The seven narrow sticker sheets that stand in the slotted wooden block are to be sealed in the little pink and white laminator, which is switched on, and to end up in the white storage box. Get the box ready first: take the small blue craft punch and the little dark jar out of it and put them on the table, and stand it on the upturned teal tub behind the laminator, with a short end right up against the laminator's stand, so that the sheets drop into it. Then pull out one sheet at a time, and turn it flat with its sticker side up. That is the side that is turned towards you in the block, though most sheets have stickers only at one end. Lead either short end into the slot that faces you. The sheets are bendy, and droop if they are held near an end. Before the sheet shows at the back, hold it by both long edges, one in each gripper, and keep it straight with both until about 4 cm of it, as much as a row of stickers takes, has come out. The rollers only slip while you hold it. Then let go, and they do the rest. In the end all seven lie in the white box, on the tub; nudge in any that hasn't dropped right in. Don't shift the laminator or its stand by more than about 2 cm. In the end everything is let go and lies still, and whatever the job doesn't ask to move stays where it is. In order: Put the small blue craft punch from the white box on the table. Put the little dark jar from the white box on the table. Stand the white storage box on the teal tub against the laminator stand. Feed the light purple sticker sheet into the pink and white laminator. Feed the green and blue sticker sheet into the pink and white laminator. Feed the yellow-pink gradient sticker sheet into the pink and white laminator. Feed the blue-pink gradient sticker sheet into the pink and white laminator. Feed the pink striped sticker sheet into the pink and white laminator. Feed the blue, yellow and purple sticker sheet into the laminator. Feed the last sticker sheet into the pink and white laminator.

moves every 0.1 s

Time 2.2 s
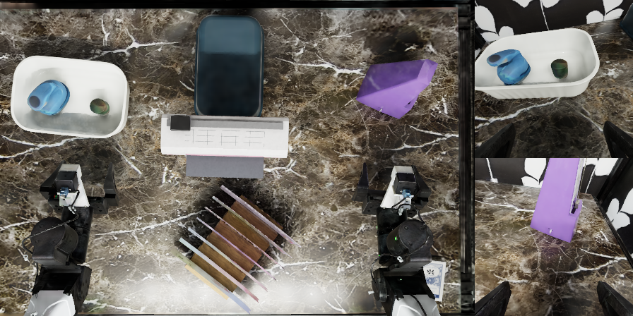C589 R578698247513546588599486493093 L420700248499546589599511495093

L500497498493503500467
L500494496485506501467
L498480499481510501482
L496467503480513501500
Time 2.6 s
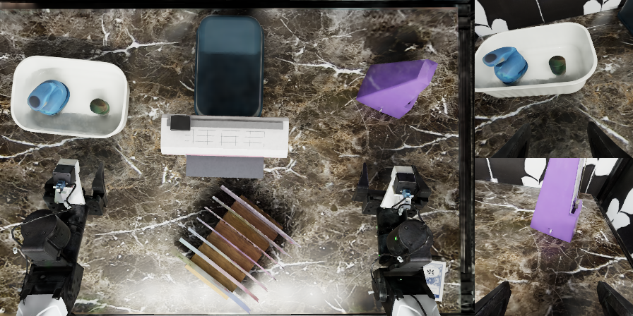C589 R578698247513546588599486493093 L420696249502555583599511490060

L488472508477515501500
L484483509473516501500
L479499511472515501500
L478511512472514500500
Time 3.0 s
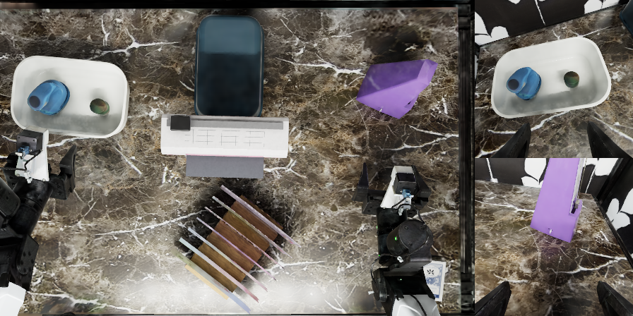C589 R578698247513546588599486493093 L411684259508569572597511479060

L484517506476512499500
L483514508478511498500
L481507512480511498500
L485502511485510498500
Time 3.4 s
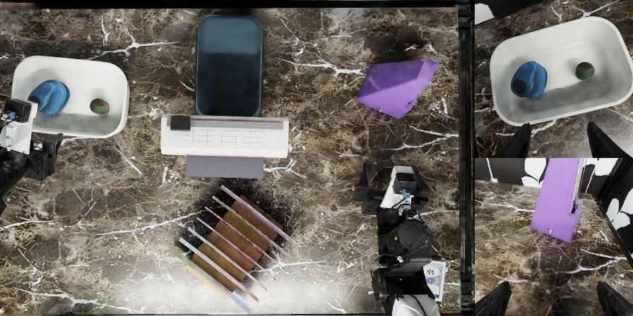C589 R578698247513546588599486493093 L403687266512582556595507470060

L484501510485509498500
L485503508483510498500
L482502518485509498500
L482503517488507498500
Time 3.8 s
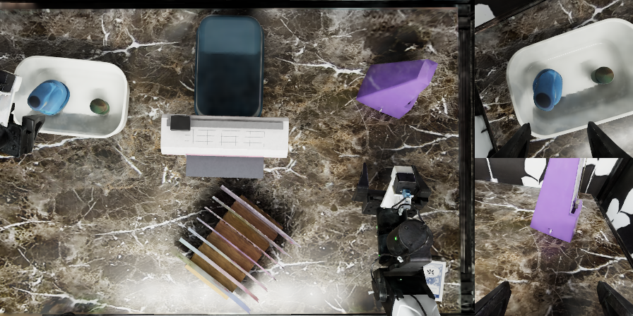C589 R578698247513546588599486493093 L397686274514587547593505464060

L488505508490506498500
L496512502491505497500
L501516500493504497500
L503519500494503497500
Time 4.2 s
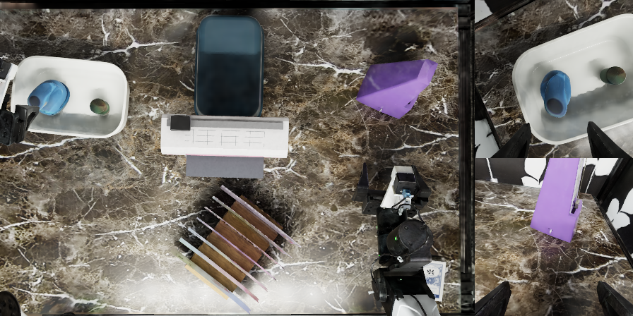C589 R578698247513546588599486493093 L393688278515590541592503460060

L503518501495503497500
L503513504497502498500
L503509505498502498500
L503508505
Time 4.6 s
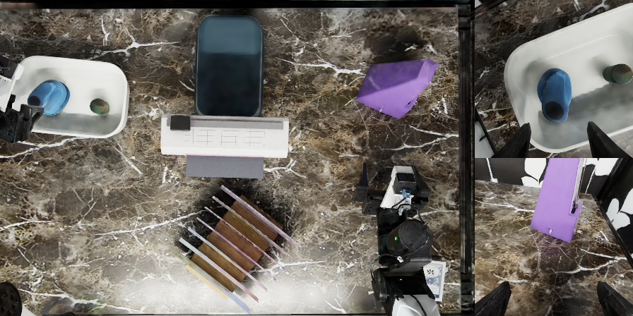C589 R578698247513546588599486493093 L393692278516591538591501459060

L502509505
L503511504498502498500
L502509504
L502505504
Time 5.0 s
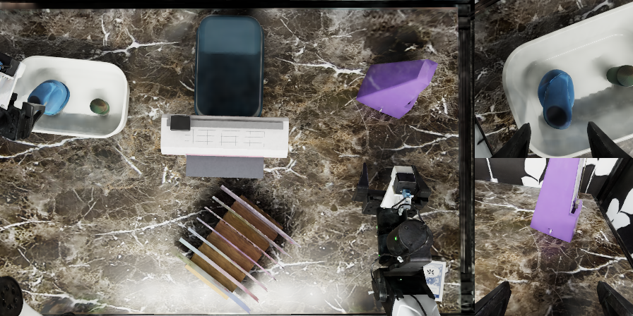C589 R578698247513546588599486493093 L392694280516591537591500459060

L502503502
L503501500
L503502500
L503502500
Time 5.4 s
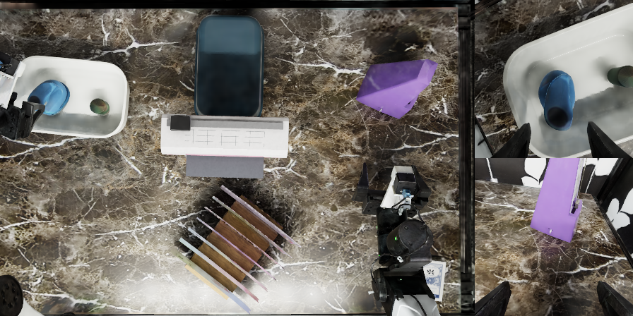C589 R578698247513546588599486493093 L392694280516591537591500459060

L503502500
L503503500
L503502499
hold
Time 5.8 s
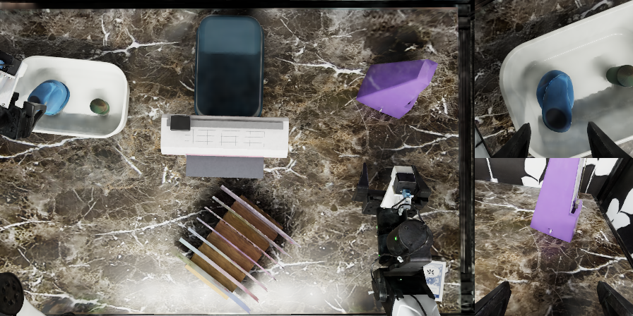C589 R578698247513546588599486493093 L393695280518592536591499458060

hold
hold
hold
hold
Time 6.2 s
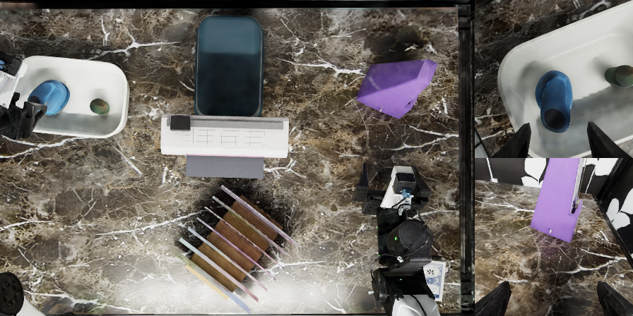C589 R578698247513546588599486493093 L393695280518592536591498458060

hold
hold
hold
hold
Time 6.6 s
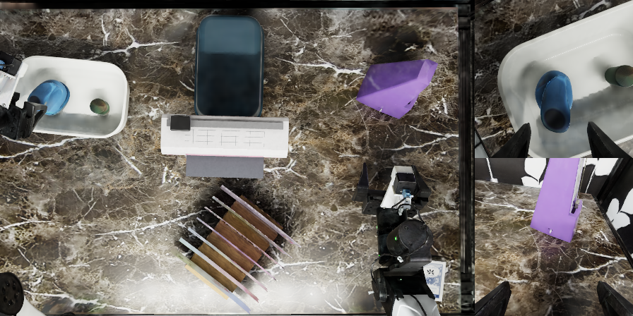C589 R578698247513546588599486493093 L393695280518592536591498458060

hold
hold
hold
hold
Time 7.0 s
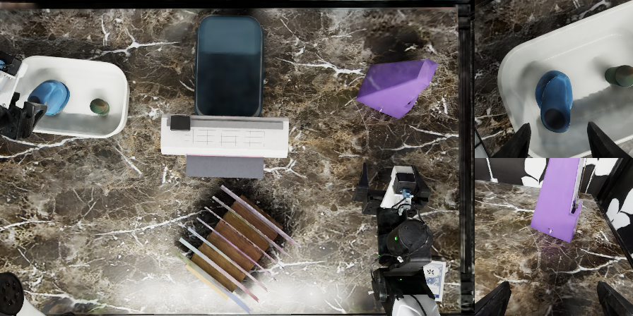C589 R578698247513546588599486493093 L393695280518592536591498458060

hold
hold
hold
hold
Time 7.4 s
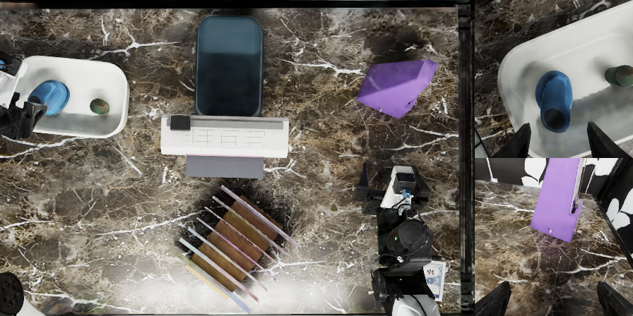C589 R578698247513546588599486493093 L393695280518592536591498458060

hold
hold
hold
hold
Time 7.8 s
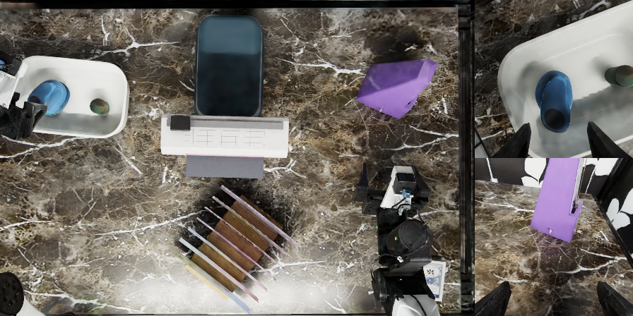C589 R578698247513546588599486493093 L393695280518592536591498458060

hold
hold
hold
hold
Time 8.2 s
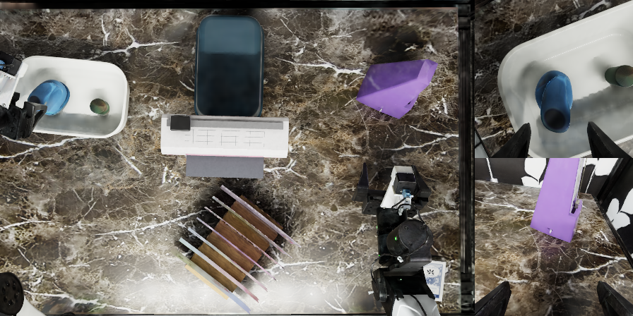C589 R578698247513546588599486493093 L393695280518592536591498458060

hold
hold
hold
hold
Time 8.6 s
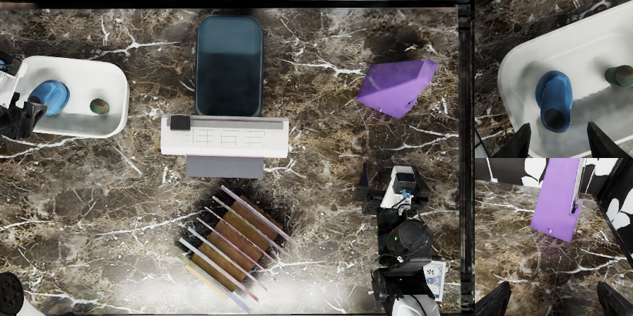C589 R578698247513546588599486493093 L393695280518592536591498458060

hold
hold
hold
hold
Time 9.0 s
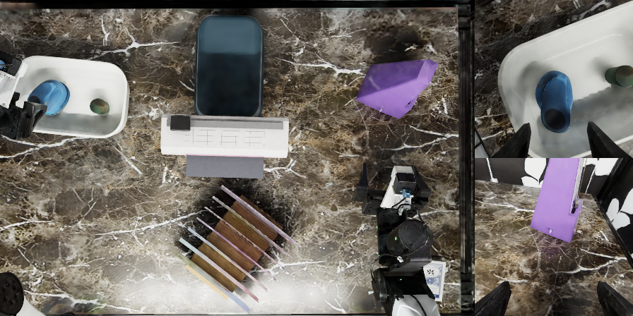C589 R578698247513546588599486493093 L393695280518591536591498458060

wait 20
L500502506501499501500
L500504512502498501500
L502512514
L503524513
L503534509497498499500
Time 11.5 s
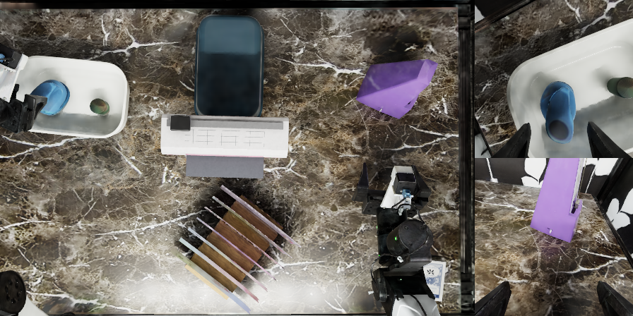C589 R578698247513546588599486493093 L394693284517590541591502458060

L503539505495498499500
L502534502494498499500
L501527500495498499500
L500519499496498499500
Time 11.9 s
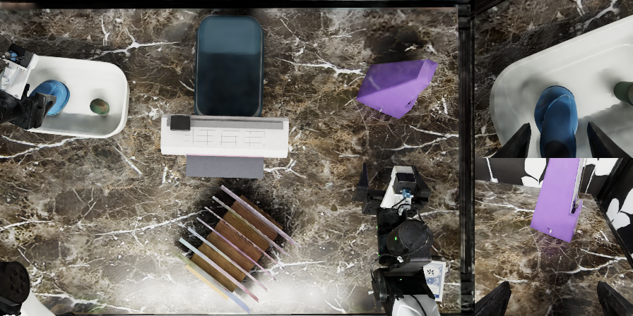C589 R578698247513546588599486493093 L395701286518591538591500458060

L499514499498498500500
L499513499
L499513499497498500500
L500514496496498499460
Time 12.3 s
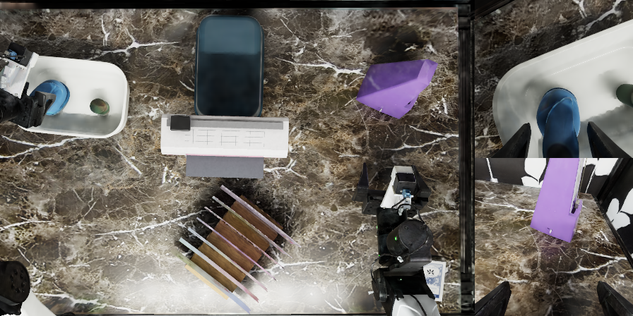C589 R578698247513546588599486493093 L395700286517590539591501458060

L500514496496499499460
L500514496496499499460
L500513496496499499467
L500513496496499499467
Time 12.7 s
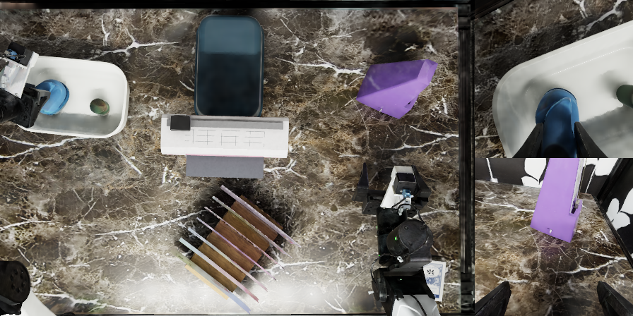C589 R578698247513546588599486493093 L395701287517590539591501459033

L500513496496499499467
L500489494499499500490
L500465493502500501490
L499440494506500502490
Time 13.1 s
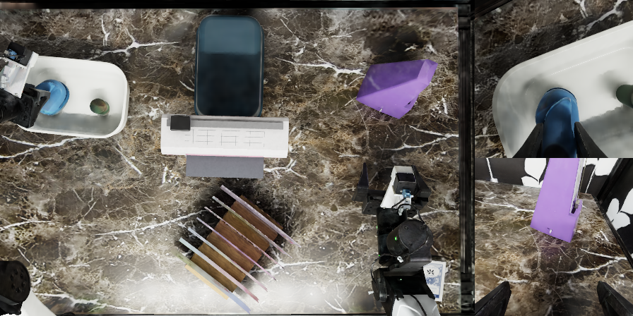C589 R578698247513546588599486493093 L395700286517591538591500459033

L499417496510500502490
L499420500512500502490
L499430501512500503490
L501447498510500502490
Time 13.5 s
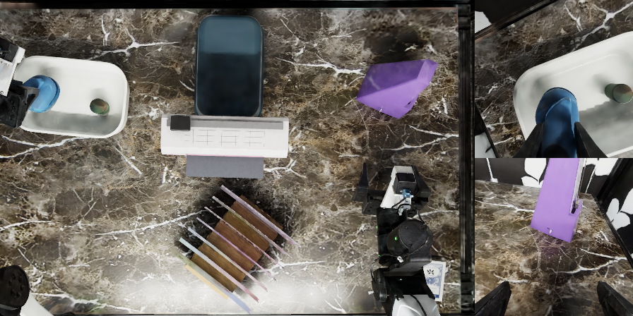C589 R578698247513546588599486493093 L395689286516590541591503460033

L501461498507500501490
L500466499507500501490
L500466499507501501490
L500467501507501501490
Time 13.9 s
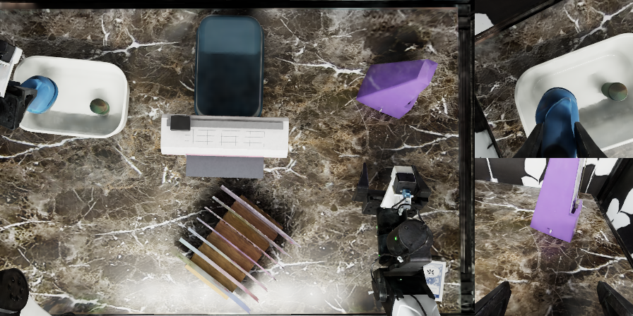C589 R578698247513546588599486493093 L395686285516589542592503460033

L500471501507501501490
L501481502505501501490
L501493502
L501502503
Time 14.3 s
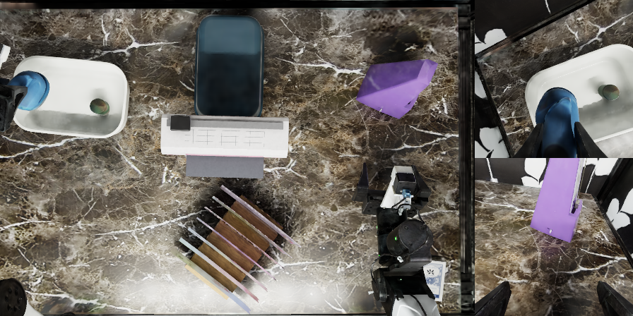C589 R578698247513546588599486493093 L395678285514587547591507460033

L500506503
L500506503
L500506503
L500507502
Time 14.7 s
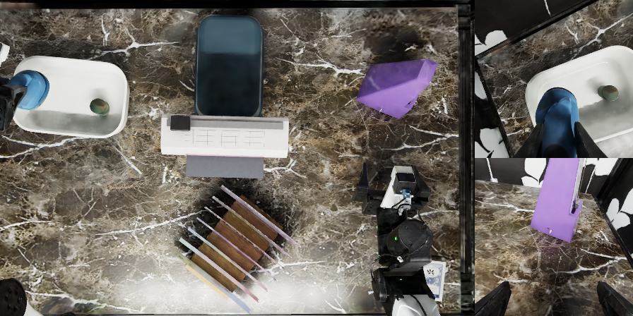C589 R578698247513546588599486493093 L395678285515587548591507460033

L500508502
L500509501
L500509501
L500508501
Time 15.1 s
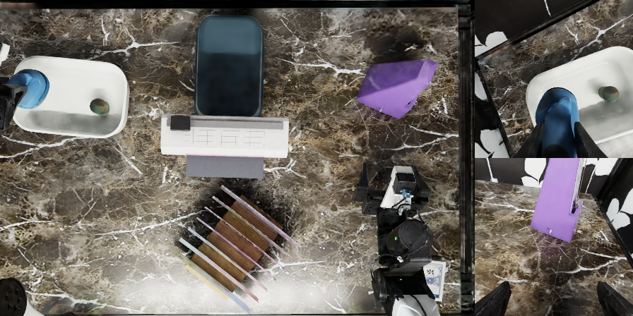C589 R578698247513546588599486493093 L395678286515587548591507460033

L500507500
L500504500
hold
hold
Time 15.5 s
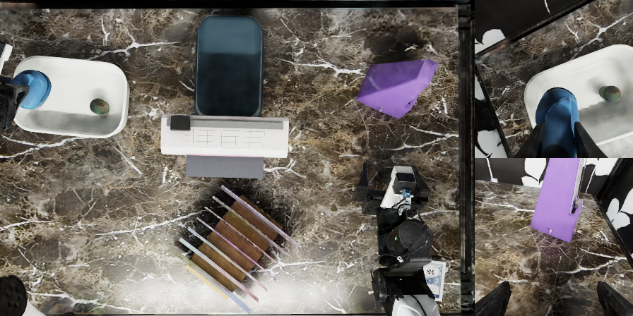C589 R578698247513546588599486493093 L395680286515587547591506460033

L496495486498501500490
L491489472496501500490
L491487465495502499490
L488482455496501499490
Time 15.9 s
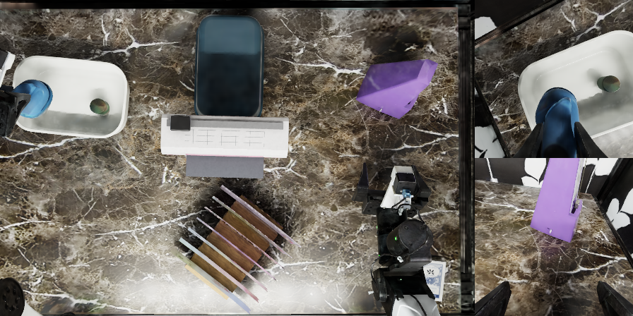C589 R578698247513546588599486493093 L393683281517589542591503458033

L488477451498501500490
L493477459
L493479462
L492485460501501500490
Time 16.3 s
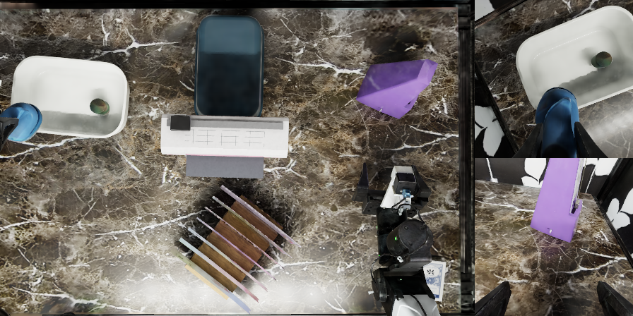C589 R578698247513546588599486493093 L390680269517590539590501457033

L490490452499501500490
L491488466
L490488468502500501490
L490492465
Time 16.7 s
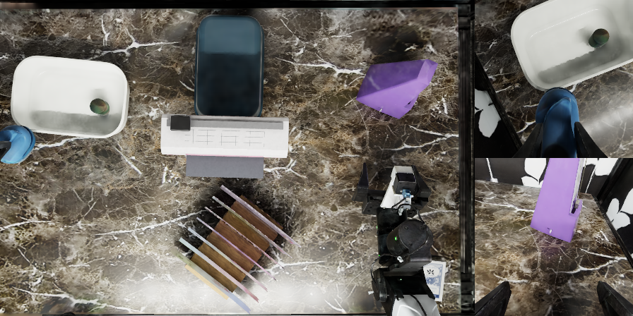C589 R578698247513546588599486493093 L386680259517591538591501458033

L492495463
L491504466501499500490
L494513474
L499516480
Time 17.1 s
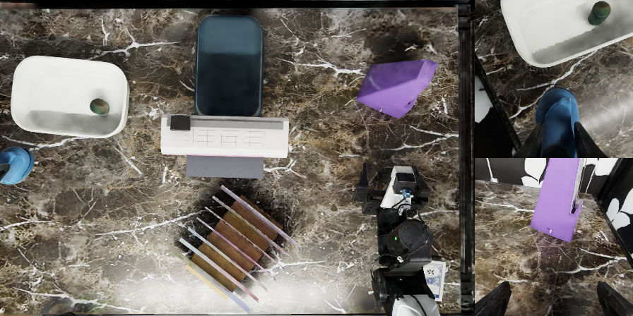C589 R578698247513546588599486493093 L383686248518592536591498459033

L500522487502500500490
L499521495503500501490
L499520498504500502490
L499518498503500501490
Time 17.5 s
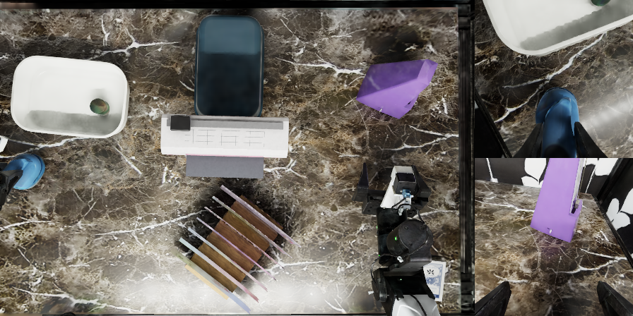C589 R578698247513546588599486493093 L384696246518592535591498458033

L499510499503499501490
L499509498
L499511497
L500513495
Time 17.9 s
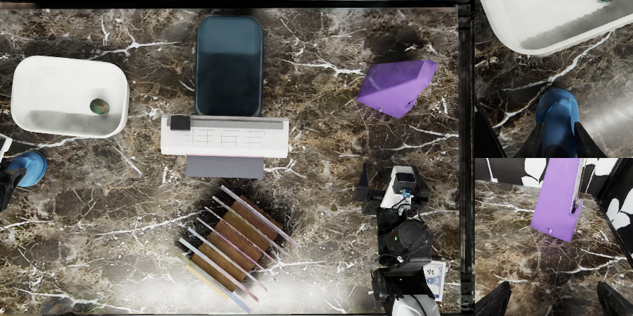C589 R578698247513546588599486493093 L383699246517591538591501458033

L501512495
L501510494
L501510493
L502512492497499498490
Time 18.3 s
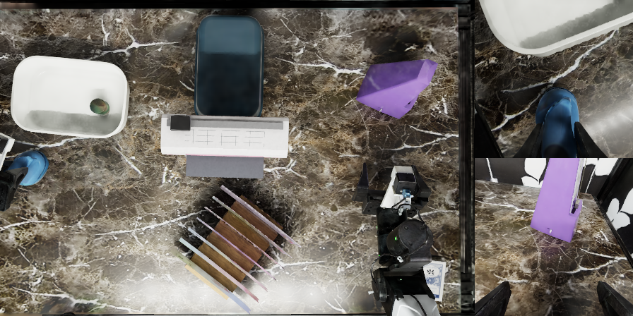C589 R578698247513546588599486493093 L383701247516591539591502458033

L502514491497499497490
L503515491496499497490
L504515489496499497490
L504515487495499497490
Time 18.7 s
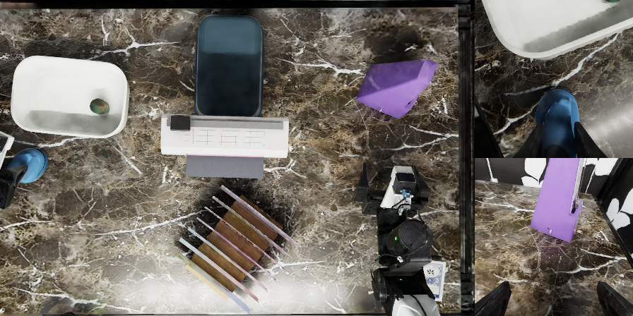C589 R578698247513546588599486493093 L383702248516590541591503458033

L504514486494499497490
L504514484493499497490
L505514484493499497490
L505514484493499497490
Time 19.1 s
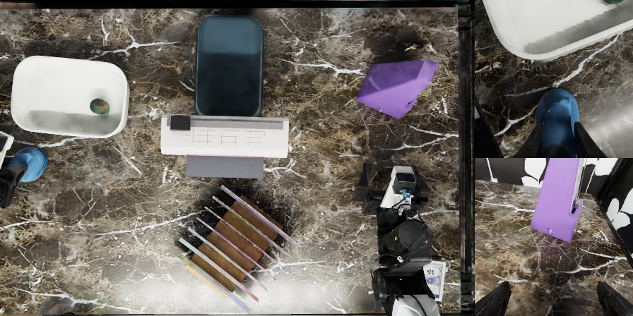C589 R578698247513546588599486493093 L383702249516589543591504458033

L504514484493499497490
L504513484492499497490
L504513484492499498490
L504513485492499498490
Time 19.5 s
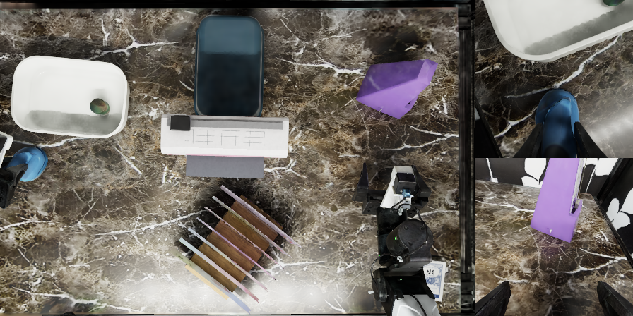C589 R578698247513546588599486493093 L383702249516589544591504458033

L504513485492499498490
L504513485492499498527
L504513485492499498527
L504512486492499498524
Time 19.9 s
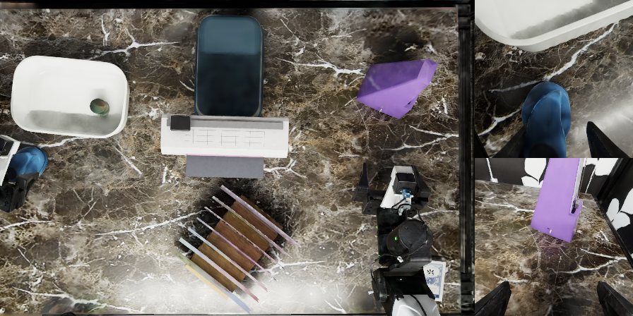C589 R578698247513546588599486493093 L384705245519591538591499458059

L499501497
L497497501
L497497501
L502479500498497500500
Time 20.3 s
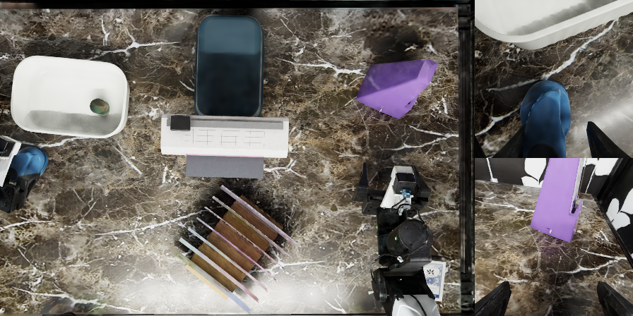C589 R578698247513546588599486493093 L384706244519591537591498458059

L507461499495494499500
L512446509496490500500
L513434525501487503500
L522442534503487505500
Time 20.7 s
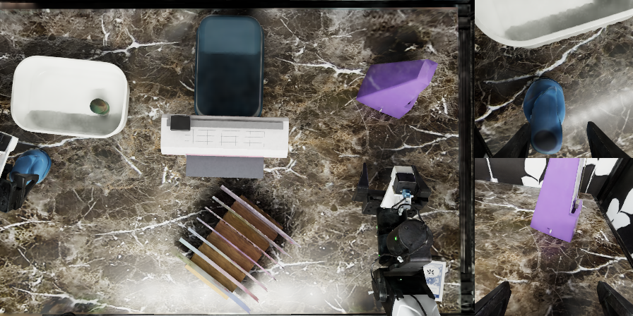C589 R578698247513546588599486493093 L388698245518594528593493465059

L528453535503487505500
L529465532502486504500
L529473533502485504500
L528479535501484504500
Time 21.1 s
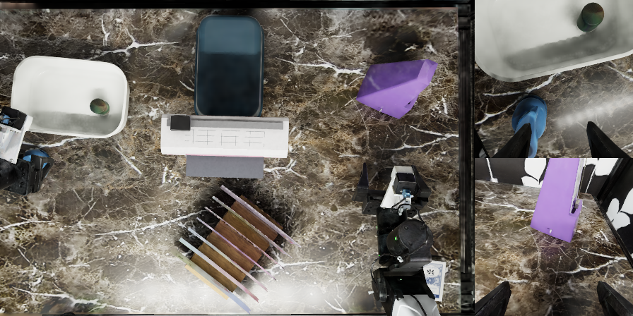C589 R578698247513546588599486493093 L400691253512596526596495473059

L529485537500484503500
L520487530502487503500
L520485530503487503500
L522483532503486503500
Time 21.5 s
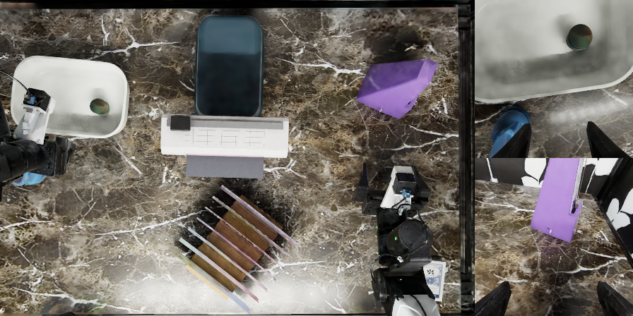C589 R578698247513546588599486493093 L408693258508597521598496481059

L527482540504485503500
L523483534504488502500
L524489531504489502500
L522493532504489502500
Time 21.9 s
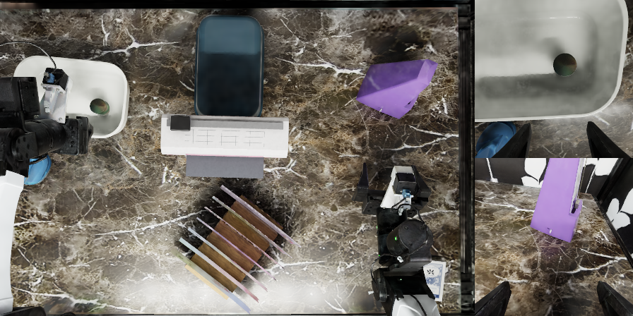C589 R578698247513546588599486493093 L417693266504598519599498489059

L521495536505489502500
L514493529506491502500
L510497521506494501500
L504498516506495501500
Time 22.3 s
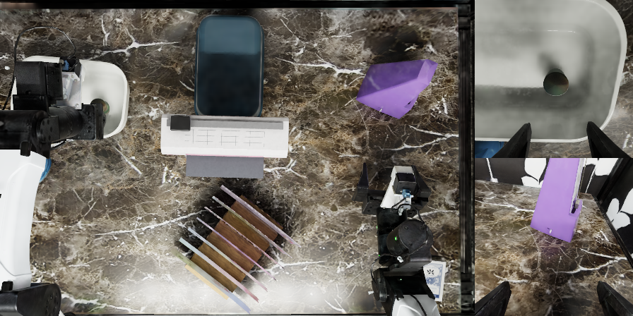C589 R578698247513546588599486493093 L422697272501599517600499496059

L502500518507496501500
L501503519507497501500
L502503519507498500500
L502501518507498500500
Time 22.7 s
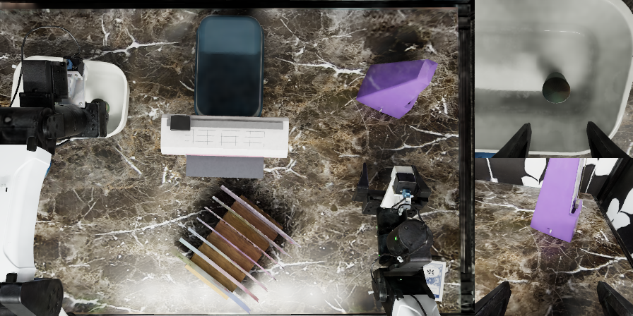C589 R578698247513546588599486493093 L423700273501599516600500498059

L503500517507498500500
L503499517507498500500
L503500517507498500500
L503500517507498500500
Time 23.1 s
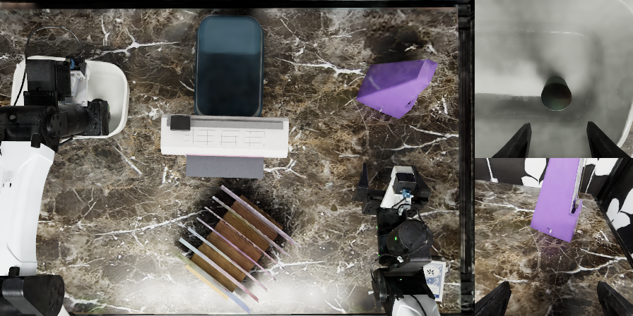C589 R578698247513546588599486493093 L423703274501599516600500498059

L503497516507499500500
L503494515507499500500
L502491515508499500500
L502491514508499500500
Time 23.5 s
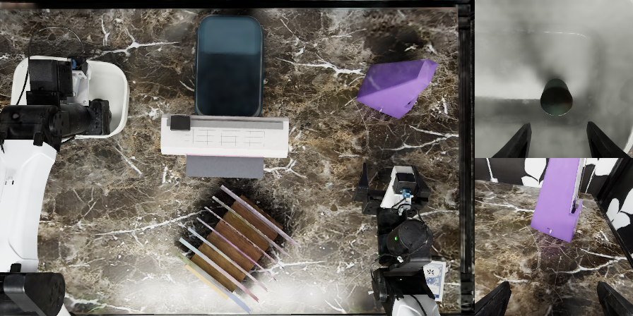C589 R578698247513546588599486493093 L423705274501599516600500498059

L503490514507499500500
L503488515508499500500
L502487514508499500500
L500487512507499500500
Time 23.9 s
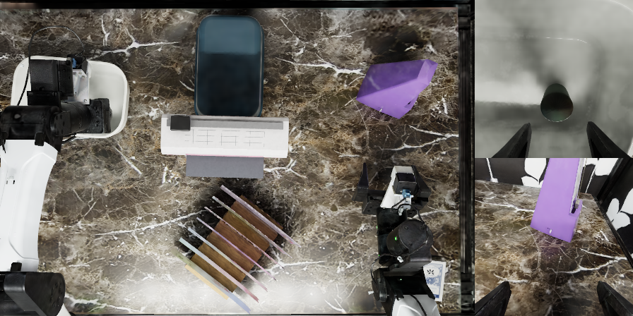C589 R578698247513546588599486493093 L423705276501598519600500499059

L500488508505499501500
L500489505503499501500
L500490503
L501491502
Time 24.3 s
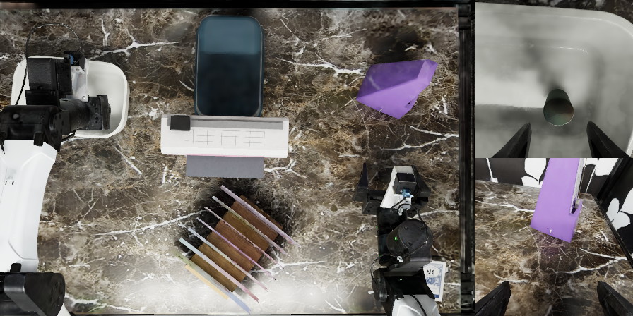C589 R578698247513546588599486493093 L422704278500598521600500500059

L501494500
L501494500
L501494500
L500495499
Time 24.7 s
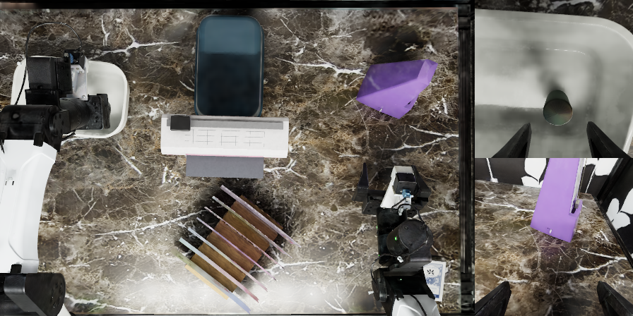C589 R578698247513546588599486493093 L423704278500598522600500500059

L500497498
L500499498
L500501498
L500502499
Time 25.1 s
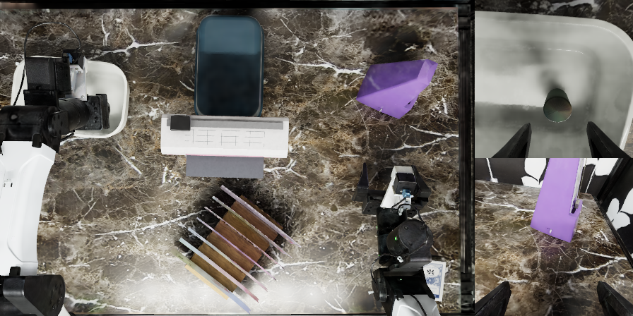C589 R578698247513546588599486493093 L423702278500597522600500500059

L500502499
L500502499
hold
hold
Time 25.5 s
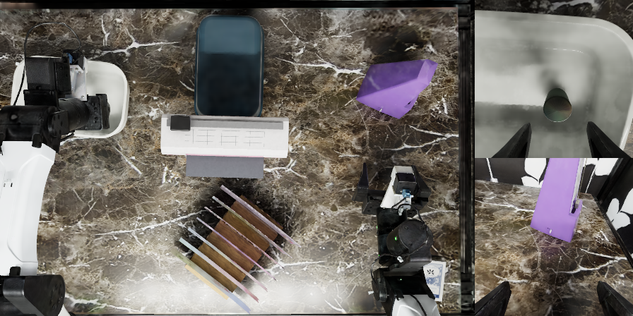C589 R578698247513546588599486493093 L423702278500598522600500500059

hold
hold
hold
hold
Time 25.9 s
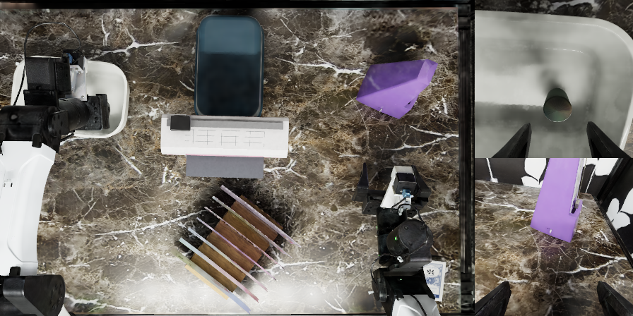C589 R578698247513546588599486493093 L423702278500598522600500500059

hold
hold
hold
hold
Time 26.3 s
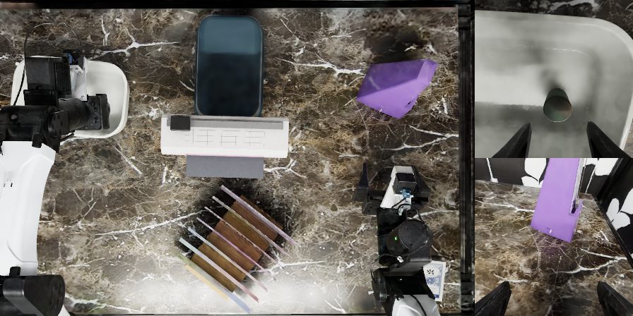C589 R578698247513546588599486493093 L423702278500598522600500500059

hold
hold
hold
hold
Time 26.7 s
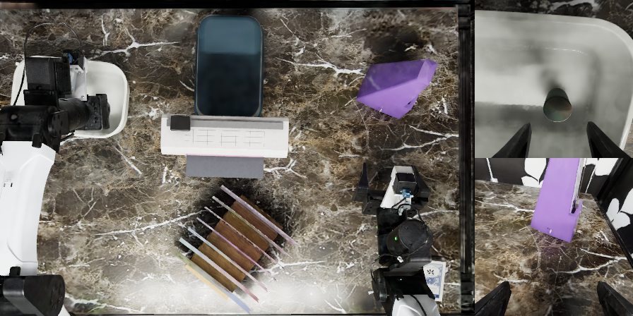C589 R578698247513546588599486493093 L423702278500598522600500500059

hold
hold
hold
hold
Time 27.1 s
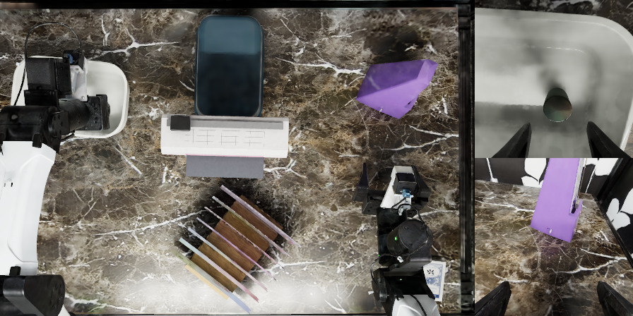C589 R578698247513546588599486493093 L423703278500598522600500500059

hold
hold
hold
hold
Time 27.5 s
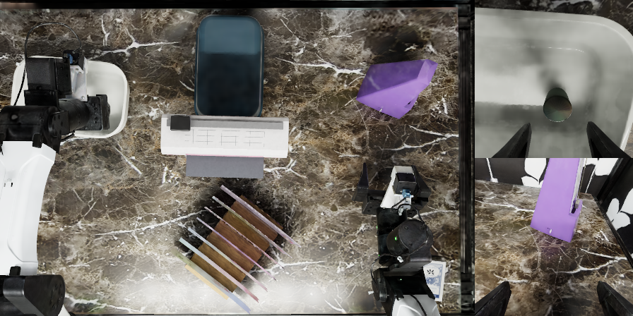C589 R578698247513546588599486493093 L423703278500598522600500500059

hold
hold
hold
hold
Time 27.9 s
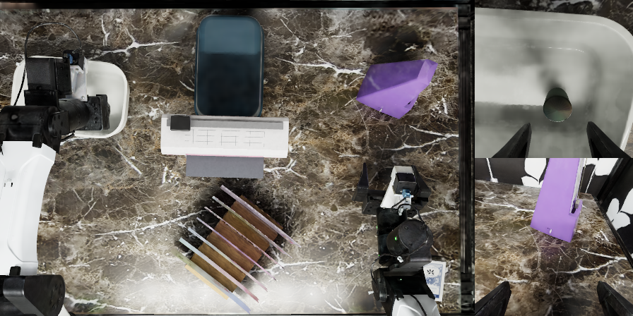C589 R578698247513546588599486493093 L423703278500598522600500500059

hold
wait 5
L499510507501500500500
L499519513
L499527512
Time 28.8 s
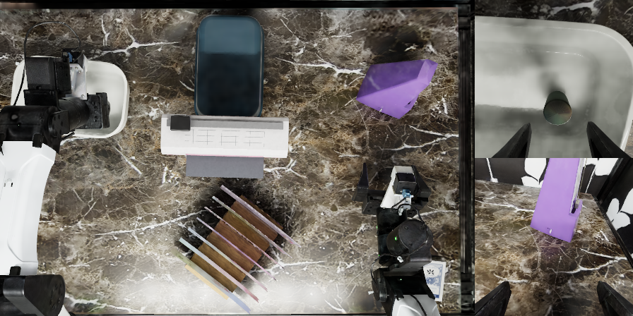C589 R578698247513546588599486493093 L423702279500597524600500500059

L499536510
L499534506
L499530503497500500500
L499523501497500500500
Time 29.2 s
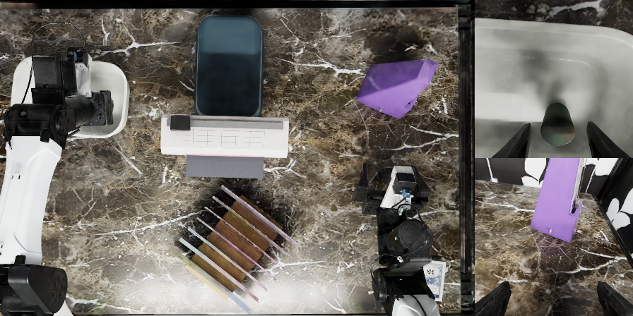C589 R578698247513546588599486493093 L423708281500597525600500500059

L499519501
L499517500
L499517500497500500500
L499517499497500500460
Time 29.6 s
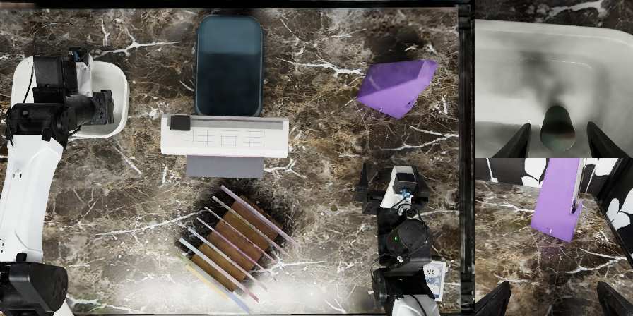C589 R578698247513546588599486493093 L423710281500597524600500500050

L499515499497500500460
L499508500498500500460
L500506500499500499467
L500506500499500499467
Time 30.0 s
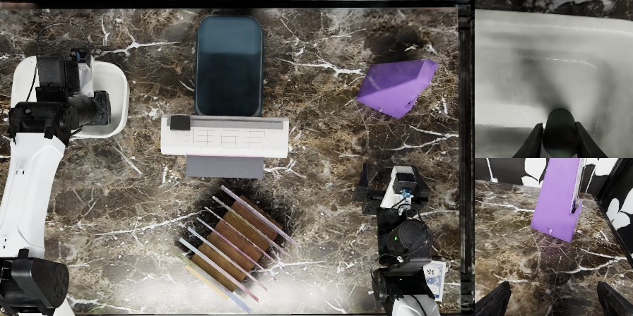C589 R578698247513546588599486493093 L423711281499597523600501500034

L501506500499500499467
L501482498500501500490
L501458497501500500490
L500433498504500500490
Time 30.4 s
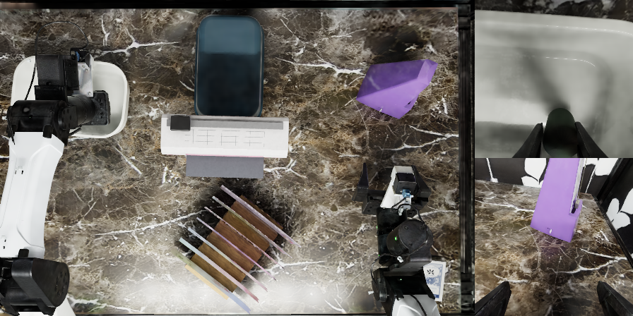C589 R578698247513546588599486493093 L423710281499598522600501500034

L500413501507500500490
L500427498506500500490
L500449493504500500490
L499471487
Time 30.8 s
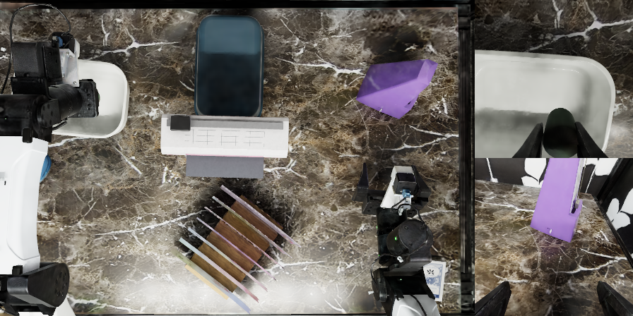C589 R578698247513546588599486493093 L422694284499596527600501500034

L499477488
L500476491
L500475493
L500475495503500500490
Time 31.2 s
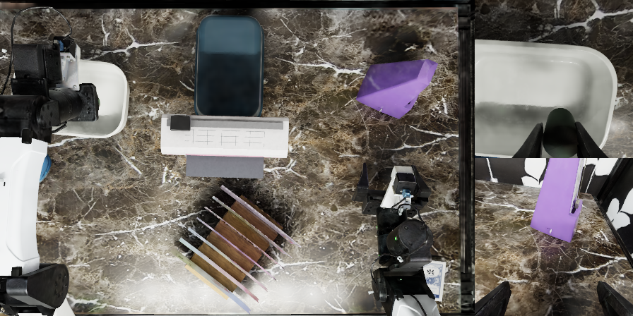C589 R578698247513546588599486493093 L422693281499597525600501500034

L500476498504500500490
L500483500503500500490
L500492501
hold
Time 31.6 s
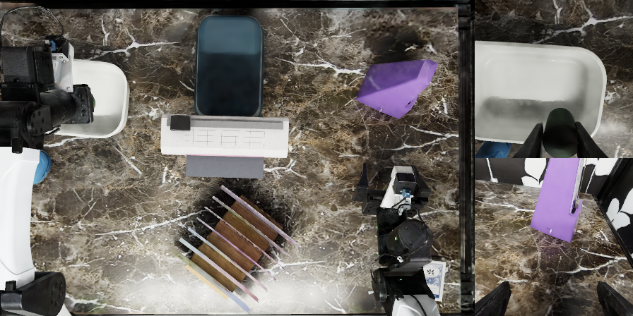C589 R578698247513546588599486493093 L422688281499596527600501500034

L500502503
L500501503
L500501503
L500503502
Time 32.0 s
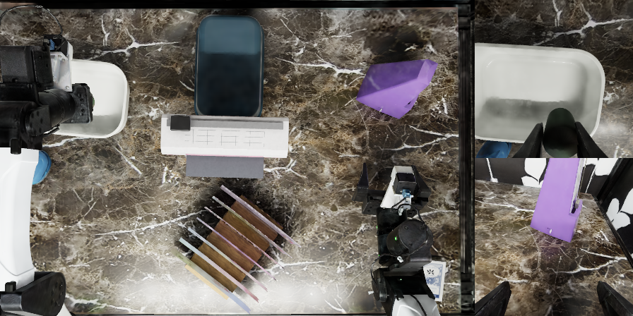C589 R578698247513546588599486493093 L422687281499596528600501500034

L500505501
L500505501
L500505501
L500505501
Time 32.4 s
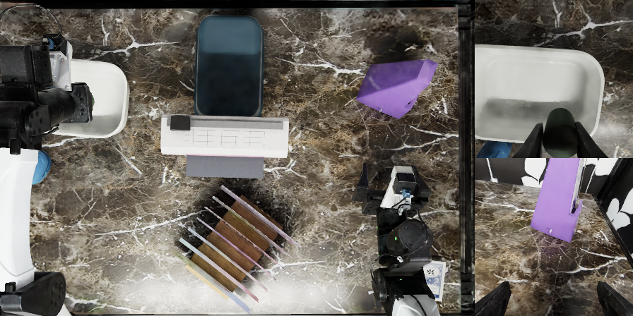C589 R578698247513546588599486493093 L422686281499596529600501500034

L500507500
L500507500
L500507499
L500505499
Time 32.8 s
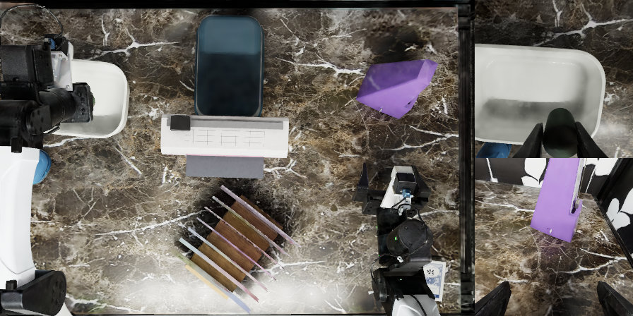C589 R578698247513546588599486493093 L422688281499596528600501500034

L500503499
L500502499
L500502500
L499495487498500500490
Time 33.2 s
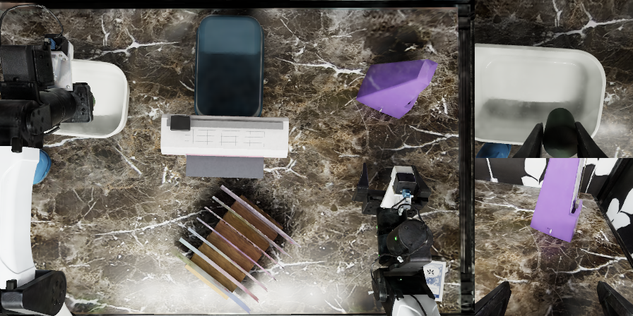C589 R578698247513546588599486493093 L422688281499596528600501500034

L497489475496500500490
L496487466
L496476465
L496471463506501500490
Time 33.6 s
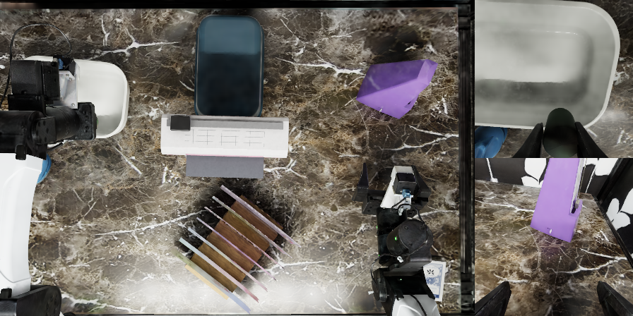C589 R578698247513546588599486493093 L422692270499598518600501500034

L495472464508501500490
L494478470508500500490
L493485472508500499490
L493492471508499499490
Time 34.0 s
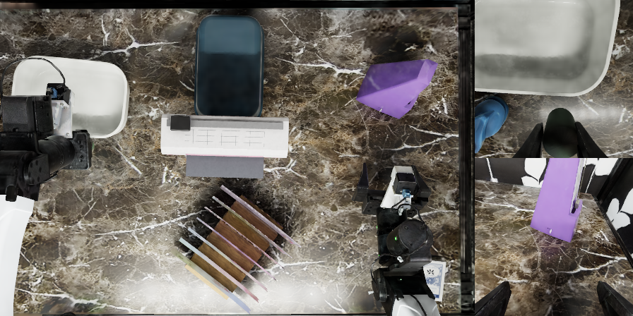C589 R578698247513546588599486493093 L421689259499598519600501499034

L494494472507500499490
L495502479507500499490
L497510486507500499490
L497514490506500499490
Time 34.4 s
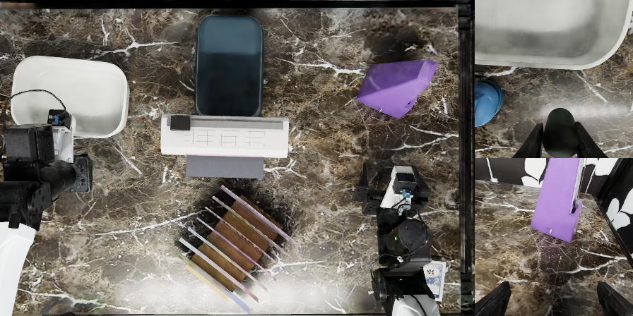C589 R578698247513546588599486493093 L420696247499598519600501499034

L498520496505500499490
L498518504507500500490
L498518507507500500490
L498517507506500500490
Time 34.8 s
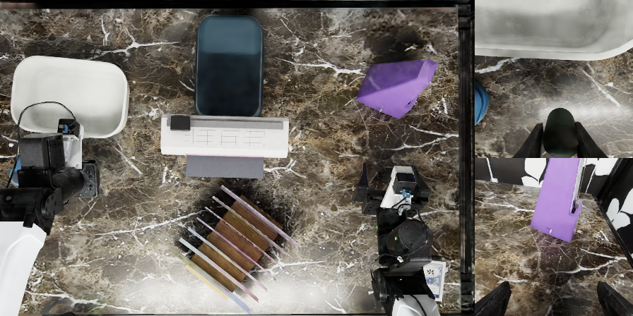C589 R578698247513546588599486493093 L420704245499598520600501499034

L498511507505500500490
L498511506504500499490
L498512503
L498513502
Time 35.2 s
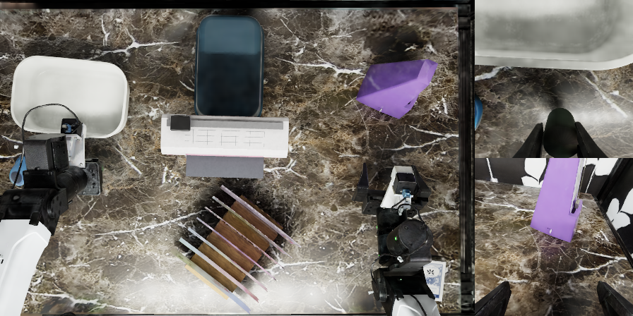C589 R578698247513546588599486493093 L420708247499597522600501499034

L498512500
L499507501
L499506500
L499507500501500499490
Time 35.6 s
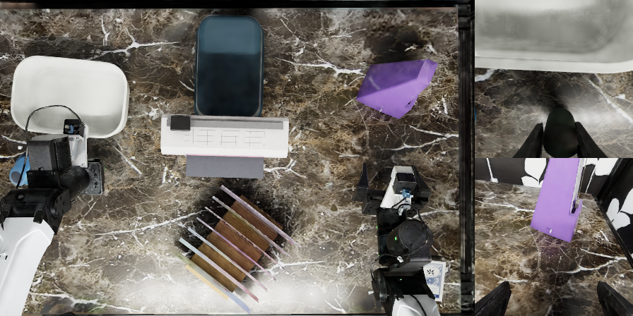C589 R578698247513546588599486493093 L419711247499597523600501499034

L499509498500500499490
L499511497
L499507498
L499507497
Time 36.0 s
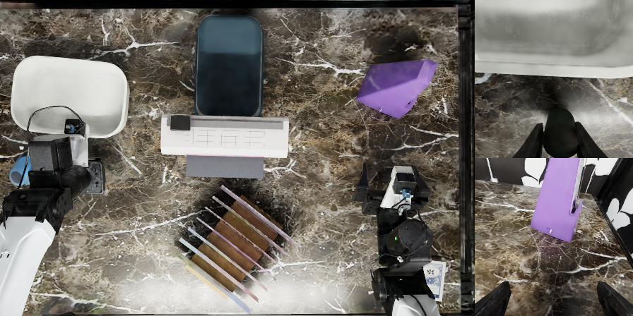C589 R578698247513546588599486493093 L420712247499597524600501499034

L499507495
L499507495
L499507495
L499507494
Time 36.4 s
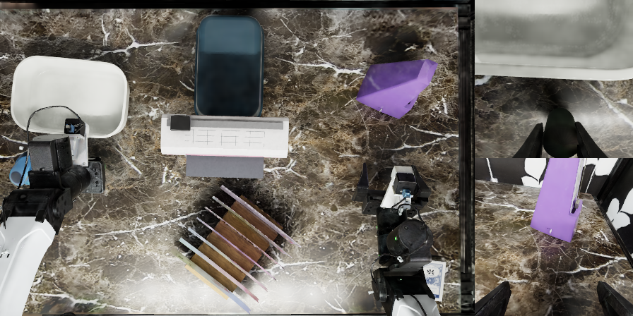C589 R578698247513546588599486493093 L420712248499597525600501499034

L499507494
L499507494
L499507494
L499507494
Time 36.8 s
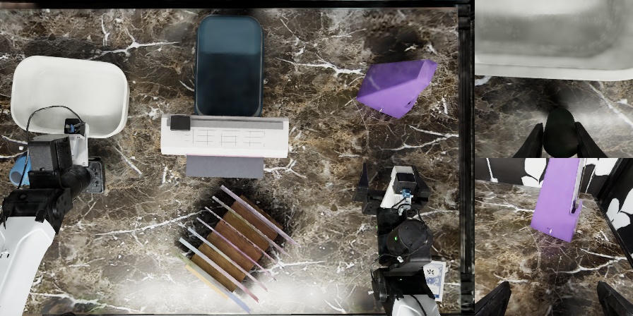C589 R578698247513546588599486493093 L420712248499597525600501499034

L499507494
L499507494
L499507494
L499507494
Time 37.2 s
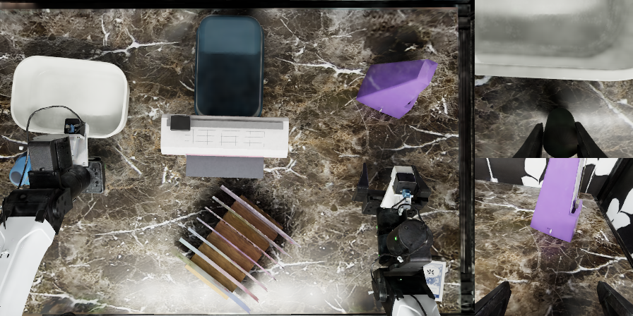C589 R578698247513546588599486493093 L420712248499597525600501499034

L499507494497499500490
L499507494497499500490
L499507494
L499507494
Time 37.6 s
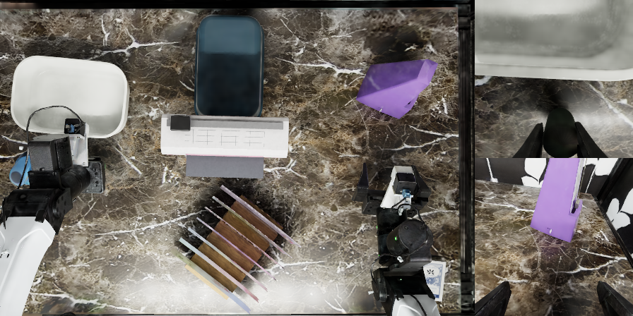C589 R578698247513546588599486493093 L420712248499597525600501499034

L499507494
L499507494
L499507494
L499507494
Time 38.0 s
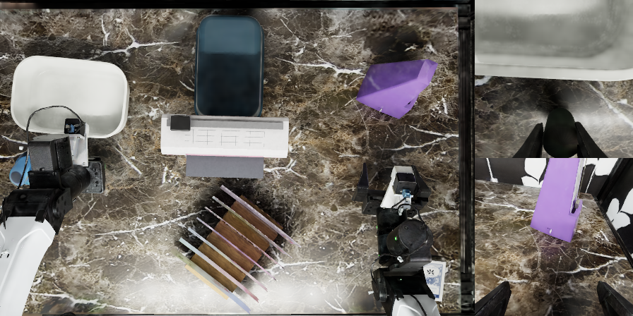C589 R578698247513546588599486493093 L420712248499597525600501499034

L499507494
L499507494
L499507494
L499507494
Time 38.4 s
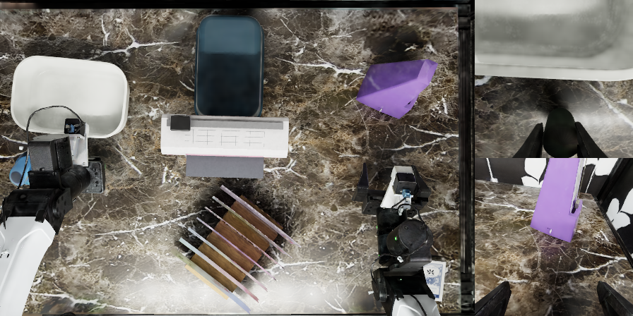C589 R578698247513546588599486493093 L420712248499597525600501499034

L499507494
L499507494
L499507494
L499507494
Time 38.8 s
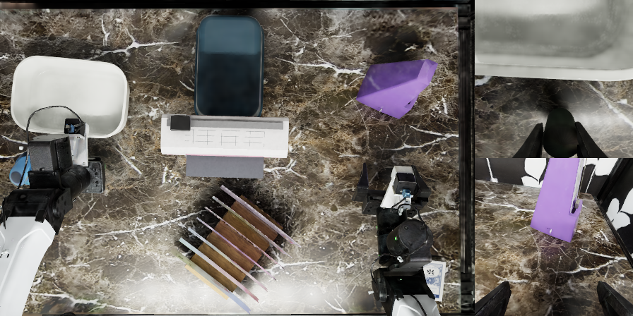C589 R578698247513546588599486493093 L420712248499597525600501499034

L499507494
L499507494
L499507494
L499507494497500500527
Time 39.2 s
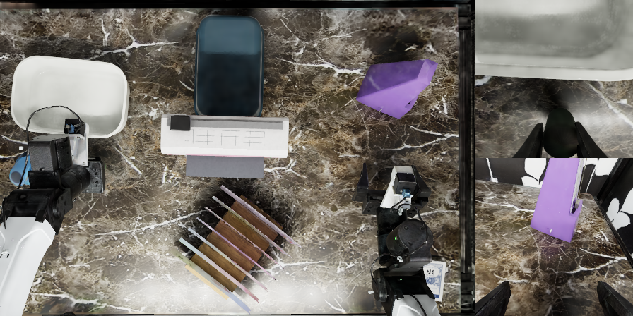C589 R578698247513546588599486493093 L420712248499597525600501499035

L499507494497500500527
L499507494497500500524
L499500497
L499493502
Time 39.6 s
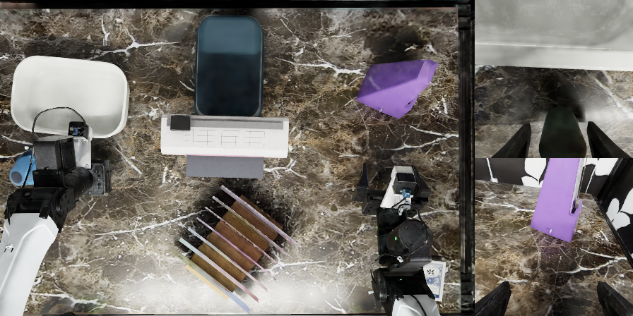C589 R578698247513546588599486493093 L420715245500598521600501499059

L499492503
L499472497500499500500
L499451492497498500500
L496433502502494501500
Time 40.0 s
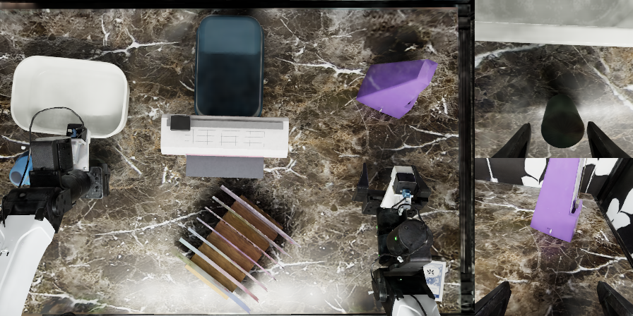C589 R578698247513546588599486493093 L419710244500598517600501500059

L494423515508490502500
L490442515510484502480
L488463510508479503480
L485482506507475504489
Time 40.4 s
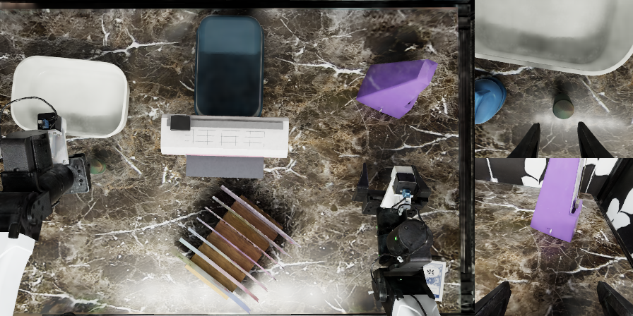C589 R578698247513546588599486493093 L418694249497596526600501510040

L484486509508473504500
L483485514511472505500
L483483517513471505500
L484483519514471506500
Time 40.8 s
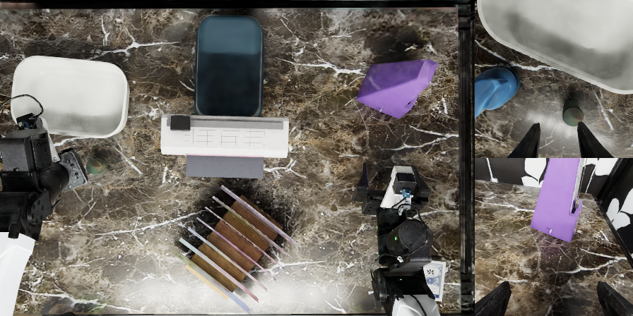C589 R578698247513546588599486493093 L413694250485595528593504537040

L484483520514471506500
L483483521515471506500
L484484522515471506500
L484487522514471506500
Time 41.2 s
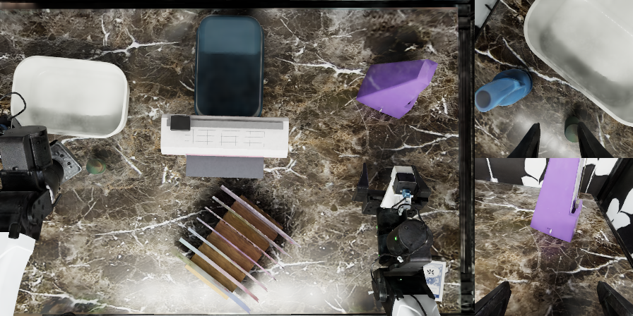C589 R578698247513546588599486493093 L409691252474591531581504558040

L485489521513471506500
L485489520513471506500
L485489519513471506500
L484488518513470507500
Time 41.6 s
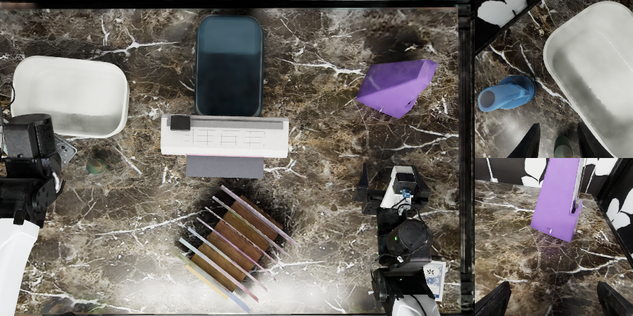C589 R578698247513546588599486493093 L404689258461587531561499579040

L484489517513470507500
L487494515512471507500
L489499513511472506500
L492506510510474506500
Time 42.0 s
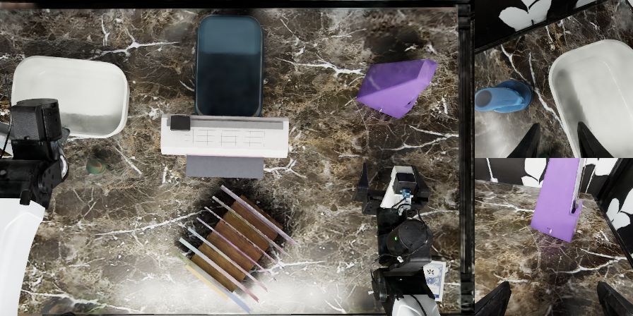C589 R578698247513546588599486493093 L401689263450582528538492592040

L495510507509476506500
L497509504507481506500
L498507504506484506500
L498503505505487505500
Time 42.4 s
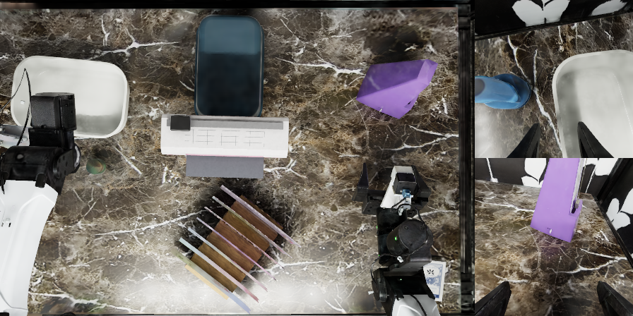C589 R578698247513546588599486493093 L400694264443579522522489597040

L498502505505489505500
L499503504504491505500
L500505503503492505500
L501506504503492505500
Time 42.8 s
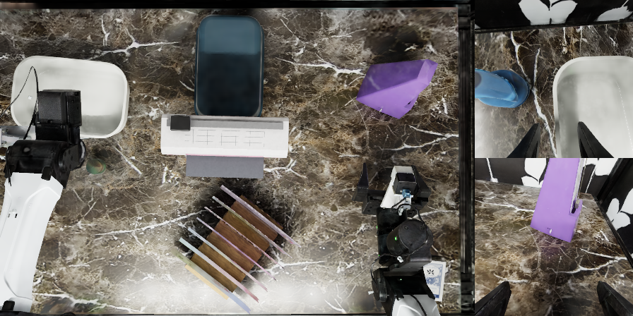C589 R578698247513546588599486493093 L400696265441578520514486598040

L500503504502493505500
L500500503502495505500
L499497502501497505500
L499496501501498505500
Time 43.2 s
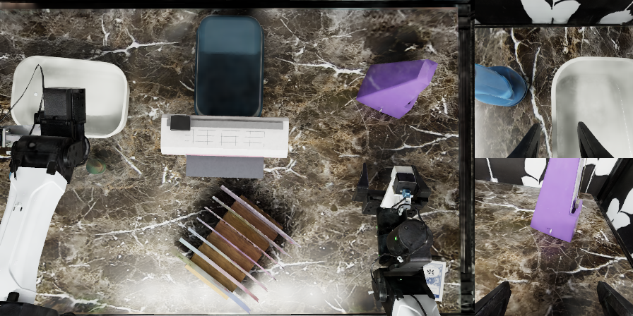C589 R578698247513546588599486493093 L400698265440577519510484598040

L500496501500499504500
L500496501500499504500
L500497502500500503500
hold
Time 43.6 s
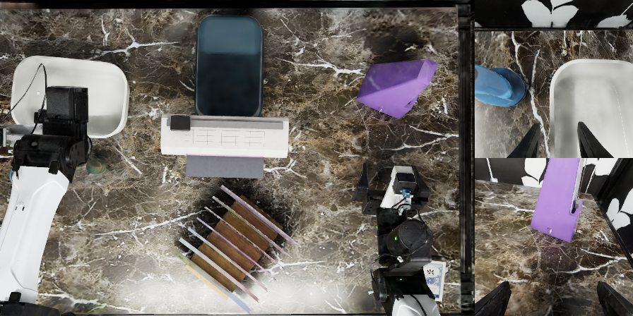C589 R578698247513546588599486493093 L400696266437576519510483598040

hold
hold
hold
hold
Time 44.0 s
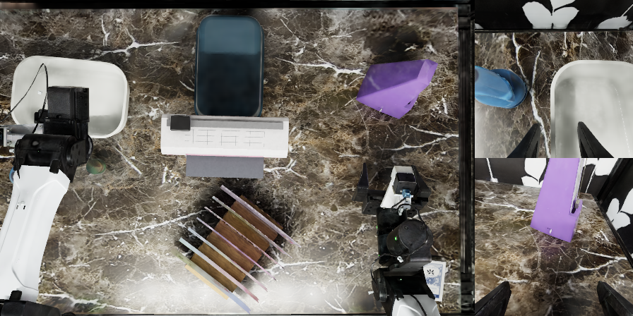C589 R578698247513546588599486493093 L400697266437575519510484598040

hold
hold
hold
hold
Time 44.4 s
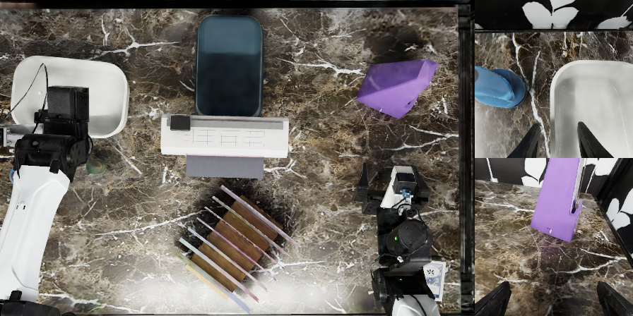C589 R578698247513546588599486493093 L400697266437575519510484598040

hold
hold
hold
hold
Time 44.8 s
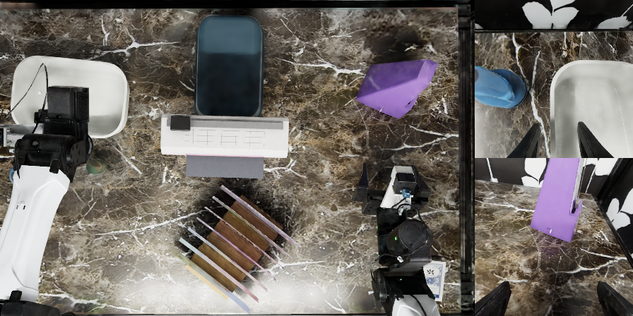C589 R578698247513546588599486493093 L400697266437575519510484598040

hold
hold
hold
hold
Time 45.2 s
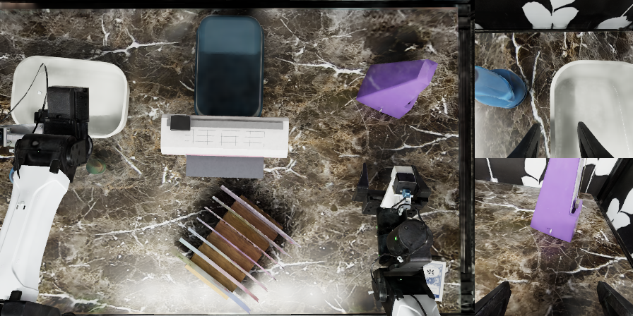C589 R578698247513546588599486493093 L400697266437575519510484598040

hold
hold
hold
hold
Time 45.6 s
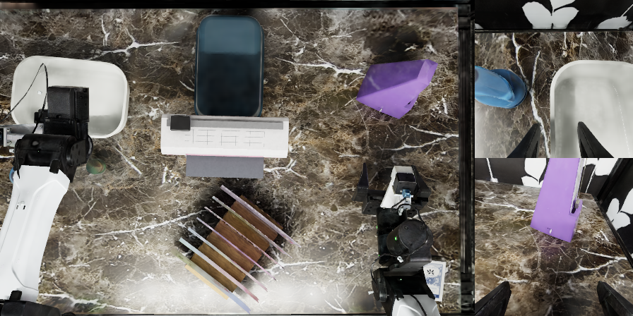C589 R578698247513546588599486493093 L400697266437575519510484598040

hold
hold
hold
hold
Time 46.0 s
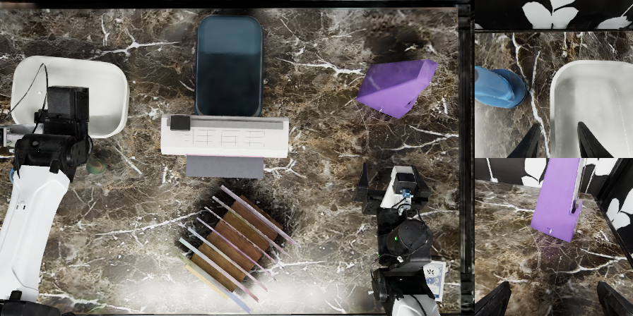C589 R578698247513546588599486493093 L400697266437575519510484598040

hold
hold
hold
hold
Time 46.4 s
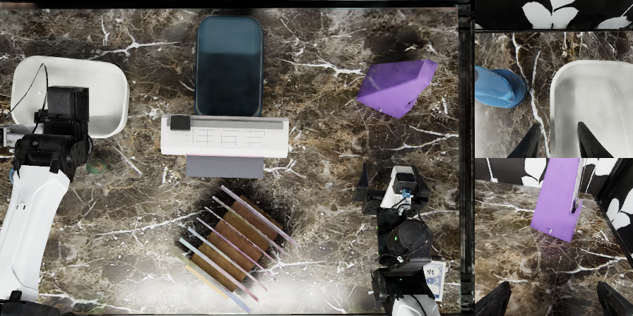C589 R578698247513546588599486493093 L400697266437575519510484598040

hold
hold
hold
hold
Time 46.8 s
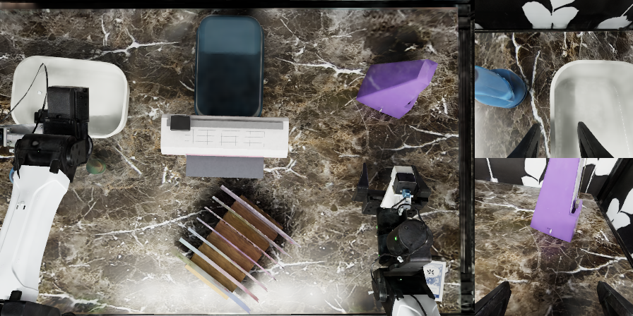C589 R578698247513546588599486493093 L400697266437575519510484598040

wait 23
L500506500501499500500
L500512500502499500500
L500521499
L500530498499499500500
L500529498
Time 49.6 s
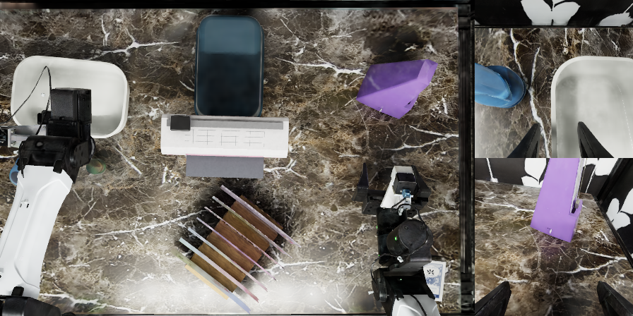C589 R578698247513546588599486493093 L400699266437575520510483598040

L500525500
L499519498
L499514497
L500512496
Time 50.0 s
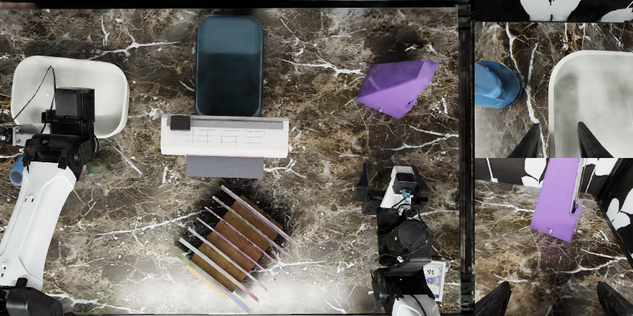C589 R578698247513546588599486493093 L400703267437575520510483598040

L500511496
L500511495498500501460
L499511495498500501460
L499510496498500501482
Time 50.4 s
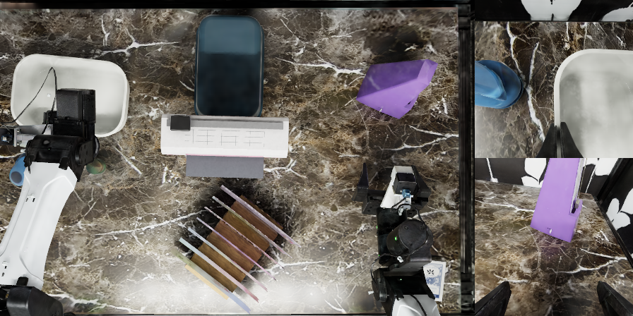C589 R578698247513546588599486493093 L400704266437575519510483598006

L500508497499500500495
L500508497499500500495
L500508498499500500495
L500496494497500500495
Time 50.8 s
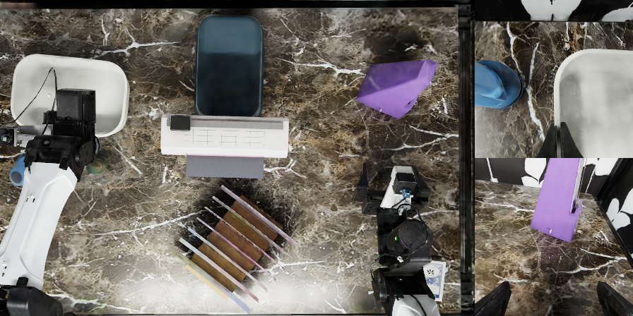C589 R578698247513546588599486493093 L400704266437575520510483598006

L500484490495500500495
L500470494497500500495
L500455498500500500495
L500458501
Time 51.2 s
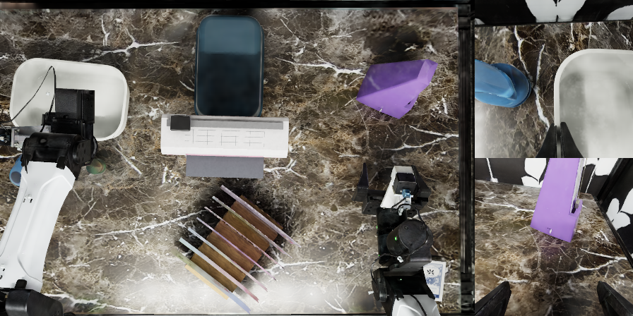C589 R578698247513546588599486493093 L400702264437576515511489599006

L500463505505499500495
L499468506506499500495
L499469507507499500495
L499471509508499501495
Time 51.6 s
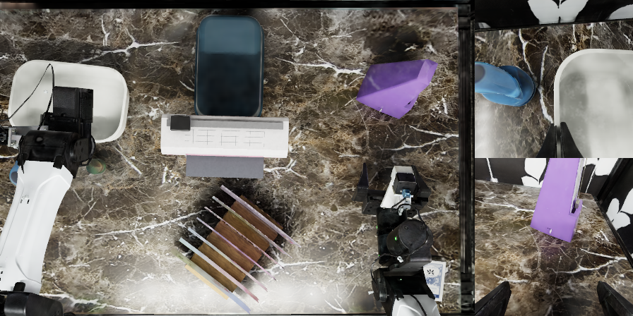C589 R578698247513546588599486493093 L400700263437577513511492599006

L499472509509499501495
L499473509509499501495
L499477507508499501495
L499483505506499501495
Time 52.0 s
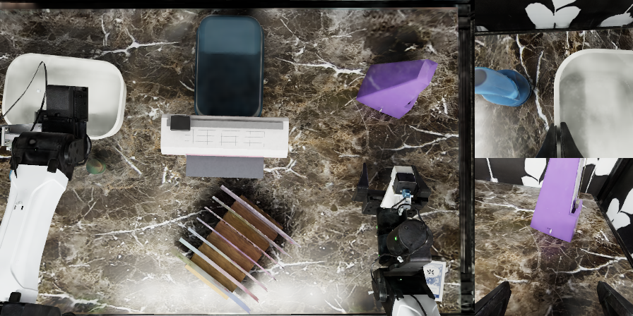C589 R578698247513546588599486493093 L401694265437576517511487599006

L499492503503499501495
L498499501
L498503500
L498503499
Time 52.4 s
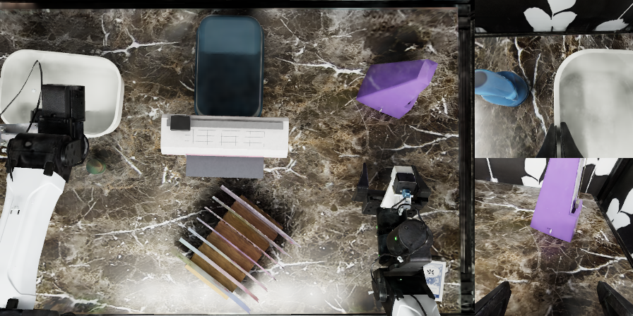C589 R578698247513546588599486493093 L401692266437576519510484598006

L499503500
L499503500
L499503500
L500504500
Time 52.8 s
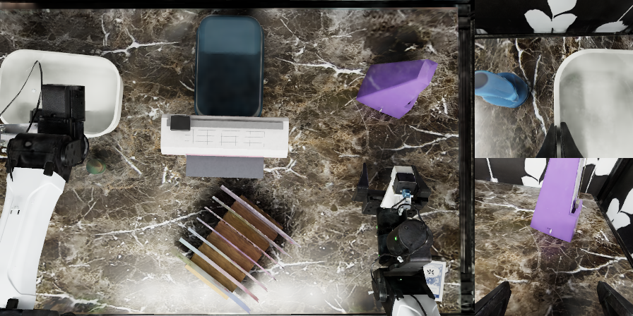C589 R578698247513546588599486493093 L400692265437575518510484598006

L500504500
L500504500
L500504500
L500504500
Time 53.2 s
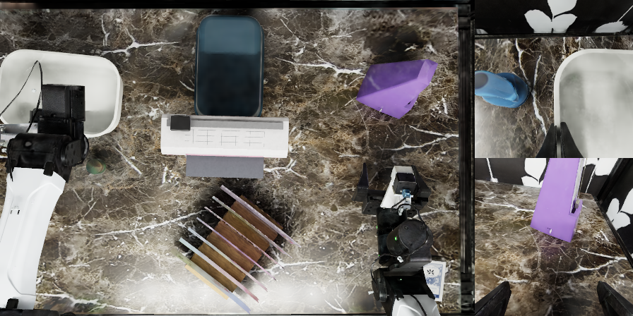C589 R578698247513546588599486493093 L400692265437575518510484598006

L500504500
L500504500
L500504500
L500503500
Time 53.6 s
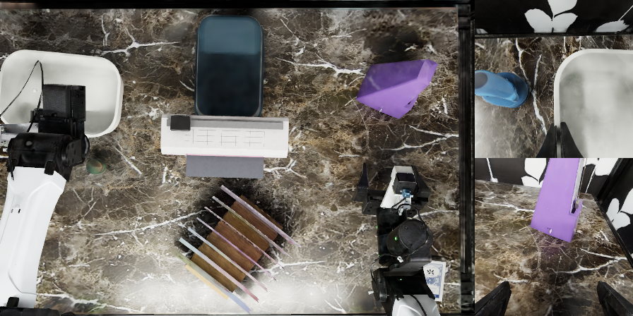C589 R578698247513546588599486493093 L400693265437575518510485598006

hold
hold
hold
hold
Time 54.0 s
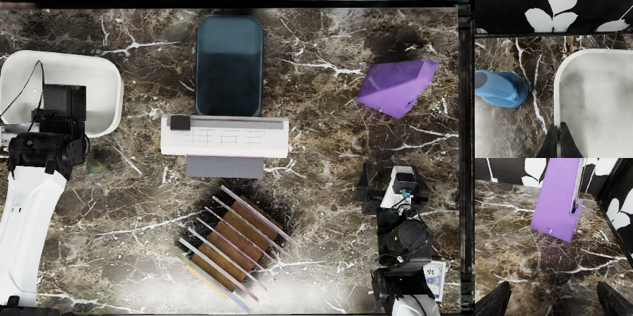C589 R578698247513546588599486493093 L400693265436575518510485598006

hold
hold
hold
hold
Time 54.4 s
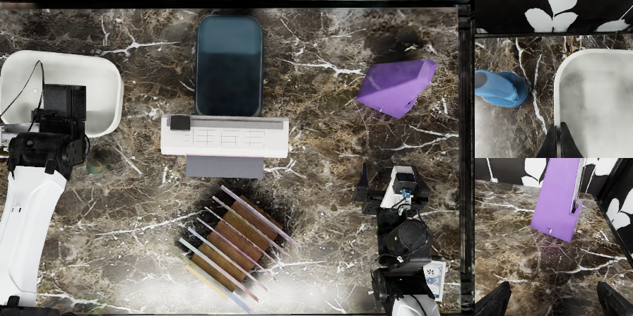C589 R578698247513546588599486493093 L400693265436575518510485598006

hold
hold
hold
hold
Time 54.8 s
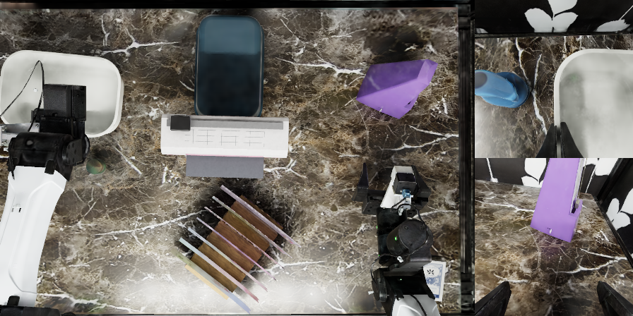C589 R578698247513546588599486493093 L400693265436575518510485598006

hold
hold
hold
hold
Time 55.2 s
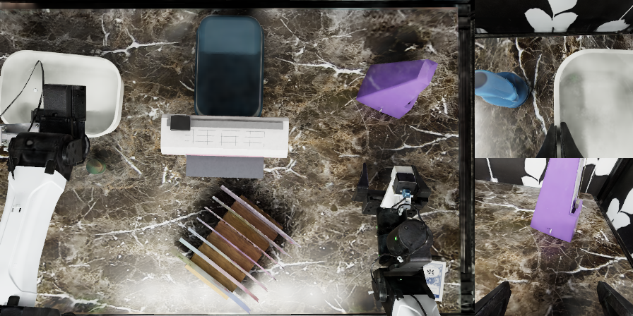C589 R578698247513546588599486493093 L400693265436575518510485598006

hold
hold
hold
hold
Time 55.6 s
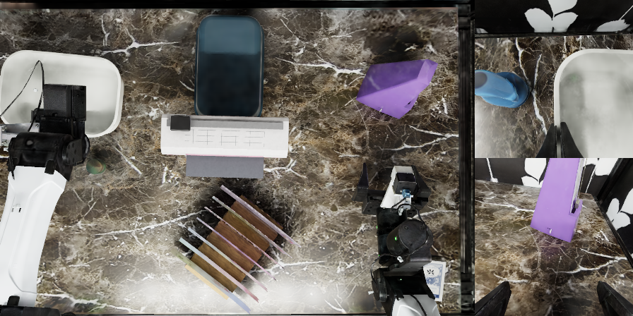C589 R578698247513546588599486493093 L400693265436575518510485598006

hold
hold
hold
hold
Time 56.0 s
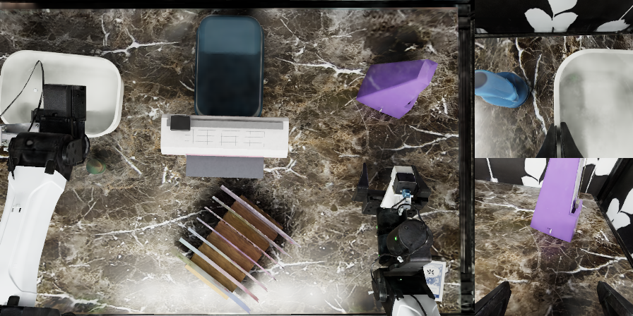C589 R578698247513546588599486493093 L400693265436575518510485598006

hold
hold
hold
L510495511502507500495
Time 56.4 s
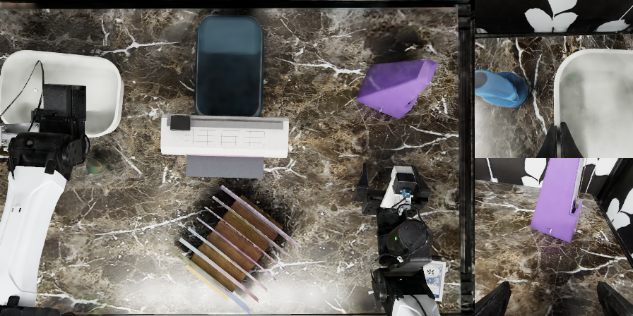C589 R578698247513546588599486493093 L400693266436575518510485598006

L519490522504513500495
L523487527505516500495
L529484533506519500495
L530483537506520499495
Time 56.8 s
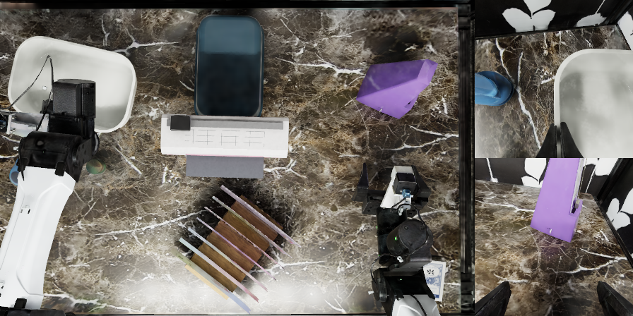C589 R578698247513546588599486493093 L406690272439573529524483595006

L528484535505519498495
L530486537505520498495
L533491538504522497495
L531497534502521497495
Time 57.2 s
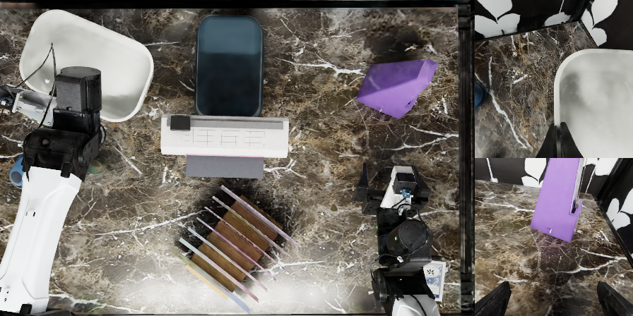C589 R578698247513546588599486493093 L414684282445572543541478589006

L535497535502522497495
L537494537504524497495
L534493535504522497495
L537491536505523496495
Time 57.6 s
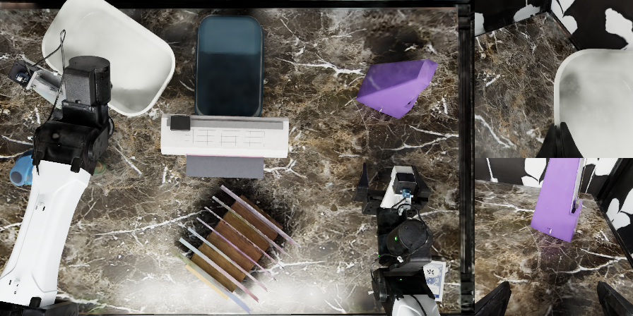C589 R578698247513546588599486493093 L422683290454572552557478579006

L540490537506525496495
L536492532505522495495
L540492532506524495495
L543491534506525495495
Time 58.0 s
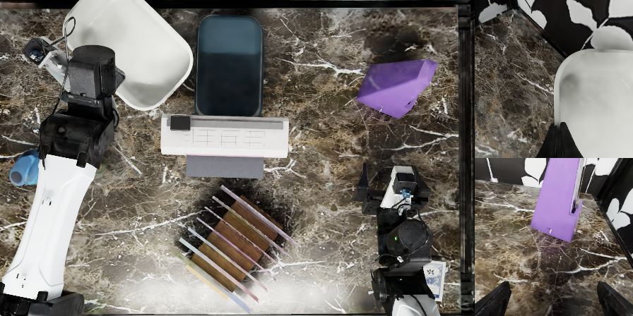C589 R578698247513546588599486493093 L430681297466571561570476567006

L536492528506521495495
L540491529506522495495
L543491528506525495495
L549490530506528494495
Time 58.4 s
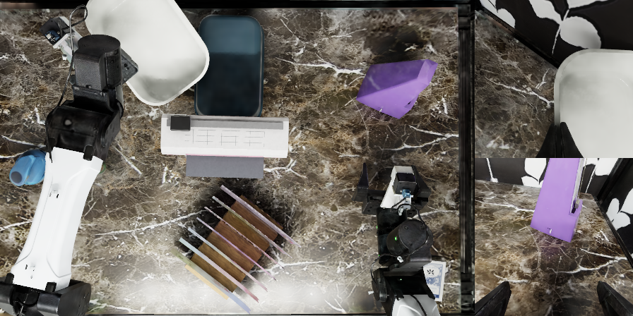C589 R578698247513546588599486493093 L438680304479571567581474553006

L553492528506530494495
L543494521505524495495
L542496516504523495495
L540497514504522495495
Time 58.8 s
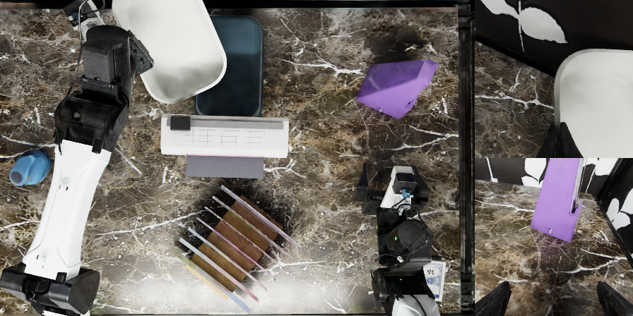C589 R578698247513546588599486493093 L447679308492570571588472538006

L539496514504521495495
L532497510503517495495
L530498507502515496495
L528499504502514496495
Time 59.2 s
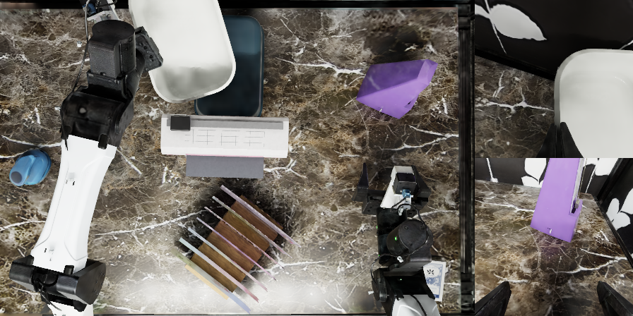C589 R578698247513546588599486493093 L453680311502570572592472525006

L527499505502514496495
L526499504502513496495
L526499505502512495495
L525499505502512495495
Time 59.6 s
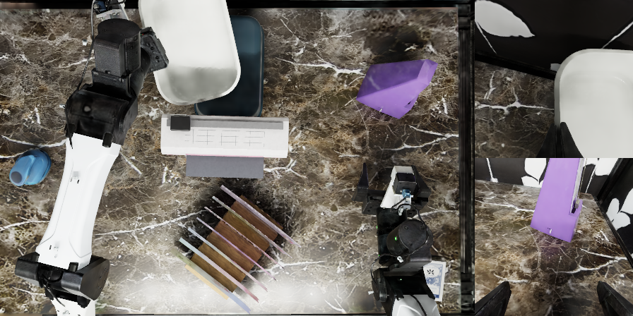C589 R578698247513546588599486493093 L456680311506570571594472520006

L525498504502512495495
L524498504502512495495
L521498503502510495495
L519497503503508495495
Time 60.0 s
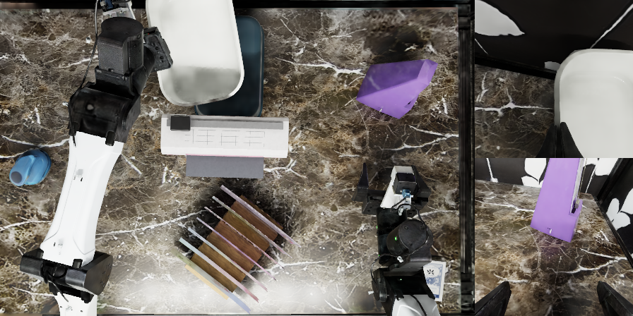C589 R578698247513546588599486493093 L459681312509570570595472515006

L517497503503507495495
L516497503503507495495
L515497503503507495495
L515497503502506495495
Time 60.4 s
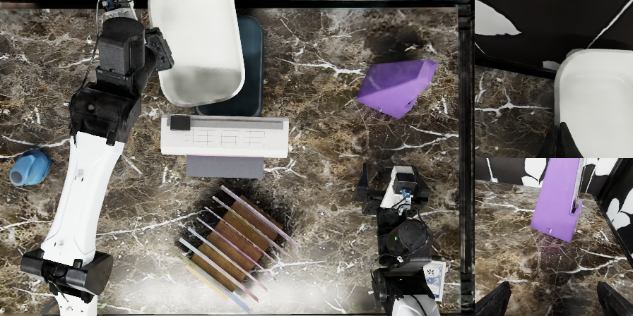C589 R578698247513546588599486493093 L460681312511570570595472513006

L514497503502505495495
L511496503502504496495
L507497504502503497495
L503498503
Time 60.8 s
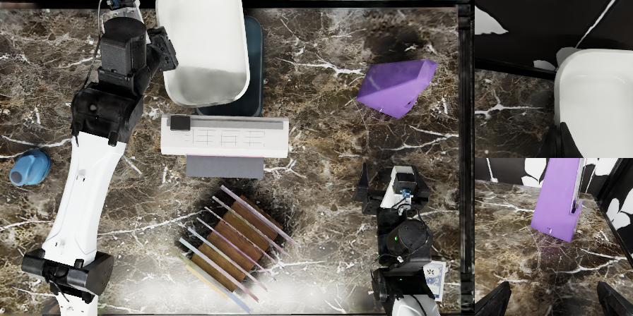C589 R578698247513546588599486493093 L463680312517569570594468509006

L500499503
L498499502
L498498501
L498498500
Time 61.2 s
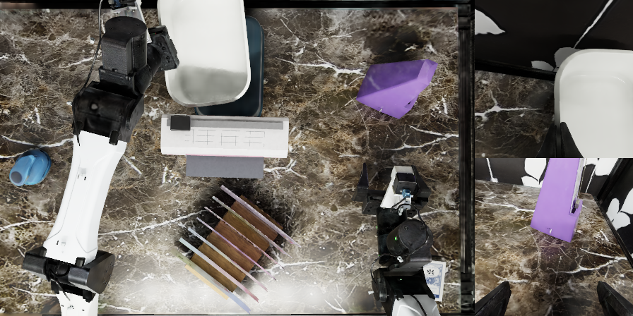C589 R578698247513546588599486493093 L464681312518569571594467508006

L498497500
L498498500
L499498500
hold
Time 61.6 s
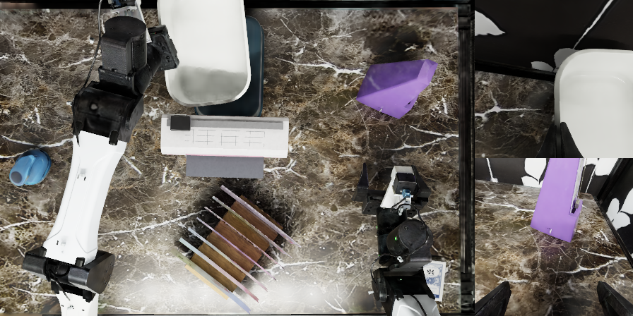C589 R578698247513546588599486493093 L464680312518568571594467508006

hold
hold
hold
hold
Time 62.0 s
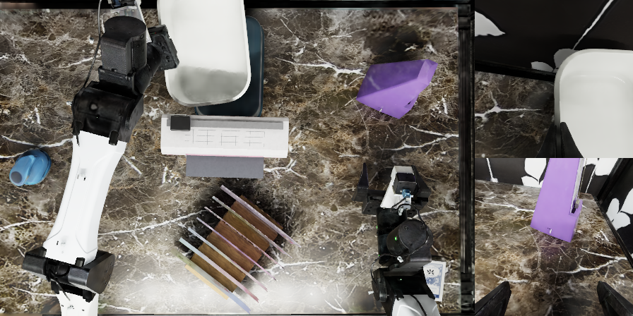C589 R578698247513546588599486493093 L464680312518568571594467508006

hold
hold
hold
hold
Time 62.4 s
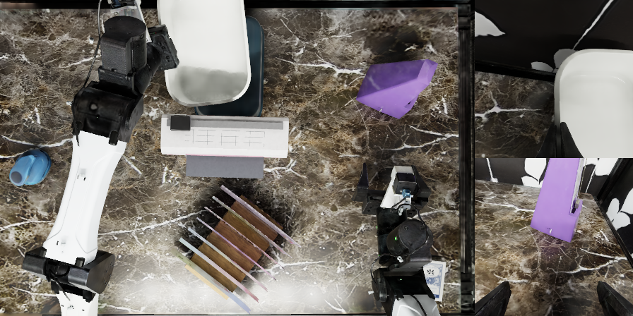C589 R578698247513546588599486493093 L464680312518568571594467508006

hold
hold
hold
hold
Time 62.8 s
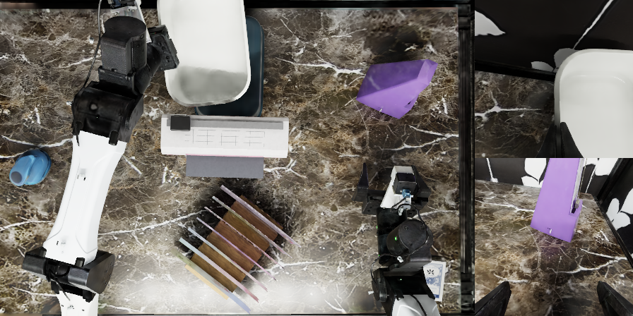C589 R578698247513546588599486493093 L464680312518569571594467508006

hold
hold
hold
hold
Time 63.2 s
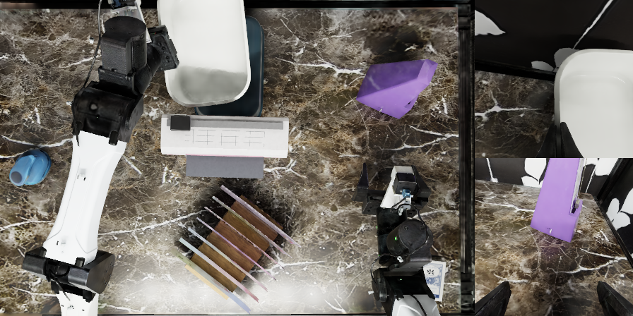C589 R578698247513546588599486493093 L464680312518569571594467508006

hold
hold
hold
hold
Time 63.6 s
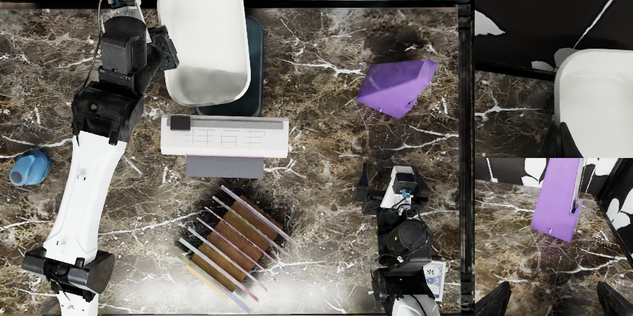C589 R578698247513546588599486493093 L464680312518569571594467508006

hold
hold
hold
hold
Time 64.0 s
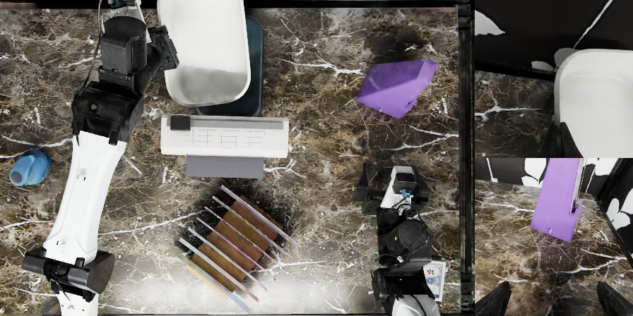C589 R578698247513546588599486493093 L464680312518569571594467508006

hold
hold
hold
L506507497499504503495
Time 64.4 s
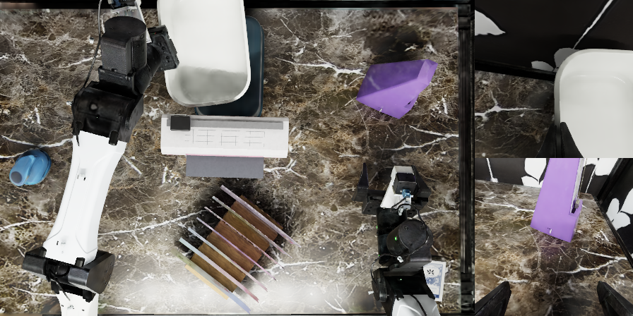C589 R578698247513546588599486493093 L464680312518569571594468508006

L512513493499507506495
L516518490497509508495
L519522487495509508495
L515515489496507505495
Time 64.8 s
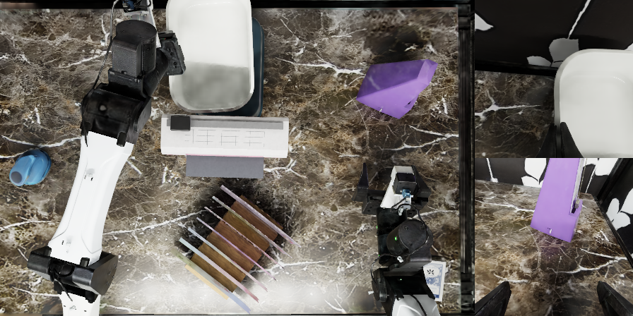C589 R578698247513546588599486493093 L468683310518571568596473502006

L513514489496506505495
L509514490496505504495
L507514490495504504495
L506514491496503503495
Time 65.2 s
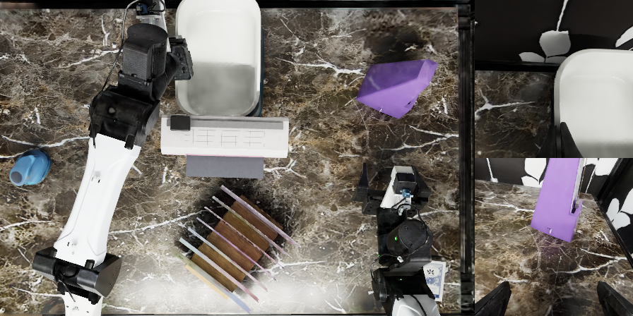C589 R578698247513546588599486493093 L470684309519572567597476498006

L507513492496503503495
L509512493497503502495
L508515492496503502495
L505517493496502502495
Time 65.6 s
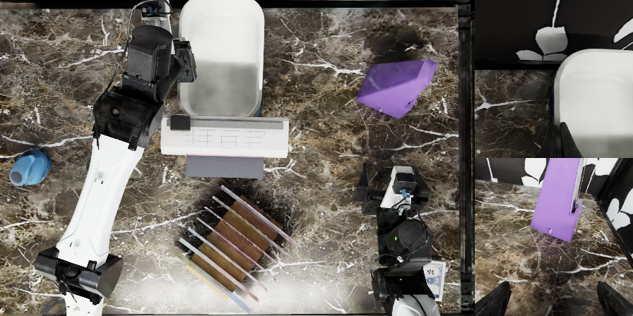C589 R578698247513546588599486493093 L472684308519572566597478496006

L503519493496501502495
L501519494496501501495
L501515495496501501495
L502507497
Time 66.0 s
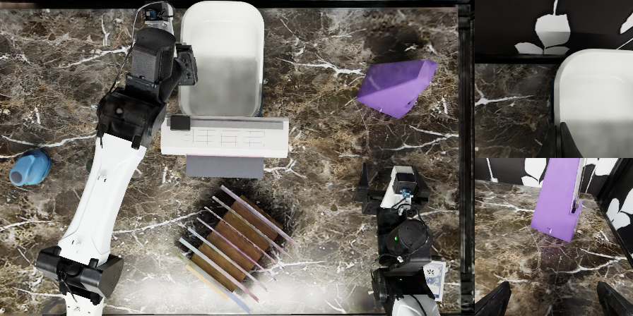C589 R578698247513546588599486493093 L472688307519575564598479496006

L502504498
L502504498
L502504498
L502504498
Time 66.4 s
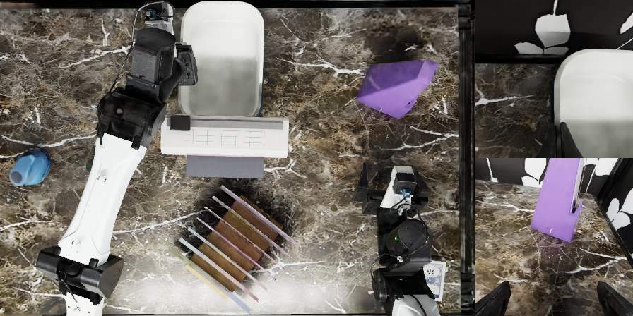C589 R578698247513546588599486493093 L472688306519575564598479496006

L502504498
L501504498
L501504498
L500504498
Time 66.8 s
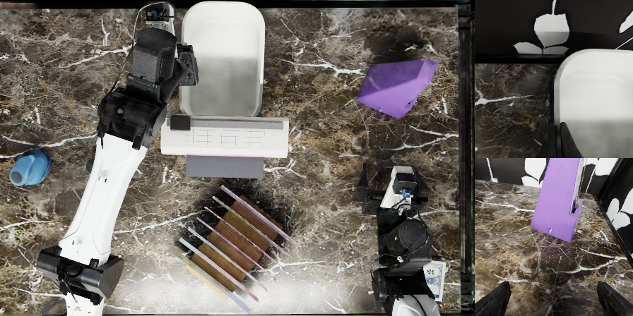C589 R578698247513546588599486493093 L473688306519575564598479496006

L500504498
L500503499
hold
hold
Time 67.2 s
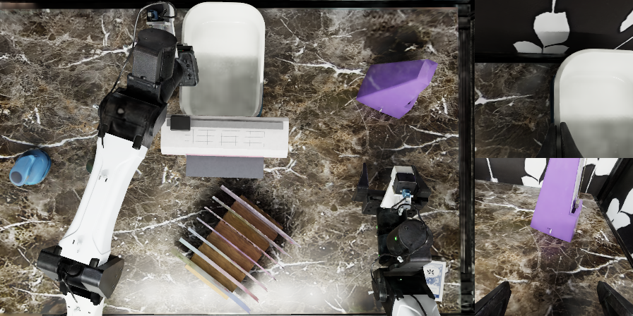C589 R578698247513546588599486493093 L473688306519575564598479496006

hold
hold
hold
hold
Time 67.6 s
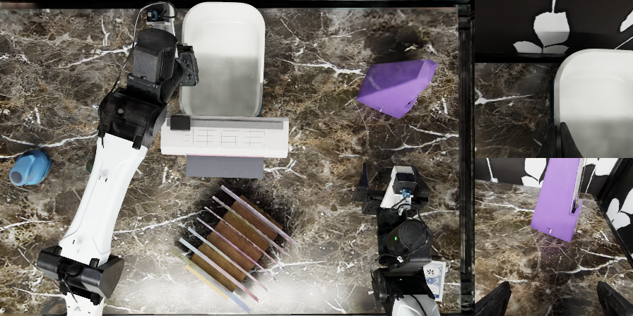C589 R578698247513546588599486493093 L473688306519575564598479496006

hold
hold
hold
hold
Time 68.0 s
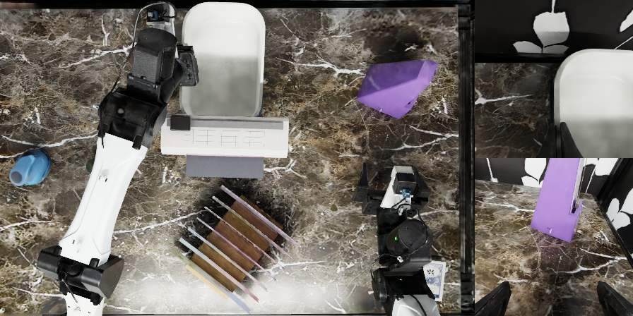C589 R578698247513546588599486493093 L473688306519575563598479495006

hold
R492503488493497500460 L500501499500500500525
R483507477487493500460 L499501499500500500525
R475497470486490501460 L497494496500499501519
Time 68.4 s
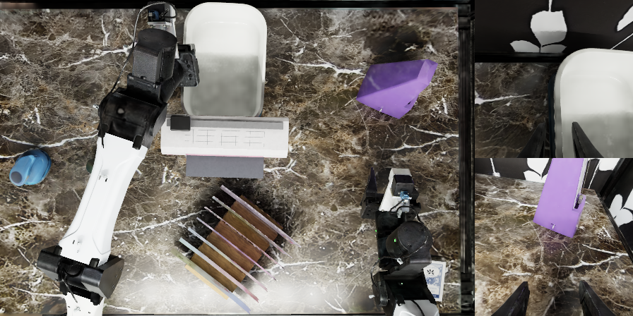C589 R577698245512549586599486495054 L473688306521575563597478495029

R470489468488489501470 L494488492
R472489470488489500480 L493480490
R472487472489489500494 L493471488502498499500
R473484475490490500500 L494461489504498497500
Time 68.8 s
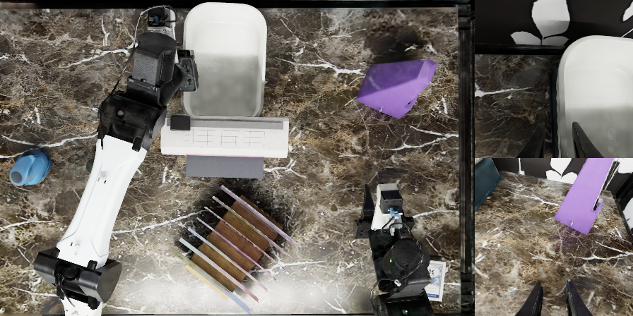C589 R567691236500555583599487508025 L473689303520577560597478495029

R472479475492490501500 L495458488504498496500
R478483480493492501500 L496463493504498496500
R472480476493491501500 L497461486502496491510
R464476470492489502500 L498459478499494487510
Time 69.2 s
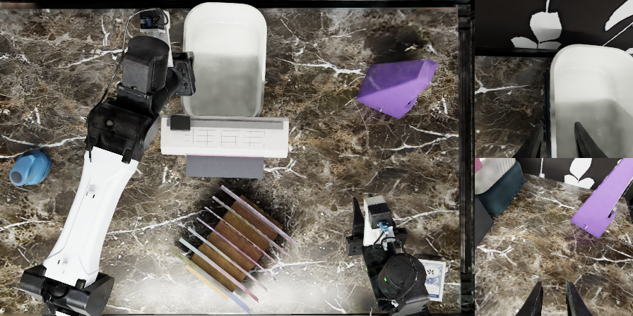C589 R560684232492558581598488518025 L473682300524575562596474495034

R459475468493488502500 L499455473497493484506
R464477469494491502500 L499449474498493482500
R471486472493494501500 L498452475497493482500
R472494472492494500500 L496460475496493483500
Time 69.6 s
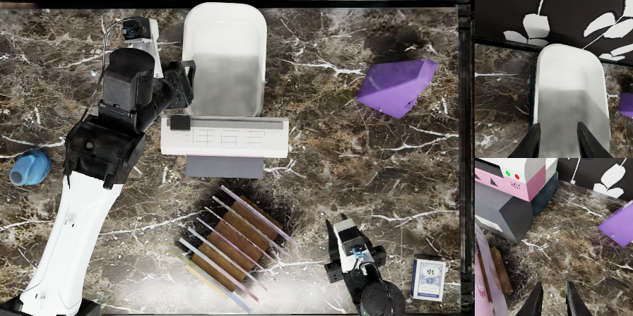C589 R542675222476561576593492536025 L475668292534572560590457500039

R472495473494494501500 L494465476495493484500
R470493473495494501500 L493468476495493484500
R480493481497497501500 L493474481496494488500
R480493482498497501500 L495474482497494488500
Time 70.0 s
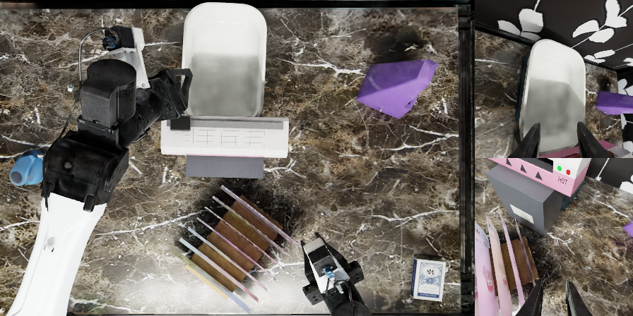C589 R532675214467564569588494547025 L474662286541570559584445506039

R478496481497497501500 L497473483498494487500
R471497477496495501500 L498473481498493486500
R476496482497496501500 L497473486500494488500
R478497483497497501500 L500473487501494488500
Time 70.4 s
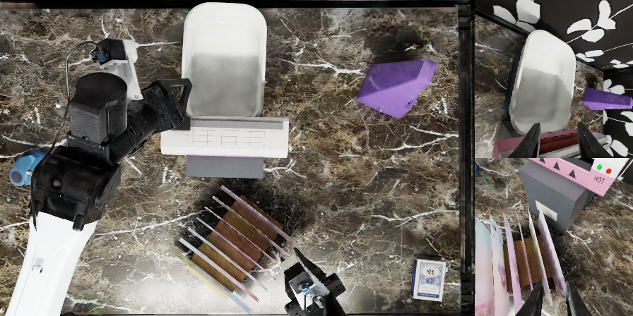C589 R522675206460566564583497556025 L475657281547567557575436513039

R476498482497496501500 L503476487501494487500
R469498477497494501500 L505480485499494486500
R475497482497496501500 L506481488500495488500
R476497483497497501500 L509482489501495487500
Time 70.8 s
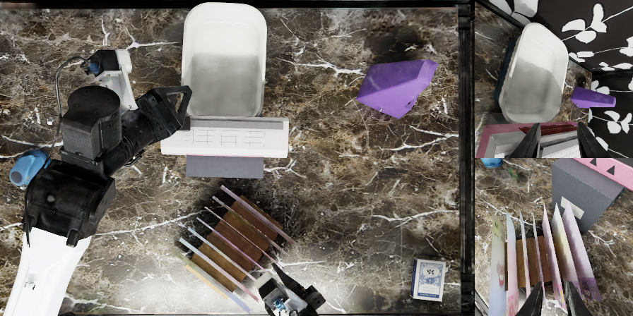C589 R512676198454568557577499564025 L476654277551563558567428519039

R474496483497496501500 L512485487500495486500
R468497478497494501500 L516488484500495485500
R475497482498496501500 L514486487501495487500
R474497483498496502500 L514484488501495486500
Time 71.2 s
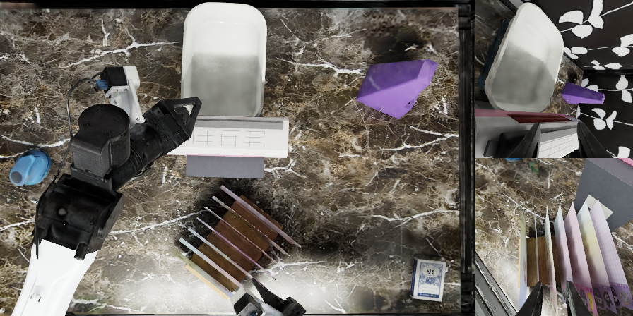C589 R504677191450571550571501570025 L480655272556560557559423524039

R471497484498496503500 L515483488501494485500
R467497482498494504500 L515484487501494484500
R473496487499496504500 L513485489502495487500
R483502493499497504500 L511484492502495488500
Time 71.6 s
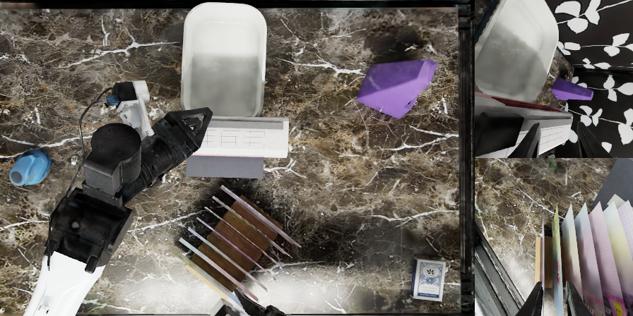C589 R495679185446572544566503575025 L486655268561554558547417529039

R489507497499498504500 L508484494502495489500
R492512497498498503500 L507485493502496490500
R495518497498498501500 L506486493502497491500
R497518497 L505486494503497493500
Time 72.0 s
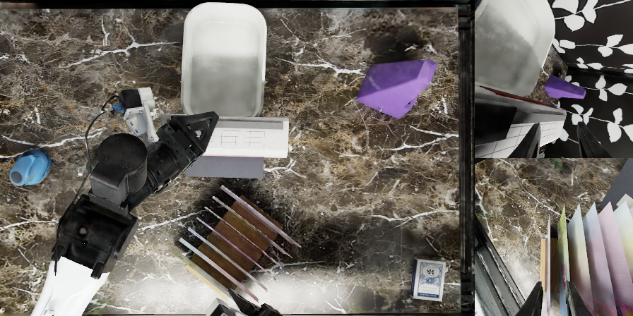C589 R493681184443571542564506576025 L488655266563551558540414532039

R497514498499498500500 L504487495503497494500
R498512498 L503487495503497495500
R498511498499498500500 L502488495503497495500
R499513498 L501488495503497495500
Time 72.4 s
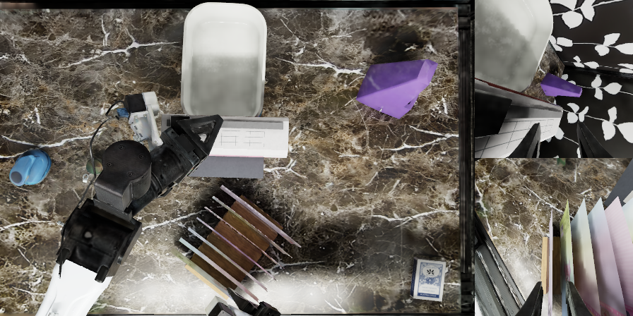C589 R493685184442571540563507577025 L490655265565548558535412533039

R499513498 L501489495503497496500
R500511499 L500488497503497497500
R500507499 L499488498503498497500
R500505500 L497488499503497498500
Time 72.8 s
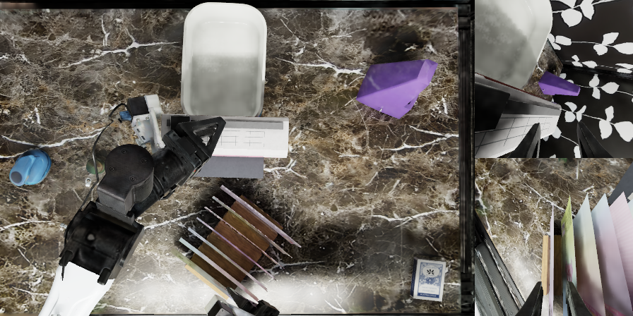C589 R492686183442571540563508578025 L491655264566547559533412534039

R500504500 L496489499503498499500
R501505500 L496489499503498499500
R501505500 L496489499504498499500
R501505499 L496491499503498499500
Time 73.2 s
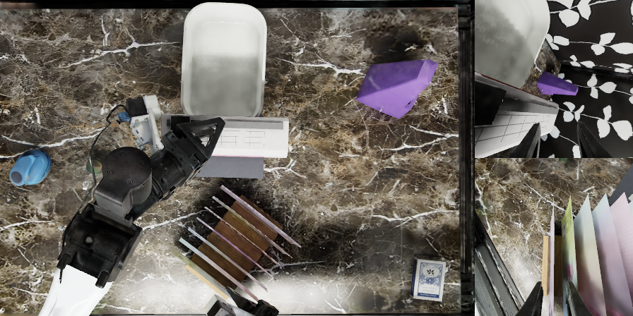C589 R492687183442571540563508578025 L491654264566546559532411533039

R501504499 L497494500502498500500
R501502500 L498498502
L499502502
L500502501
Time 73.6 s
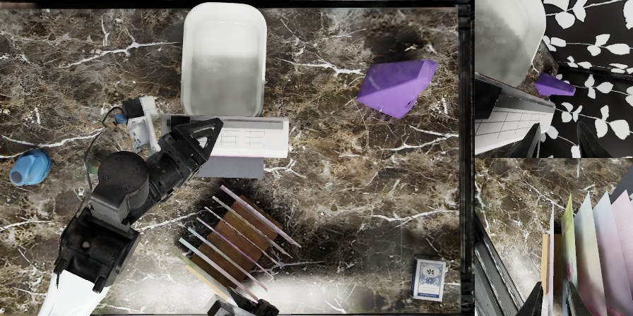C589 R492688183443572539562507578025 L490652263566544561531410531039

L500502501
L500502500
L501502500
hold
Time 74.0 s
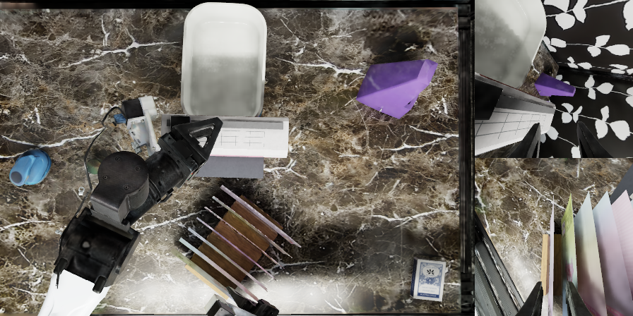C589 R492688183443572539562507578025 L490652264566544561531410531039

hold
L501502500
hold
hold
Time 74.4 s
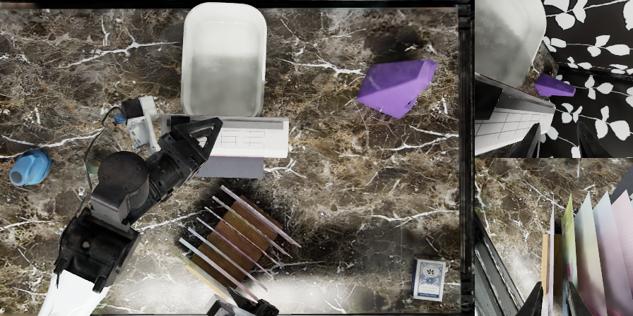C589 R492688183443572539562507578025 L490652264566544561531410531039

hold
hold
hold
hold
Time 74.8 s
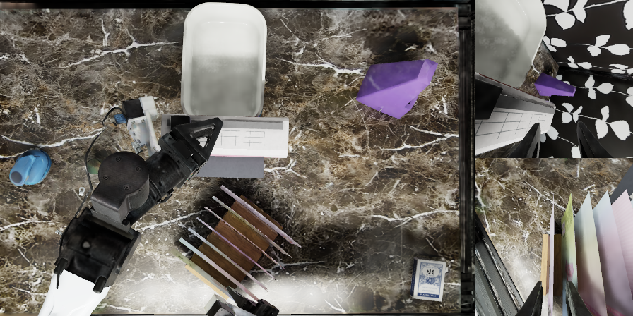C589 R492688183443572539562507578025 L490652263566544561531410531039

hold
hold
hold
hold
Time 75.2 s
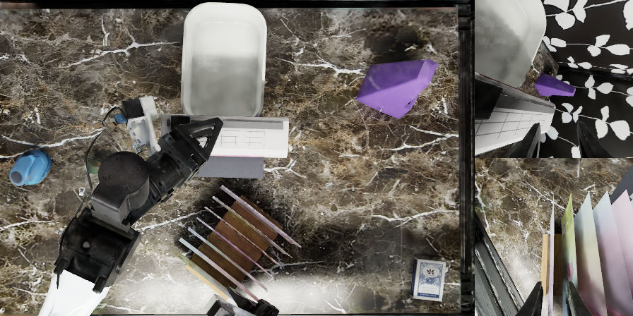C589 R492688183443572539562507578025 L490652263566544561531410531039

hold
hold
hold
hold
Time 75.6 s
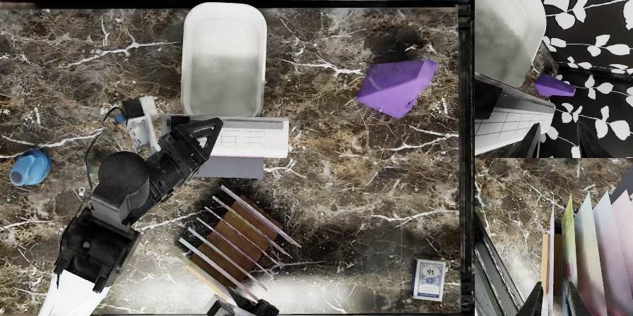C589 R492688183443572539562507578025 L490652263566544561531410531039

hold
hold
hold
hold
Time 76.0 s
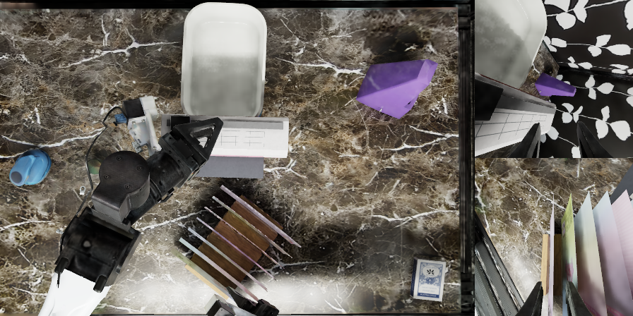C589 R492688183443572539562507578025 L490652264566545561531411532039

hold
hold
hold
hold
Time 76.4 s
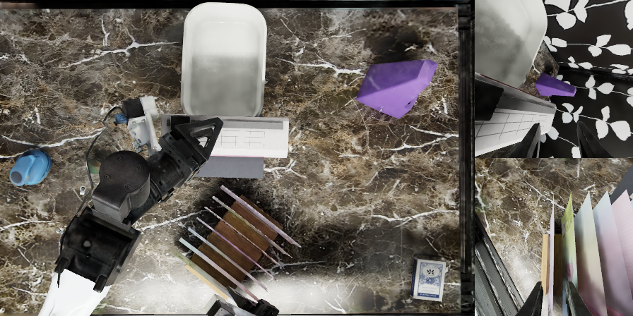C589 R492688183443572539562507578025 L490652264566545561532411532039

hold
hold
hold
hold
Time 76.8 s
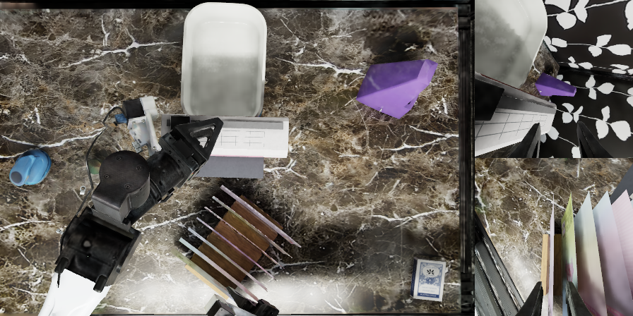C589 R492688183443572539562507578025 L490652264566545561532411532039

hold
hold
hold
hold
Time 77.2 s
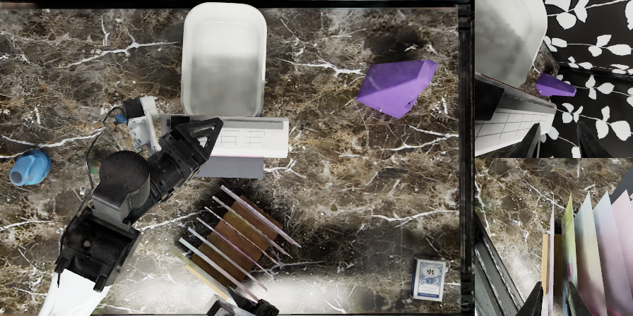C589 R492688183443572539562507578025 L490652264566545561532411532039

hold
hold
hold
hold
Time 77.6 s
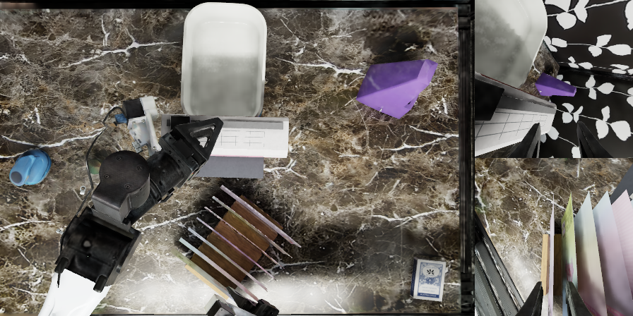C589 R492688183443572539562507578025 L490652264566545561532411532039

hold
hold
hold
hold
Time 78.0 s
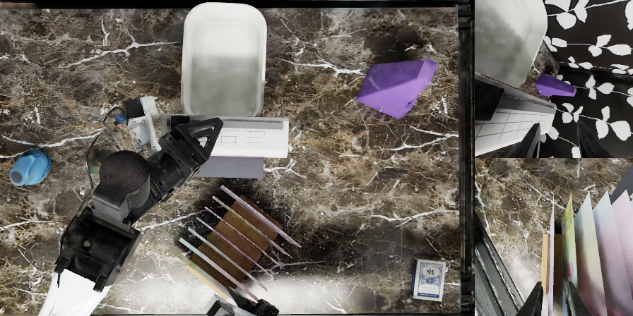C589 R492688183443572539562507578025 L490652264566545561532411532039

hold
hold
hold
hold
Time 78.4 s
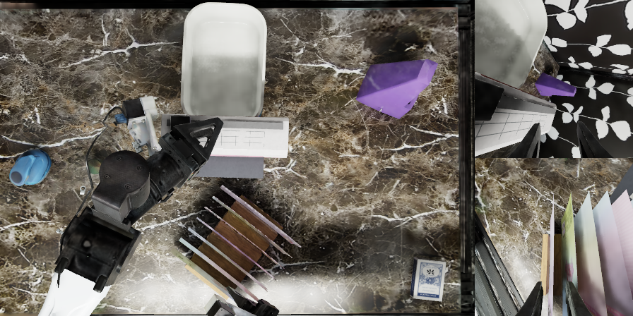C589 R492688183443572539562507578025 L490652264566545561532411532039

hold
hold
hold
hold
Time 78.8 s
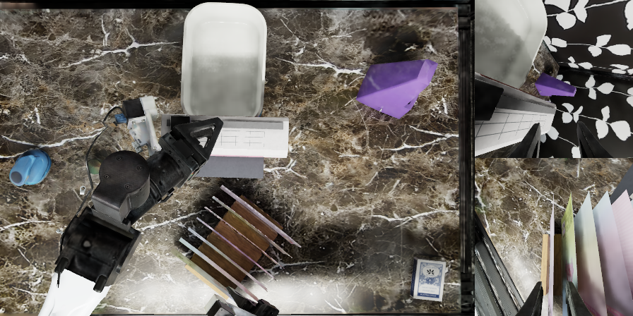C589 R492688183443572539562507578025 L490652264566545561532411532039

hold
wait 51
R497508499
R494516499500500502500
R495523499
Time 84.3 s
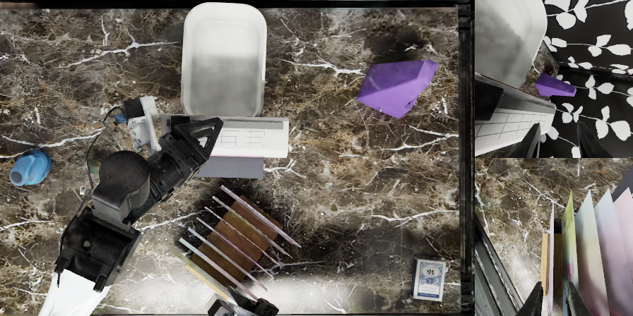C589 R492691183443572539562507578025 L490652264566545561532411532039

R496525499500500500500
R495517499
R494510499
R494505499
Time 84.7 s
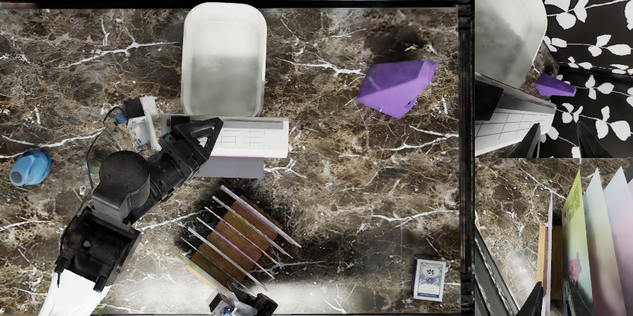C589 R493696183443573539562507578025 L490652264566545561532411532040

R495503500
R496502500
R497502500
R498503500499500499475 L500508500
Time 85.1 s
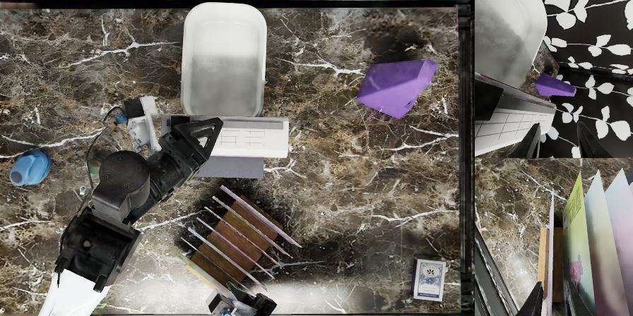C589 R492697183442572539562507578017 L490652264566545561532411532040

R498503499499500499475 L500517501501500499500
R500487500499500499492 L499525499500500500500
R501472501 L497532496497500501500
R502463501498501499500 L497529495497500502500
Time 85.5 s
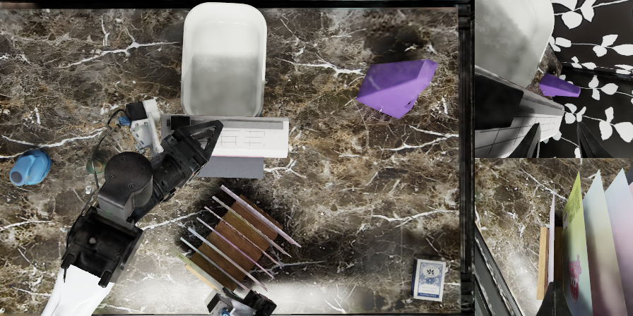C589 R492694183443573539562507578000 L490658263565546560532411533040

R501452503496503506500 L496528493496500502500
R502449505494506511500 L495531490494500503500
R504463503494505510500 L494528491494500503500
R504467506493508513500 L492531486492500504500
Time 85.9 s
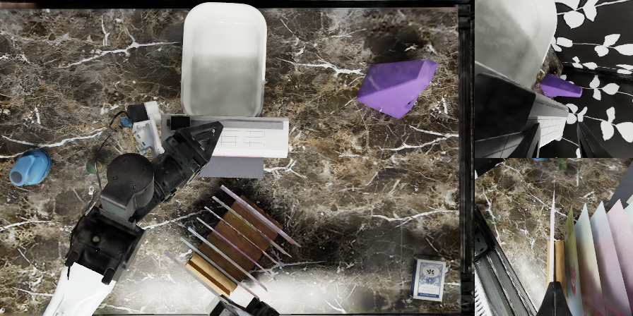C589 R492682184438569539564516575000 L490659263566545561531411532039

R503467507491509516500 L490535481490500504500
R503464509490511521500 L490535481490500505500
R502461510490512524500 L491535482489500505500
R501465510489513526500 L492535484488500505500
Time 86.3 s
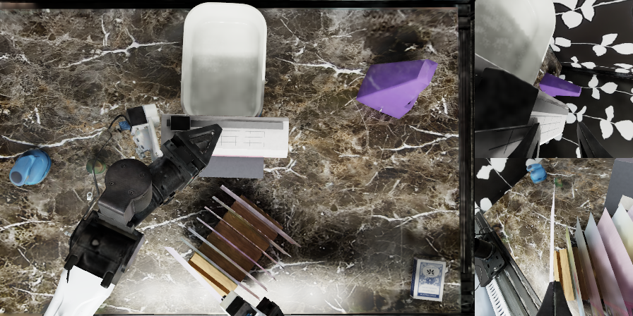C589 R493673186431560540568534566000 L490659262566543562531410530039

R501473510489513526500 L492535485488500505500
R501481511488513526500 L492535485488500506500
R501484511489513527500 L493535484488500506500
R500483512490513528500 L494535485488500506500
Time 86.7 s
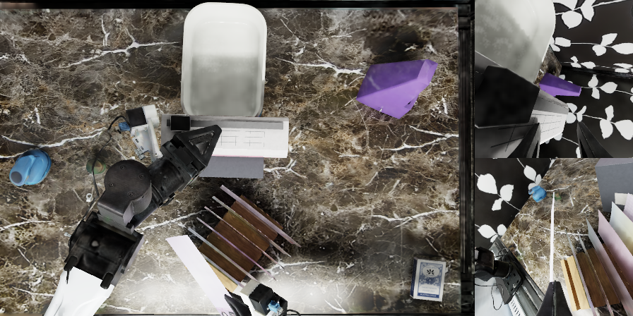C589 R494672189425550544567555551000 L490659261566543562531410530039

R499481513490513529500 L493535486488500506500
R499479514491513530500 L494533487488500505500
R500478515491513531500 L495533488488500505500
R501478514491514531500 L496533489488500505500
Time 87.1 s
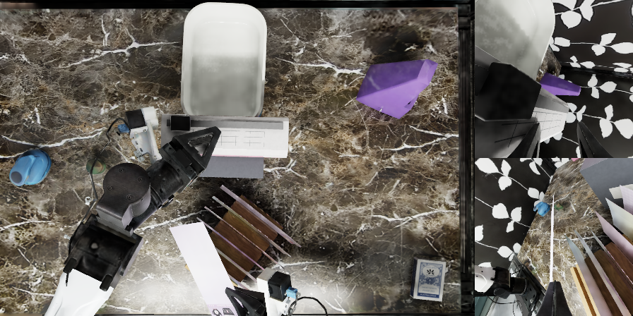C589 R495673192421538549558574535000 L489659261566542562530409529039

R502476515492514531500 L495533489488500505500
R502476517492515531500 L495532489488500506500
R503479518492516530500 L495533489488500506500
R504482517491516530500 L495533489488500506500
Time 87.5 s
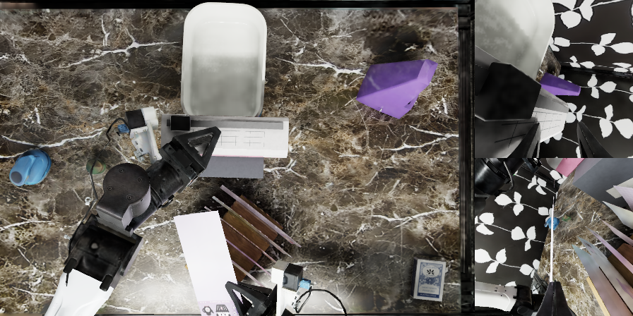C589 R495672195421525556542589520000 L489659261566542562530409529039

R505482516491515530500 L495533489488500505500
R504482517491514530500 L495533489488500505500
R503482517491513529500 L496532489488500505500
R504483521494511524500 L496533489487500506500
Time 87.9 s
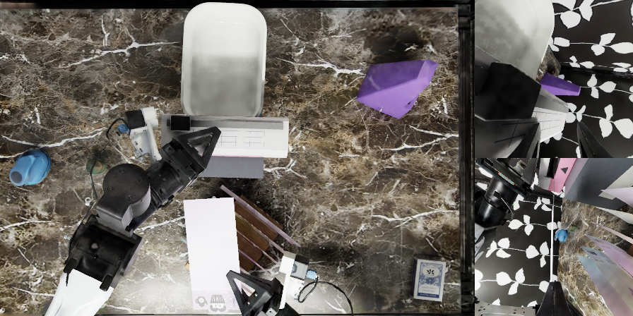C589 R496673199425514564523597505000 L489659261566542562530409529039

R505483524496509520500 L495532489487500506500
R506484524498508515500 L495533489487500506500
R506487522499506512500 L495532489487500506500
R503487517500504510500 L496533489487500506500
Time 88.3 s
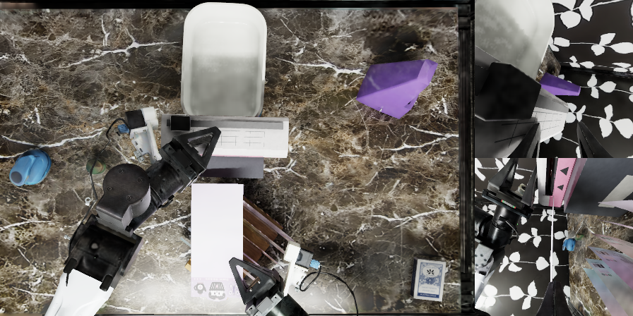C589 R497672205429509569512599500000 L489659261566542562530409529039

R502488514500503508500 L495533489487500506500
R501488512501502507500 L495532489487500506500
R500487512501501507500 L495532489487500506500
R499488513501501507500 L496533489487500506500
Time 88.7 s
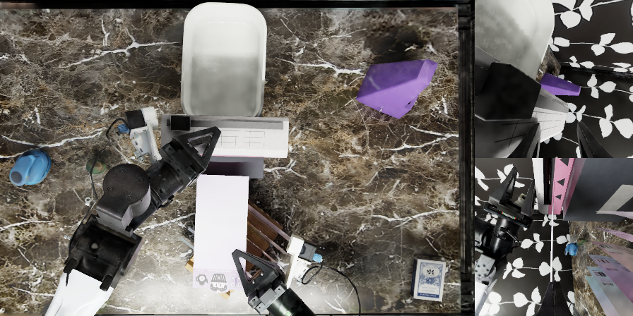C589 R498673209431508572508600497000 L489659261566542562530409529039

R498488512501501506500 L495533489487500506500
R497486509502501506500 L495533489487500506500
R497485506502500505500 L495532489487500506500
R498485505503500504500 L496533489487500506500
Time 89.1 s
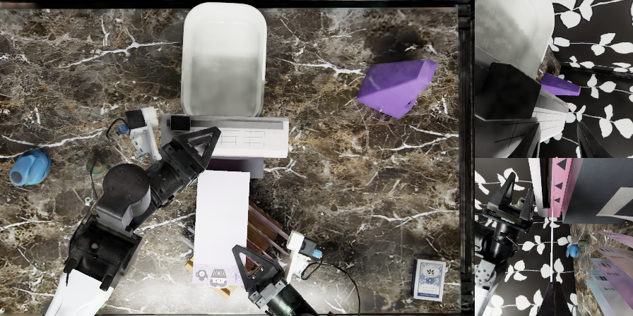C589 R498673210432507573506600496000 L489659261566542562530409529039

R498486504503500503500 L495533489487500506500
R498486504503500503500 L495532489487500505500
R498486504503500503500 L495532489487500505500
R498488504502500503500 L496532489487500506500
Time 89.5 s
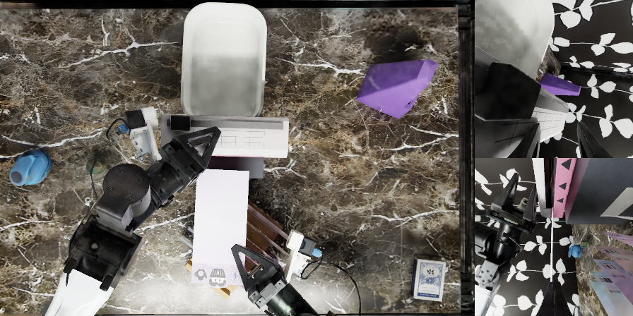C589 R498671211432505573504600497000 L489659261566542562530409529039

R499492502 L496532489487500506500
R500496500 L495533489487500506500
R500498500 L495533489487500506500
L495532489487500506500
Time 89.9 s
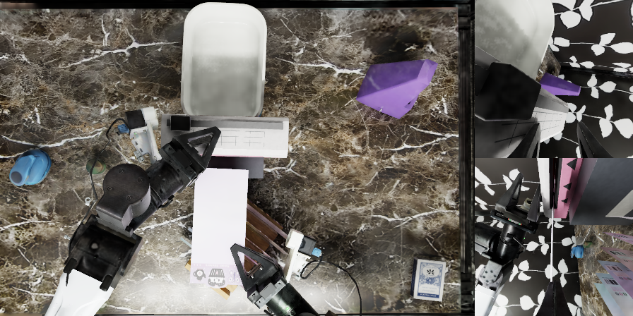C589 R498670212431504573503600497000 L489659261566542562530409529039

L495533489487500506500
L495532489487500506500
L496532489487500506500
L496532489487500506500
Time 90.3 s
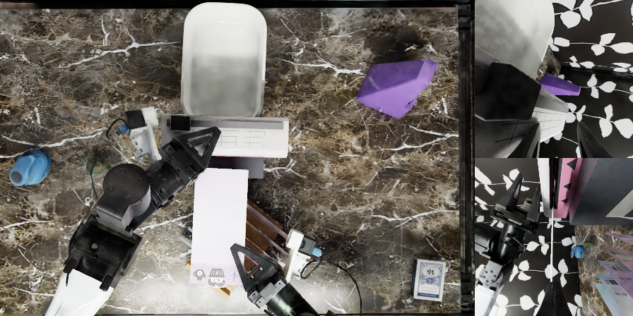C589 R498670212431504573503600497000 L489659261566542562530409529039

L495532489487500505500
L495533489487500505500
L495532489487500506500
L496533489487500506500
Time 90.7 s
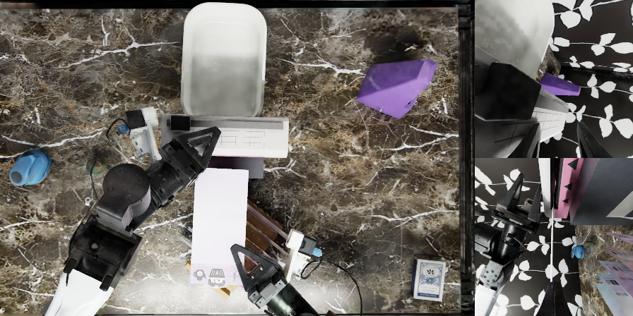C589 R498670212431503573503600498000 L489659261566542562530409529039

L495533489487500506500
L495532489487500506500
L495532489487500506500
L496532489487500506500
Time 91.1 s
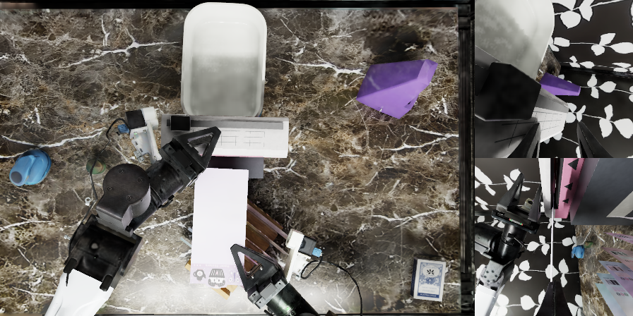C589 R498670212431503573502600498000 L489659261566542562530409529039

L495532489487500506500
L495532489487500505500
L495532489487500505500
L496532489487500506500
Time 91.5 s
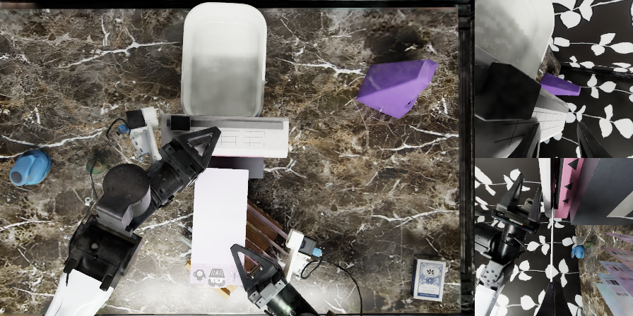C589 R498670212431503573502600498000 L489659261566542562530409529039

L496533489487500506500
L495533489487500506500
L495532489487500506500
L495533489487500506500
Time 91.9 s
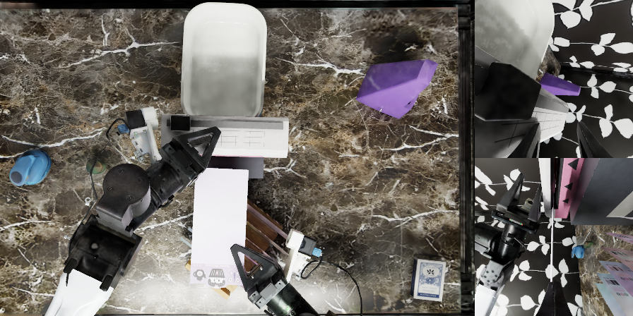C589 R498670212431503573502600498000 L489659261566542562530409529039

L496533489487500506500
L495532489487500506500
L495532489487500506500
L495532489487500505500
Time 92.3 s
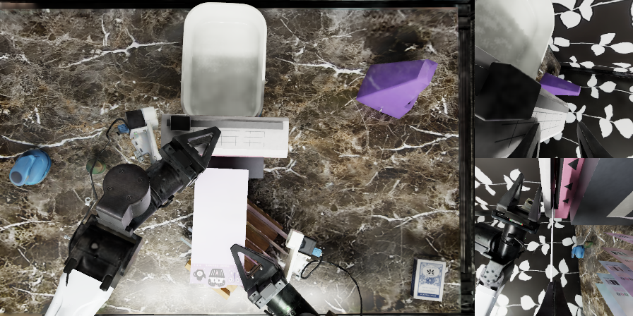C589 R498670212431503573502600498000 L489659261566542562530409529039

L495533489487500506500
L496532489487500506500
L496533489487500506500
L495532489487500506500
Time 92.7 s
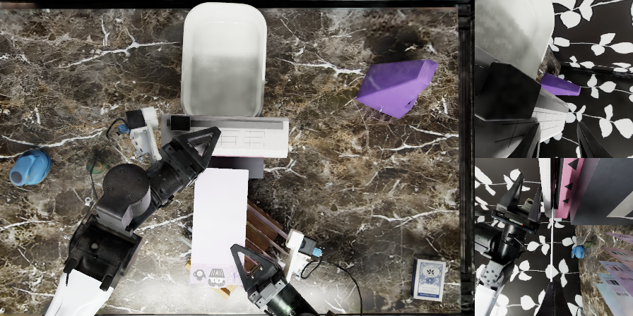C589 R498670212431503573502600498000 L489659261566542562530409529039

L495532489487500505500
L495533489487500505500
L496533489487500506500
L496533489487500506500
L495532489487500506500
L495533489487500506500
L495532489487500506500
L495533489487500506500
L495532489487500506500
L495533489487500506500
L496532489487500505500
L495532489487500506500
L495532489487500506500
L495532489487500506500
L495532489487500506500
L496532489487500506500
L496532489487500506500
L496532489487500505500
L495532489487500505500
L495533489487500506500
L495533489487500506500
L495533489487500506500
L495533489487500506500
R500500501501497500500 L495532489487500506500
R499501502501493500500 L496532489487500506500
R500501503501493500500 L495532489487500506500
R500502502500494500500 L495532489487500505500
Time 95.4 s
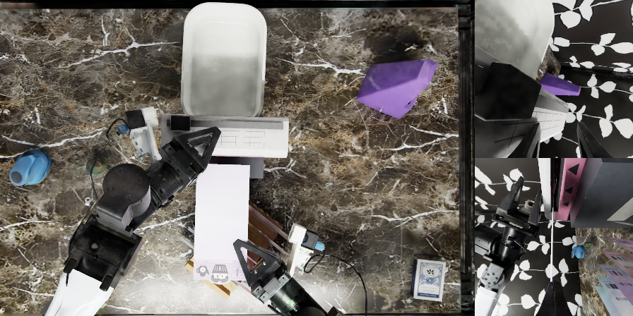C589 R499670214430503571502600498000 L489659261566542562530409529039

R499503501500494500500 L495532489487500505500
R500504501500495500500 L496533489487500506500
R500504503500496500500 L496532489487500506500
R499504503 L495533489487500506500
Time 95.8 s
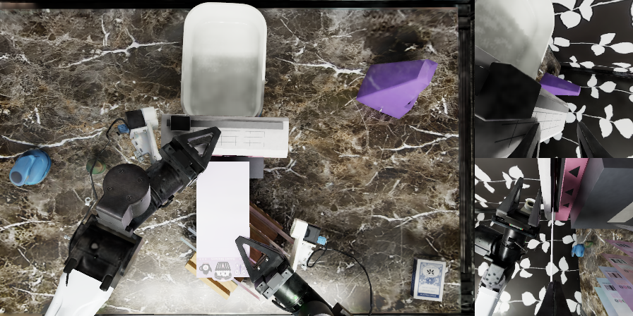C589 R500670215428503569502600498000 L489659261566542562530409529039

R499505505 L495532489487500506500
R498504506 L495533489487500506500
R497502507 L495533489487500506500
R497500506 L495532489487500506500
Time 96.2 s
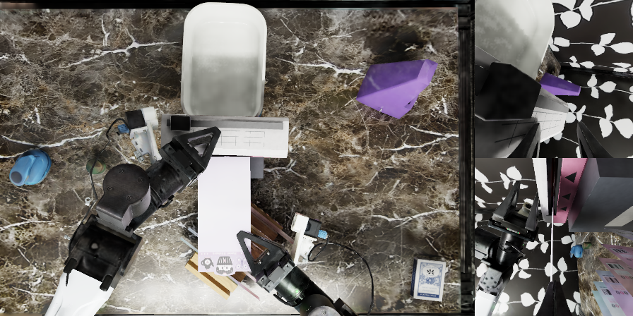C589 R500671218427504569503600497000 L489659261566542562530409529039

R497500506 L496533489487500506500
R497501507 L496532489487500506500
R497502507 L495533489487500506500
R497502507 L495532489487500505500
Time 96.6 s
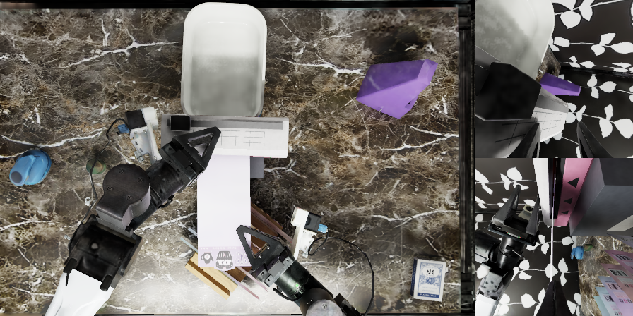C589 R500670220427504568503600497000 L489659261566542562530409529039

R498502507 L495532489487500505500
R497501506 L496532489487500506500
R497501507 L496533489487500506500
R497502507 L495532489487500506500
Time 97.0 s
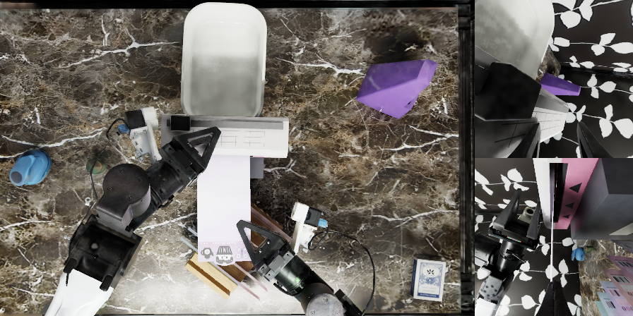C589 R500670222427503568503600498000 L489659261566542562530409529039

R498503507 L495532489487500506500
R498503507 L495532489487500506500
R497502507 L495532489487500506500
R497502507 L495532489487500506500
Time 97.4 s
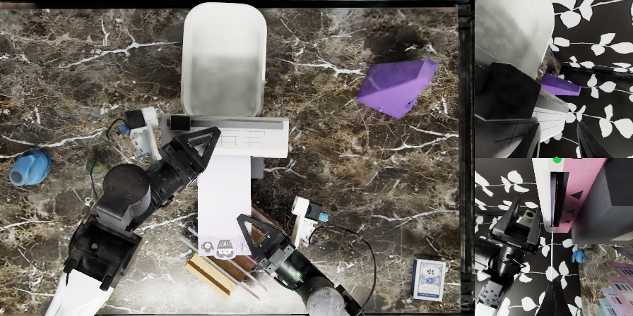C589 R500670225427503568502600498000 L489659261566542562530409529039

R497503507 L495533489487500506500
R498504507 L496532489487500505500
R498504507 L495532489487500505500
R498504507 L496532489487500506500
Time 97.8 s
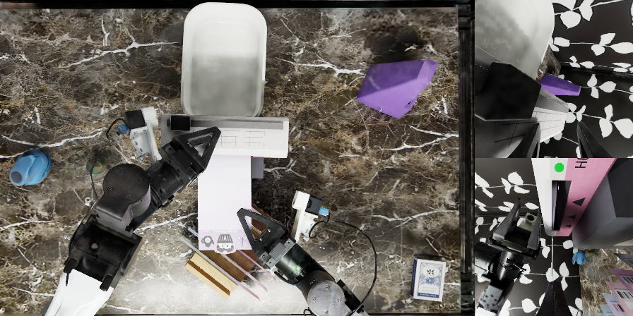C589 R501669228427503568502600498000 L489659261566542562530409529039

R497504508 L496533489487500506500
R497504507 L496532489487500506500
R497505508 L495533489487500506500
R498505507 L495532489487500505500
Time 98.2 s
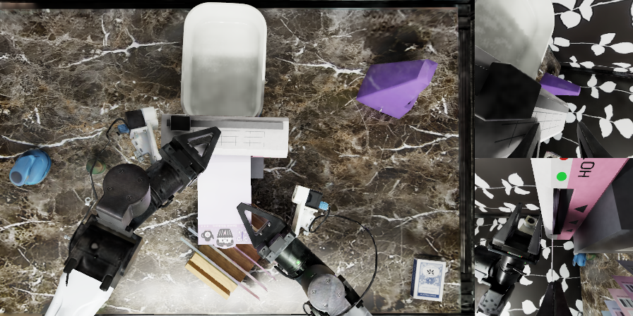C589 R501669230427503568502600498000 L489659261566542562530409529039

R498505507 L495532489487500505500
R498505507499500500500 L495532489487500506500
R498505508 L495533489487500506500
R499504510 L495533489487500506500
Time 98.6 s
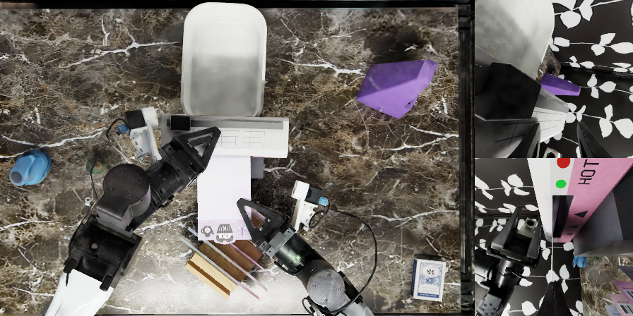C589 R500669232427503568502600498000 L489659261566542562530409529039

R499504508 L495533489487500506500
R499504505 L496533489487500506500
R498503503 L496532489487500506500
R498503503 L495533489487500506500
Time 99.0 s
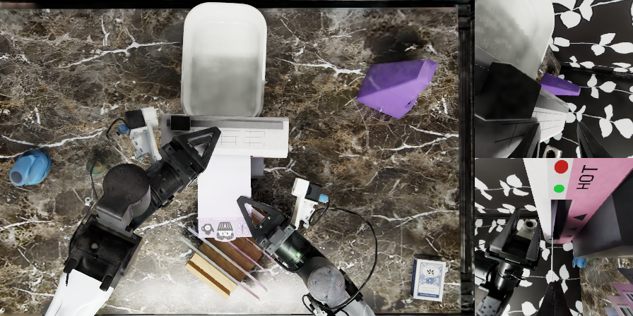C589 R500669233427503568502600497000 L489659261566542562530409529039

R499503503 L495532489487500506500
R499503503 L495532489487500506500
R499503503 L496532489487500506500
R499502501 L495533489487500506500
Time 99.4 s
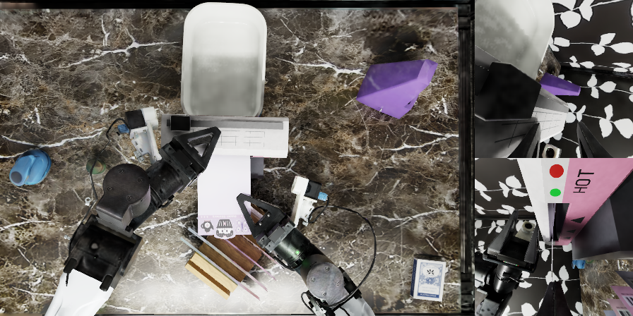C589 R500670234427504568502600497000 L489659261566542562530409529039

L495532489487500505500
L495532489487500505500
L496532489487500506500
L496533489487500506500
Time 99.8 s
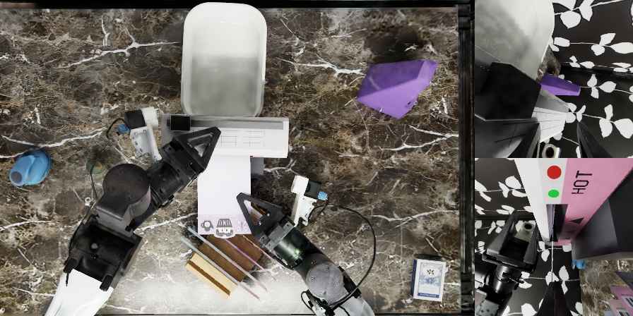C589 R500670234427504568502600497000 L489659261566542562530409529039

L495532489487500506500
L495532489487500506500
L495532489487500506500
L495533489487500506500
L499516496491500504500
L502501503494501503500
L504479506498501500500
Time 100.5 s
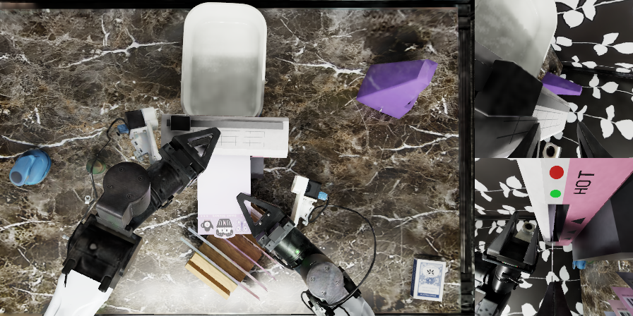C589 R500670234427503568502600497000 L489659260566544561531410531039

L506460510503501497500
L501455500509501493500
L496451490515501488500
L489459477517501485500
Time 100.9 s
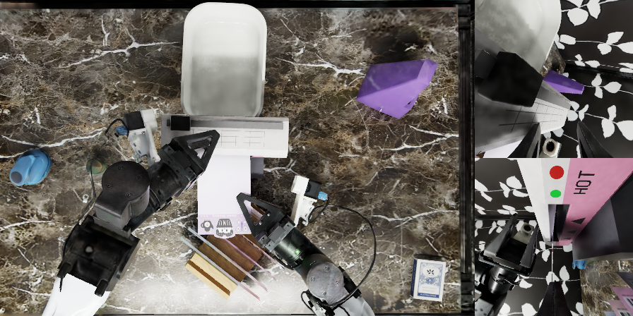C589 R500670234427503568502600497000 L489659259565547559533412535039

L484460470519500483500
L485458475520499483500
L487460478522499482500
L488461477524500482500
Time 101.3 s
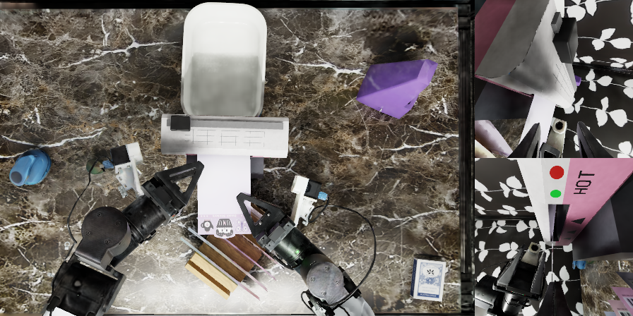C589 R500670234427503568502600497000 L482662245569538562524408530039

L487464475524500482500
L490467475525500482500
L494468476526500482500
L496470478525500482500
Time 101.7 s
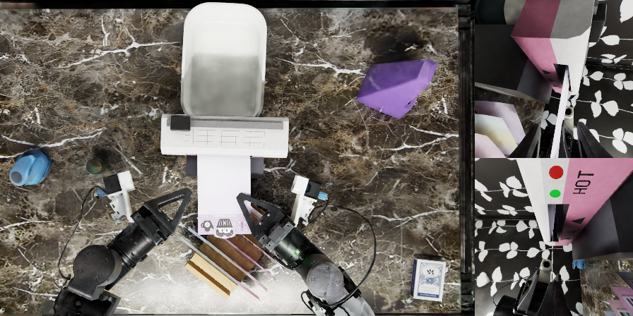C589 R500670234427503568502600497000 L477669236570528565516404524039

L499464485523500484500
L501461492522500486500
L504460496521500487500
L503465497519500488500
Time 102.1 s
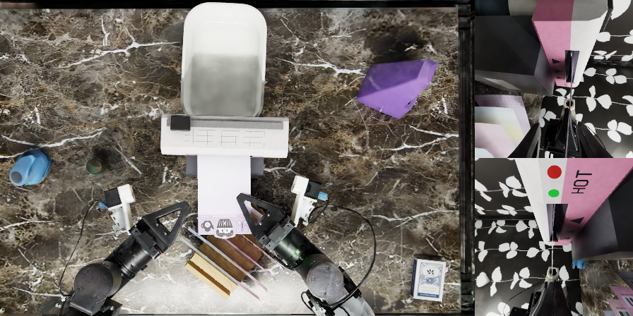C589 R500670234427503568502600497000 L476673229572518567510402517039

L503471498517500490500
L503473501515500491500
L503472501514500492500
L503471502514500492500
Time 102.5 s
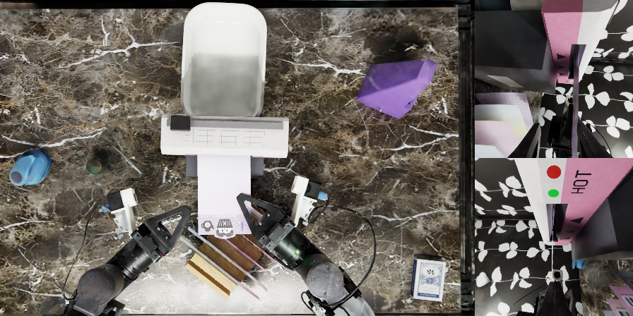C589 R500670234427504568502600497000 L476676228573515567508401514039

L502472501513499492500
L502474501512499492500
L502475501512499492500
L503472503512500492500
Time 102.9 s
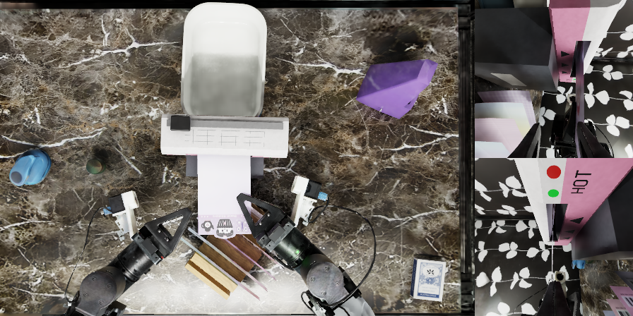C589 R500670234427504568502600497000 L476678226573514567507401513039

L503469504512500493500
L503466505512500493500
L502467504512500493500
L502467504512500493500
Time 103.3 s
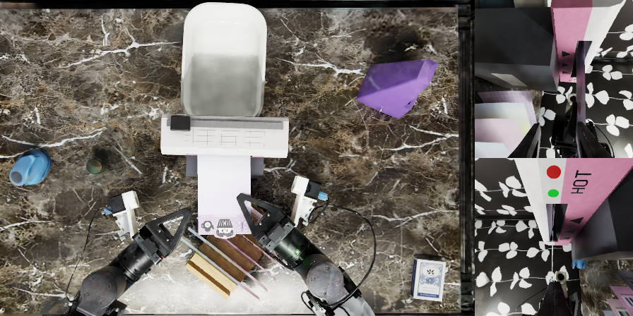C589 R500670234427504568502600497000 L476678226573513567506401512039

L502467504511500493500
L502470504510500494500
L502475504509500495500
L502478503508500496500
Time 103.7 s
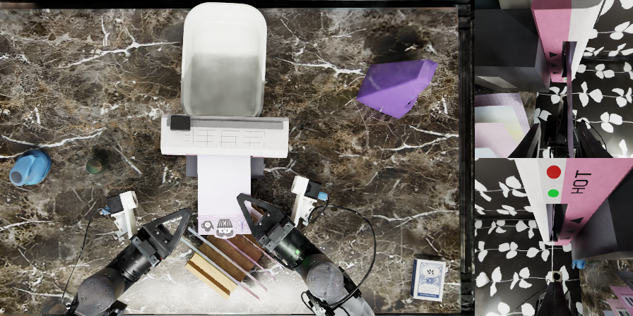C589 R500670234427504568502600497000 L477674227573508568503400508039

L502482503506500497500
L501489502503500498500
L501495501
hold
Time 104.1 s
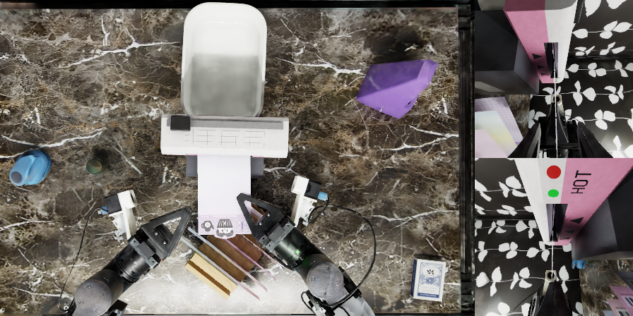C589 R500670234427504568502600497000 L477670228573502568500400502039

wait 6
L500502500
L500502500
L500502500
hold
hold
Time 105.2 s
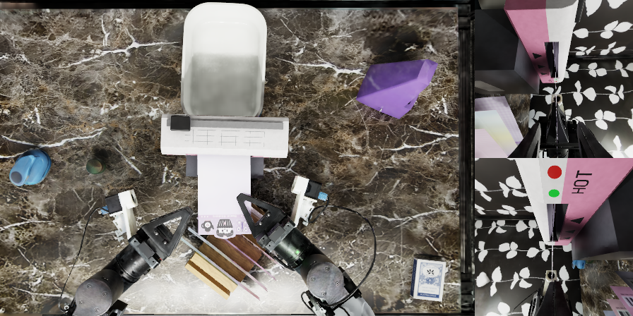C589 R500670234427503568502600497000 L477670228573502568500400503039

hold
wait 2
L507500502501498500500
L515500504501496500500
L525503503501498500500
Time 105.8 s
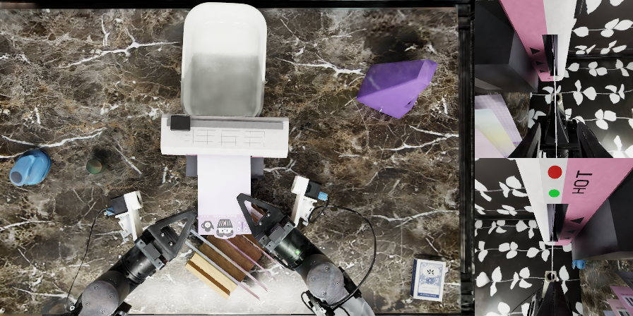C589 R500670234427503568502600497000 L480669227573502568500400503039

L529507502500499500500
L518506503
L506502503
L498498505502497499460
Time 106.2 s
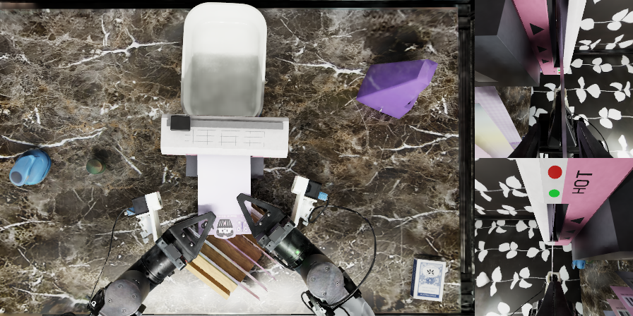C589 R500670234427503568502600497000 L488672226575504566501400504039

L497499504502498499460
L498499504501499500482
L498502503
L498502503
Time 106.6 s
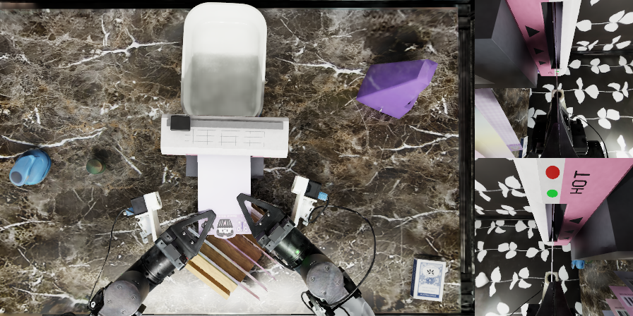C589 R500670234427504568502600497000 L488671226574502567501400503000

L498502503
R500499505 L498503508
R499500510 L498503512501500500500
R498500515 L498504517
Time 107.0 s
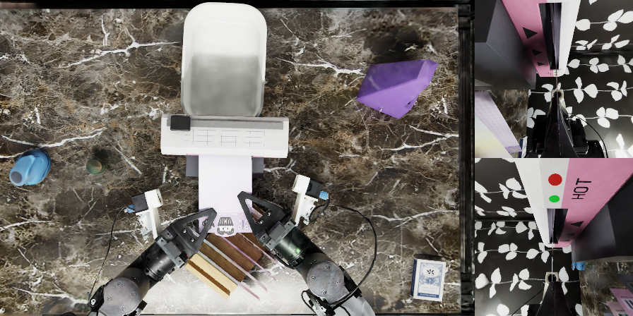C589 R501670235428504569502600497000 L488670227575501566500400502000

R497502517 L497506520
R497503518 L496507520498498502500
R497503518 L495507520498498502500
R496502517 L495507519498498502500
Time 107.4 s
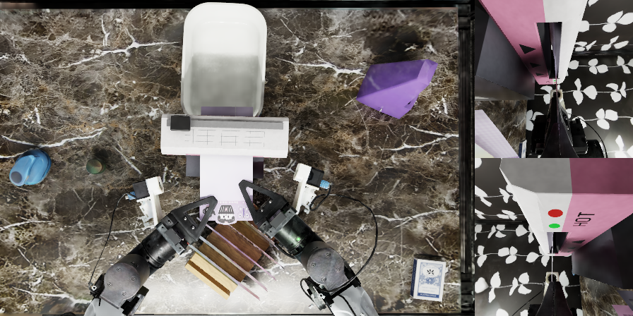C589 R501670240429503570502600497000 L489670233576500565499400500000

R496503516 L495508518497497502500
R496502514 L495507516497497502500
R496502512 L495507514497497502500
R496502512 L494507513498497502500
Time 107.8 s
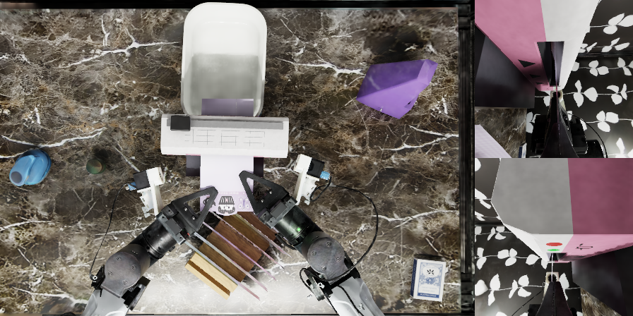C589 R501670245429504570502600497000 L489671237576500565499400501000

R496501512 L494506513498497502500
R496501512 L494506513498497502500
R496500509 L494505511498497501500
R496500506 L494505508498497501500
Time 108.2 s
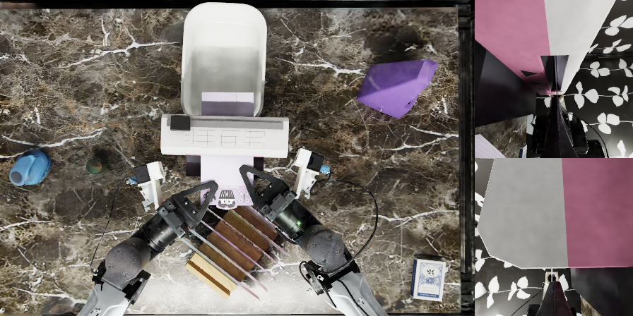C589 R502671247429505570503600496000 L489671239576501565499400501000

R496499504501498501524 L494504506498497501524
R496499503501498501524 L494503505499496501524
R497499504501498501517 L495504504499497501517
R497501505 L500504500
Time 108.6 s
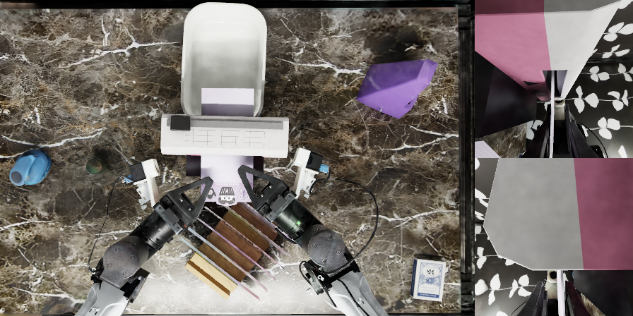C589 R501670247427503569502600498023 L487671241573500568499400501023

R498503505 L501504498
R499505503 L501503498
R500505501 L501503498
R501503501 L501502498
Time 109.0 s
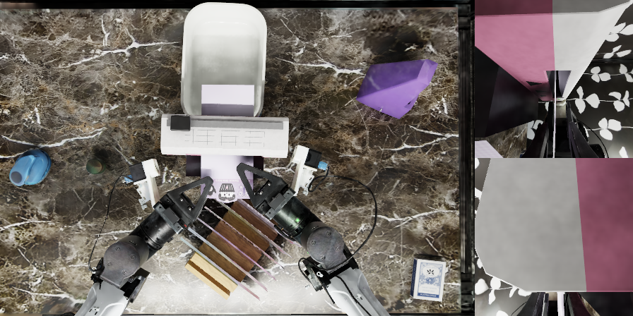C589 R500670248427503568502600498023 L487672241573501568500400502023

R501502501 L501501498
R500502501 L501501498
L501501498
hold
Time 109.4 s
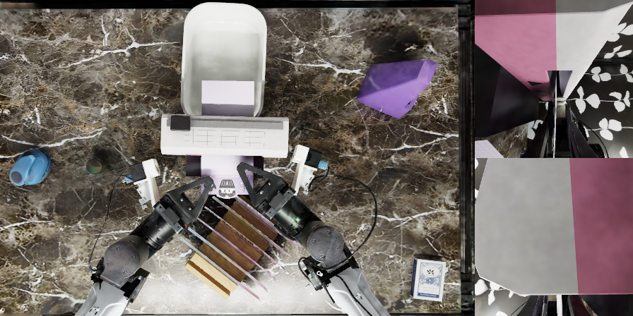C589 R501670248427503568502600498023 L487672241573502568500400503023

hold
hold
hold
hold
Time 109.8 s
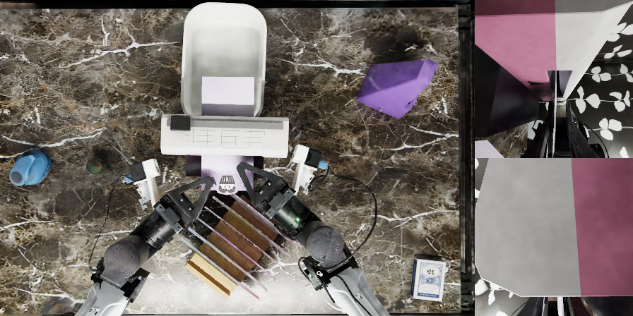C589 R501670248427503568502600498023 L487672241573502568500400502023

hold
hold
hold
hold
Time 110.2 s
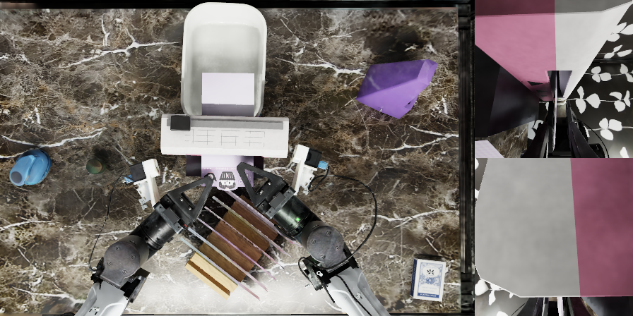C589 R501670248427503568502600498023 L487672241573502568500400502023

hold
hold
hold
hold
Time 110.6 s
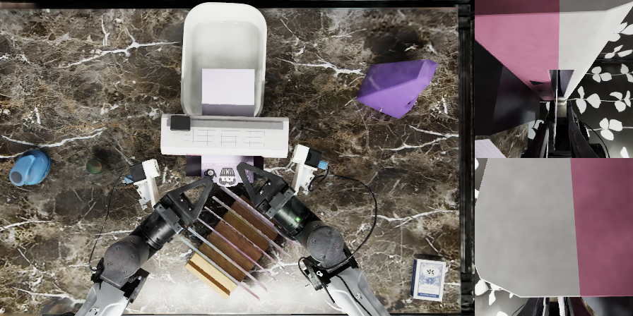C589 R501670248427503568502600498023 L487672241573502568500400503023

hold
hold
hold
hold
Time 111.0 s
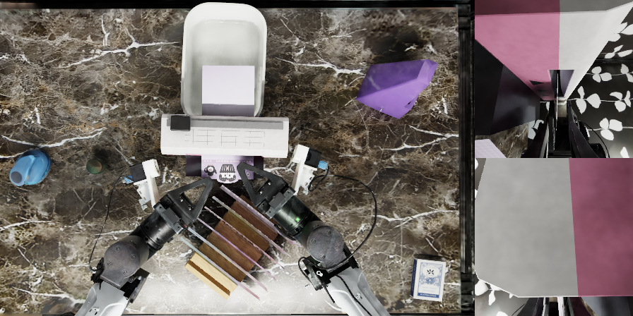C589 R501670248427503568502600497023 L487672241573502568501400503023

hold
hold
hold
hold
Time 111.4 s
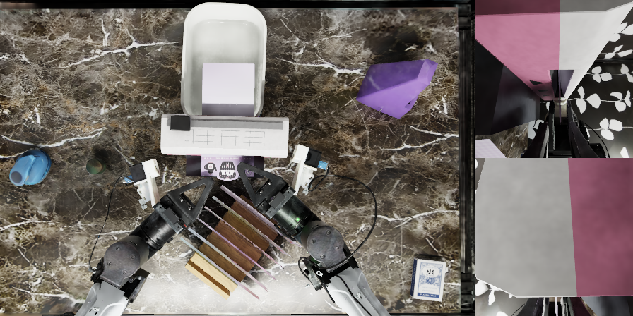C589 R501671248427503568502600497023 L487672241573502568501400503023

hold
hold
hold
hold
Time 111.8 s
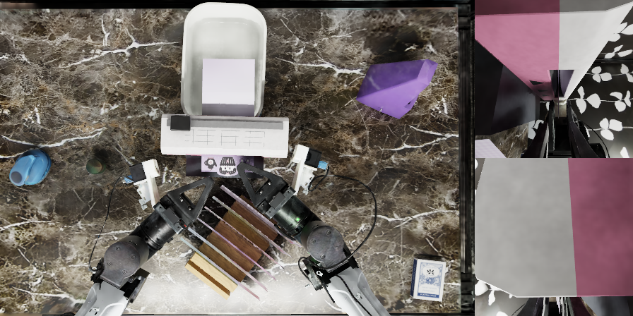C589 R501671248427503568502600497023 L487672241573502568500400503023

hold
hold
hold
hold
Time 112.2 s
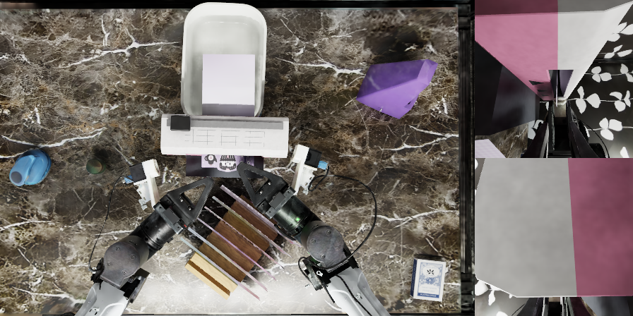C589 R501671248427503568502600497023 L487672241573502568500400502023

hold
R509504489502497494500 L490508493495501503516
R517507478504494489500 L479515485491501505516
R521508473505493486500 L476518482490502506509
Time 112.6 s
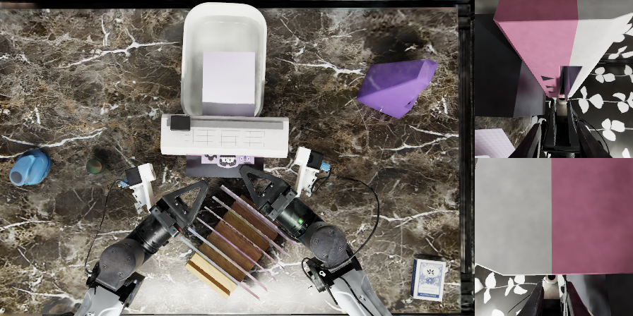C589 R503673246426507567507600497023 L483675239573506568503400506039

R521501471508491483500 L477507487488501508500
R516496472511488481500 L482499492486501511500
R513498472512486478500 L490488498484501515500
R511502472512486475500 L498480506482502517500
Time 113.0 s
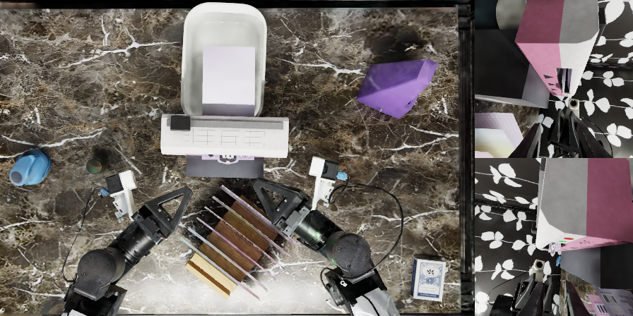C589 R508670240422513561523597508023 L478669237571518568511402514039

R508506474510487476500 L504477511483502516500
R506507477509488478500 L504482510483502515500
R506505480508489481500 L502487507483501514500
R505502486507492486500 L501495503486501511500
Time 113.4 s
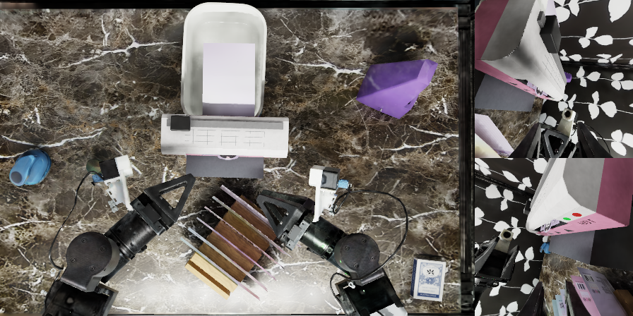C589 R510672234419525553540590518023 L480656242570530565521405522039

R506495487508492487500 L504493510489500510500
R506492487510491486500 L508495517489500510500
R506489488510492487500 L509492520491500509500
R505489483512491485500 L513493525494500506500
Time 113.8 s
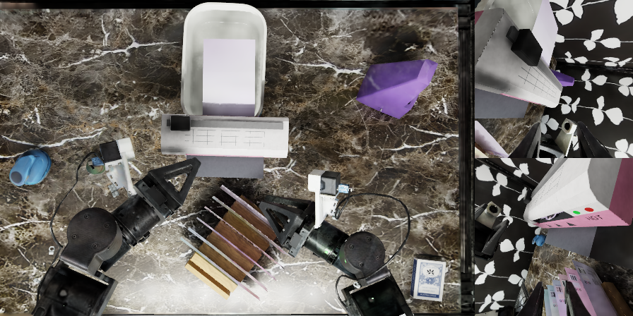C589 R511671232419531550548584526023 L482652248567539563527408527039

R503492479512490483500 L516500527495500505500
R502495480510491485500 L514507525495500504500
R499498477510491484500 L516508528495500503500
R496503471510491482500 L516504530497500502500
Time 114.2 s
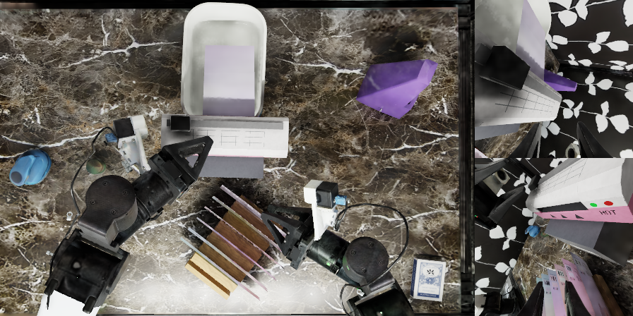C589 R512669226420539546558572538023 L487653258566543561530410530039

R496503473509492484500 L516498529
R494503469511492482500 L510498517
R493505466512492480500 L504499506
R494504472510494483500 L502498501
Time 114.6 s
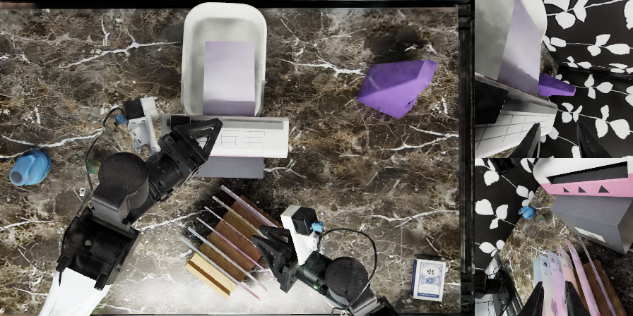C589 R507671215423549540563559550023 L490653263566543561531410530039

R495505471511494482500 L502497501
R496506471512495480500 L502497501
R498504477511496484500 L502497501
R496502474511495484500 L501498502
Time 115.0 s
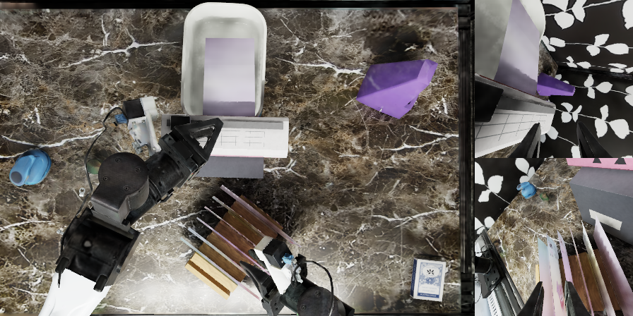C589 R503674205427557537566545560023 L490652263566543561531410530039

R496502474512495483500
R496500477511496485500 L500504501
R493500474511494486500 L500504500
R494501477512495487500
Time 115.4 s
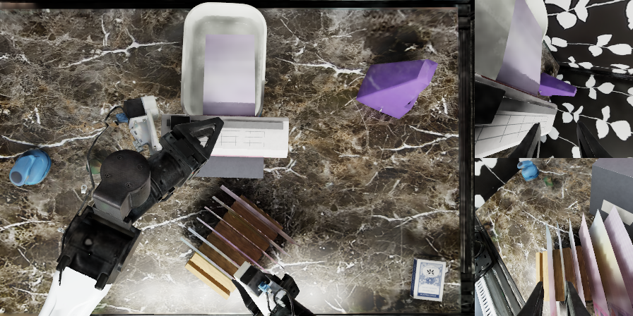C589 R499675197433565536566530569023 L491653264566545561531410532039

R494501480511495488500
R497509487509496490500
R502516497507499491500
R504519500505500492500
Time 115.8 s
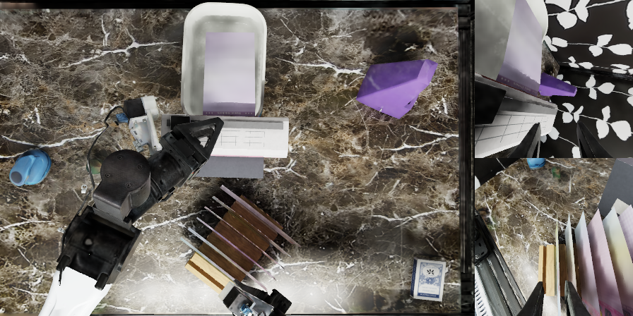C589 R496677190437568537563518575023 L491653264566545561531411532039

R504520499505499493500
R503519498504498494500
R503517498504499495500
R502514499504499496500
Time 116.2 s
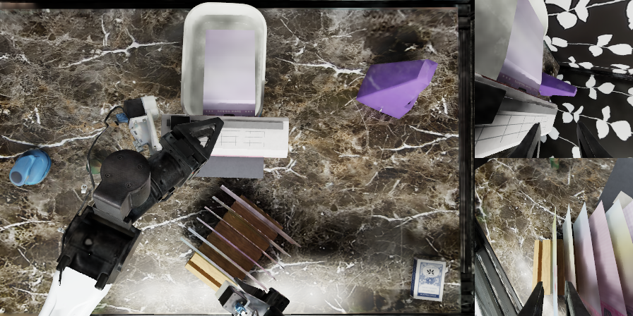C589 R496682190441571537563513576023 L491653264566545561531411532039

R502513498503499497500
R502513499503499497500
R502513499503499497500
R503510499503499498500
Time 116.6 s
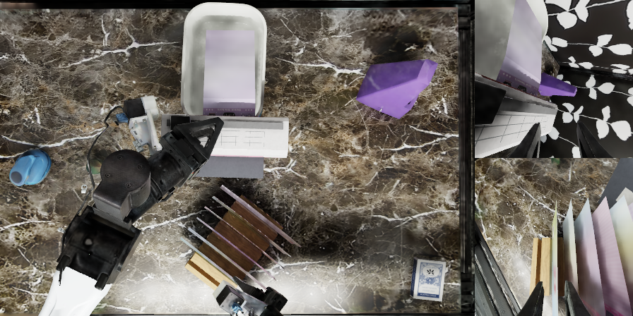C589 R496685189442572538563510577023 L491653264566545561531411532039

R503508499503499498500
R503505499
R503504499
R504504499
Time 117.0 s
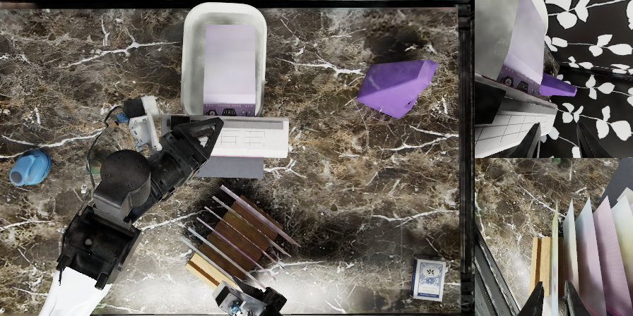C589 R496685189442572538562509578023 L491653264566545561531411532039

R504505500
R503504500
R502501500
hold
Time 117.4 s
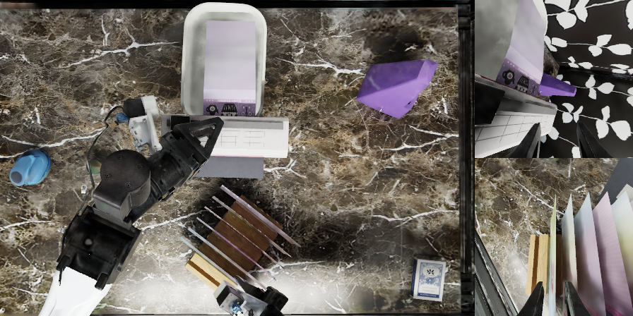C589 R496687189443573539562507578023 L491653264566544561531410531039

R500498500
hold
hold
R500498499
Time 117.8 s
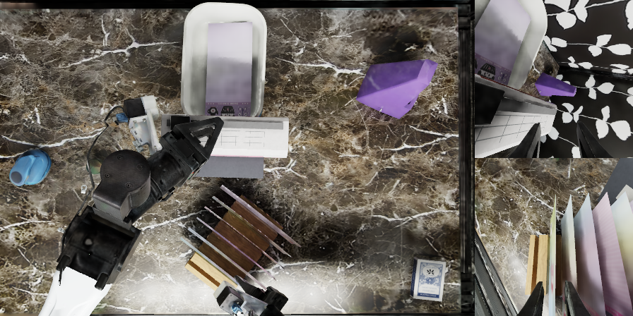C589 R496687189443572539562507578024 L491653264566544561531410531039

hold
hold
hold
hold
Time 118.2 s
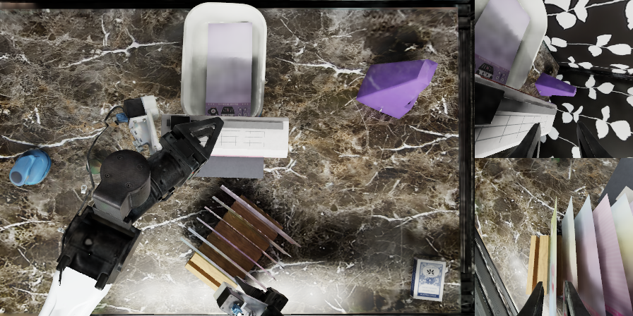C589 R496686189443572539562507578024 L491653264566544561531410531039

hold
hold
hold
hold
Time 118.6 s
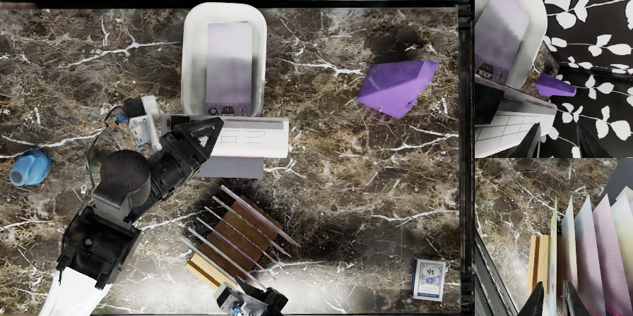C589 R496686189443572539562507578024 L491653264566544561531410531039

hold
hold
hold
hold
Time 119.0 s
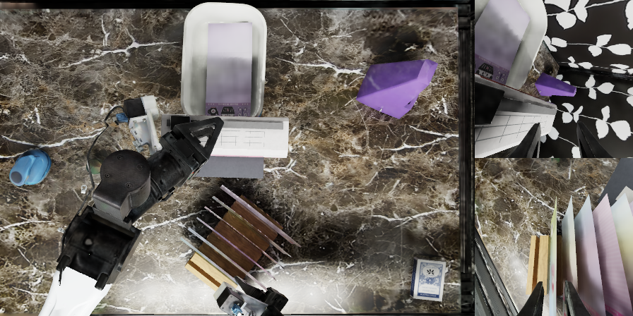C589 R496686189443572539562507578024 L491653264566544561531410531039

hold
hold
hold
hold
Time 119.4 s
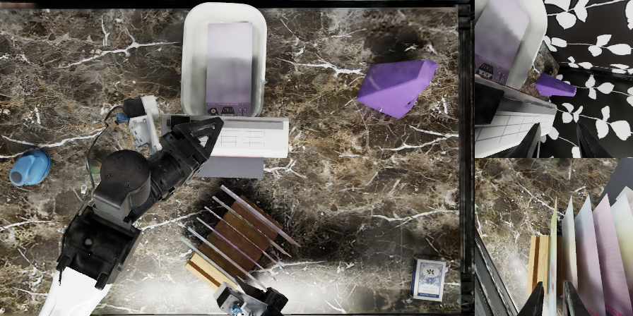C589 R496686189443572539562507578024 L491653264566544561531410531039

hold
hold
hold
hold
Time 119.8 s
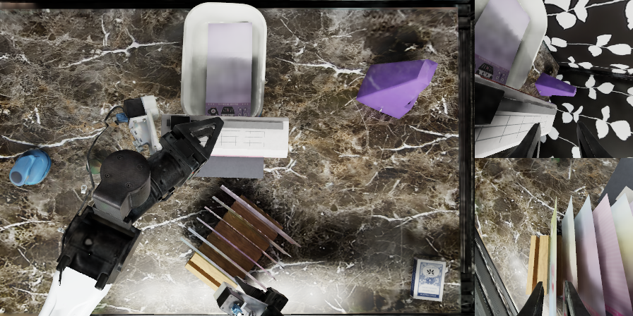C589 R496686189443572539562507578024 L491653264566544561531410531039

hold
hold
hold
hold
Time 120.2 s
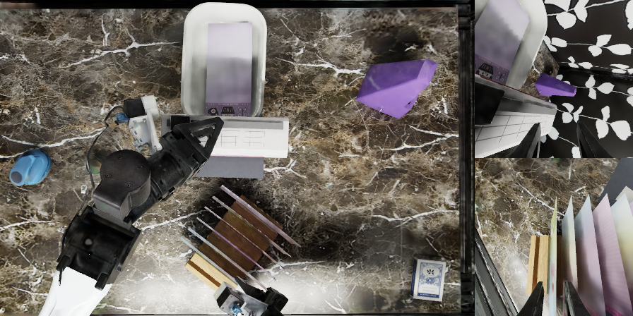C589 R496686189443572539562507578024 L491653264566544561531410531039

hold
hold
hold
hold
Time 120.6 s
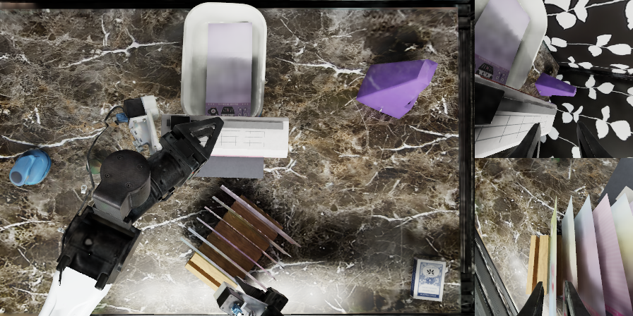C589 R496686189443572539562507578024 L491653264566544561531410531039

hold
hold
hold
hold
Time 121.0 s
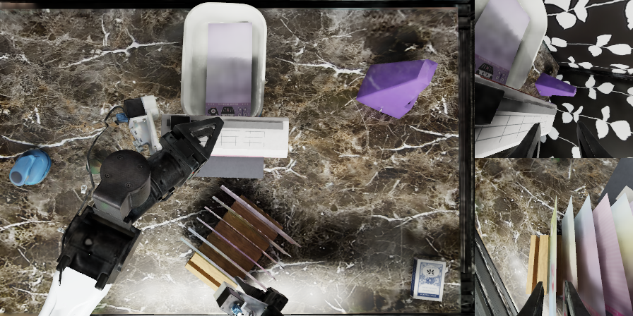C589 R496687189443572539562507578024 L491653264566544561531410531039

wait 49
R498508500500500502500
R495516500501500503500
R496525499
R496528498500500501500
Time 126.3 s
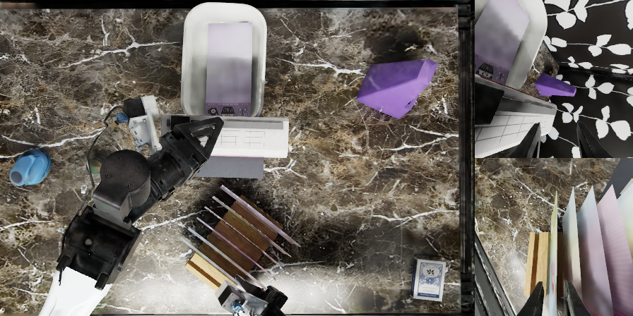C589 R497692188442572539562507578024 L491653264566544561531410531039

R497523499500500500500
R497517500
R497509501
R497506501
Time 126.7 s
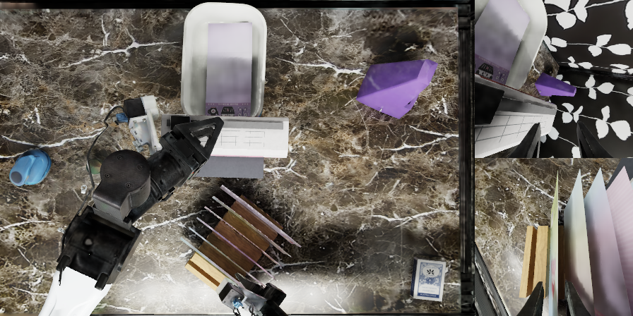C589 R497696188442572539562507578024 L491653264566544561531410531039

R497504501
R498504501
R499506501499501499477 L500509500
R499506501499501499477 L500517501
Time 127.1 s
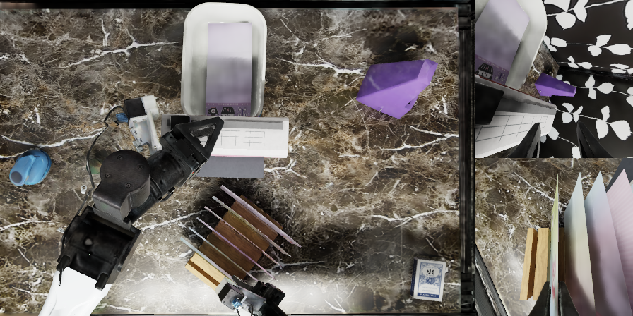C589 R496696188442571539562508578009 L491653264566544561531410531039

R501490501499500499491 L499526498499500501500
R503474500498500498500 L498532496497500502500
R504466500 L497528496496500502500
R502455502496502505500 L496527494495500502500
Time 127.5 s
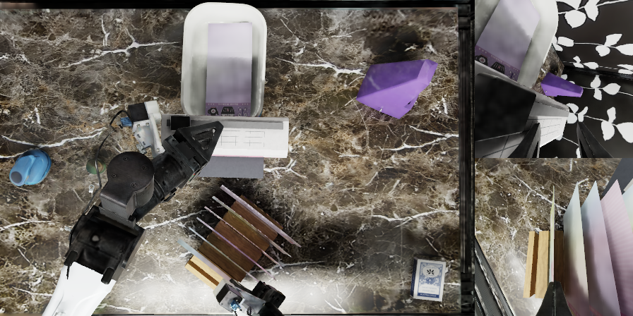C589 R496692188443572539562507578000 L490659263566546560532411533039

R502453503494505511500 L495529491494500503500
R504466502493505509500 L494531490493499503500
R503467503492507513500 L493535487491499504500
R502467505491508517500 L491539484489500505500
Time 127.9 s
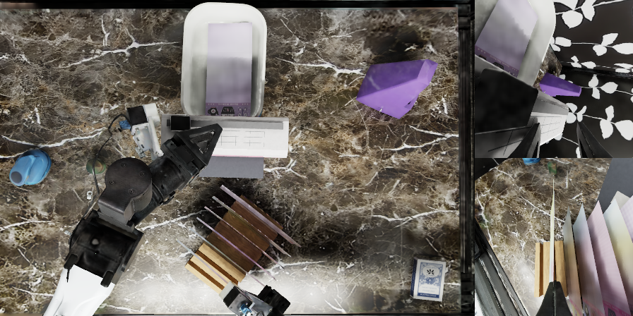C589 R497681190438568540566518573000 L490659262566543561531410530039

R502464507490510521500 L492538485488500505500
R502462508489511524500 L493538488488500506500
R499467507489511526500 L494538490488500506500
R498473506489511527500 L494538490488499506500
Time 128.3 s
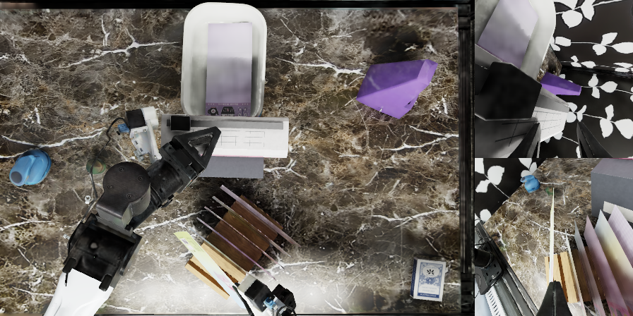C589 R498672193430558543569538561000 L489659261566543561531410530039

R498481506489511526500 L494538490488500506500
R498484507489511527500 L494538490488500505500
R498483508489512528500 L494538490488500505500
R498483509490512529500 L495537490487500506500
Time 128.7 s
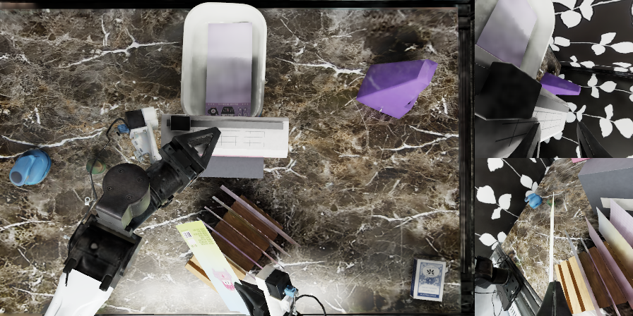C589 R499673194426549545567557548000 L489659261566542562530409529039

R497481509491512530500 L495537490487500506500
R497480510491513530500 L495537490487500506500
R498478511492513531500 L495537491487500506500
R499478512492514531500 L496536491487500505500
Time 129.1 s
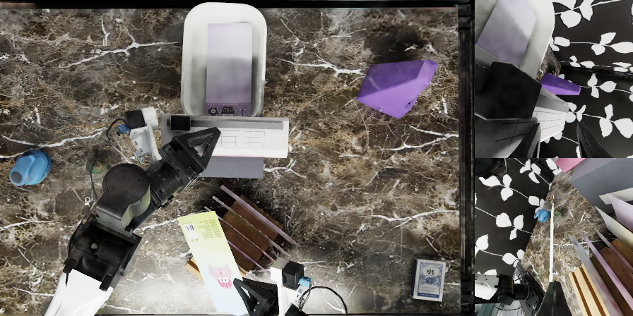C589 R498673196421534551554578531000 L489659261566542562530409529039

R500480513492514530500 L496535491487500505500
R500482512492514529500 L496535491488500505500
R500482511492514529500 L496535491488500506500
R500481510492514530500 L496536491487500506500
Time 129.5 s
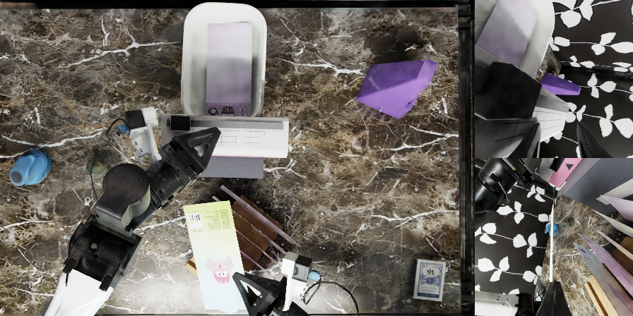C589 R498673198422522559538591515000 L489659261566542562530409529039

R501482512492513530500 L496535491488500506500
R501483513492512529500 L496535491487500505500
R503483518494511525500 L496535491487500505500
R503483521496509520500 L496535491487500505500
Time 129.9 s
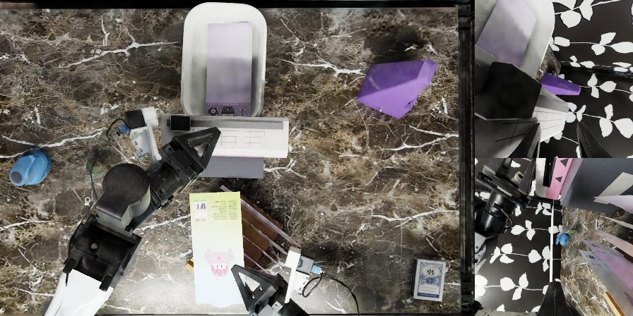C589 R498674202426512566519598503000 L489659261566542562530409529039

R504484522498507516500 L496536491487500506500
R504486520499505512500 L496535491488500506500
R503487517500504510500 L496535491487500506500
R500487513501502508500 L496535491487500505500
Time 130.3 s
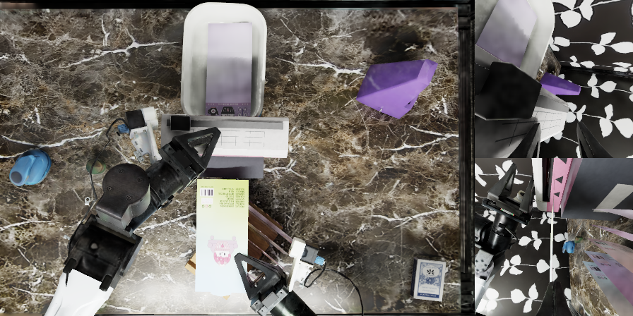C589 R500674207430508571510599498000 L489659261566542562530409529039

R499488512501501507500 L496535491487500505500
R499488512501501507500 L496536491487500505500
R498487512501501507500 L496536491487500506500
R497487511502500506500 L496536491487500506500
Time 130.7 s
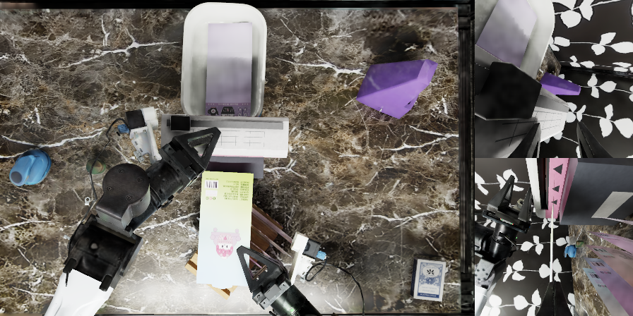C589 R500674210432508573507600496000 L489659261566542562530409529039

R496486508502500505500 L496535491488500506500
R496486505503499504500 L496536491487500505500
R496487503503499503500 L496536491487500505500
R496488503503499503500 L496535491487500505500
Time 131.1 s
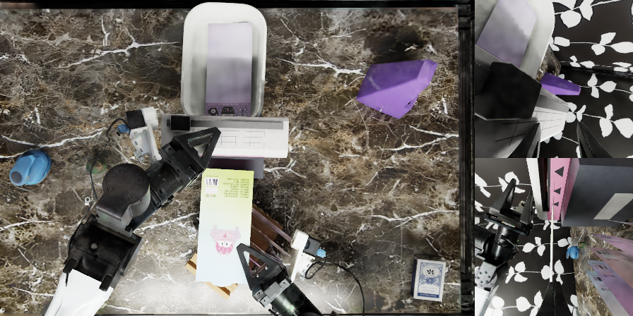C589 R500674211432506573505600496000 L489659261566542562530409529039

R496489503503499503500 L496536491487500506500
R496489503502499502500 L496535491488500506500
R497490503502499502500 L496535491487500506500
R499493502 L496535491487500505500
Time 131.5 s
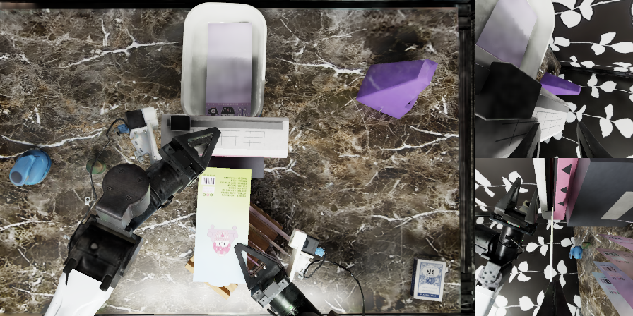C589 R499672212432504573503600497000 L489659261566542562530409529039

R500497500 L496536491487500505500
L496536491487500505500
L496536491487500506500
L496536491487500506500
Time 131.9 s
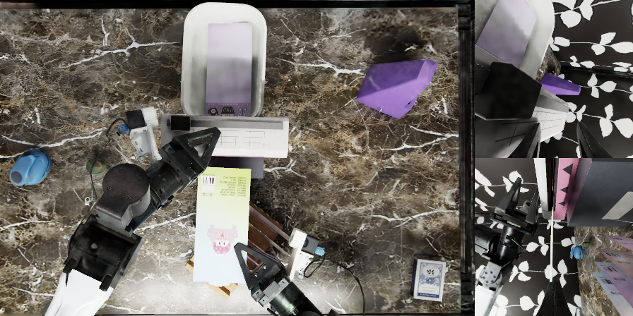C589 R499671212432504573503600497000 L489659261566542562530409529039

L496535491487500506500
L496535491487500505500
L496535491487500505500
L496536491487500505500
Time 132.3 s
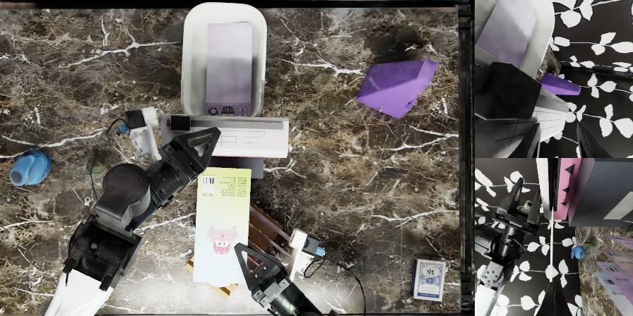C589 R499671212432503573502600498000 L489659261566542562530409529039

L496535491488500506500
L496536491487500506500
L496536491487500506500
L496536491487500505500
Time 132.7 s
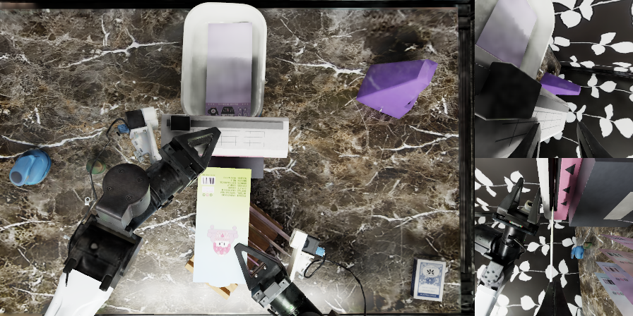C589 R499671212432503573502600498000 L489659261566542562530409529039

L496535491487500505500
L496535491487500505500
L496536491487500506500
L496536491487500506500
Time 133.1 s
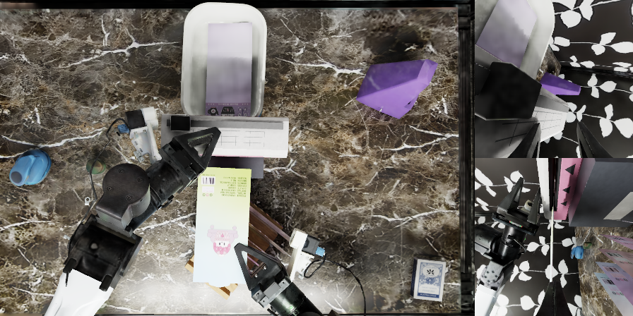C589 R499671212432503573502600498000 L489659261566542562530409529039

L496536491487500506500
L496536491487500505500
L496535491487500505500
L496536491487500506500
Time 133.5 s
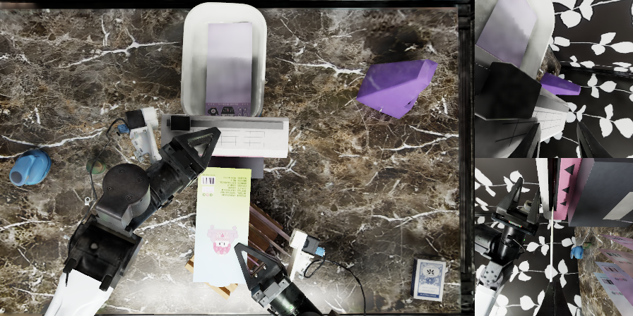C589 R499671212432503573503600498000 L489659261566542562530409529039

L496536491487500506500
L496536491487500506500
L496535491487500505500
L496535491487500505500
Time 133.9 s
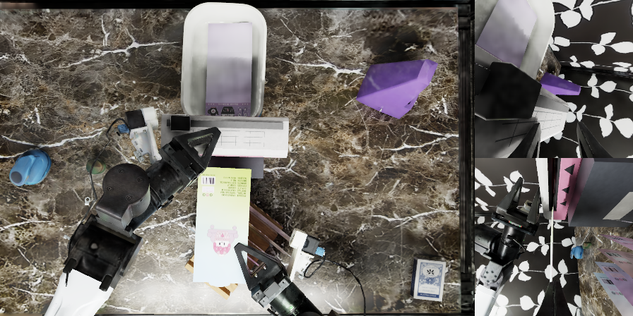C589 R499671212432503573503600498000 L489659261566542562530409529039

L496536491487500506500
L496536491487500506500
L496536491488500506500
L496535491487500505500
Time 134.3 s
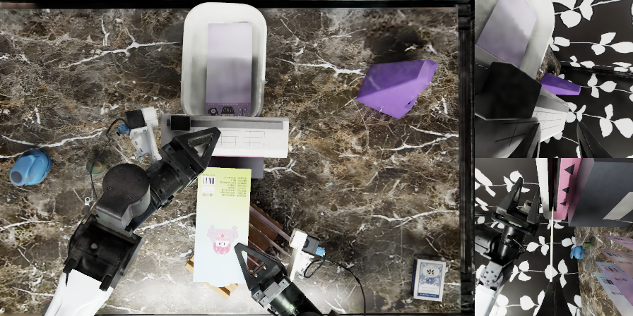C589 R499671212432503573503600498000 L489659261566542562530409529039

L496535491487500505500
L496536491487500505500
R499500502500496500500 L496536491487500506500
R497500503500492500500 L496536491487500506500
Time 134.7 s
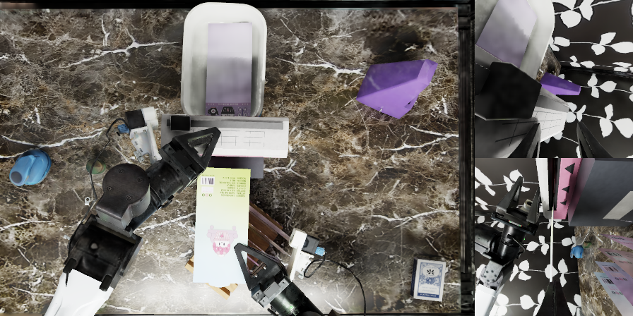C589 R499671212431503572503600498000 L489659261566542562530409529039

R499500505500493500500 L496536491487500506500
R498500505500494500500 L496535491487500505500
R498500505500495500500 L496535491487500505500
R498500506500496500500 L496536491487500506500
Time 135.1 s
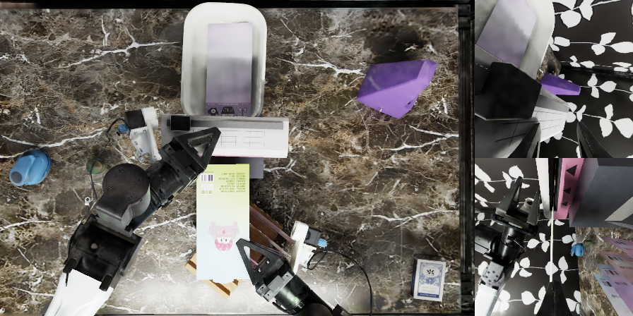C589 R500671214428503569502600498000 L489659261566542562530409529039

R498501507 L496536491487500506500
R497502508 L496536491487500506500
R497503508 L496536491487500505500
R497504509 L496535491487500505500
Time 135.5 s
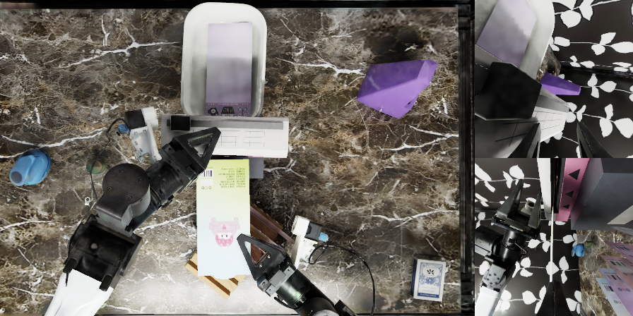C589 R501670216427502568502600499000 L489659261566542562530409529039

R497503509 L496536491487500505500
R498504509 L496535491488500506500
R498503510 L496536491487500506500
R498503510 L496536491487500506500
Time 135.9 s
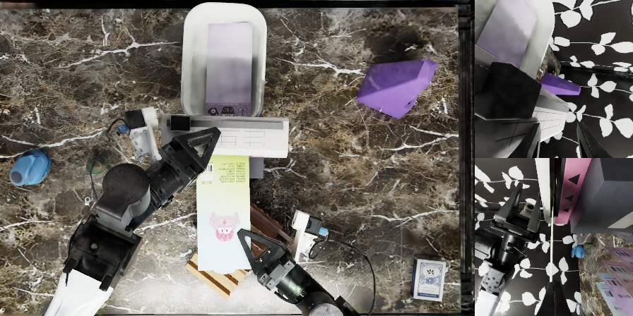C589 R501670219427503568502600498000 L489659261566542562530409529039

R498502509 L496536491487500505500
R498502509 L496536491487500505500
R498502510 L496536491487500506500
R498504510 L496536491487500506500
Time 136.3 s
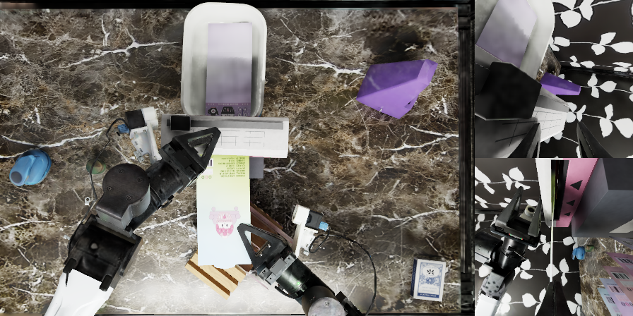C589 R501670221427502568502600499000 L489659261566542562530409529039

R498504510 L496536491487500506500
R498504510 L496535491487500505500
R498503509 L496535491487500505500
R498503510 L496536491487500506500
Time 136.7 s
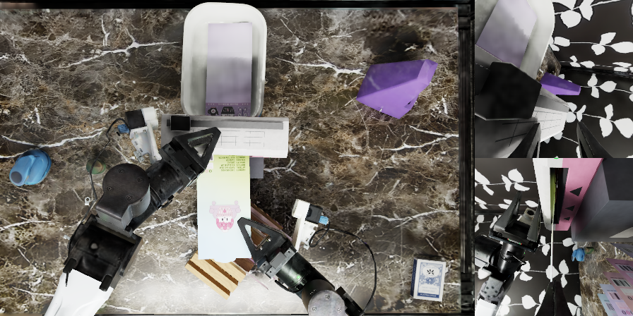C589 R501670224427503568502600498000 L489659261566542562530409529039

R498503510 L496536491487500506500
R498503510 L496536491487500506500
R498503510 L496535491487500505500
R498503510 L496536491487500505500
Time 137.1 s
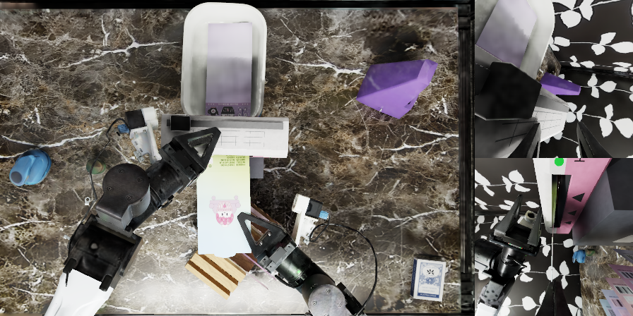C589 R501669226427502568502600499000 L489659261566542562530409529039

R498504509 L496535491487500505500
R498505510 L496536491487500506500
R499506510 L496535491488500506500
R499506510 L496536491487500506500
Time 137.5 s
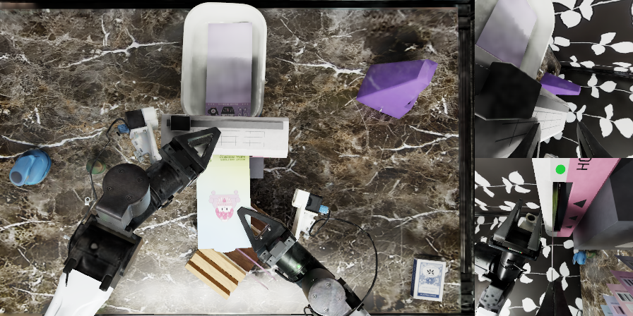C589 R501669228427502568502600499000 L489659261566542562530409529039

R499505510 L496536491487500505500
R498504511 L496536491487500505500
R498505511 L496536491487500505500
R499505511498500500500 L496536491487500506500
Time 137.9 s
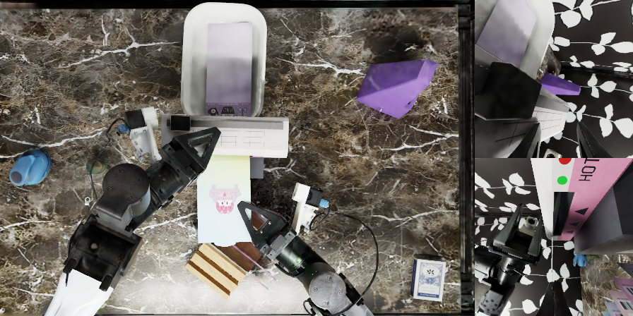C589 R501669231427502568502600499000 L489659261566542562530409529039

R499505510 L496536491487500506500
R500505511498501500500 L496535491488500506500
R500504509 L496535491487500506500
R500504507 L496536491487500505500
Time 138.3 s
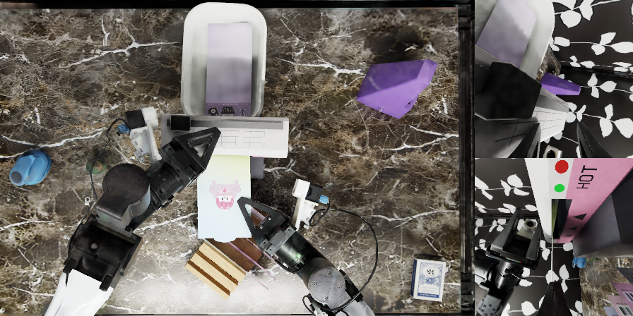C589 R501669233427503568502600498000 L489659261566542562530409529039

R500504505 L496536491487500505500
R499503505 L496536491487500505500
R499503505 L496536491487500506500
R500503504 L496536491487500506500
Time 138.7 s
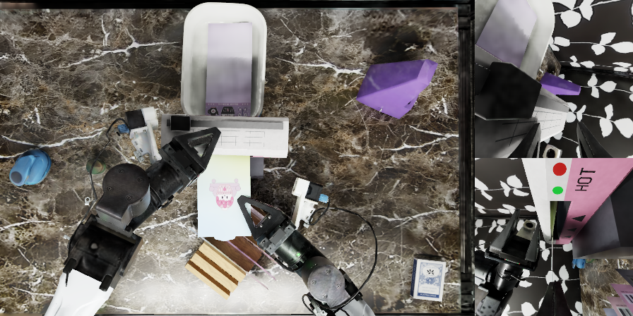C589 R501670233427503568502600498000 L489659261566542562530409529039

R500502503 L496536491487500506500
L496535491487500506500
L496535491487500505500
L496535491487500505500
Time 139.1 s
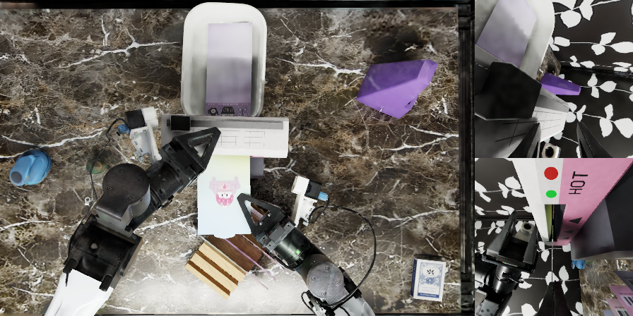C589 R501670234427504568502600496000 L489659261566542562530409529039

L496536491487500505500
L496536491487500506500
L500520498491500504500
L503503505494500503500
L505482509498500500500
L506462512503500497500
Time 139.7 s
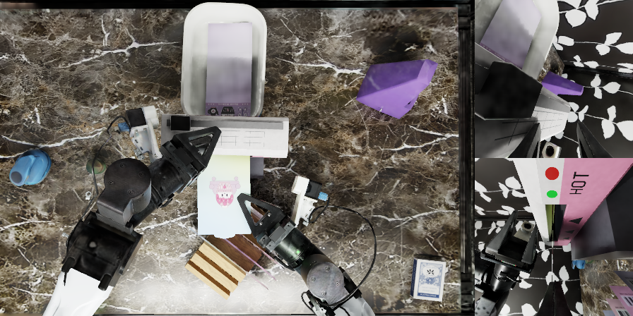C589 R501670234427504568502600497000 L489659261565546560533411533039

L500458501509500493500
L494456491514500488500
L487466477515500486500
L485468469517500484500
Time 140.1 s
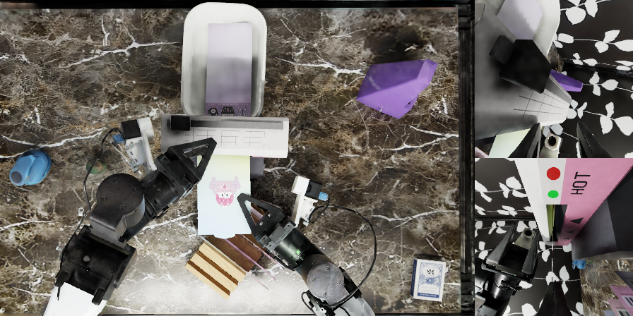C589 R501670234427503568502600497000 L487659254567544560530410532039

L485464475518500483500
L486465478520500482500
L487468478521500482500
L487473474521500482500
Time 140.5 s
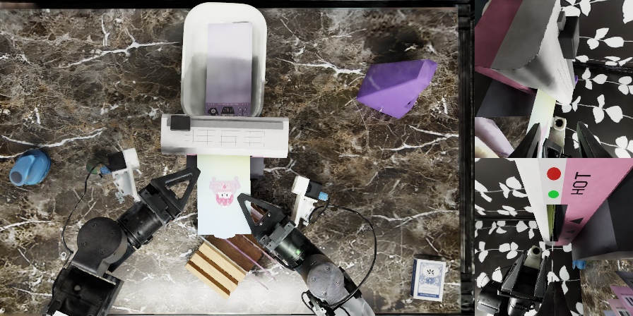C589 R501670234427503568502600497000 L481663243570533564521406526039

L490476474521500483500
L493476475523500483500
L495476477523500483500
L498471483521500485500
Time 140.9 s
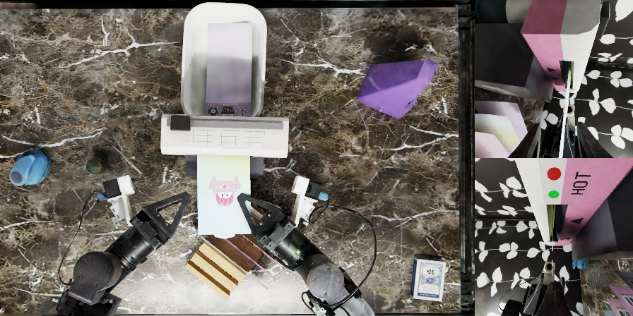C589 R501670234427503568502600497000 L476672233571523566513403520039

L500469491519500486500
L503467496518500488500
L503473497516500489500
L503480498513500491500
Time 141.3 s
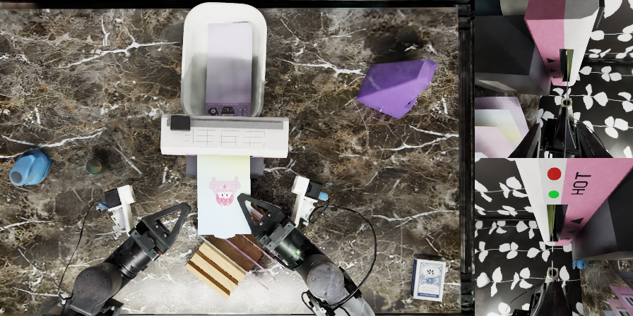C589 R501670234427503568502600497000 L476673229573514567508401513039

L502482499511500492500
L502480500511500492500
L502478501511500492500
L502480501510500493500
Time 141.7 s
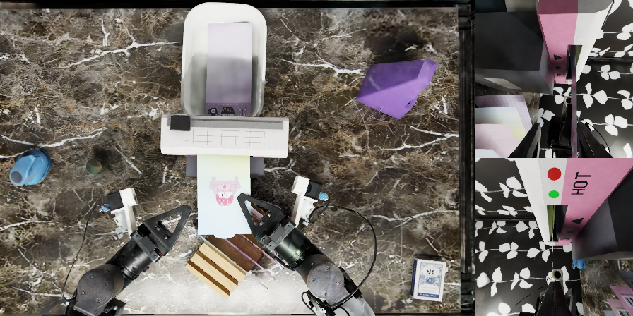C589 R501670234427503568502600497000 L476676228573512567506401511039

L502481501510500493500
L503481500510500493500
L503480501509500493500
L502477503509499494500
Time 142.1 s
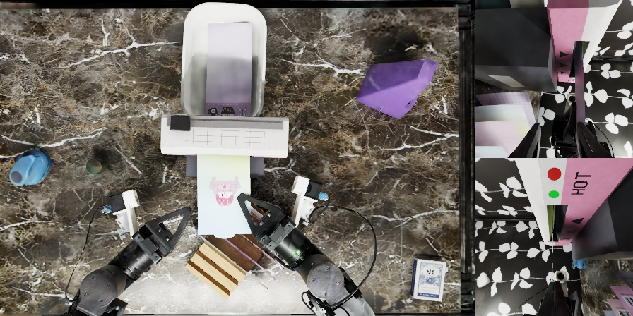C589 R501670234427503568502600497000 L477678227573511567506401510039

L502474504509499494500
L502475504508499494500
L502475504508500494500
L502475504508500494500
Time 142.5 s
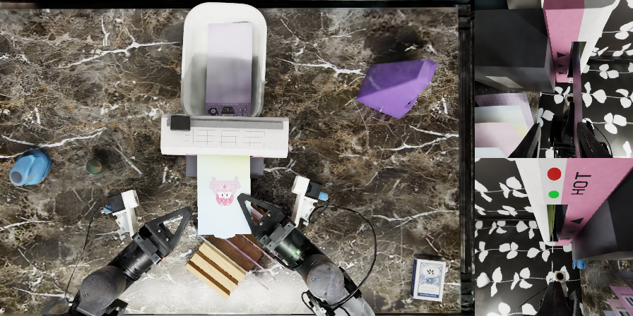C589 R501670234427503568502600497000 L477677227573510567505401509039

L501477504508500495500
L501480503507500496500
L501485503505500497500
L501489503503500498500
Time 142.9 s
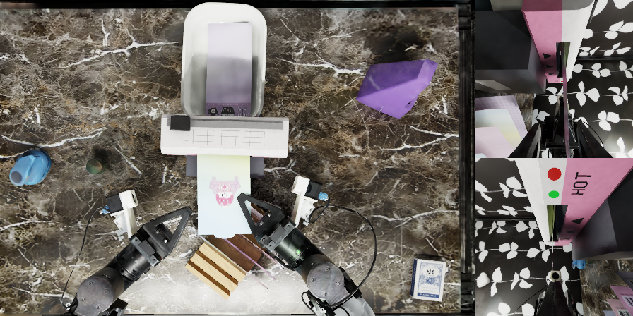C589 R501670234427503568502600497000 L477673227573504568501400504039

L501493502
L500497501
hold
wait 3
L508500502500498500500
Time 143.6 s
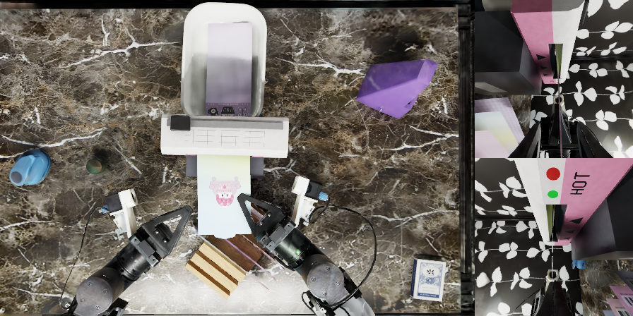C589 R501670234427503568502600497000 L477671228573502568500400502039

L515500504500496500500
L526501501500498500500
L531504500499499501500
L520505501
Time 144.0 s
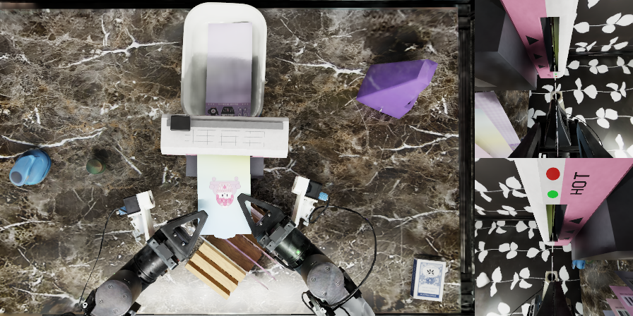C589 R501670234427503568502600497000 L485670227574501567500400502039

L508504503
L498506504499497501460
L497507504499498501460
L498507503499499501483
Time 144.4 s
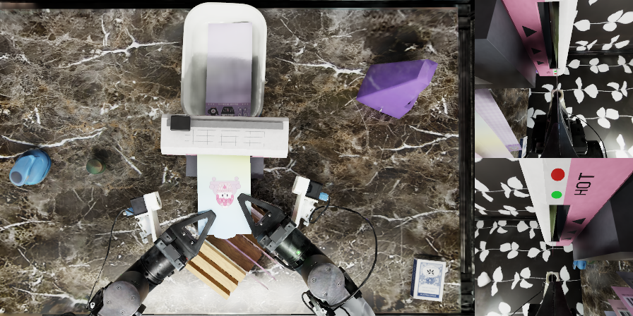C589 R501670234427503569501600498000 L488670226574501567500400502000

R499503500 L498504503
R499503500 L498505502
R499502500 L498504502
R499503505 L498505507
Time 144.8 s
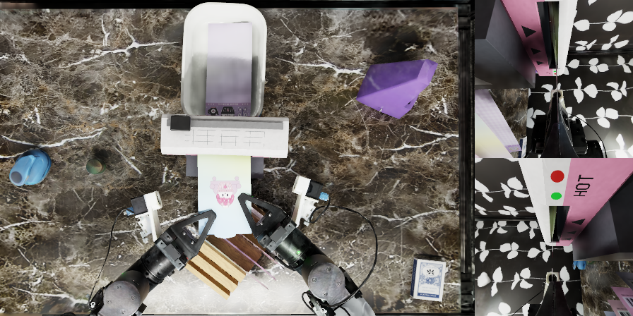C589 R501670234427503569501600498000 L488670226574501567500400501000

R498503510500499499500 L498505512
R498503515 L497506517
R498502518 L496505521
R497500519 L496503522
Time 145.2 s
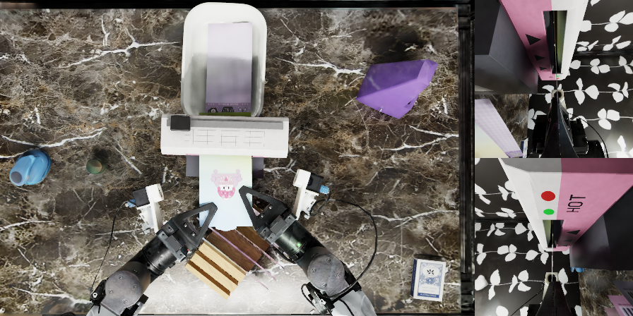C589 R501671238428504569503600497000 L489672230575501566500400502000

R497500519 L495503522
R497499519 L495503522
R497499519 L495503522
R497499520 L495502522
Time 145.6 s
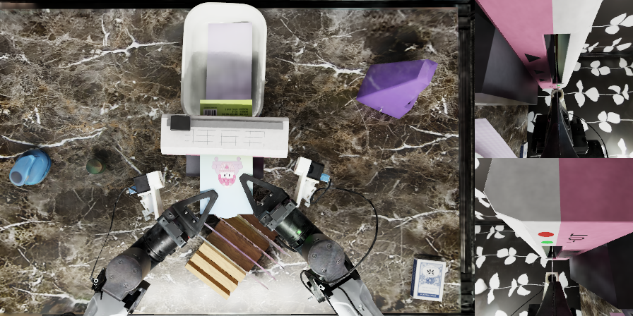C589 R502671244428504569502600497000 L489672236575501566500400501000

R497498521 L494501523499497501500
R497498515 L494502517499497501500
R497499509 L494503511498497501500
R496499505500499501524 L494503507499497501524
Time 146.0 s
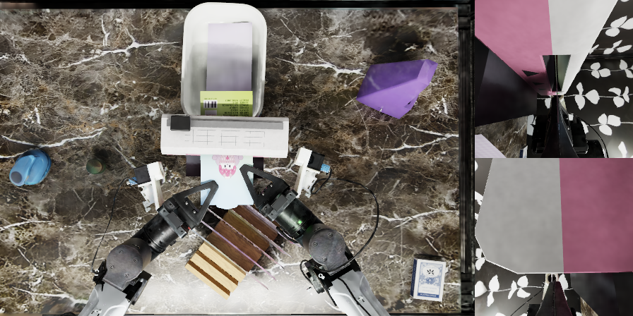C589 R502671247428504569503600497004 L489672240575501566500400502004

R497498504500499501524 L494502506499497501524
R497498504500499501517 L495502505499498501516
R497498505 L499502502
R498499505 L501502500
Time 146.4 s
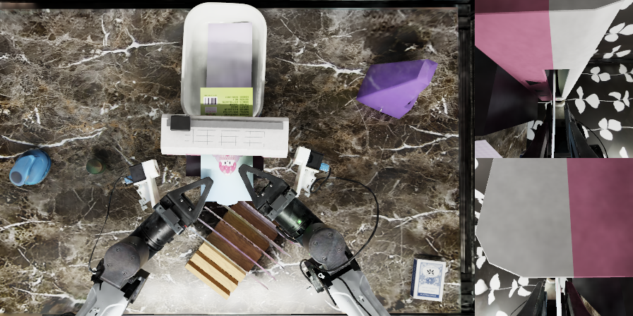C589 R501671247427503568502600497024 L487672241573501568500400502023

R499501504 L501502499
R508507491501497495500 L491510491495502503517
R516509479503494489500 L480517483491502505517
R520510474504493487500 L476519480490502506509
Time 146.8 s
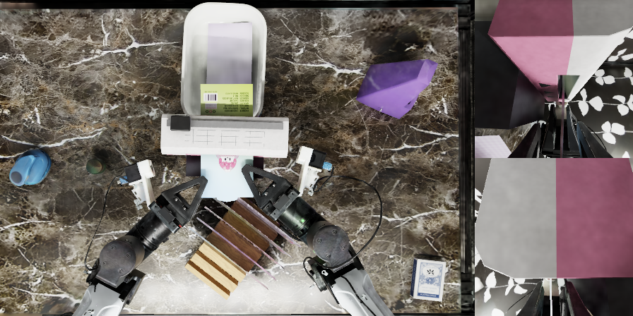C589 R504673246426507567507600498024 L483674241572507569503400507039

R518503471507491483500 L478508480489502508500
R514498471510489481500 L483500485487503511500
R511499471510487478500 L491489492485503514500
R509504471509486475500 L498481499483503517500
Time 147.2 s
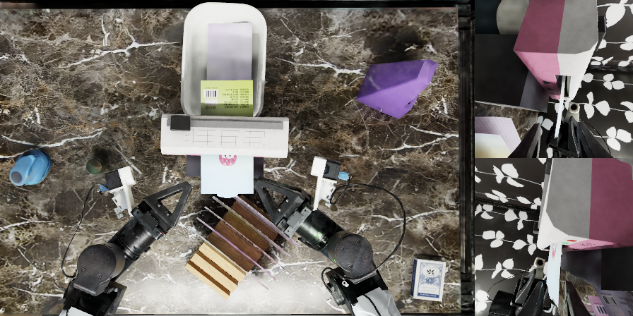C589 R509669240422512561523597511024 L477669239570519569510402516039

R506509474507487476500 L505478504485504516500
R505511477506489478500 L506483503485503515500
R504507481506490481500 L505488502486503514500
R503503486505492486500 L503498498488502512500
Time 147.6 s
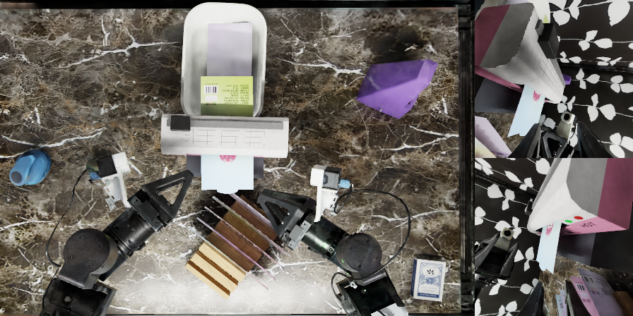C589 R511671234419524554540589520024 L479655244569531566521405523039

R504498486506492487500 L506496506490502510500
R504495485507492486500 L510498513491501510500
R505493485508493487500 L512496515492501508500
R503492482509492485500 L516497520495501506500
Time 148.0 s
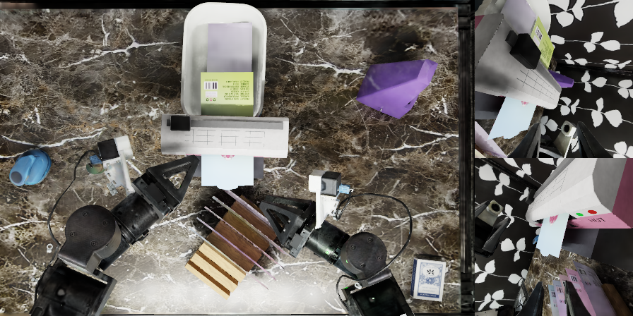C589 R512670231419530550549582529024 L482651250567540563527408529039

R503495479509491483500 L518503525496501505500
R502498481507492485500 L516508523497501504500
R500502477507492484500 L518511525497501503500
R498506473507491482500 L519507526
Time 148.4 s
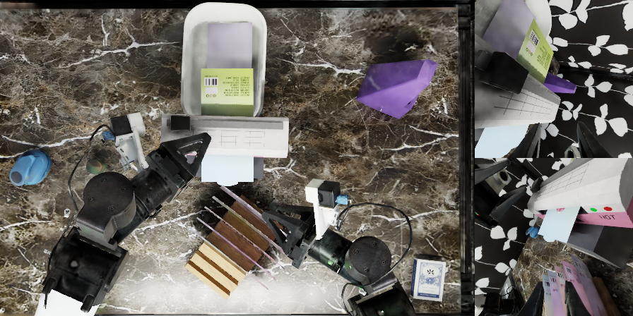C589 R512669227420538546557572540024 L487652259565544562530410532039

R497507474507492483500 L519501525
R496506470509492481500 L513501514
R495508466510492479500 L507502502
R493510461511491476500 L504501498
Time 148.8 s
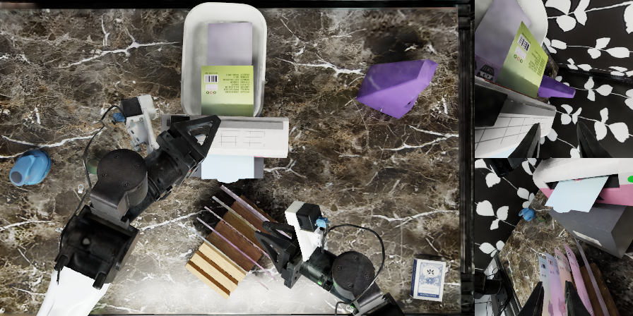C589 R509670219422547542562560550024 L490653264565544562530410532039

R494511461512491474500 L504500498
R496512463513492473500 L504500498
R498514463513493473500 L504500498
R497513464513492475500 L504500498
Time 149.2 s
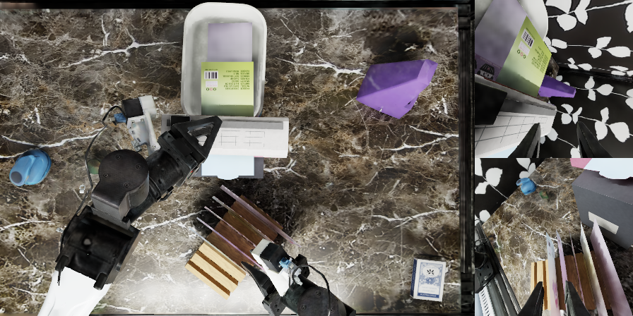C589 R503674204429561536565535567024 L490653264565544561530410532039

R497511467513493478500 L503499499
R500506479511496484500
R504511490508498488500
R506515498506500491500
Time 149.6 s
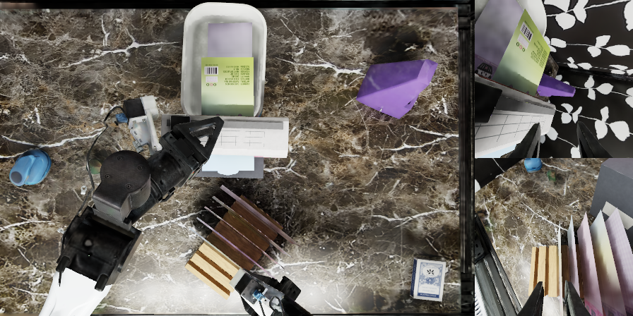C589 R500676196435567536563519576024 L491652264566544561531410532039

R506518499505500492500 L500502500
R504522497503500492500
R504522495503499493500
R503519495502499494500
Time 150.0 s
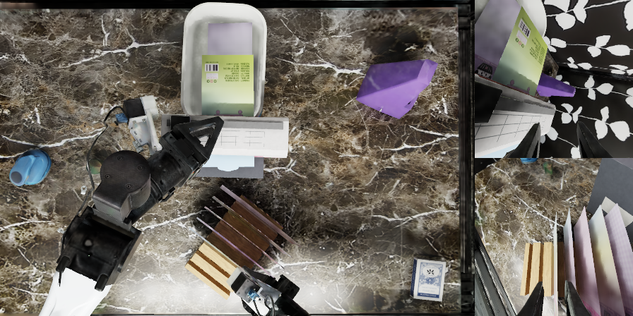C589 R500680196439570538563514577024 L491652264566544561531410532039

R504516496502500495500
R503515497502500496500
R503516496502500496500
R503516496502500495500
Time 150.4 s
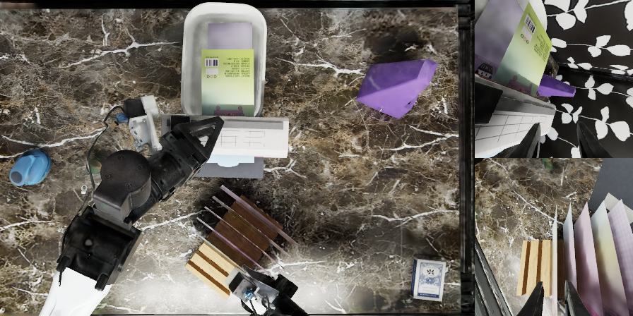C589 R500683195440571538562511577024 L491652264566544561531410532039

R503513496501500496500
R504509497501500497500
R505507498
R505507497
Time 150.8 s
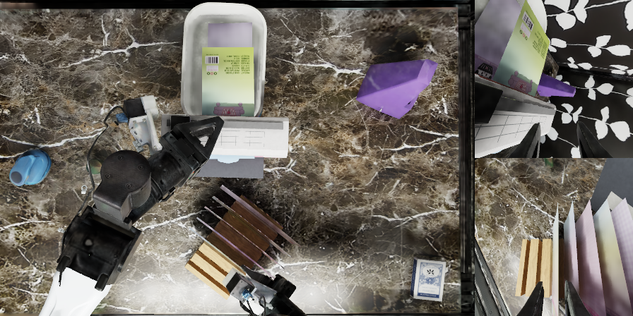C589 R500685195441571538562510578024 L491652264566544561531410532039

R505508497
R505508497
R505506497
R503502499
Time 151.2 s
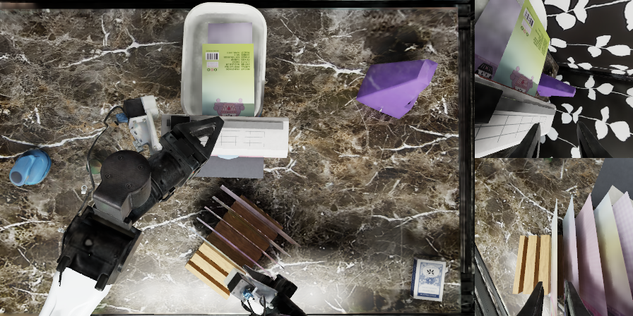C589 R501687194443572538562508578024 L491652264566544561531410532039

hold
hold
hold
hold
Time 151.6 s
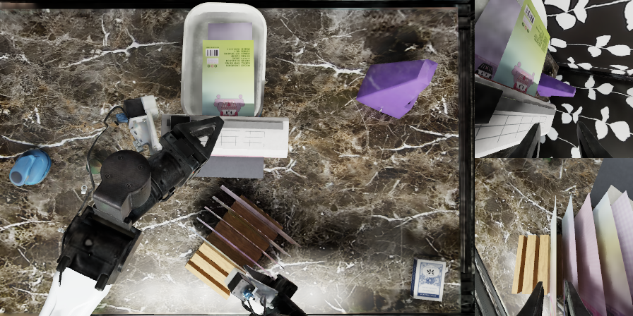C589 R501687194443572539562508578024 L491652264566544561531410532039

hold
hold
hold
hold
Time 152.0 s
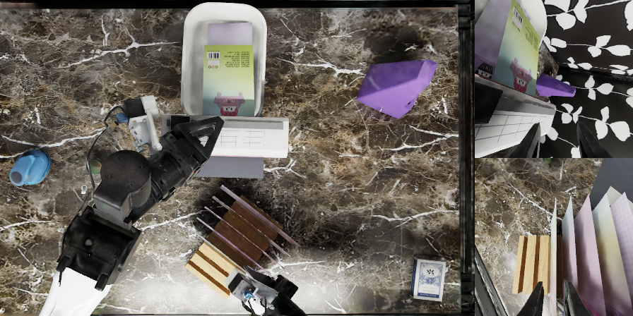C589 R501686194442572539562508578024 L491652264566544561531410532039

hold
hold
hold
hold
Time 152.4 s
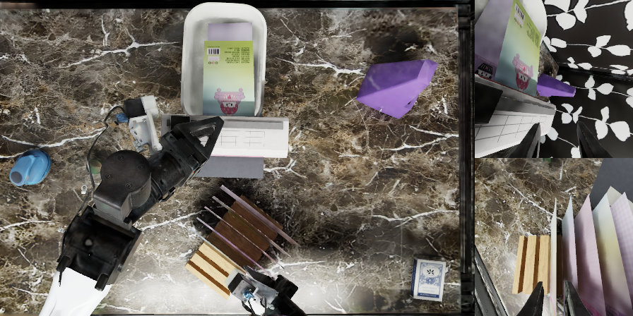C589 R501686194442572539562508578024 L491652264566544561531410532039

hold
hold
hold
hold
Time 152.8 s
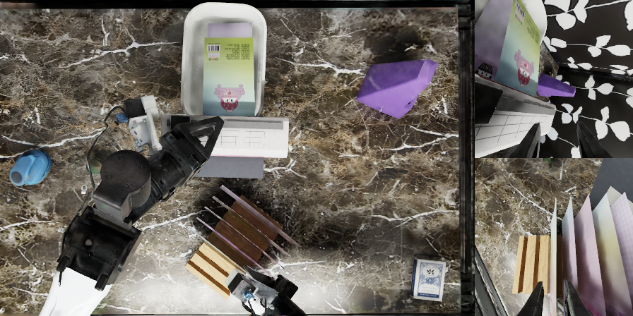C589 R501686194442572539562508578024 L491652264566544561531410532039

hold
hold
hold
hold
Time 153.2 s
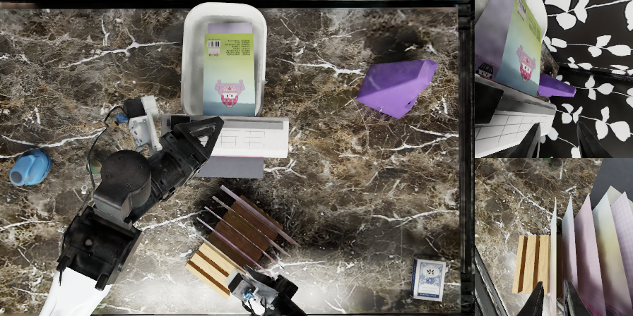C589 R501686194443572539562508578024 L491653264566544561531410532039

hold
hold
hold
hold
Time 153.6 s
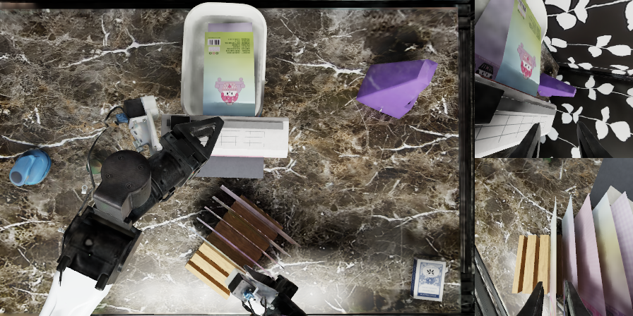C589 R501686194443572539562508578024 L491653264566544561531410532039

hold
hold
hold
hold
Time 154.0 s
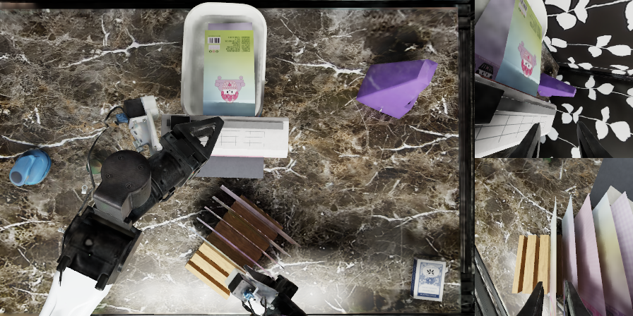C589 R501686194443572539562508578024 L491653264566544561531410532039

hold
hold
hold
hold
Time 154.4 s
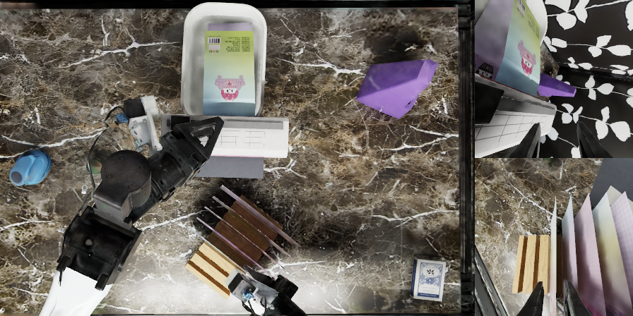C589 R501686194443572539562508578024 L491653264566544561531410532039

hold
hold
hold
hold
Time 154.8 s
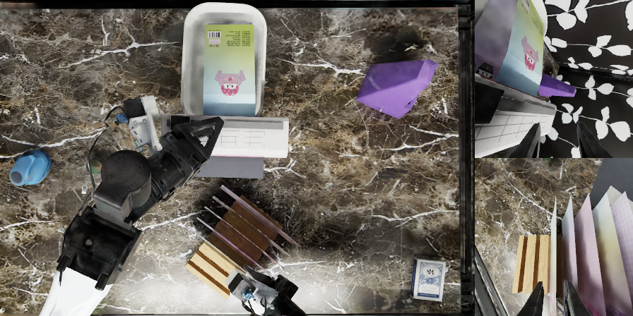C589 R501686194443572539562508578024 L491653264566544561531410532039

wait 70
R497508500501501501500
R493516501502501503500
R494524500501501502500
R495526500
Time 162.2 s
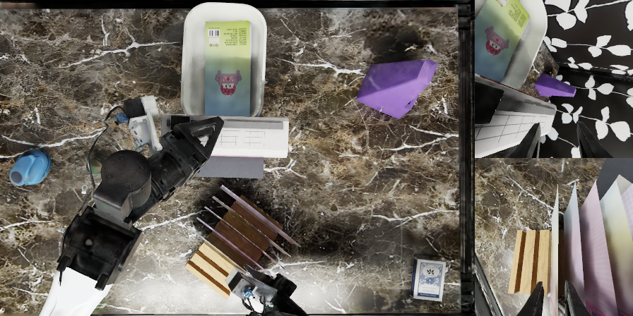C589 R501693193443573538562508578024 L491653264566544561531410532039

R495519502501502501500
R495513502
R494505503
R496501503
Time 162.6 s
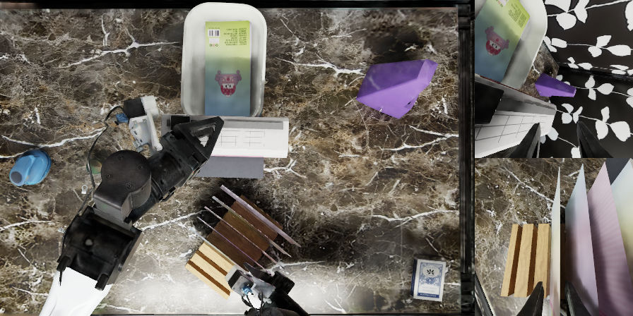C589 R501697193443573538562507578024 L491653264566544561531410532039

R496499503
R497500503
R498501502500502500477 L500508500
R498501502500502500477 L500517501501500500500
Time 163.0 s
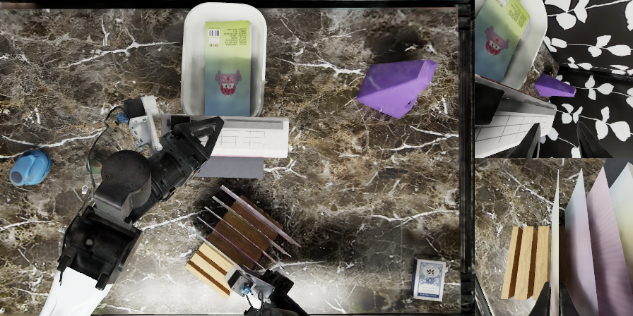C589 R501697193443572539562507578005 L491654264566544561531410532039

R500486502499501500491 L499525498499500501500
R501471502498501500500 L498526497498500501500
R502465501 L498519498
R500454503496503506500 L497520495497500502500
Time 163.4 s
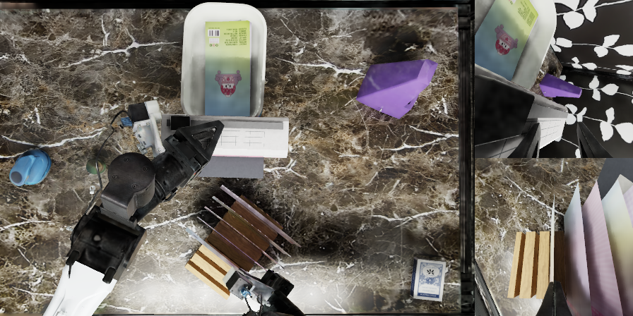C589 R500691194442572539563508577000 L491659263566544561531410532039

R502454502494505510500 L494529490493500504500
R503465502493505509500 L494530488491500505500
R504467502492506513500 L491534484489500506500
R503468503490508517500 L489538479487500506500
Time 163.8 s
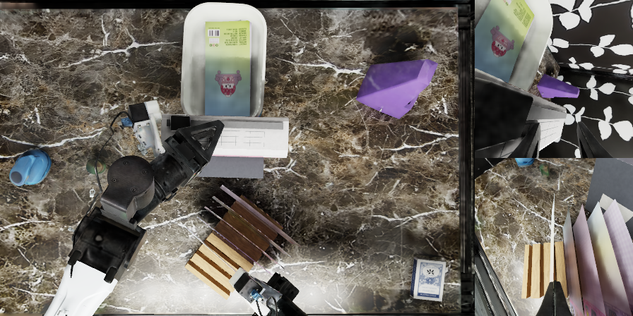C589 R501681195438568540567518572000 L491659263566541563529409529039

R503466504489510521500 L489538480486500507500
R501464504490511524500 L490538481486501507500
R499468504490511525500 L492538484485501507500
R498473504489511526500 L493538484485501507500
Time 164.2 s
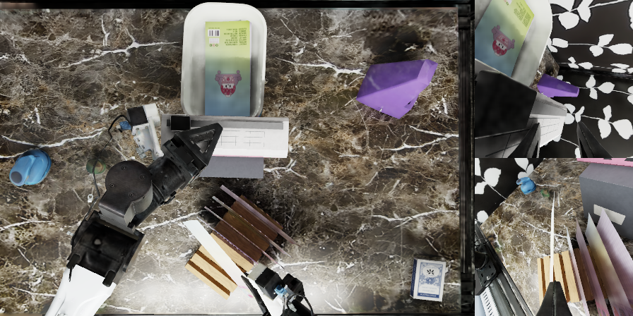C589 R502672197430558543569538561000 L490659262566541563529409528039

R497481505488511526500 L493538484485500507500
R496484505489512527500 L493538484485500507500
R495486505490512528500 L493537484486500507500
R495484505491512529500 L493536485486500507500
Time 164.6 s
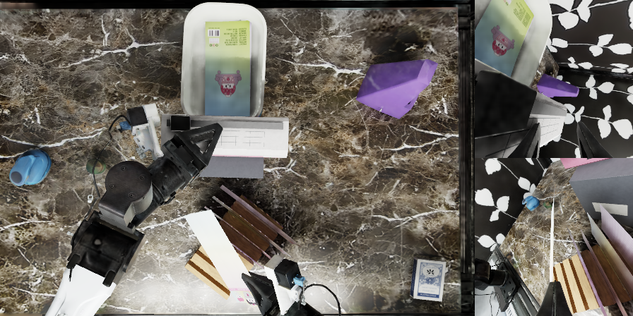C589 R502673198426549545567557548000 L490659262566540563529408528039

R495481506491512529500 L493536485486500507500
R495479507492513530500 L492536485486500507500
R495477508492514530500 L492536485486500507500
R496478508493514530500 L493536485486501507500
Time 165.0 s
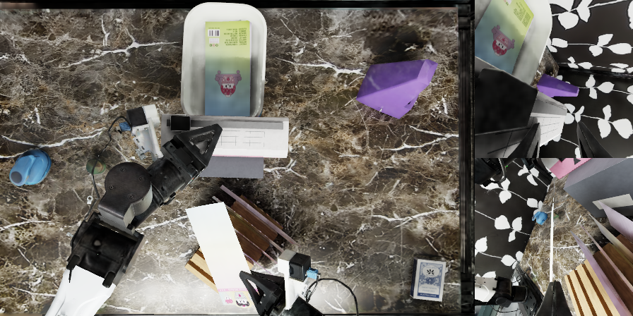C589 R501673199421535551554578530000 L490659262566540563529408528039

R497479509493514530500 L494536486486501507500
R498482510492515530500 L494536486486501507500
R498483509492515529500 L494536486486500507500
R499481509492515530500 L494536486486500507500
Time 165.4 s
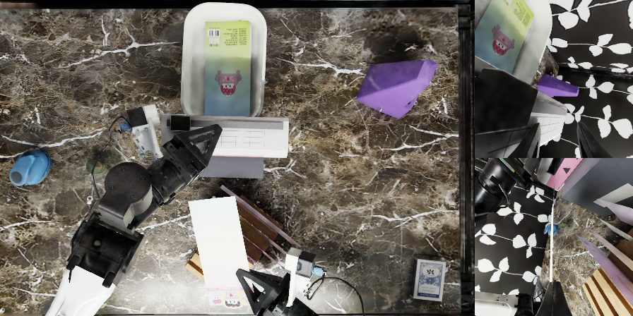C589 R500673200422522559538591515000 L490659262566540563529408528039

R499481510492514530500 L494536486486500507500
R500482511492513529500 L493536486486500507500
R501484517494511524500 L493536486486501507500
R502484520496509520500 L494536486486501507500
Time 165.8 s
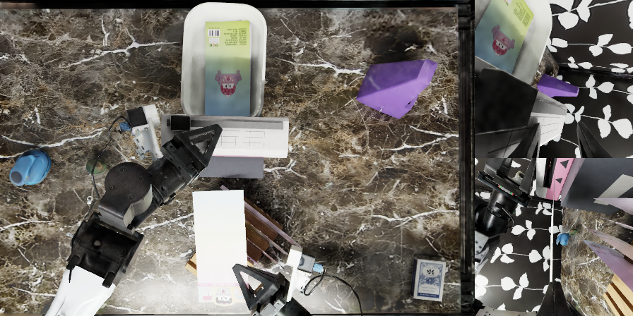C589 R499674202426513565521598504000 L490659262566540563529408528039

R503485521498507515500 L494536486486501507500
R504486519499506512500 L494536486486501507500
R503487517500505510500 L494536486486500507500
R501487514501504508500 L494536486486500507500
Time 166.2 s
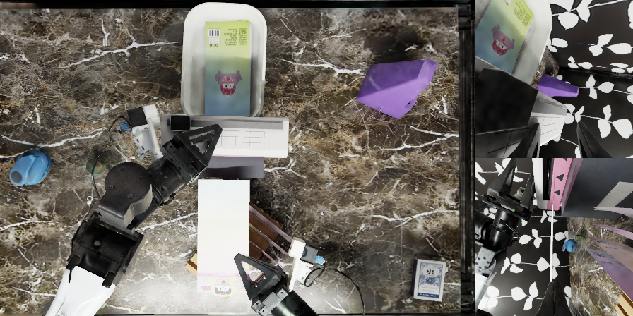C589 R499674207429508570510599498000 L490659262566540563529408528039

R500489514501503507500 L494536486486500507500
R499488514501503507500 L494536486486500507500
R499487515501503507500 L494536486486501507500
R498486511502502506500 L494536486486501507500
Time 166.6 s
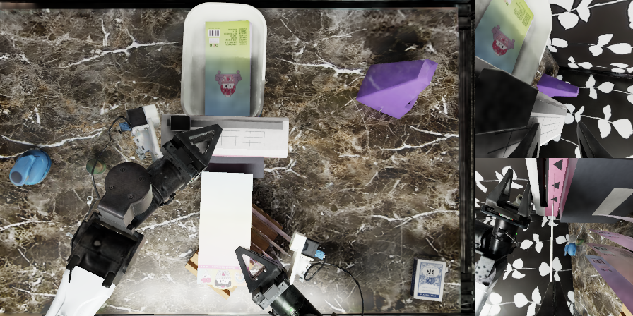C589 R500675209431508572507600496000 L490659262566540563529408528039

R498486508502501505500 L493536486486501507500
R498487506503500504500 L494536486486500507500
R498488505503500503500 L494536486486500507500
R498489505503500503500 L494536486486500507500
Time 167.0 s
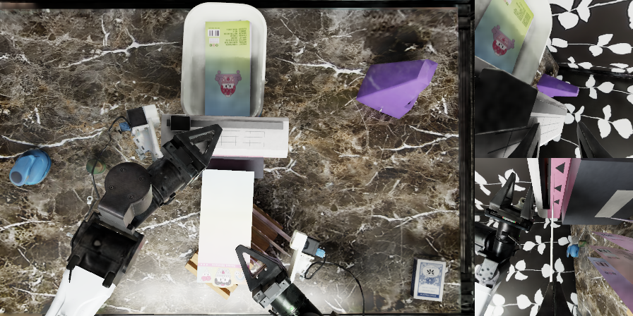C589 R500673210431506572504600496000 L490659262566540563529408528039

R498489504502500502500 L493536486486500507500
R498491504 L493536486486501507500
R499494502 L494536486486501507500
R499498500 L494536486486501507500
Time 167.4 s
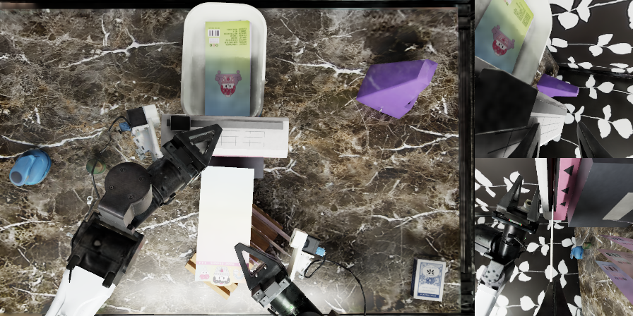C589 R500671212432503573502600498000 L490659262566540563529408528039

L494536486486501507500
L494536486486500507500
L494536486486500507500
L494536486486500507500
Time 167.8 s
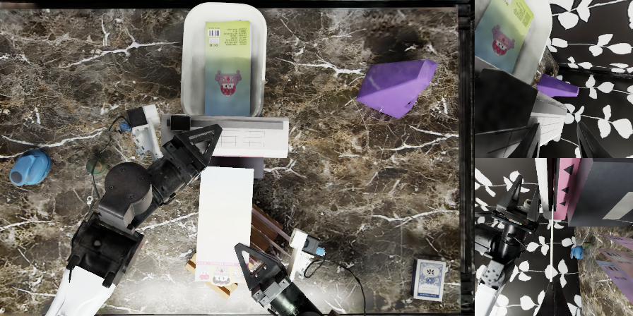C589 R499671212432503573502600498000 L490659262566540563529408528039

L493536486486500507500
L494536486486501507500
L494536486486501507500
L494536486486501507500
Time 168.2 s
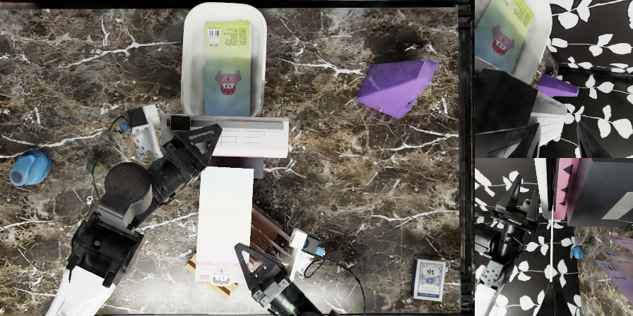C589 R499671212432504573503600497000 L490659262566540563529408528039

L494536486486500507500
L494536486486500507500
L494536486486500507500
L493536486486500507500
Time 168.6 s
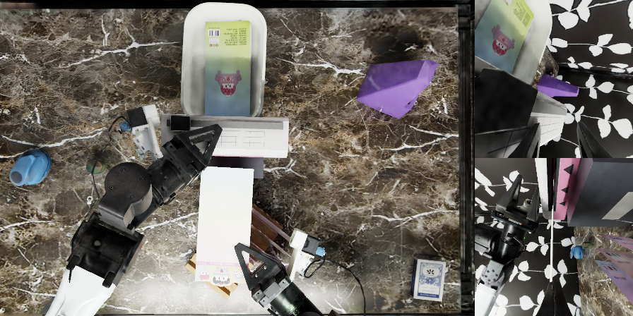C589 R499671212432504573503600498000 L490659262566540563529408528039

L493536486486501507500
L493536486486501507500
L494536486486501507500
L494536486486501507500
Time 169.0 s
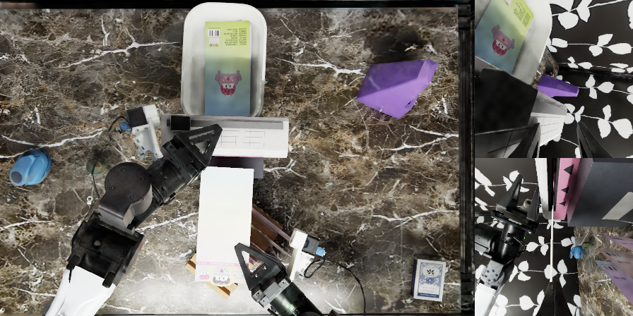C589 R499671212432504573503600498000 L490659262566540563529408528039

L494536486486500507500
L494536486486500507500
L494536486486501507500
L494536486486501507500
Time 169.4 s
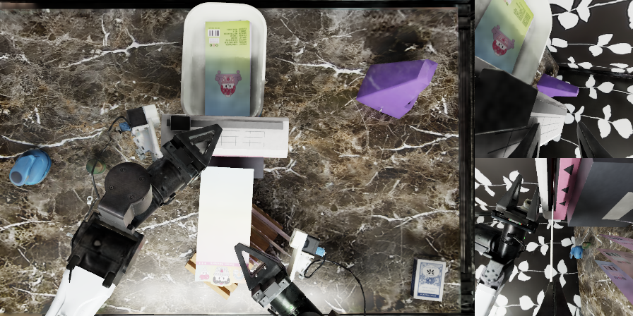C589 R499671212432504573503600498000 L490659262566540563529408528039

L494536486486501507500
L494536486486500507500
L494536486486500507500
L494536486486500507500
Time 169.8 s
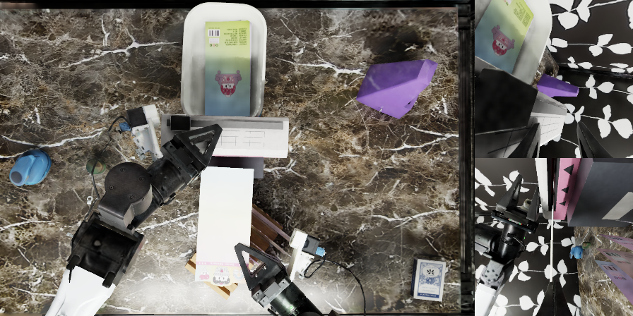C589 R499671212432504573503600498000 L490659262566540563529408528039

L494536486486501507500
L494536486486501507500
L494536486486501507500
L494536486486500507500
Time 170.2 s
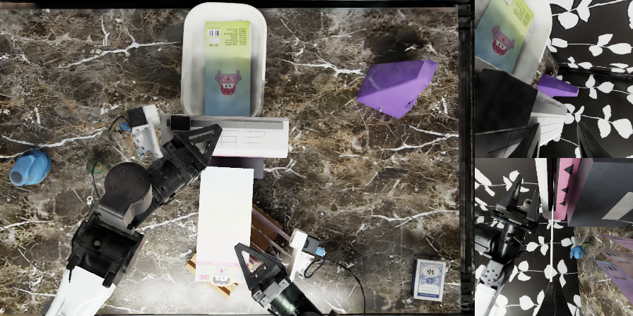C589 R499671212432504573503600498000 L490659262566540563529408528039

R498500501500496500500 L494536486486500507500
R496499502500492501500 L494536486486500507500
R497500505500492500500 L493536486486500507500
R498501506500493500500 L493536486486501507500
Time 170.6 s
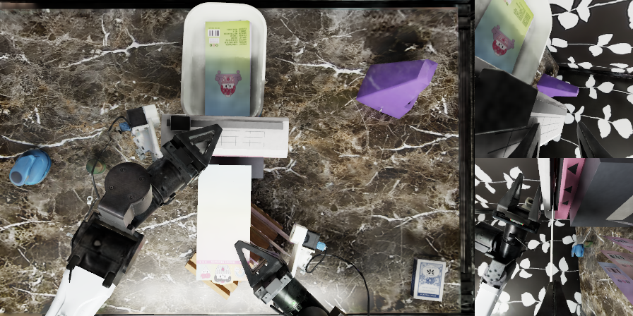C589 R500670213429502570502600498000 L490659262566540563529408528039

R498503505500495500500 L494536486486501507500
R498505504499496499500 L494536486486501507500
R498506505499497499500 L494536486486500507500
R498504507 L494536486486500507500
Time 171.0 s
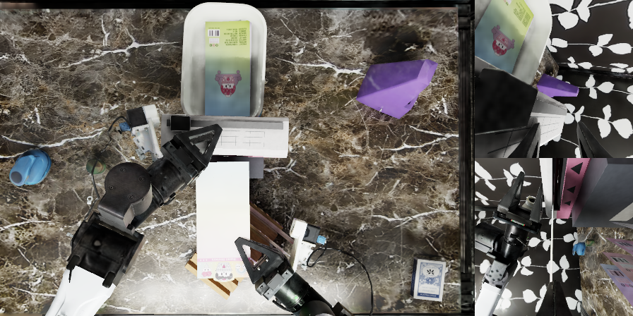C589 R500669215427502568502600499000 L490659262566540563529408528039

R498506508 L494536486486500507500
R498506508 L494536486486500507500
R499506508 L493536486486501507500
R499505508 L493536486486501507500
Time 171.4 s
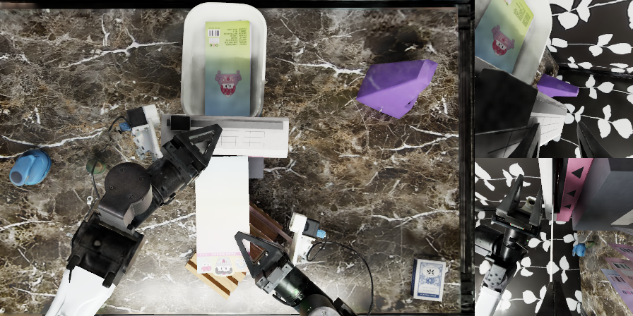C589 R499669217426502567502600499000 L490659262566540563529408528039

R499505508 L494536486486501507500
R499506509 L494536486486500507500
R499507508 L494536486486500507500
R499507509 L494536486486500507500
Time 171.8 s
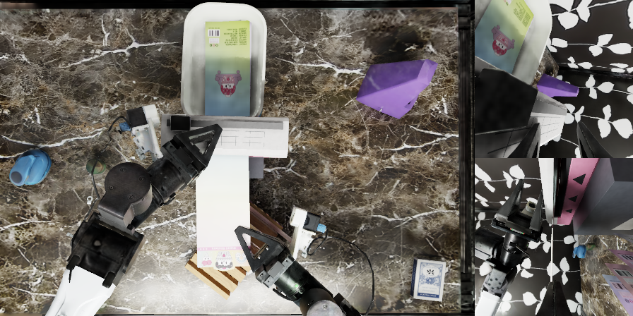C589 R500669220426502567502600499000 L490659262566540563529408528039

R499507508 L494536486486501507500
R499506508 L493536486486501507500
R500506508 L494536486486501507500
R499506509 L494536486486500507500
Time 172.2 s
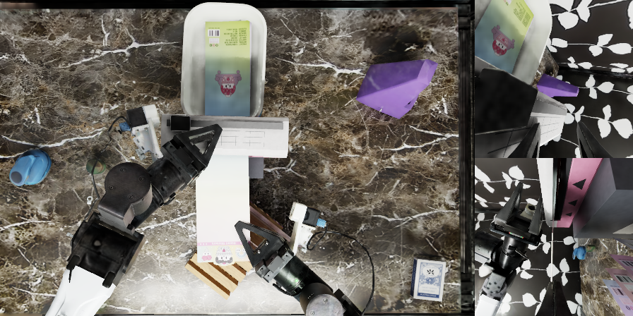C589 R500669222426502567502600499000 L490659262566540563529408528039

R499506508 L494536486486500507500
R499506509 L494536486486500507500
R500506509 L494536486486500507500
R500506509 L494536486486501507500
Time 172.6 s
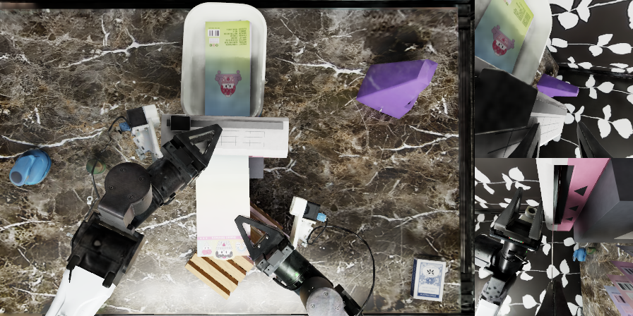C589 R500669224426502567502600499000 L490659262566540563529408528039

R500506509 L493536486486501507500
R499507509 L493536486486501507500
R499507508 L494536486486500507500
R499508508 L494536486486500507500
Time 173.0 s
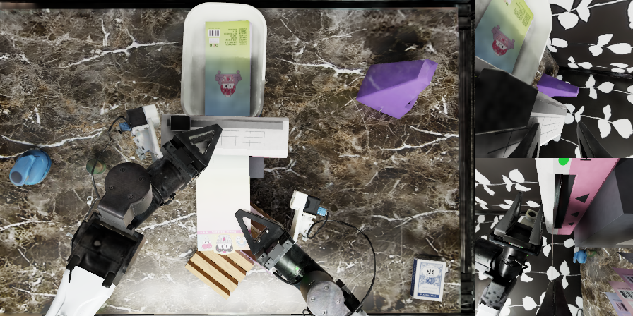C589 R500669227426502567502600499000 L490659262566540563529408528039

R499507509 L494536486486500507500
R500508509 L493536486486500507500
R500508509 L493536486486501507500
R500508509 L494536486486501507500
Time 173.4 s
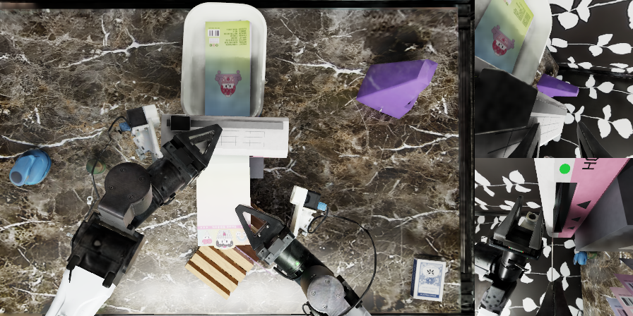C589 R500668230426502567502600499000 L490659262566540563529408528039

R499508509 L494536486485501507500
R500507509 L494536486486500507500
R501506510498501500500 L494536486486500507500
R501505511 L494536486486500507500
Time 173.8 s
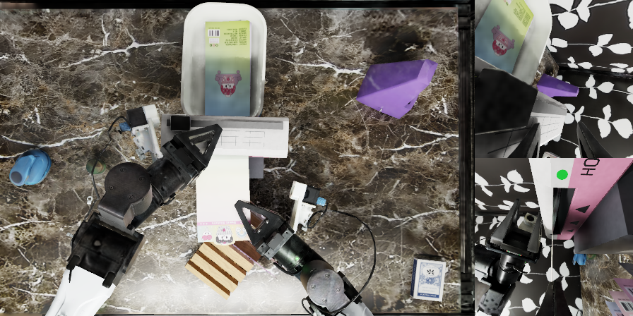C589 R499669231425502567502600499000 L490659262566540563529408528039

R501505509 L494536486486501507500
R501505507 L493536486486501507500
R501504505 L494536486485501507500
R501504505 L494536486486500507500
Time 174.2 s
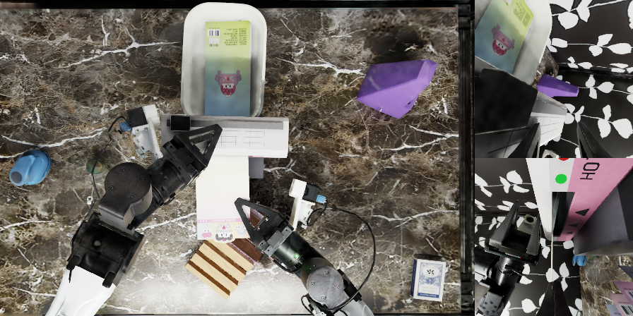C589 R499669232425503567502600498000 L490659262566540563529408528039

R501504505 L494536486486500507500
R501504505 L494536486486500507500
R501504503 L494536486485500507500
R501503502 L494536486486501507500
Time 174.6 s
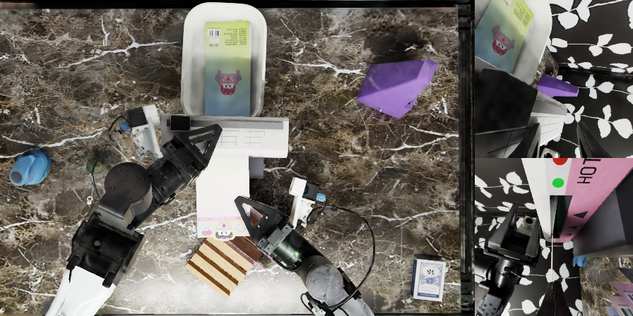C589 R499670233426503567502600498000 L490659262566540563529408528039

R501503501 L493536486485501507500
L494536486486501507500
L494536486486500507500
L494536486486500507500
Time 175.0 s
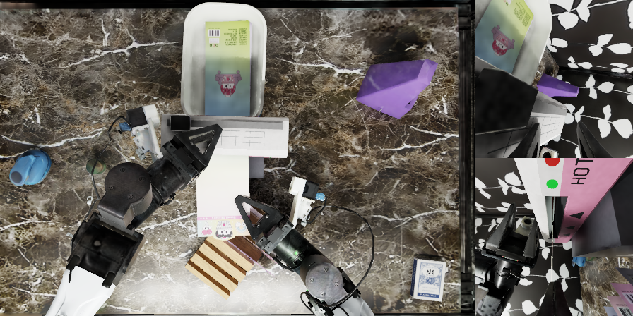C589 R499670233426503567502600497000 L490659262566540563529408528039

L494536486486500507500
R501500501 L494536486486501507500
R501500502 L494536486486501507500
R501500502 L494536486486501507500
R501500502 L494536486486500507500
L494536486486500507500
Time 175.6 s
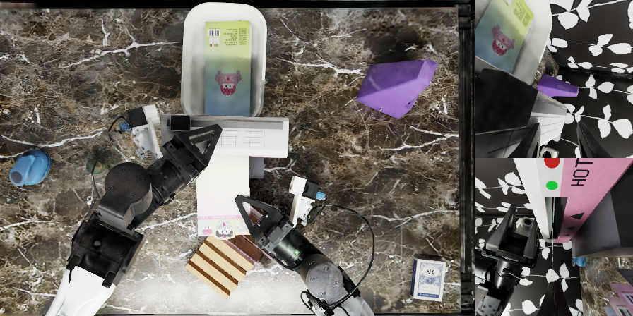C589 R499670233426503567502600497000 L490659262566540563529408528039

L494536486486500507500
L493536486485500507500
L493536486486500507500
L494536486486501507500
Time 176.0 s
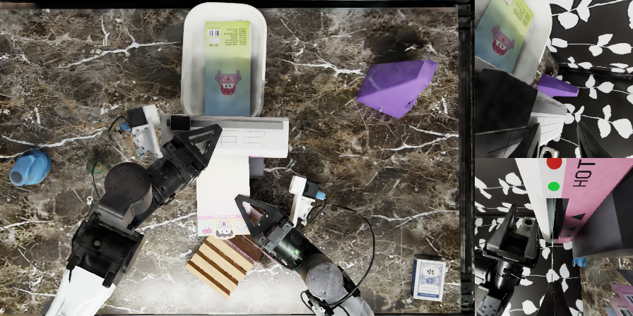C589 R499670234426503567501600497000 L490659262566540563529408528039

L494536486486501507500
L494536486485501507500
L494536486486500507500
L497520493489500506500
L500504500492501504500
L502482504496501502500
L504462507501501499500
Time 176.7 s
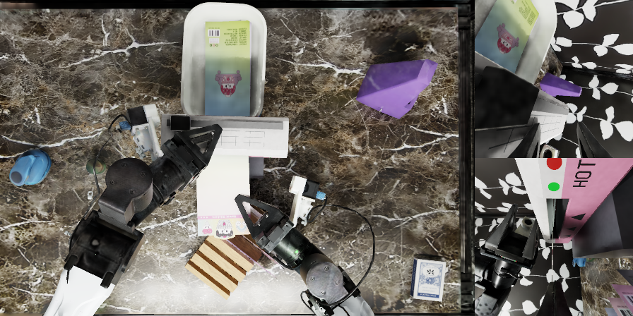C589 R500670234426503567501600497000 L490659262566544561531410532039

L499458496507501494500
L493456486513501490500
L486466472514501487500
L483467466516501485500
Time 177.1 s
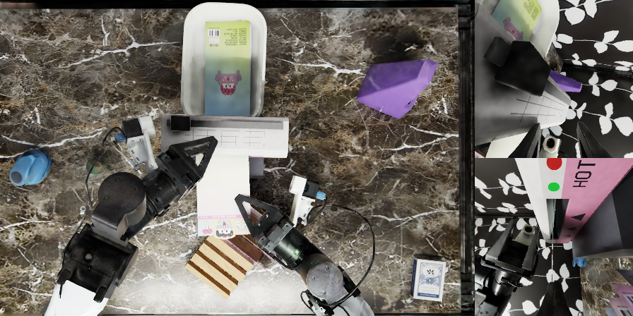C589 R500670234426503567501600497000 L488659257567544560530410532039

L483463472518500484500
L485467474519500484500
L486470474520500483500
L486472471520500483500
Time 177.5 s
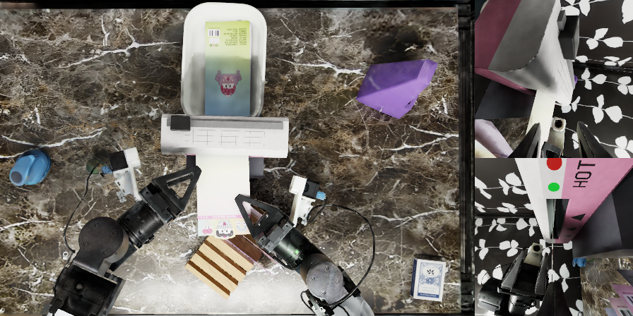C589 R500670234426503567501600497000 L482663245569534564521406526039

L488475471521500483500
L492475473522500483500
L494476475522500484500
L497471482520501486500
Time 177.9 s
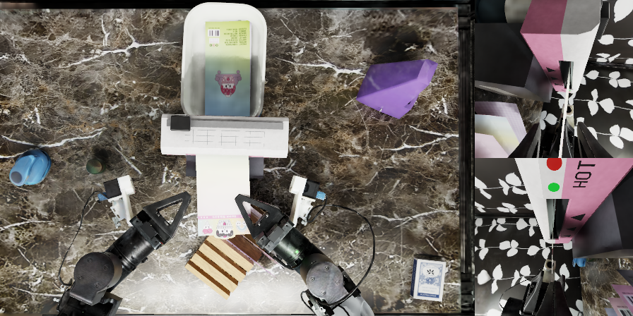C589 R500670234426503567501600497000 L476672233571522567512403519039

L499469490519500488500
L503468494518501489500
L503474495516501490500
L503481497512500492500
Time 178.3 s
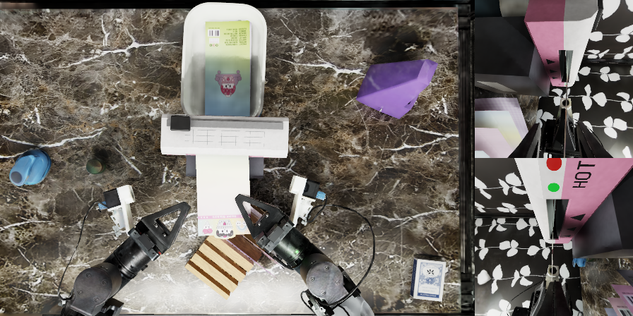C589 R500670234426503567501600497000 L476673229572513568507401512039

L502482498510500493500
L503479499510500493500
L502479500510500493500
L502482500509500494500
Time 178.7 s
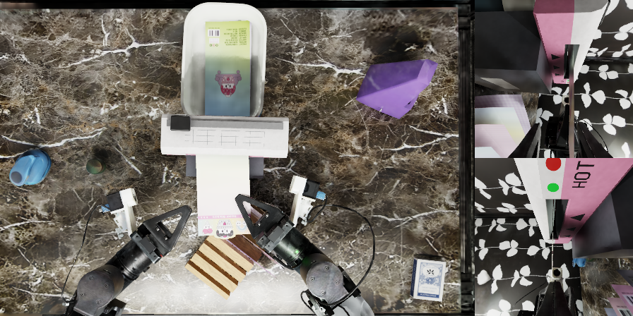C589 R500670234426503567502600497000 L476675228573511567505401510039

L502483500509500494500
L502483500509499494500
L502480501509499495500
L502477503508499495500
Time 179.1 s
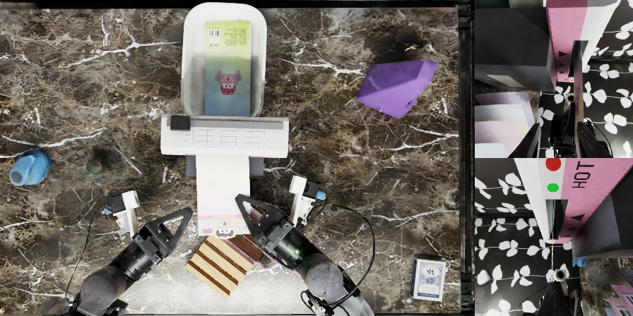C589 R500670234426503567502600497000 L477677227573510567505401510039

L501474504508499495500
L501475504508500495500
L502475504508500495500
L502475504508500495500
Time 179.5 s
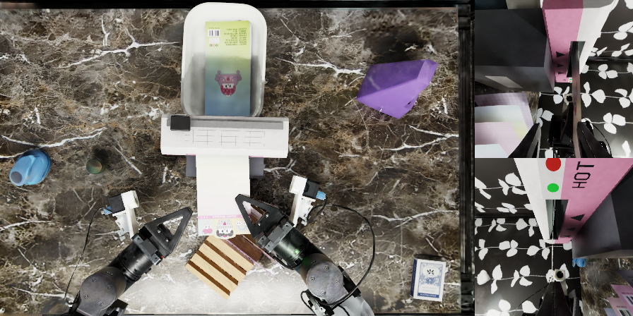C589 R500670234426503567502600497000 L477676227573509568504400508039

L501477504507500495500
L501481503506500496500
L501484503505500497500
L501489503503500498500
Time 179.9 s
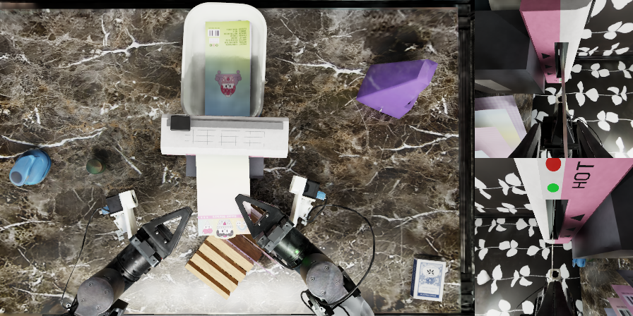C589 R500670234426503567502600497000 L477672227573503568501400503039

L501494502
hold
L500502500
L500503500
L500503500
L500503499
L500503500
L500503500
L500503500
L500502500
L500502500
L500502500
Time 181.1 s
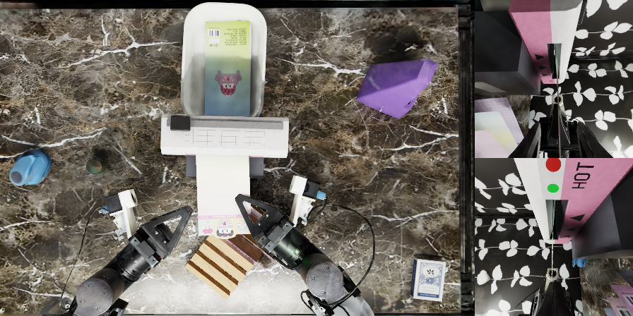C589 R500670234426503567502600497000 L477671228573502568500400502039

hold
hold
hold
hold
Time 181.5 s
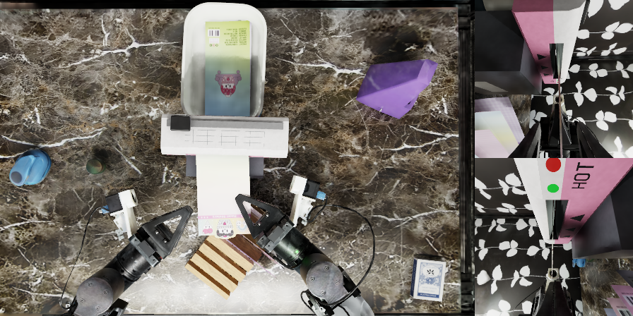C589 R500670234426503567502600497000 L477671228573502568500400503039

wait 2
L507499502501498500500
L514499504501496500500
L526499501501498500500
L531501500500500500500
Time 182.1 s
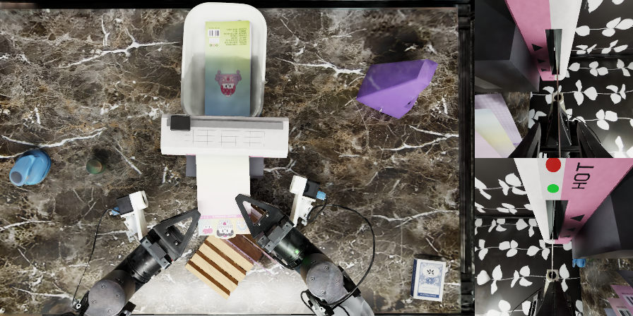C589 R500670234426503567502600497000 L482671227573502568500400503039

L521502501
L508501503
L499501505501497500460
L498501505501497500460
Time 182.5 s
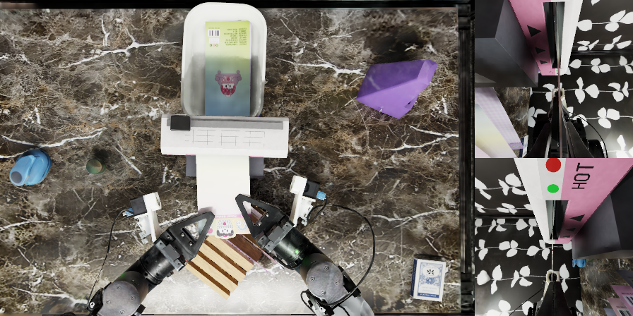C589 R500670234426503567502600497000 L488671226574502567501400503009

L499501503501498500483
L499502503
L499502503
L499501503
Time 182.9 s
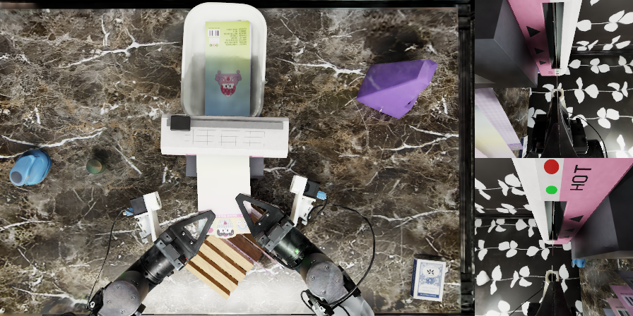C589 R500670234426503567502600497000 L488671226574502567500400503000

R499499504 L499501507
R498500509500499500500 L499501512500500500500
R498500514 L498502517
R497498516 L497502520
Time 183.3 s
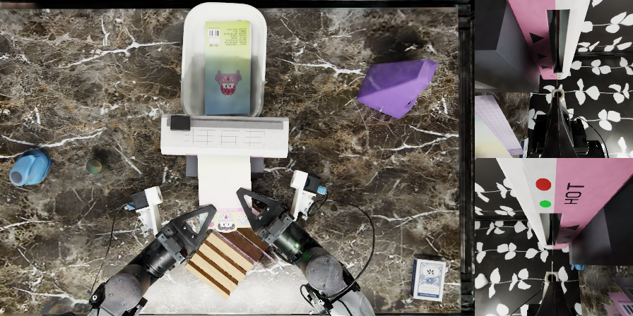C589 R500671236427504568502600496000 L488672229574502567500400503000

R497498516 L497501520
R497498516 L497502519
R497498516 L497502519
R497498516500497500500 L497501519
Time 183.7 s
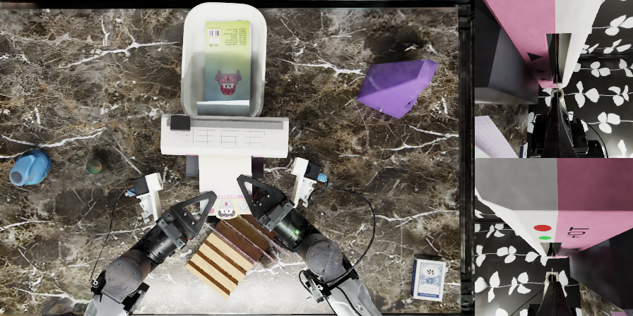C589 R501672243427504568502600497000 L488672235575501567500400502000

R497497516 L496501519499499501500
R498497516500498500500 L496501519
R497498511 L496502514
R497498505 L496503508
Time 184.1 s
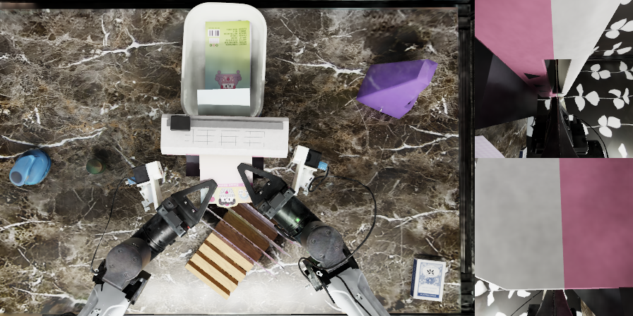C589 R501671248427504568502600497000 L489672240574501567500400502000

R497498501501498501524 L496502504499499501524
R497498500501498501524 L496502503499499501524
R497498500501498501517 L496502502499499501517
R496497499 L498502500
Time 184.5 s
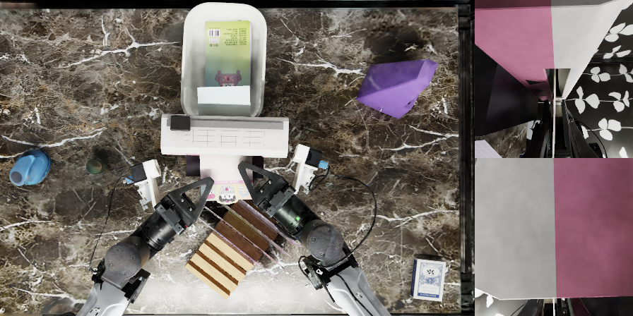C589 R501672248428504569503600496023 L487672241573501568500400502023

R496496499
R496495498
R505500488502495495500 L491508491496502503516
R515506477504492489500 L480515483492502505516
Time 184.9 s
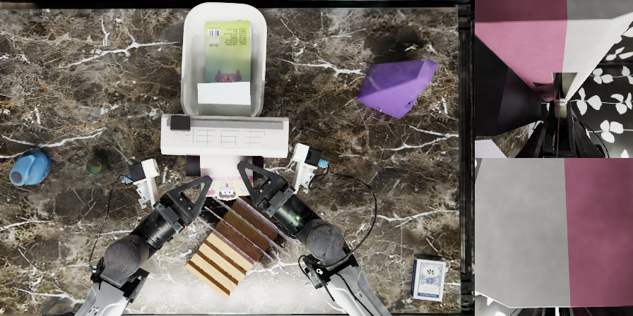C589 R501671249427503568503600498023 L487673242572503569501400504031

R519508473504491487500 L477517479491503506509
R519505470506490483500 L479509480489503508500
R514502469508488480500 L484502485487503511500
R511503469508487477500 L491491492484503515500
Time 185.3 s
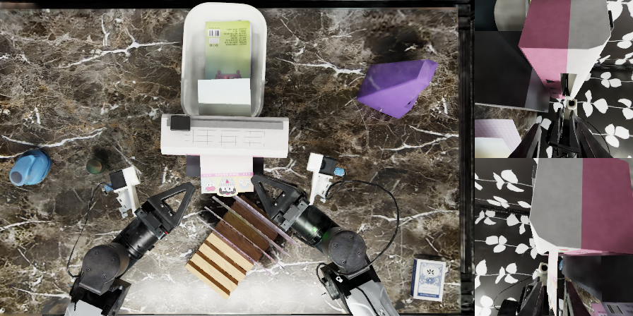C589 R507671243423509563516599506023 L478673238571513569507401512039

R509506469508486475500 L499483499482503517500
R507511473506487477500 L506479505484503516500
R505514475504488479500 L506485504484503515500
R505511479504489481500 L505492503484502514500
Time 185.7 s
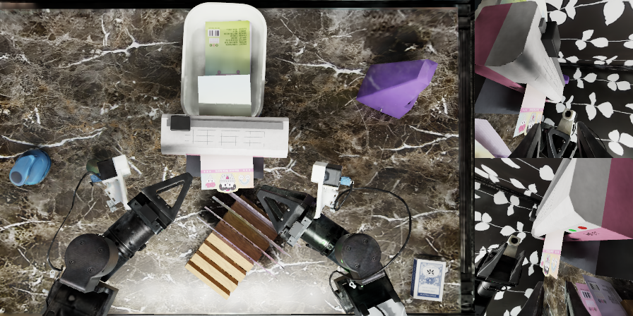C589 R510670236419521555536591519023 L479657243569528566519404520039

R503506483503492486500 L503501499487501511500
R504499484505492486500 L507500506489501510500
R505496483506492485500 L511500513490501509500
R505496483506492486500 L513497516492501508500
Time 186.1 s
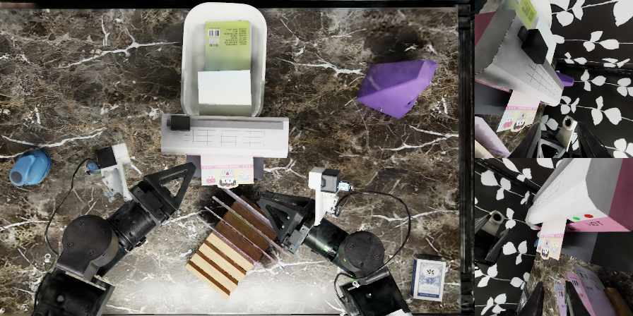C589 R511670233419528551547584528023 L481652248567538564526408528039

R504496480507491485500 L516497522495501506500
R503500477507490483500 L518504526495501505500
R503502479505491485500 L517510523495501504500
R501503476506491484500 L519513525496501503500
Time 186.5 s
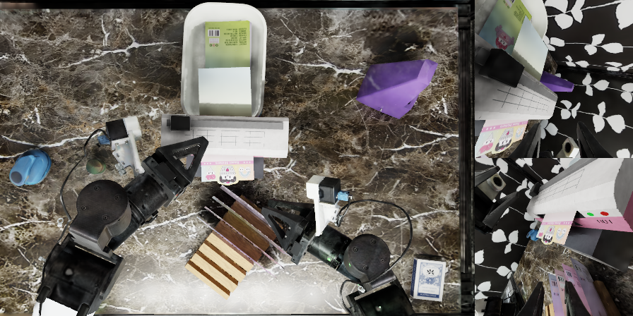C589 R512668230420535549555575537023 L485650256566542563529409530039

R501506473506491482500 L520510526498501502500
R500506474505492484500 L520505526
R499508471507491481500 L514504515
R499510469508491479500 L508503504
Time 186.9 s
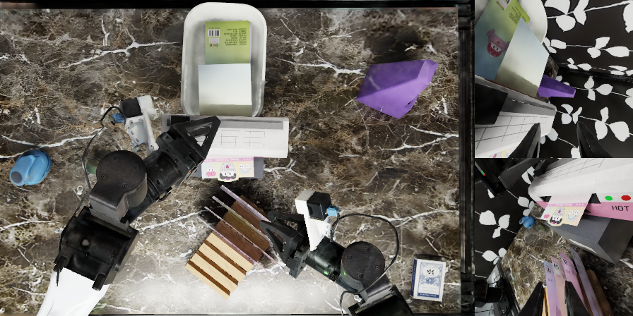C589 R512669224422543544561563547023 L489652264565544562531410532039

R498513464509490476500 L505501499
R498513462510490475500 L505500499
R500514464511491474500 L505501499
R502515465511491473500 L505501499
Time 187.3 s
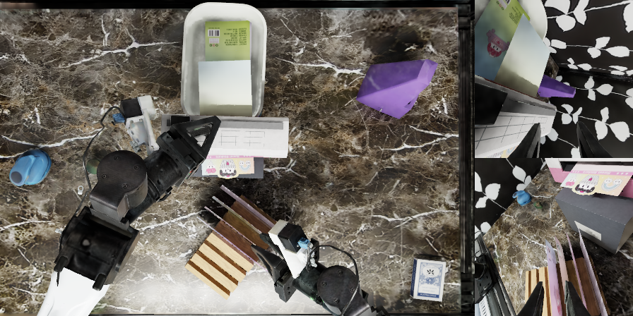C589 R508672212428557540566541563023 L490652264565544562531410531039

R501514467512491475500 L505501499
R500513468512491477500 L503501500
R503509478509494483500 L501502501
R505513487506497487500 L500503501
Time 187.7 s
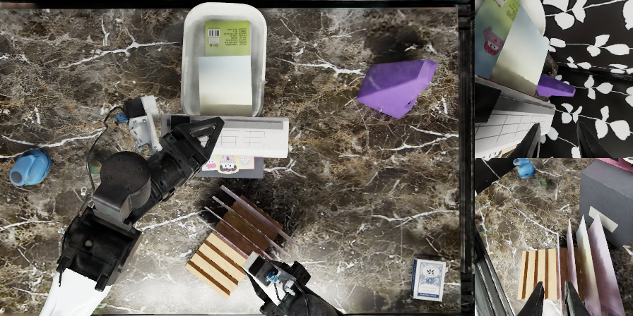C589 R504676202435566537563521575023 L491652264566544561531410531039

R507516494504499490500 L500502500
R506519495503500492500
R504522493501499492500
R504524493500499493500
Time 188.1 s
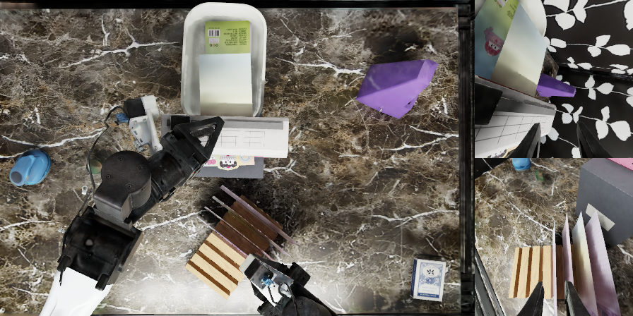C589 R505679202438568540564514576023 L491653264566544561531410531039

R504522493500499494500
R504519493500499495500
R503518493500499495500
R503517494500499495500
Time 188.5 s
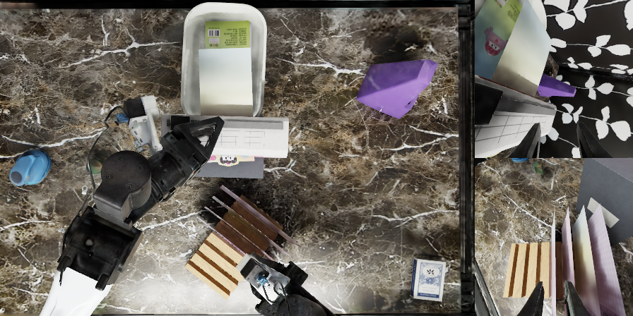C589 R505682202440569540563511577023 L491653264566544561531410531039

R503518493500499495500
R504515493500499496500
R504512494499500497500
R505510495499500497500
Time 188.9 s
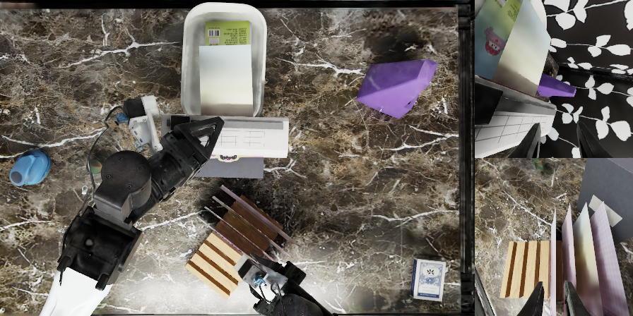C589 R504684201441570540563509577023 L491653264566544561531410531039

R505509494499500497500
R505509494498500497500
R505509494498500497500
R504508494
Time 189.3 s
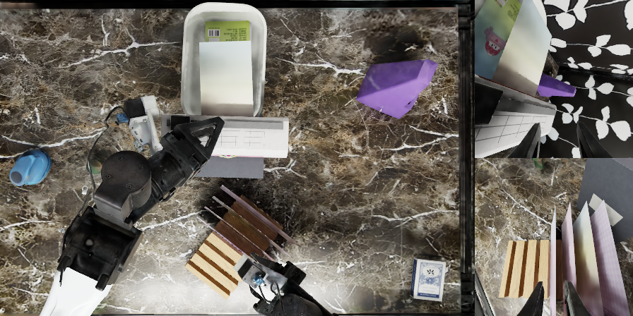C589 R504685201441571540563508578023 L491653264566544561531410531039

R504507495
R503504496
R503502498
R502501499
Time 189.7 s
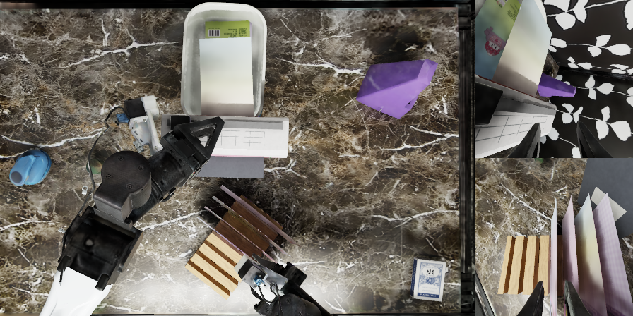C589 R505687200443572539563508578023 L491653264566544561531410531039

hold
hold
hold
R500498500
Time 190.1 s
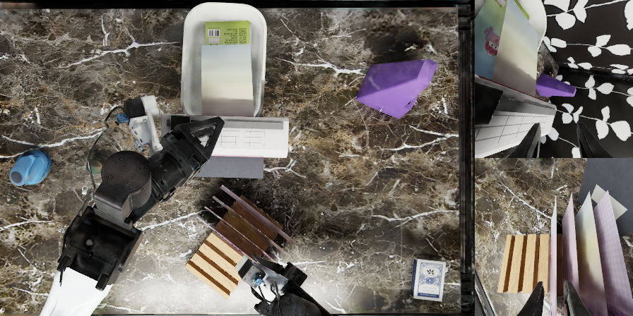C589 R505687200443573539563508578023 L491653264566544561531410531039

R500498500
R500498500
hold
hold
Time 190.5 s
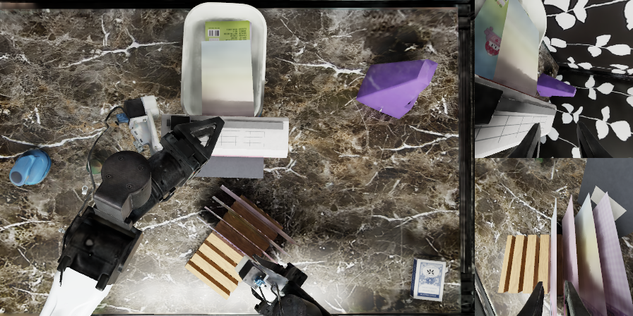C589 R505687200443572539563508578023 L491653264566544561531410531039

hold
hold
hold
hold
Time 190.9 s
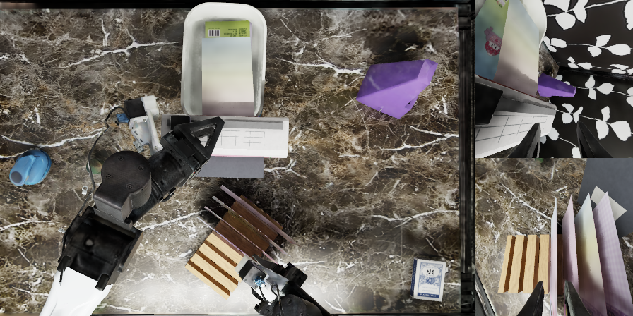C589 R505687200443572539563508578023 L491653264566544561531410531039

hold
hold
hold
hold
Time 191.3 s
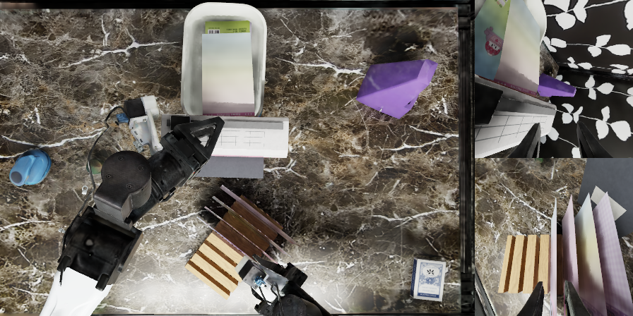C589 R505687200443572539563508578023 L491653264566544561531410531039

hold
hold
hold
hold
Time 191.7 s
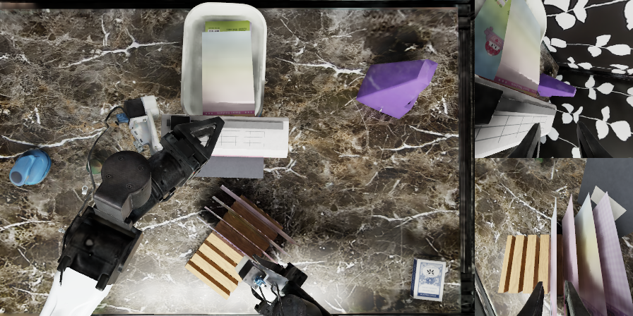C589 R505687200443572539563508578023 L491653264566544561531410531039

hold
hold
hold
hold
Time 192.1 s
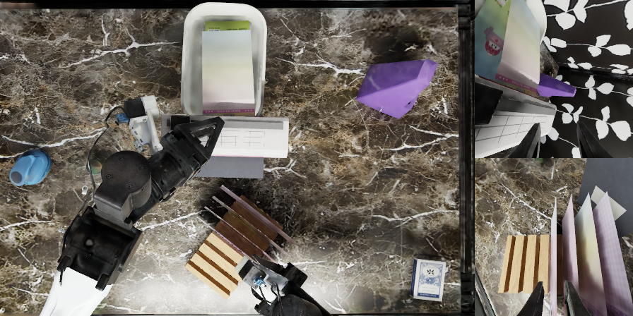C589 R505687200443572539563508578023 L491653264566544561531410531039

hold
hold
hold
hold
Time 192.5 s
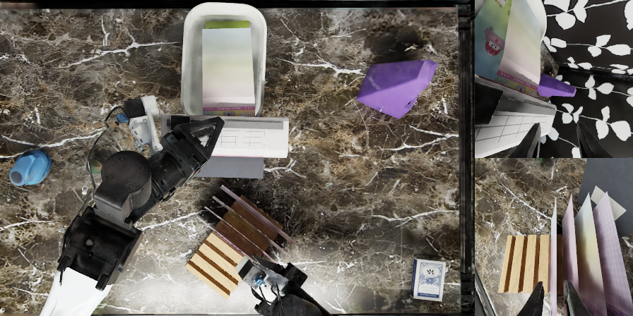C589 R505687200443572539563508578023 L491653264566544561531410531039

hold
hold
hold
hold
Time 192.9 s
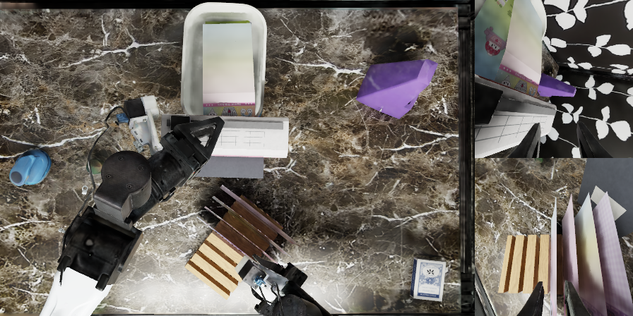C589 R505687200443572539563508578023 L491653264566544561531410531039

hold
hold
hold
hold
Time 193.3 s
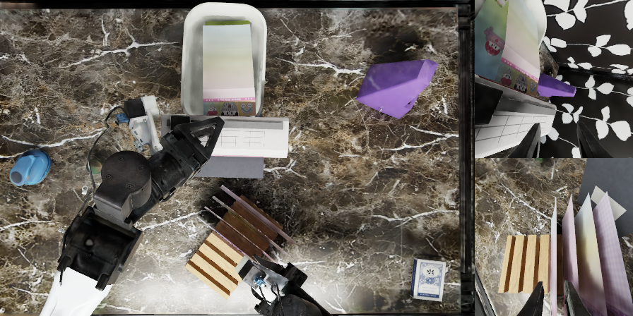C589 R505687200443572539563508578023 L491653264566544561531410531039

hold
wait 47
R497507500501500502500
R495515499502500503500
R496524497
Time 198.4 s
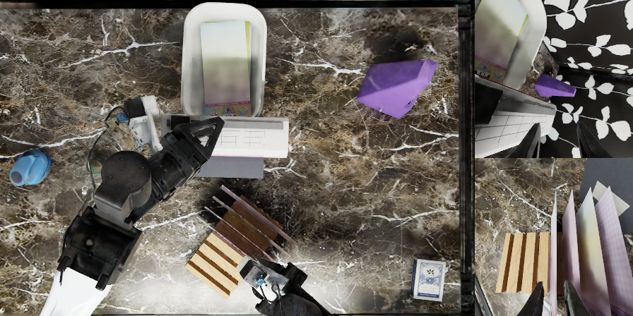C589 R506690199443572539562508578023 L491653264566544561531410531039

R495526498501500501500
R495521500
R495515502501501501500
R495507503
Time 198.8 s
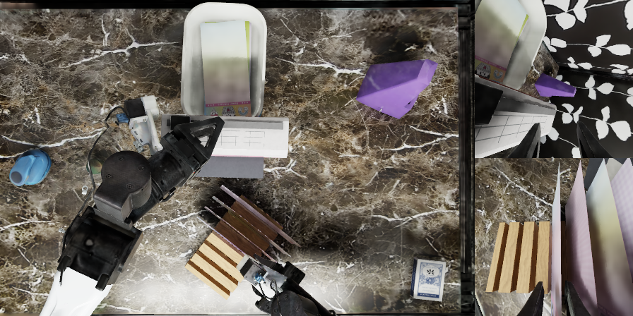C589 R506697197443573538562508578023 L491653264566544561531410531039

R495503503
R495501503
R497502502
R497503501501500500477 L500509501
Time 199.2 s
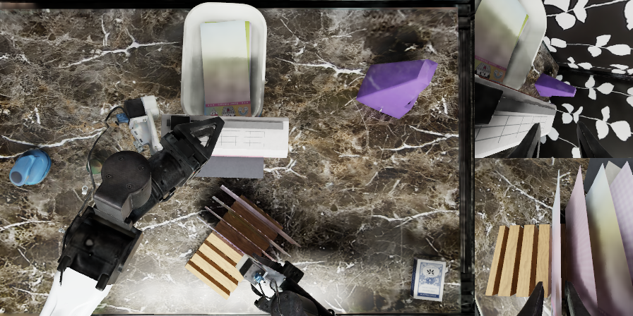C589 R506697198442572539562508578023 L491653264566544561531410531039

R498503501500500499477 L500517501
R500488501499500499492 L499524499499500500500
R502473500 L498524498499500500500
R502467500498500499500 L499517500499500500500
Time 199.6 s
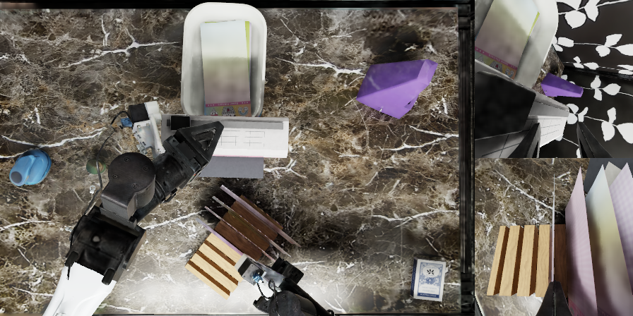C589 R505695198443573538562508578000 L490659263565545561532411532039

R501456502497503506500 L497520496497500501500
R501453503494505511500 L495529491492500503500
R502464501494505510500 L494531490491500504500
R502464503492507514500 L492535486489500505500
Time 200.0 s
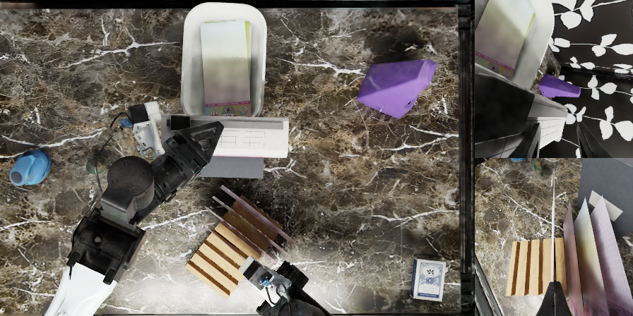C589 R505683199439569540565515574000 L490659263566543562530409530039

R502465502491508517500 L491538482487500506500
R502463504490510521500 L491538482487500506500
R499459505490511524500 L493538485487500506500
R496463505490511526500 L494538488487500506500
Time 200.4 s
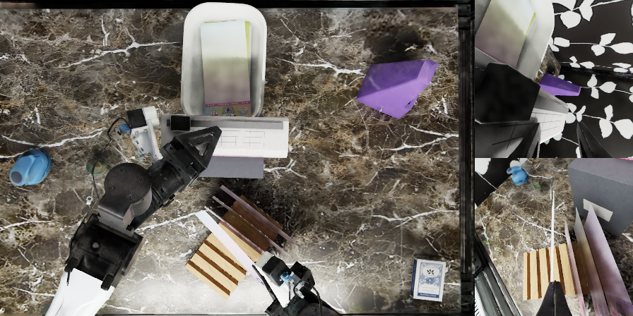C589 R507676201433562541570533564000 L490659261566542562530409529039

R494467505490511527500 L494538489487500506500
R493474504490512528500 L494538489486500506500
R494481502490512528500 L494538489486500506500
R493484502490512528500 L495538489486500506500
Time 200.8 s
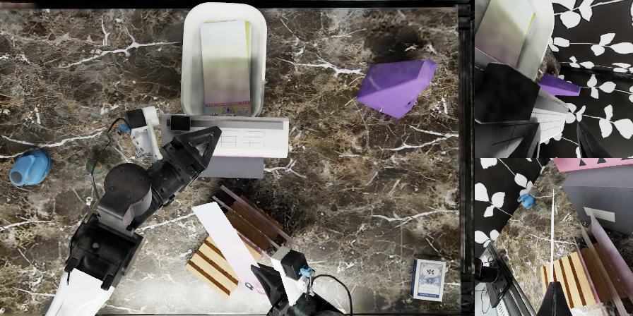C589 R506673202426550545567555549000 L490659261566542562530409529039

R492482503491512528500 L495538489487500506500
R491479505492513529500 L495538489486500506500
R491478504493513530500 L495538489486500506500
R492477505493514530500 L495538489486500506500
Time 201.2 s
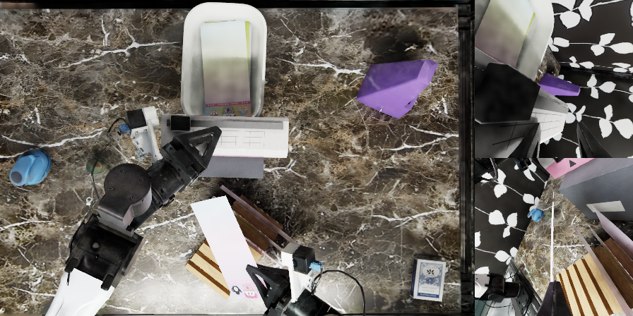C589 R504674201422539549558575533000 L490659261566542562530409529039

R494477507493515530500 L495537489486500506500
R495476508494515530500 L495536490487500506500
R496479509493516530500 L495536490487500506500
R496480508493516529500 L495536490487500506500
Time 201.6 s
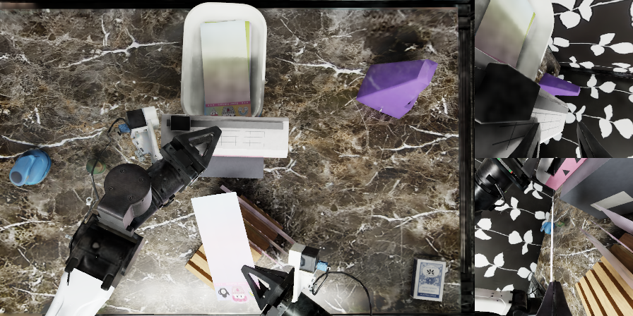C589 R502674201421525556542589519000 L490659261566542562530409529039

R496479508492516530500 L495536489487500506500
R497479508493515530500 L495536489487500506500
R497481509492514529500 L495536489487500506500
R499482516494512524500 L495536490487500506500
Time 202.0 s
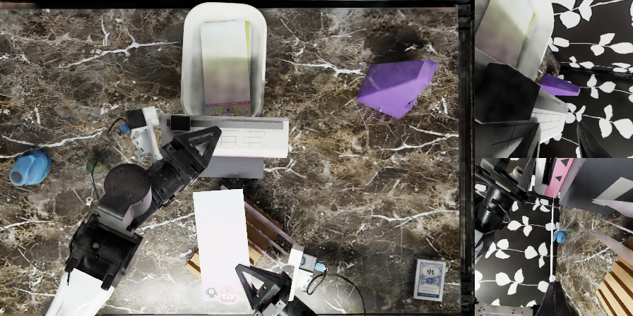C589 R499674202424515564523597505000 L490659261566541562530409529039

R501482520497510520500 L495536489487500506500
R503482521499508516500 L495536489487500506500
R502484519500507513500 L495536489487500506500
R502484517501506511500 L495536489487500506500
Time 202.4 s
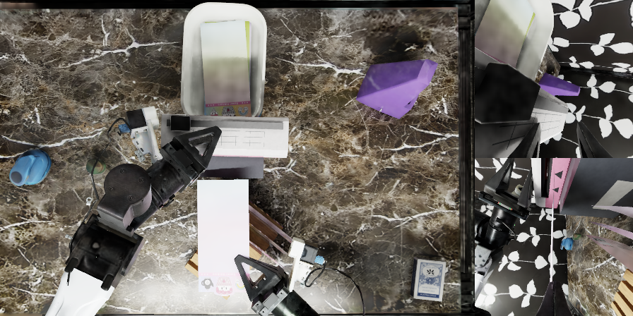C589 R499674206427510568513599499000 L490659261566541562530409529039

R500485515501505509500 L495536489487500506500
R500485516501504508500 L495536489487500506500
R500484516501504508500 L495536489487500506500
R499485515501503507500 L495536489487500506500
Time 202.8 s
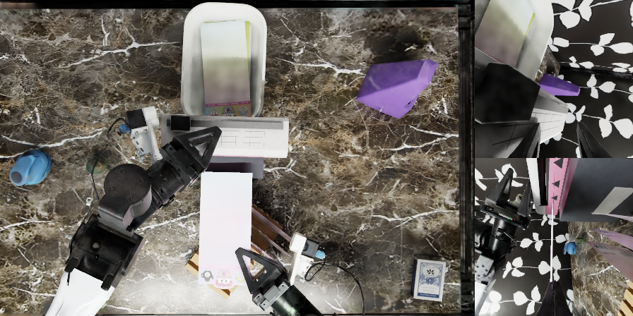C589 R500674209430508571508600496000 L490659261566541563530409529039

R498486511502502506500 L495536490487500506500
R498486508503501505500 L495536490487500506500
R497486506503501504500 L495536489487500506500
R498486505503501503500 L495536489487500506500
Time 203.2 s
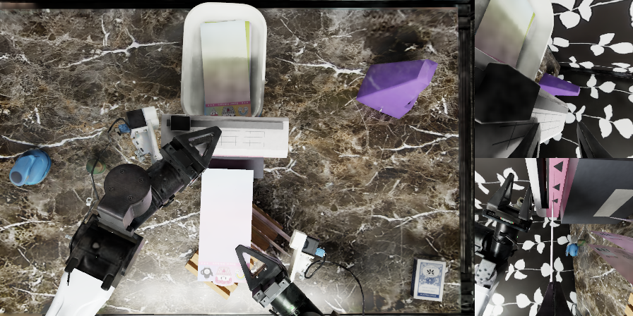C589 R500674210431507572505600496000 L490659261566541563530409529039

R498487505503501503500 L495536489487500506500
R498488505503501503500 L495536489487500506500
R499489504502500502500 L495536489487500506500
R500494503 L495536490487500506500
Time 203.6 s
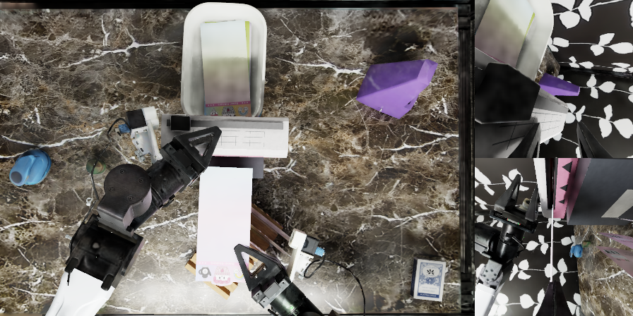C589 R499671211431503572502600498000 L490659261566541563530409528039

R500498502 L495536490487500506500
L495536490487500506500
L495536489487500506500
L495536489487500506500
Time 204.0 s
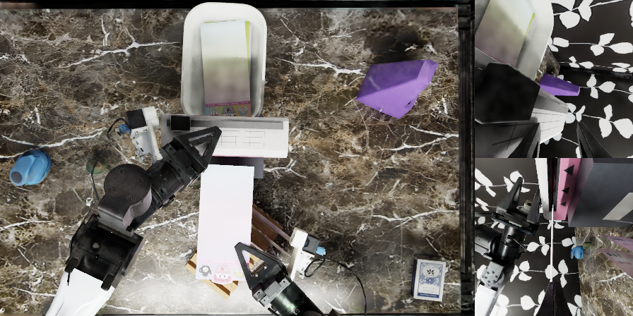C589 R500671212431503573502600498000 L490659261566541563530409528039

L495536489487500506500
L495536490487500506500
L495536490487500506500
L495536490487500506500
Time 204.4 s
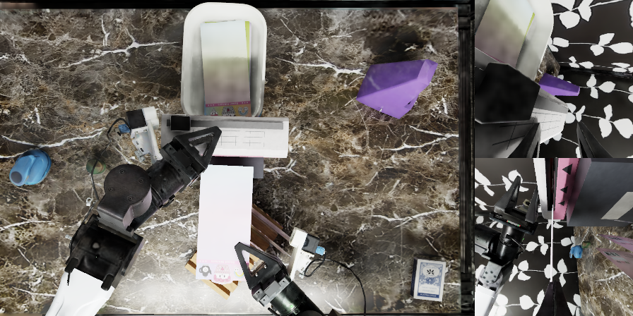C589 R500671212431504572503600497000 L490659261566541563530409528039

L495536489487500506500
L495536489486500506500
L495536489487500506500
L495536489487500506500
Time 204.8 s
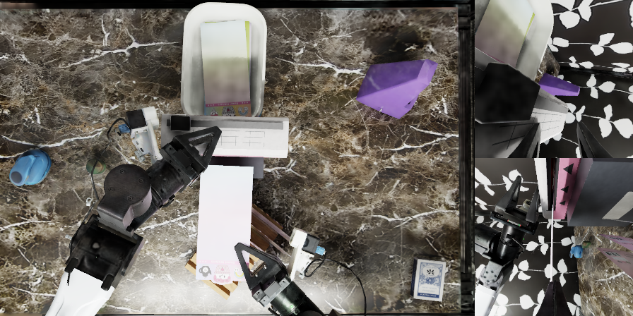C589 R499671212431504572503600498000 L490659261566541563530409528039

L495536490487500506500
L495536490486500506500
L495536490486500506500
L495536489487500506500
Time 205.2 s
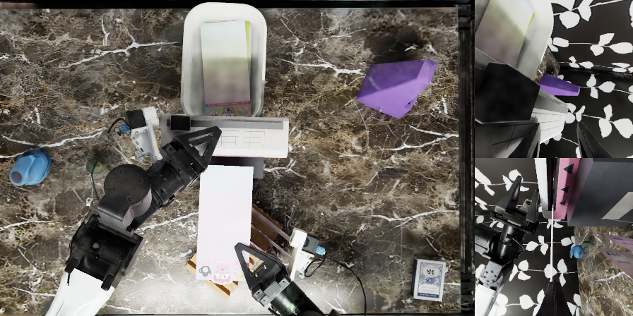C589 R499671212431504572503600498000 L490659261566541563530409528039

L495536489487500506500
L495536490487500506500
L495536490486500506500
L495536489486500506500
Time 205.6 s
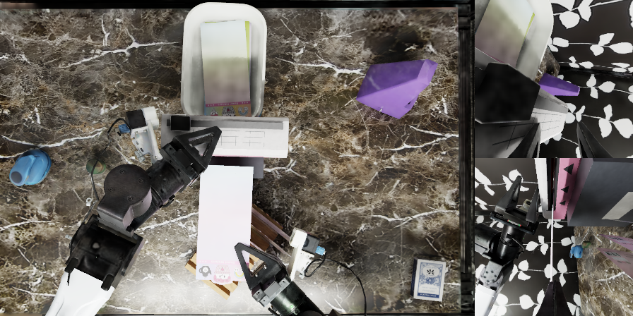C589 R499671212431504572503600498000 L490659261566541563530409528039

L495536489486500506500
L495536489486500506500
L495536489486500506500
L495536489486500506500
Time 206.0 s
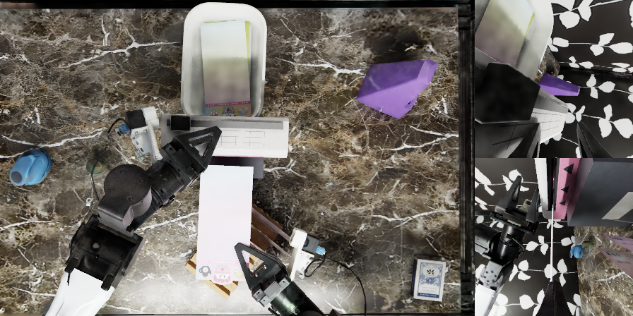C589 R499671212431504572503600498000 L490659261566541563530409528039

L495536489486500506500
L495536490487500506500
L495536490487500506500
L495536490487500506500
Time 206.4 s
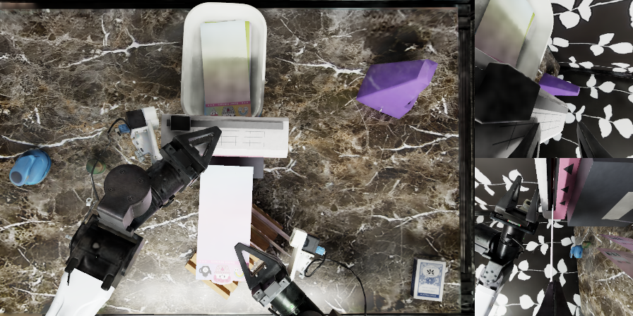C589 R499671212431504572503600498000 L490659261566541563530409528039

L496536489486500506500
R498499500500497500500 L496536489487500506500
R496499501500493501500 L495536490487500506500
R496499504500493501500 L495536490486500506500
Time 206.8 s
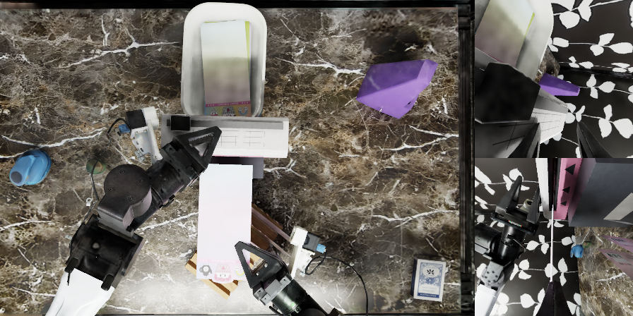C589 R500671213430503571502600498000 L490659261566541563530409528039

R497501504500494500500 L495536490487500506500
R496502504500495500500 L495536489487500506500
R496504505499496499500 L495536490487500506500
R496505506499497499500 L495536490486500506500
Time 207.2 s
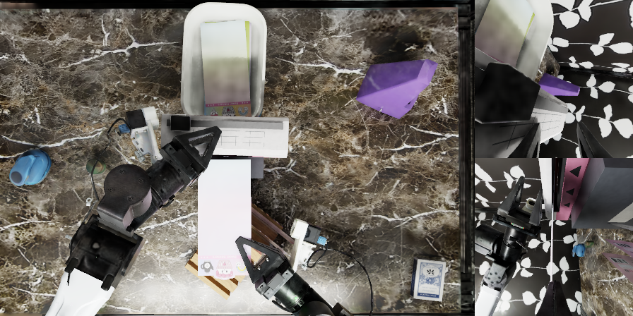C589 R500670215428502569502600499000 L490659261566541563530409528039

R496505505 L495536489486500506500
R497507506 L495536489486500506500
R497508506 L495536489487500506500
R497507506 L495536490487500506500
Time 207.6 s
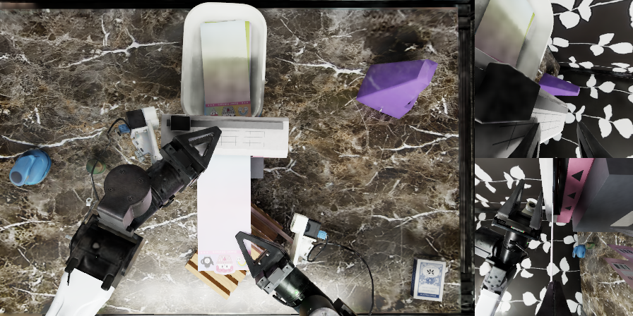C589 R500669217427502568502600499000 L490659261566541563530409528039

R497506506 L495536489487500506500
R497505507 L495536489487500506500
R498506507 L496536489486500506500
R497507507 L495536490486500506500
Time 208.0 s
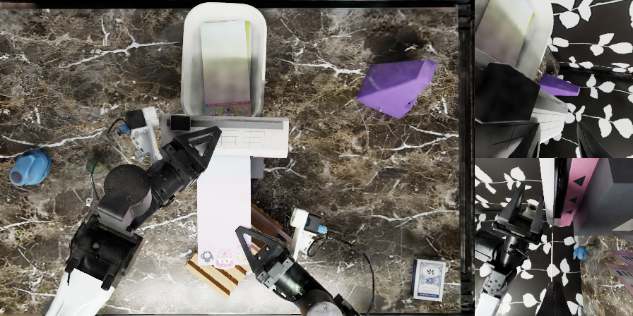C589 R500669220427502568502600499000 L490659261566541563530409528039

R497507507 L495536490486500506500
R497506507 L495536490486500506500
R498506507 L495536489486500506500
R498508507 L496536489487500506500
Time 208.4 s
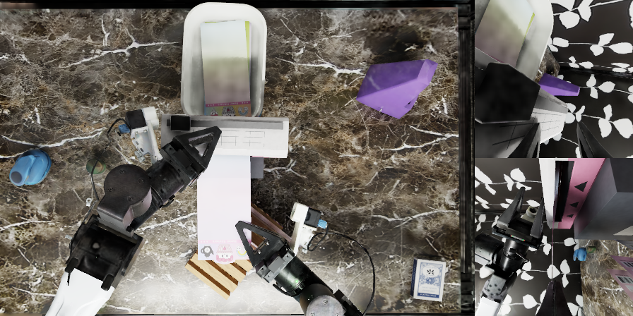C589 R500669222427502568502600499000 L490659261566541563530409528039

R498508506 L495536490487500506500
R497508507 L495536490486500506500
R497506507 L495536490486500506500
R497506507 L496536489486500506500
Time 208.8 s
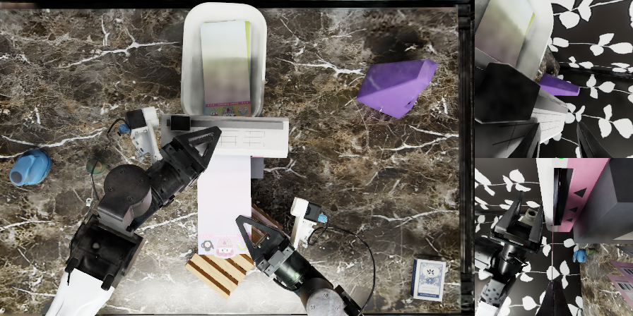C589 R500669224427502568502600499000 L490659261566541563529409528039

R498507507 L495536489487500506500
R498508507 L495536490487500506500
R498508507 L495536490486500506500
R497507507 L495536490486500506500
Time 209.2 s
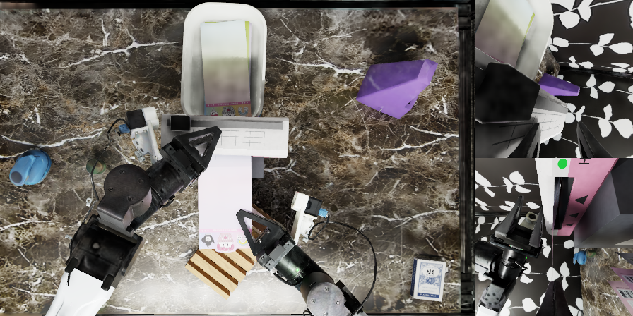C589 R500669227427502568502600499000 L490659261566541563529409528039

R497507508 L495536490486500506500
R497508507 L495536490487500506500
R498509508 L496536489487500506500
R498508508 L496536489487500506500
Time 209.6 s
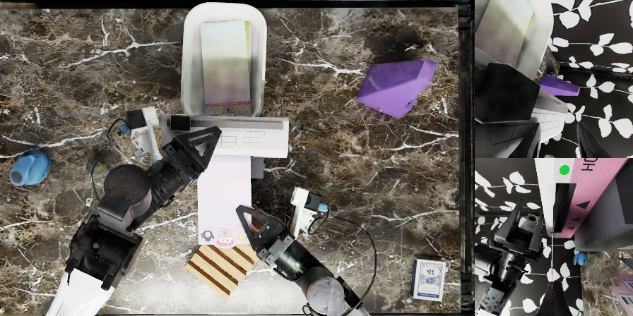C589 R500669229427502568502600499000 L490659261566541563529409528039

R498508508 L495536490486500506500
R498507509 L495536490487500506500
R499506509 L495536490487500506500
R500505510 L496536489486500506500
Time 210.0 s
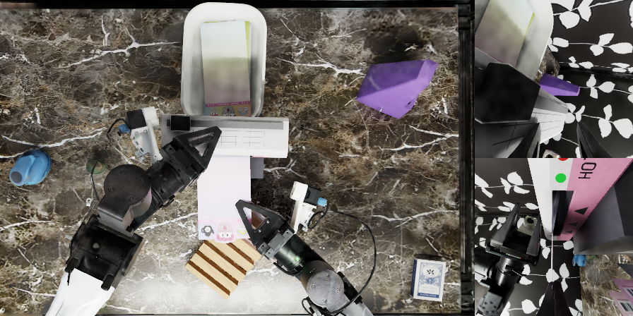C589 R500669231426503567502600498000 L490659261566541563529409528039

R500505507 L495536490486500506500
R499504505 L495536490487500506500
R498503504 L495536490487500506500
R498503504 L495536490487500506500
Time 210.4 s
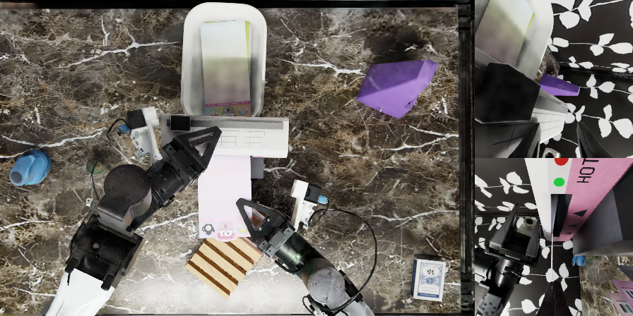C589 R500669232426503567502600498000 L490659261566541563529409528039

R498504504 L495536490487500506500
R498504504 L495536489486500506500
R499503503 L496536489487500506500
R499502501 L495536490487500506500
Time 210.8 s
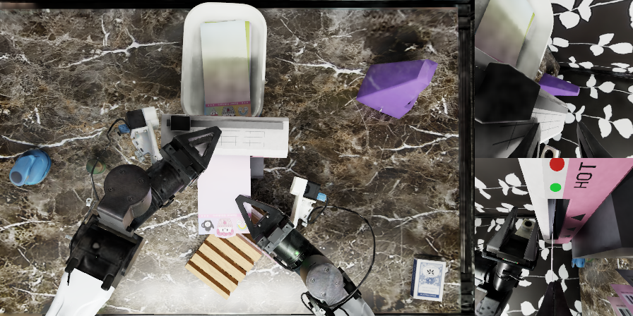C589 R500670233426504567503600498000 L490659261566541563529409528039

L495536490487500506500
L495536490487500506500
L495536489487501506500
L495536490487500506500
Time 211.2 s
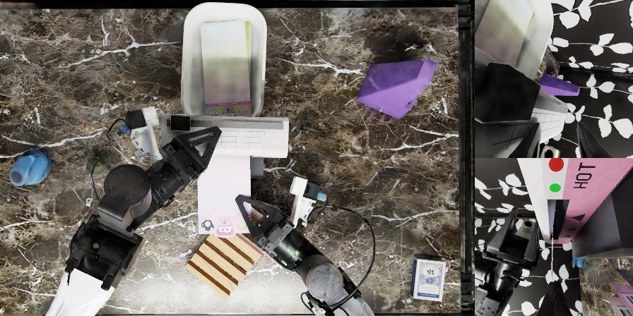C589 R500670233426503567502600497000 L490659261566541563529409528039

R500501498 L495536489487500506500
R500501498 L496536489487500507500
L495536490487500506500
L495536490486500506500
L495536490487500506500
L495536489487500506500
L495536489487500506500
L495536490486500506500
L495536490486500506500
L495536490486500506500
L496536489487501506500
L495536490487500506500
L495536490487500507500
L495536490487500507500
L495536490486500506500
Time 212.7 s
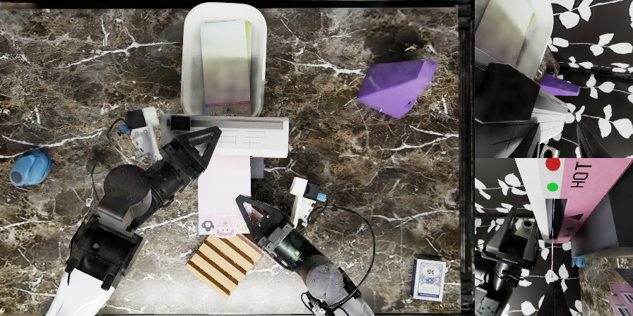C589 R500670233426504567502600497000 L490659261566541563529409528039

L495536490486501506500
L496536489487501506500
L499520496490501505500
L503503503493501504500
L504482507497501501500
L506462510503501498500
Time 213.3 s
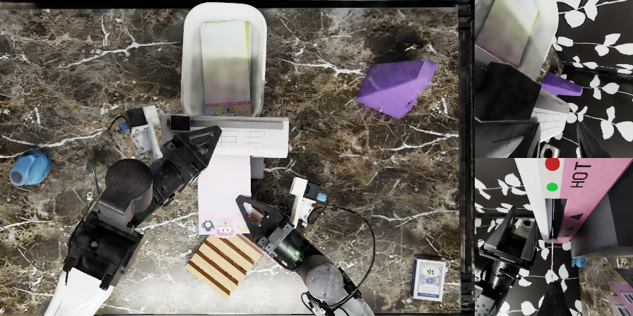C589 R500670233426504567502600497000 L490659261565545561531411533039

L500458499508501493500
L495455489514501489500
L488465475516501487500
L483466469518501485500
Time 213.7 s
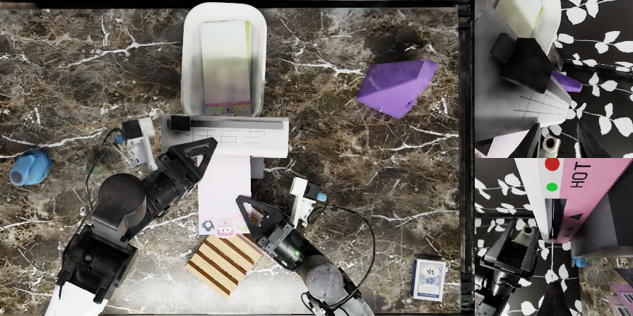C589 R500670233426504567502600497000 L487660254567544560529410533039

L484463475520500484500
L486463477521500484500
L487466476523500484500
L487470474523501484500
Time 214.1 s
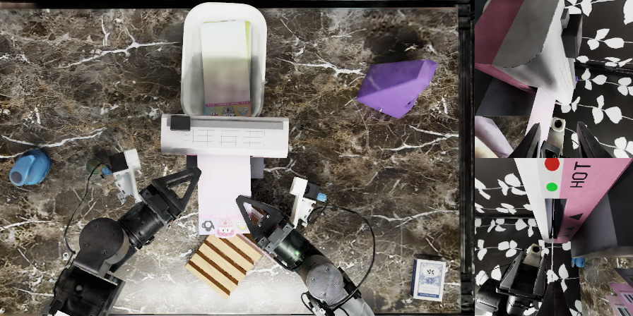C589 R500670233426504567502600497000 L481664243569533564520406527039

L489474475523500484500
L492475476524501484500
L495476477524501484500
L498470484522501486500
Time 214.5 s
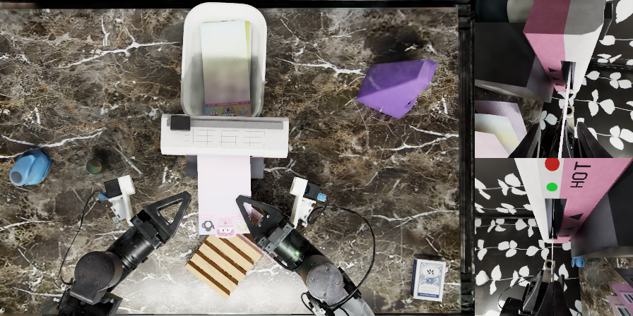C589 R500670233426504567502600497000 L476672233571523567512403521039

L502467490521501488500
L503466496520501489500
L504472496517501491500
L503479498514500492500
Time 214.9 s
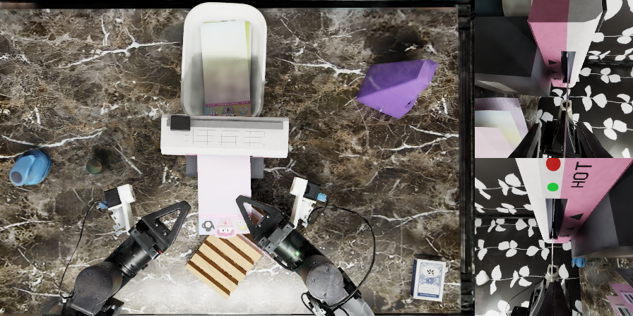C589 R500670233426504567502600497000 L476673230572514568507401514039

L503481499512500493500
L503480500512500494500
L502478501512500494500
L503478502512500494500
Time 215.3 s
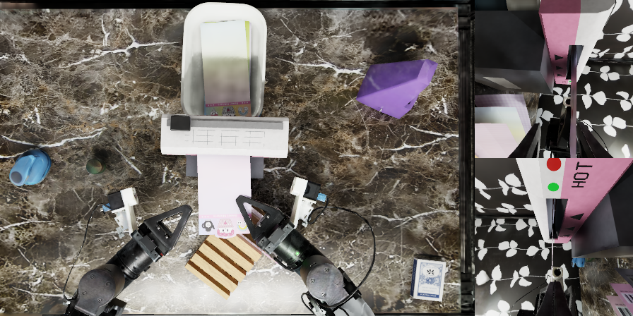C589 R500670233426504567502600497000 L477676228573512567505401512039

L502480502511500495500
L503481501511500495500
L502479502510500495500
L502477503510500495500
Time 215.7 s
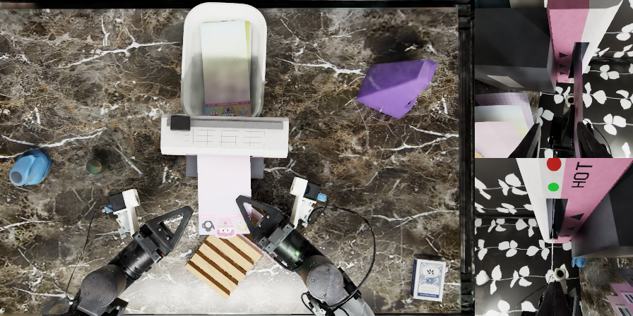C589 R500670233426504567502600497000 L477677227573511567505401511039

L502475504510499495500
L502475504510499495500
L502477504509499496500
L502478504509500496500
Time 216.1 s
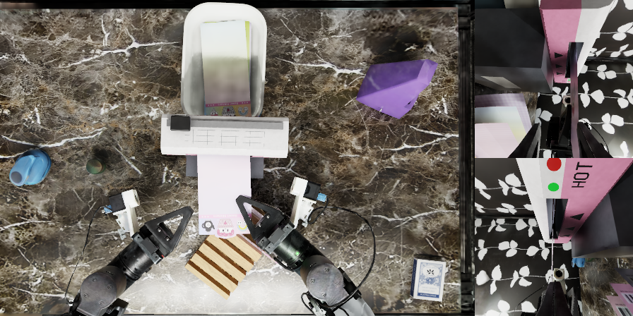C589 R500670233426504567502600497000 L477676227573508568503400509039

L501480504508500497500
L502483504506500497500
L501486503505500498500
L501490503503500499500
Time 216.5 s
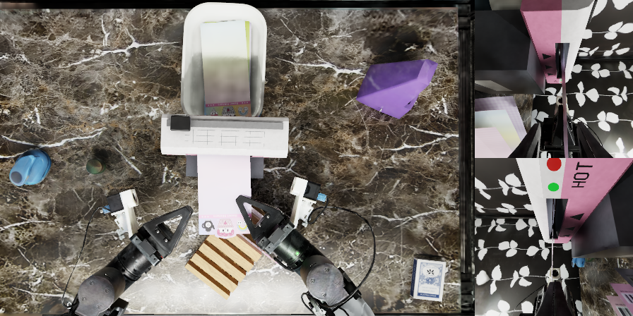C589 R500670233426504567502600497000 L477672228573503568501400504039

L501493502
L501496501
hold
hold
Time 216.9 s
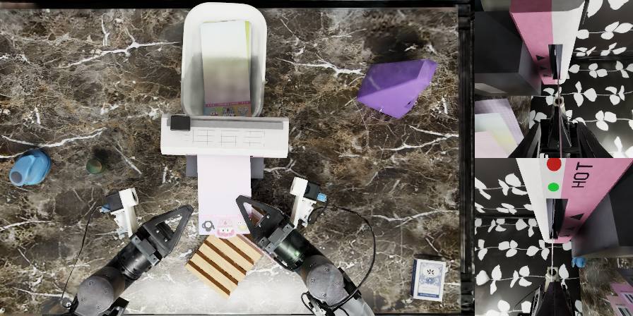C589 R500670233426504567502600497000 L477671228573502568500400503039

hold
hold
hold
hold
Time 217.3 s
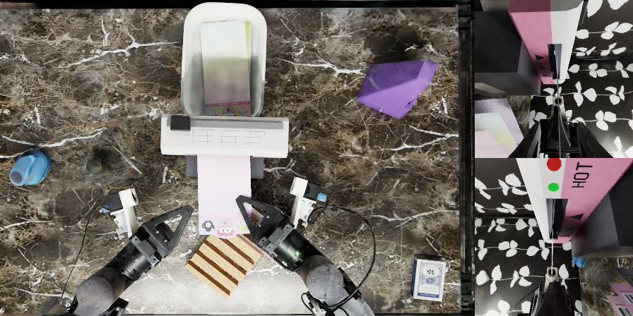C589 R500670233426504567502600497000 L477671228573502568500400503039

hold
hold
hold
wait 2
L507499502501498500500
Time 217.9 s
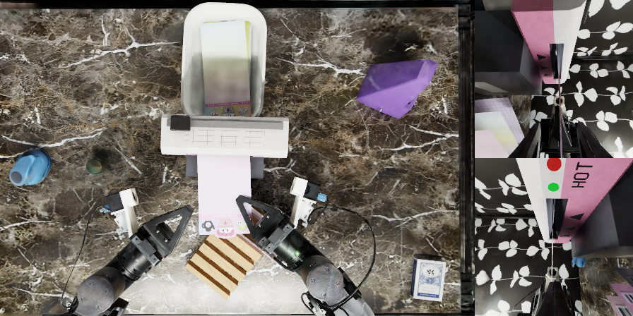C589 R500670233426504567502600497000 L477671228573503568501400503039

L514499504501496500500
L525500502501498500500
L529503501500500500500
L519504501
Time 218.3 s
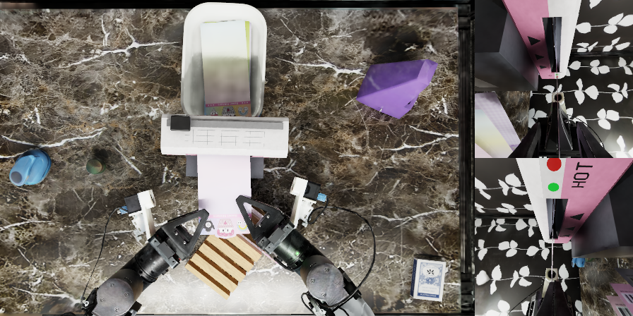C589 R500670233426504567502600497000 L487671227574503567501400503039

L507503503
L499502504500497500460
L498502504500498500460
L498502503500499500483
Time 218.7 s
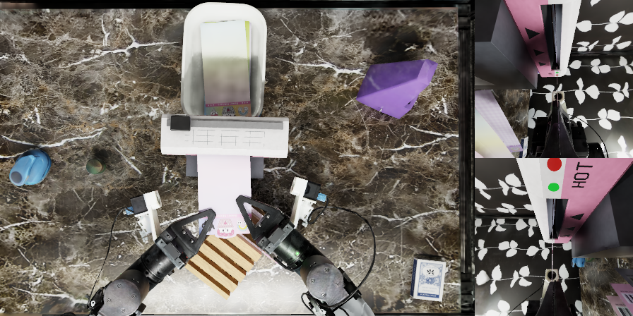C589 R500670233426503567502600497000 L488671227574502567501400503000

L498502503
L499502502
L499502502
R499501505 L499502507
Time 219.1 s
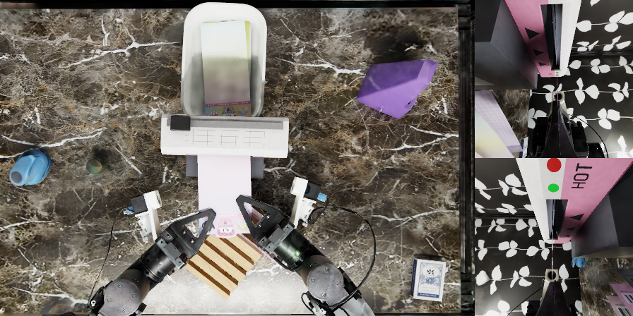C589 R500670233426504567502600497000 L488671227574502567501400502000

R499501510 L499503511500500500500
R499502515 L499504516
R498502518 L498505520
R497502518 L497505520
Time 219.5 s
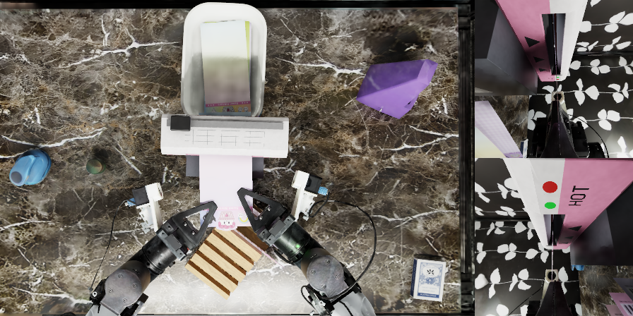C589 R501671237427504568503600497000 L489671231575501566500400502000

R497501518 L496505520
R496500518 L496504520
R496501518 L496504520
R497500519 L496504520
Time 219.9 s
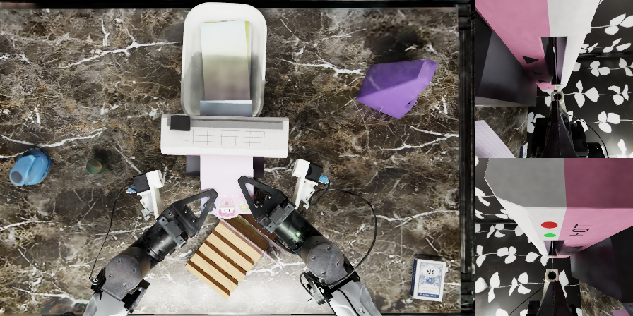C589 R501671242428504569502600497000 L489671236575501566500400501000

R497500519 L495503521
R497500514 L495504516498497501500
R496501509 L495504510498497501500
R496500504501499501524 L495504506499497501524
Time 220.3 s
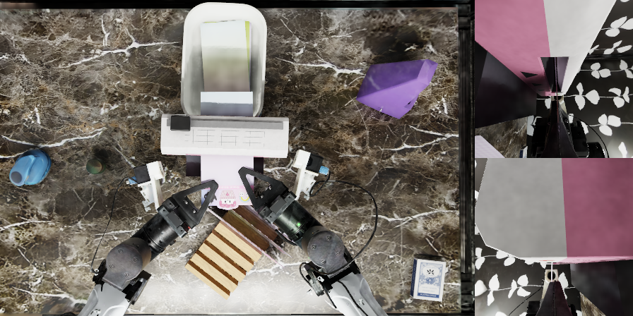C589 R501671246427505569503600496004 L489671240575501566500400502003

R496499504501499501524 L494504505499498501524
R496500504501499501517 L495504504499498501517
R497500504 L497504502
R497501503 L499504501
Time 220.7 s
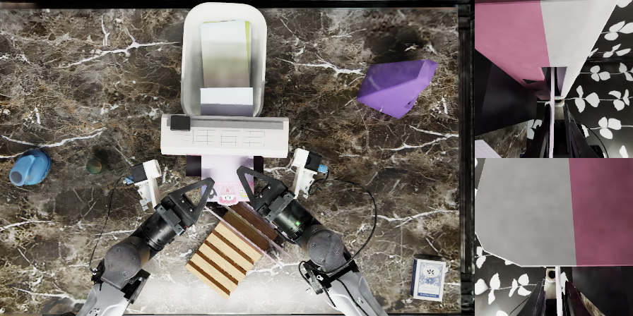C589 R500671246427504568502600497024 L488671241573501568500400501023

R499501502 L500504500
R508504491502497495500 L489511492495501503516
R517507480504494489500 L479518484491502505516
R521509475504493487500 L475520480489502506509
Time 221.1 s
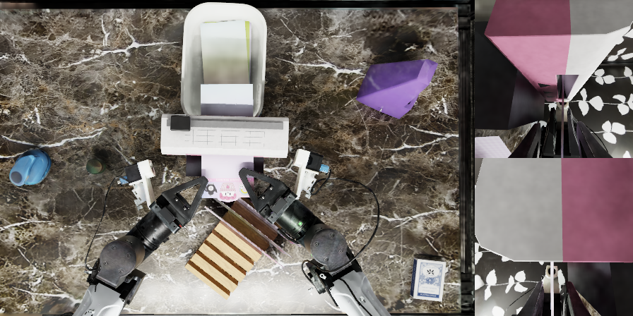C589 R503672245425506566507600499024 L483674241572507569503400506039

R521505472506491483500 L478509480488502508500
R516502472508489480500 L483499483486503510500
R513504473509488477500 L491488490484503513500
R511508473508487475500 L498481498482503516500
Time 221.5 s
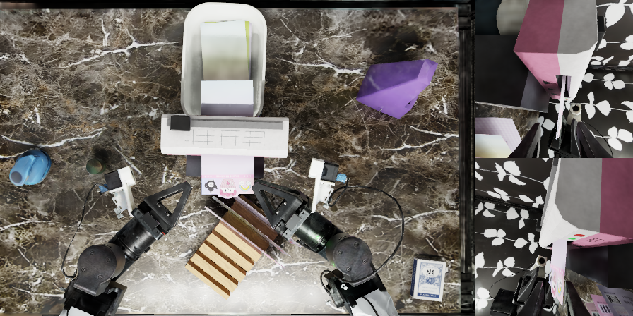C589 R508668239421511560522597512024 L477669239570519569511402515039

R509513476506488476500 L506477504484504515500
R508514479505489478500 L506482503484503515500
R507510482505491480500 L505488501484503514500
R505505487504493486500 L503498496487502511500
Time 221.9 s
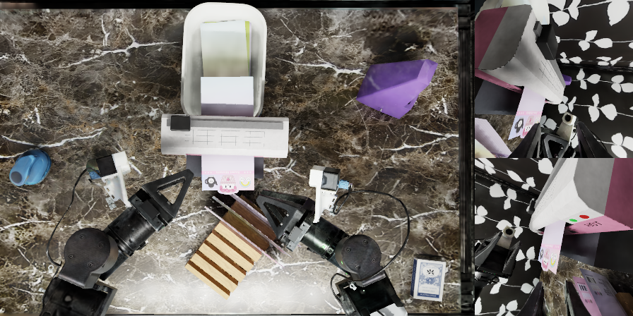C589 R510670234418523553539589522024 L479655244568531566522405522039

R505501486505493486500 L506497504489502509500
R506499486506493485500 L510498511490501508500
R507498486506493485500 L513494514491501507500
R506497483507492484500 L517494519494501505500
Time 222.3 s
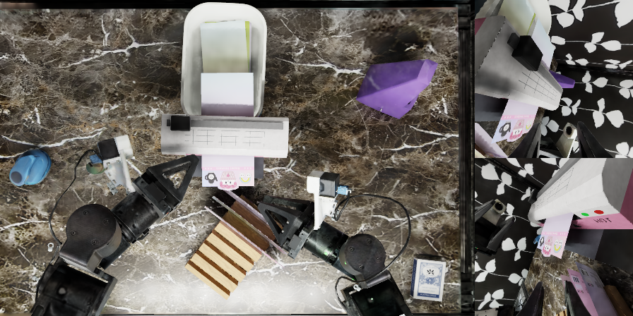C589 R511669231418529550548582531024 L482651250566540563528408528039

R507500481507491483500 L519500523495501504500
R506503482505493485500 L516508520496501503500
R505505480506492483500 L518510523496501502500
R505508478507491481500 L519507525498501501500
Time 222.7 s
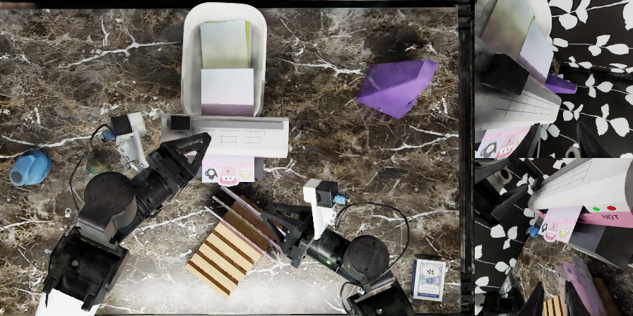C589 R512669228419537546557572541024 L487653259565544562531410532039

R505507480506493483500 L520500524
R504508477507492481500 L514499512
R504511473508491478500 L508498501
R504513470510490475500 L505496497
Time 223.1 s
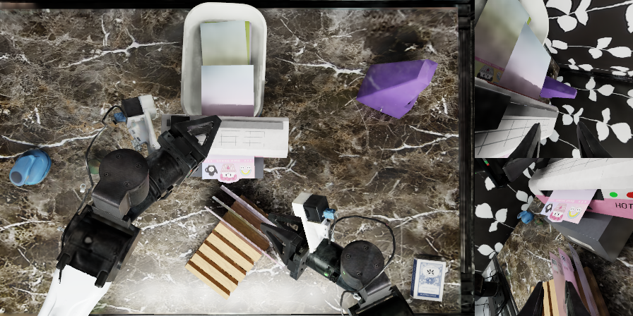C589 R512670222423547542563557552024 L490654265565544562531410532039

R504514469511490474500 L505496497
R506515469511490474500 L505496497
R508516471511491473500 L505497497
R507516472512491474500 L504497497
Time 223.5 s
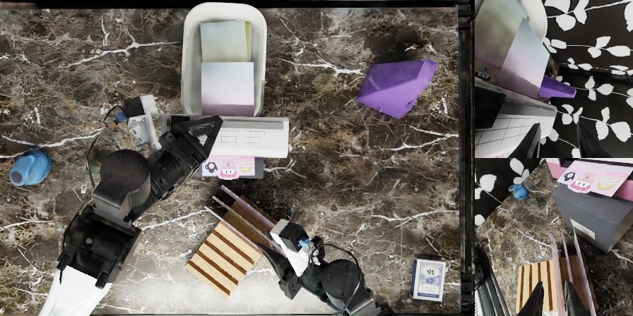C589 R510673213430559539566535567024 L490653264565544562531410531039

R504515473512491476500 L502498498
R505519480509493480500
R507523488506496485500
R509524493504499488500
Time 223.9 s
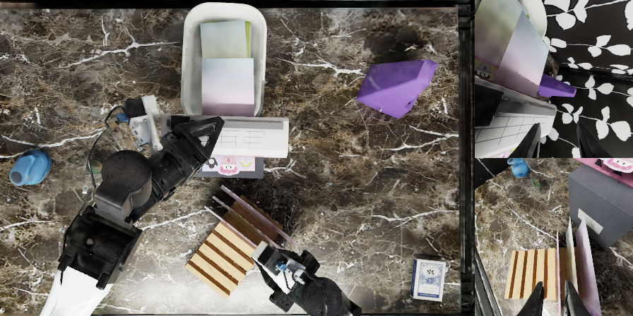C589 R509677207436566539563517575024 L491653264566544561531410531039

R508527493502499490500
R506526492501499491500
R505523494500500493500
R504519495500500494500
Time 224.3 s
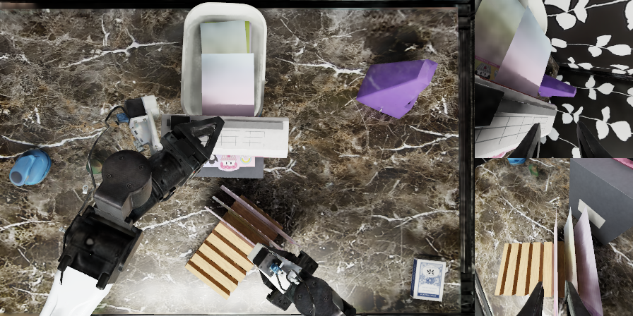C589 R509681206439569539563512577024 L491653264566544561531410531039

R504519495500500495500
R505519494500500495500
R505519493500500495500
R505516494499500496500
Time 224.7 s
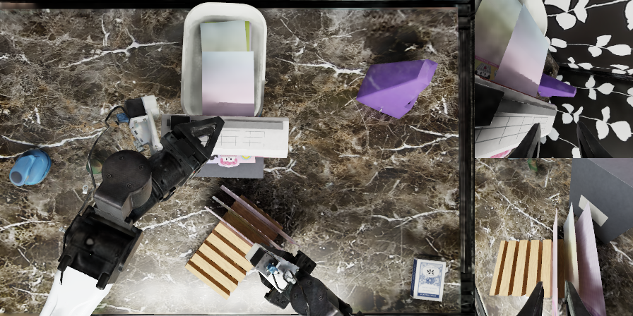C589 R509684206440570539562510578024 L491653264566544561531410531039

R505513495499500496500
R505511495499500497500
R506511495499501497500
R506511495498501497500
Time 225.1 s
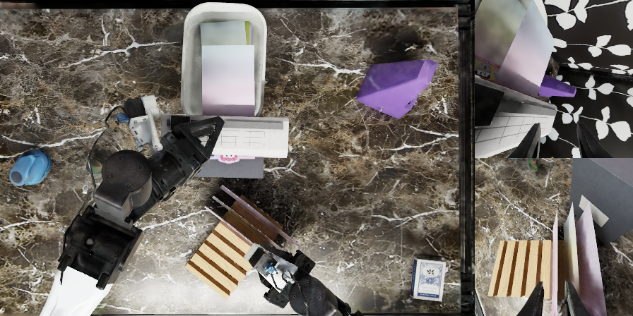C589 R508685206440570539562509578024 L491653264566544561531410531039

R506511494498501497500
R505508495498501497500
R504505496
R503503497
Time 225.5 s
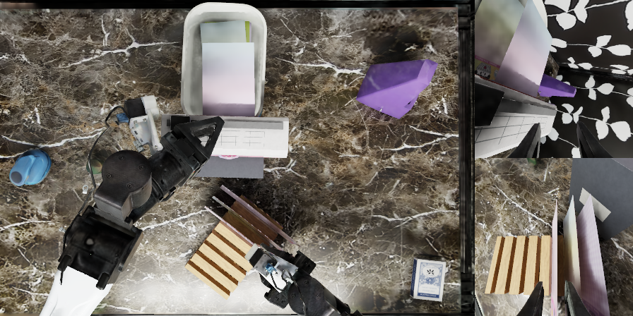C589 R509687205442571539562508578024 L491653264566544561531410531039

R502502498
R502501498
hold
hold
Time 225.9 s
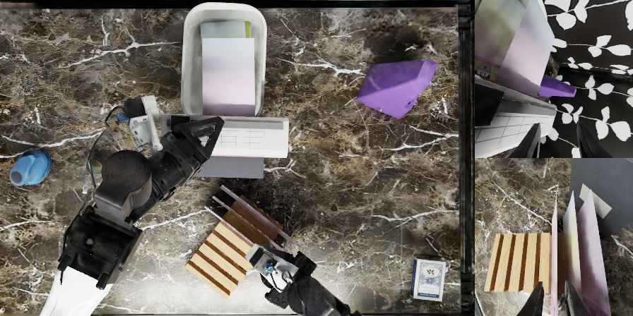C589 R510688205443572539563508578024 L491653264566544561531410531039

hold
hold
hold
hold
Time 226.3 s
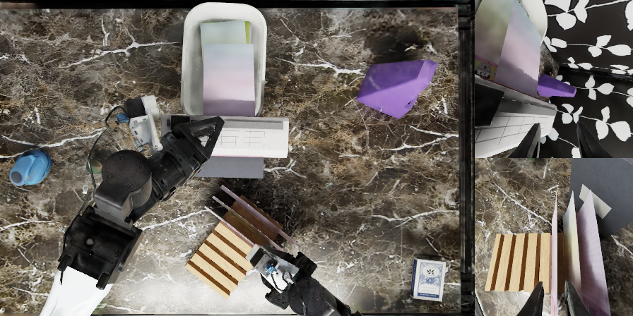C589 R510687204443572539563508578024 L491653264566544561531410531039

hold
hold
hold
hold
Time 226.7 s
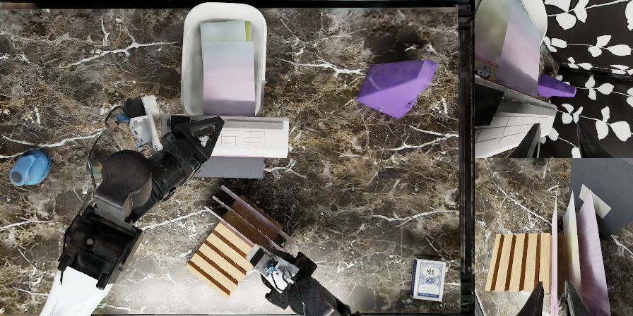C589 R510687204443572539563508577024 L491653264566544561531410531039

hold
hold
hold
hold
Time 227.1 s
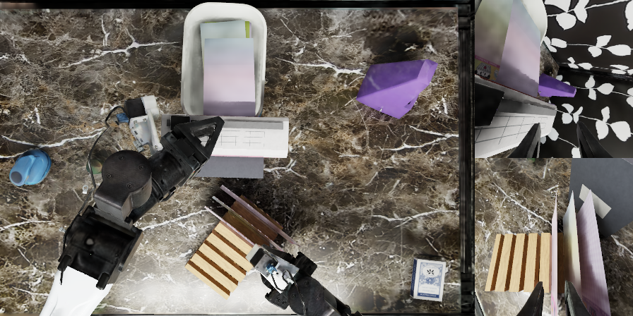C589 R510687204443572539563508577024 L491653264566544561531410531039

hold
hold
hold
hold
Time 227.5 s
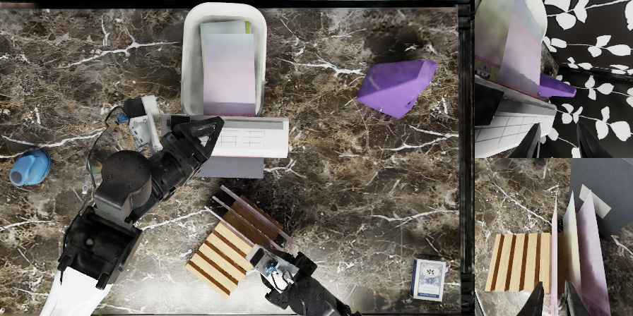C589 R510687204443572539563508577024 L491653264566544561531410531039

hold
hold
hold
hold
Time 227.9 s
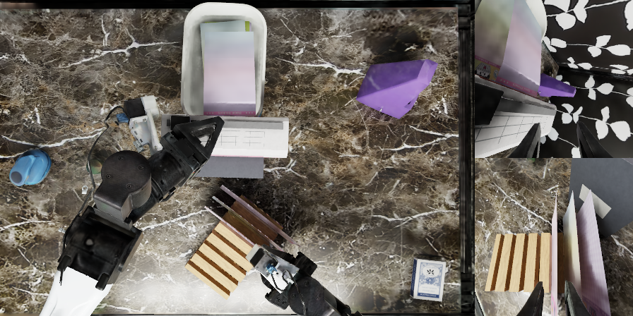C589 R510687204443572539563508577024 L491653264566544561531410531039

hold
hold
hold
hold
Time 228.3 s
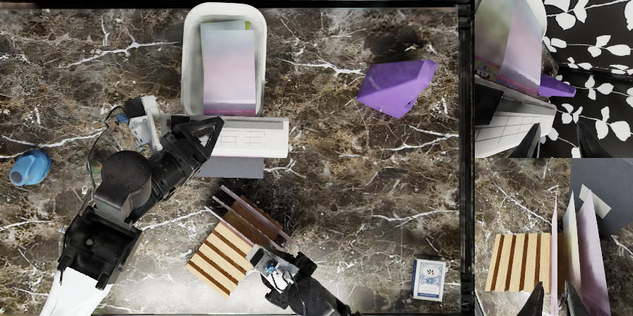C589 R510687204443572539563508577024 L491653264566544561531410531039

hold
hold
hold
hold
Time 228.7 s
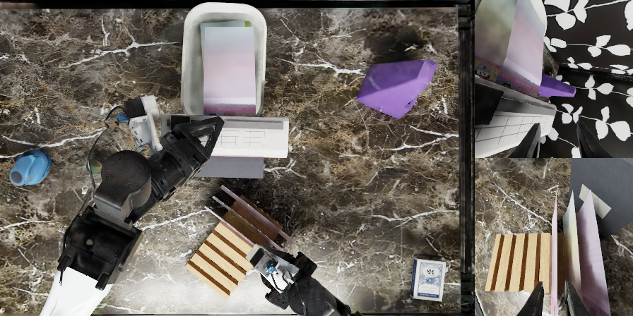C589 R510687204443572539563508577024 L491653264566544561531410531039

hold
hold
hold
hold
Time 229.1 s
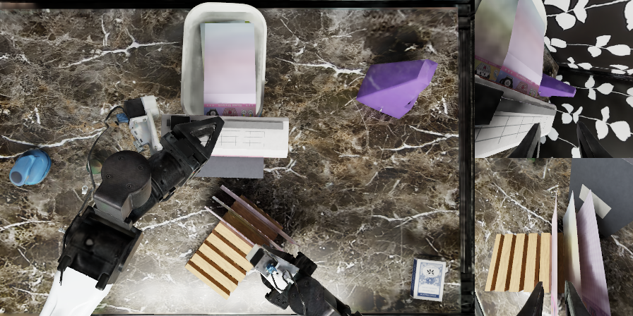C589 R510687204443572539563508577024 L491653264566544561531410531039

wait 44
R497507501501500501500
R495516502502500502500
R496524500
R496528499500500500500
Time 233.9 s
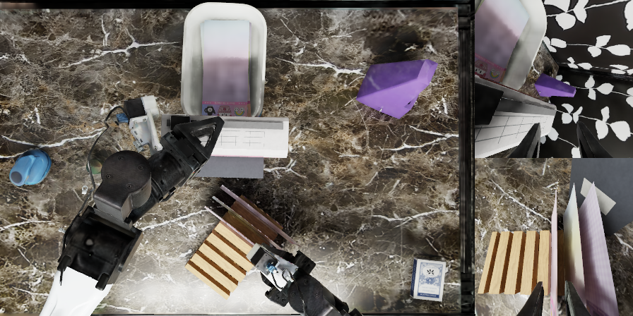C589 R510693204442572539563508578024 L491653264566544561531410531039

R496523499
R496516500500500500500
R497508501
R497504501
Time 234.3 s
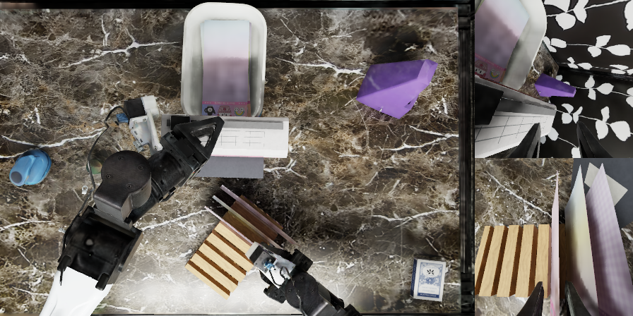C589 R510697203442572539562508578024 L491653264566544561531410531039

R498503500
R498505500
R499505499498500499476 L500509500
R499506499498500499476 L500518500
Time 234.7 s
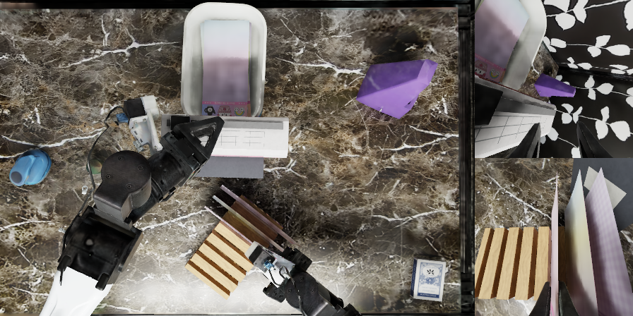C589 R509697204442571540562508578009 L491653264566544561531410531039

R501490498497500499492 L499527498499500501500
R502474498496500499500 L497536495496500502500
R503469497496500499500 L497532494495500502500
R502458500496503505500 L497530492494500503500
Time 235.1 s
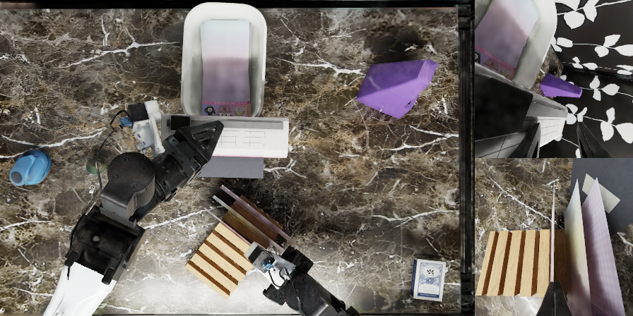C589 R509691204442572539563508577000 L490659263565545561532411533039

R501455501494505510500 L496531490493500503500
R501464500493505509500 L495531489493500503500
R501464502492507514500 L493535486491500504500
R501464502490508518500 L492539482489500505500
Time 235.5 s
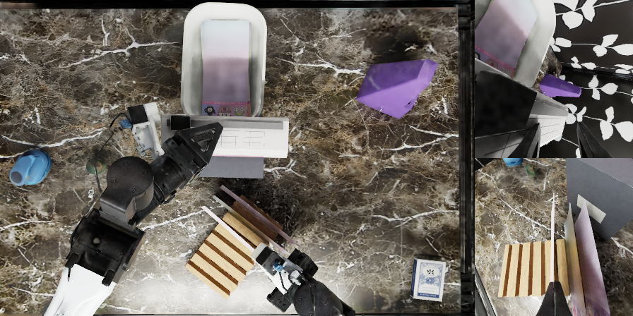C589 R510682205438568540567519572000 L490659262566544562531410531039

R501463503490511522500 L492539483489500505500
R499460504490511525500 L493539485488500505500
R495462503491511526500 L495538488488500505500
R493466503491512527500 L495538489488500506500
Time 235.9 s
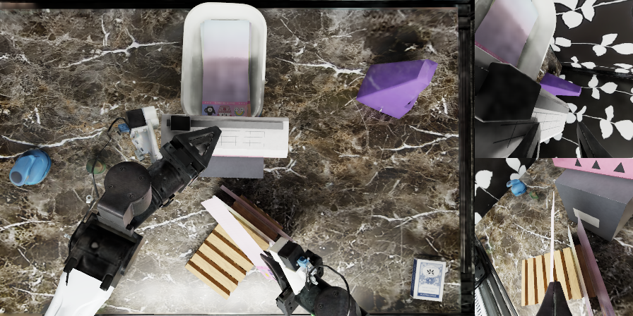C589 R510673207430558542569539560000 L489659261566543562531410531039

R492476501490512527500 L496538489488500506500
R492482500490512527500 L495538489488500506500
R491485500490512528500 L495538489488501505500
R490482501491513529500 L495537489488501505500
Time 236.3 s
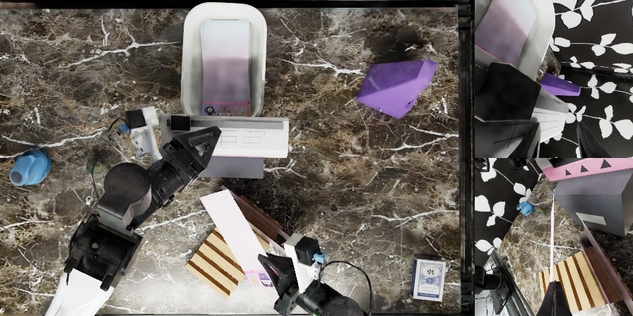C589 R509673206425547546565561544000 L489659261566542562530409530039

R489480501492513529500 L496535489488501505500
R490478502493514529500 L497536489488500506500
R491477504494515529500 L497536489488501506500
R493476505494516530500 L497536490488500506500
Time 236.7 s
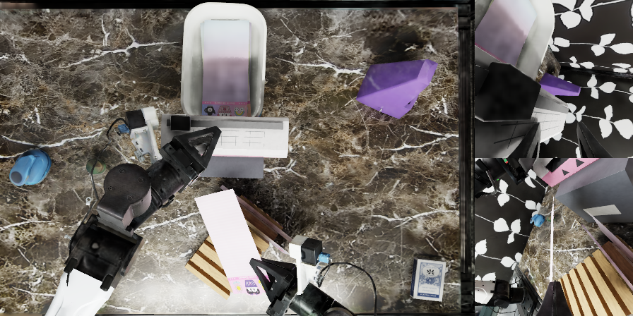C589 R506674204421535550554579529000 L489659261566542562530409529039

R494476506494516530500 L496536490488500506500
R495477507494517530500 L496536490488500506500
R495480507493517530500 L496536490488500506500
R495480506493516530500 L496536490487501506500
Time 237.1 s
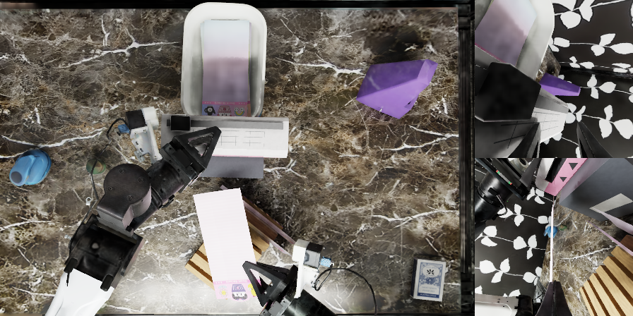C589 R503673203421523557539591517000 L489659261566542562530409529039

R495481507493515529500 L496536490487501506500
R495481507493514528500 L496535490488500506500
R497482513494513524500 L496536490488500506500
R500482518496511520500 L496536490487500506500
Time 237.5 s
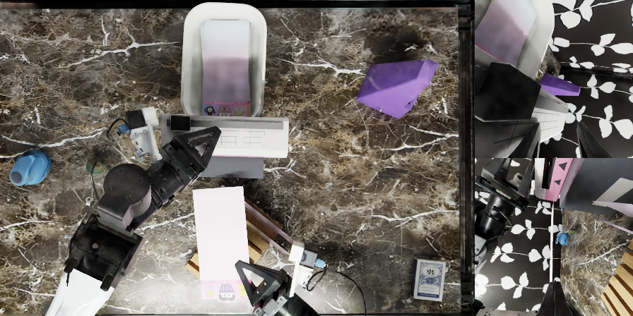C589 R500674204425513565519598502000 L489659261566542562530409529039

R502483521498509516500 L496536490487500506500
R501484518500507512500 L496536490487501506500
R501484517501506510500 L496536490487501506500
R500484516501505509500 L496535490488501506500
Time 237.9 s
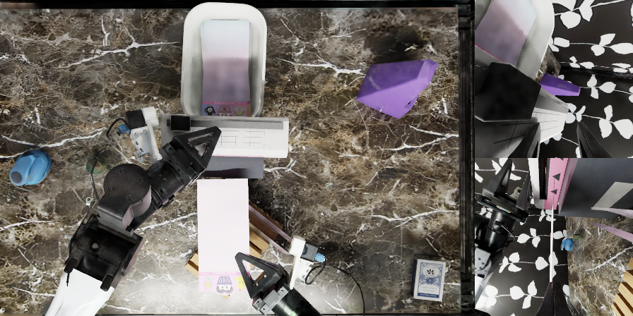C589 R500675207428510569511599498000 L489659261566542562530409529039

R499484517501505509500 L497536489488501506500
R498484517501505508500 L497536490488500506500
R498485514502504507500 L496536490488500506500
R499485511503503506500 L496536490488500506500
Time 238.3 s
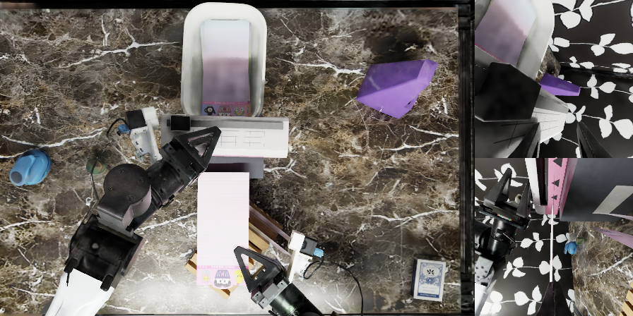C589 R499675209429508570507600496000 L489659261566542562530409529039

R500485509503503505500 L496536490487500506500
R500486508503502504500 L496536490487501506500
R500487507503502503500 L496536490487501506500
R500487507503502503500 L496536490487501506500
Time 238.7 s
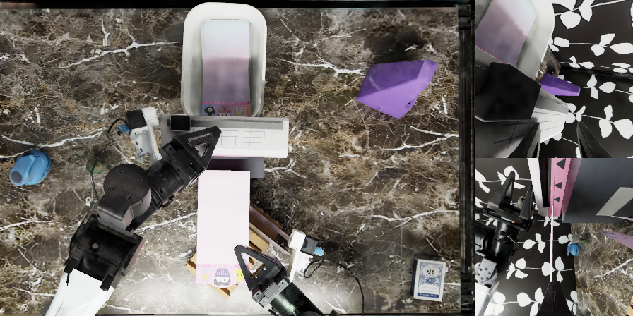C589 R499673211430505571504600497000 L489659261566542562530409529039

R500490505502502502500 L497536490487500506500
R500494504 L497536490487500506500
R501498502 L496536490487500506500
L496536490487500506500
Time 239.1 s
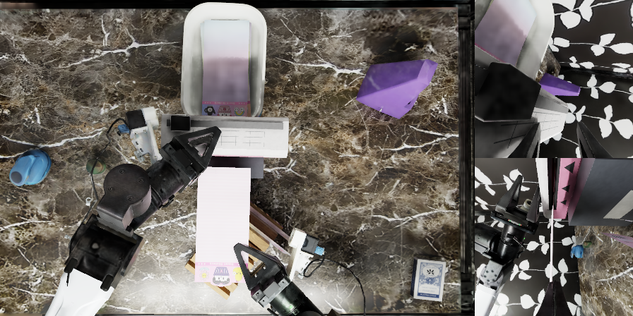C589 R499671212431503572502600498000 L489659261566542562530409529039

L496535490487501506500
L496536490487501506500
L496536490487500506500
L497536490487500506500
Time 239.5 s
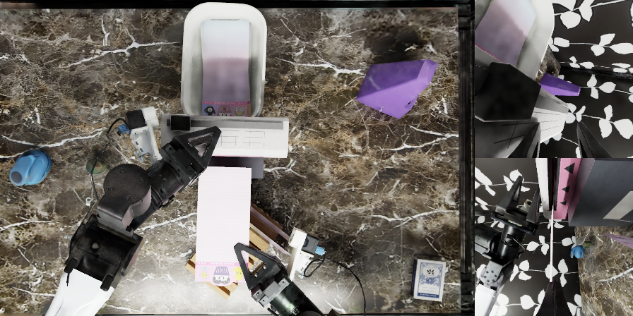C589 R499671212431503572502600498000 L489659261566542562530409529039

L497536490487500506500
L496536490487500506500
L496535490487500506500
L496535490487501506500
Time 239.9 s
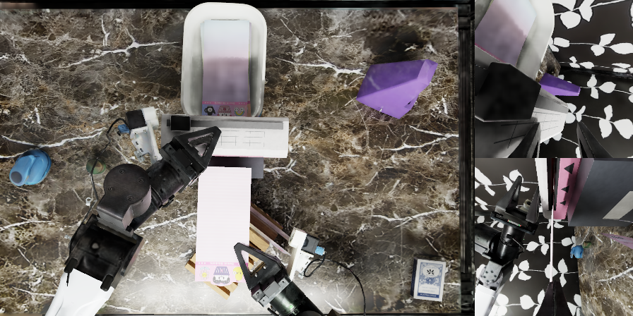C589 R499671212431503572503600498000 L489659261566542562530409529039

L496536490487501506500
L496535490487501506500
L496536490487500506500
L496536490487500506500
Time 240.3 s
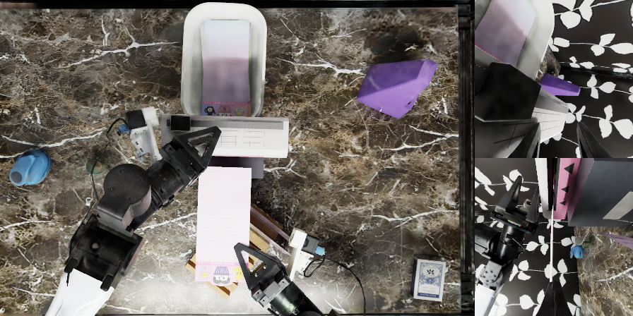C589 R499671212431504572503600498000 L489659261566542562530409529039

L497536490487500506500
L496536490487501506500
L496536490487501506500
L496536490487500506500
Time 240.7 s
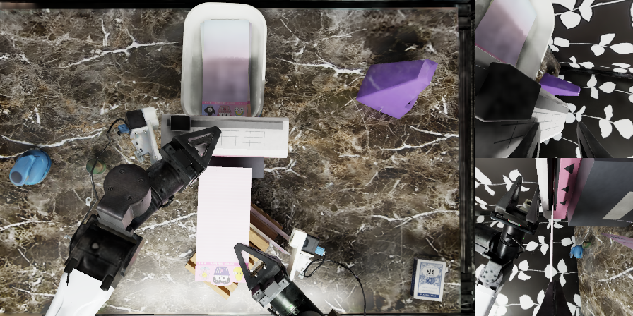C589 R499671212431504572503600498000 L489659261566542562530409529039

L497536489487500506500
L497536490487500506500
L496536490487500506500
L496535490487501506500
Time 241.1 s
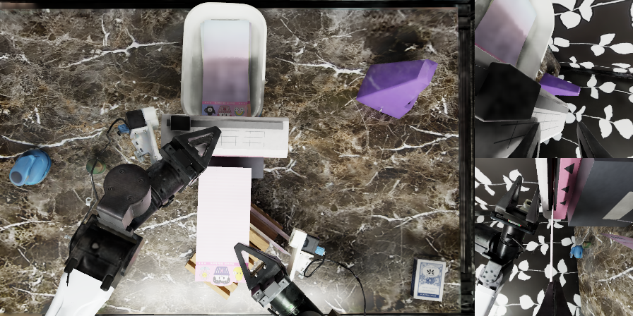C589 R499671212431504572503600498000 L489659261566542562530409529039

L496535490487501506500
L496536490487501506500
L497536490487500506500
L497536490487500506500
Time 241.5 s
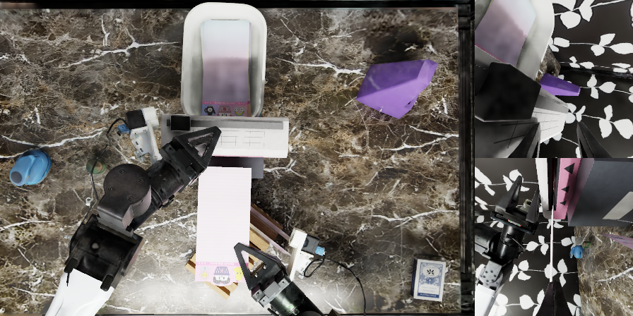C589 R499671212431504572503600498000 L489659261566542562530409529039

L497536490487500506500
L496535490487500506500
L496536490487500506500
L496536490487501506500
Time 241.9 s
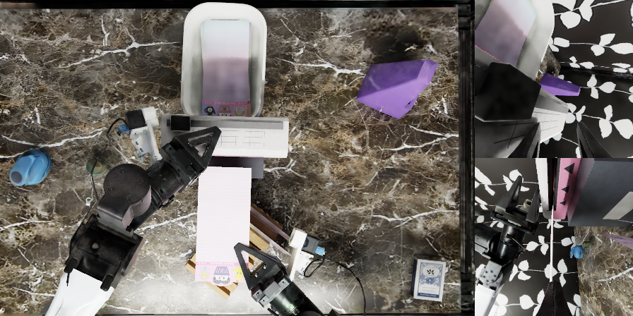C589 R499671212431504572503600498000 L489659261566542562530409529039

R498500502500497500500 L496535490487501506500
R496499504500494500500 L496535490487501506500
R497499506500493500500 L496536490487500506500
R495500506500494500500 L497536490487500506500
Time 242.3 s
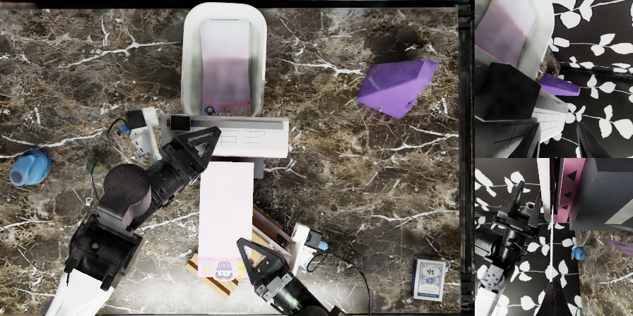C589 R501670214431503572502600498000 L489659261566542562530409529039

R494502504500494500500 L497535490487500506500
R494504502499495499500 L496536490487500506500
R495505504499496499500 L496536490487500506500
R495503505499497500500 L496535490487501506500
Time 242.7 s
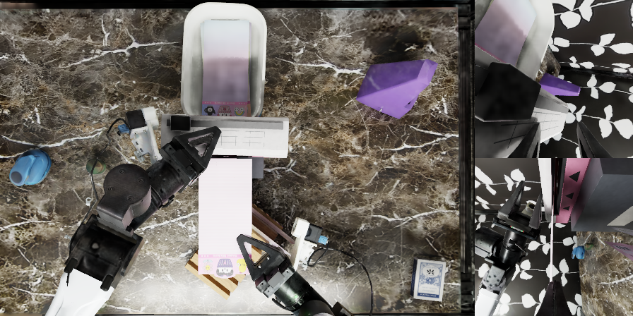C589 R500670216429502570502600499000 L489659261566542562530409529039

R495504506 L496535490487501506500
R495505507499497499500 L496535490487500506500
R495504507 L497536490487500506500
R496504507 L496536490487500506500
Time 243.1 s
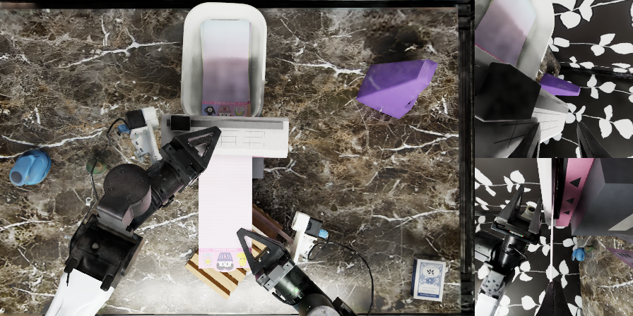C589 R500669219429502570502600499000 L489659261566542562530409529039

R495504506 L496535490487500506500
R495505507 L496535490487500506500
R495505507 L496535490487501506500
R495505507 L496535490487501506500
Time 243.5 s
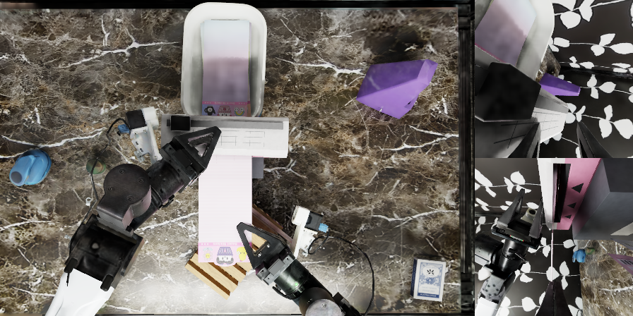C589 R500669222429502570502600499000 L489659261566542562530409529039

R495506507 L496535490487501506500
R496506507 L497536490487500506500
R496506507 L497536490487500506500
R496505507 L497536490487500506500
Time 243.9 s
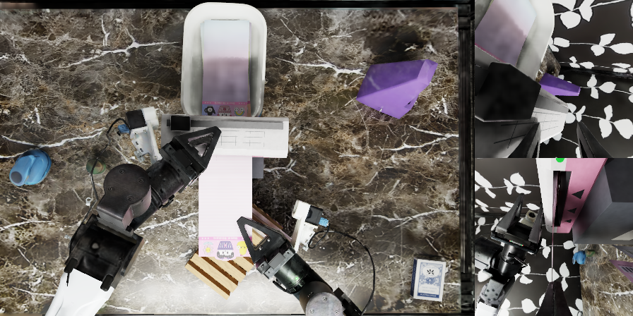C589 R501669224429502570502600499000 L489659261566542562530409529039

R495506507 L496536490487500506500
R495506507 L496535490487501506500
R496506507 L496535490487501506500
R496506507 L496535490487500506500
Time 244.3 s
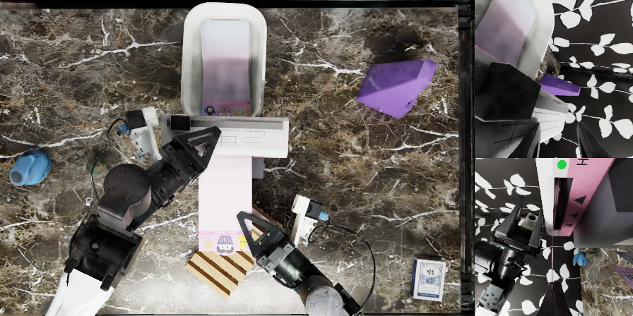C589 R500669226429502570502600499000 L489659261566542562530409529039

R496506508 L496536490487500506500
R495507508 L496536490487500506500
R496507507 L496536490487500506500
R496507507 L496535490487501506500
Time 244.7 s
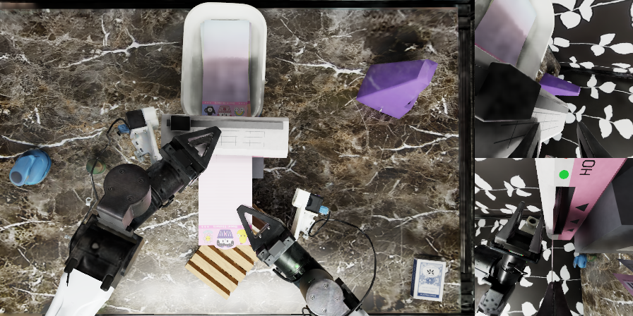C589 R501669229429502570502600499000 L489659261566542562530409529039

R496507508 L496536490487501506500
R496507508 L497535490487501506500
R496506508 L497536489487500506500
R497505509499499500500 L497536490487500506500
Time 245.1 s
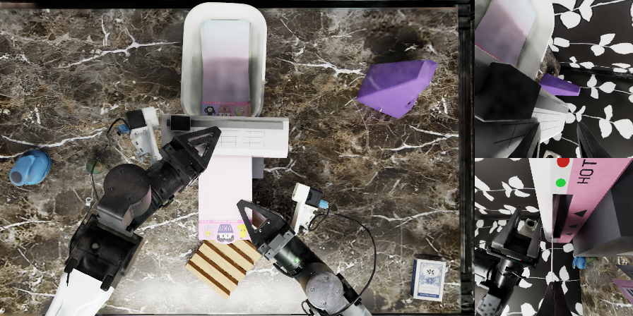C589 R500669232428503570502600498000 L489659261566542562530409529039

R497504509 L496536490487500506500
R497504507 L496535490487500506500
R497503505 L496535490487501506500
R497503504 L496536490487501506500
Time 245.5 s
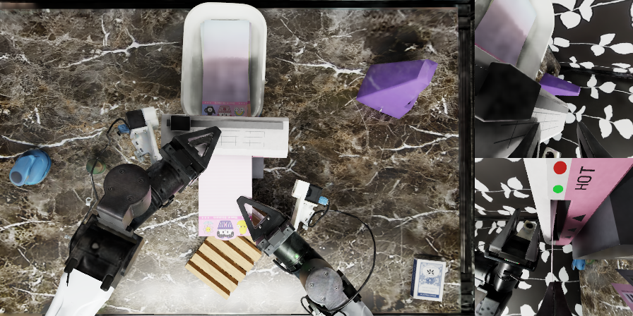C589 R500670233428503570503600498000 L489659261566542562530409529039

R497503503 L496536490487500506500
R497503502 L497536489487500506500
R498502501 L496536490487500506500
R498501499 L496535490487500506500
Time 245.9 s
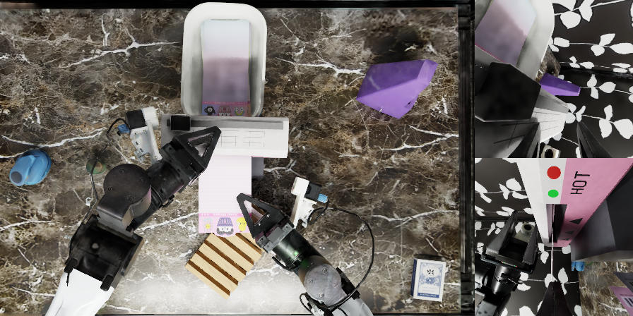C589 R500670234429504570503600498000 L489659261566542562530409529039

R498499498 L496535490487501506500
R498499498 L496536490487501506500
R498500498 L496536490487500506500
R498500498 L497536490487500506500
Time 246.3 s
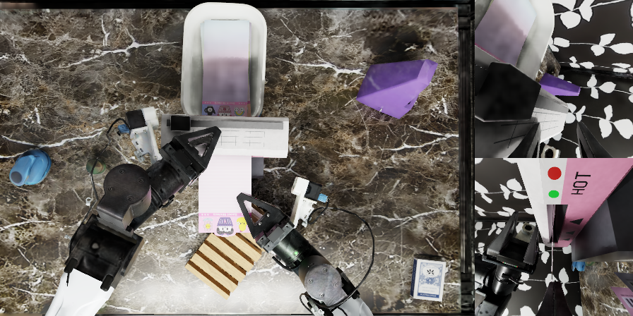C589 R500670234429503570502600498000 L489659261566542562530409529039

R498500498 L497536490487500506500
R498500498 L496535490487500506500
L496536490487500506500
L499519497491501504500
L503503504494501503500
L505482507498501501500
L507462510503501498500
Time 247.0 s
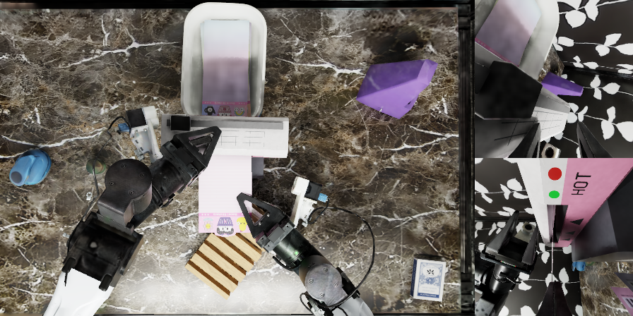C589 R500670234429503570502600498000 L489659261565546561532411533039

L501458500509501493500
L495456490514501489500
L489466477516501486500
L485467470518501484500
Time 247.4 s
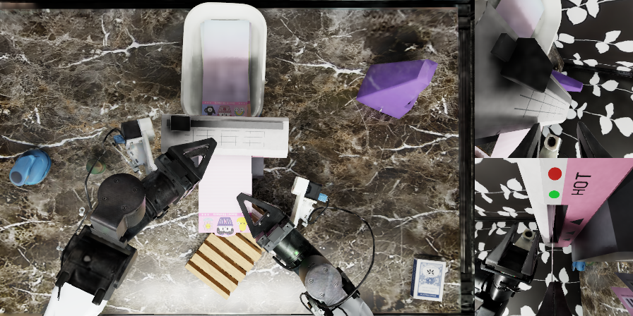C589 R500670234429503570502600498000 L487660254567544560529410533039

L485463476520500484500
L486464478522500483500
L488465477523500483500
L488470474523500483500
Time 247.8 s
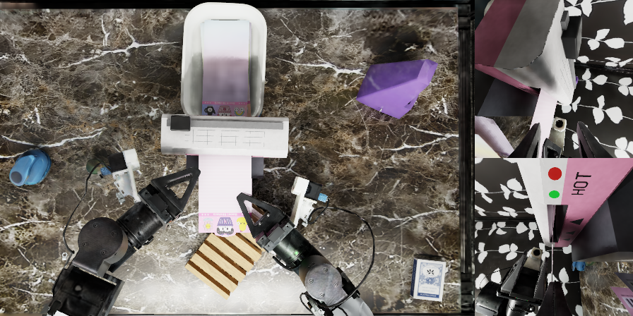C589 R500670234428503570502600498000 L481663244569535564522406528039

L491474475523501483500
L493475477524501483500
L495476479523501484500
L497470485522501486500
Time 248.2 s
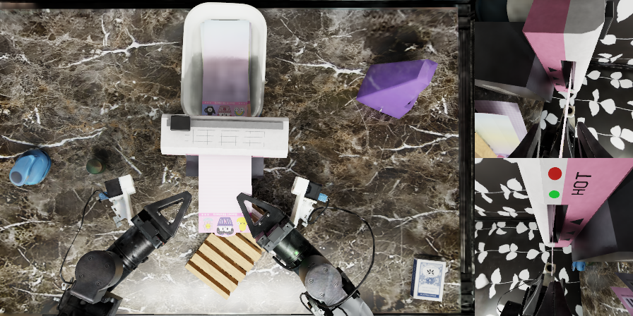C589 R500670234428503570502600498000 L477671234571524566513403522039

L501467491521501487500
L504467495520501488500
L504473496517501490500
L504479498514501492500
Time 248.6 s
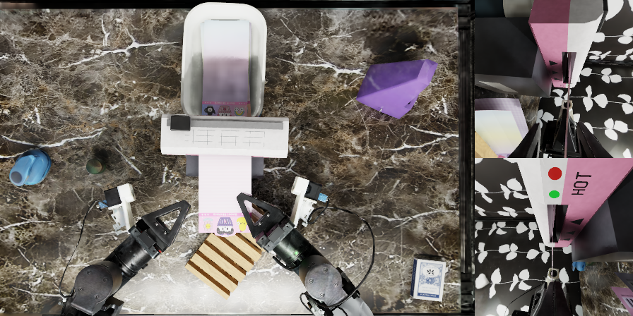C589 R500670234428503570502600498000 L476673230572515568507401514039

L503480499513500493500
L503478500513500493500
L503478500512500493500
L503479501511500493500
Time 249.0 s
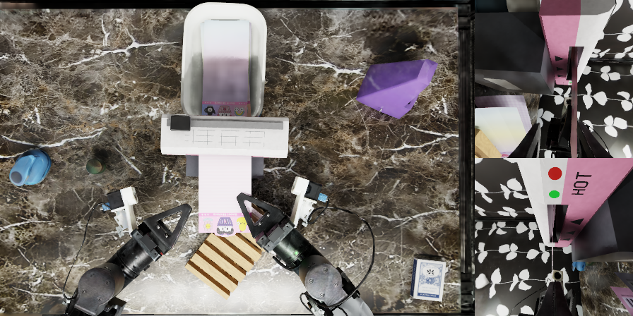C589 R500670234428503570502600498000 L476676228573512567506401512039

L503480501511500494500
L503481501511500494500
L503478502510500494500
L502475503510500494500
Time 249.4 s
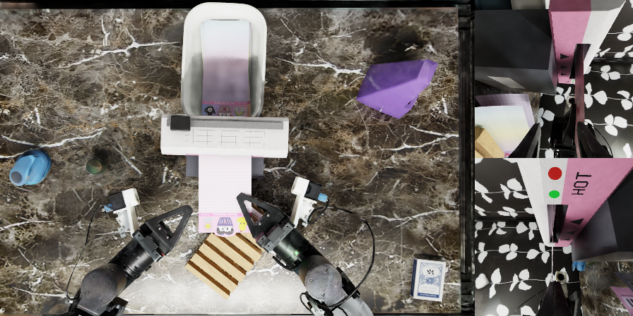C589 R500670234428503570502600498000 L477678228573511567505401511039

L502473504510500495500
L502474504510500495500
L502475504510500495500
L502475504510500495500
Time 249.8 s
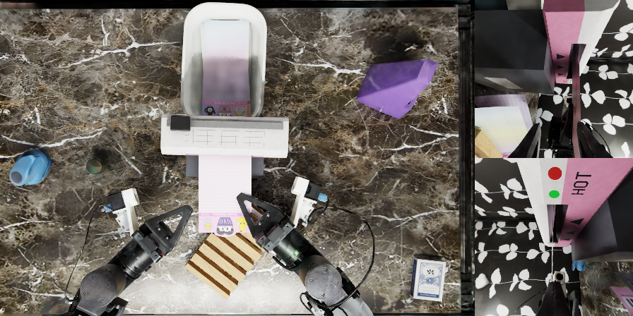C589 R500670234428503570502600498000 L477676228573509568504400509039

L502477503509500496500
L502482503507500497500
L502486503505500497500
L502490503503500498500
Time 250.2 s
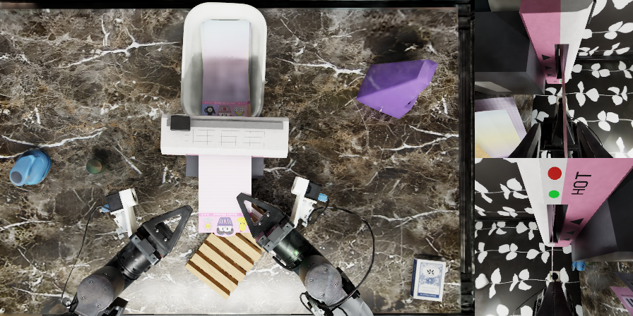C589 R500670234428503570502600498000 L477673228573504568501400504039

L501493502
L501497501
hold
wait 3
L507501502500498500500
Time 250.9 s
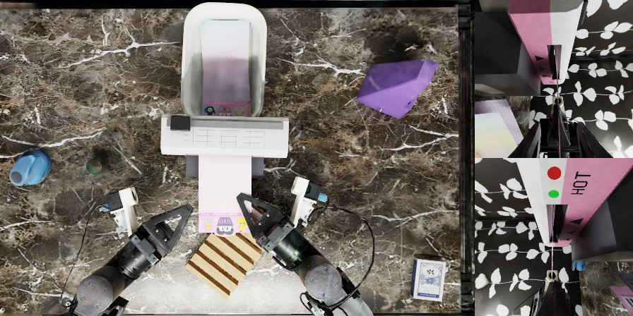C589 R500670234428503570502600498000 L477671229573501568500400502039

L515501504500496500500
L525501501499498501500
L529502500499500501500
L518502501
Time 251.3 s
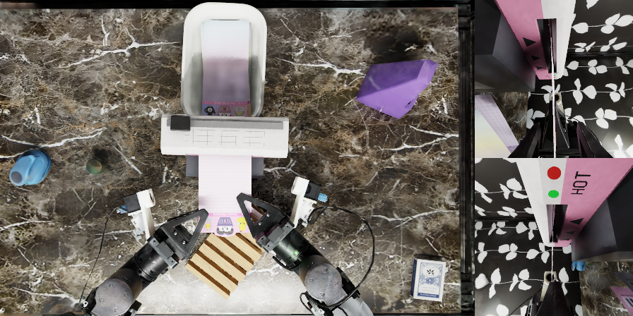C589 R500670234428503570502600498000 L487669227575500567500400501039

L507506503
L499508503498497501460
L498508503499498501460
L498508502499498501483
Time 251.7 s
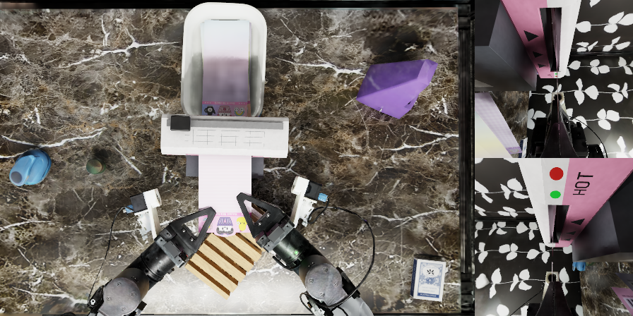C589 R500670234428503570502600498000 L488670228574502567500400502000

L497503502
L498503501
L498503501
R500502504 L498504505500499501500
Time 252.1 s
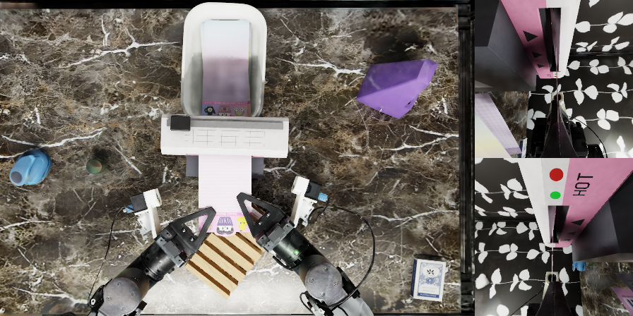C589 R500670235428503570502600498000 L488670228574501567500400502000

R499502509 L498504510500500501500
R499503513 L498505514
R499502517 L498505518
R500500518 L498503519
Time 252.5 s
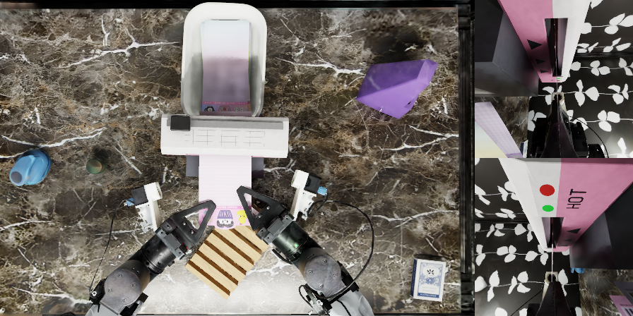C589 R500671238429504570503600497000 L488672231574501567500400502000

R500500518 L498503519
R500499518 L498502519
R500499518 L498502519
R501498519 L498501520
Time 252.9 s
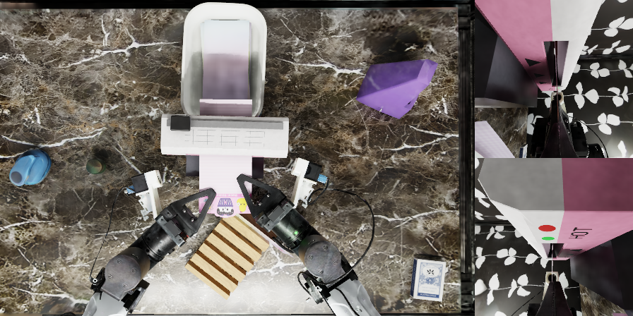C589 R501671243429504570502600497000 L488671237574501567499400501000

R501499519 L498502520499499501500
R501500514 L498503514
R501500508 L498503509
R501499504501501501524 L497502505499499501524
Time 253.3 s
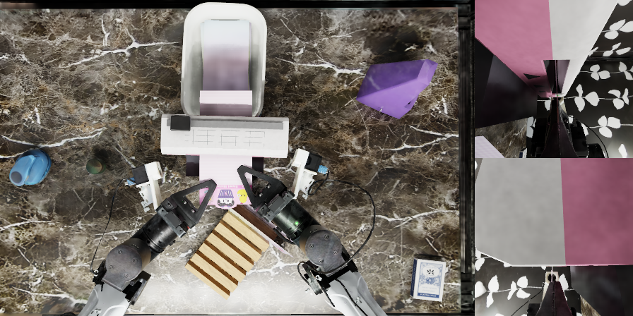C589 R501671247428504570503600497000 L488672240574501567500400502000

R501498503501501501524 L497502504499499501524
R502498504501501501517 L497502504499500501516
R504499507501503501500 L499503503
R505498508501504501500 L500503502
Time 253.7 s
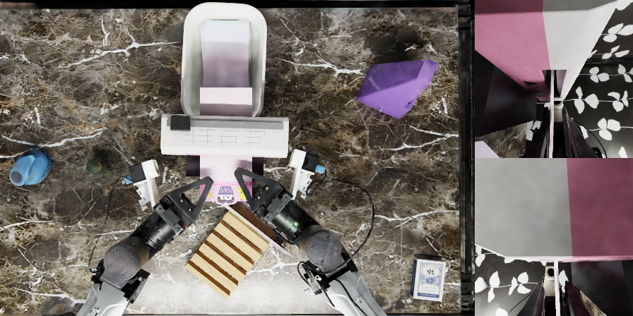C589 R499671246426504567502600497024 L487671241573500569499400501023

R505499507500504501500 L501504500
R511504495502500495500 L491512491494502504517
R517508484503497489500 L480518483491502506517
R520511478504495487500 L476519479490502506509
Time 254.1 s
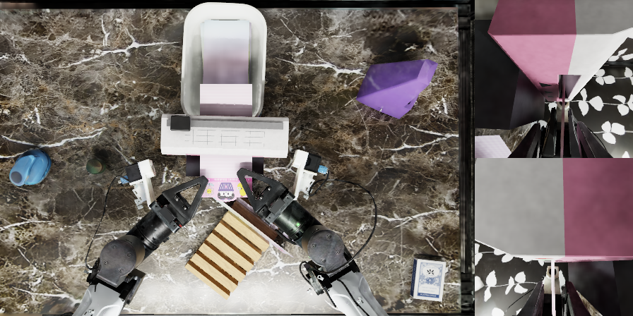C589 R502672245426506567507600499024 L483675241572507569503400508039

R521508473505492483500 L478508480489502508500
R518506472507489480500 L482498485488502511500
R515506473508488477500 L490487492486502515500
R513508474508487476500 L497479500484503517500
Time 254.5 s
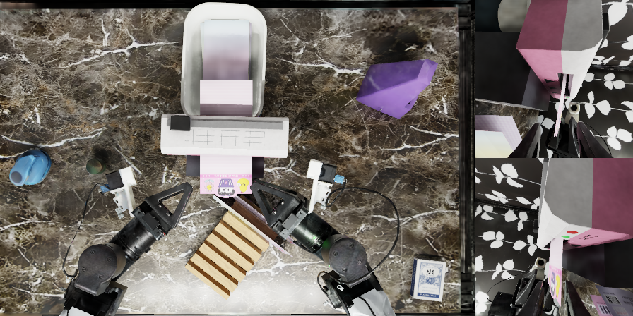C589 R507669239422511562522597510024 L478669239570519568511402517039

R509511477506488477500 L504476505485503516500
R508512480504489480500 L504481505486503515500
R507509483504491482500 L503486503486502514500
R505505487503493487500 L502496499489501512500
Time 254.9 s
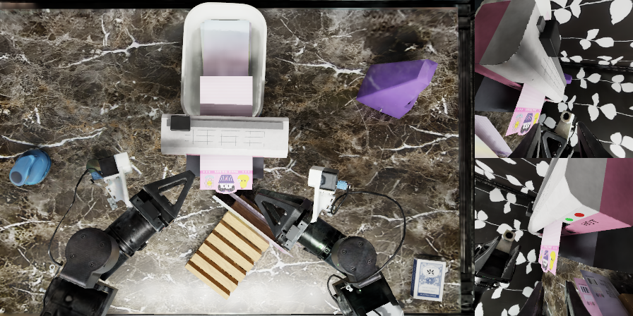C589 R509671234420522555538591518024 L480656244569532565521405524039

R506499488505493488500 L506495506491501510500
R506496488506493487500 L509496513492501510500
R507494488506493488500 L510494516493501508500
R507494486508492486500 L515494521496501506500
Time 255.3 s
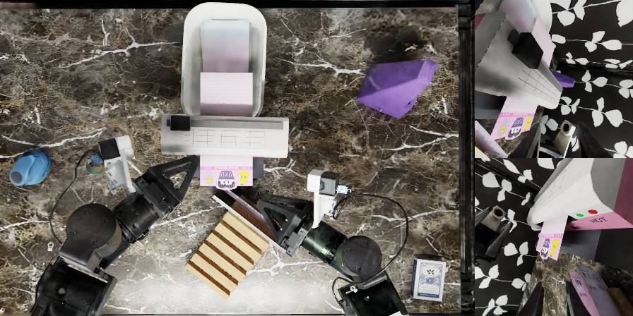C589 R510670232419527552545586525024 L482652249567540563527408529039

R507497484508491484500 L518500525497501505500
R507501485506492486500 L516506522497501504500
R507503484506492484500 L517509525498501503500
R508507482506491482500 L518505526
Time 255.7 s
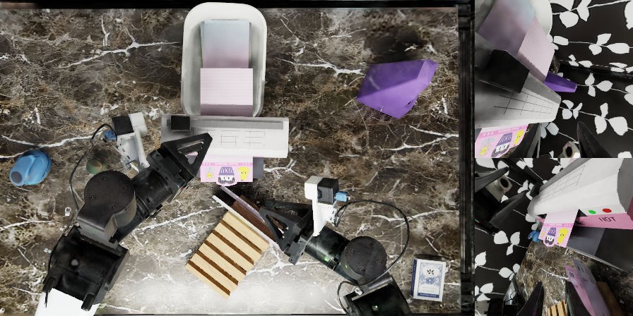C589 R511669230419533549553577536024 L486653257566544561530410533039

R508507483505492484500 L518500526
R508507481507491482500 L513499515
R509510479508490479500 L506499503
R510511477509489476500 L504498498
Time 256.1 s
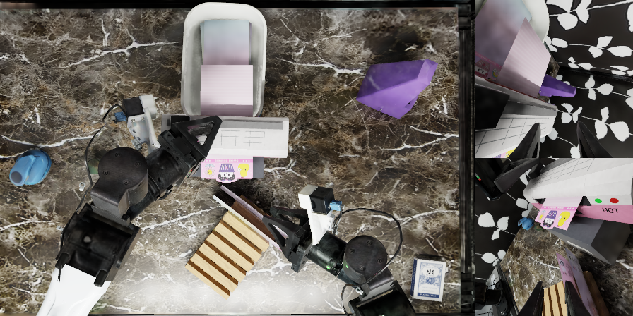C589 R513671225422544545563562547024 L490654264566544560530410533039

R511511477510489475500 L503497498
R510513475510488474500 L503497498
R510515474510489474500 L503497498
R510514475510489475500 L503497498
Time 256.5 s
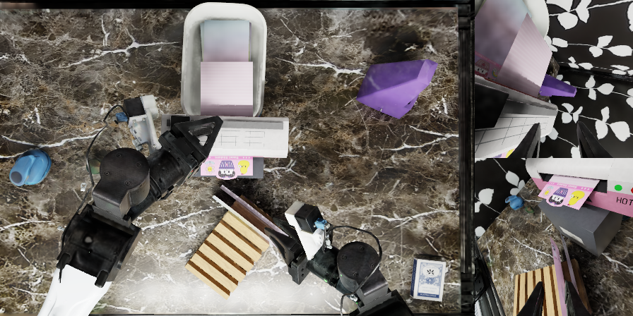C589 R514673220429557541568541561024 L490654264566545560531411533039

R511512477510490476500 L502497499
R508511479510490478500 L500496500
R505511479510490481500 L500496500
R504517482507492484500 L500498500
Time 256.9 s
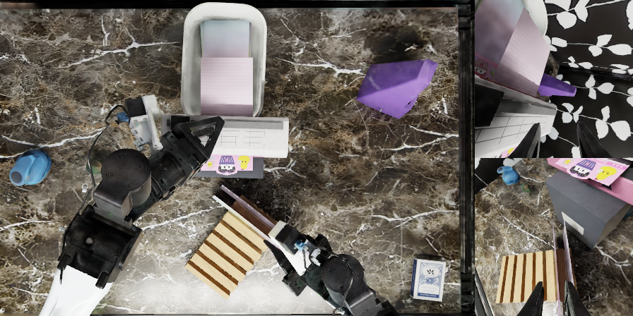C589 R514676214435565540566521572024 L491653264566544561531410532039

R505520487505495488500
R506524490502497490500
R506526491500498492500
R505523492500498493500
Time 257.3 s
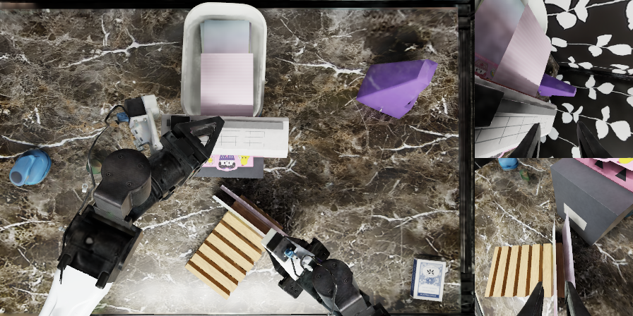C589 R514680212439568540564513576024 L491653264566544561531410532039

R504521493500499494500
R503519493499499495500
R503519493499499496500
R504519493499499496500
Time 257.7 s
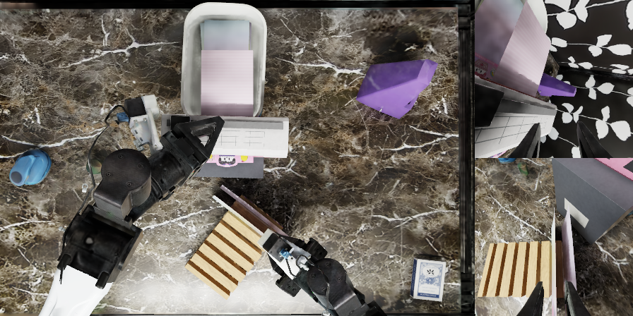C589 R514683212441569541564510576024 L491653264566544561531410532039

R504519493499499496500
R503515493499499496500
R503512494499499497500
R504510494498500497500
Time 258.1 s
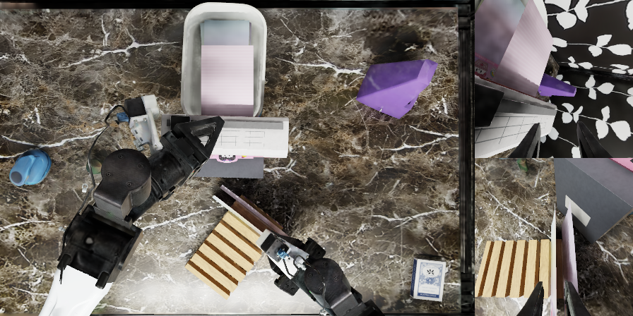C589 R513685212441570541563508577024 L491653264566544561531410532039

R505510494498500497500
R505511493497500497500
R505510493497500497500
R504509493497500498500
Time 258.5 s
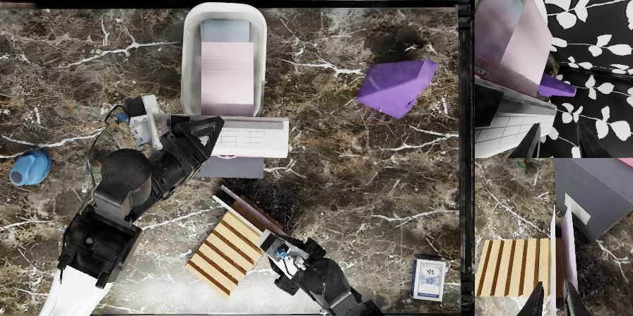C589 R514685212442570541563508577024 L491653264566544561531410532039

R503507494
R503505496
R502502497
hold
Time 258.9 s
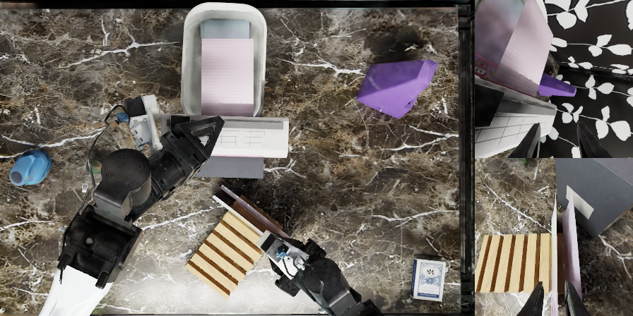C589 R514688210443572539563508577024 L491653264566544561531410532039

hold
hold
R500498500
R500498500
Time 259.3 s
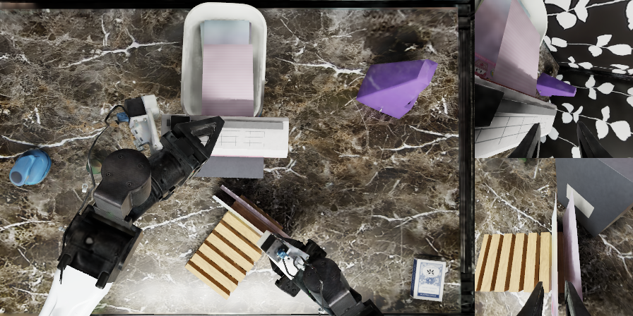C589 R515688210443572539563508577024 L491653264566544561531410532039

R500498500
hold
hold
hold
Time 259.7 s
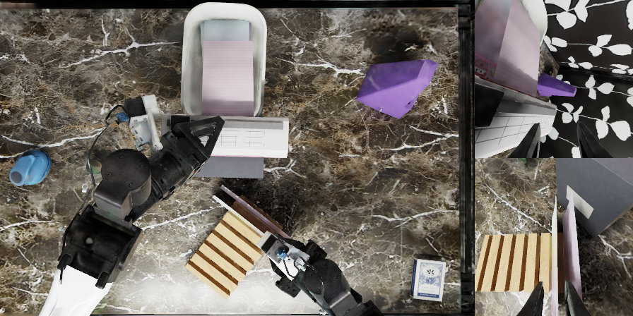C589 R515687210443572539563508577024 L491653264566544561531410532039

hold
hold
hold
hold
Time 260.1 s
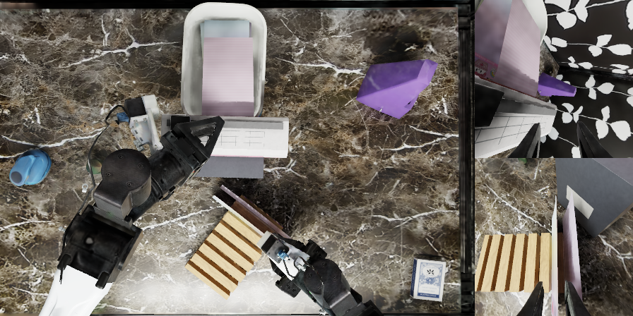C589 R515687210443572539563508577024 L491653264566544561531410532039

hold
hold
hold
hold
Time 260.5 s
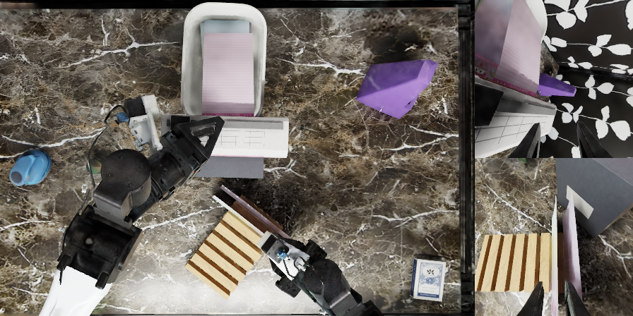C589 R515687210443572539563508577024 L491653264566544561531410532039

hold
hold
hold
hold
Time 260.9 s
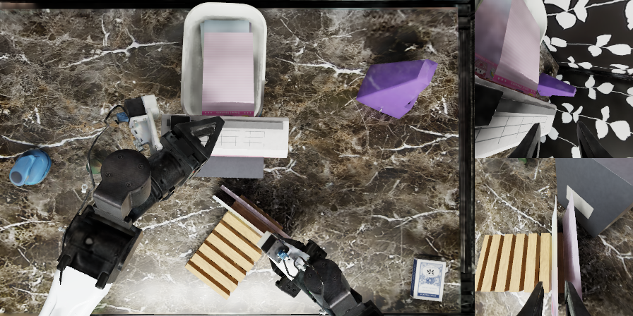C589 R515687210443572539563508577024 L491653264566544561531410531039

hold
hold
hold
hold
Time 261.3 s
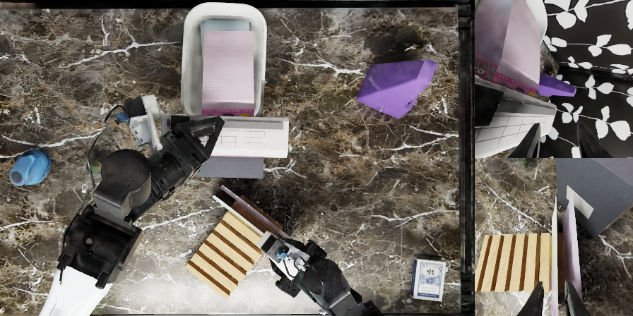C589 R515687210443572539563508577024 L491653264566544561531410532039

hold
hold
hold
hold
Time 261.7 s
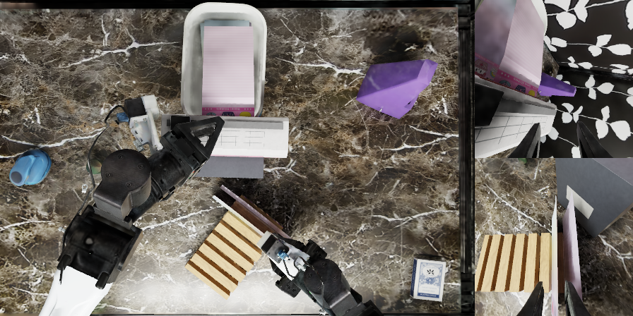C589 R515687210443572539563508577024 L491653264566544561531410532039

hold
hold
hold
hold
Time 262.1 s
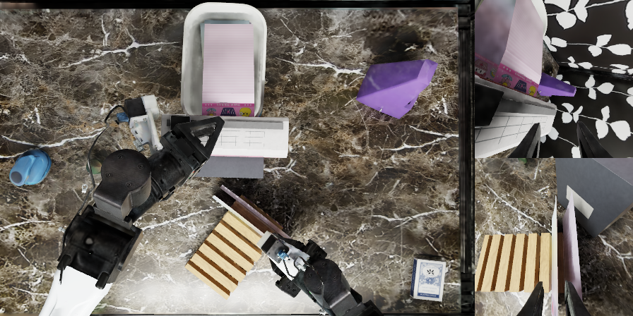C589 R515687210443572539563508577024 L491653264566544561531410532039

hold
hold
hold
hold
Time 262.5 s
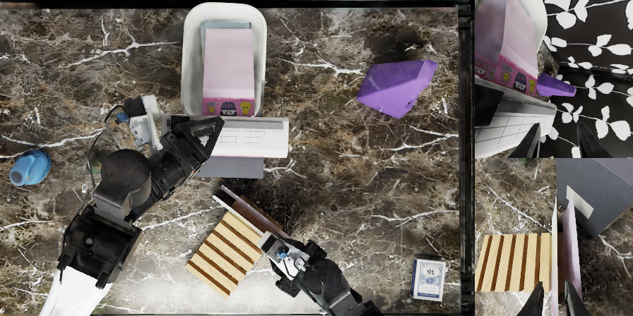C589 R515687210443572539563508577024 L491653264566544561531410532039

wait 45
R497508502502500501500
R494516503503499502500
R495525501502499501500
R495527500501499500500
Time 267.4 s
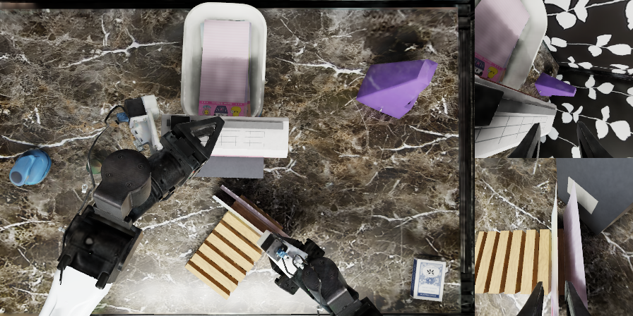C589 R515693209443572539563508577024 L491653264566544561531410532039

R496521500501499500500
R496515501501500500500
R496507503
R496503503
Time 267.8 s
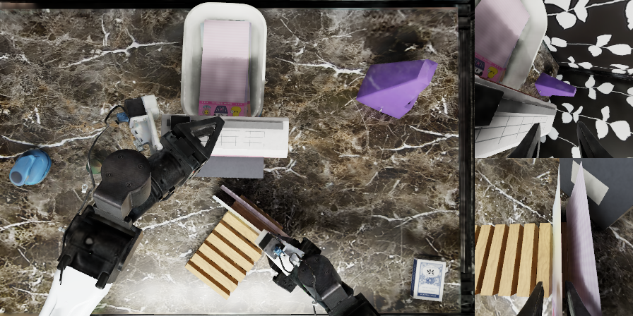C589 R514698209443573538563509577024 L491653264566544561531410532039

R498502503
R499503502
R499503501501500500476 L500508500
R499504501500500499476 L500516500
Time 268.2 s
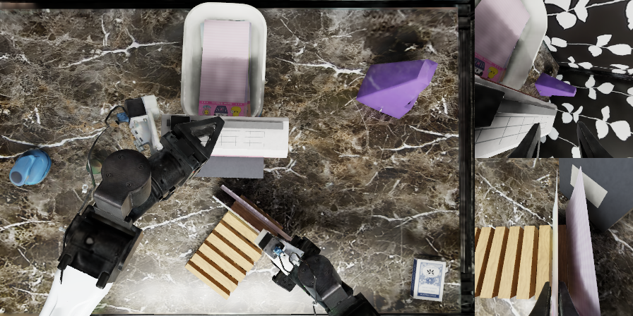C589 R514697209442571539563508578005 L491654264566544561531410532039

R501489500499500499492 L499524498499500501500
R502473498498500499500 L498525497498500501500
R503467497497500499500 L498518498
R501455498496503505500 L497521495497500502500
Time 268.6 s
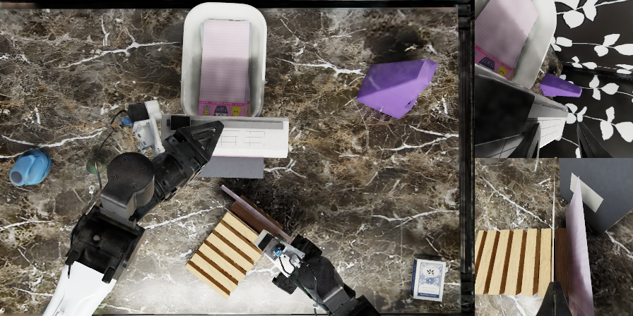C589 R513692209442572538563509577000 L490659263566544561531410532039

R501452497494506511500 L495530490493500504500
R501464496494505510500 L494531490491500505500
R501466496492508514500 L493535486489500505500
R501465497491510518500 L491539483487500506500
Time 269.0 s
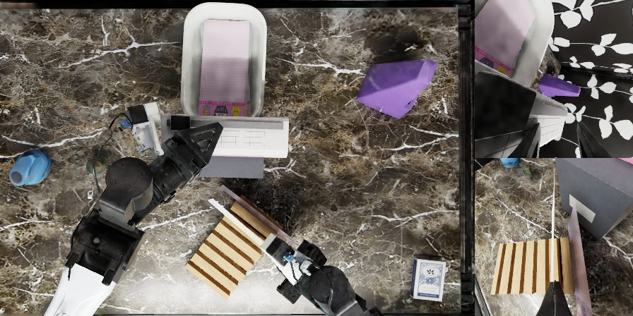C589 R513682208437568538566520573000 L490659262566542562530409530039

R500462497490512522500 L491538484487500506500
R498458499490513525500 L493538486487500506500
R495464499490513526500 L494538489487500506500
R494470500490513526500 L494538489487500507500
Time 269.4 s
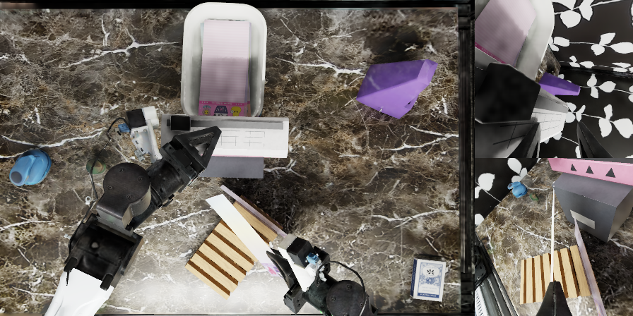C589 R513673208429557542568541561000 L489659261567542562530409529039

R493478499490513526500 L494538489487500507500
R492482499490513527500 L494538489487500507500
R490483500491514528500 L494538489487500506500
R488482501492514528500 L495536490487500506500
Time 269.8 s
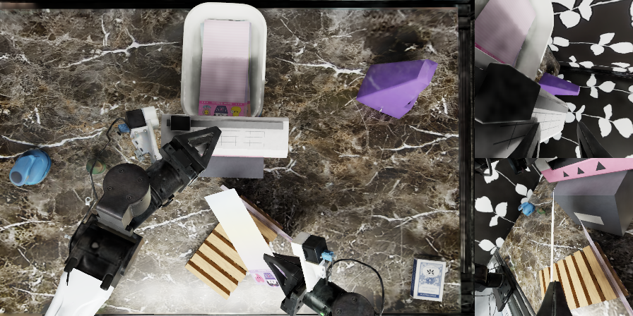C589 R512673207424548545565560546000 L489659261567541562530409529039

R488480503493515528500 L495536490487500506500
R490477506494516529500 L495536490487500506500
R492477506495517529500 L495536490487500506500
R493476507495517530500 L495536490487500506500
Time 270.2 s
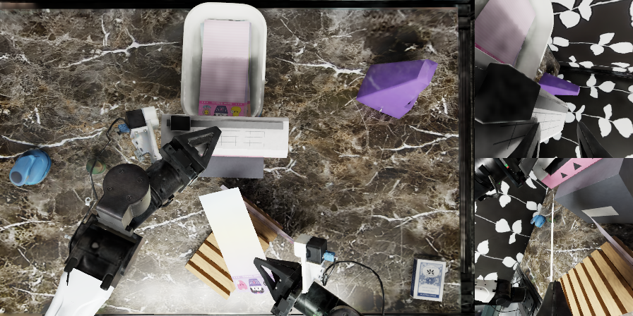C589 R507674204420534550552580529000 L489659261567541562530409529039

R493475507495518530500 L496536490487500506500
R494476508494518530500 L496536490487500506500
R495477508493518530500 L495536490487500506500
R496478508493518530500 L495536490487500506500
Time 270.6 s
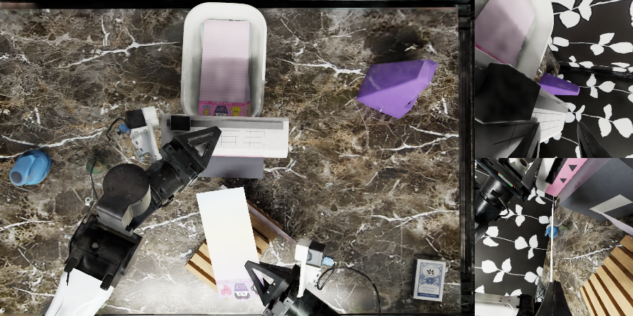C589 R504673203421521558535592515000 L489659261567541562530409529039

R495481507493517529500 L495536490487500507500
R493484506493515527500 L496536490487500506500
R497485514495513523500 L495536490487500506500
R500482520497512519500 L495536490487500506500
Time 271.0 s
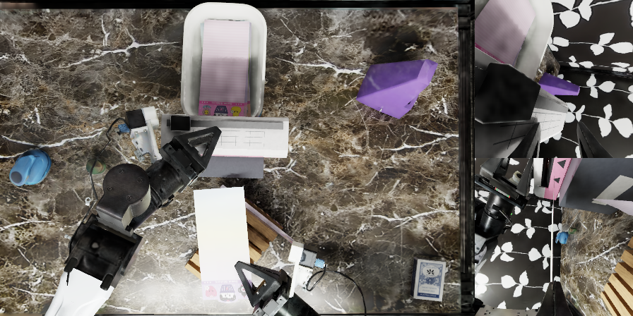C589 R499675203424513564519598502000 L489659261567541562530409529039

R503481522499510516500 L495536490487500506500
R503481520500509513500 L496536490487500506500
R501482519501507511500 L495536490487500506500
R500482517501506510500 L495536490487500506500
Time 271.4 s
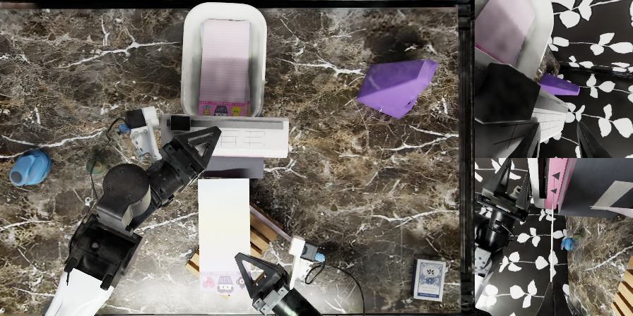C589 R500675207427510568511599498000 L489659261567541562530409529039

R499483517502506509500 L495536490487500507500
R499483517502506508500 L496536490487500506500
R500484515502505507500 L496536490487500506500
R501484513502505506500 L495536490487500506500
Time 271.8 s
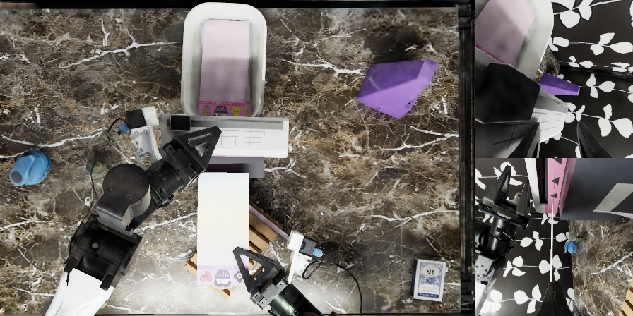C589 R499675209429508570507600496000 L489659261567541562530409529039

R501484510503504505500 L495536490487500506500
R501486509503504504500 L495536490487500506500
R501487508503503503500 L495536490487500506500
R501487508503503503500 L495536490487500506500
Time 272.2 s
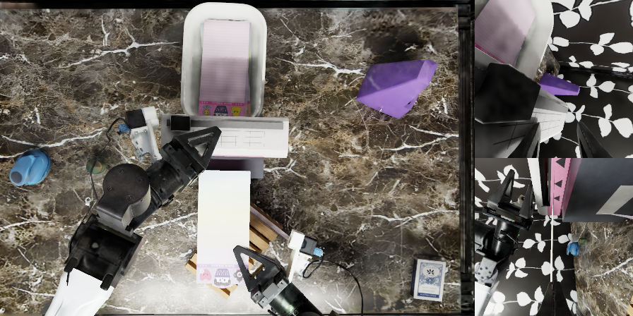C589 R499673210430506571504600497000 L489659261567541562530409529039

R501489507502503503500 L495536490487500507500
R501493504 L496536490487500506500
R501497502 L495536490487500506500
L495536490487500506500
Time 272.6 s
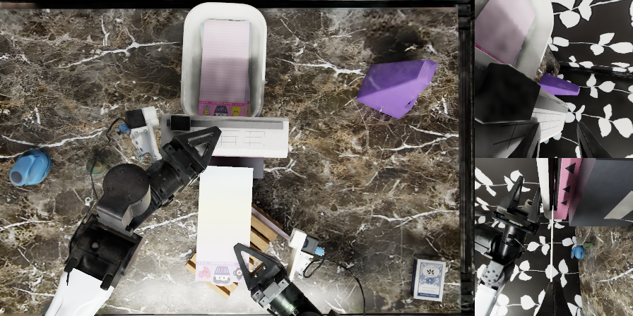C589 R499671212431503573502600498000 L489659261567541562530409529039

L495536490487500507500
L496536490487500506500
L495536490487500506500
L495536490487500506500
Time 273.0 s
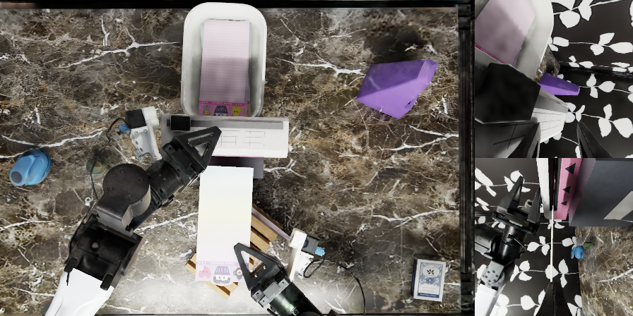C589 R499671212431503573502600498000 L489659261567541562530409529039

L495536490487500506500
L495536490487500506500
L495536490487500506500
L496536490487500506500
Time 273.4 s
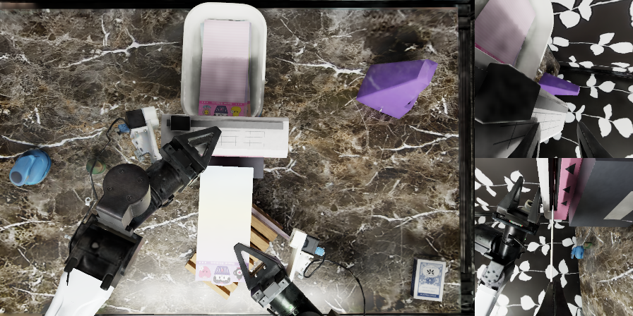C589 R499671212432503573502600498000 L489659261567541562529409529039

L496536490487500507500
L495536490487500506500
L495536490487500506500
L495536490487500506500
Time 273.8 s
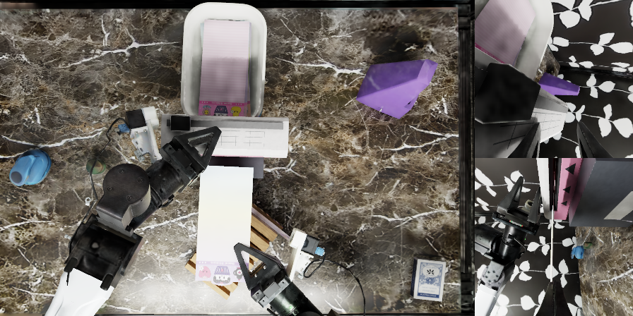C589 R499671212432503573502600498000 L489659261567541562529409529039

L495536490487500506500
L495536490487500506500
L495536490487500506500
L496536490487500506500
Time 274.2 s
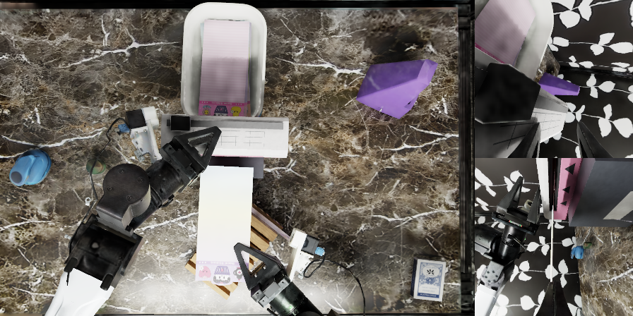C589 R499671212432503573502600498000 L489659261567541562529409529039

L495536490487500506500
L496536490487500506500
L495536490487500506500
L495536490487500506500
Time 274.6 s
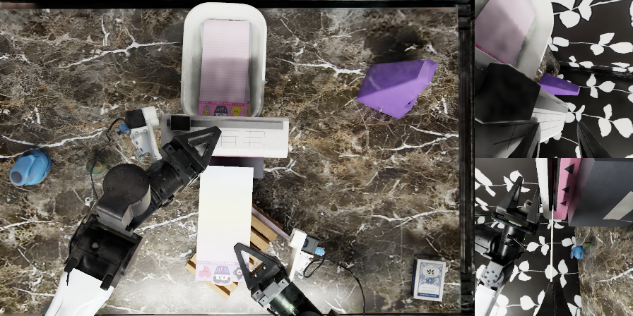C589 R499671212432503573502600498000 L489659261567541562529409529039

L495536490487500507500
L496536490487500507500
L495536490487500506500
L495536490487500506500
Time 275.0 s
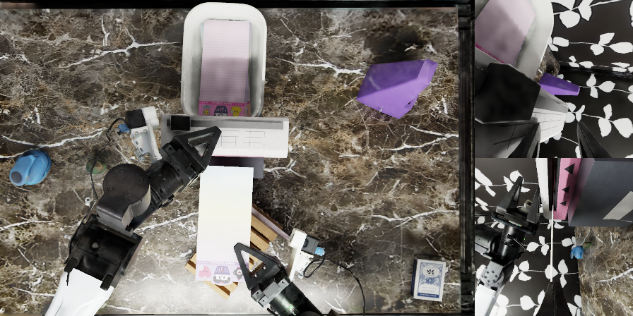C589 R499671212432503573502600498000 L489659261567541562529409529039

L495536490487500506500
L495536490487500506500
L495536490487500506500
L495536490487500506500
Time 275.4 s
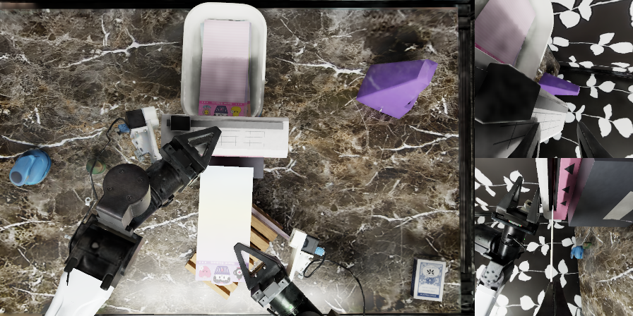C589 R499671212432503573502600498000 L489659261567541562529409529039

R498500501500496500500 L496536490487500506500
R496500503500492500500 L496536490487500506500
R496500505500492500500 L495536490487500506500
R495501505500493500500 L495536490487500507500
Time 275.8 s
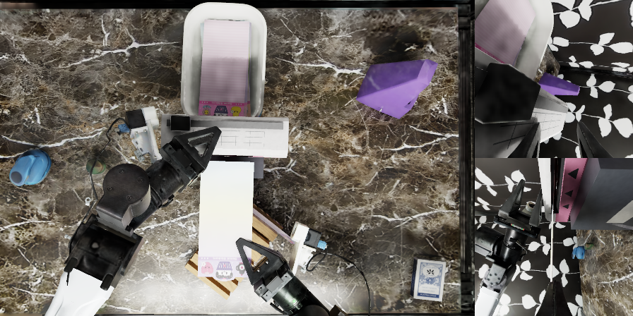C589 R500670214430502571501600499000 L489659261567541562529409529039

R495503503500494499500 L495536490487500507500
R495506502499496498500 L495536490487500506500
R496506503499497498500 L495536490487500506500
R496506505499497498500 L495536490487500506500
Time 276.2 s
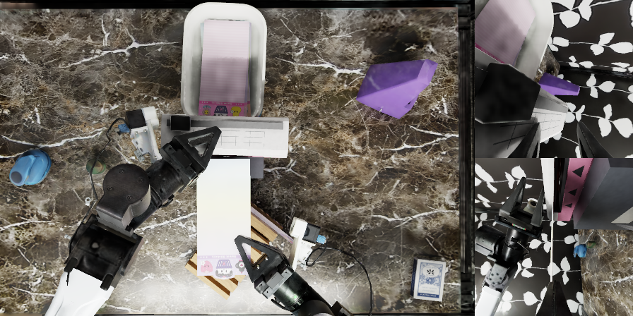C589 R499669216428501569501600499000 L489659261567541562529409529039

R497507507 L495536490487500506500
R497508507 L495536490487500506500
R497508506 L495536490487500506500
R498507508 L496536490487500507500
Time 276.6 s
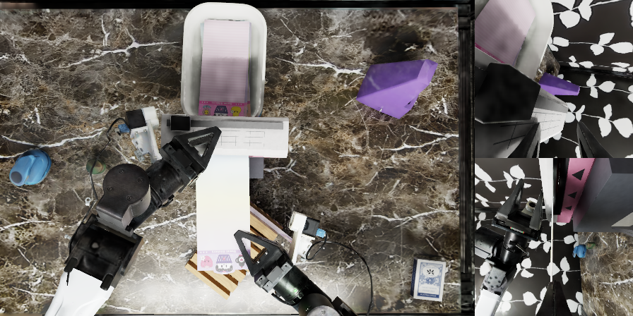C589 R499669218427502568501600499000 L489659261567541562529409529039

R498506508 L496536490487500506500
R497507507 L495536490487500506500
R497507507 L495536490487500506500
R497506507 L495536490487500506500
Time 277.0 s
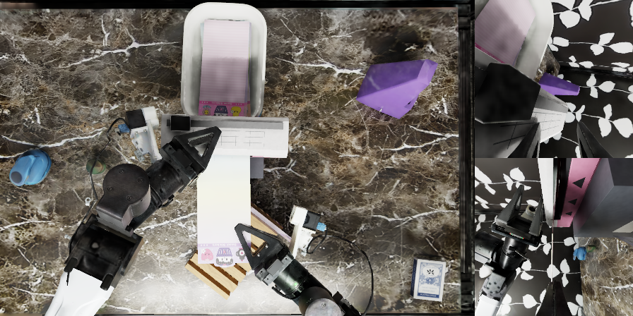C589 R500669221427502569501600499000 L489659261567541562529409529039

R497506507 L495536490487500506500
R497506507 L495536490487500507500
R498507507 L495536490487500507500
R498507507 L495536490487500506500
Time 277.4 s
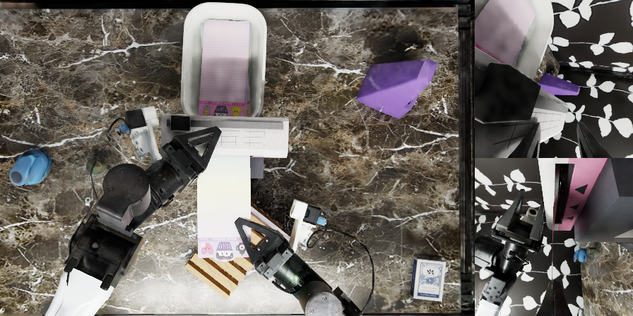C589 R500669224427502569501600499000 L489659261567541562529409529039

R497508507 L495536490487500506500
R497508507 L495536490487500506500
R497508507 L496536490487500506500
R498507507 L495536490487500506500
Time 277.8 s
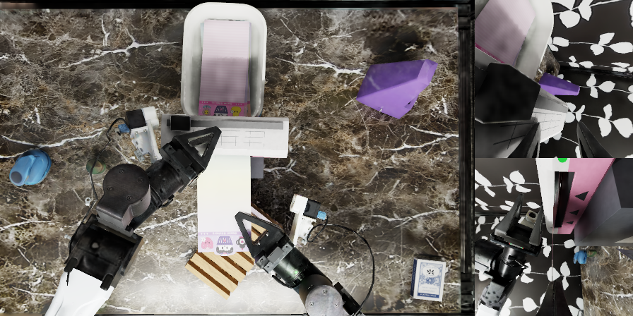C589 R500669226427502568501600499000 L489659261567541562529409529039

R497507507 L495536490487500506500
R497507508 L495536490487500507500
R497508507 L496536490487500506500
R498508507 L496536490487500506500
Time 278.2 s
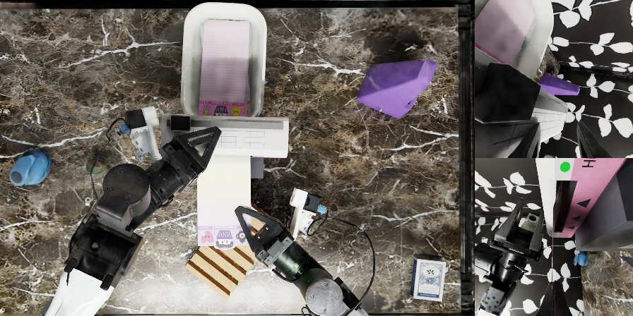C589 R500668229427502568501600499000 L489659261567541562529409529039

R498508507 L495536490487500506500
R498508507 L495536490487500506500
R498507508499500499500 L495536490487500506500
R498506509 L495536490487500506500
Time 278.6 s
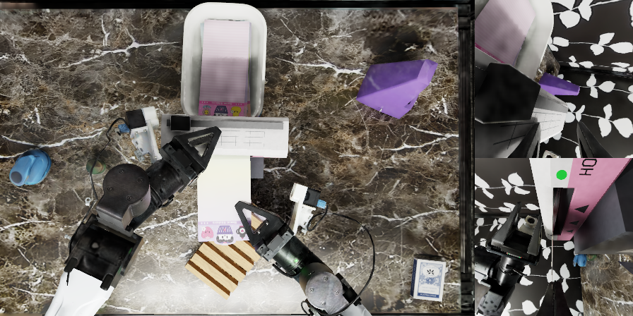C589 R500669231427502568502600498000 L489659261567541562529409529039

R499505510 L495536490487500506500
R499504507 L495536490487500507500
R499504504 L496536490487500507500
R498503503 L496536490487500506500
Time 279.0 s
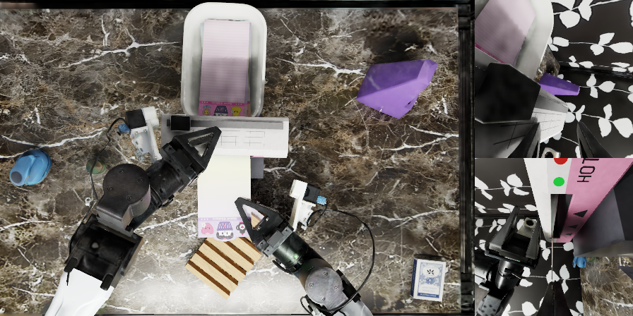C589 R500669232427503568502600498000 L489659261567541562529409529039

R499503503 L495536490487500506500
R499503503 L494536490487500506500
R499503503 L495536490487500506500
R499503503 L495536490487500506500
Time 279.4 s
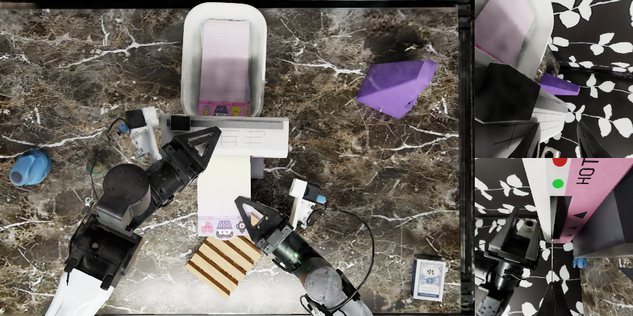C589 R499670233427503568502600497000 L489659261567541562529409529039

R499503501 L496536490487500507500
R499502499 L495536490487500507500
L495536490487500506500
R500499498 L495536490487500506500
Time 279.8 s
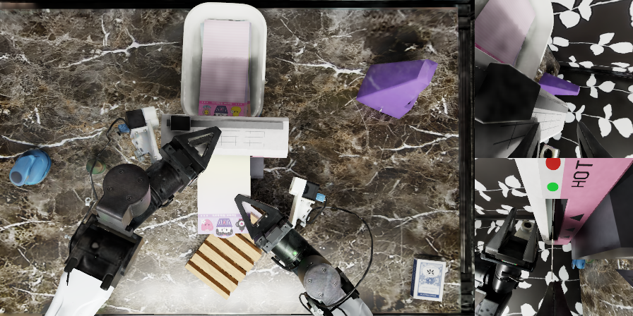C589 R499670234427504569502600497000 L489659261567541562529409529039

R500499498 L495536490487500506500
R500500498 L495536490487500507500
L495536490487500507500
L495536490487500506500
L495536490487500506500
R500502499 L495536490487500506500
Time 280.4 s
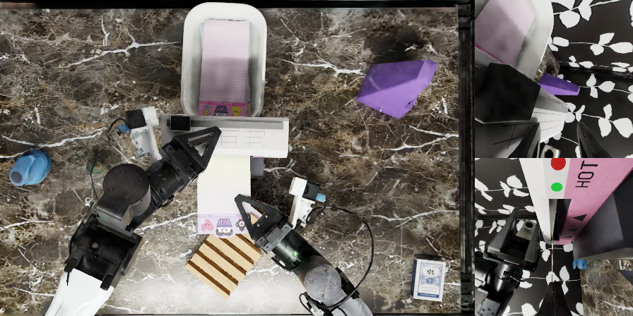C589 R499670234427503569502600498000 L489659261567541562529409529039

R500502499 L495536490487500507500
R500502499 L495536490487500507500
R500502499 L495536490487500506500
R500502499 L495536490487500506500
R500502499 L495536490487500506500
R501502499 L496536490487500507500
R501502499 L495536490487500507500
L495536490487500506500
L495536490487500506500
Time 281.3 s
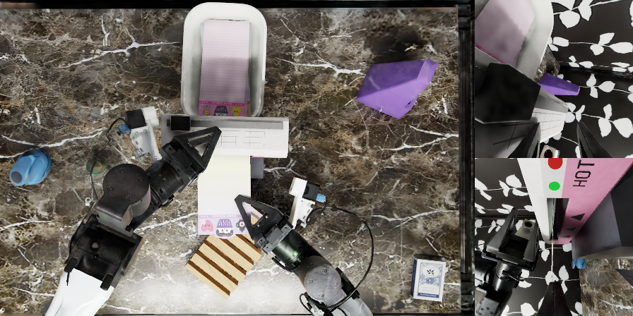C589 R500670233427503568502600498000 L489659261567541562529409529039

L495536490487500506500
L495536490487500507500
L499520497490500505500
L502504504493500504500
L504482508497500501500
L505462511503500498500
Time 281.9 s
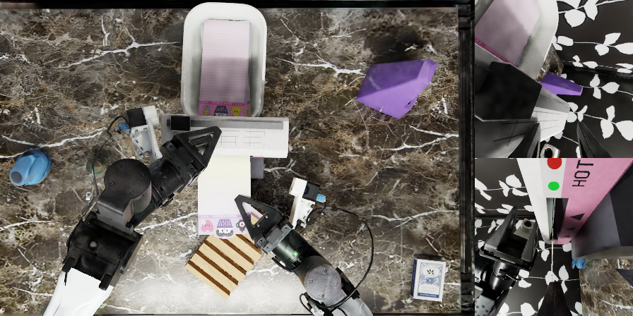C589 R500670233427503568502600498000 L490659261566546560532411533039

L500458500508500493500
L494459489513500490500
L486470476514500488500
L484473468516501486500
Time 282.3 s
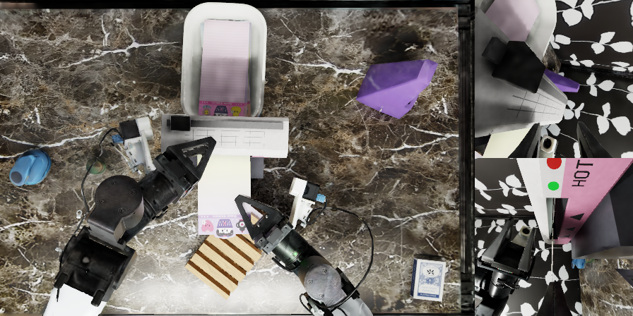C589 R500670233427503568502600498000 L487658255567542561528409531039

L486470473517501485500
L486471476519500485500
L487473476520500484500
L487477473520501485500
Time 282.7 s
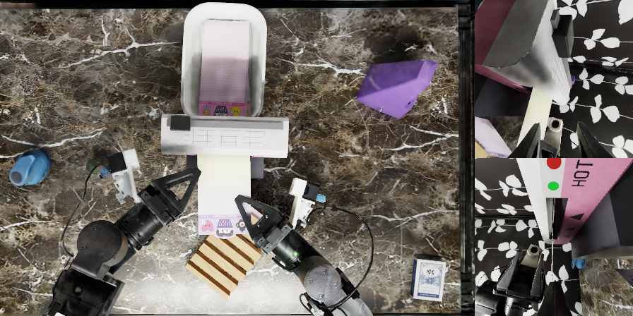C589 R500670233427503568502600498000 L482661245569532564520406526039

L489480473520501485500
L492482475521501485500
L495483476521501485500
L498478483520501487500
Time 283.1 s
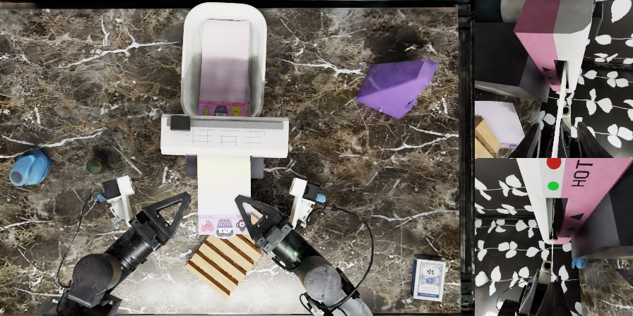C589 R500670233427503568502600498000 L477670233571521567511402519039

L501475490518501489500
L503473495518501490500
L504478496515501492500
L504486497512500493500
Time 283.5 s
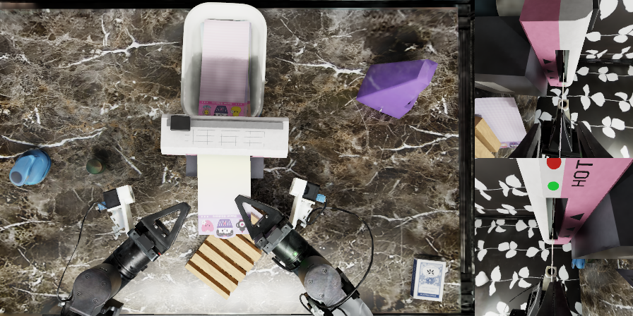C589 R500670233427503568502600498000 L476672229573512568506401511039

L503487499510500494500
L503485500510500494500
L502484501509500495500
L502485501509500495500
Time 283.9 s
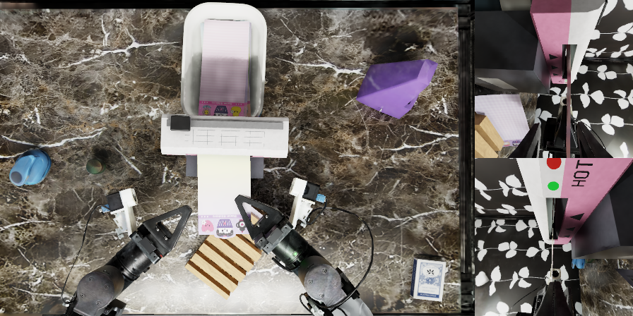C589 R500670233427503568502600498000 L477674228573510568504401510039

L503486501509500495500
L503488501508500496500
L503485502508500496500
L502481503508499496500
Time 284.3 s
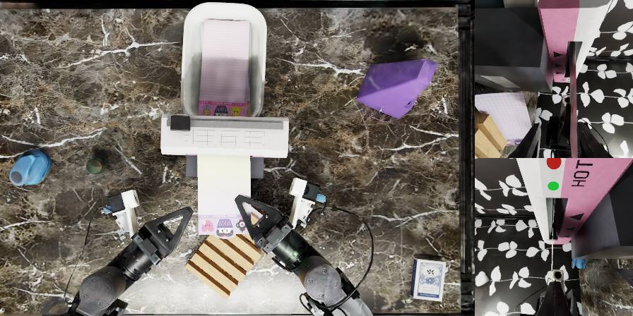C589 R500670233427503568502600498000 L477676227573509568504400509039

L502481504508499496500
L502483504507500497500
L502484504506500497500
L502484503506500497500
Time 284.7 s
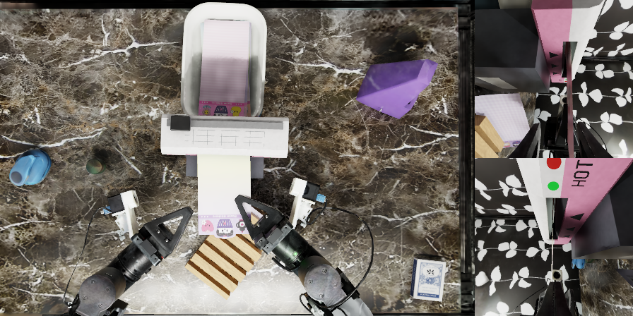C589 R500670233427503568502600498000 L477674227573507568503400507039

L502485503505500497500
L502488503504500498500
L501491503503500498500
L501493503
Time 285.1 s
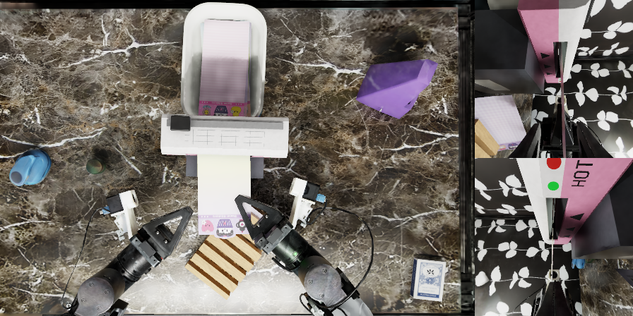C589 R500670233427503568502600498000 L477672227573503568501400504039

L501495503
L501497502
L500499501
hold
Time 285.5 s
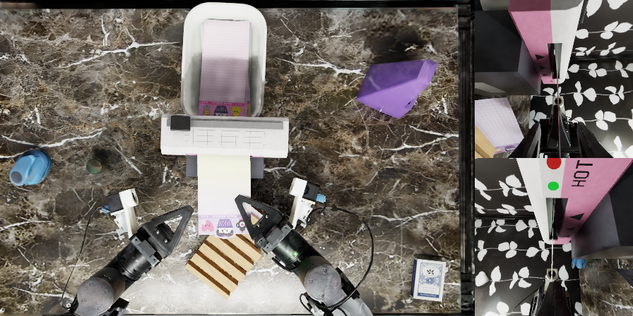C589 R500670233427503568502600498000 L477671228573501568500400502039

hold
L507501502500498501500
L515500503500496500500
L526501501500498501500
L530501499500500501500
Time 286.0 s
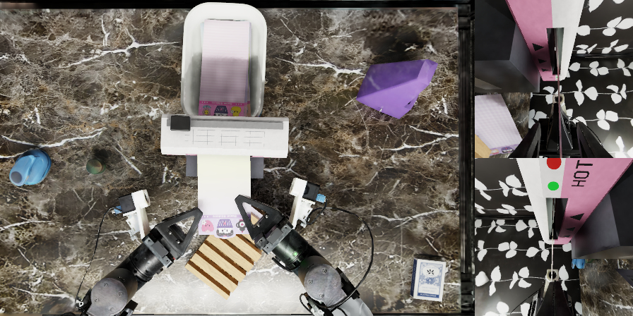C589 R500670233427503568502600498000 L483671228573502568500400503039

L518500501
L507500502
L498501503500497500460
L497501502500498500460
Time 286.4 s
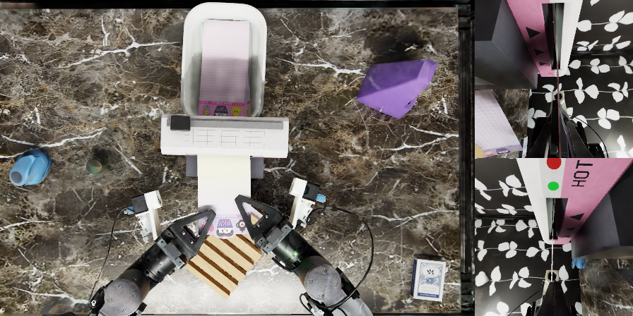C589 R500670233427503568502600498000 L488671227574502567500400502009

L498501502500498501482
L498502501
L498501501
L498502501
R499500505 L498502506500499501500
R499500510 L499502511500500500500
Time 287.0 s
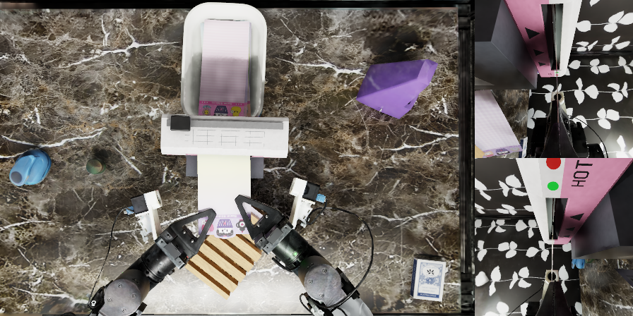C589 R500670233427503568502600498000 L488671227574502567500400502000

R498501515 L499503516
R498502519 L498505520
R497502520 L497506521
R497502520 L497505521
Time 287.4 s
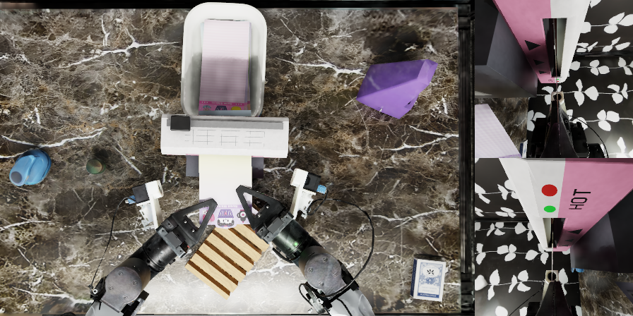C589 R500671238428504569503600497000 L489671232575501567500400502000

R497500520 L497504521
R497500520 L497504521
R497500520 L496503521499499501500
R498500521 L495503522498498501500
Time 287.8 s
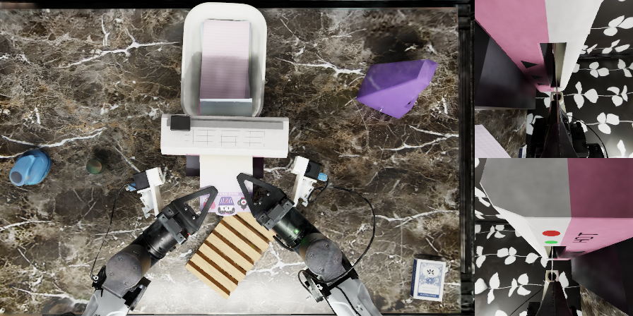C589 R500671244428503569502600497000 L489671238575500566499400501000

R497500515 L495504516498498502500
R497501510 L495505511498498502500
R497500506500499501524 L495504506499498501524
R497499505501499501524 L495503506499498501524
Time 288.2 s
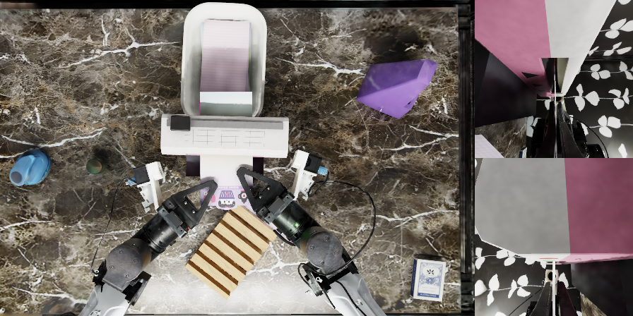C589 R500671246428504569503600497007 L489671240574501567500400502007

R497499505501499501517 L496503505499499501517
R497500505 L499503502
R498502505 L500504501
R499504503 L501504499
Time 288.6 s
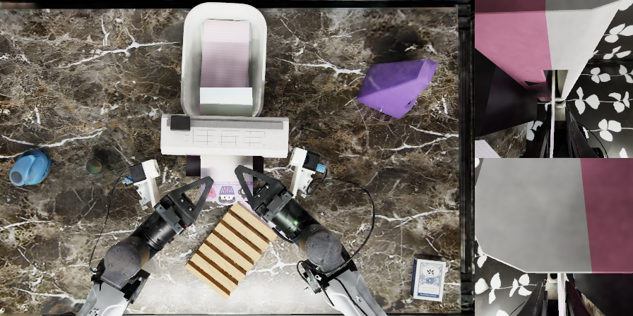C589 R500670247427503568502600498023 L487672242572502569500400503023

R508507491501497494500 L491511491496502503516
R517508480503494489500 L480516483492503505516
R520509475504493486500 L476519479491503506509
R519505471506491483500 L478507480489502508500
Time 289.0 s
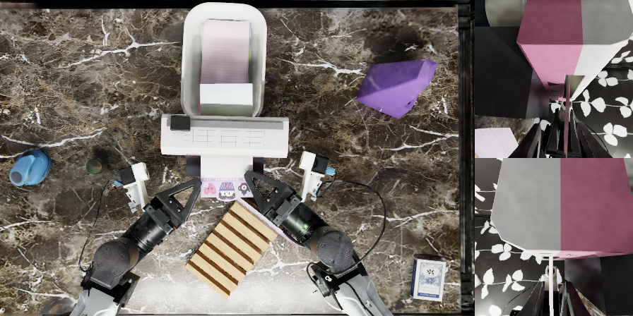C589 R505672244425507566510600501023 L481675240571510569504401510039

R514502470509489480500 L483497484488502510500
R512504471509487476500 L491486491485502514500
R511508472509487474500 L497479500483503517500
R508511475507487475500 L504476505484503516500
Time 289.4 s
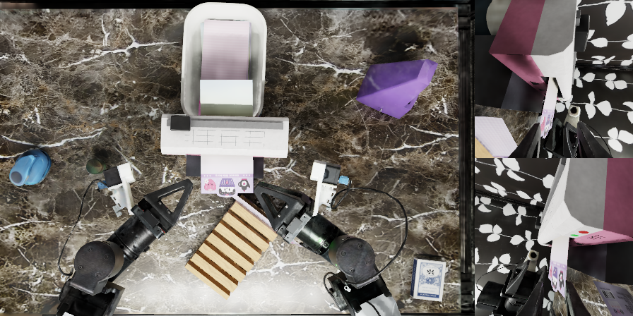C589 R509668238421514559527595514024 L479664241570522568514402517039

R505512478506488478500 L504482504485503515500
R504510481506489480500 L503489502485502514500
R503506485504492485500 L501498498488501511500
R505501486506492485500 L506495505490501509500
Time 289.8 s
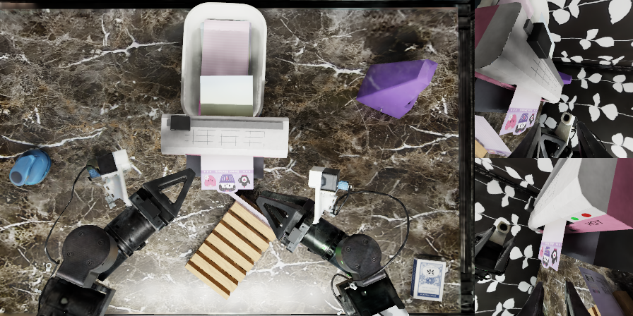C589 R510670233419525553541588523024 L480654244568534564524406524039

R506499485507492485500 L509496512491501509500
R506497486507492485500 L511493516493501507500
R506498484508491484500 L515494521496501505500
R507499483509490482500 L518501524496501504500
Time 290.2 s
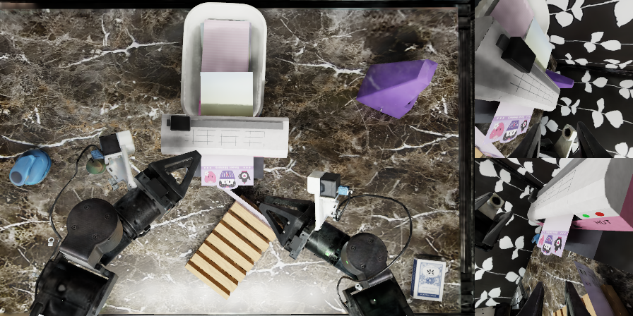C589 R511669231419530550549581531024 L482650251567540563528408529039

R507502484507492484500 L517506521496501504500
R507504483507491483500 L518508524497500503500
R508506482507490482500 L519505526
R507506484506491484500 L518501525
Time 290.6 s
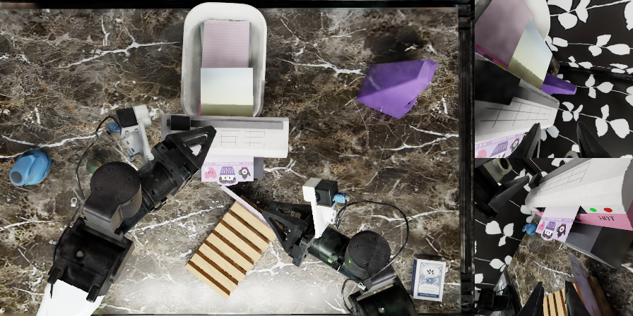C589 R513669228420540545559568543024 L489653262566544561531410532039

R509506482508490482500 L512500514
R510507481509489479500 L506500502
R511509480511488476500 L504498497
R512511480512488475500 L504497497
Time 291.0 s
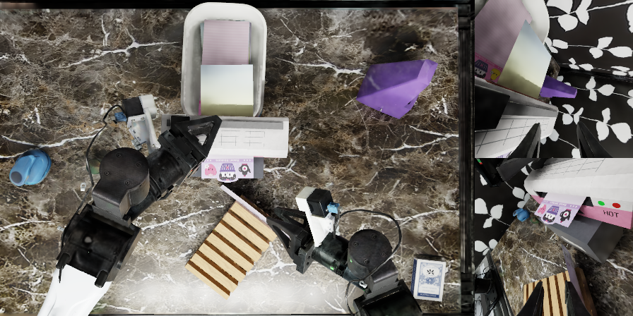C589 R515670225424550542565553555024 L490654265565545561531411532039

R513515479512488474500 L504496497
R513517478511487473500 L503497498
R511516479512487474500 L501496499
R511515481513488474500 L500497500
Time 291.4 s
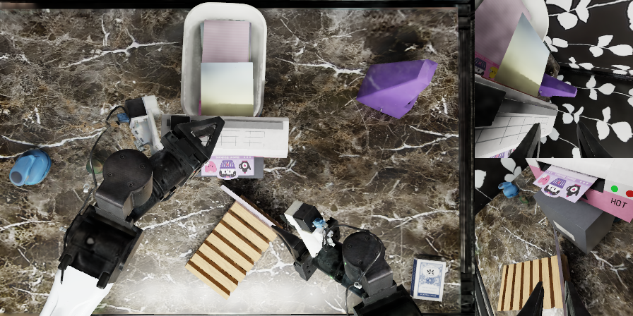C589 R518674221432562540567530568024 L491653264565545561531411532039

R508519483510490479500 L500497500
R506522486507493484500 L500498499
R505524488504495488500
R505526488501497490500
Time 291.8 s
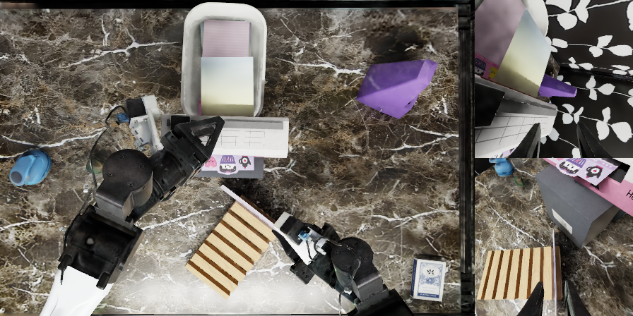C589 R518679219438567540565515575024 L491653264565545561531411532039

R504523489500497492500
R502520492500498494500
R502519492500498495500
R501520491500498495500
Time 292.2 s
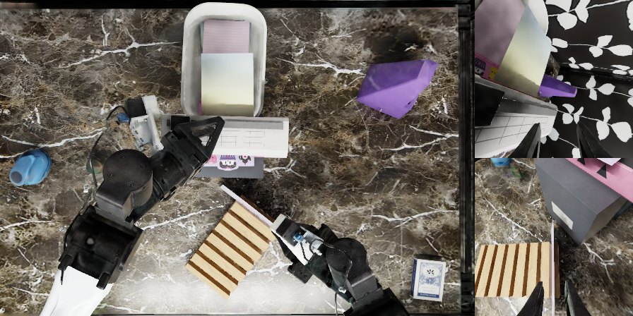C589 R518682218440569540564511576024 L491653264565545561532411532039

R502520491499498495500
R501519491499498495500
R502516492499499495500
R502513491499499496500
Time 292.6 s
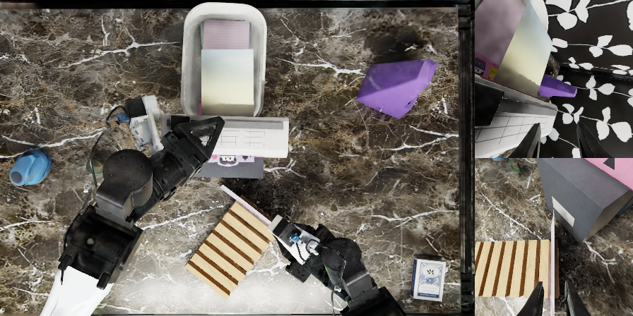C589 R518685218441570540563509577024 L491653264565545561532411532039

R502511492498499497500
R503511492498499497500
R503511491498499497500
R503511491498499497500
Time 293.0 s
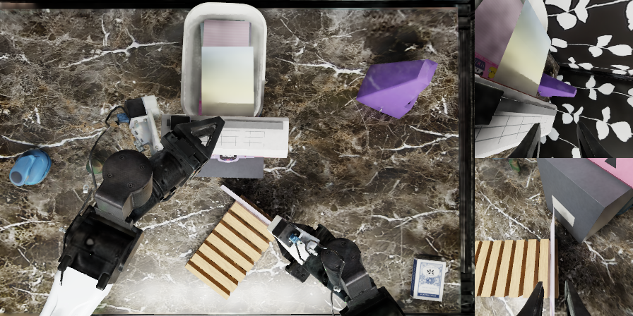C589 R518686217441570540563508577024 L491653264565545561531411532039

R502509492498499497500
R501504495
R501501497
R502501498
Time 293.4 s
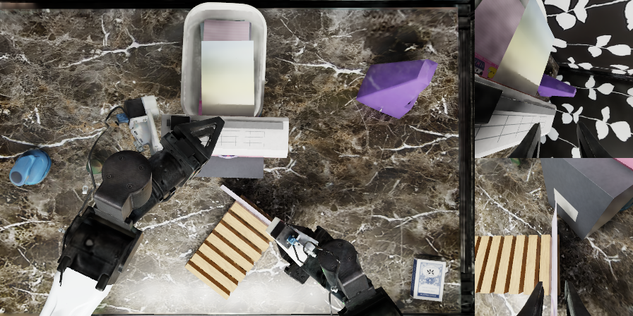C589 R518687216442572539563508578024 L491653264565544561531410532039

R501501498
hold
hold
hold
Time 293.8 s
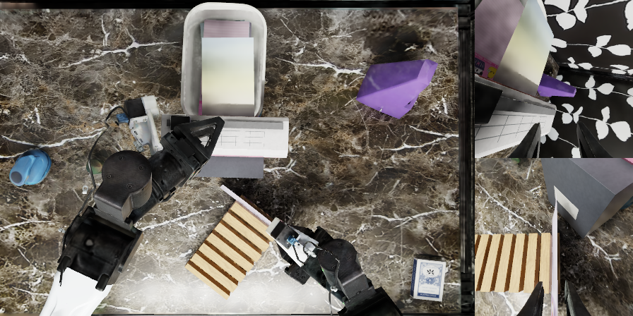C589 R519688216443572539563508578024 L491653264565544561531410532039

hold
hold
hold
hold
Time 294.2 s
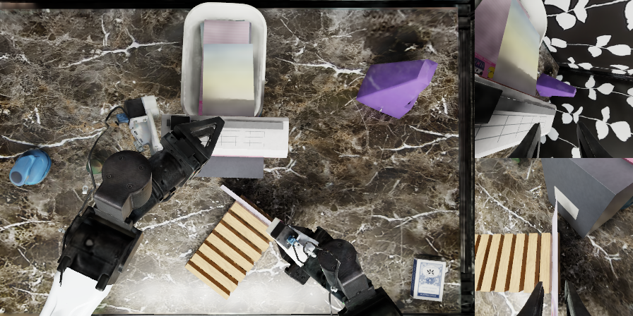C589 R519688216443572539563508578024 L491653264565544561531410532039

hold
hold
hold
hold
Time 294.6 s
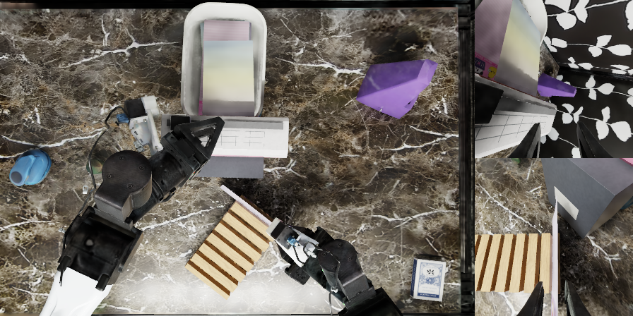C589 R519687216443572539562508578024 L491653264565545561531411532039

hold
hold
hold
hold
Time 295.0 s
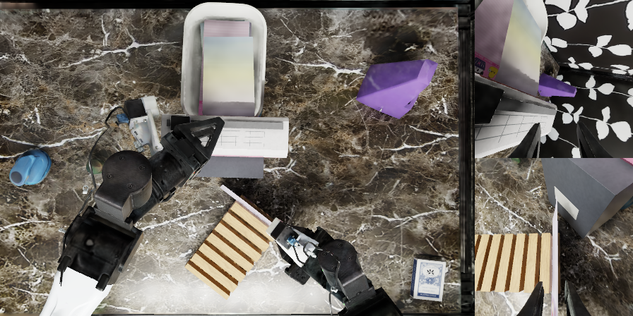C589 R519687216443572539562508578024 L491653264565545561531411532039

hold
hold
hold
hold
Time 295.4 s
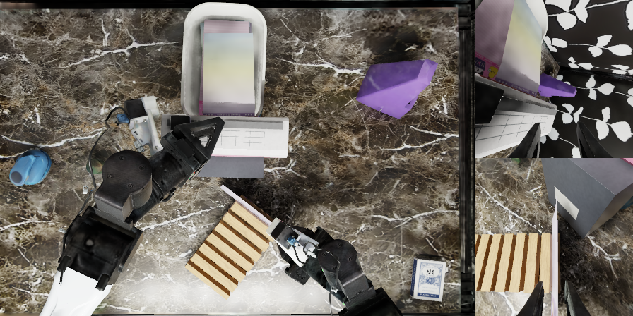C589 R519687216443572539562508578024 L491653264565545561531411532039

hold
hold
hold
hold
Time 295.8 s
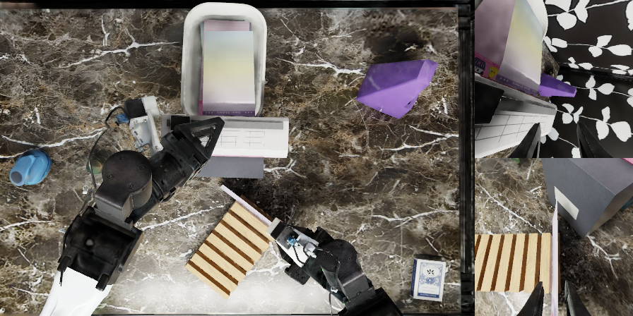C589 R519687216443572539562508578024 L491653264565545561531411532039

hold
hold
hold
hold
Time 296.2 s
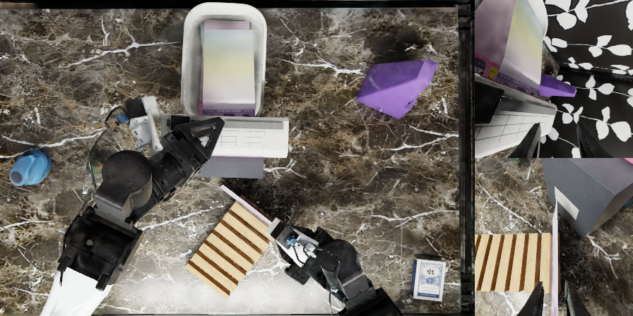C589 R519687216443572539562508578024 L491653264565545561531411532039

hold
hold
hold
hold
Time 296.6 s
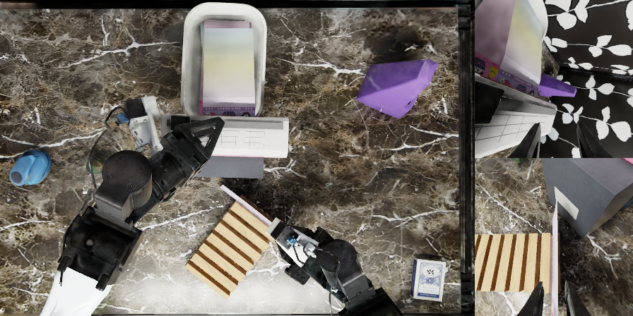C589 R519687216443572539562508578024 L491653264565545561531411532039

hold
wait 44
R498508502501500501500
R496516503502501502500
R497524501
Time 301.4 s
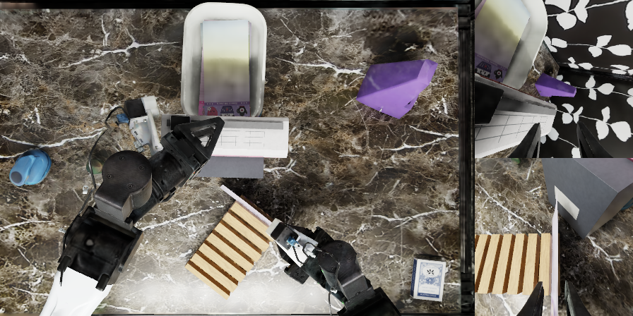C589 R518690215442571540562507578024 L491653264565545561531411532039

R498528500500501500500
R499524501499501500500
R499518502499501499500
R499510503
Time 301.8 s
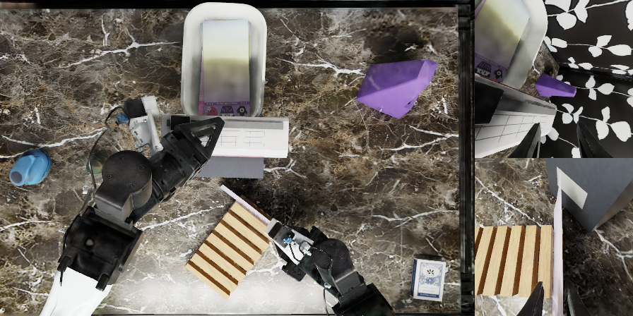C589 R518697214442572539562508578024 L491653264565545561531411532039

R499506503
R500505502
R501506501
R502507501498501499477 L500509501
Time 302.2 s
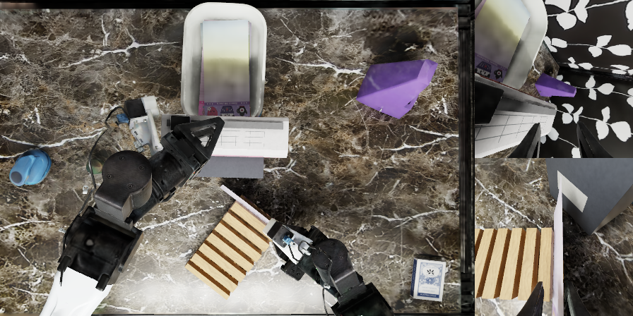C589 R517696215441571539562508578016 L491653264565544561531410532039

R502507501498501499477 L500517501501501500500
R503492499497502499492 L499524499499501500500
R504476495496502499500 L498525497498500501500
R505467494495502499500 L498520498498500501500
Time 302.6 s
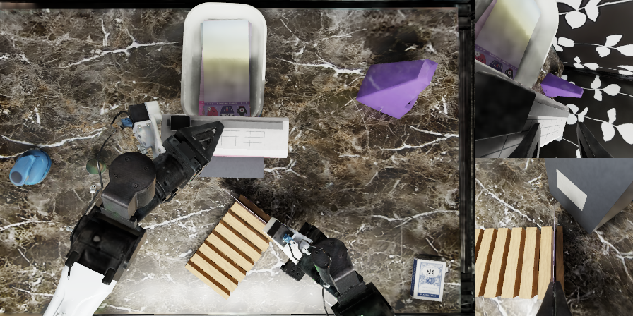C589 R518695214442572538563509578000 L491659263565546561532411533039

R503455493495504505500 L497521495497500502500
R501451491494507511500 L494530490493500504500
R501464490493506510500 L493531489491500504500
R499467488491507514500 L491534485489500505500
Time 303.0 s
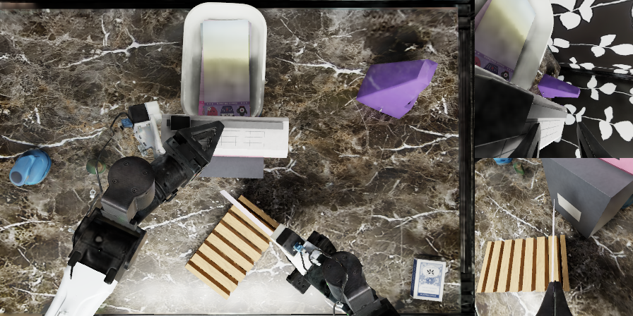C589 R518683213439569539566516573000 L491659263566542562530409529039

R498466487490509518500 L489538481487500506500
R496462487490511523500 L490538481486500507500
R495460488491512525500 L492538484486501507500
R494468490490513526500 L493538487486501507500
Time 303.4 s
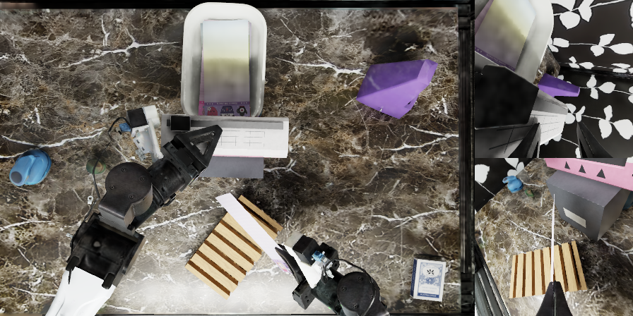C589 R517674209431559542569535564000 L490659261566541563530409529039

R492475492489513526500 L493538487486501507500
R490481495489513526500 L494538487486501507500
R487481497490513527500 L494538486486501507500
R485482499491513528500 L494538487486501507500
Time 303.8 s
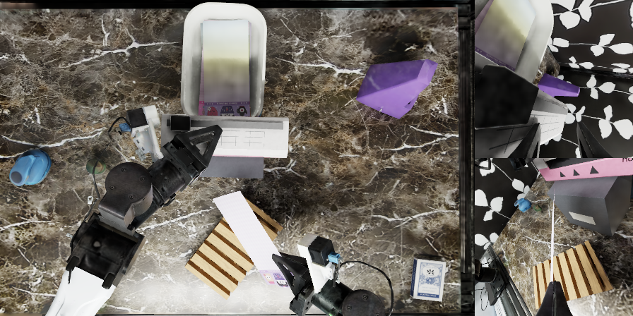C589 R516672207426550544567555550000 L490659261566541563530409529039

R486481502492514528500 L495536487487501506500
R487480504493515529500 L495536487487501506500
R488477506494516529500 L495536487487501506500
R489476507495516529500 L495536487486501506500
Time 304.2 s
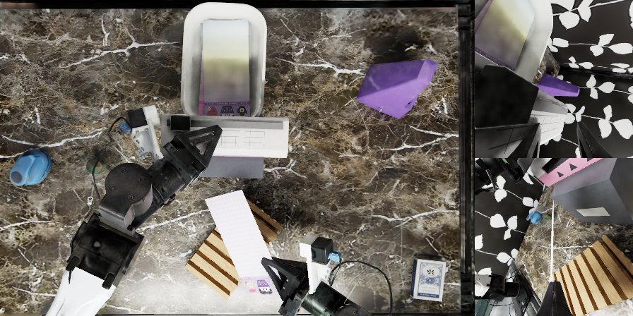C589 R511674204421538548556576532000 L490659261566541563529409528039

R489474508496517530500 L495536487486501506500
R490474508495517530500 L495536487486501507500
R491477508494518530500 L495536487486501507500
R493476508494518530500 L495536487486501506500
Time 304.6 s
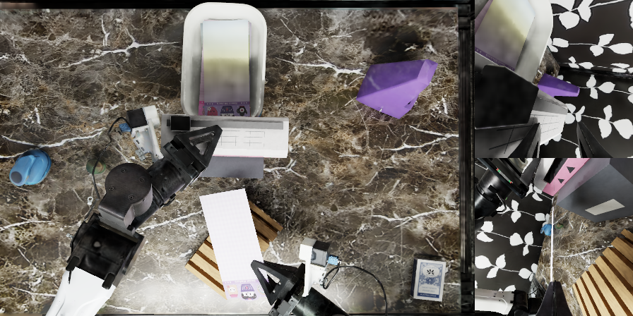C589 R506673203421524556540590518000 L490659261566541563529409528039

R493476508494518531500 L495536487486501506500
R492479508494516529500 L495536487486501506500
R491482507493515528500 L495536487486501507500
R494481514495513524500 L495536487486501507500
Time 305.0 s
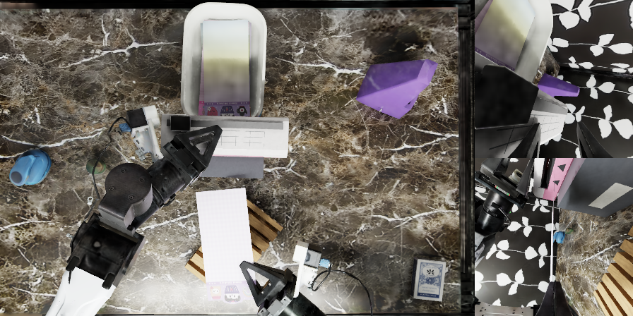C589 R501675203424515563523597504000 L490659261566541563529409528039

R498480519498512520500 L495536487486501507500
R501479522500510516500 L495536487486501506500
R500479520501508513500 L495536487486501506500
R499479518502507512500 L495536487486501506500
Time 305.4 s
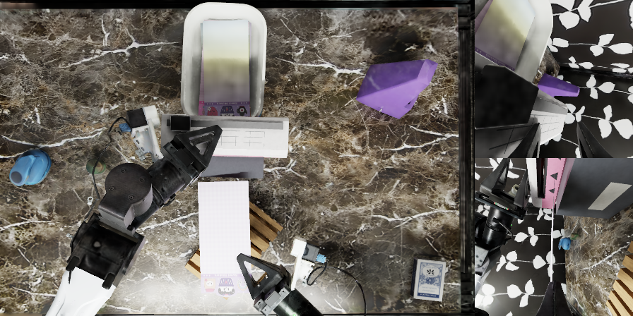C589 R500676206428511568513599498000 L490659261566541563529409528039

R498479517502506511500 L495536487486501507500
R497481517502505510500 L495536487486501507500
R498481517502505509500 L495536487486501506500
R498482515502505508500 L495536487486501506500
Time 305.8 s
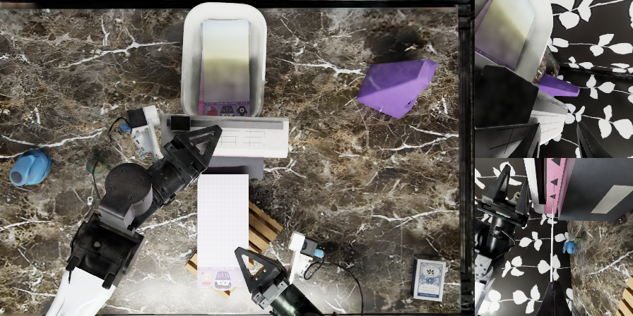C589 R499675209429509570508600496000 L490659261566541563529409528039

R499483511503504506500 L495536487486501507500
R500483509503503505500 L495536487486501507500
R500484508503503504500 L495536487486501506500
R500485508503503504500 L495536487486501506500
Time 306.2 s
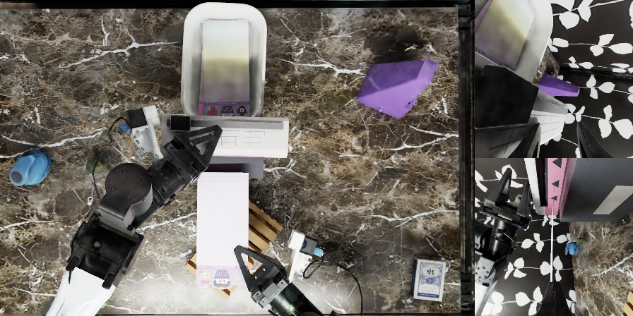C589 R499674210430507571505600496000 L490659261566541563529409528039

R500485508503503504500 L495536487486501507500
R500488506503502503500 L495536487486501507500
R501493504 L495536487486501507500
R501498502 L495536487486501507500
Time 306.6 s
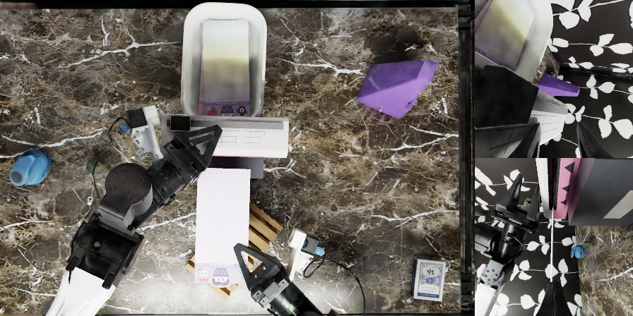C589 R499671212431503572502600498000 L490659261566541563529409528039

L495536487486501506500
L495536487486501506500
L495536487486501507500
L495536487486501507500
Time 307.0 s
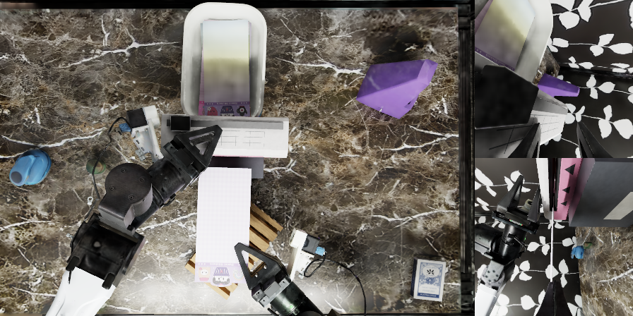C589 R499671212431503573502600498000 L490659261566541563529409528039

L495536487486501506500
L495536487486501506500
L495536487486501507500
L495536487486501507500
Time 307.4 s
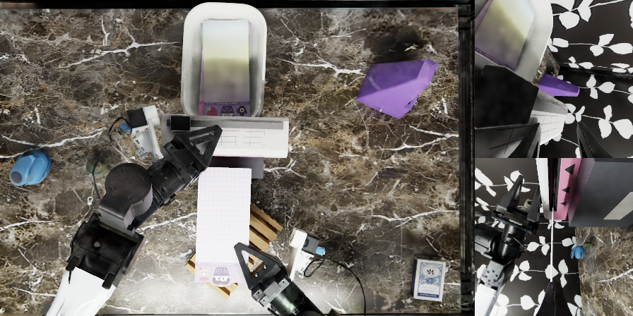C589 R499671212431503573502600498000 L490659261566541563529409528039

L495536487486501507500
L495536487486501506500
L495536487486501507500
L495536487486501507500
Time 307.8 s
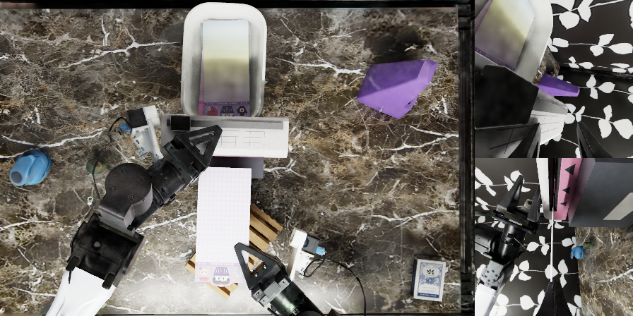C589 R499671212431503573502600498000 L490659261566541563529409528039

L495536487486501507500
L495536487486501506500
L495536487486501507500
L495536487486501507500
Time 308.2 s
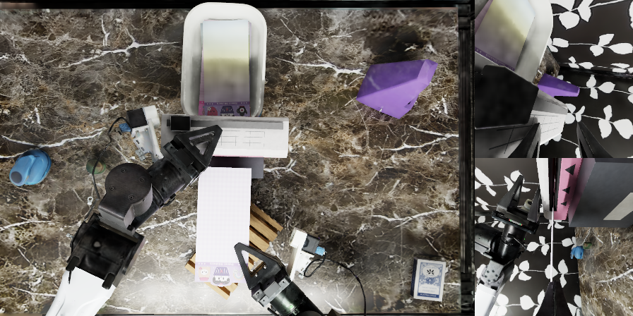C589 R499671212431503573502600498000 L490659261566541563529409528039

L495536487486501506500
L494536488486501506500
L495536487486501507500
L495536487486501506500
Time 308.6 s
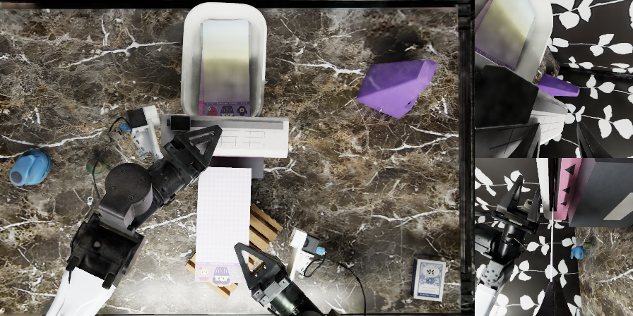C589 R499671212431503573502600498000 L490659261566541563529409528039

L495536487486501507500
L495536487486501507500
L495536487486501506500
L495536487486501506500
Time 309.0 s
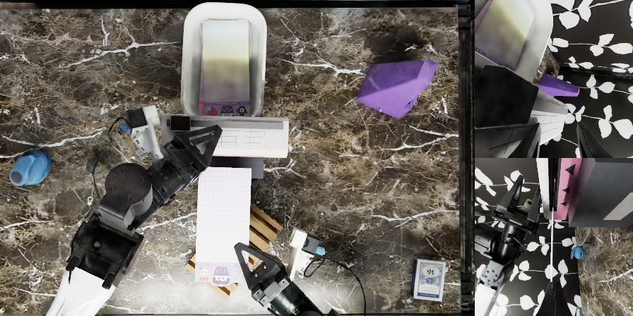C589 R499671212431503573502600498000 L490659261566541563529409528039

L495536487486501507500
L495536487486501507500
L495536487486501506500
L495536487486501506500
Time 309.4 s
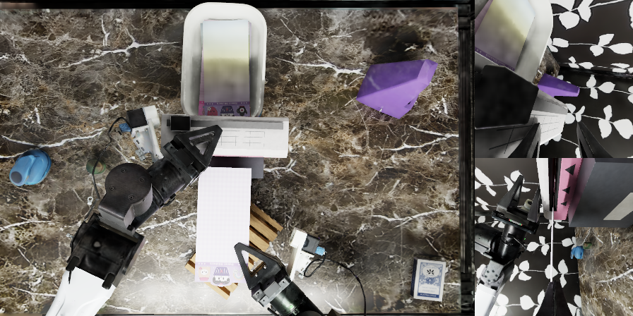C589 R499671212431503573502600498000 L490659261566541563529409528039

L495536487486501507500
L495536487486501507500
R498500501500497500500 L495536487486501507500
R497500503500493500500 L495536487486501506500
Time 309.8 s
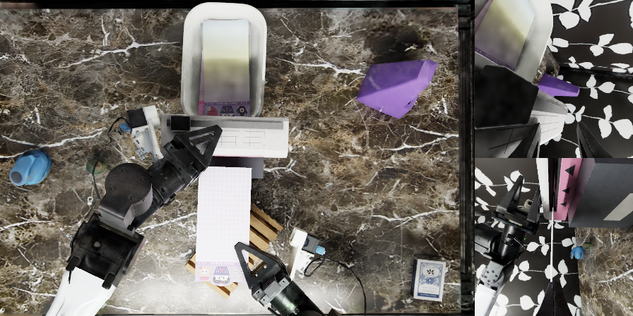C589 R500671213431503572503600498000 L490659261566541563529409528039

R497499506500493500500 L495536487486501506500
R497499505500494500500 L495536487486501506500
R497499503500495500500 L495536487486501507500
R498501502499496500500 L495536487486501506500
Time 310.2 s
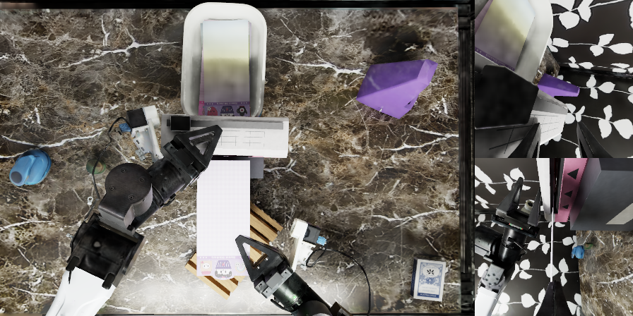C589 R500670215429502570502600499000 L490659261566541563529409528039

R498502503499497500500 L495536487486501506500
R498502505 L495536487486501507500
R497501505 L495536487486501507500
R498500506 L495536487486501506500
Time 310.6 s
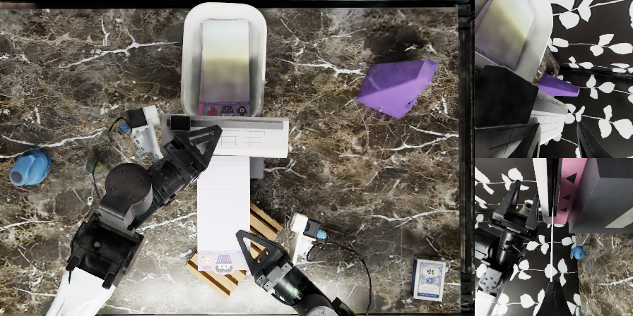C589 R500671218428503570503600498000 L490659261566541563529409528039

R498499505 L495536487486501506500
R498500505 L495536487486501507500
R499500506 L495536487486501507500
R498499506 L495536487486501506500
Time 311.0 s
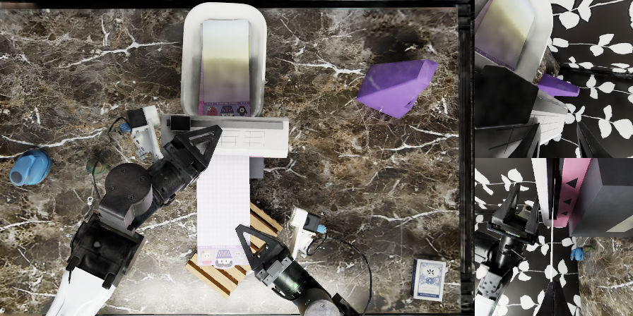C589 R500671220428503569503600498000 L490659261566541563529409528039

R498499506 L495536487486501506500
R498499505 L495536487486501506500
R498500506 L495536487486501507500
R499500506 L495536487486501507500
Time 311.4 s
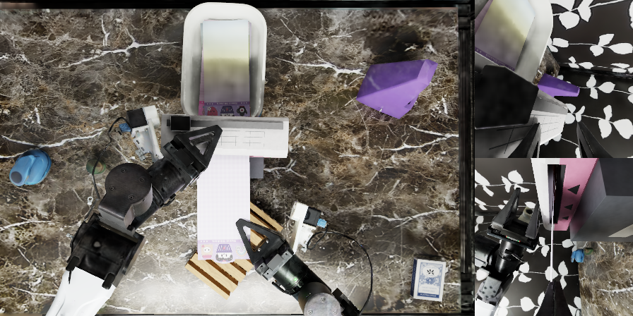C589 R500671223428503569503600499000 L490659261566541563529409528039

R498500506 L495536487486501506500
R498500506 L495536487486501507500
R498501506 L495536487486501507500
R498500506 L495536487486501507500
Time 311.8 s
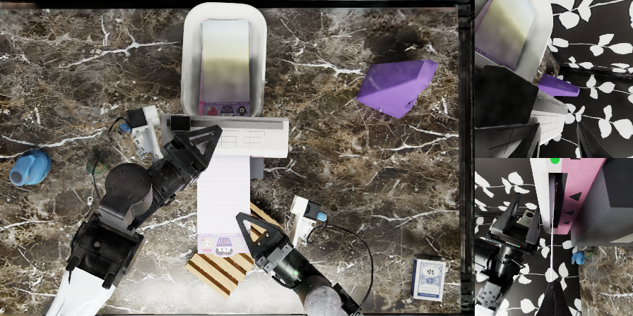C589 R500670226428503569502600499000 L490659261566541563529409528039

R499501506 L495536487486501506500
R498501505 L495536487486501506500
R499501506 L495536487486501507500
R498500506 L495536487486501507500
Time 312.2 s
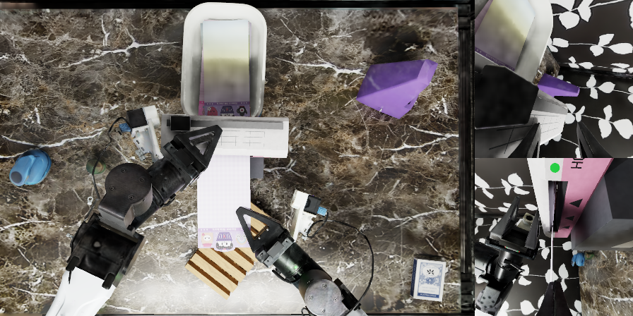C589 R500670228428502569502600499000 L490659261566541563529409528039

R498500506 L495536487486501506500
R498501506 L495536487486501506500
R498503506 L495536487486501506500
R499503506 L495536487486501506500
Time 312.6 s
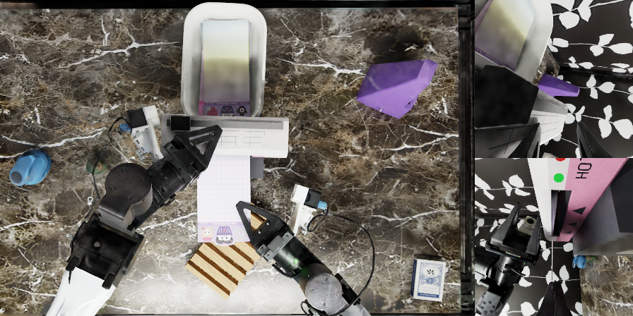C589 R500670231428502569502600499000 L490659261566541563529409528039

R499503507 L495536487486501507500
R499502507 L495536487486501506500
R499502507498500500500 L495536487486501507500
R499502504 L495536487486501507500
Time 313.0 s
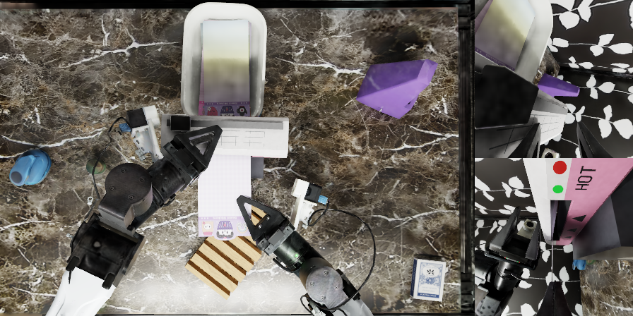C589 R500670233428502569502600499000 L490659261566541563529409528039

R499502503 L495536487486501506500
R499502501 L495536487486501506500
R499502501 L495536487486501507500
L495536487486501506500
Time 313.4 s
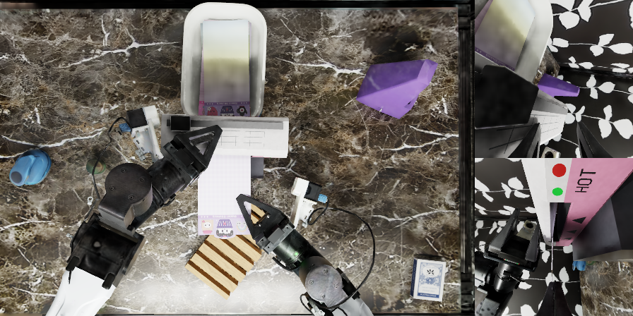C589 R500670234428502570502600499000 L490659261566541563529409528039

L495536487486501506500
R499502500 L495536487486501507500
R499502499 L495536487486501507500
R499502499 L495536487486501506500
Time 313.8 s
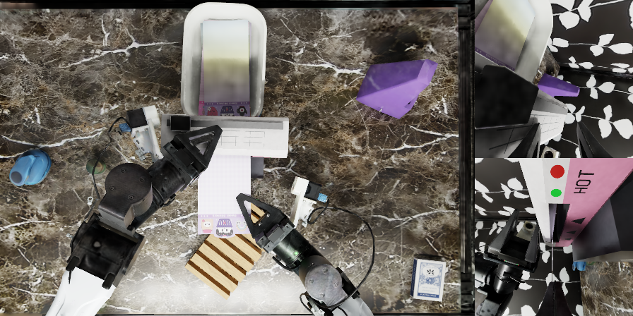C589 R500670234428503570502600498000 L490659261566541563529409528039

L495536487486501506500
L495536487486501506500
L495536487486501507500
L495536487486501506500
L495536487486501506500
L498520494489501505500
L502504501493501504500
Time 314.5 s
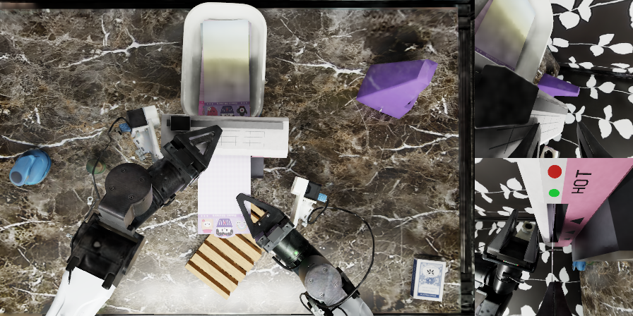C589 R500670234428503570502600498000 L490659261566542562530409529039

L504482504497501501500
L506462508502501498500
L499458498508501494500
L494457488512501489500
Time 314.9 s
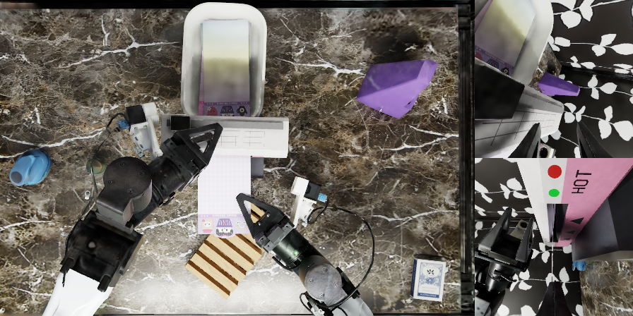C589 R500670234428503570502600498000 L490656262565545561531411532039

L487470473513501487500
L482472467515500485500
L482469473517500485500
L484468476519499484500
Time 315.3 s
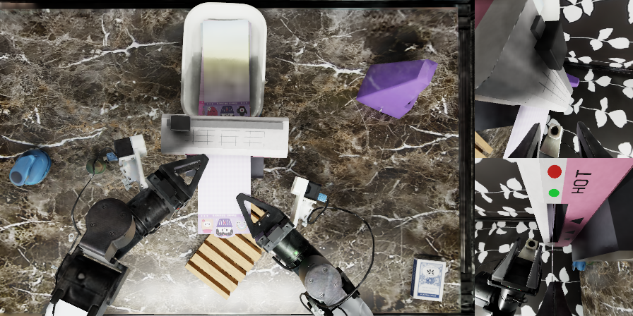C589 R500670234428503570502600498000 L485660250568539562525408530039

L485470476520499484500
L486475472520500484500
L488479473520500484500
L491481474521500484500
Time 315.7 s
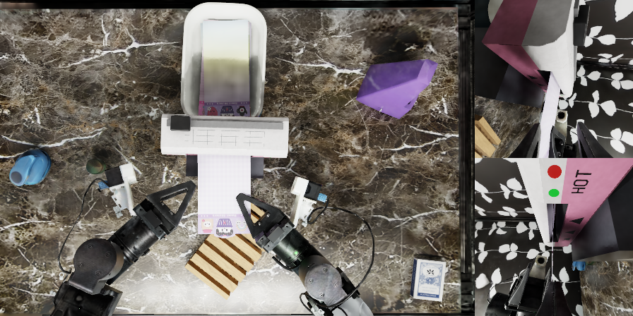C589 R500670234428503570502600498000 L479665239571527565517404522039

L493481476521500485500
L496475483519500487500
L499472490518500488500
L502471495517500489500
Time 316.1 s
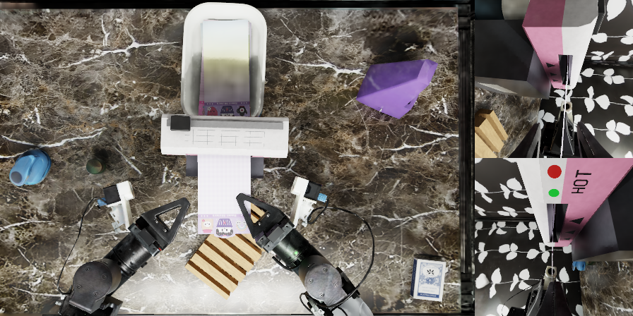C589 R500670234428503570502600497000 L476671231572516567509401514039

L503478496514500491500
L502485498511500492500
L502486499510499493500
L501485500509499494500
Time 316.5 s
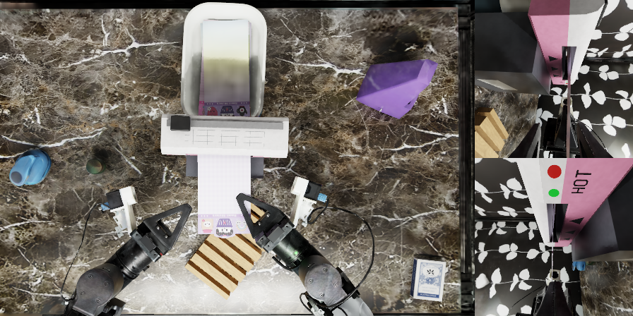C589 R500670234428503570502600497000 L477673229573512567506401511039

L502483500509499494500
L501483501509499494500
L501486501508499495500
L501487501507499495500
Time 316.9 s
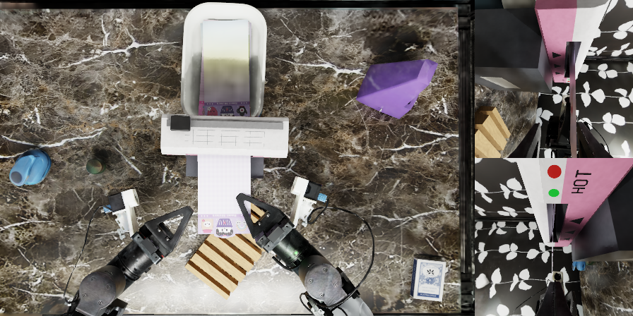C589 R500670234428503570502600497000 L477676227573510567505401509039

L501483502507499495500
L501481504507499495500
L501480504507499495500
L501481504507499496500
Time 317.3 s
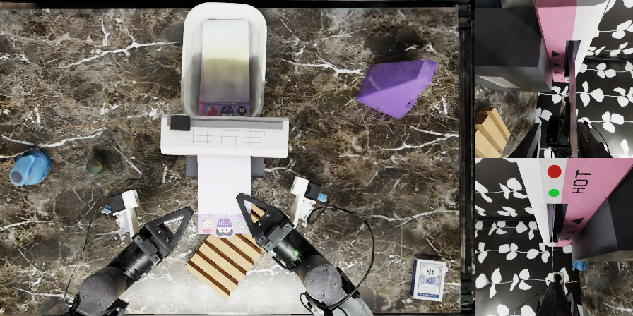C589 R500670234428503570502600497000 L477675227573508567504400508039

L501482504506499496500
L501483504506499496500
L501485504505499497500
L501488503504499497500
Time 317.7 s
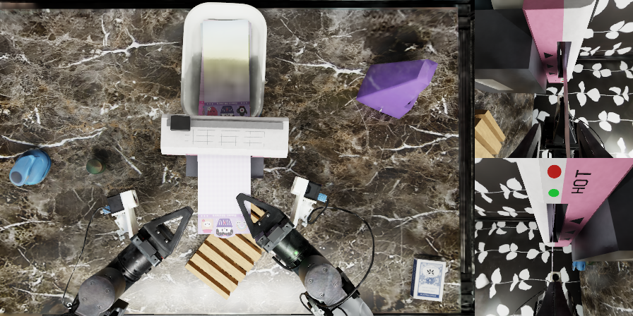C589 R500670234428503570502600497000 L477673227573505568502400505039

L501491503503500498500
L501493503
L500496502
L500497502
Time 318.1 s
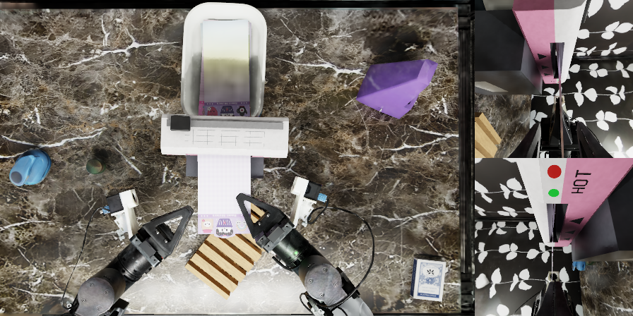C589 R500670234428503570502600497000 L477671228573502568500400502039

L500498501
hold
hold
hold
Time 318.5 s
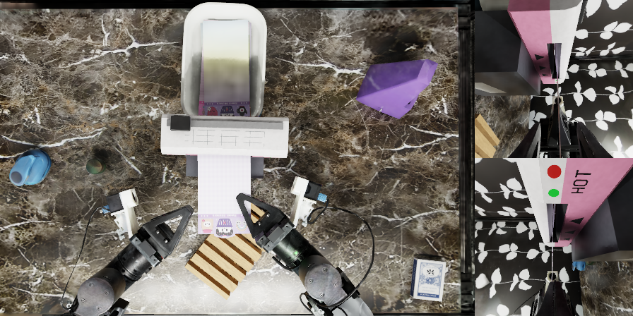C589 R500670234428503570502600497000 L477671228573501568500400502039

hold
L508501501499498501500
L515501503499496501500
L526501502499498501500
L530505500498499501500
L518506501
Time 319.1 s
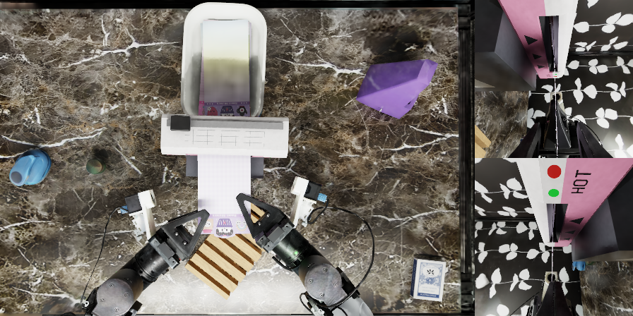C589 R500670234428503570502600497000 L486670227574501567500400502039

L506505502499497501500
L497502504500496501460
L496502504500497500460
L497502503500498501482
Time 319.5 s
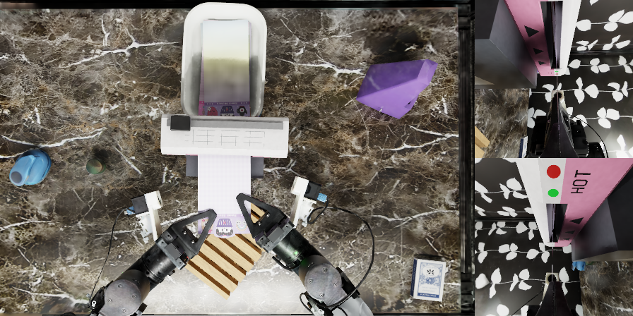C589 R500670234428503570502600497000 L488671227574502567500400502000

L497502503
L497502502
L497501502
R500500505 L498502507
R499500510500499500500 L498502512500499500500
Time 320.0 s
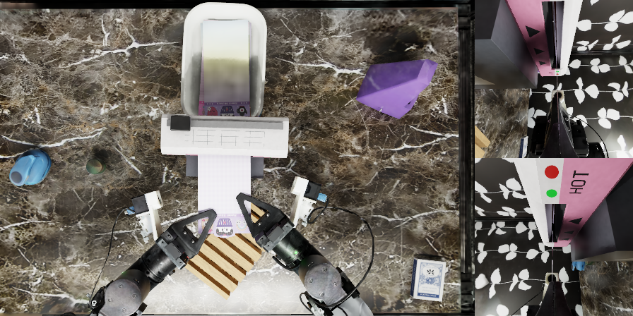C589 R500671235428504570502600497000 L488671227574502567501400503000

R498500514 L497503517
R498497517 L497501520
R498497517 L496501520
R498498516 L496502520
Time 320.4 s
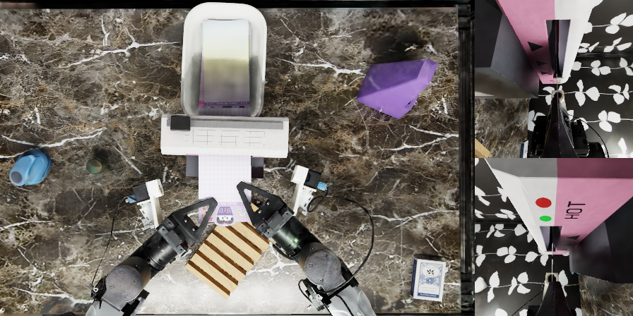C589 R500672240428504570502600497000 L489672232575502567500400502000

R498497516 L496501519
R498497516 L496501519
R499497517 L496501520
R499496518 L496501521499498501500
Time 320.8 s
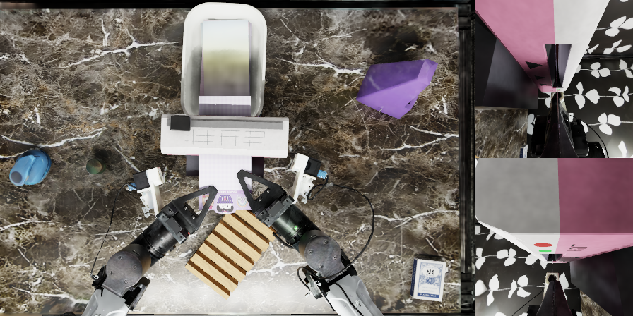C589 R500671245428504570502600497000 L489672237575501567500400502000

R499497513 L496501516
R499497507 L496501510
R499498502500500500524 L496502505499498501524
R499497501501500500524 L495501504499498501524
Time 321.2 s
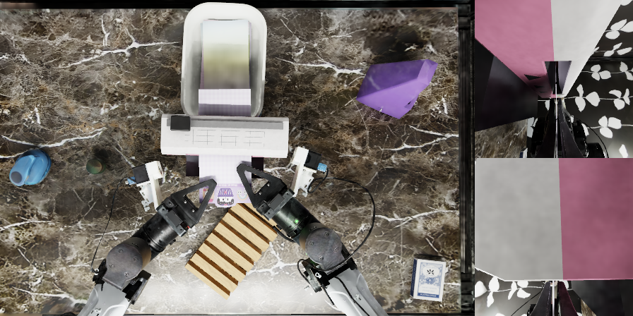C589 R500671247428504569502600497015 L488672241573501568500400502015

R499497501501500500517 L496501503499499501517
R500497502
R501497503
R501497503 L502500499
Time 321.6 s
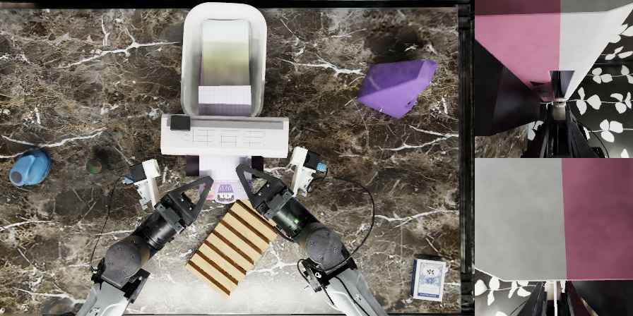C589 R500671247427504568502600497024 L487672242572503569501400503023

R509499494500501500516 L492500489500501500516
R517501485500501500516 L483500480500502500516
R527500475499501500509 L474499470500502500509
R531494471 L473497467
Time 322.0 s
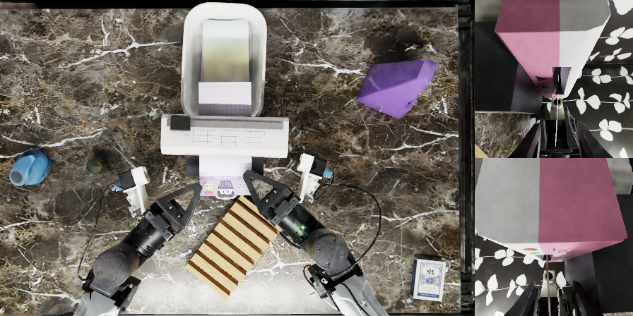C589 R505673243428506569503600495039 L481672237572503570501400504039

R528488474 L477496469
R518490482 L487500478499503500500
R514493485 L491502481498503501500
R512494486 L493503483498503501500
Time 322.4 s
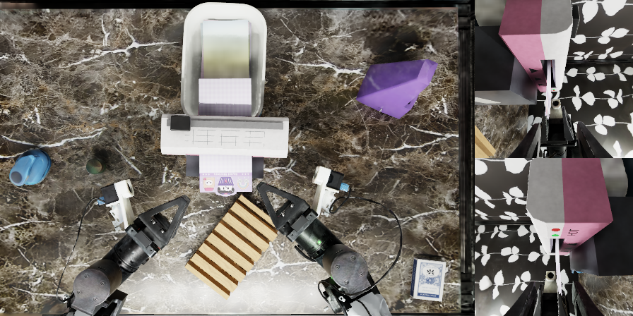C589 R510670239428503569502600497039 L476669233572501570500400501039

R514494485 L491503483498502501500
R513494486 L492503484
R511497488 L494505486498502501500
R510501489 L495506487497503501500
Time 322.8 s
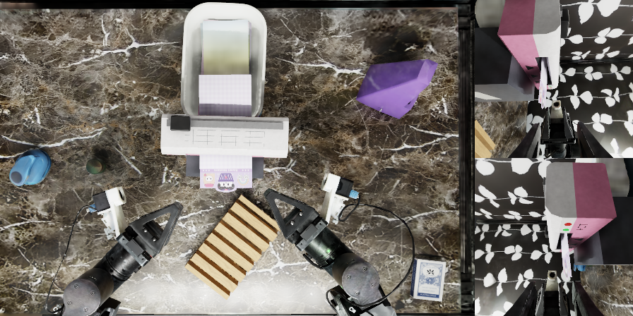C589 R513666236428502569501600498039 L473666230571500570499400500039

R509502489 L495507488497502501500
R510501489 L495506487497502501500
R510499489 L496506487498502501500
R508500492 L497508489498502501500
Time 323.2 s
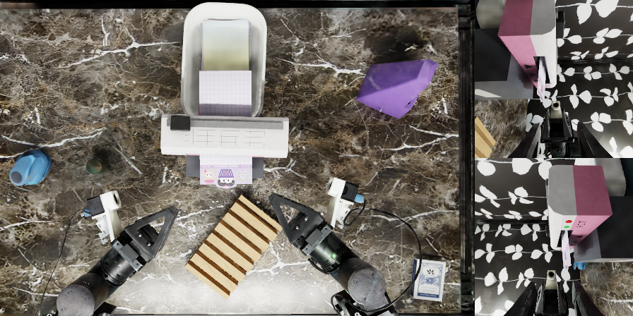C589 R515665234428503569501600498039 L471665228571500570499400500039

R505502493 L499510491497503501500
R503505495 L500511492497503501500
R503505495 L500509492498502501500
R503504495 L501508493
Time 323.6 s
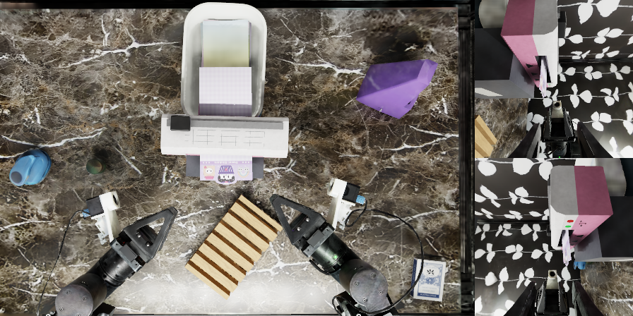C589 R516665233428503569502600497039 L471666228572501570500400501039

R503504495 L501508493
R503502496 L501506494
R502499497 L501502496
R502498499 L501499497
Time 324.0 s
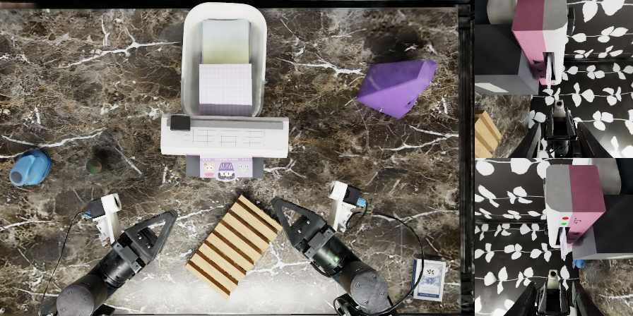C589 R516666232428504569502600497039 L471668226572503569500400503039

L501498499
hold
hold
hold
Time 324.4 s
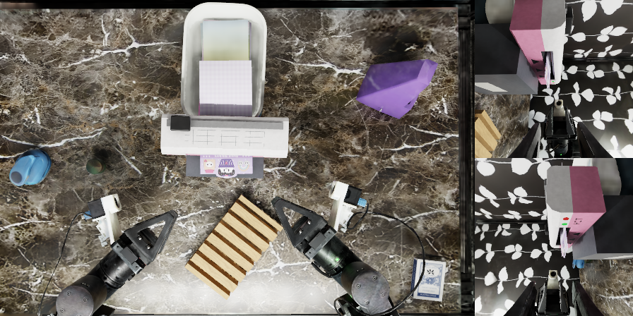C589 R516666232428504569502600497039 L471667226572502569500400503039

hold
hold
hold
hold
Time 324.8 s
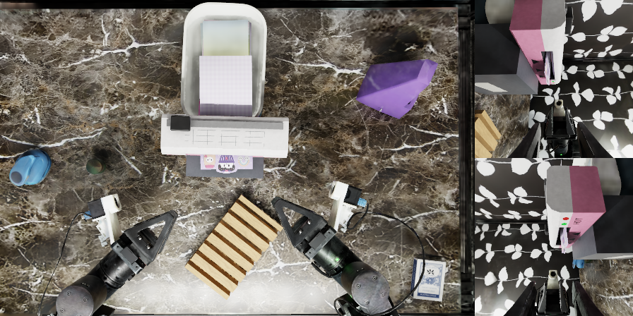C589 R516666232428504569502600497039 L471667226572502569500400503039

hold
hold
hold
hold
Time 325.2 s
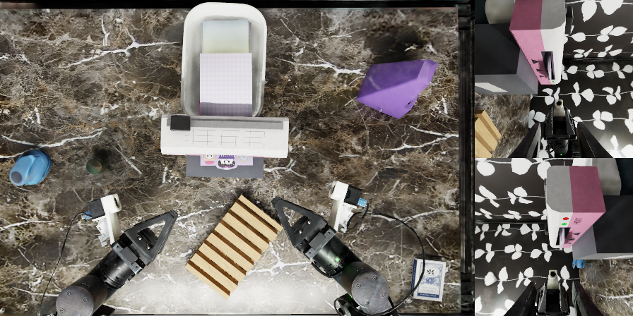C589 R516666232428504569502600497039 L471667226572502569500400503039

hold
hold
hold
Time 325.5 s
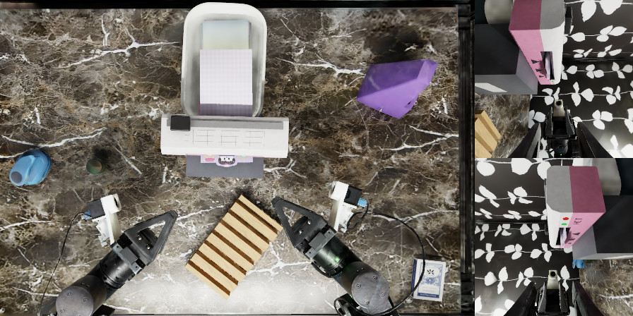C589 R516666232428504569502600497039 L471667226572502569500400502039

hold
hold
hold
hold
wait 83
done
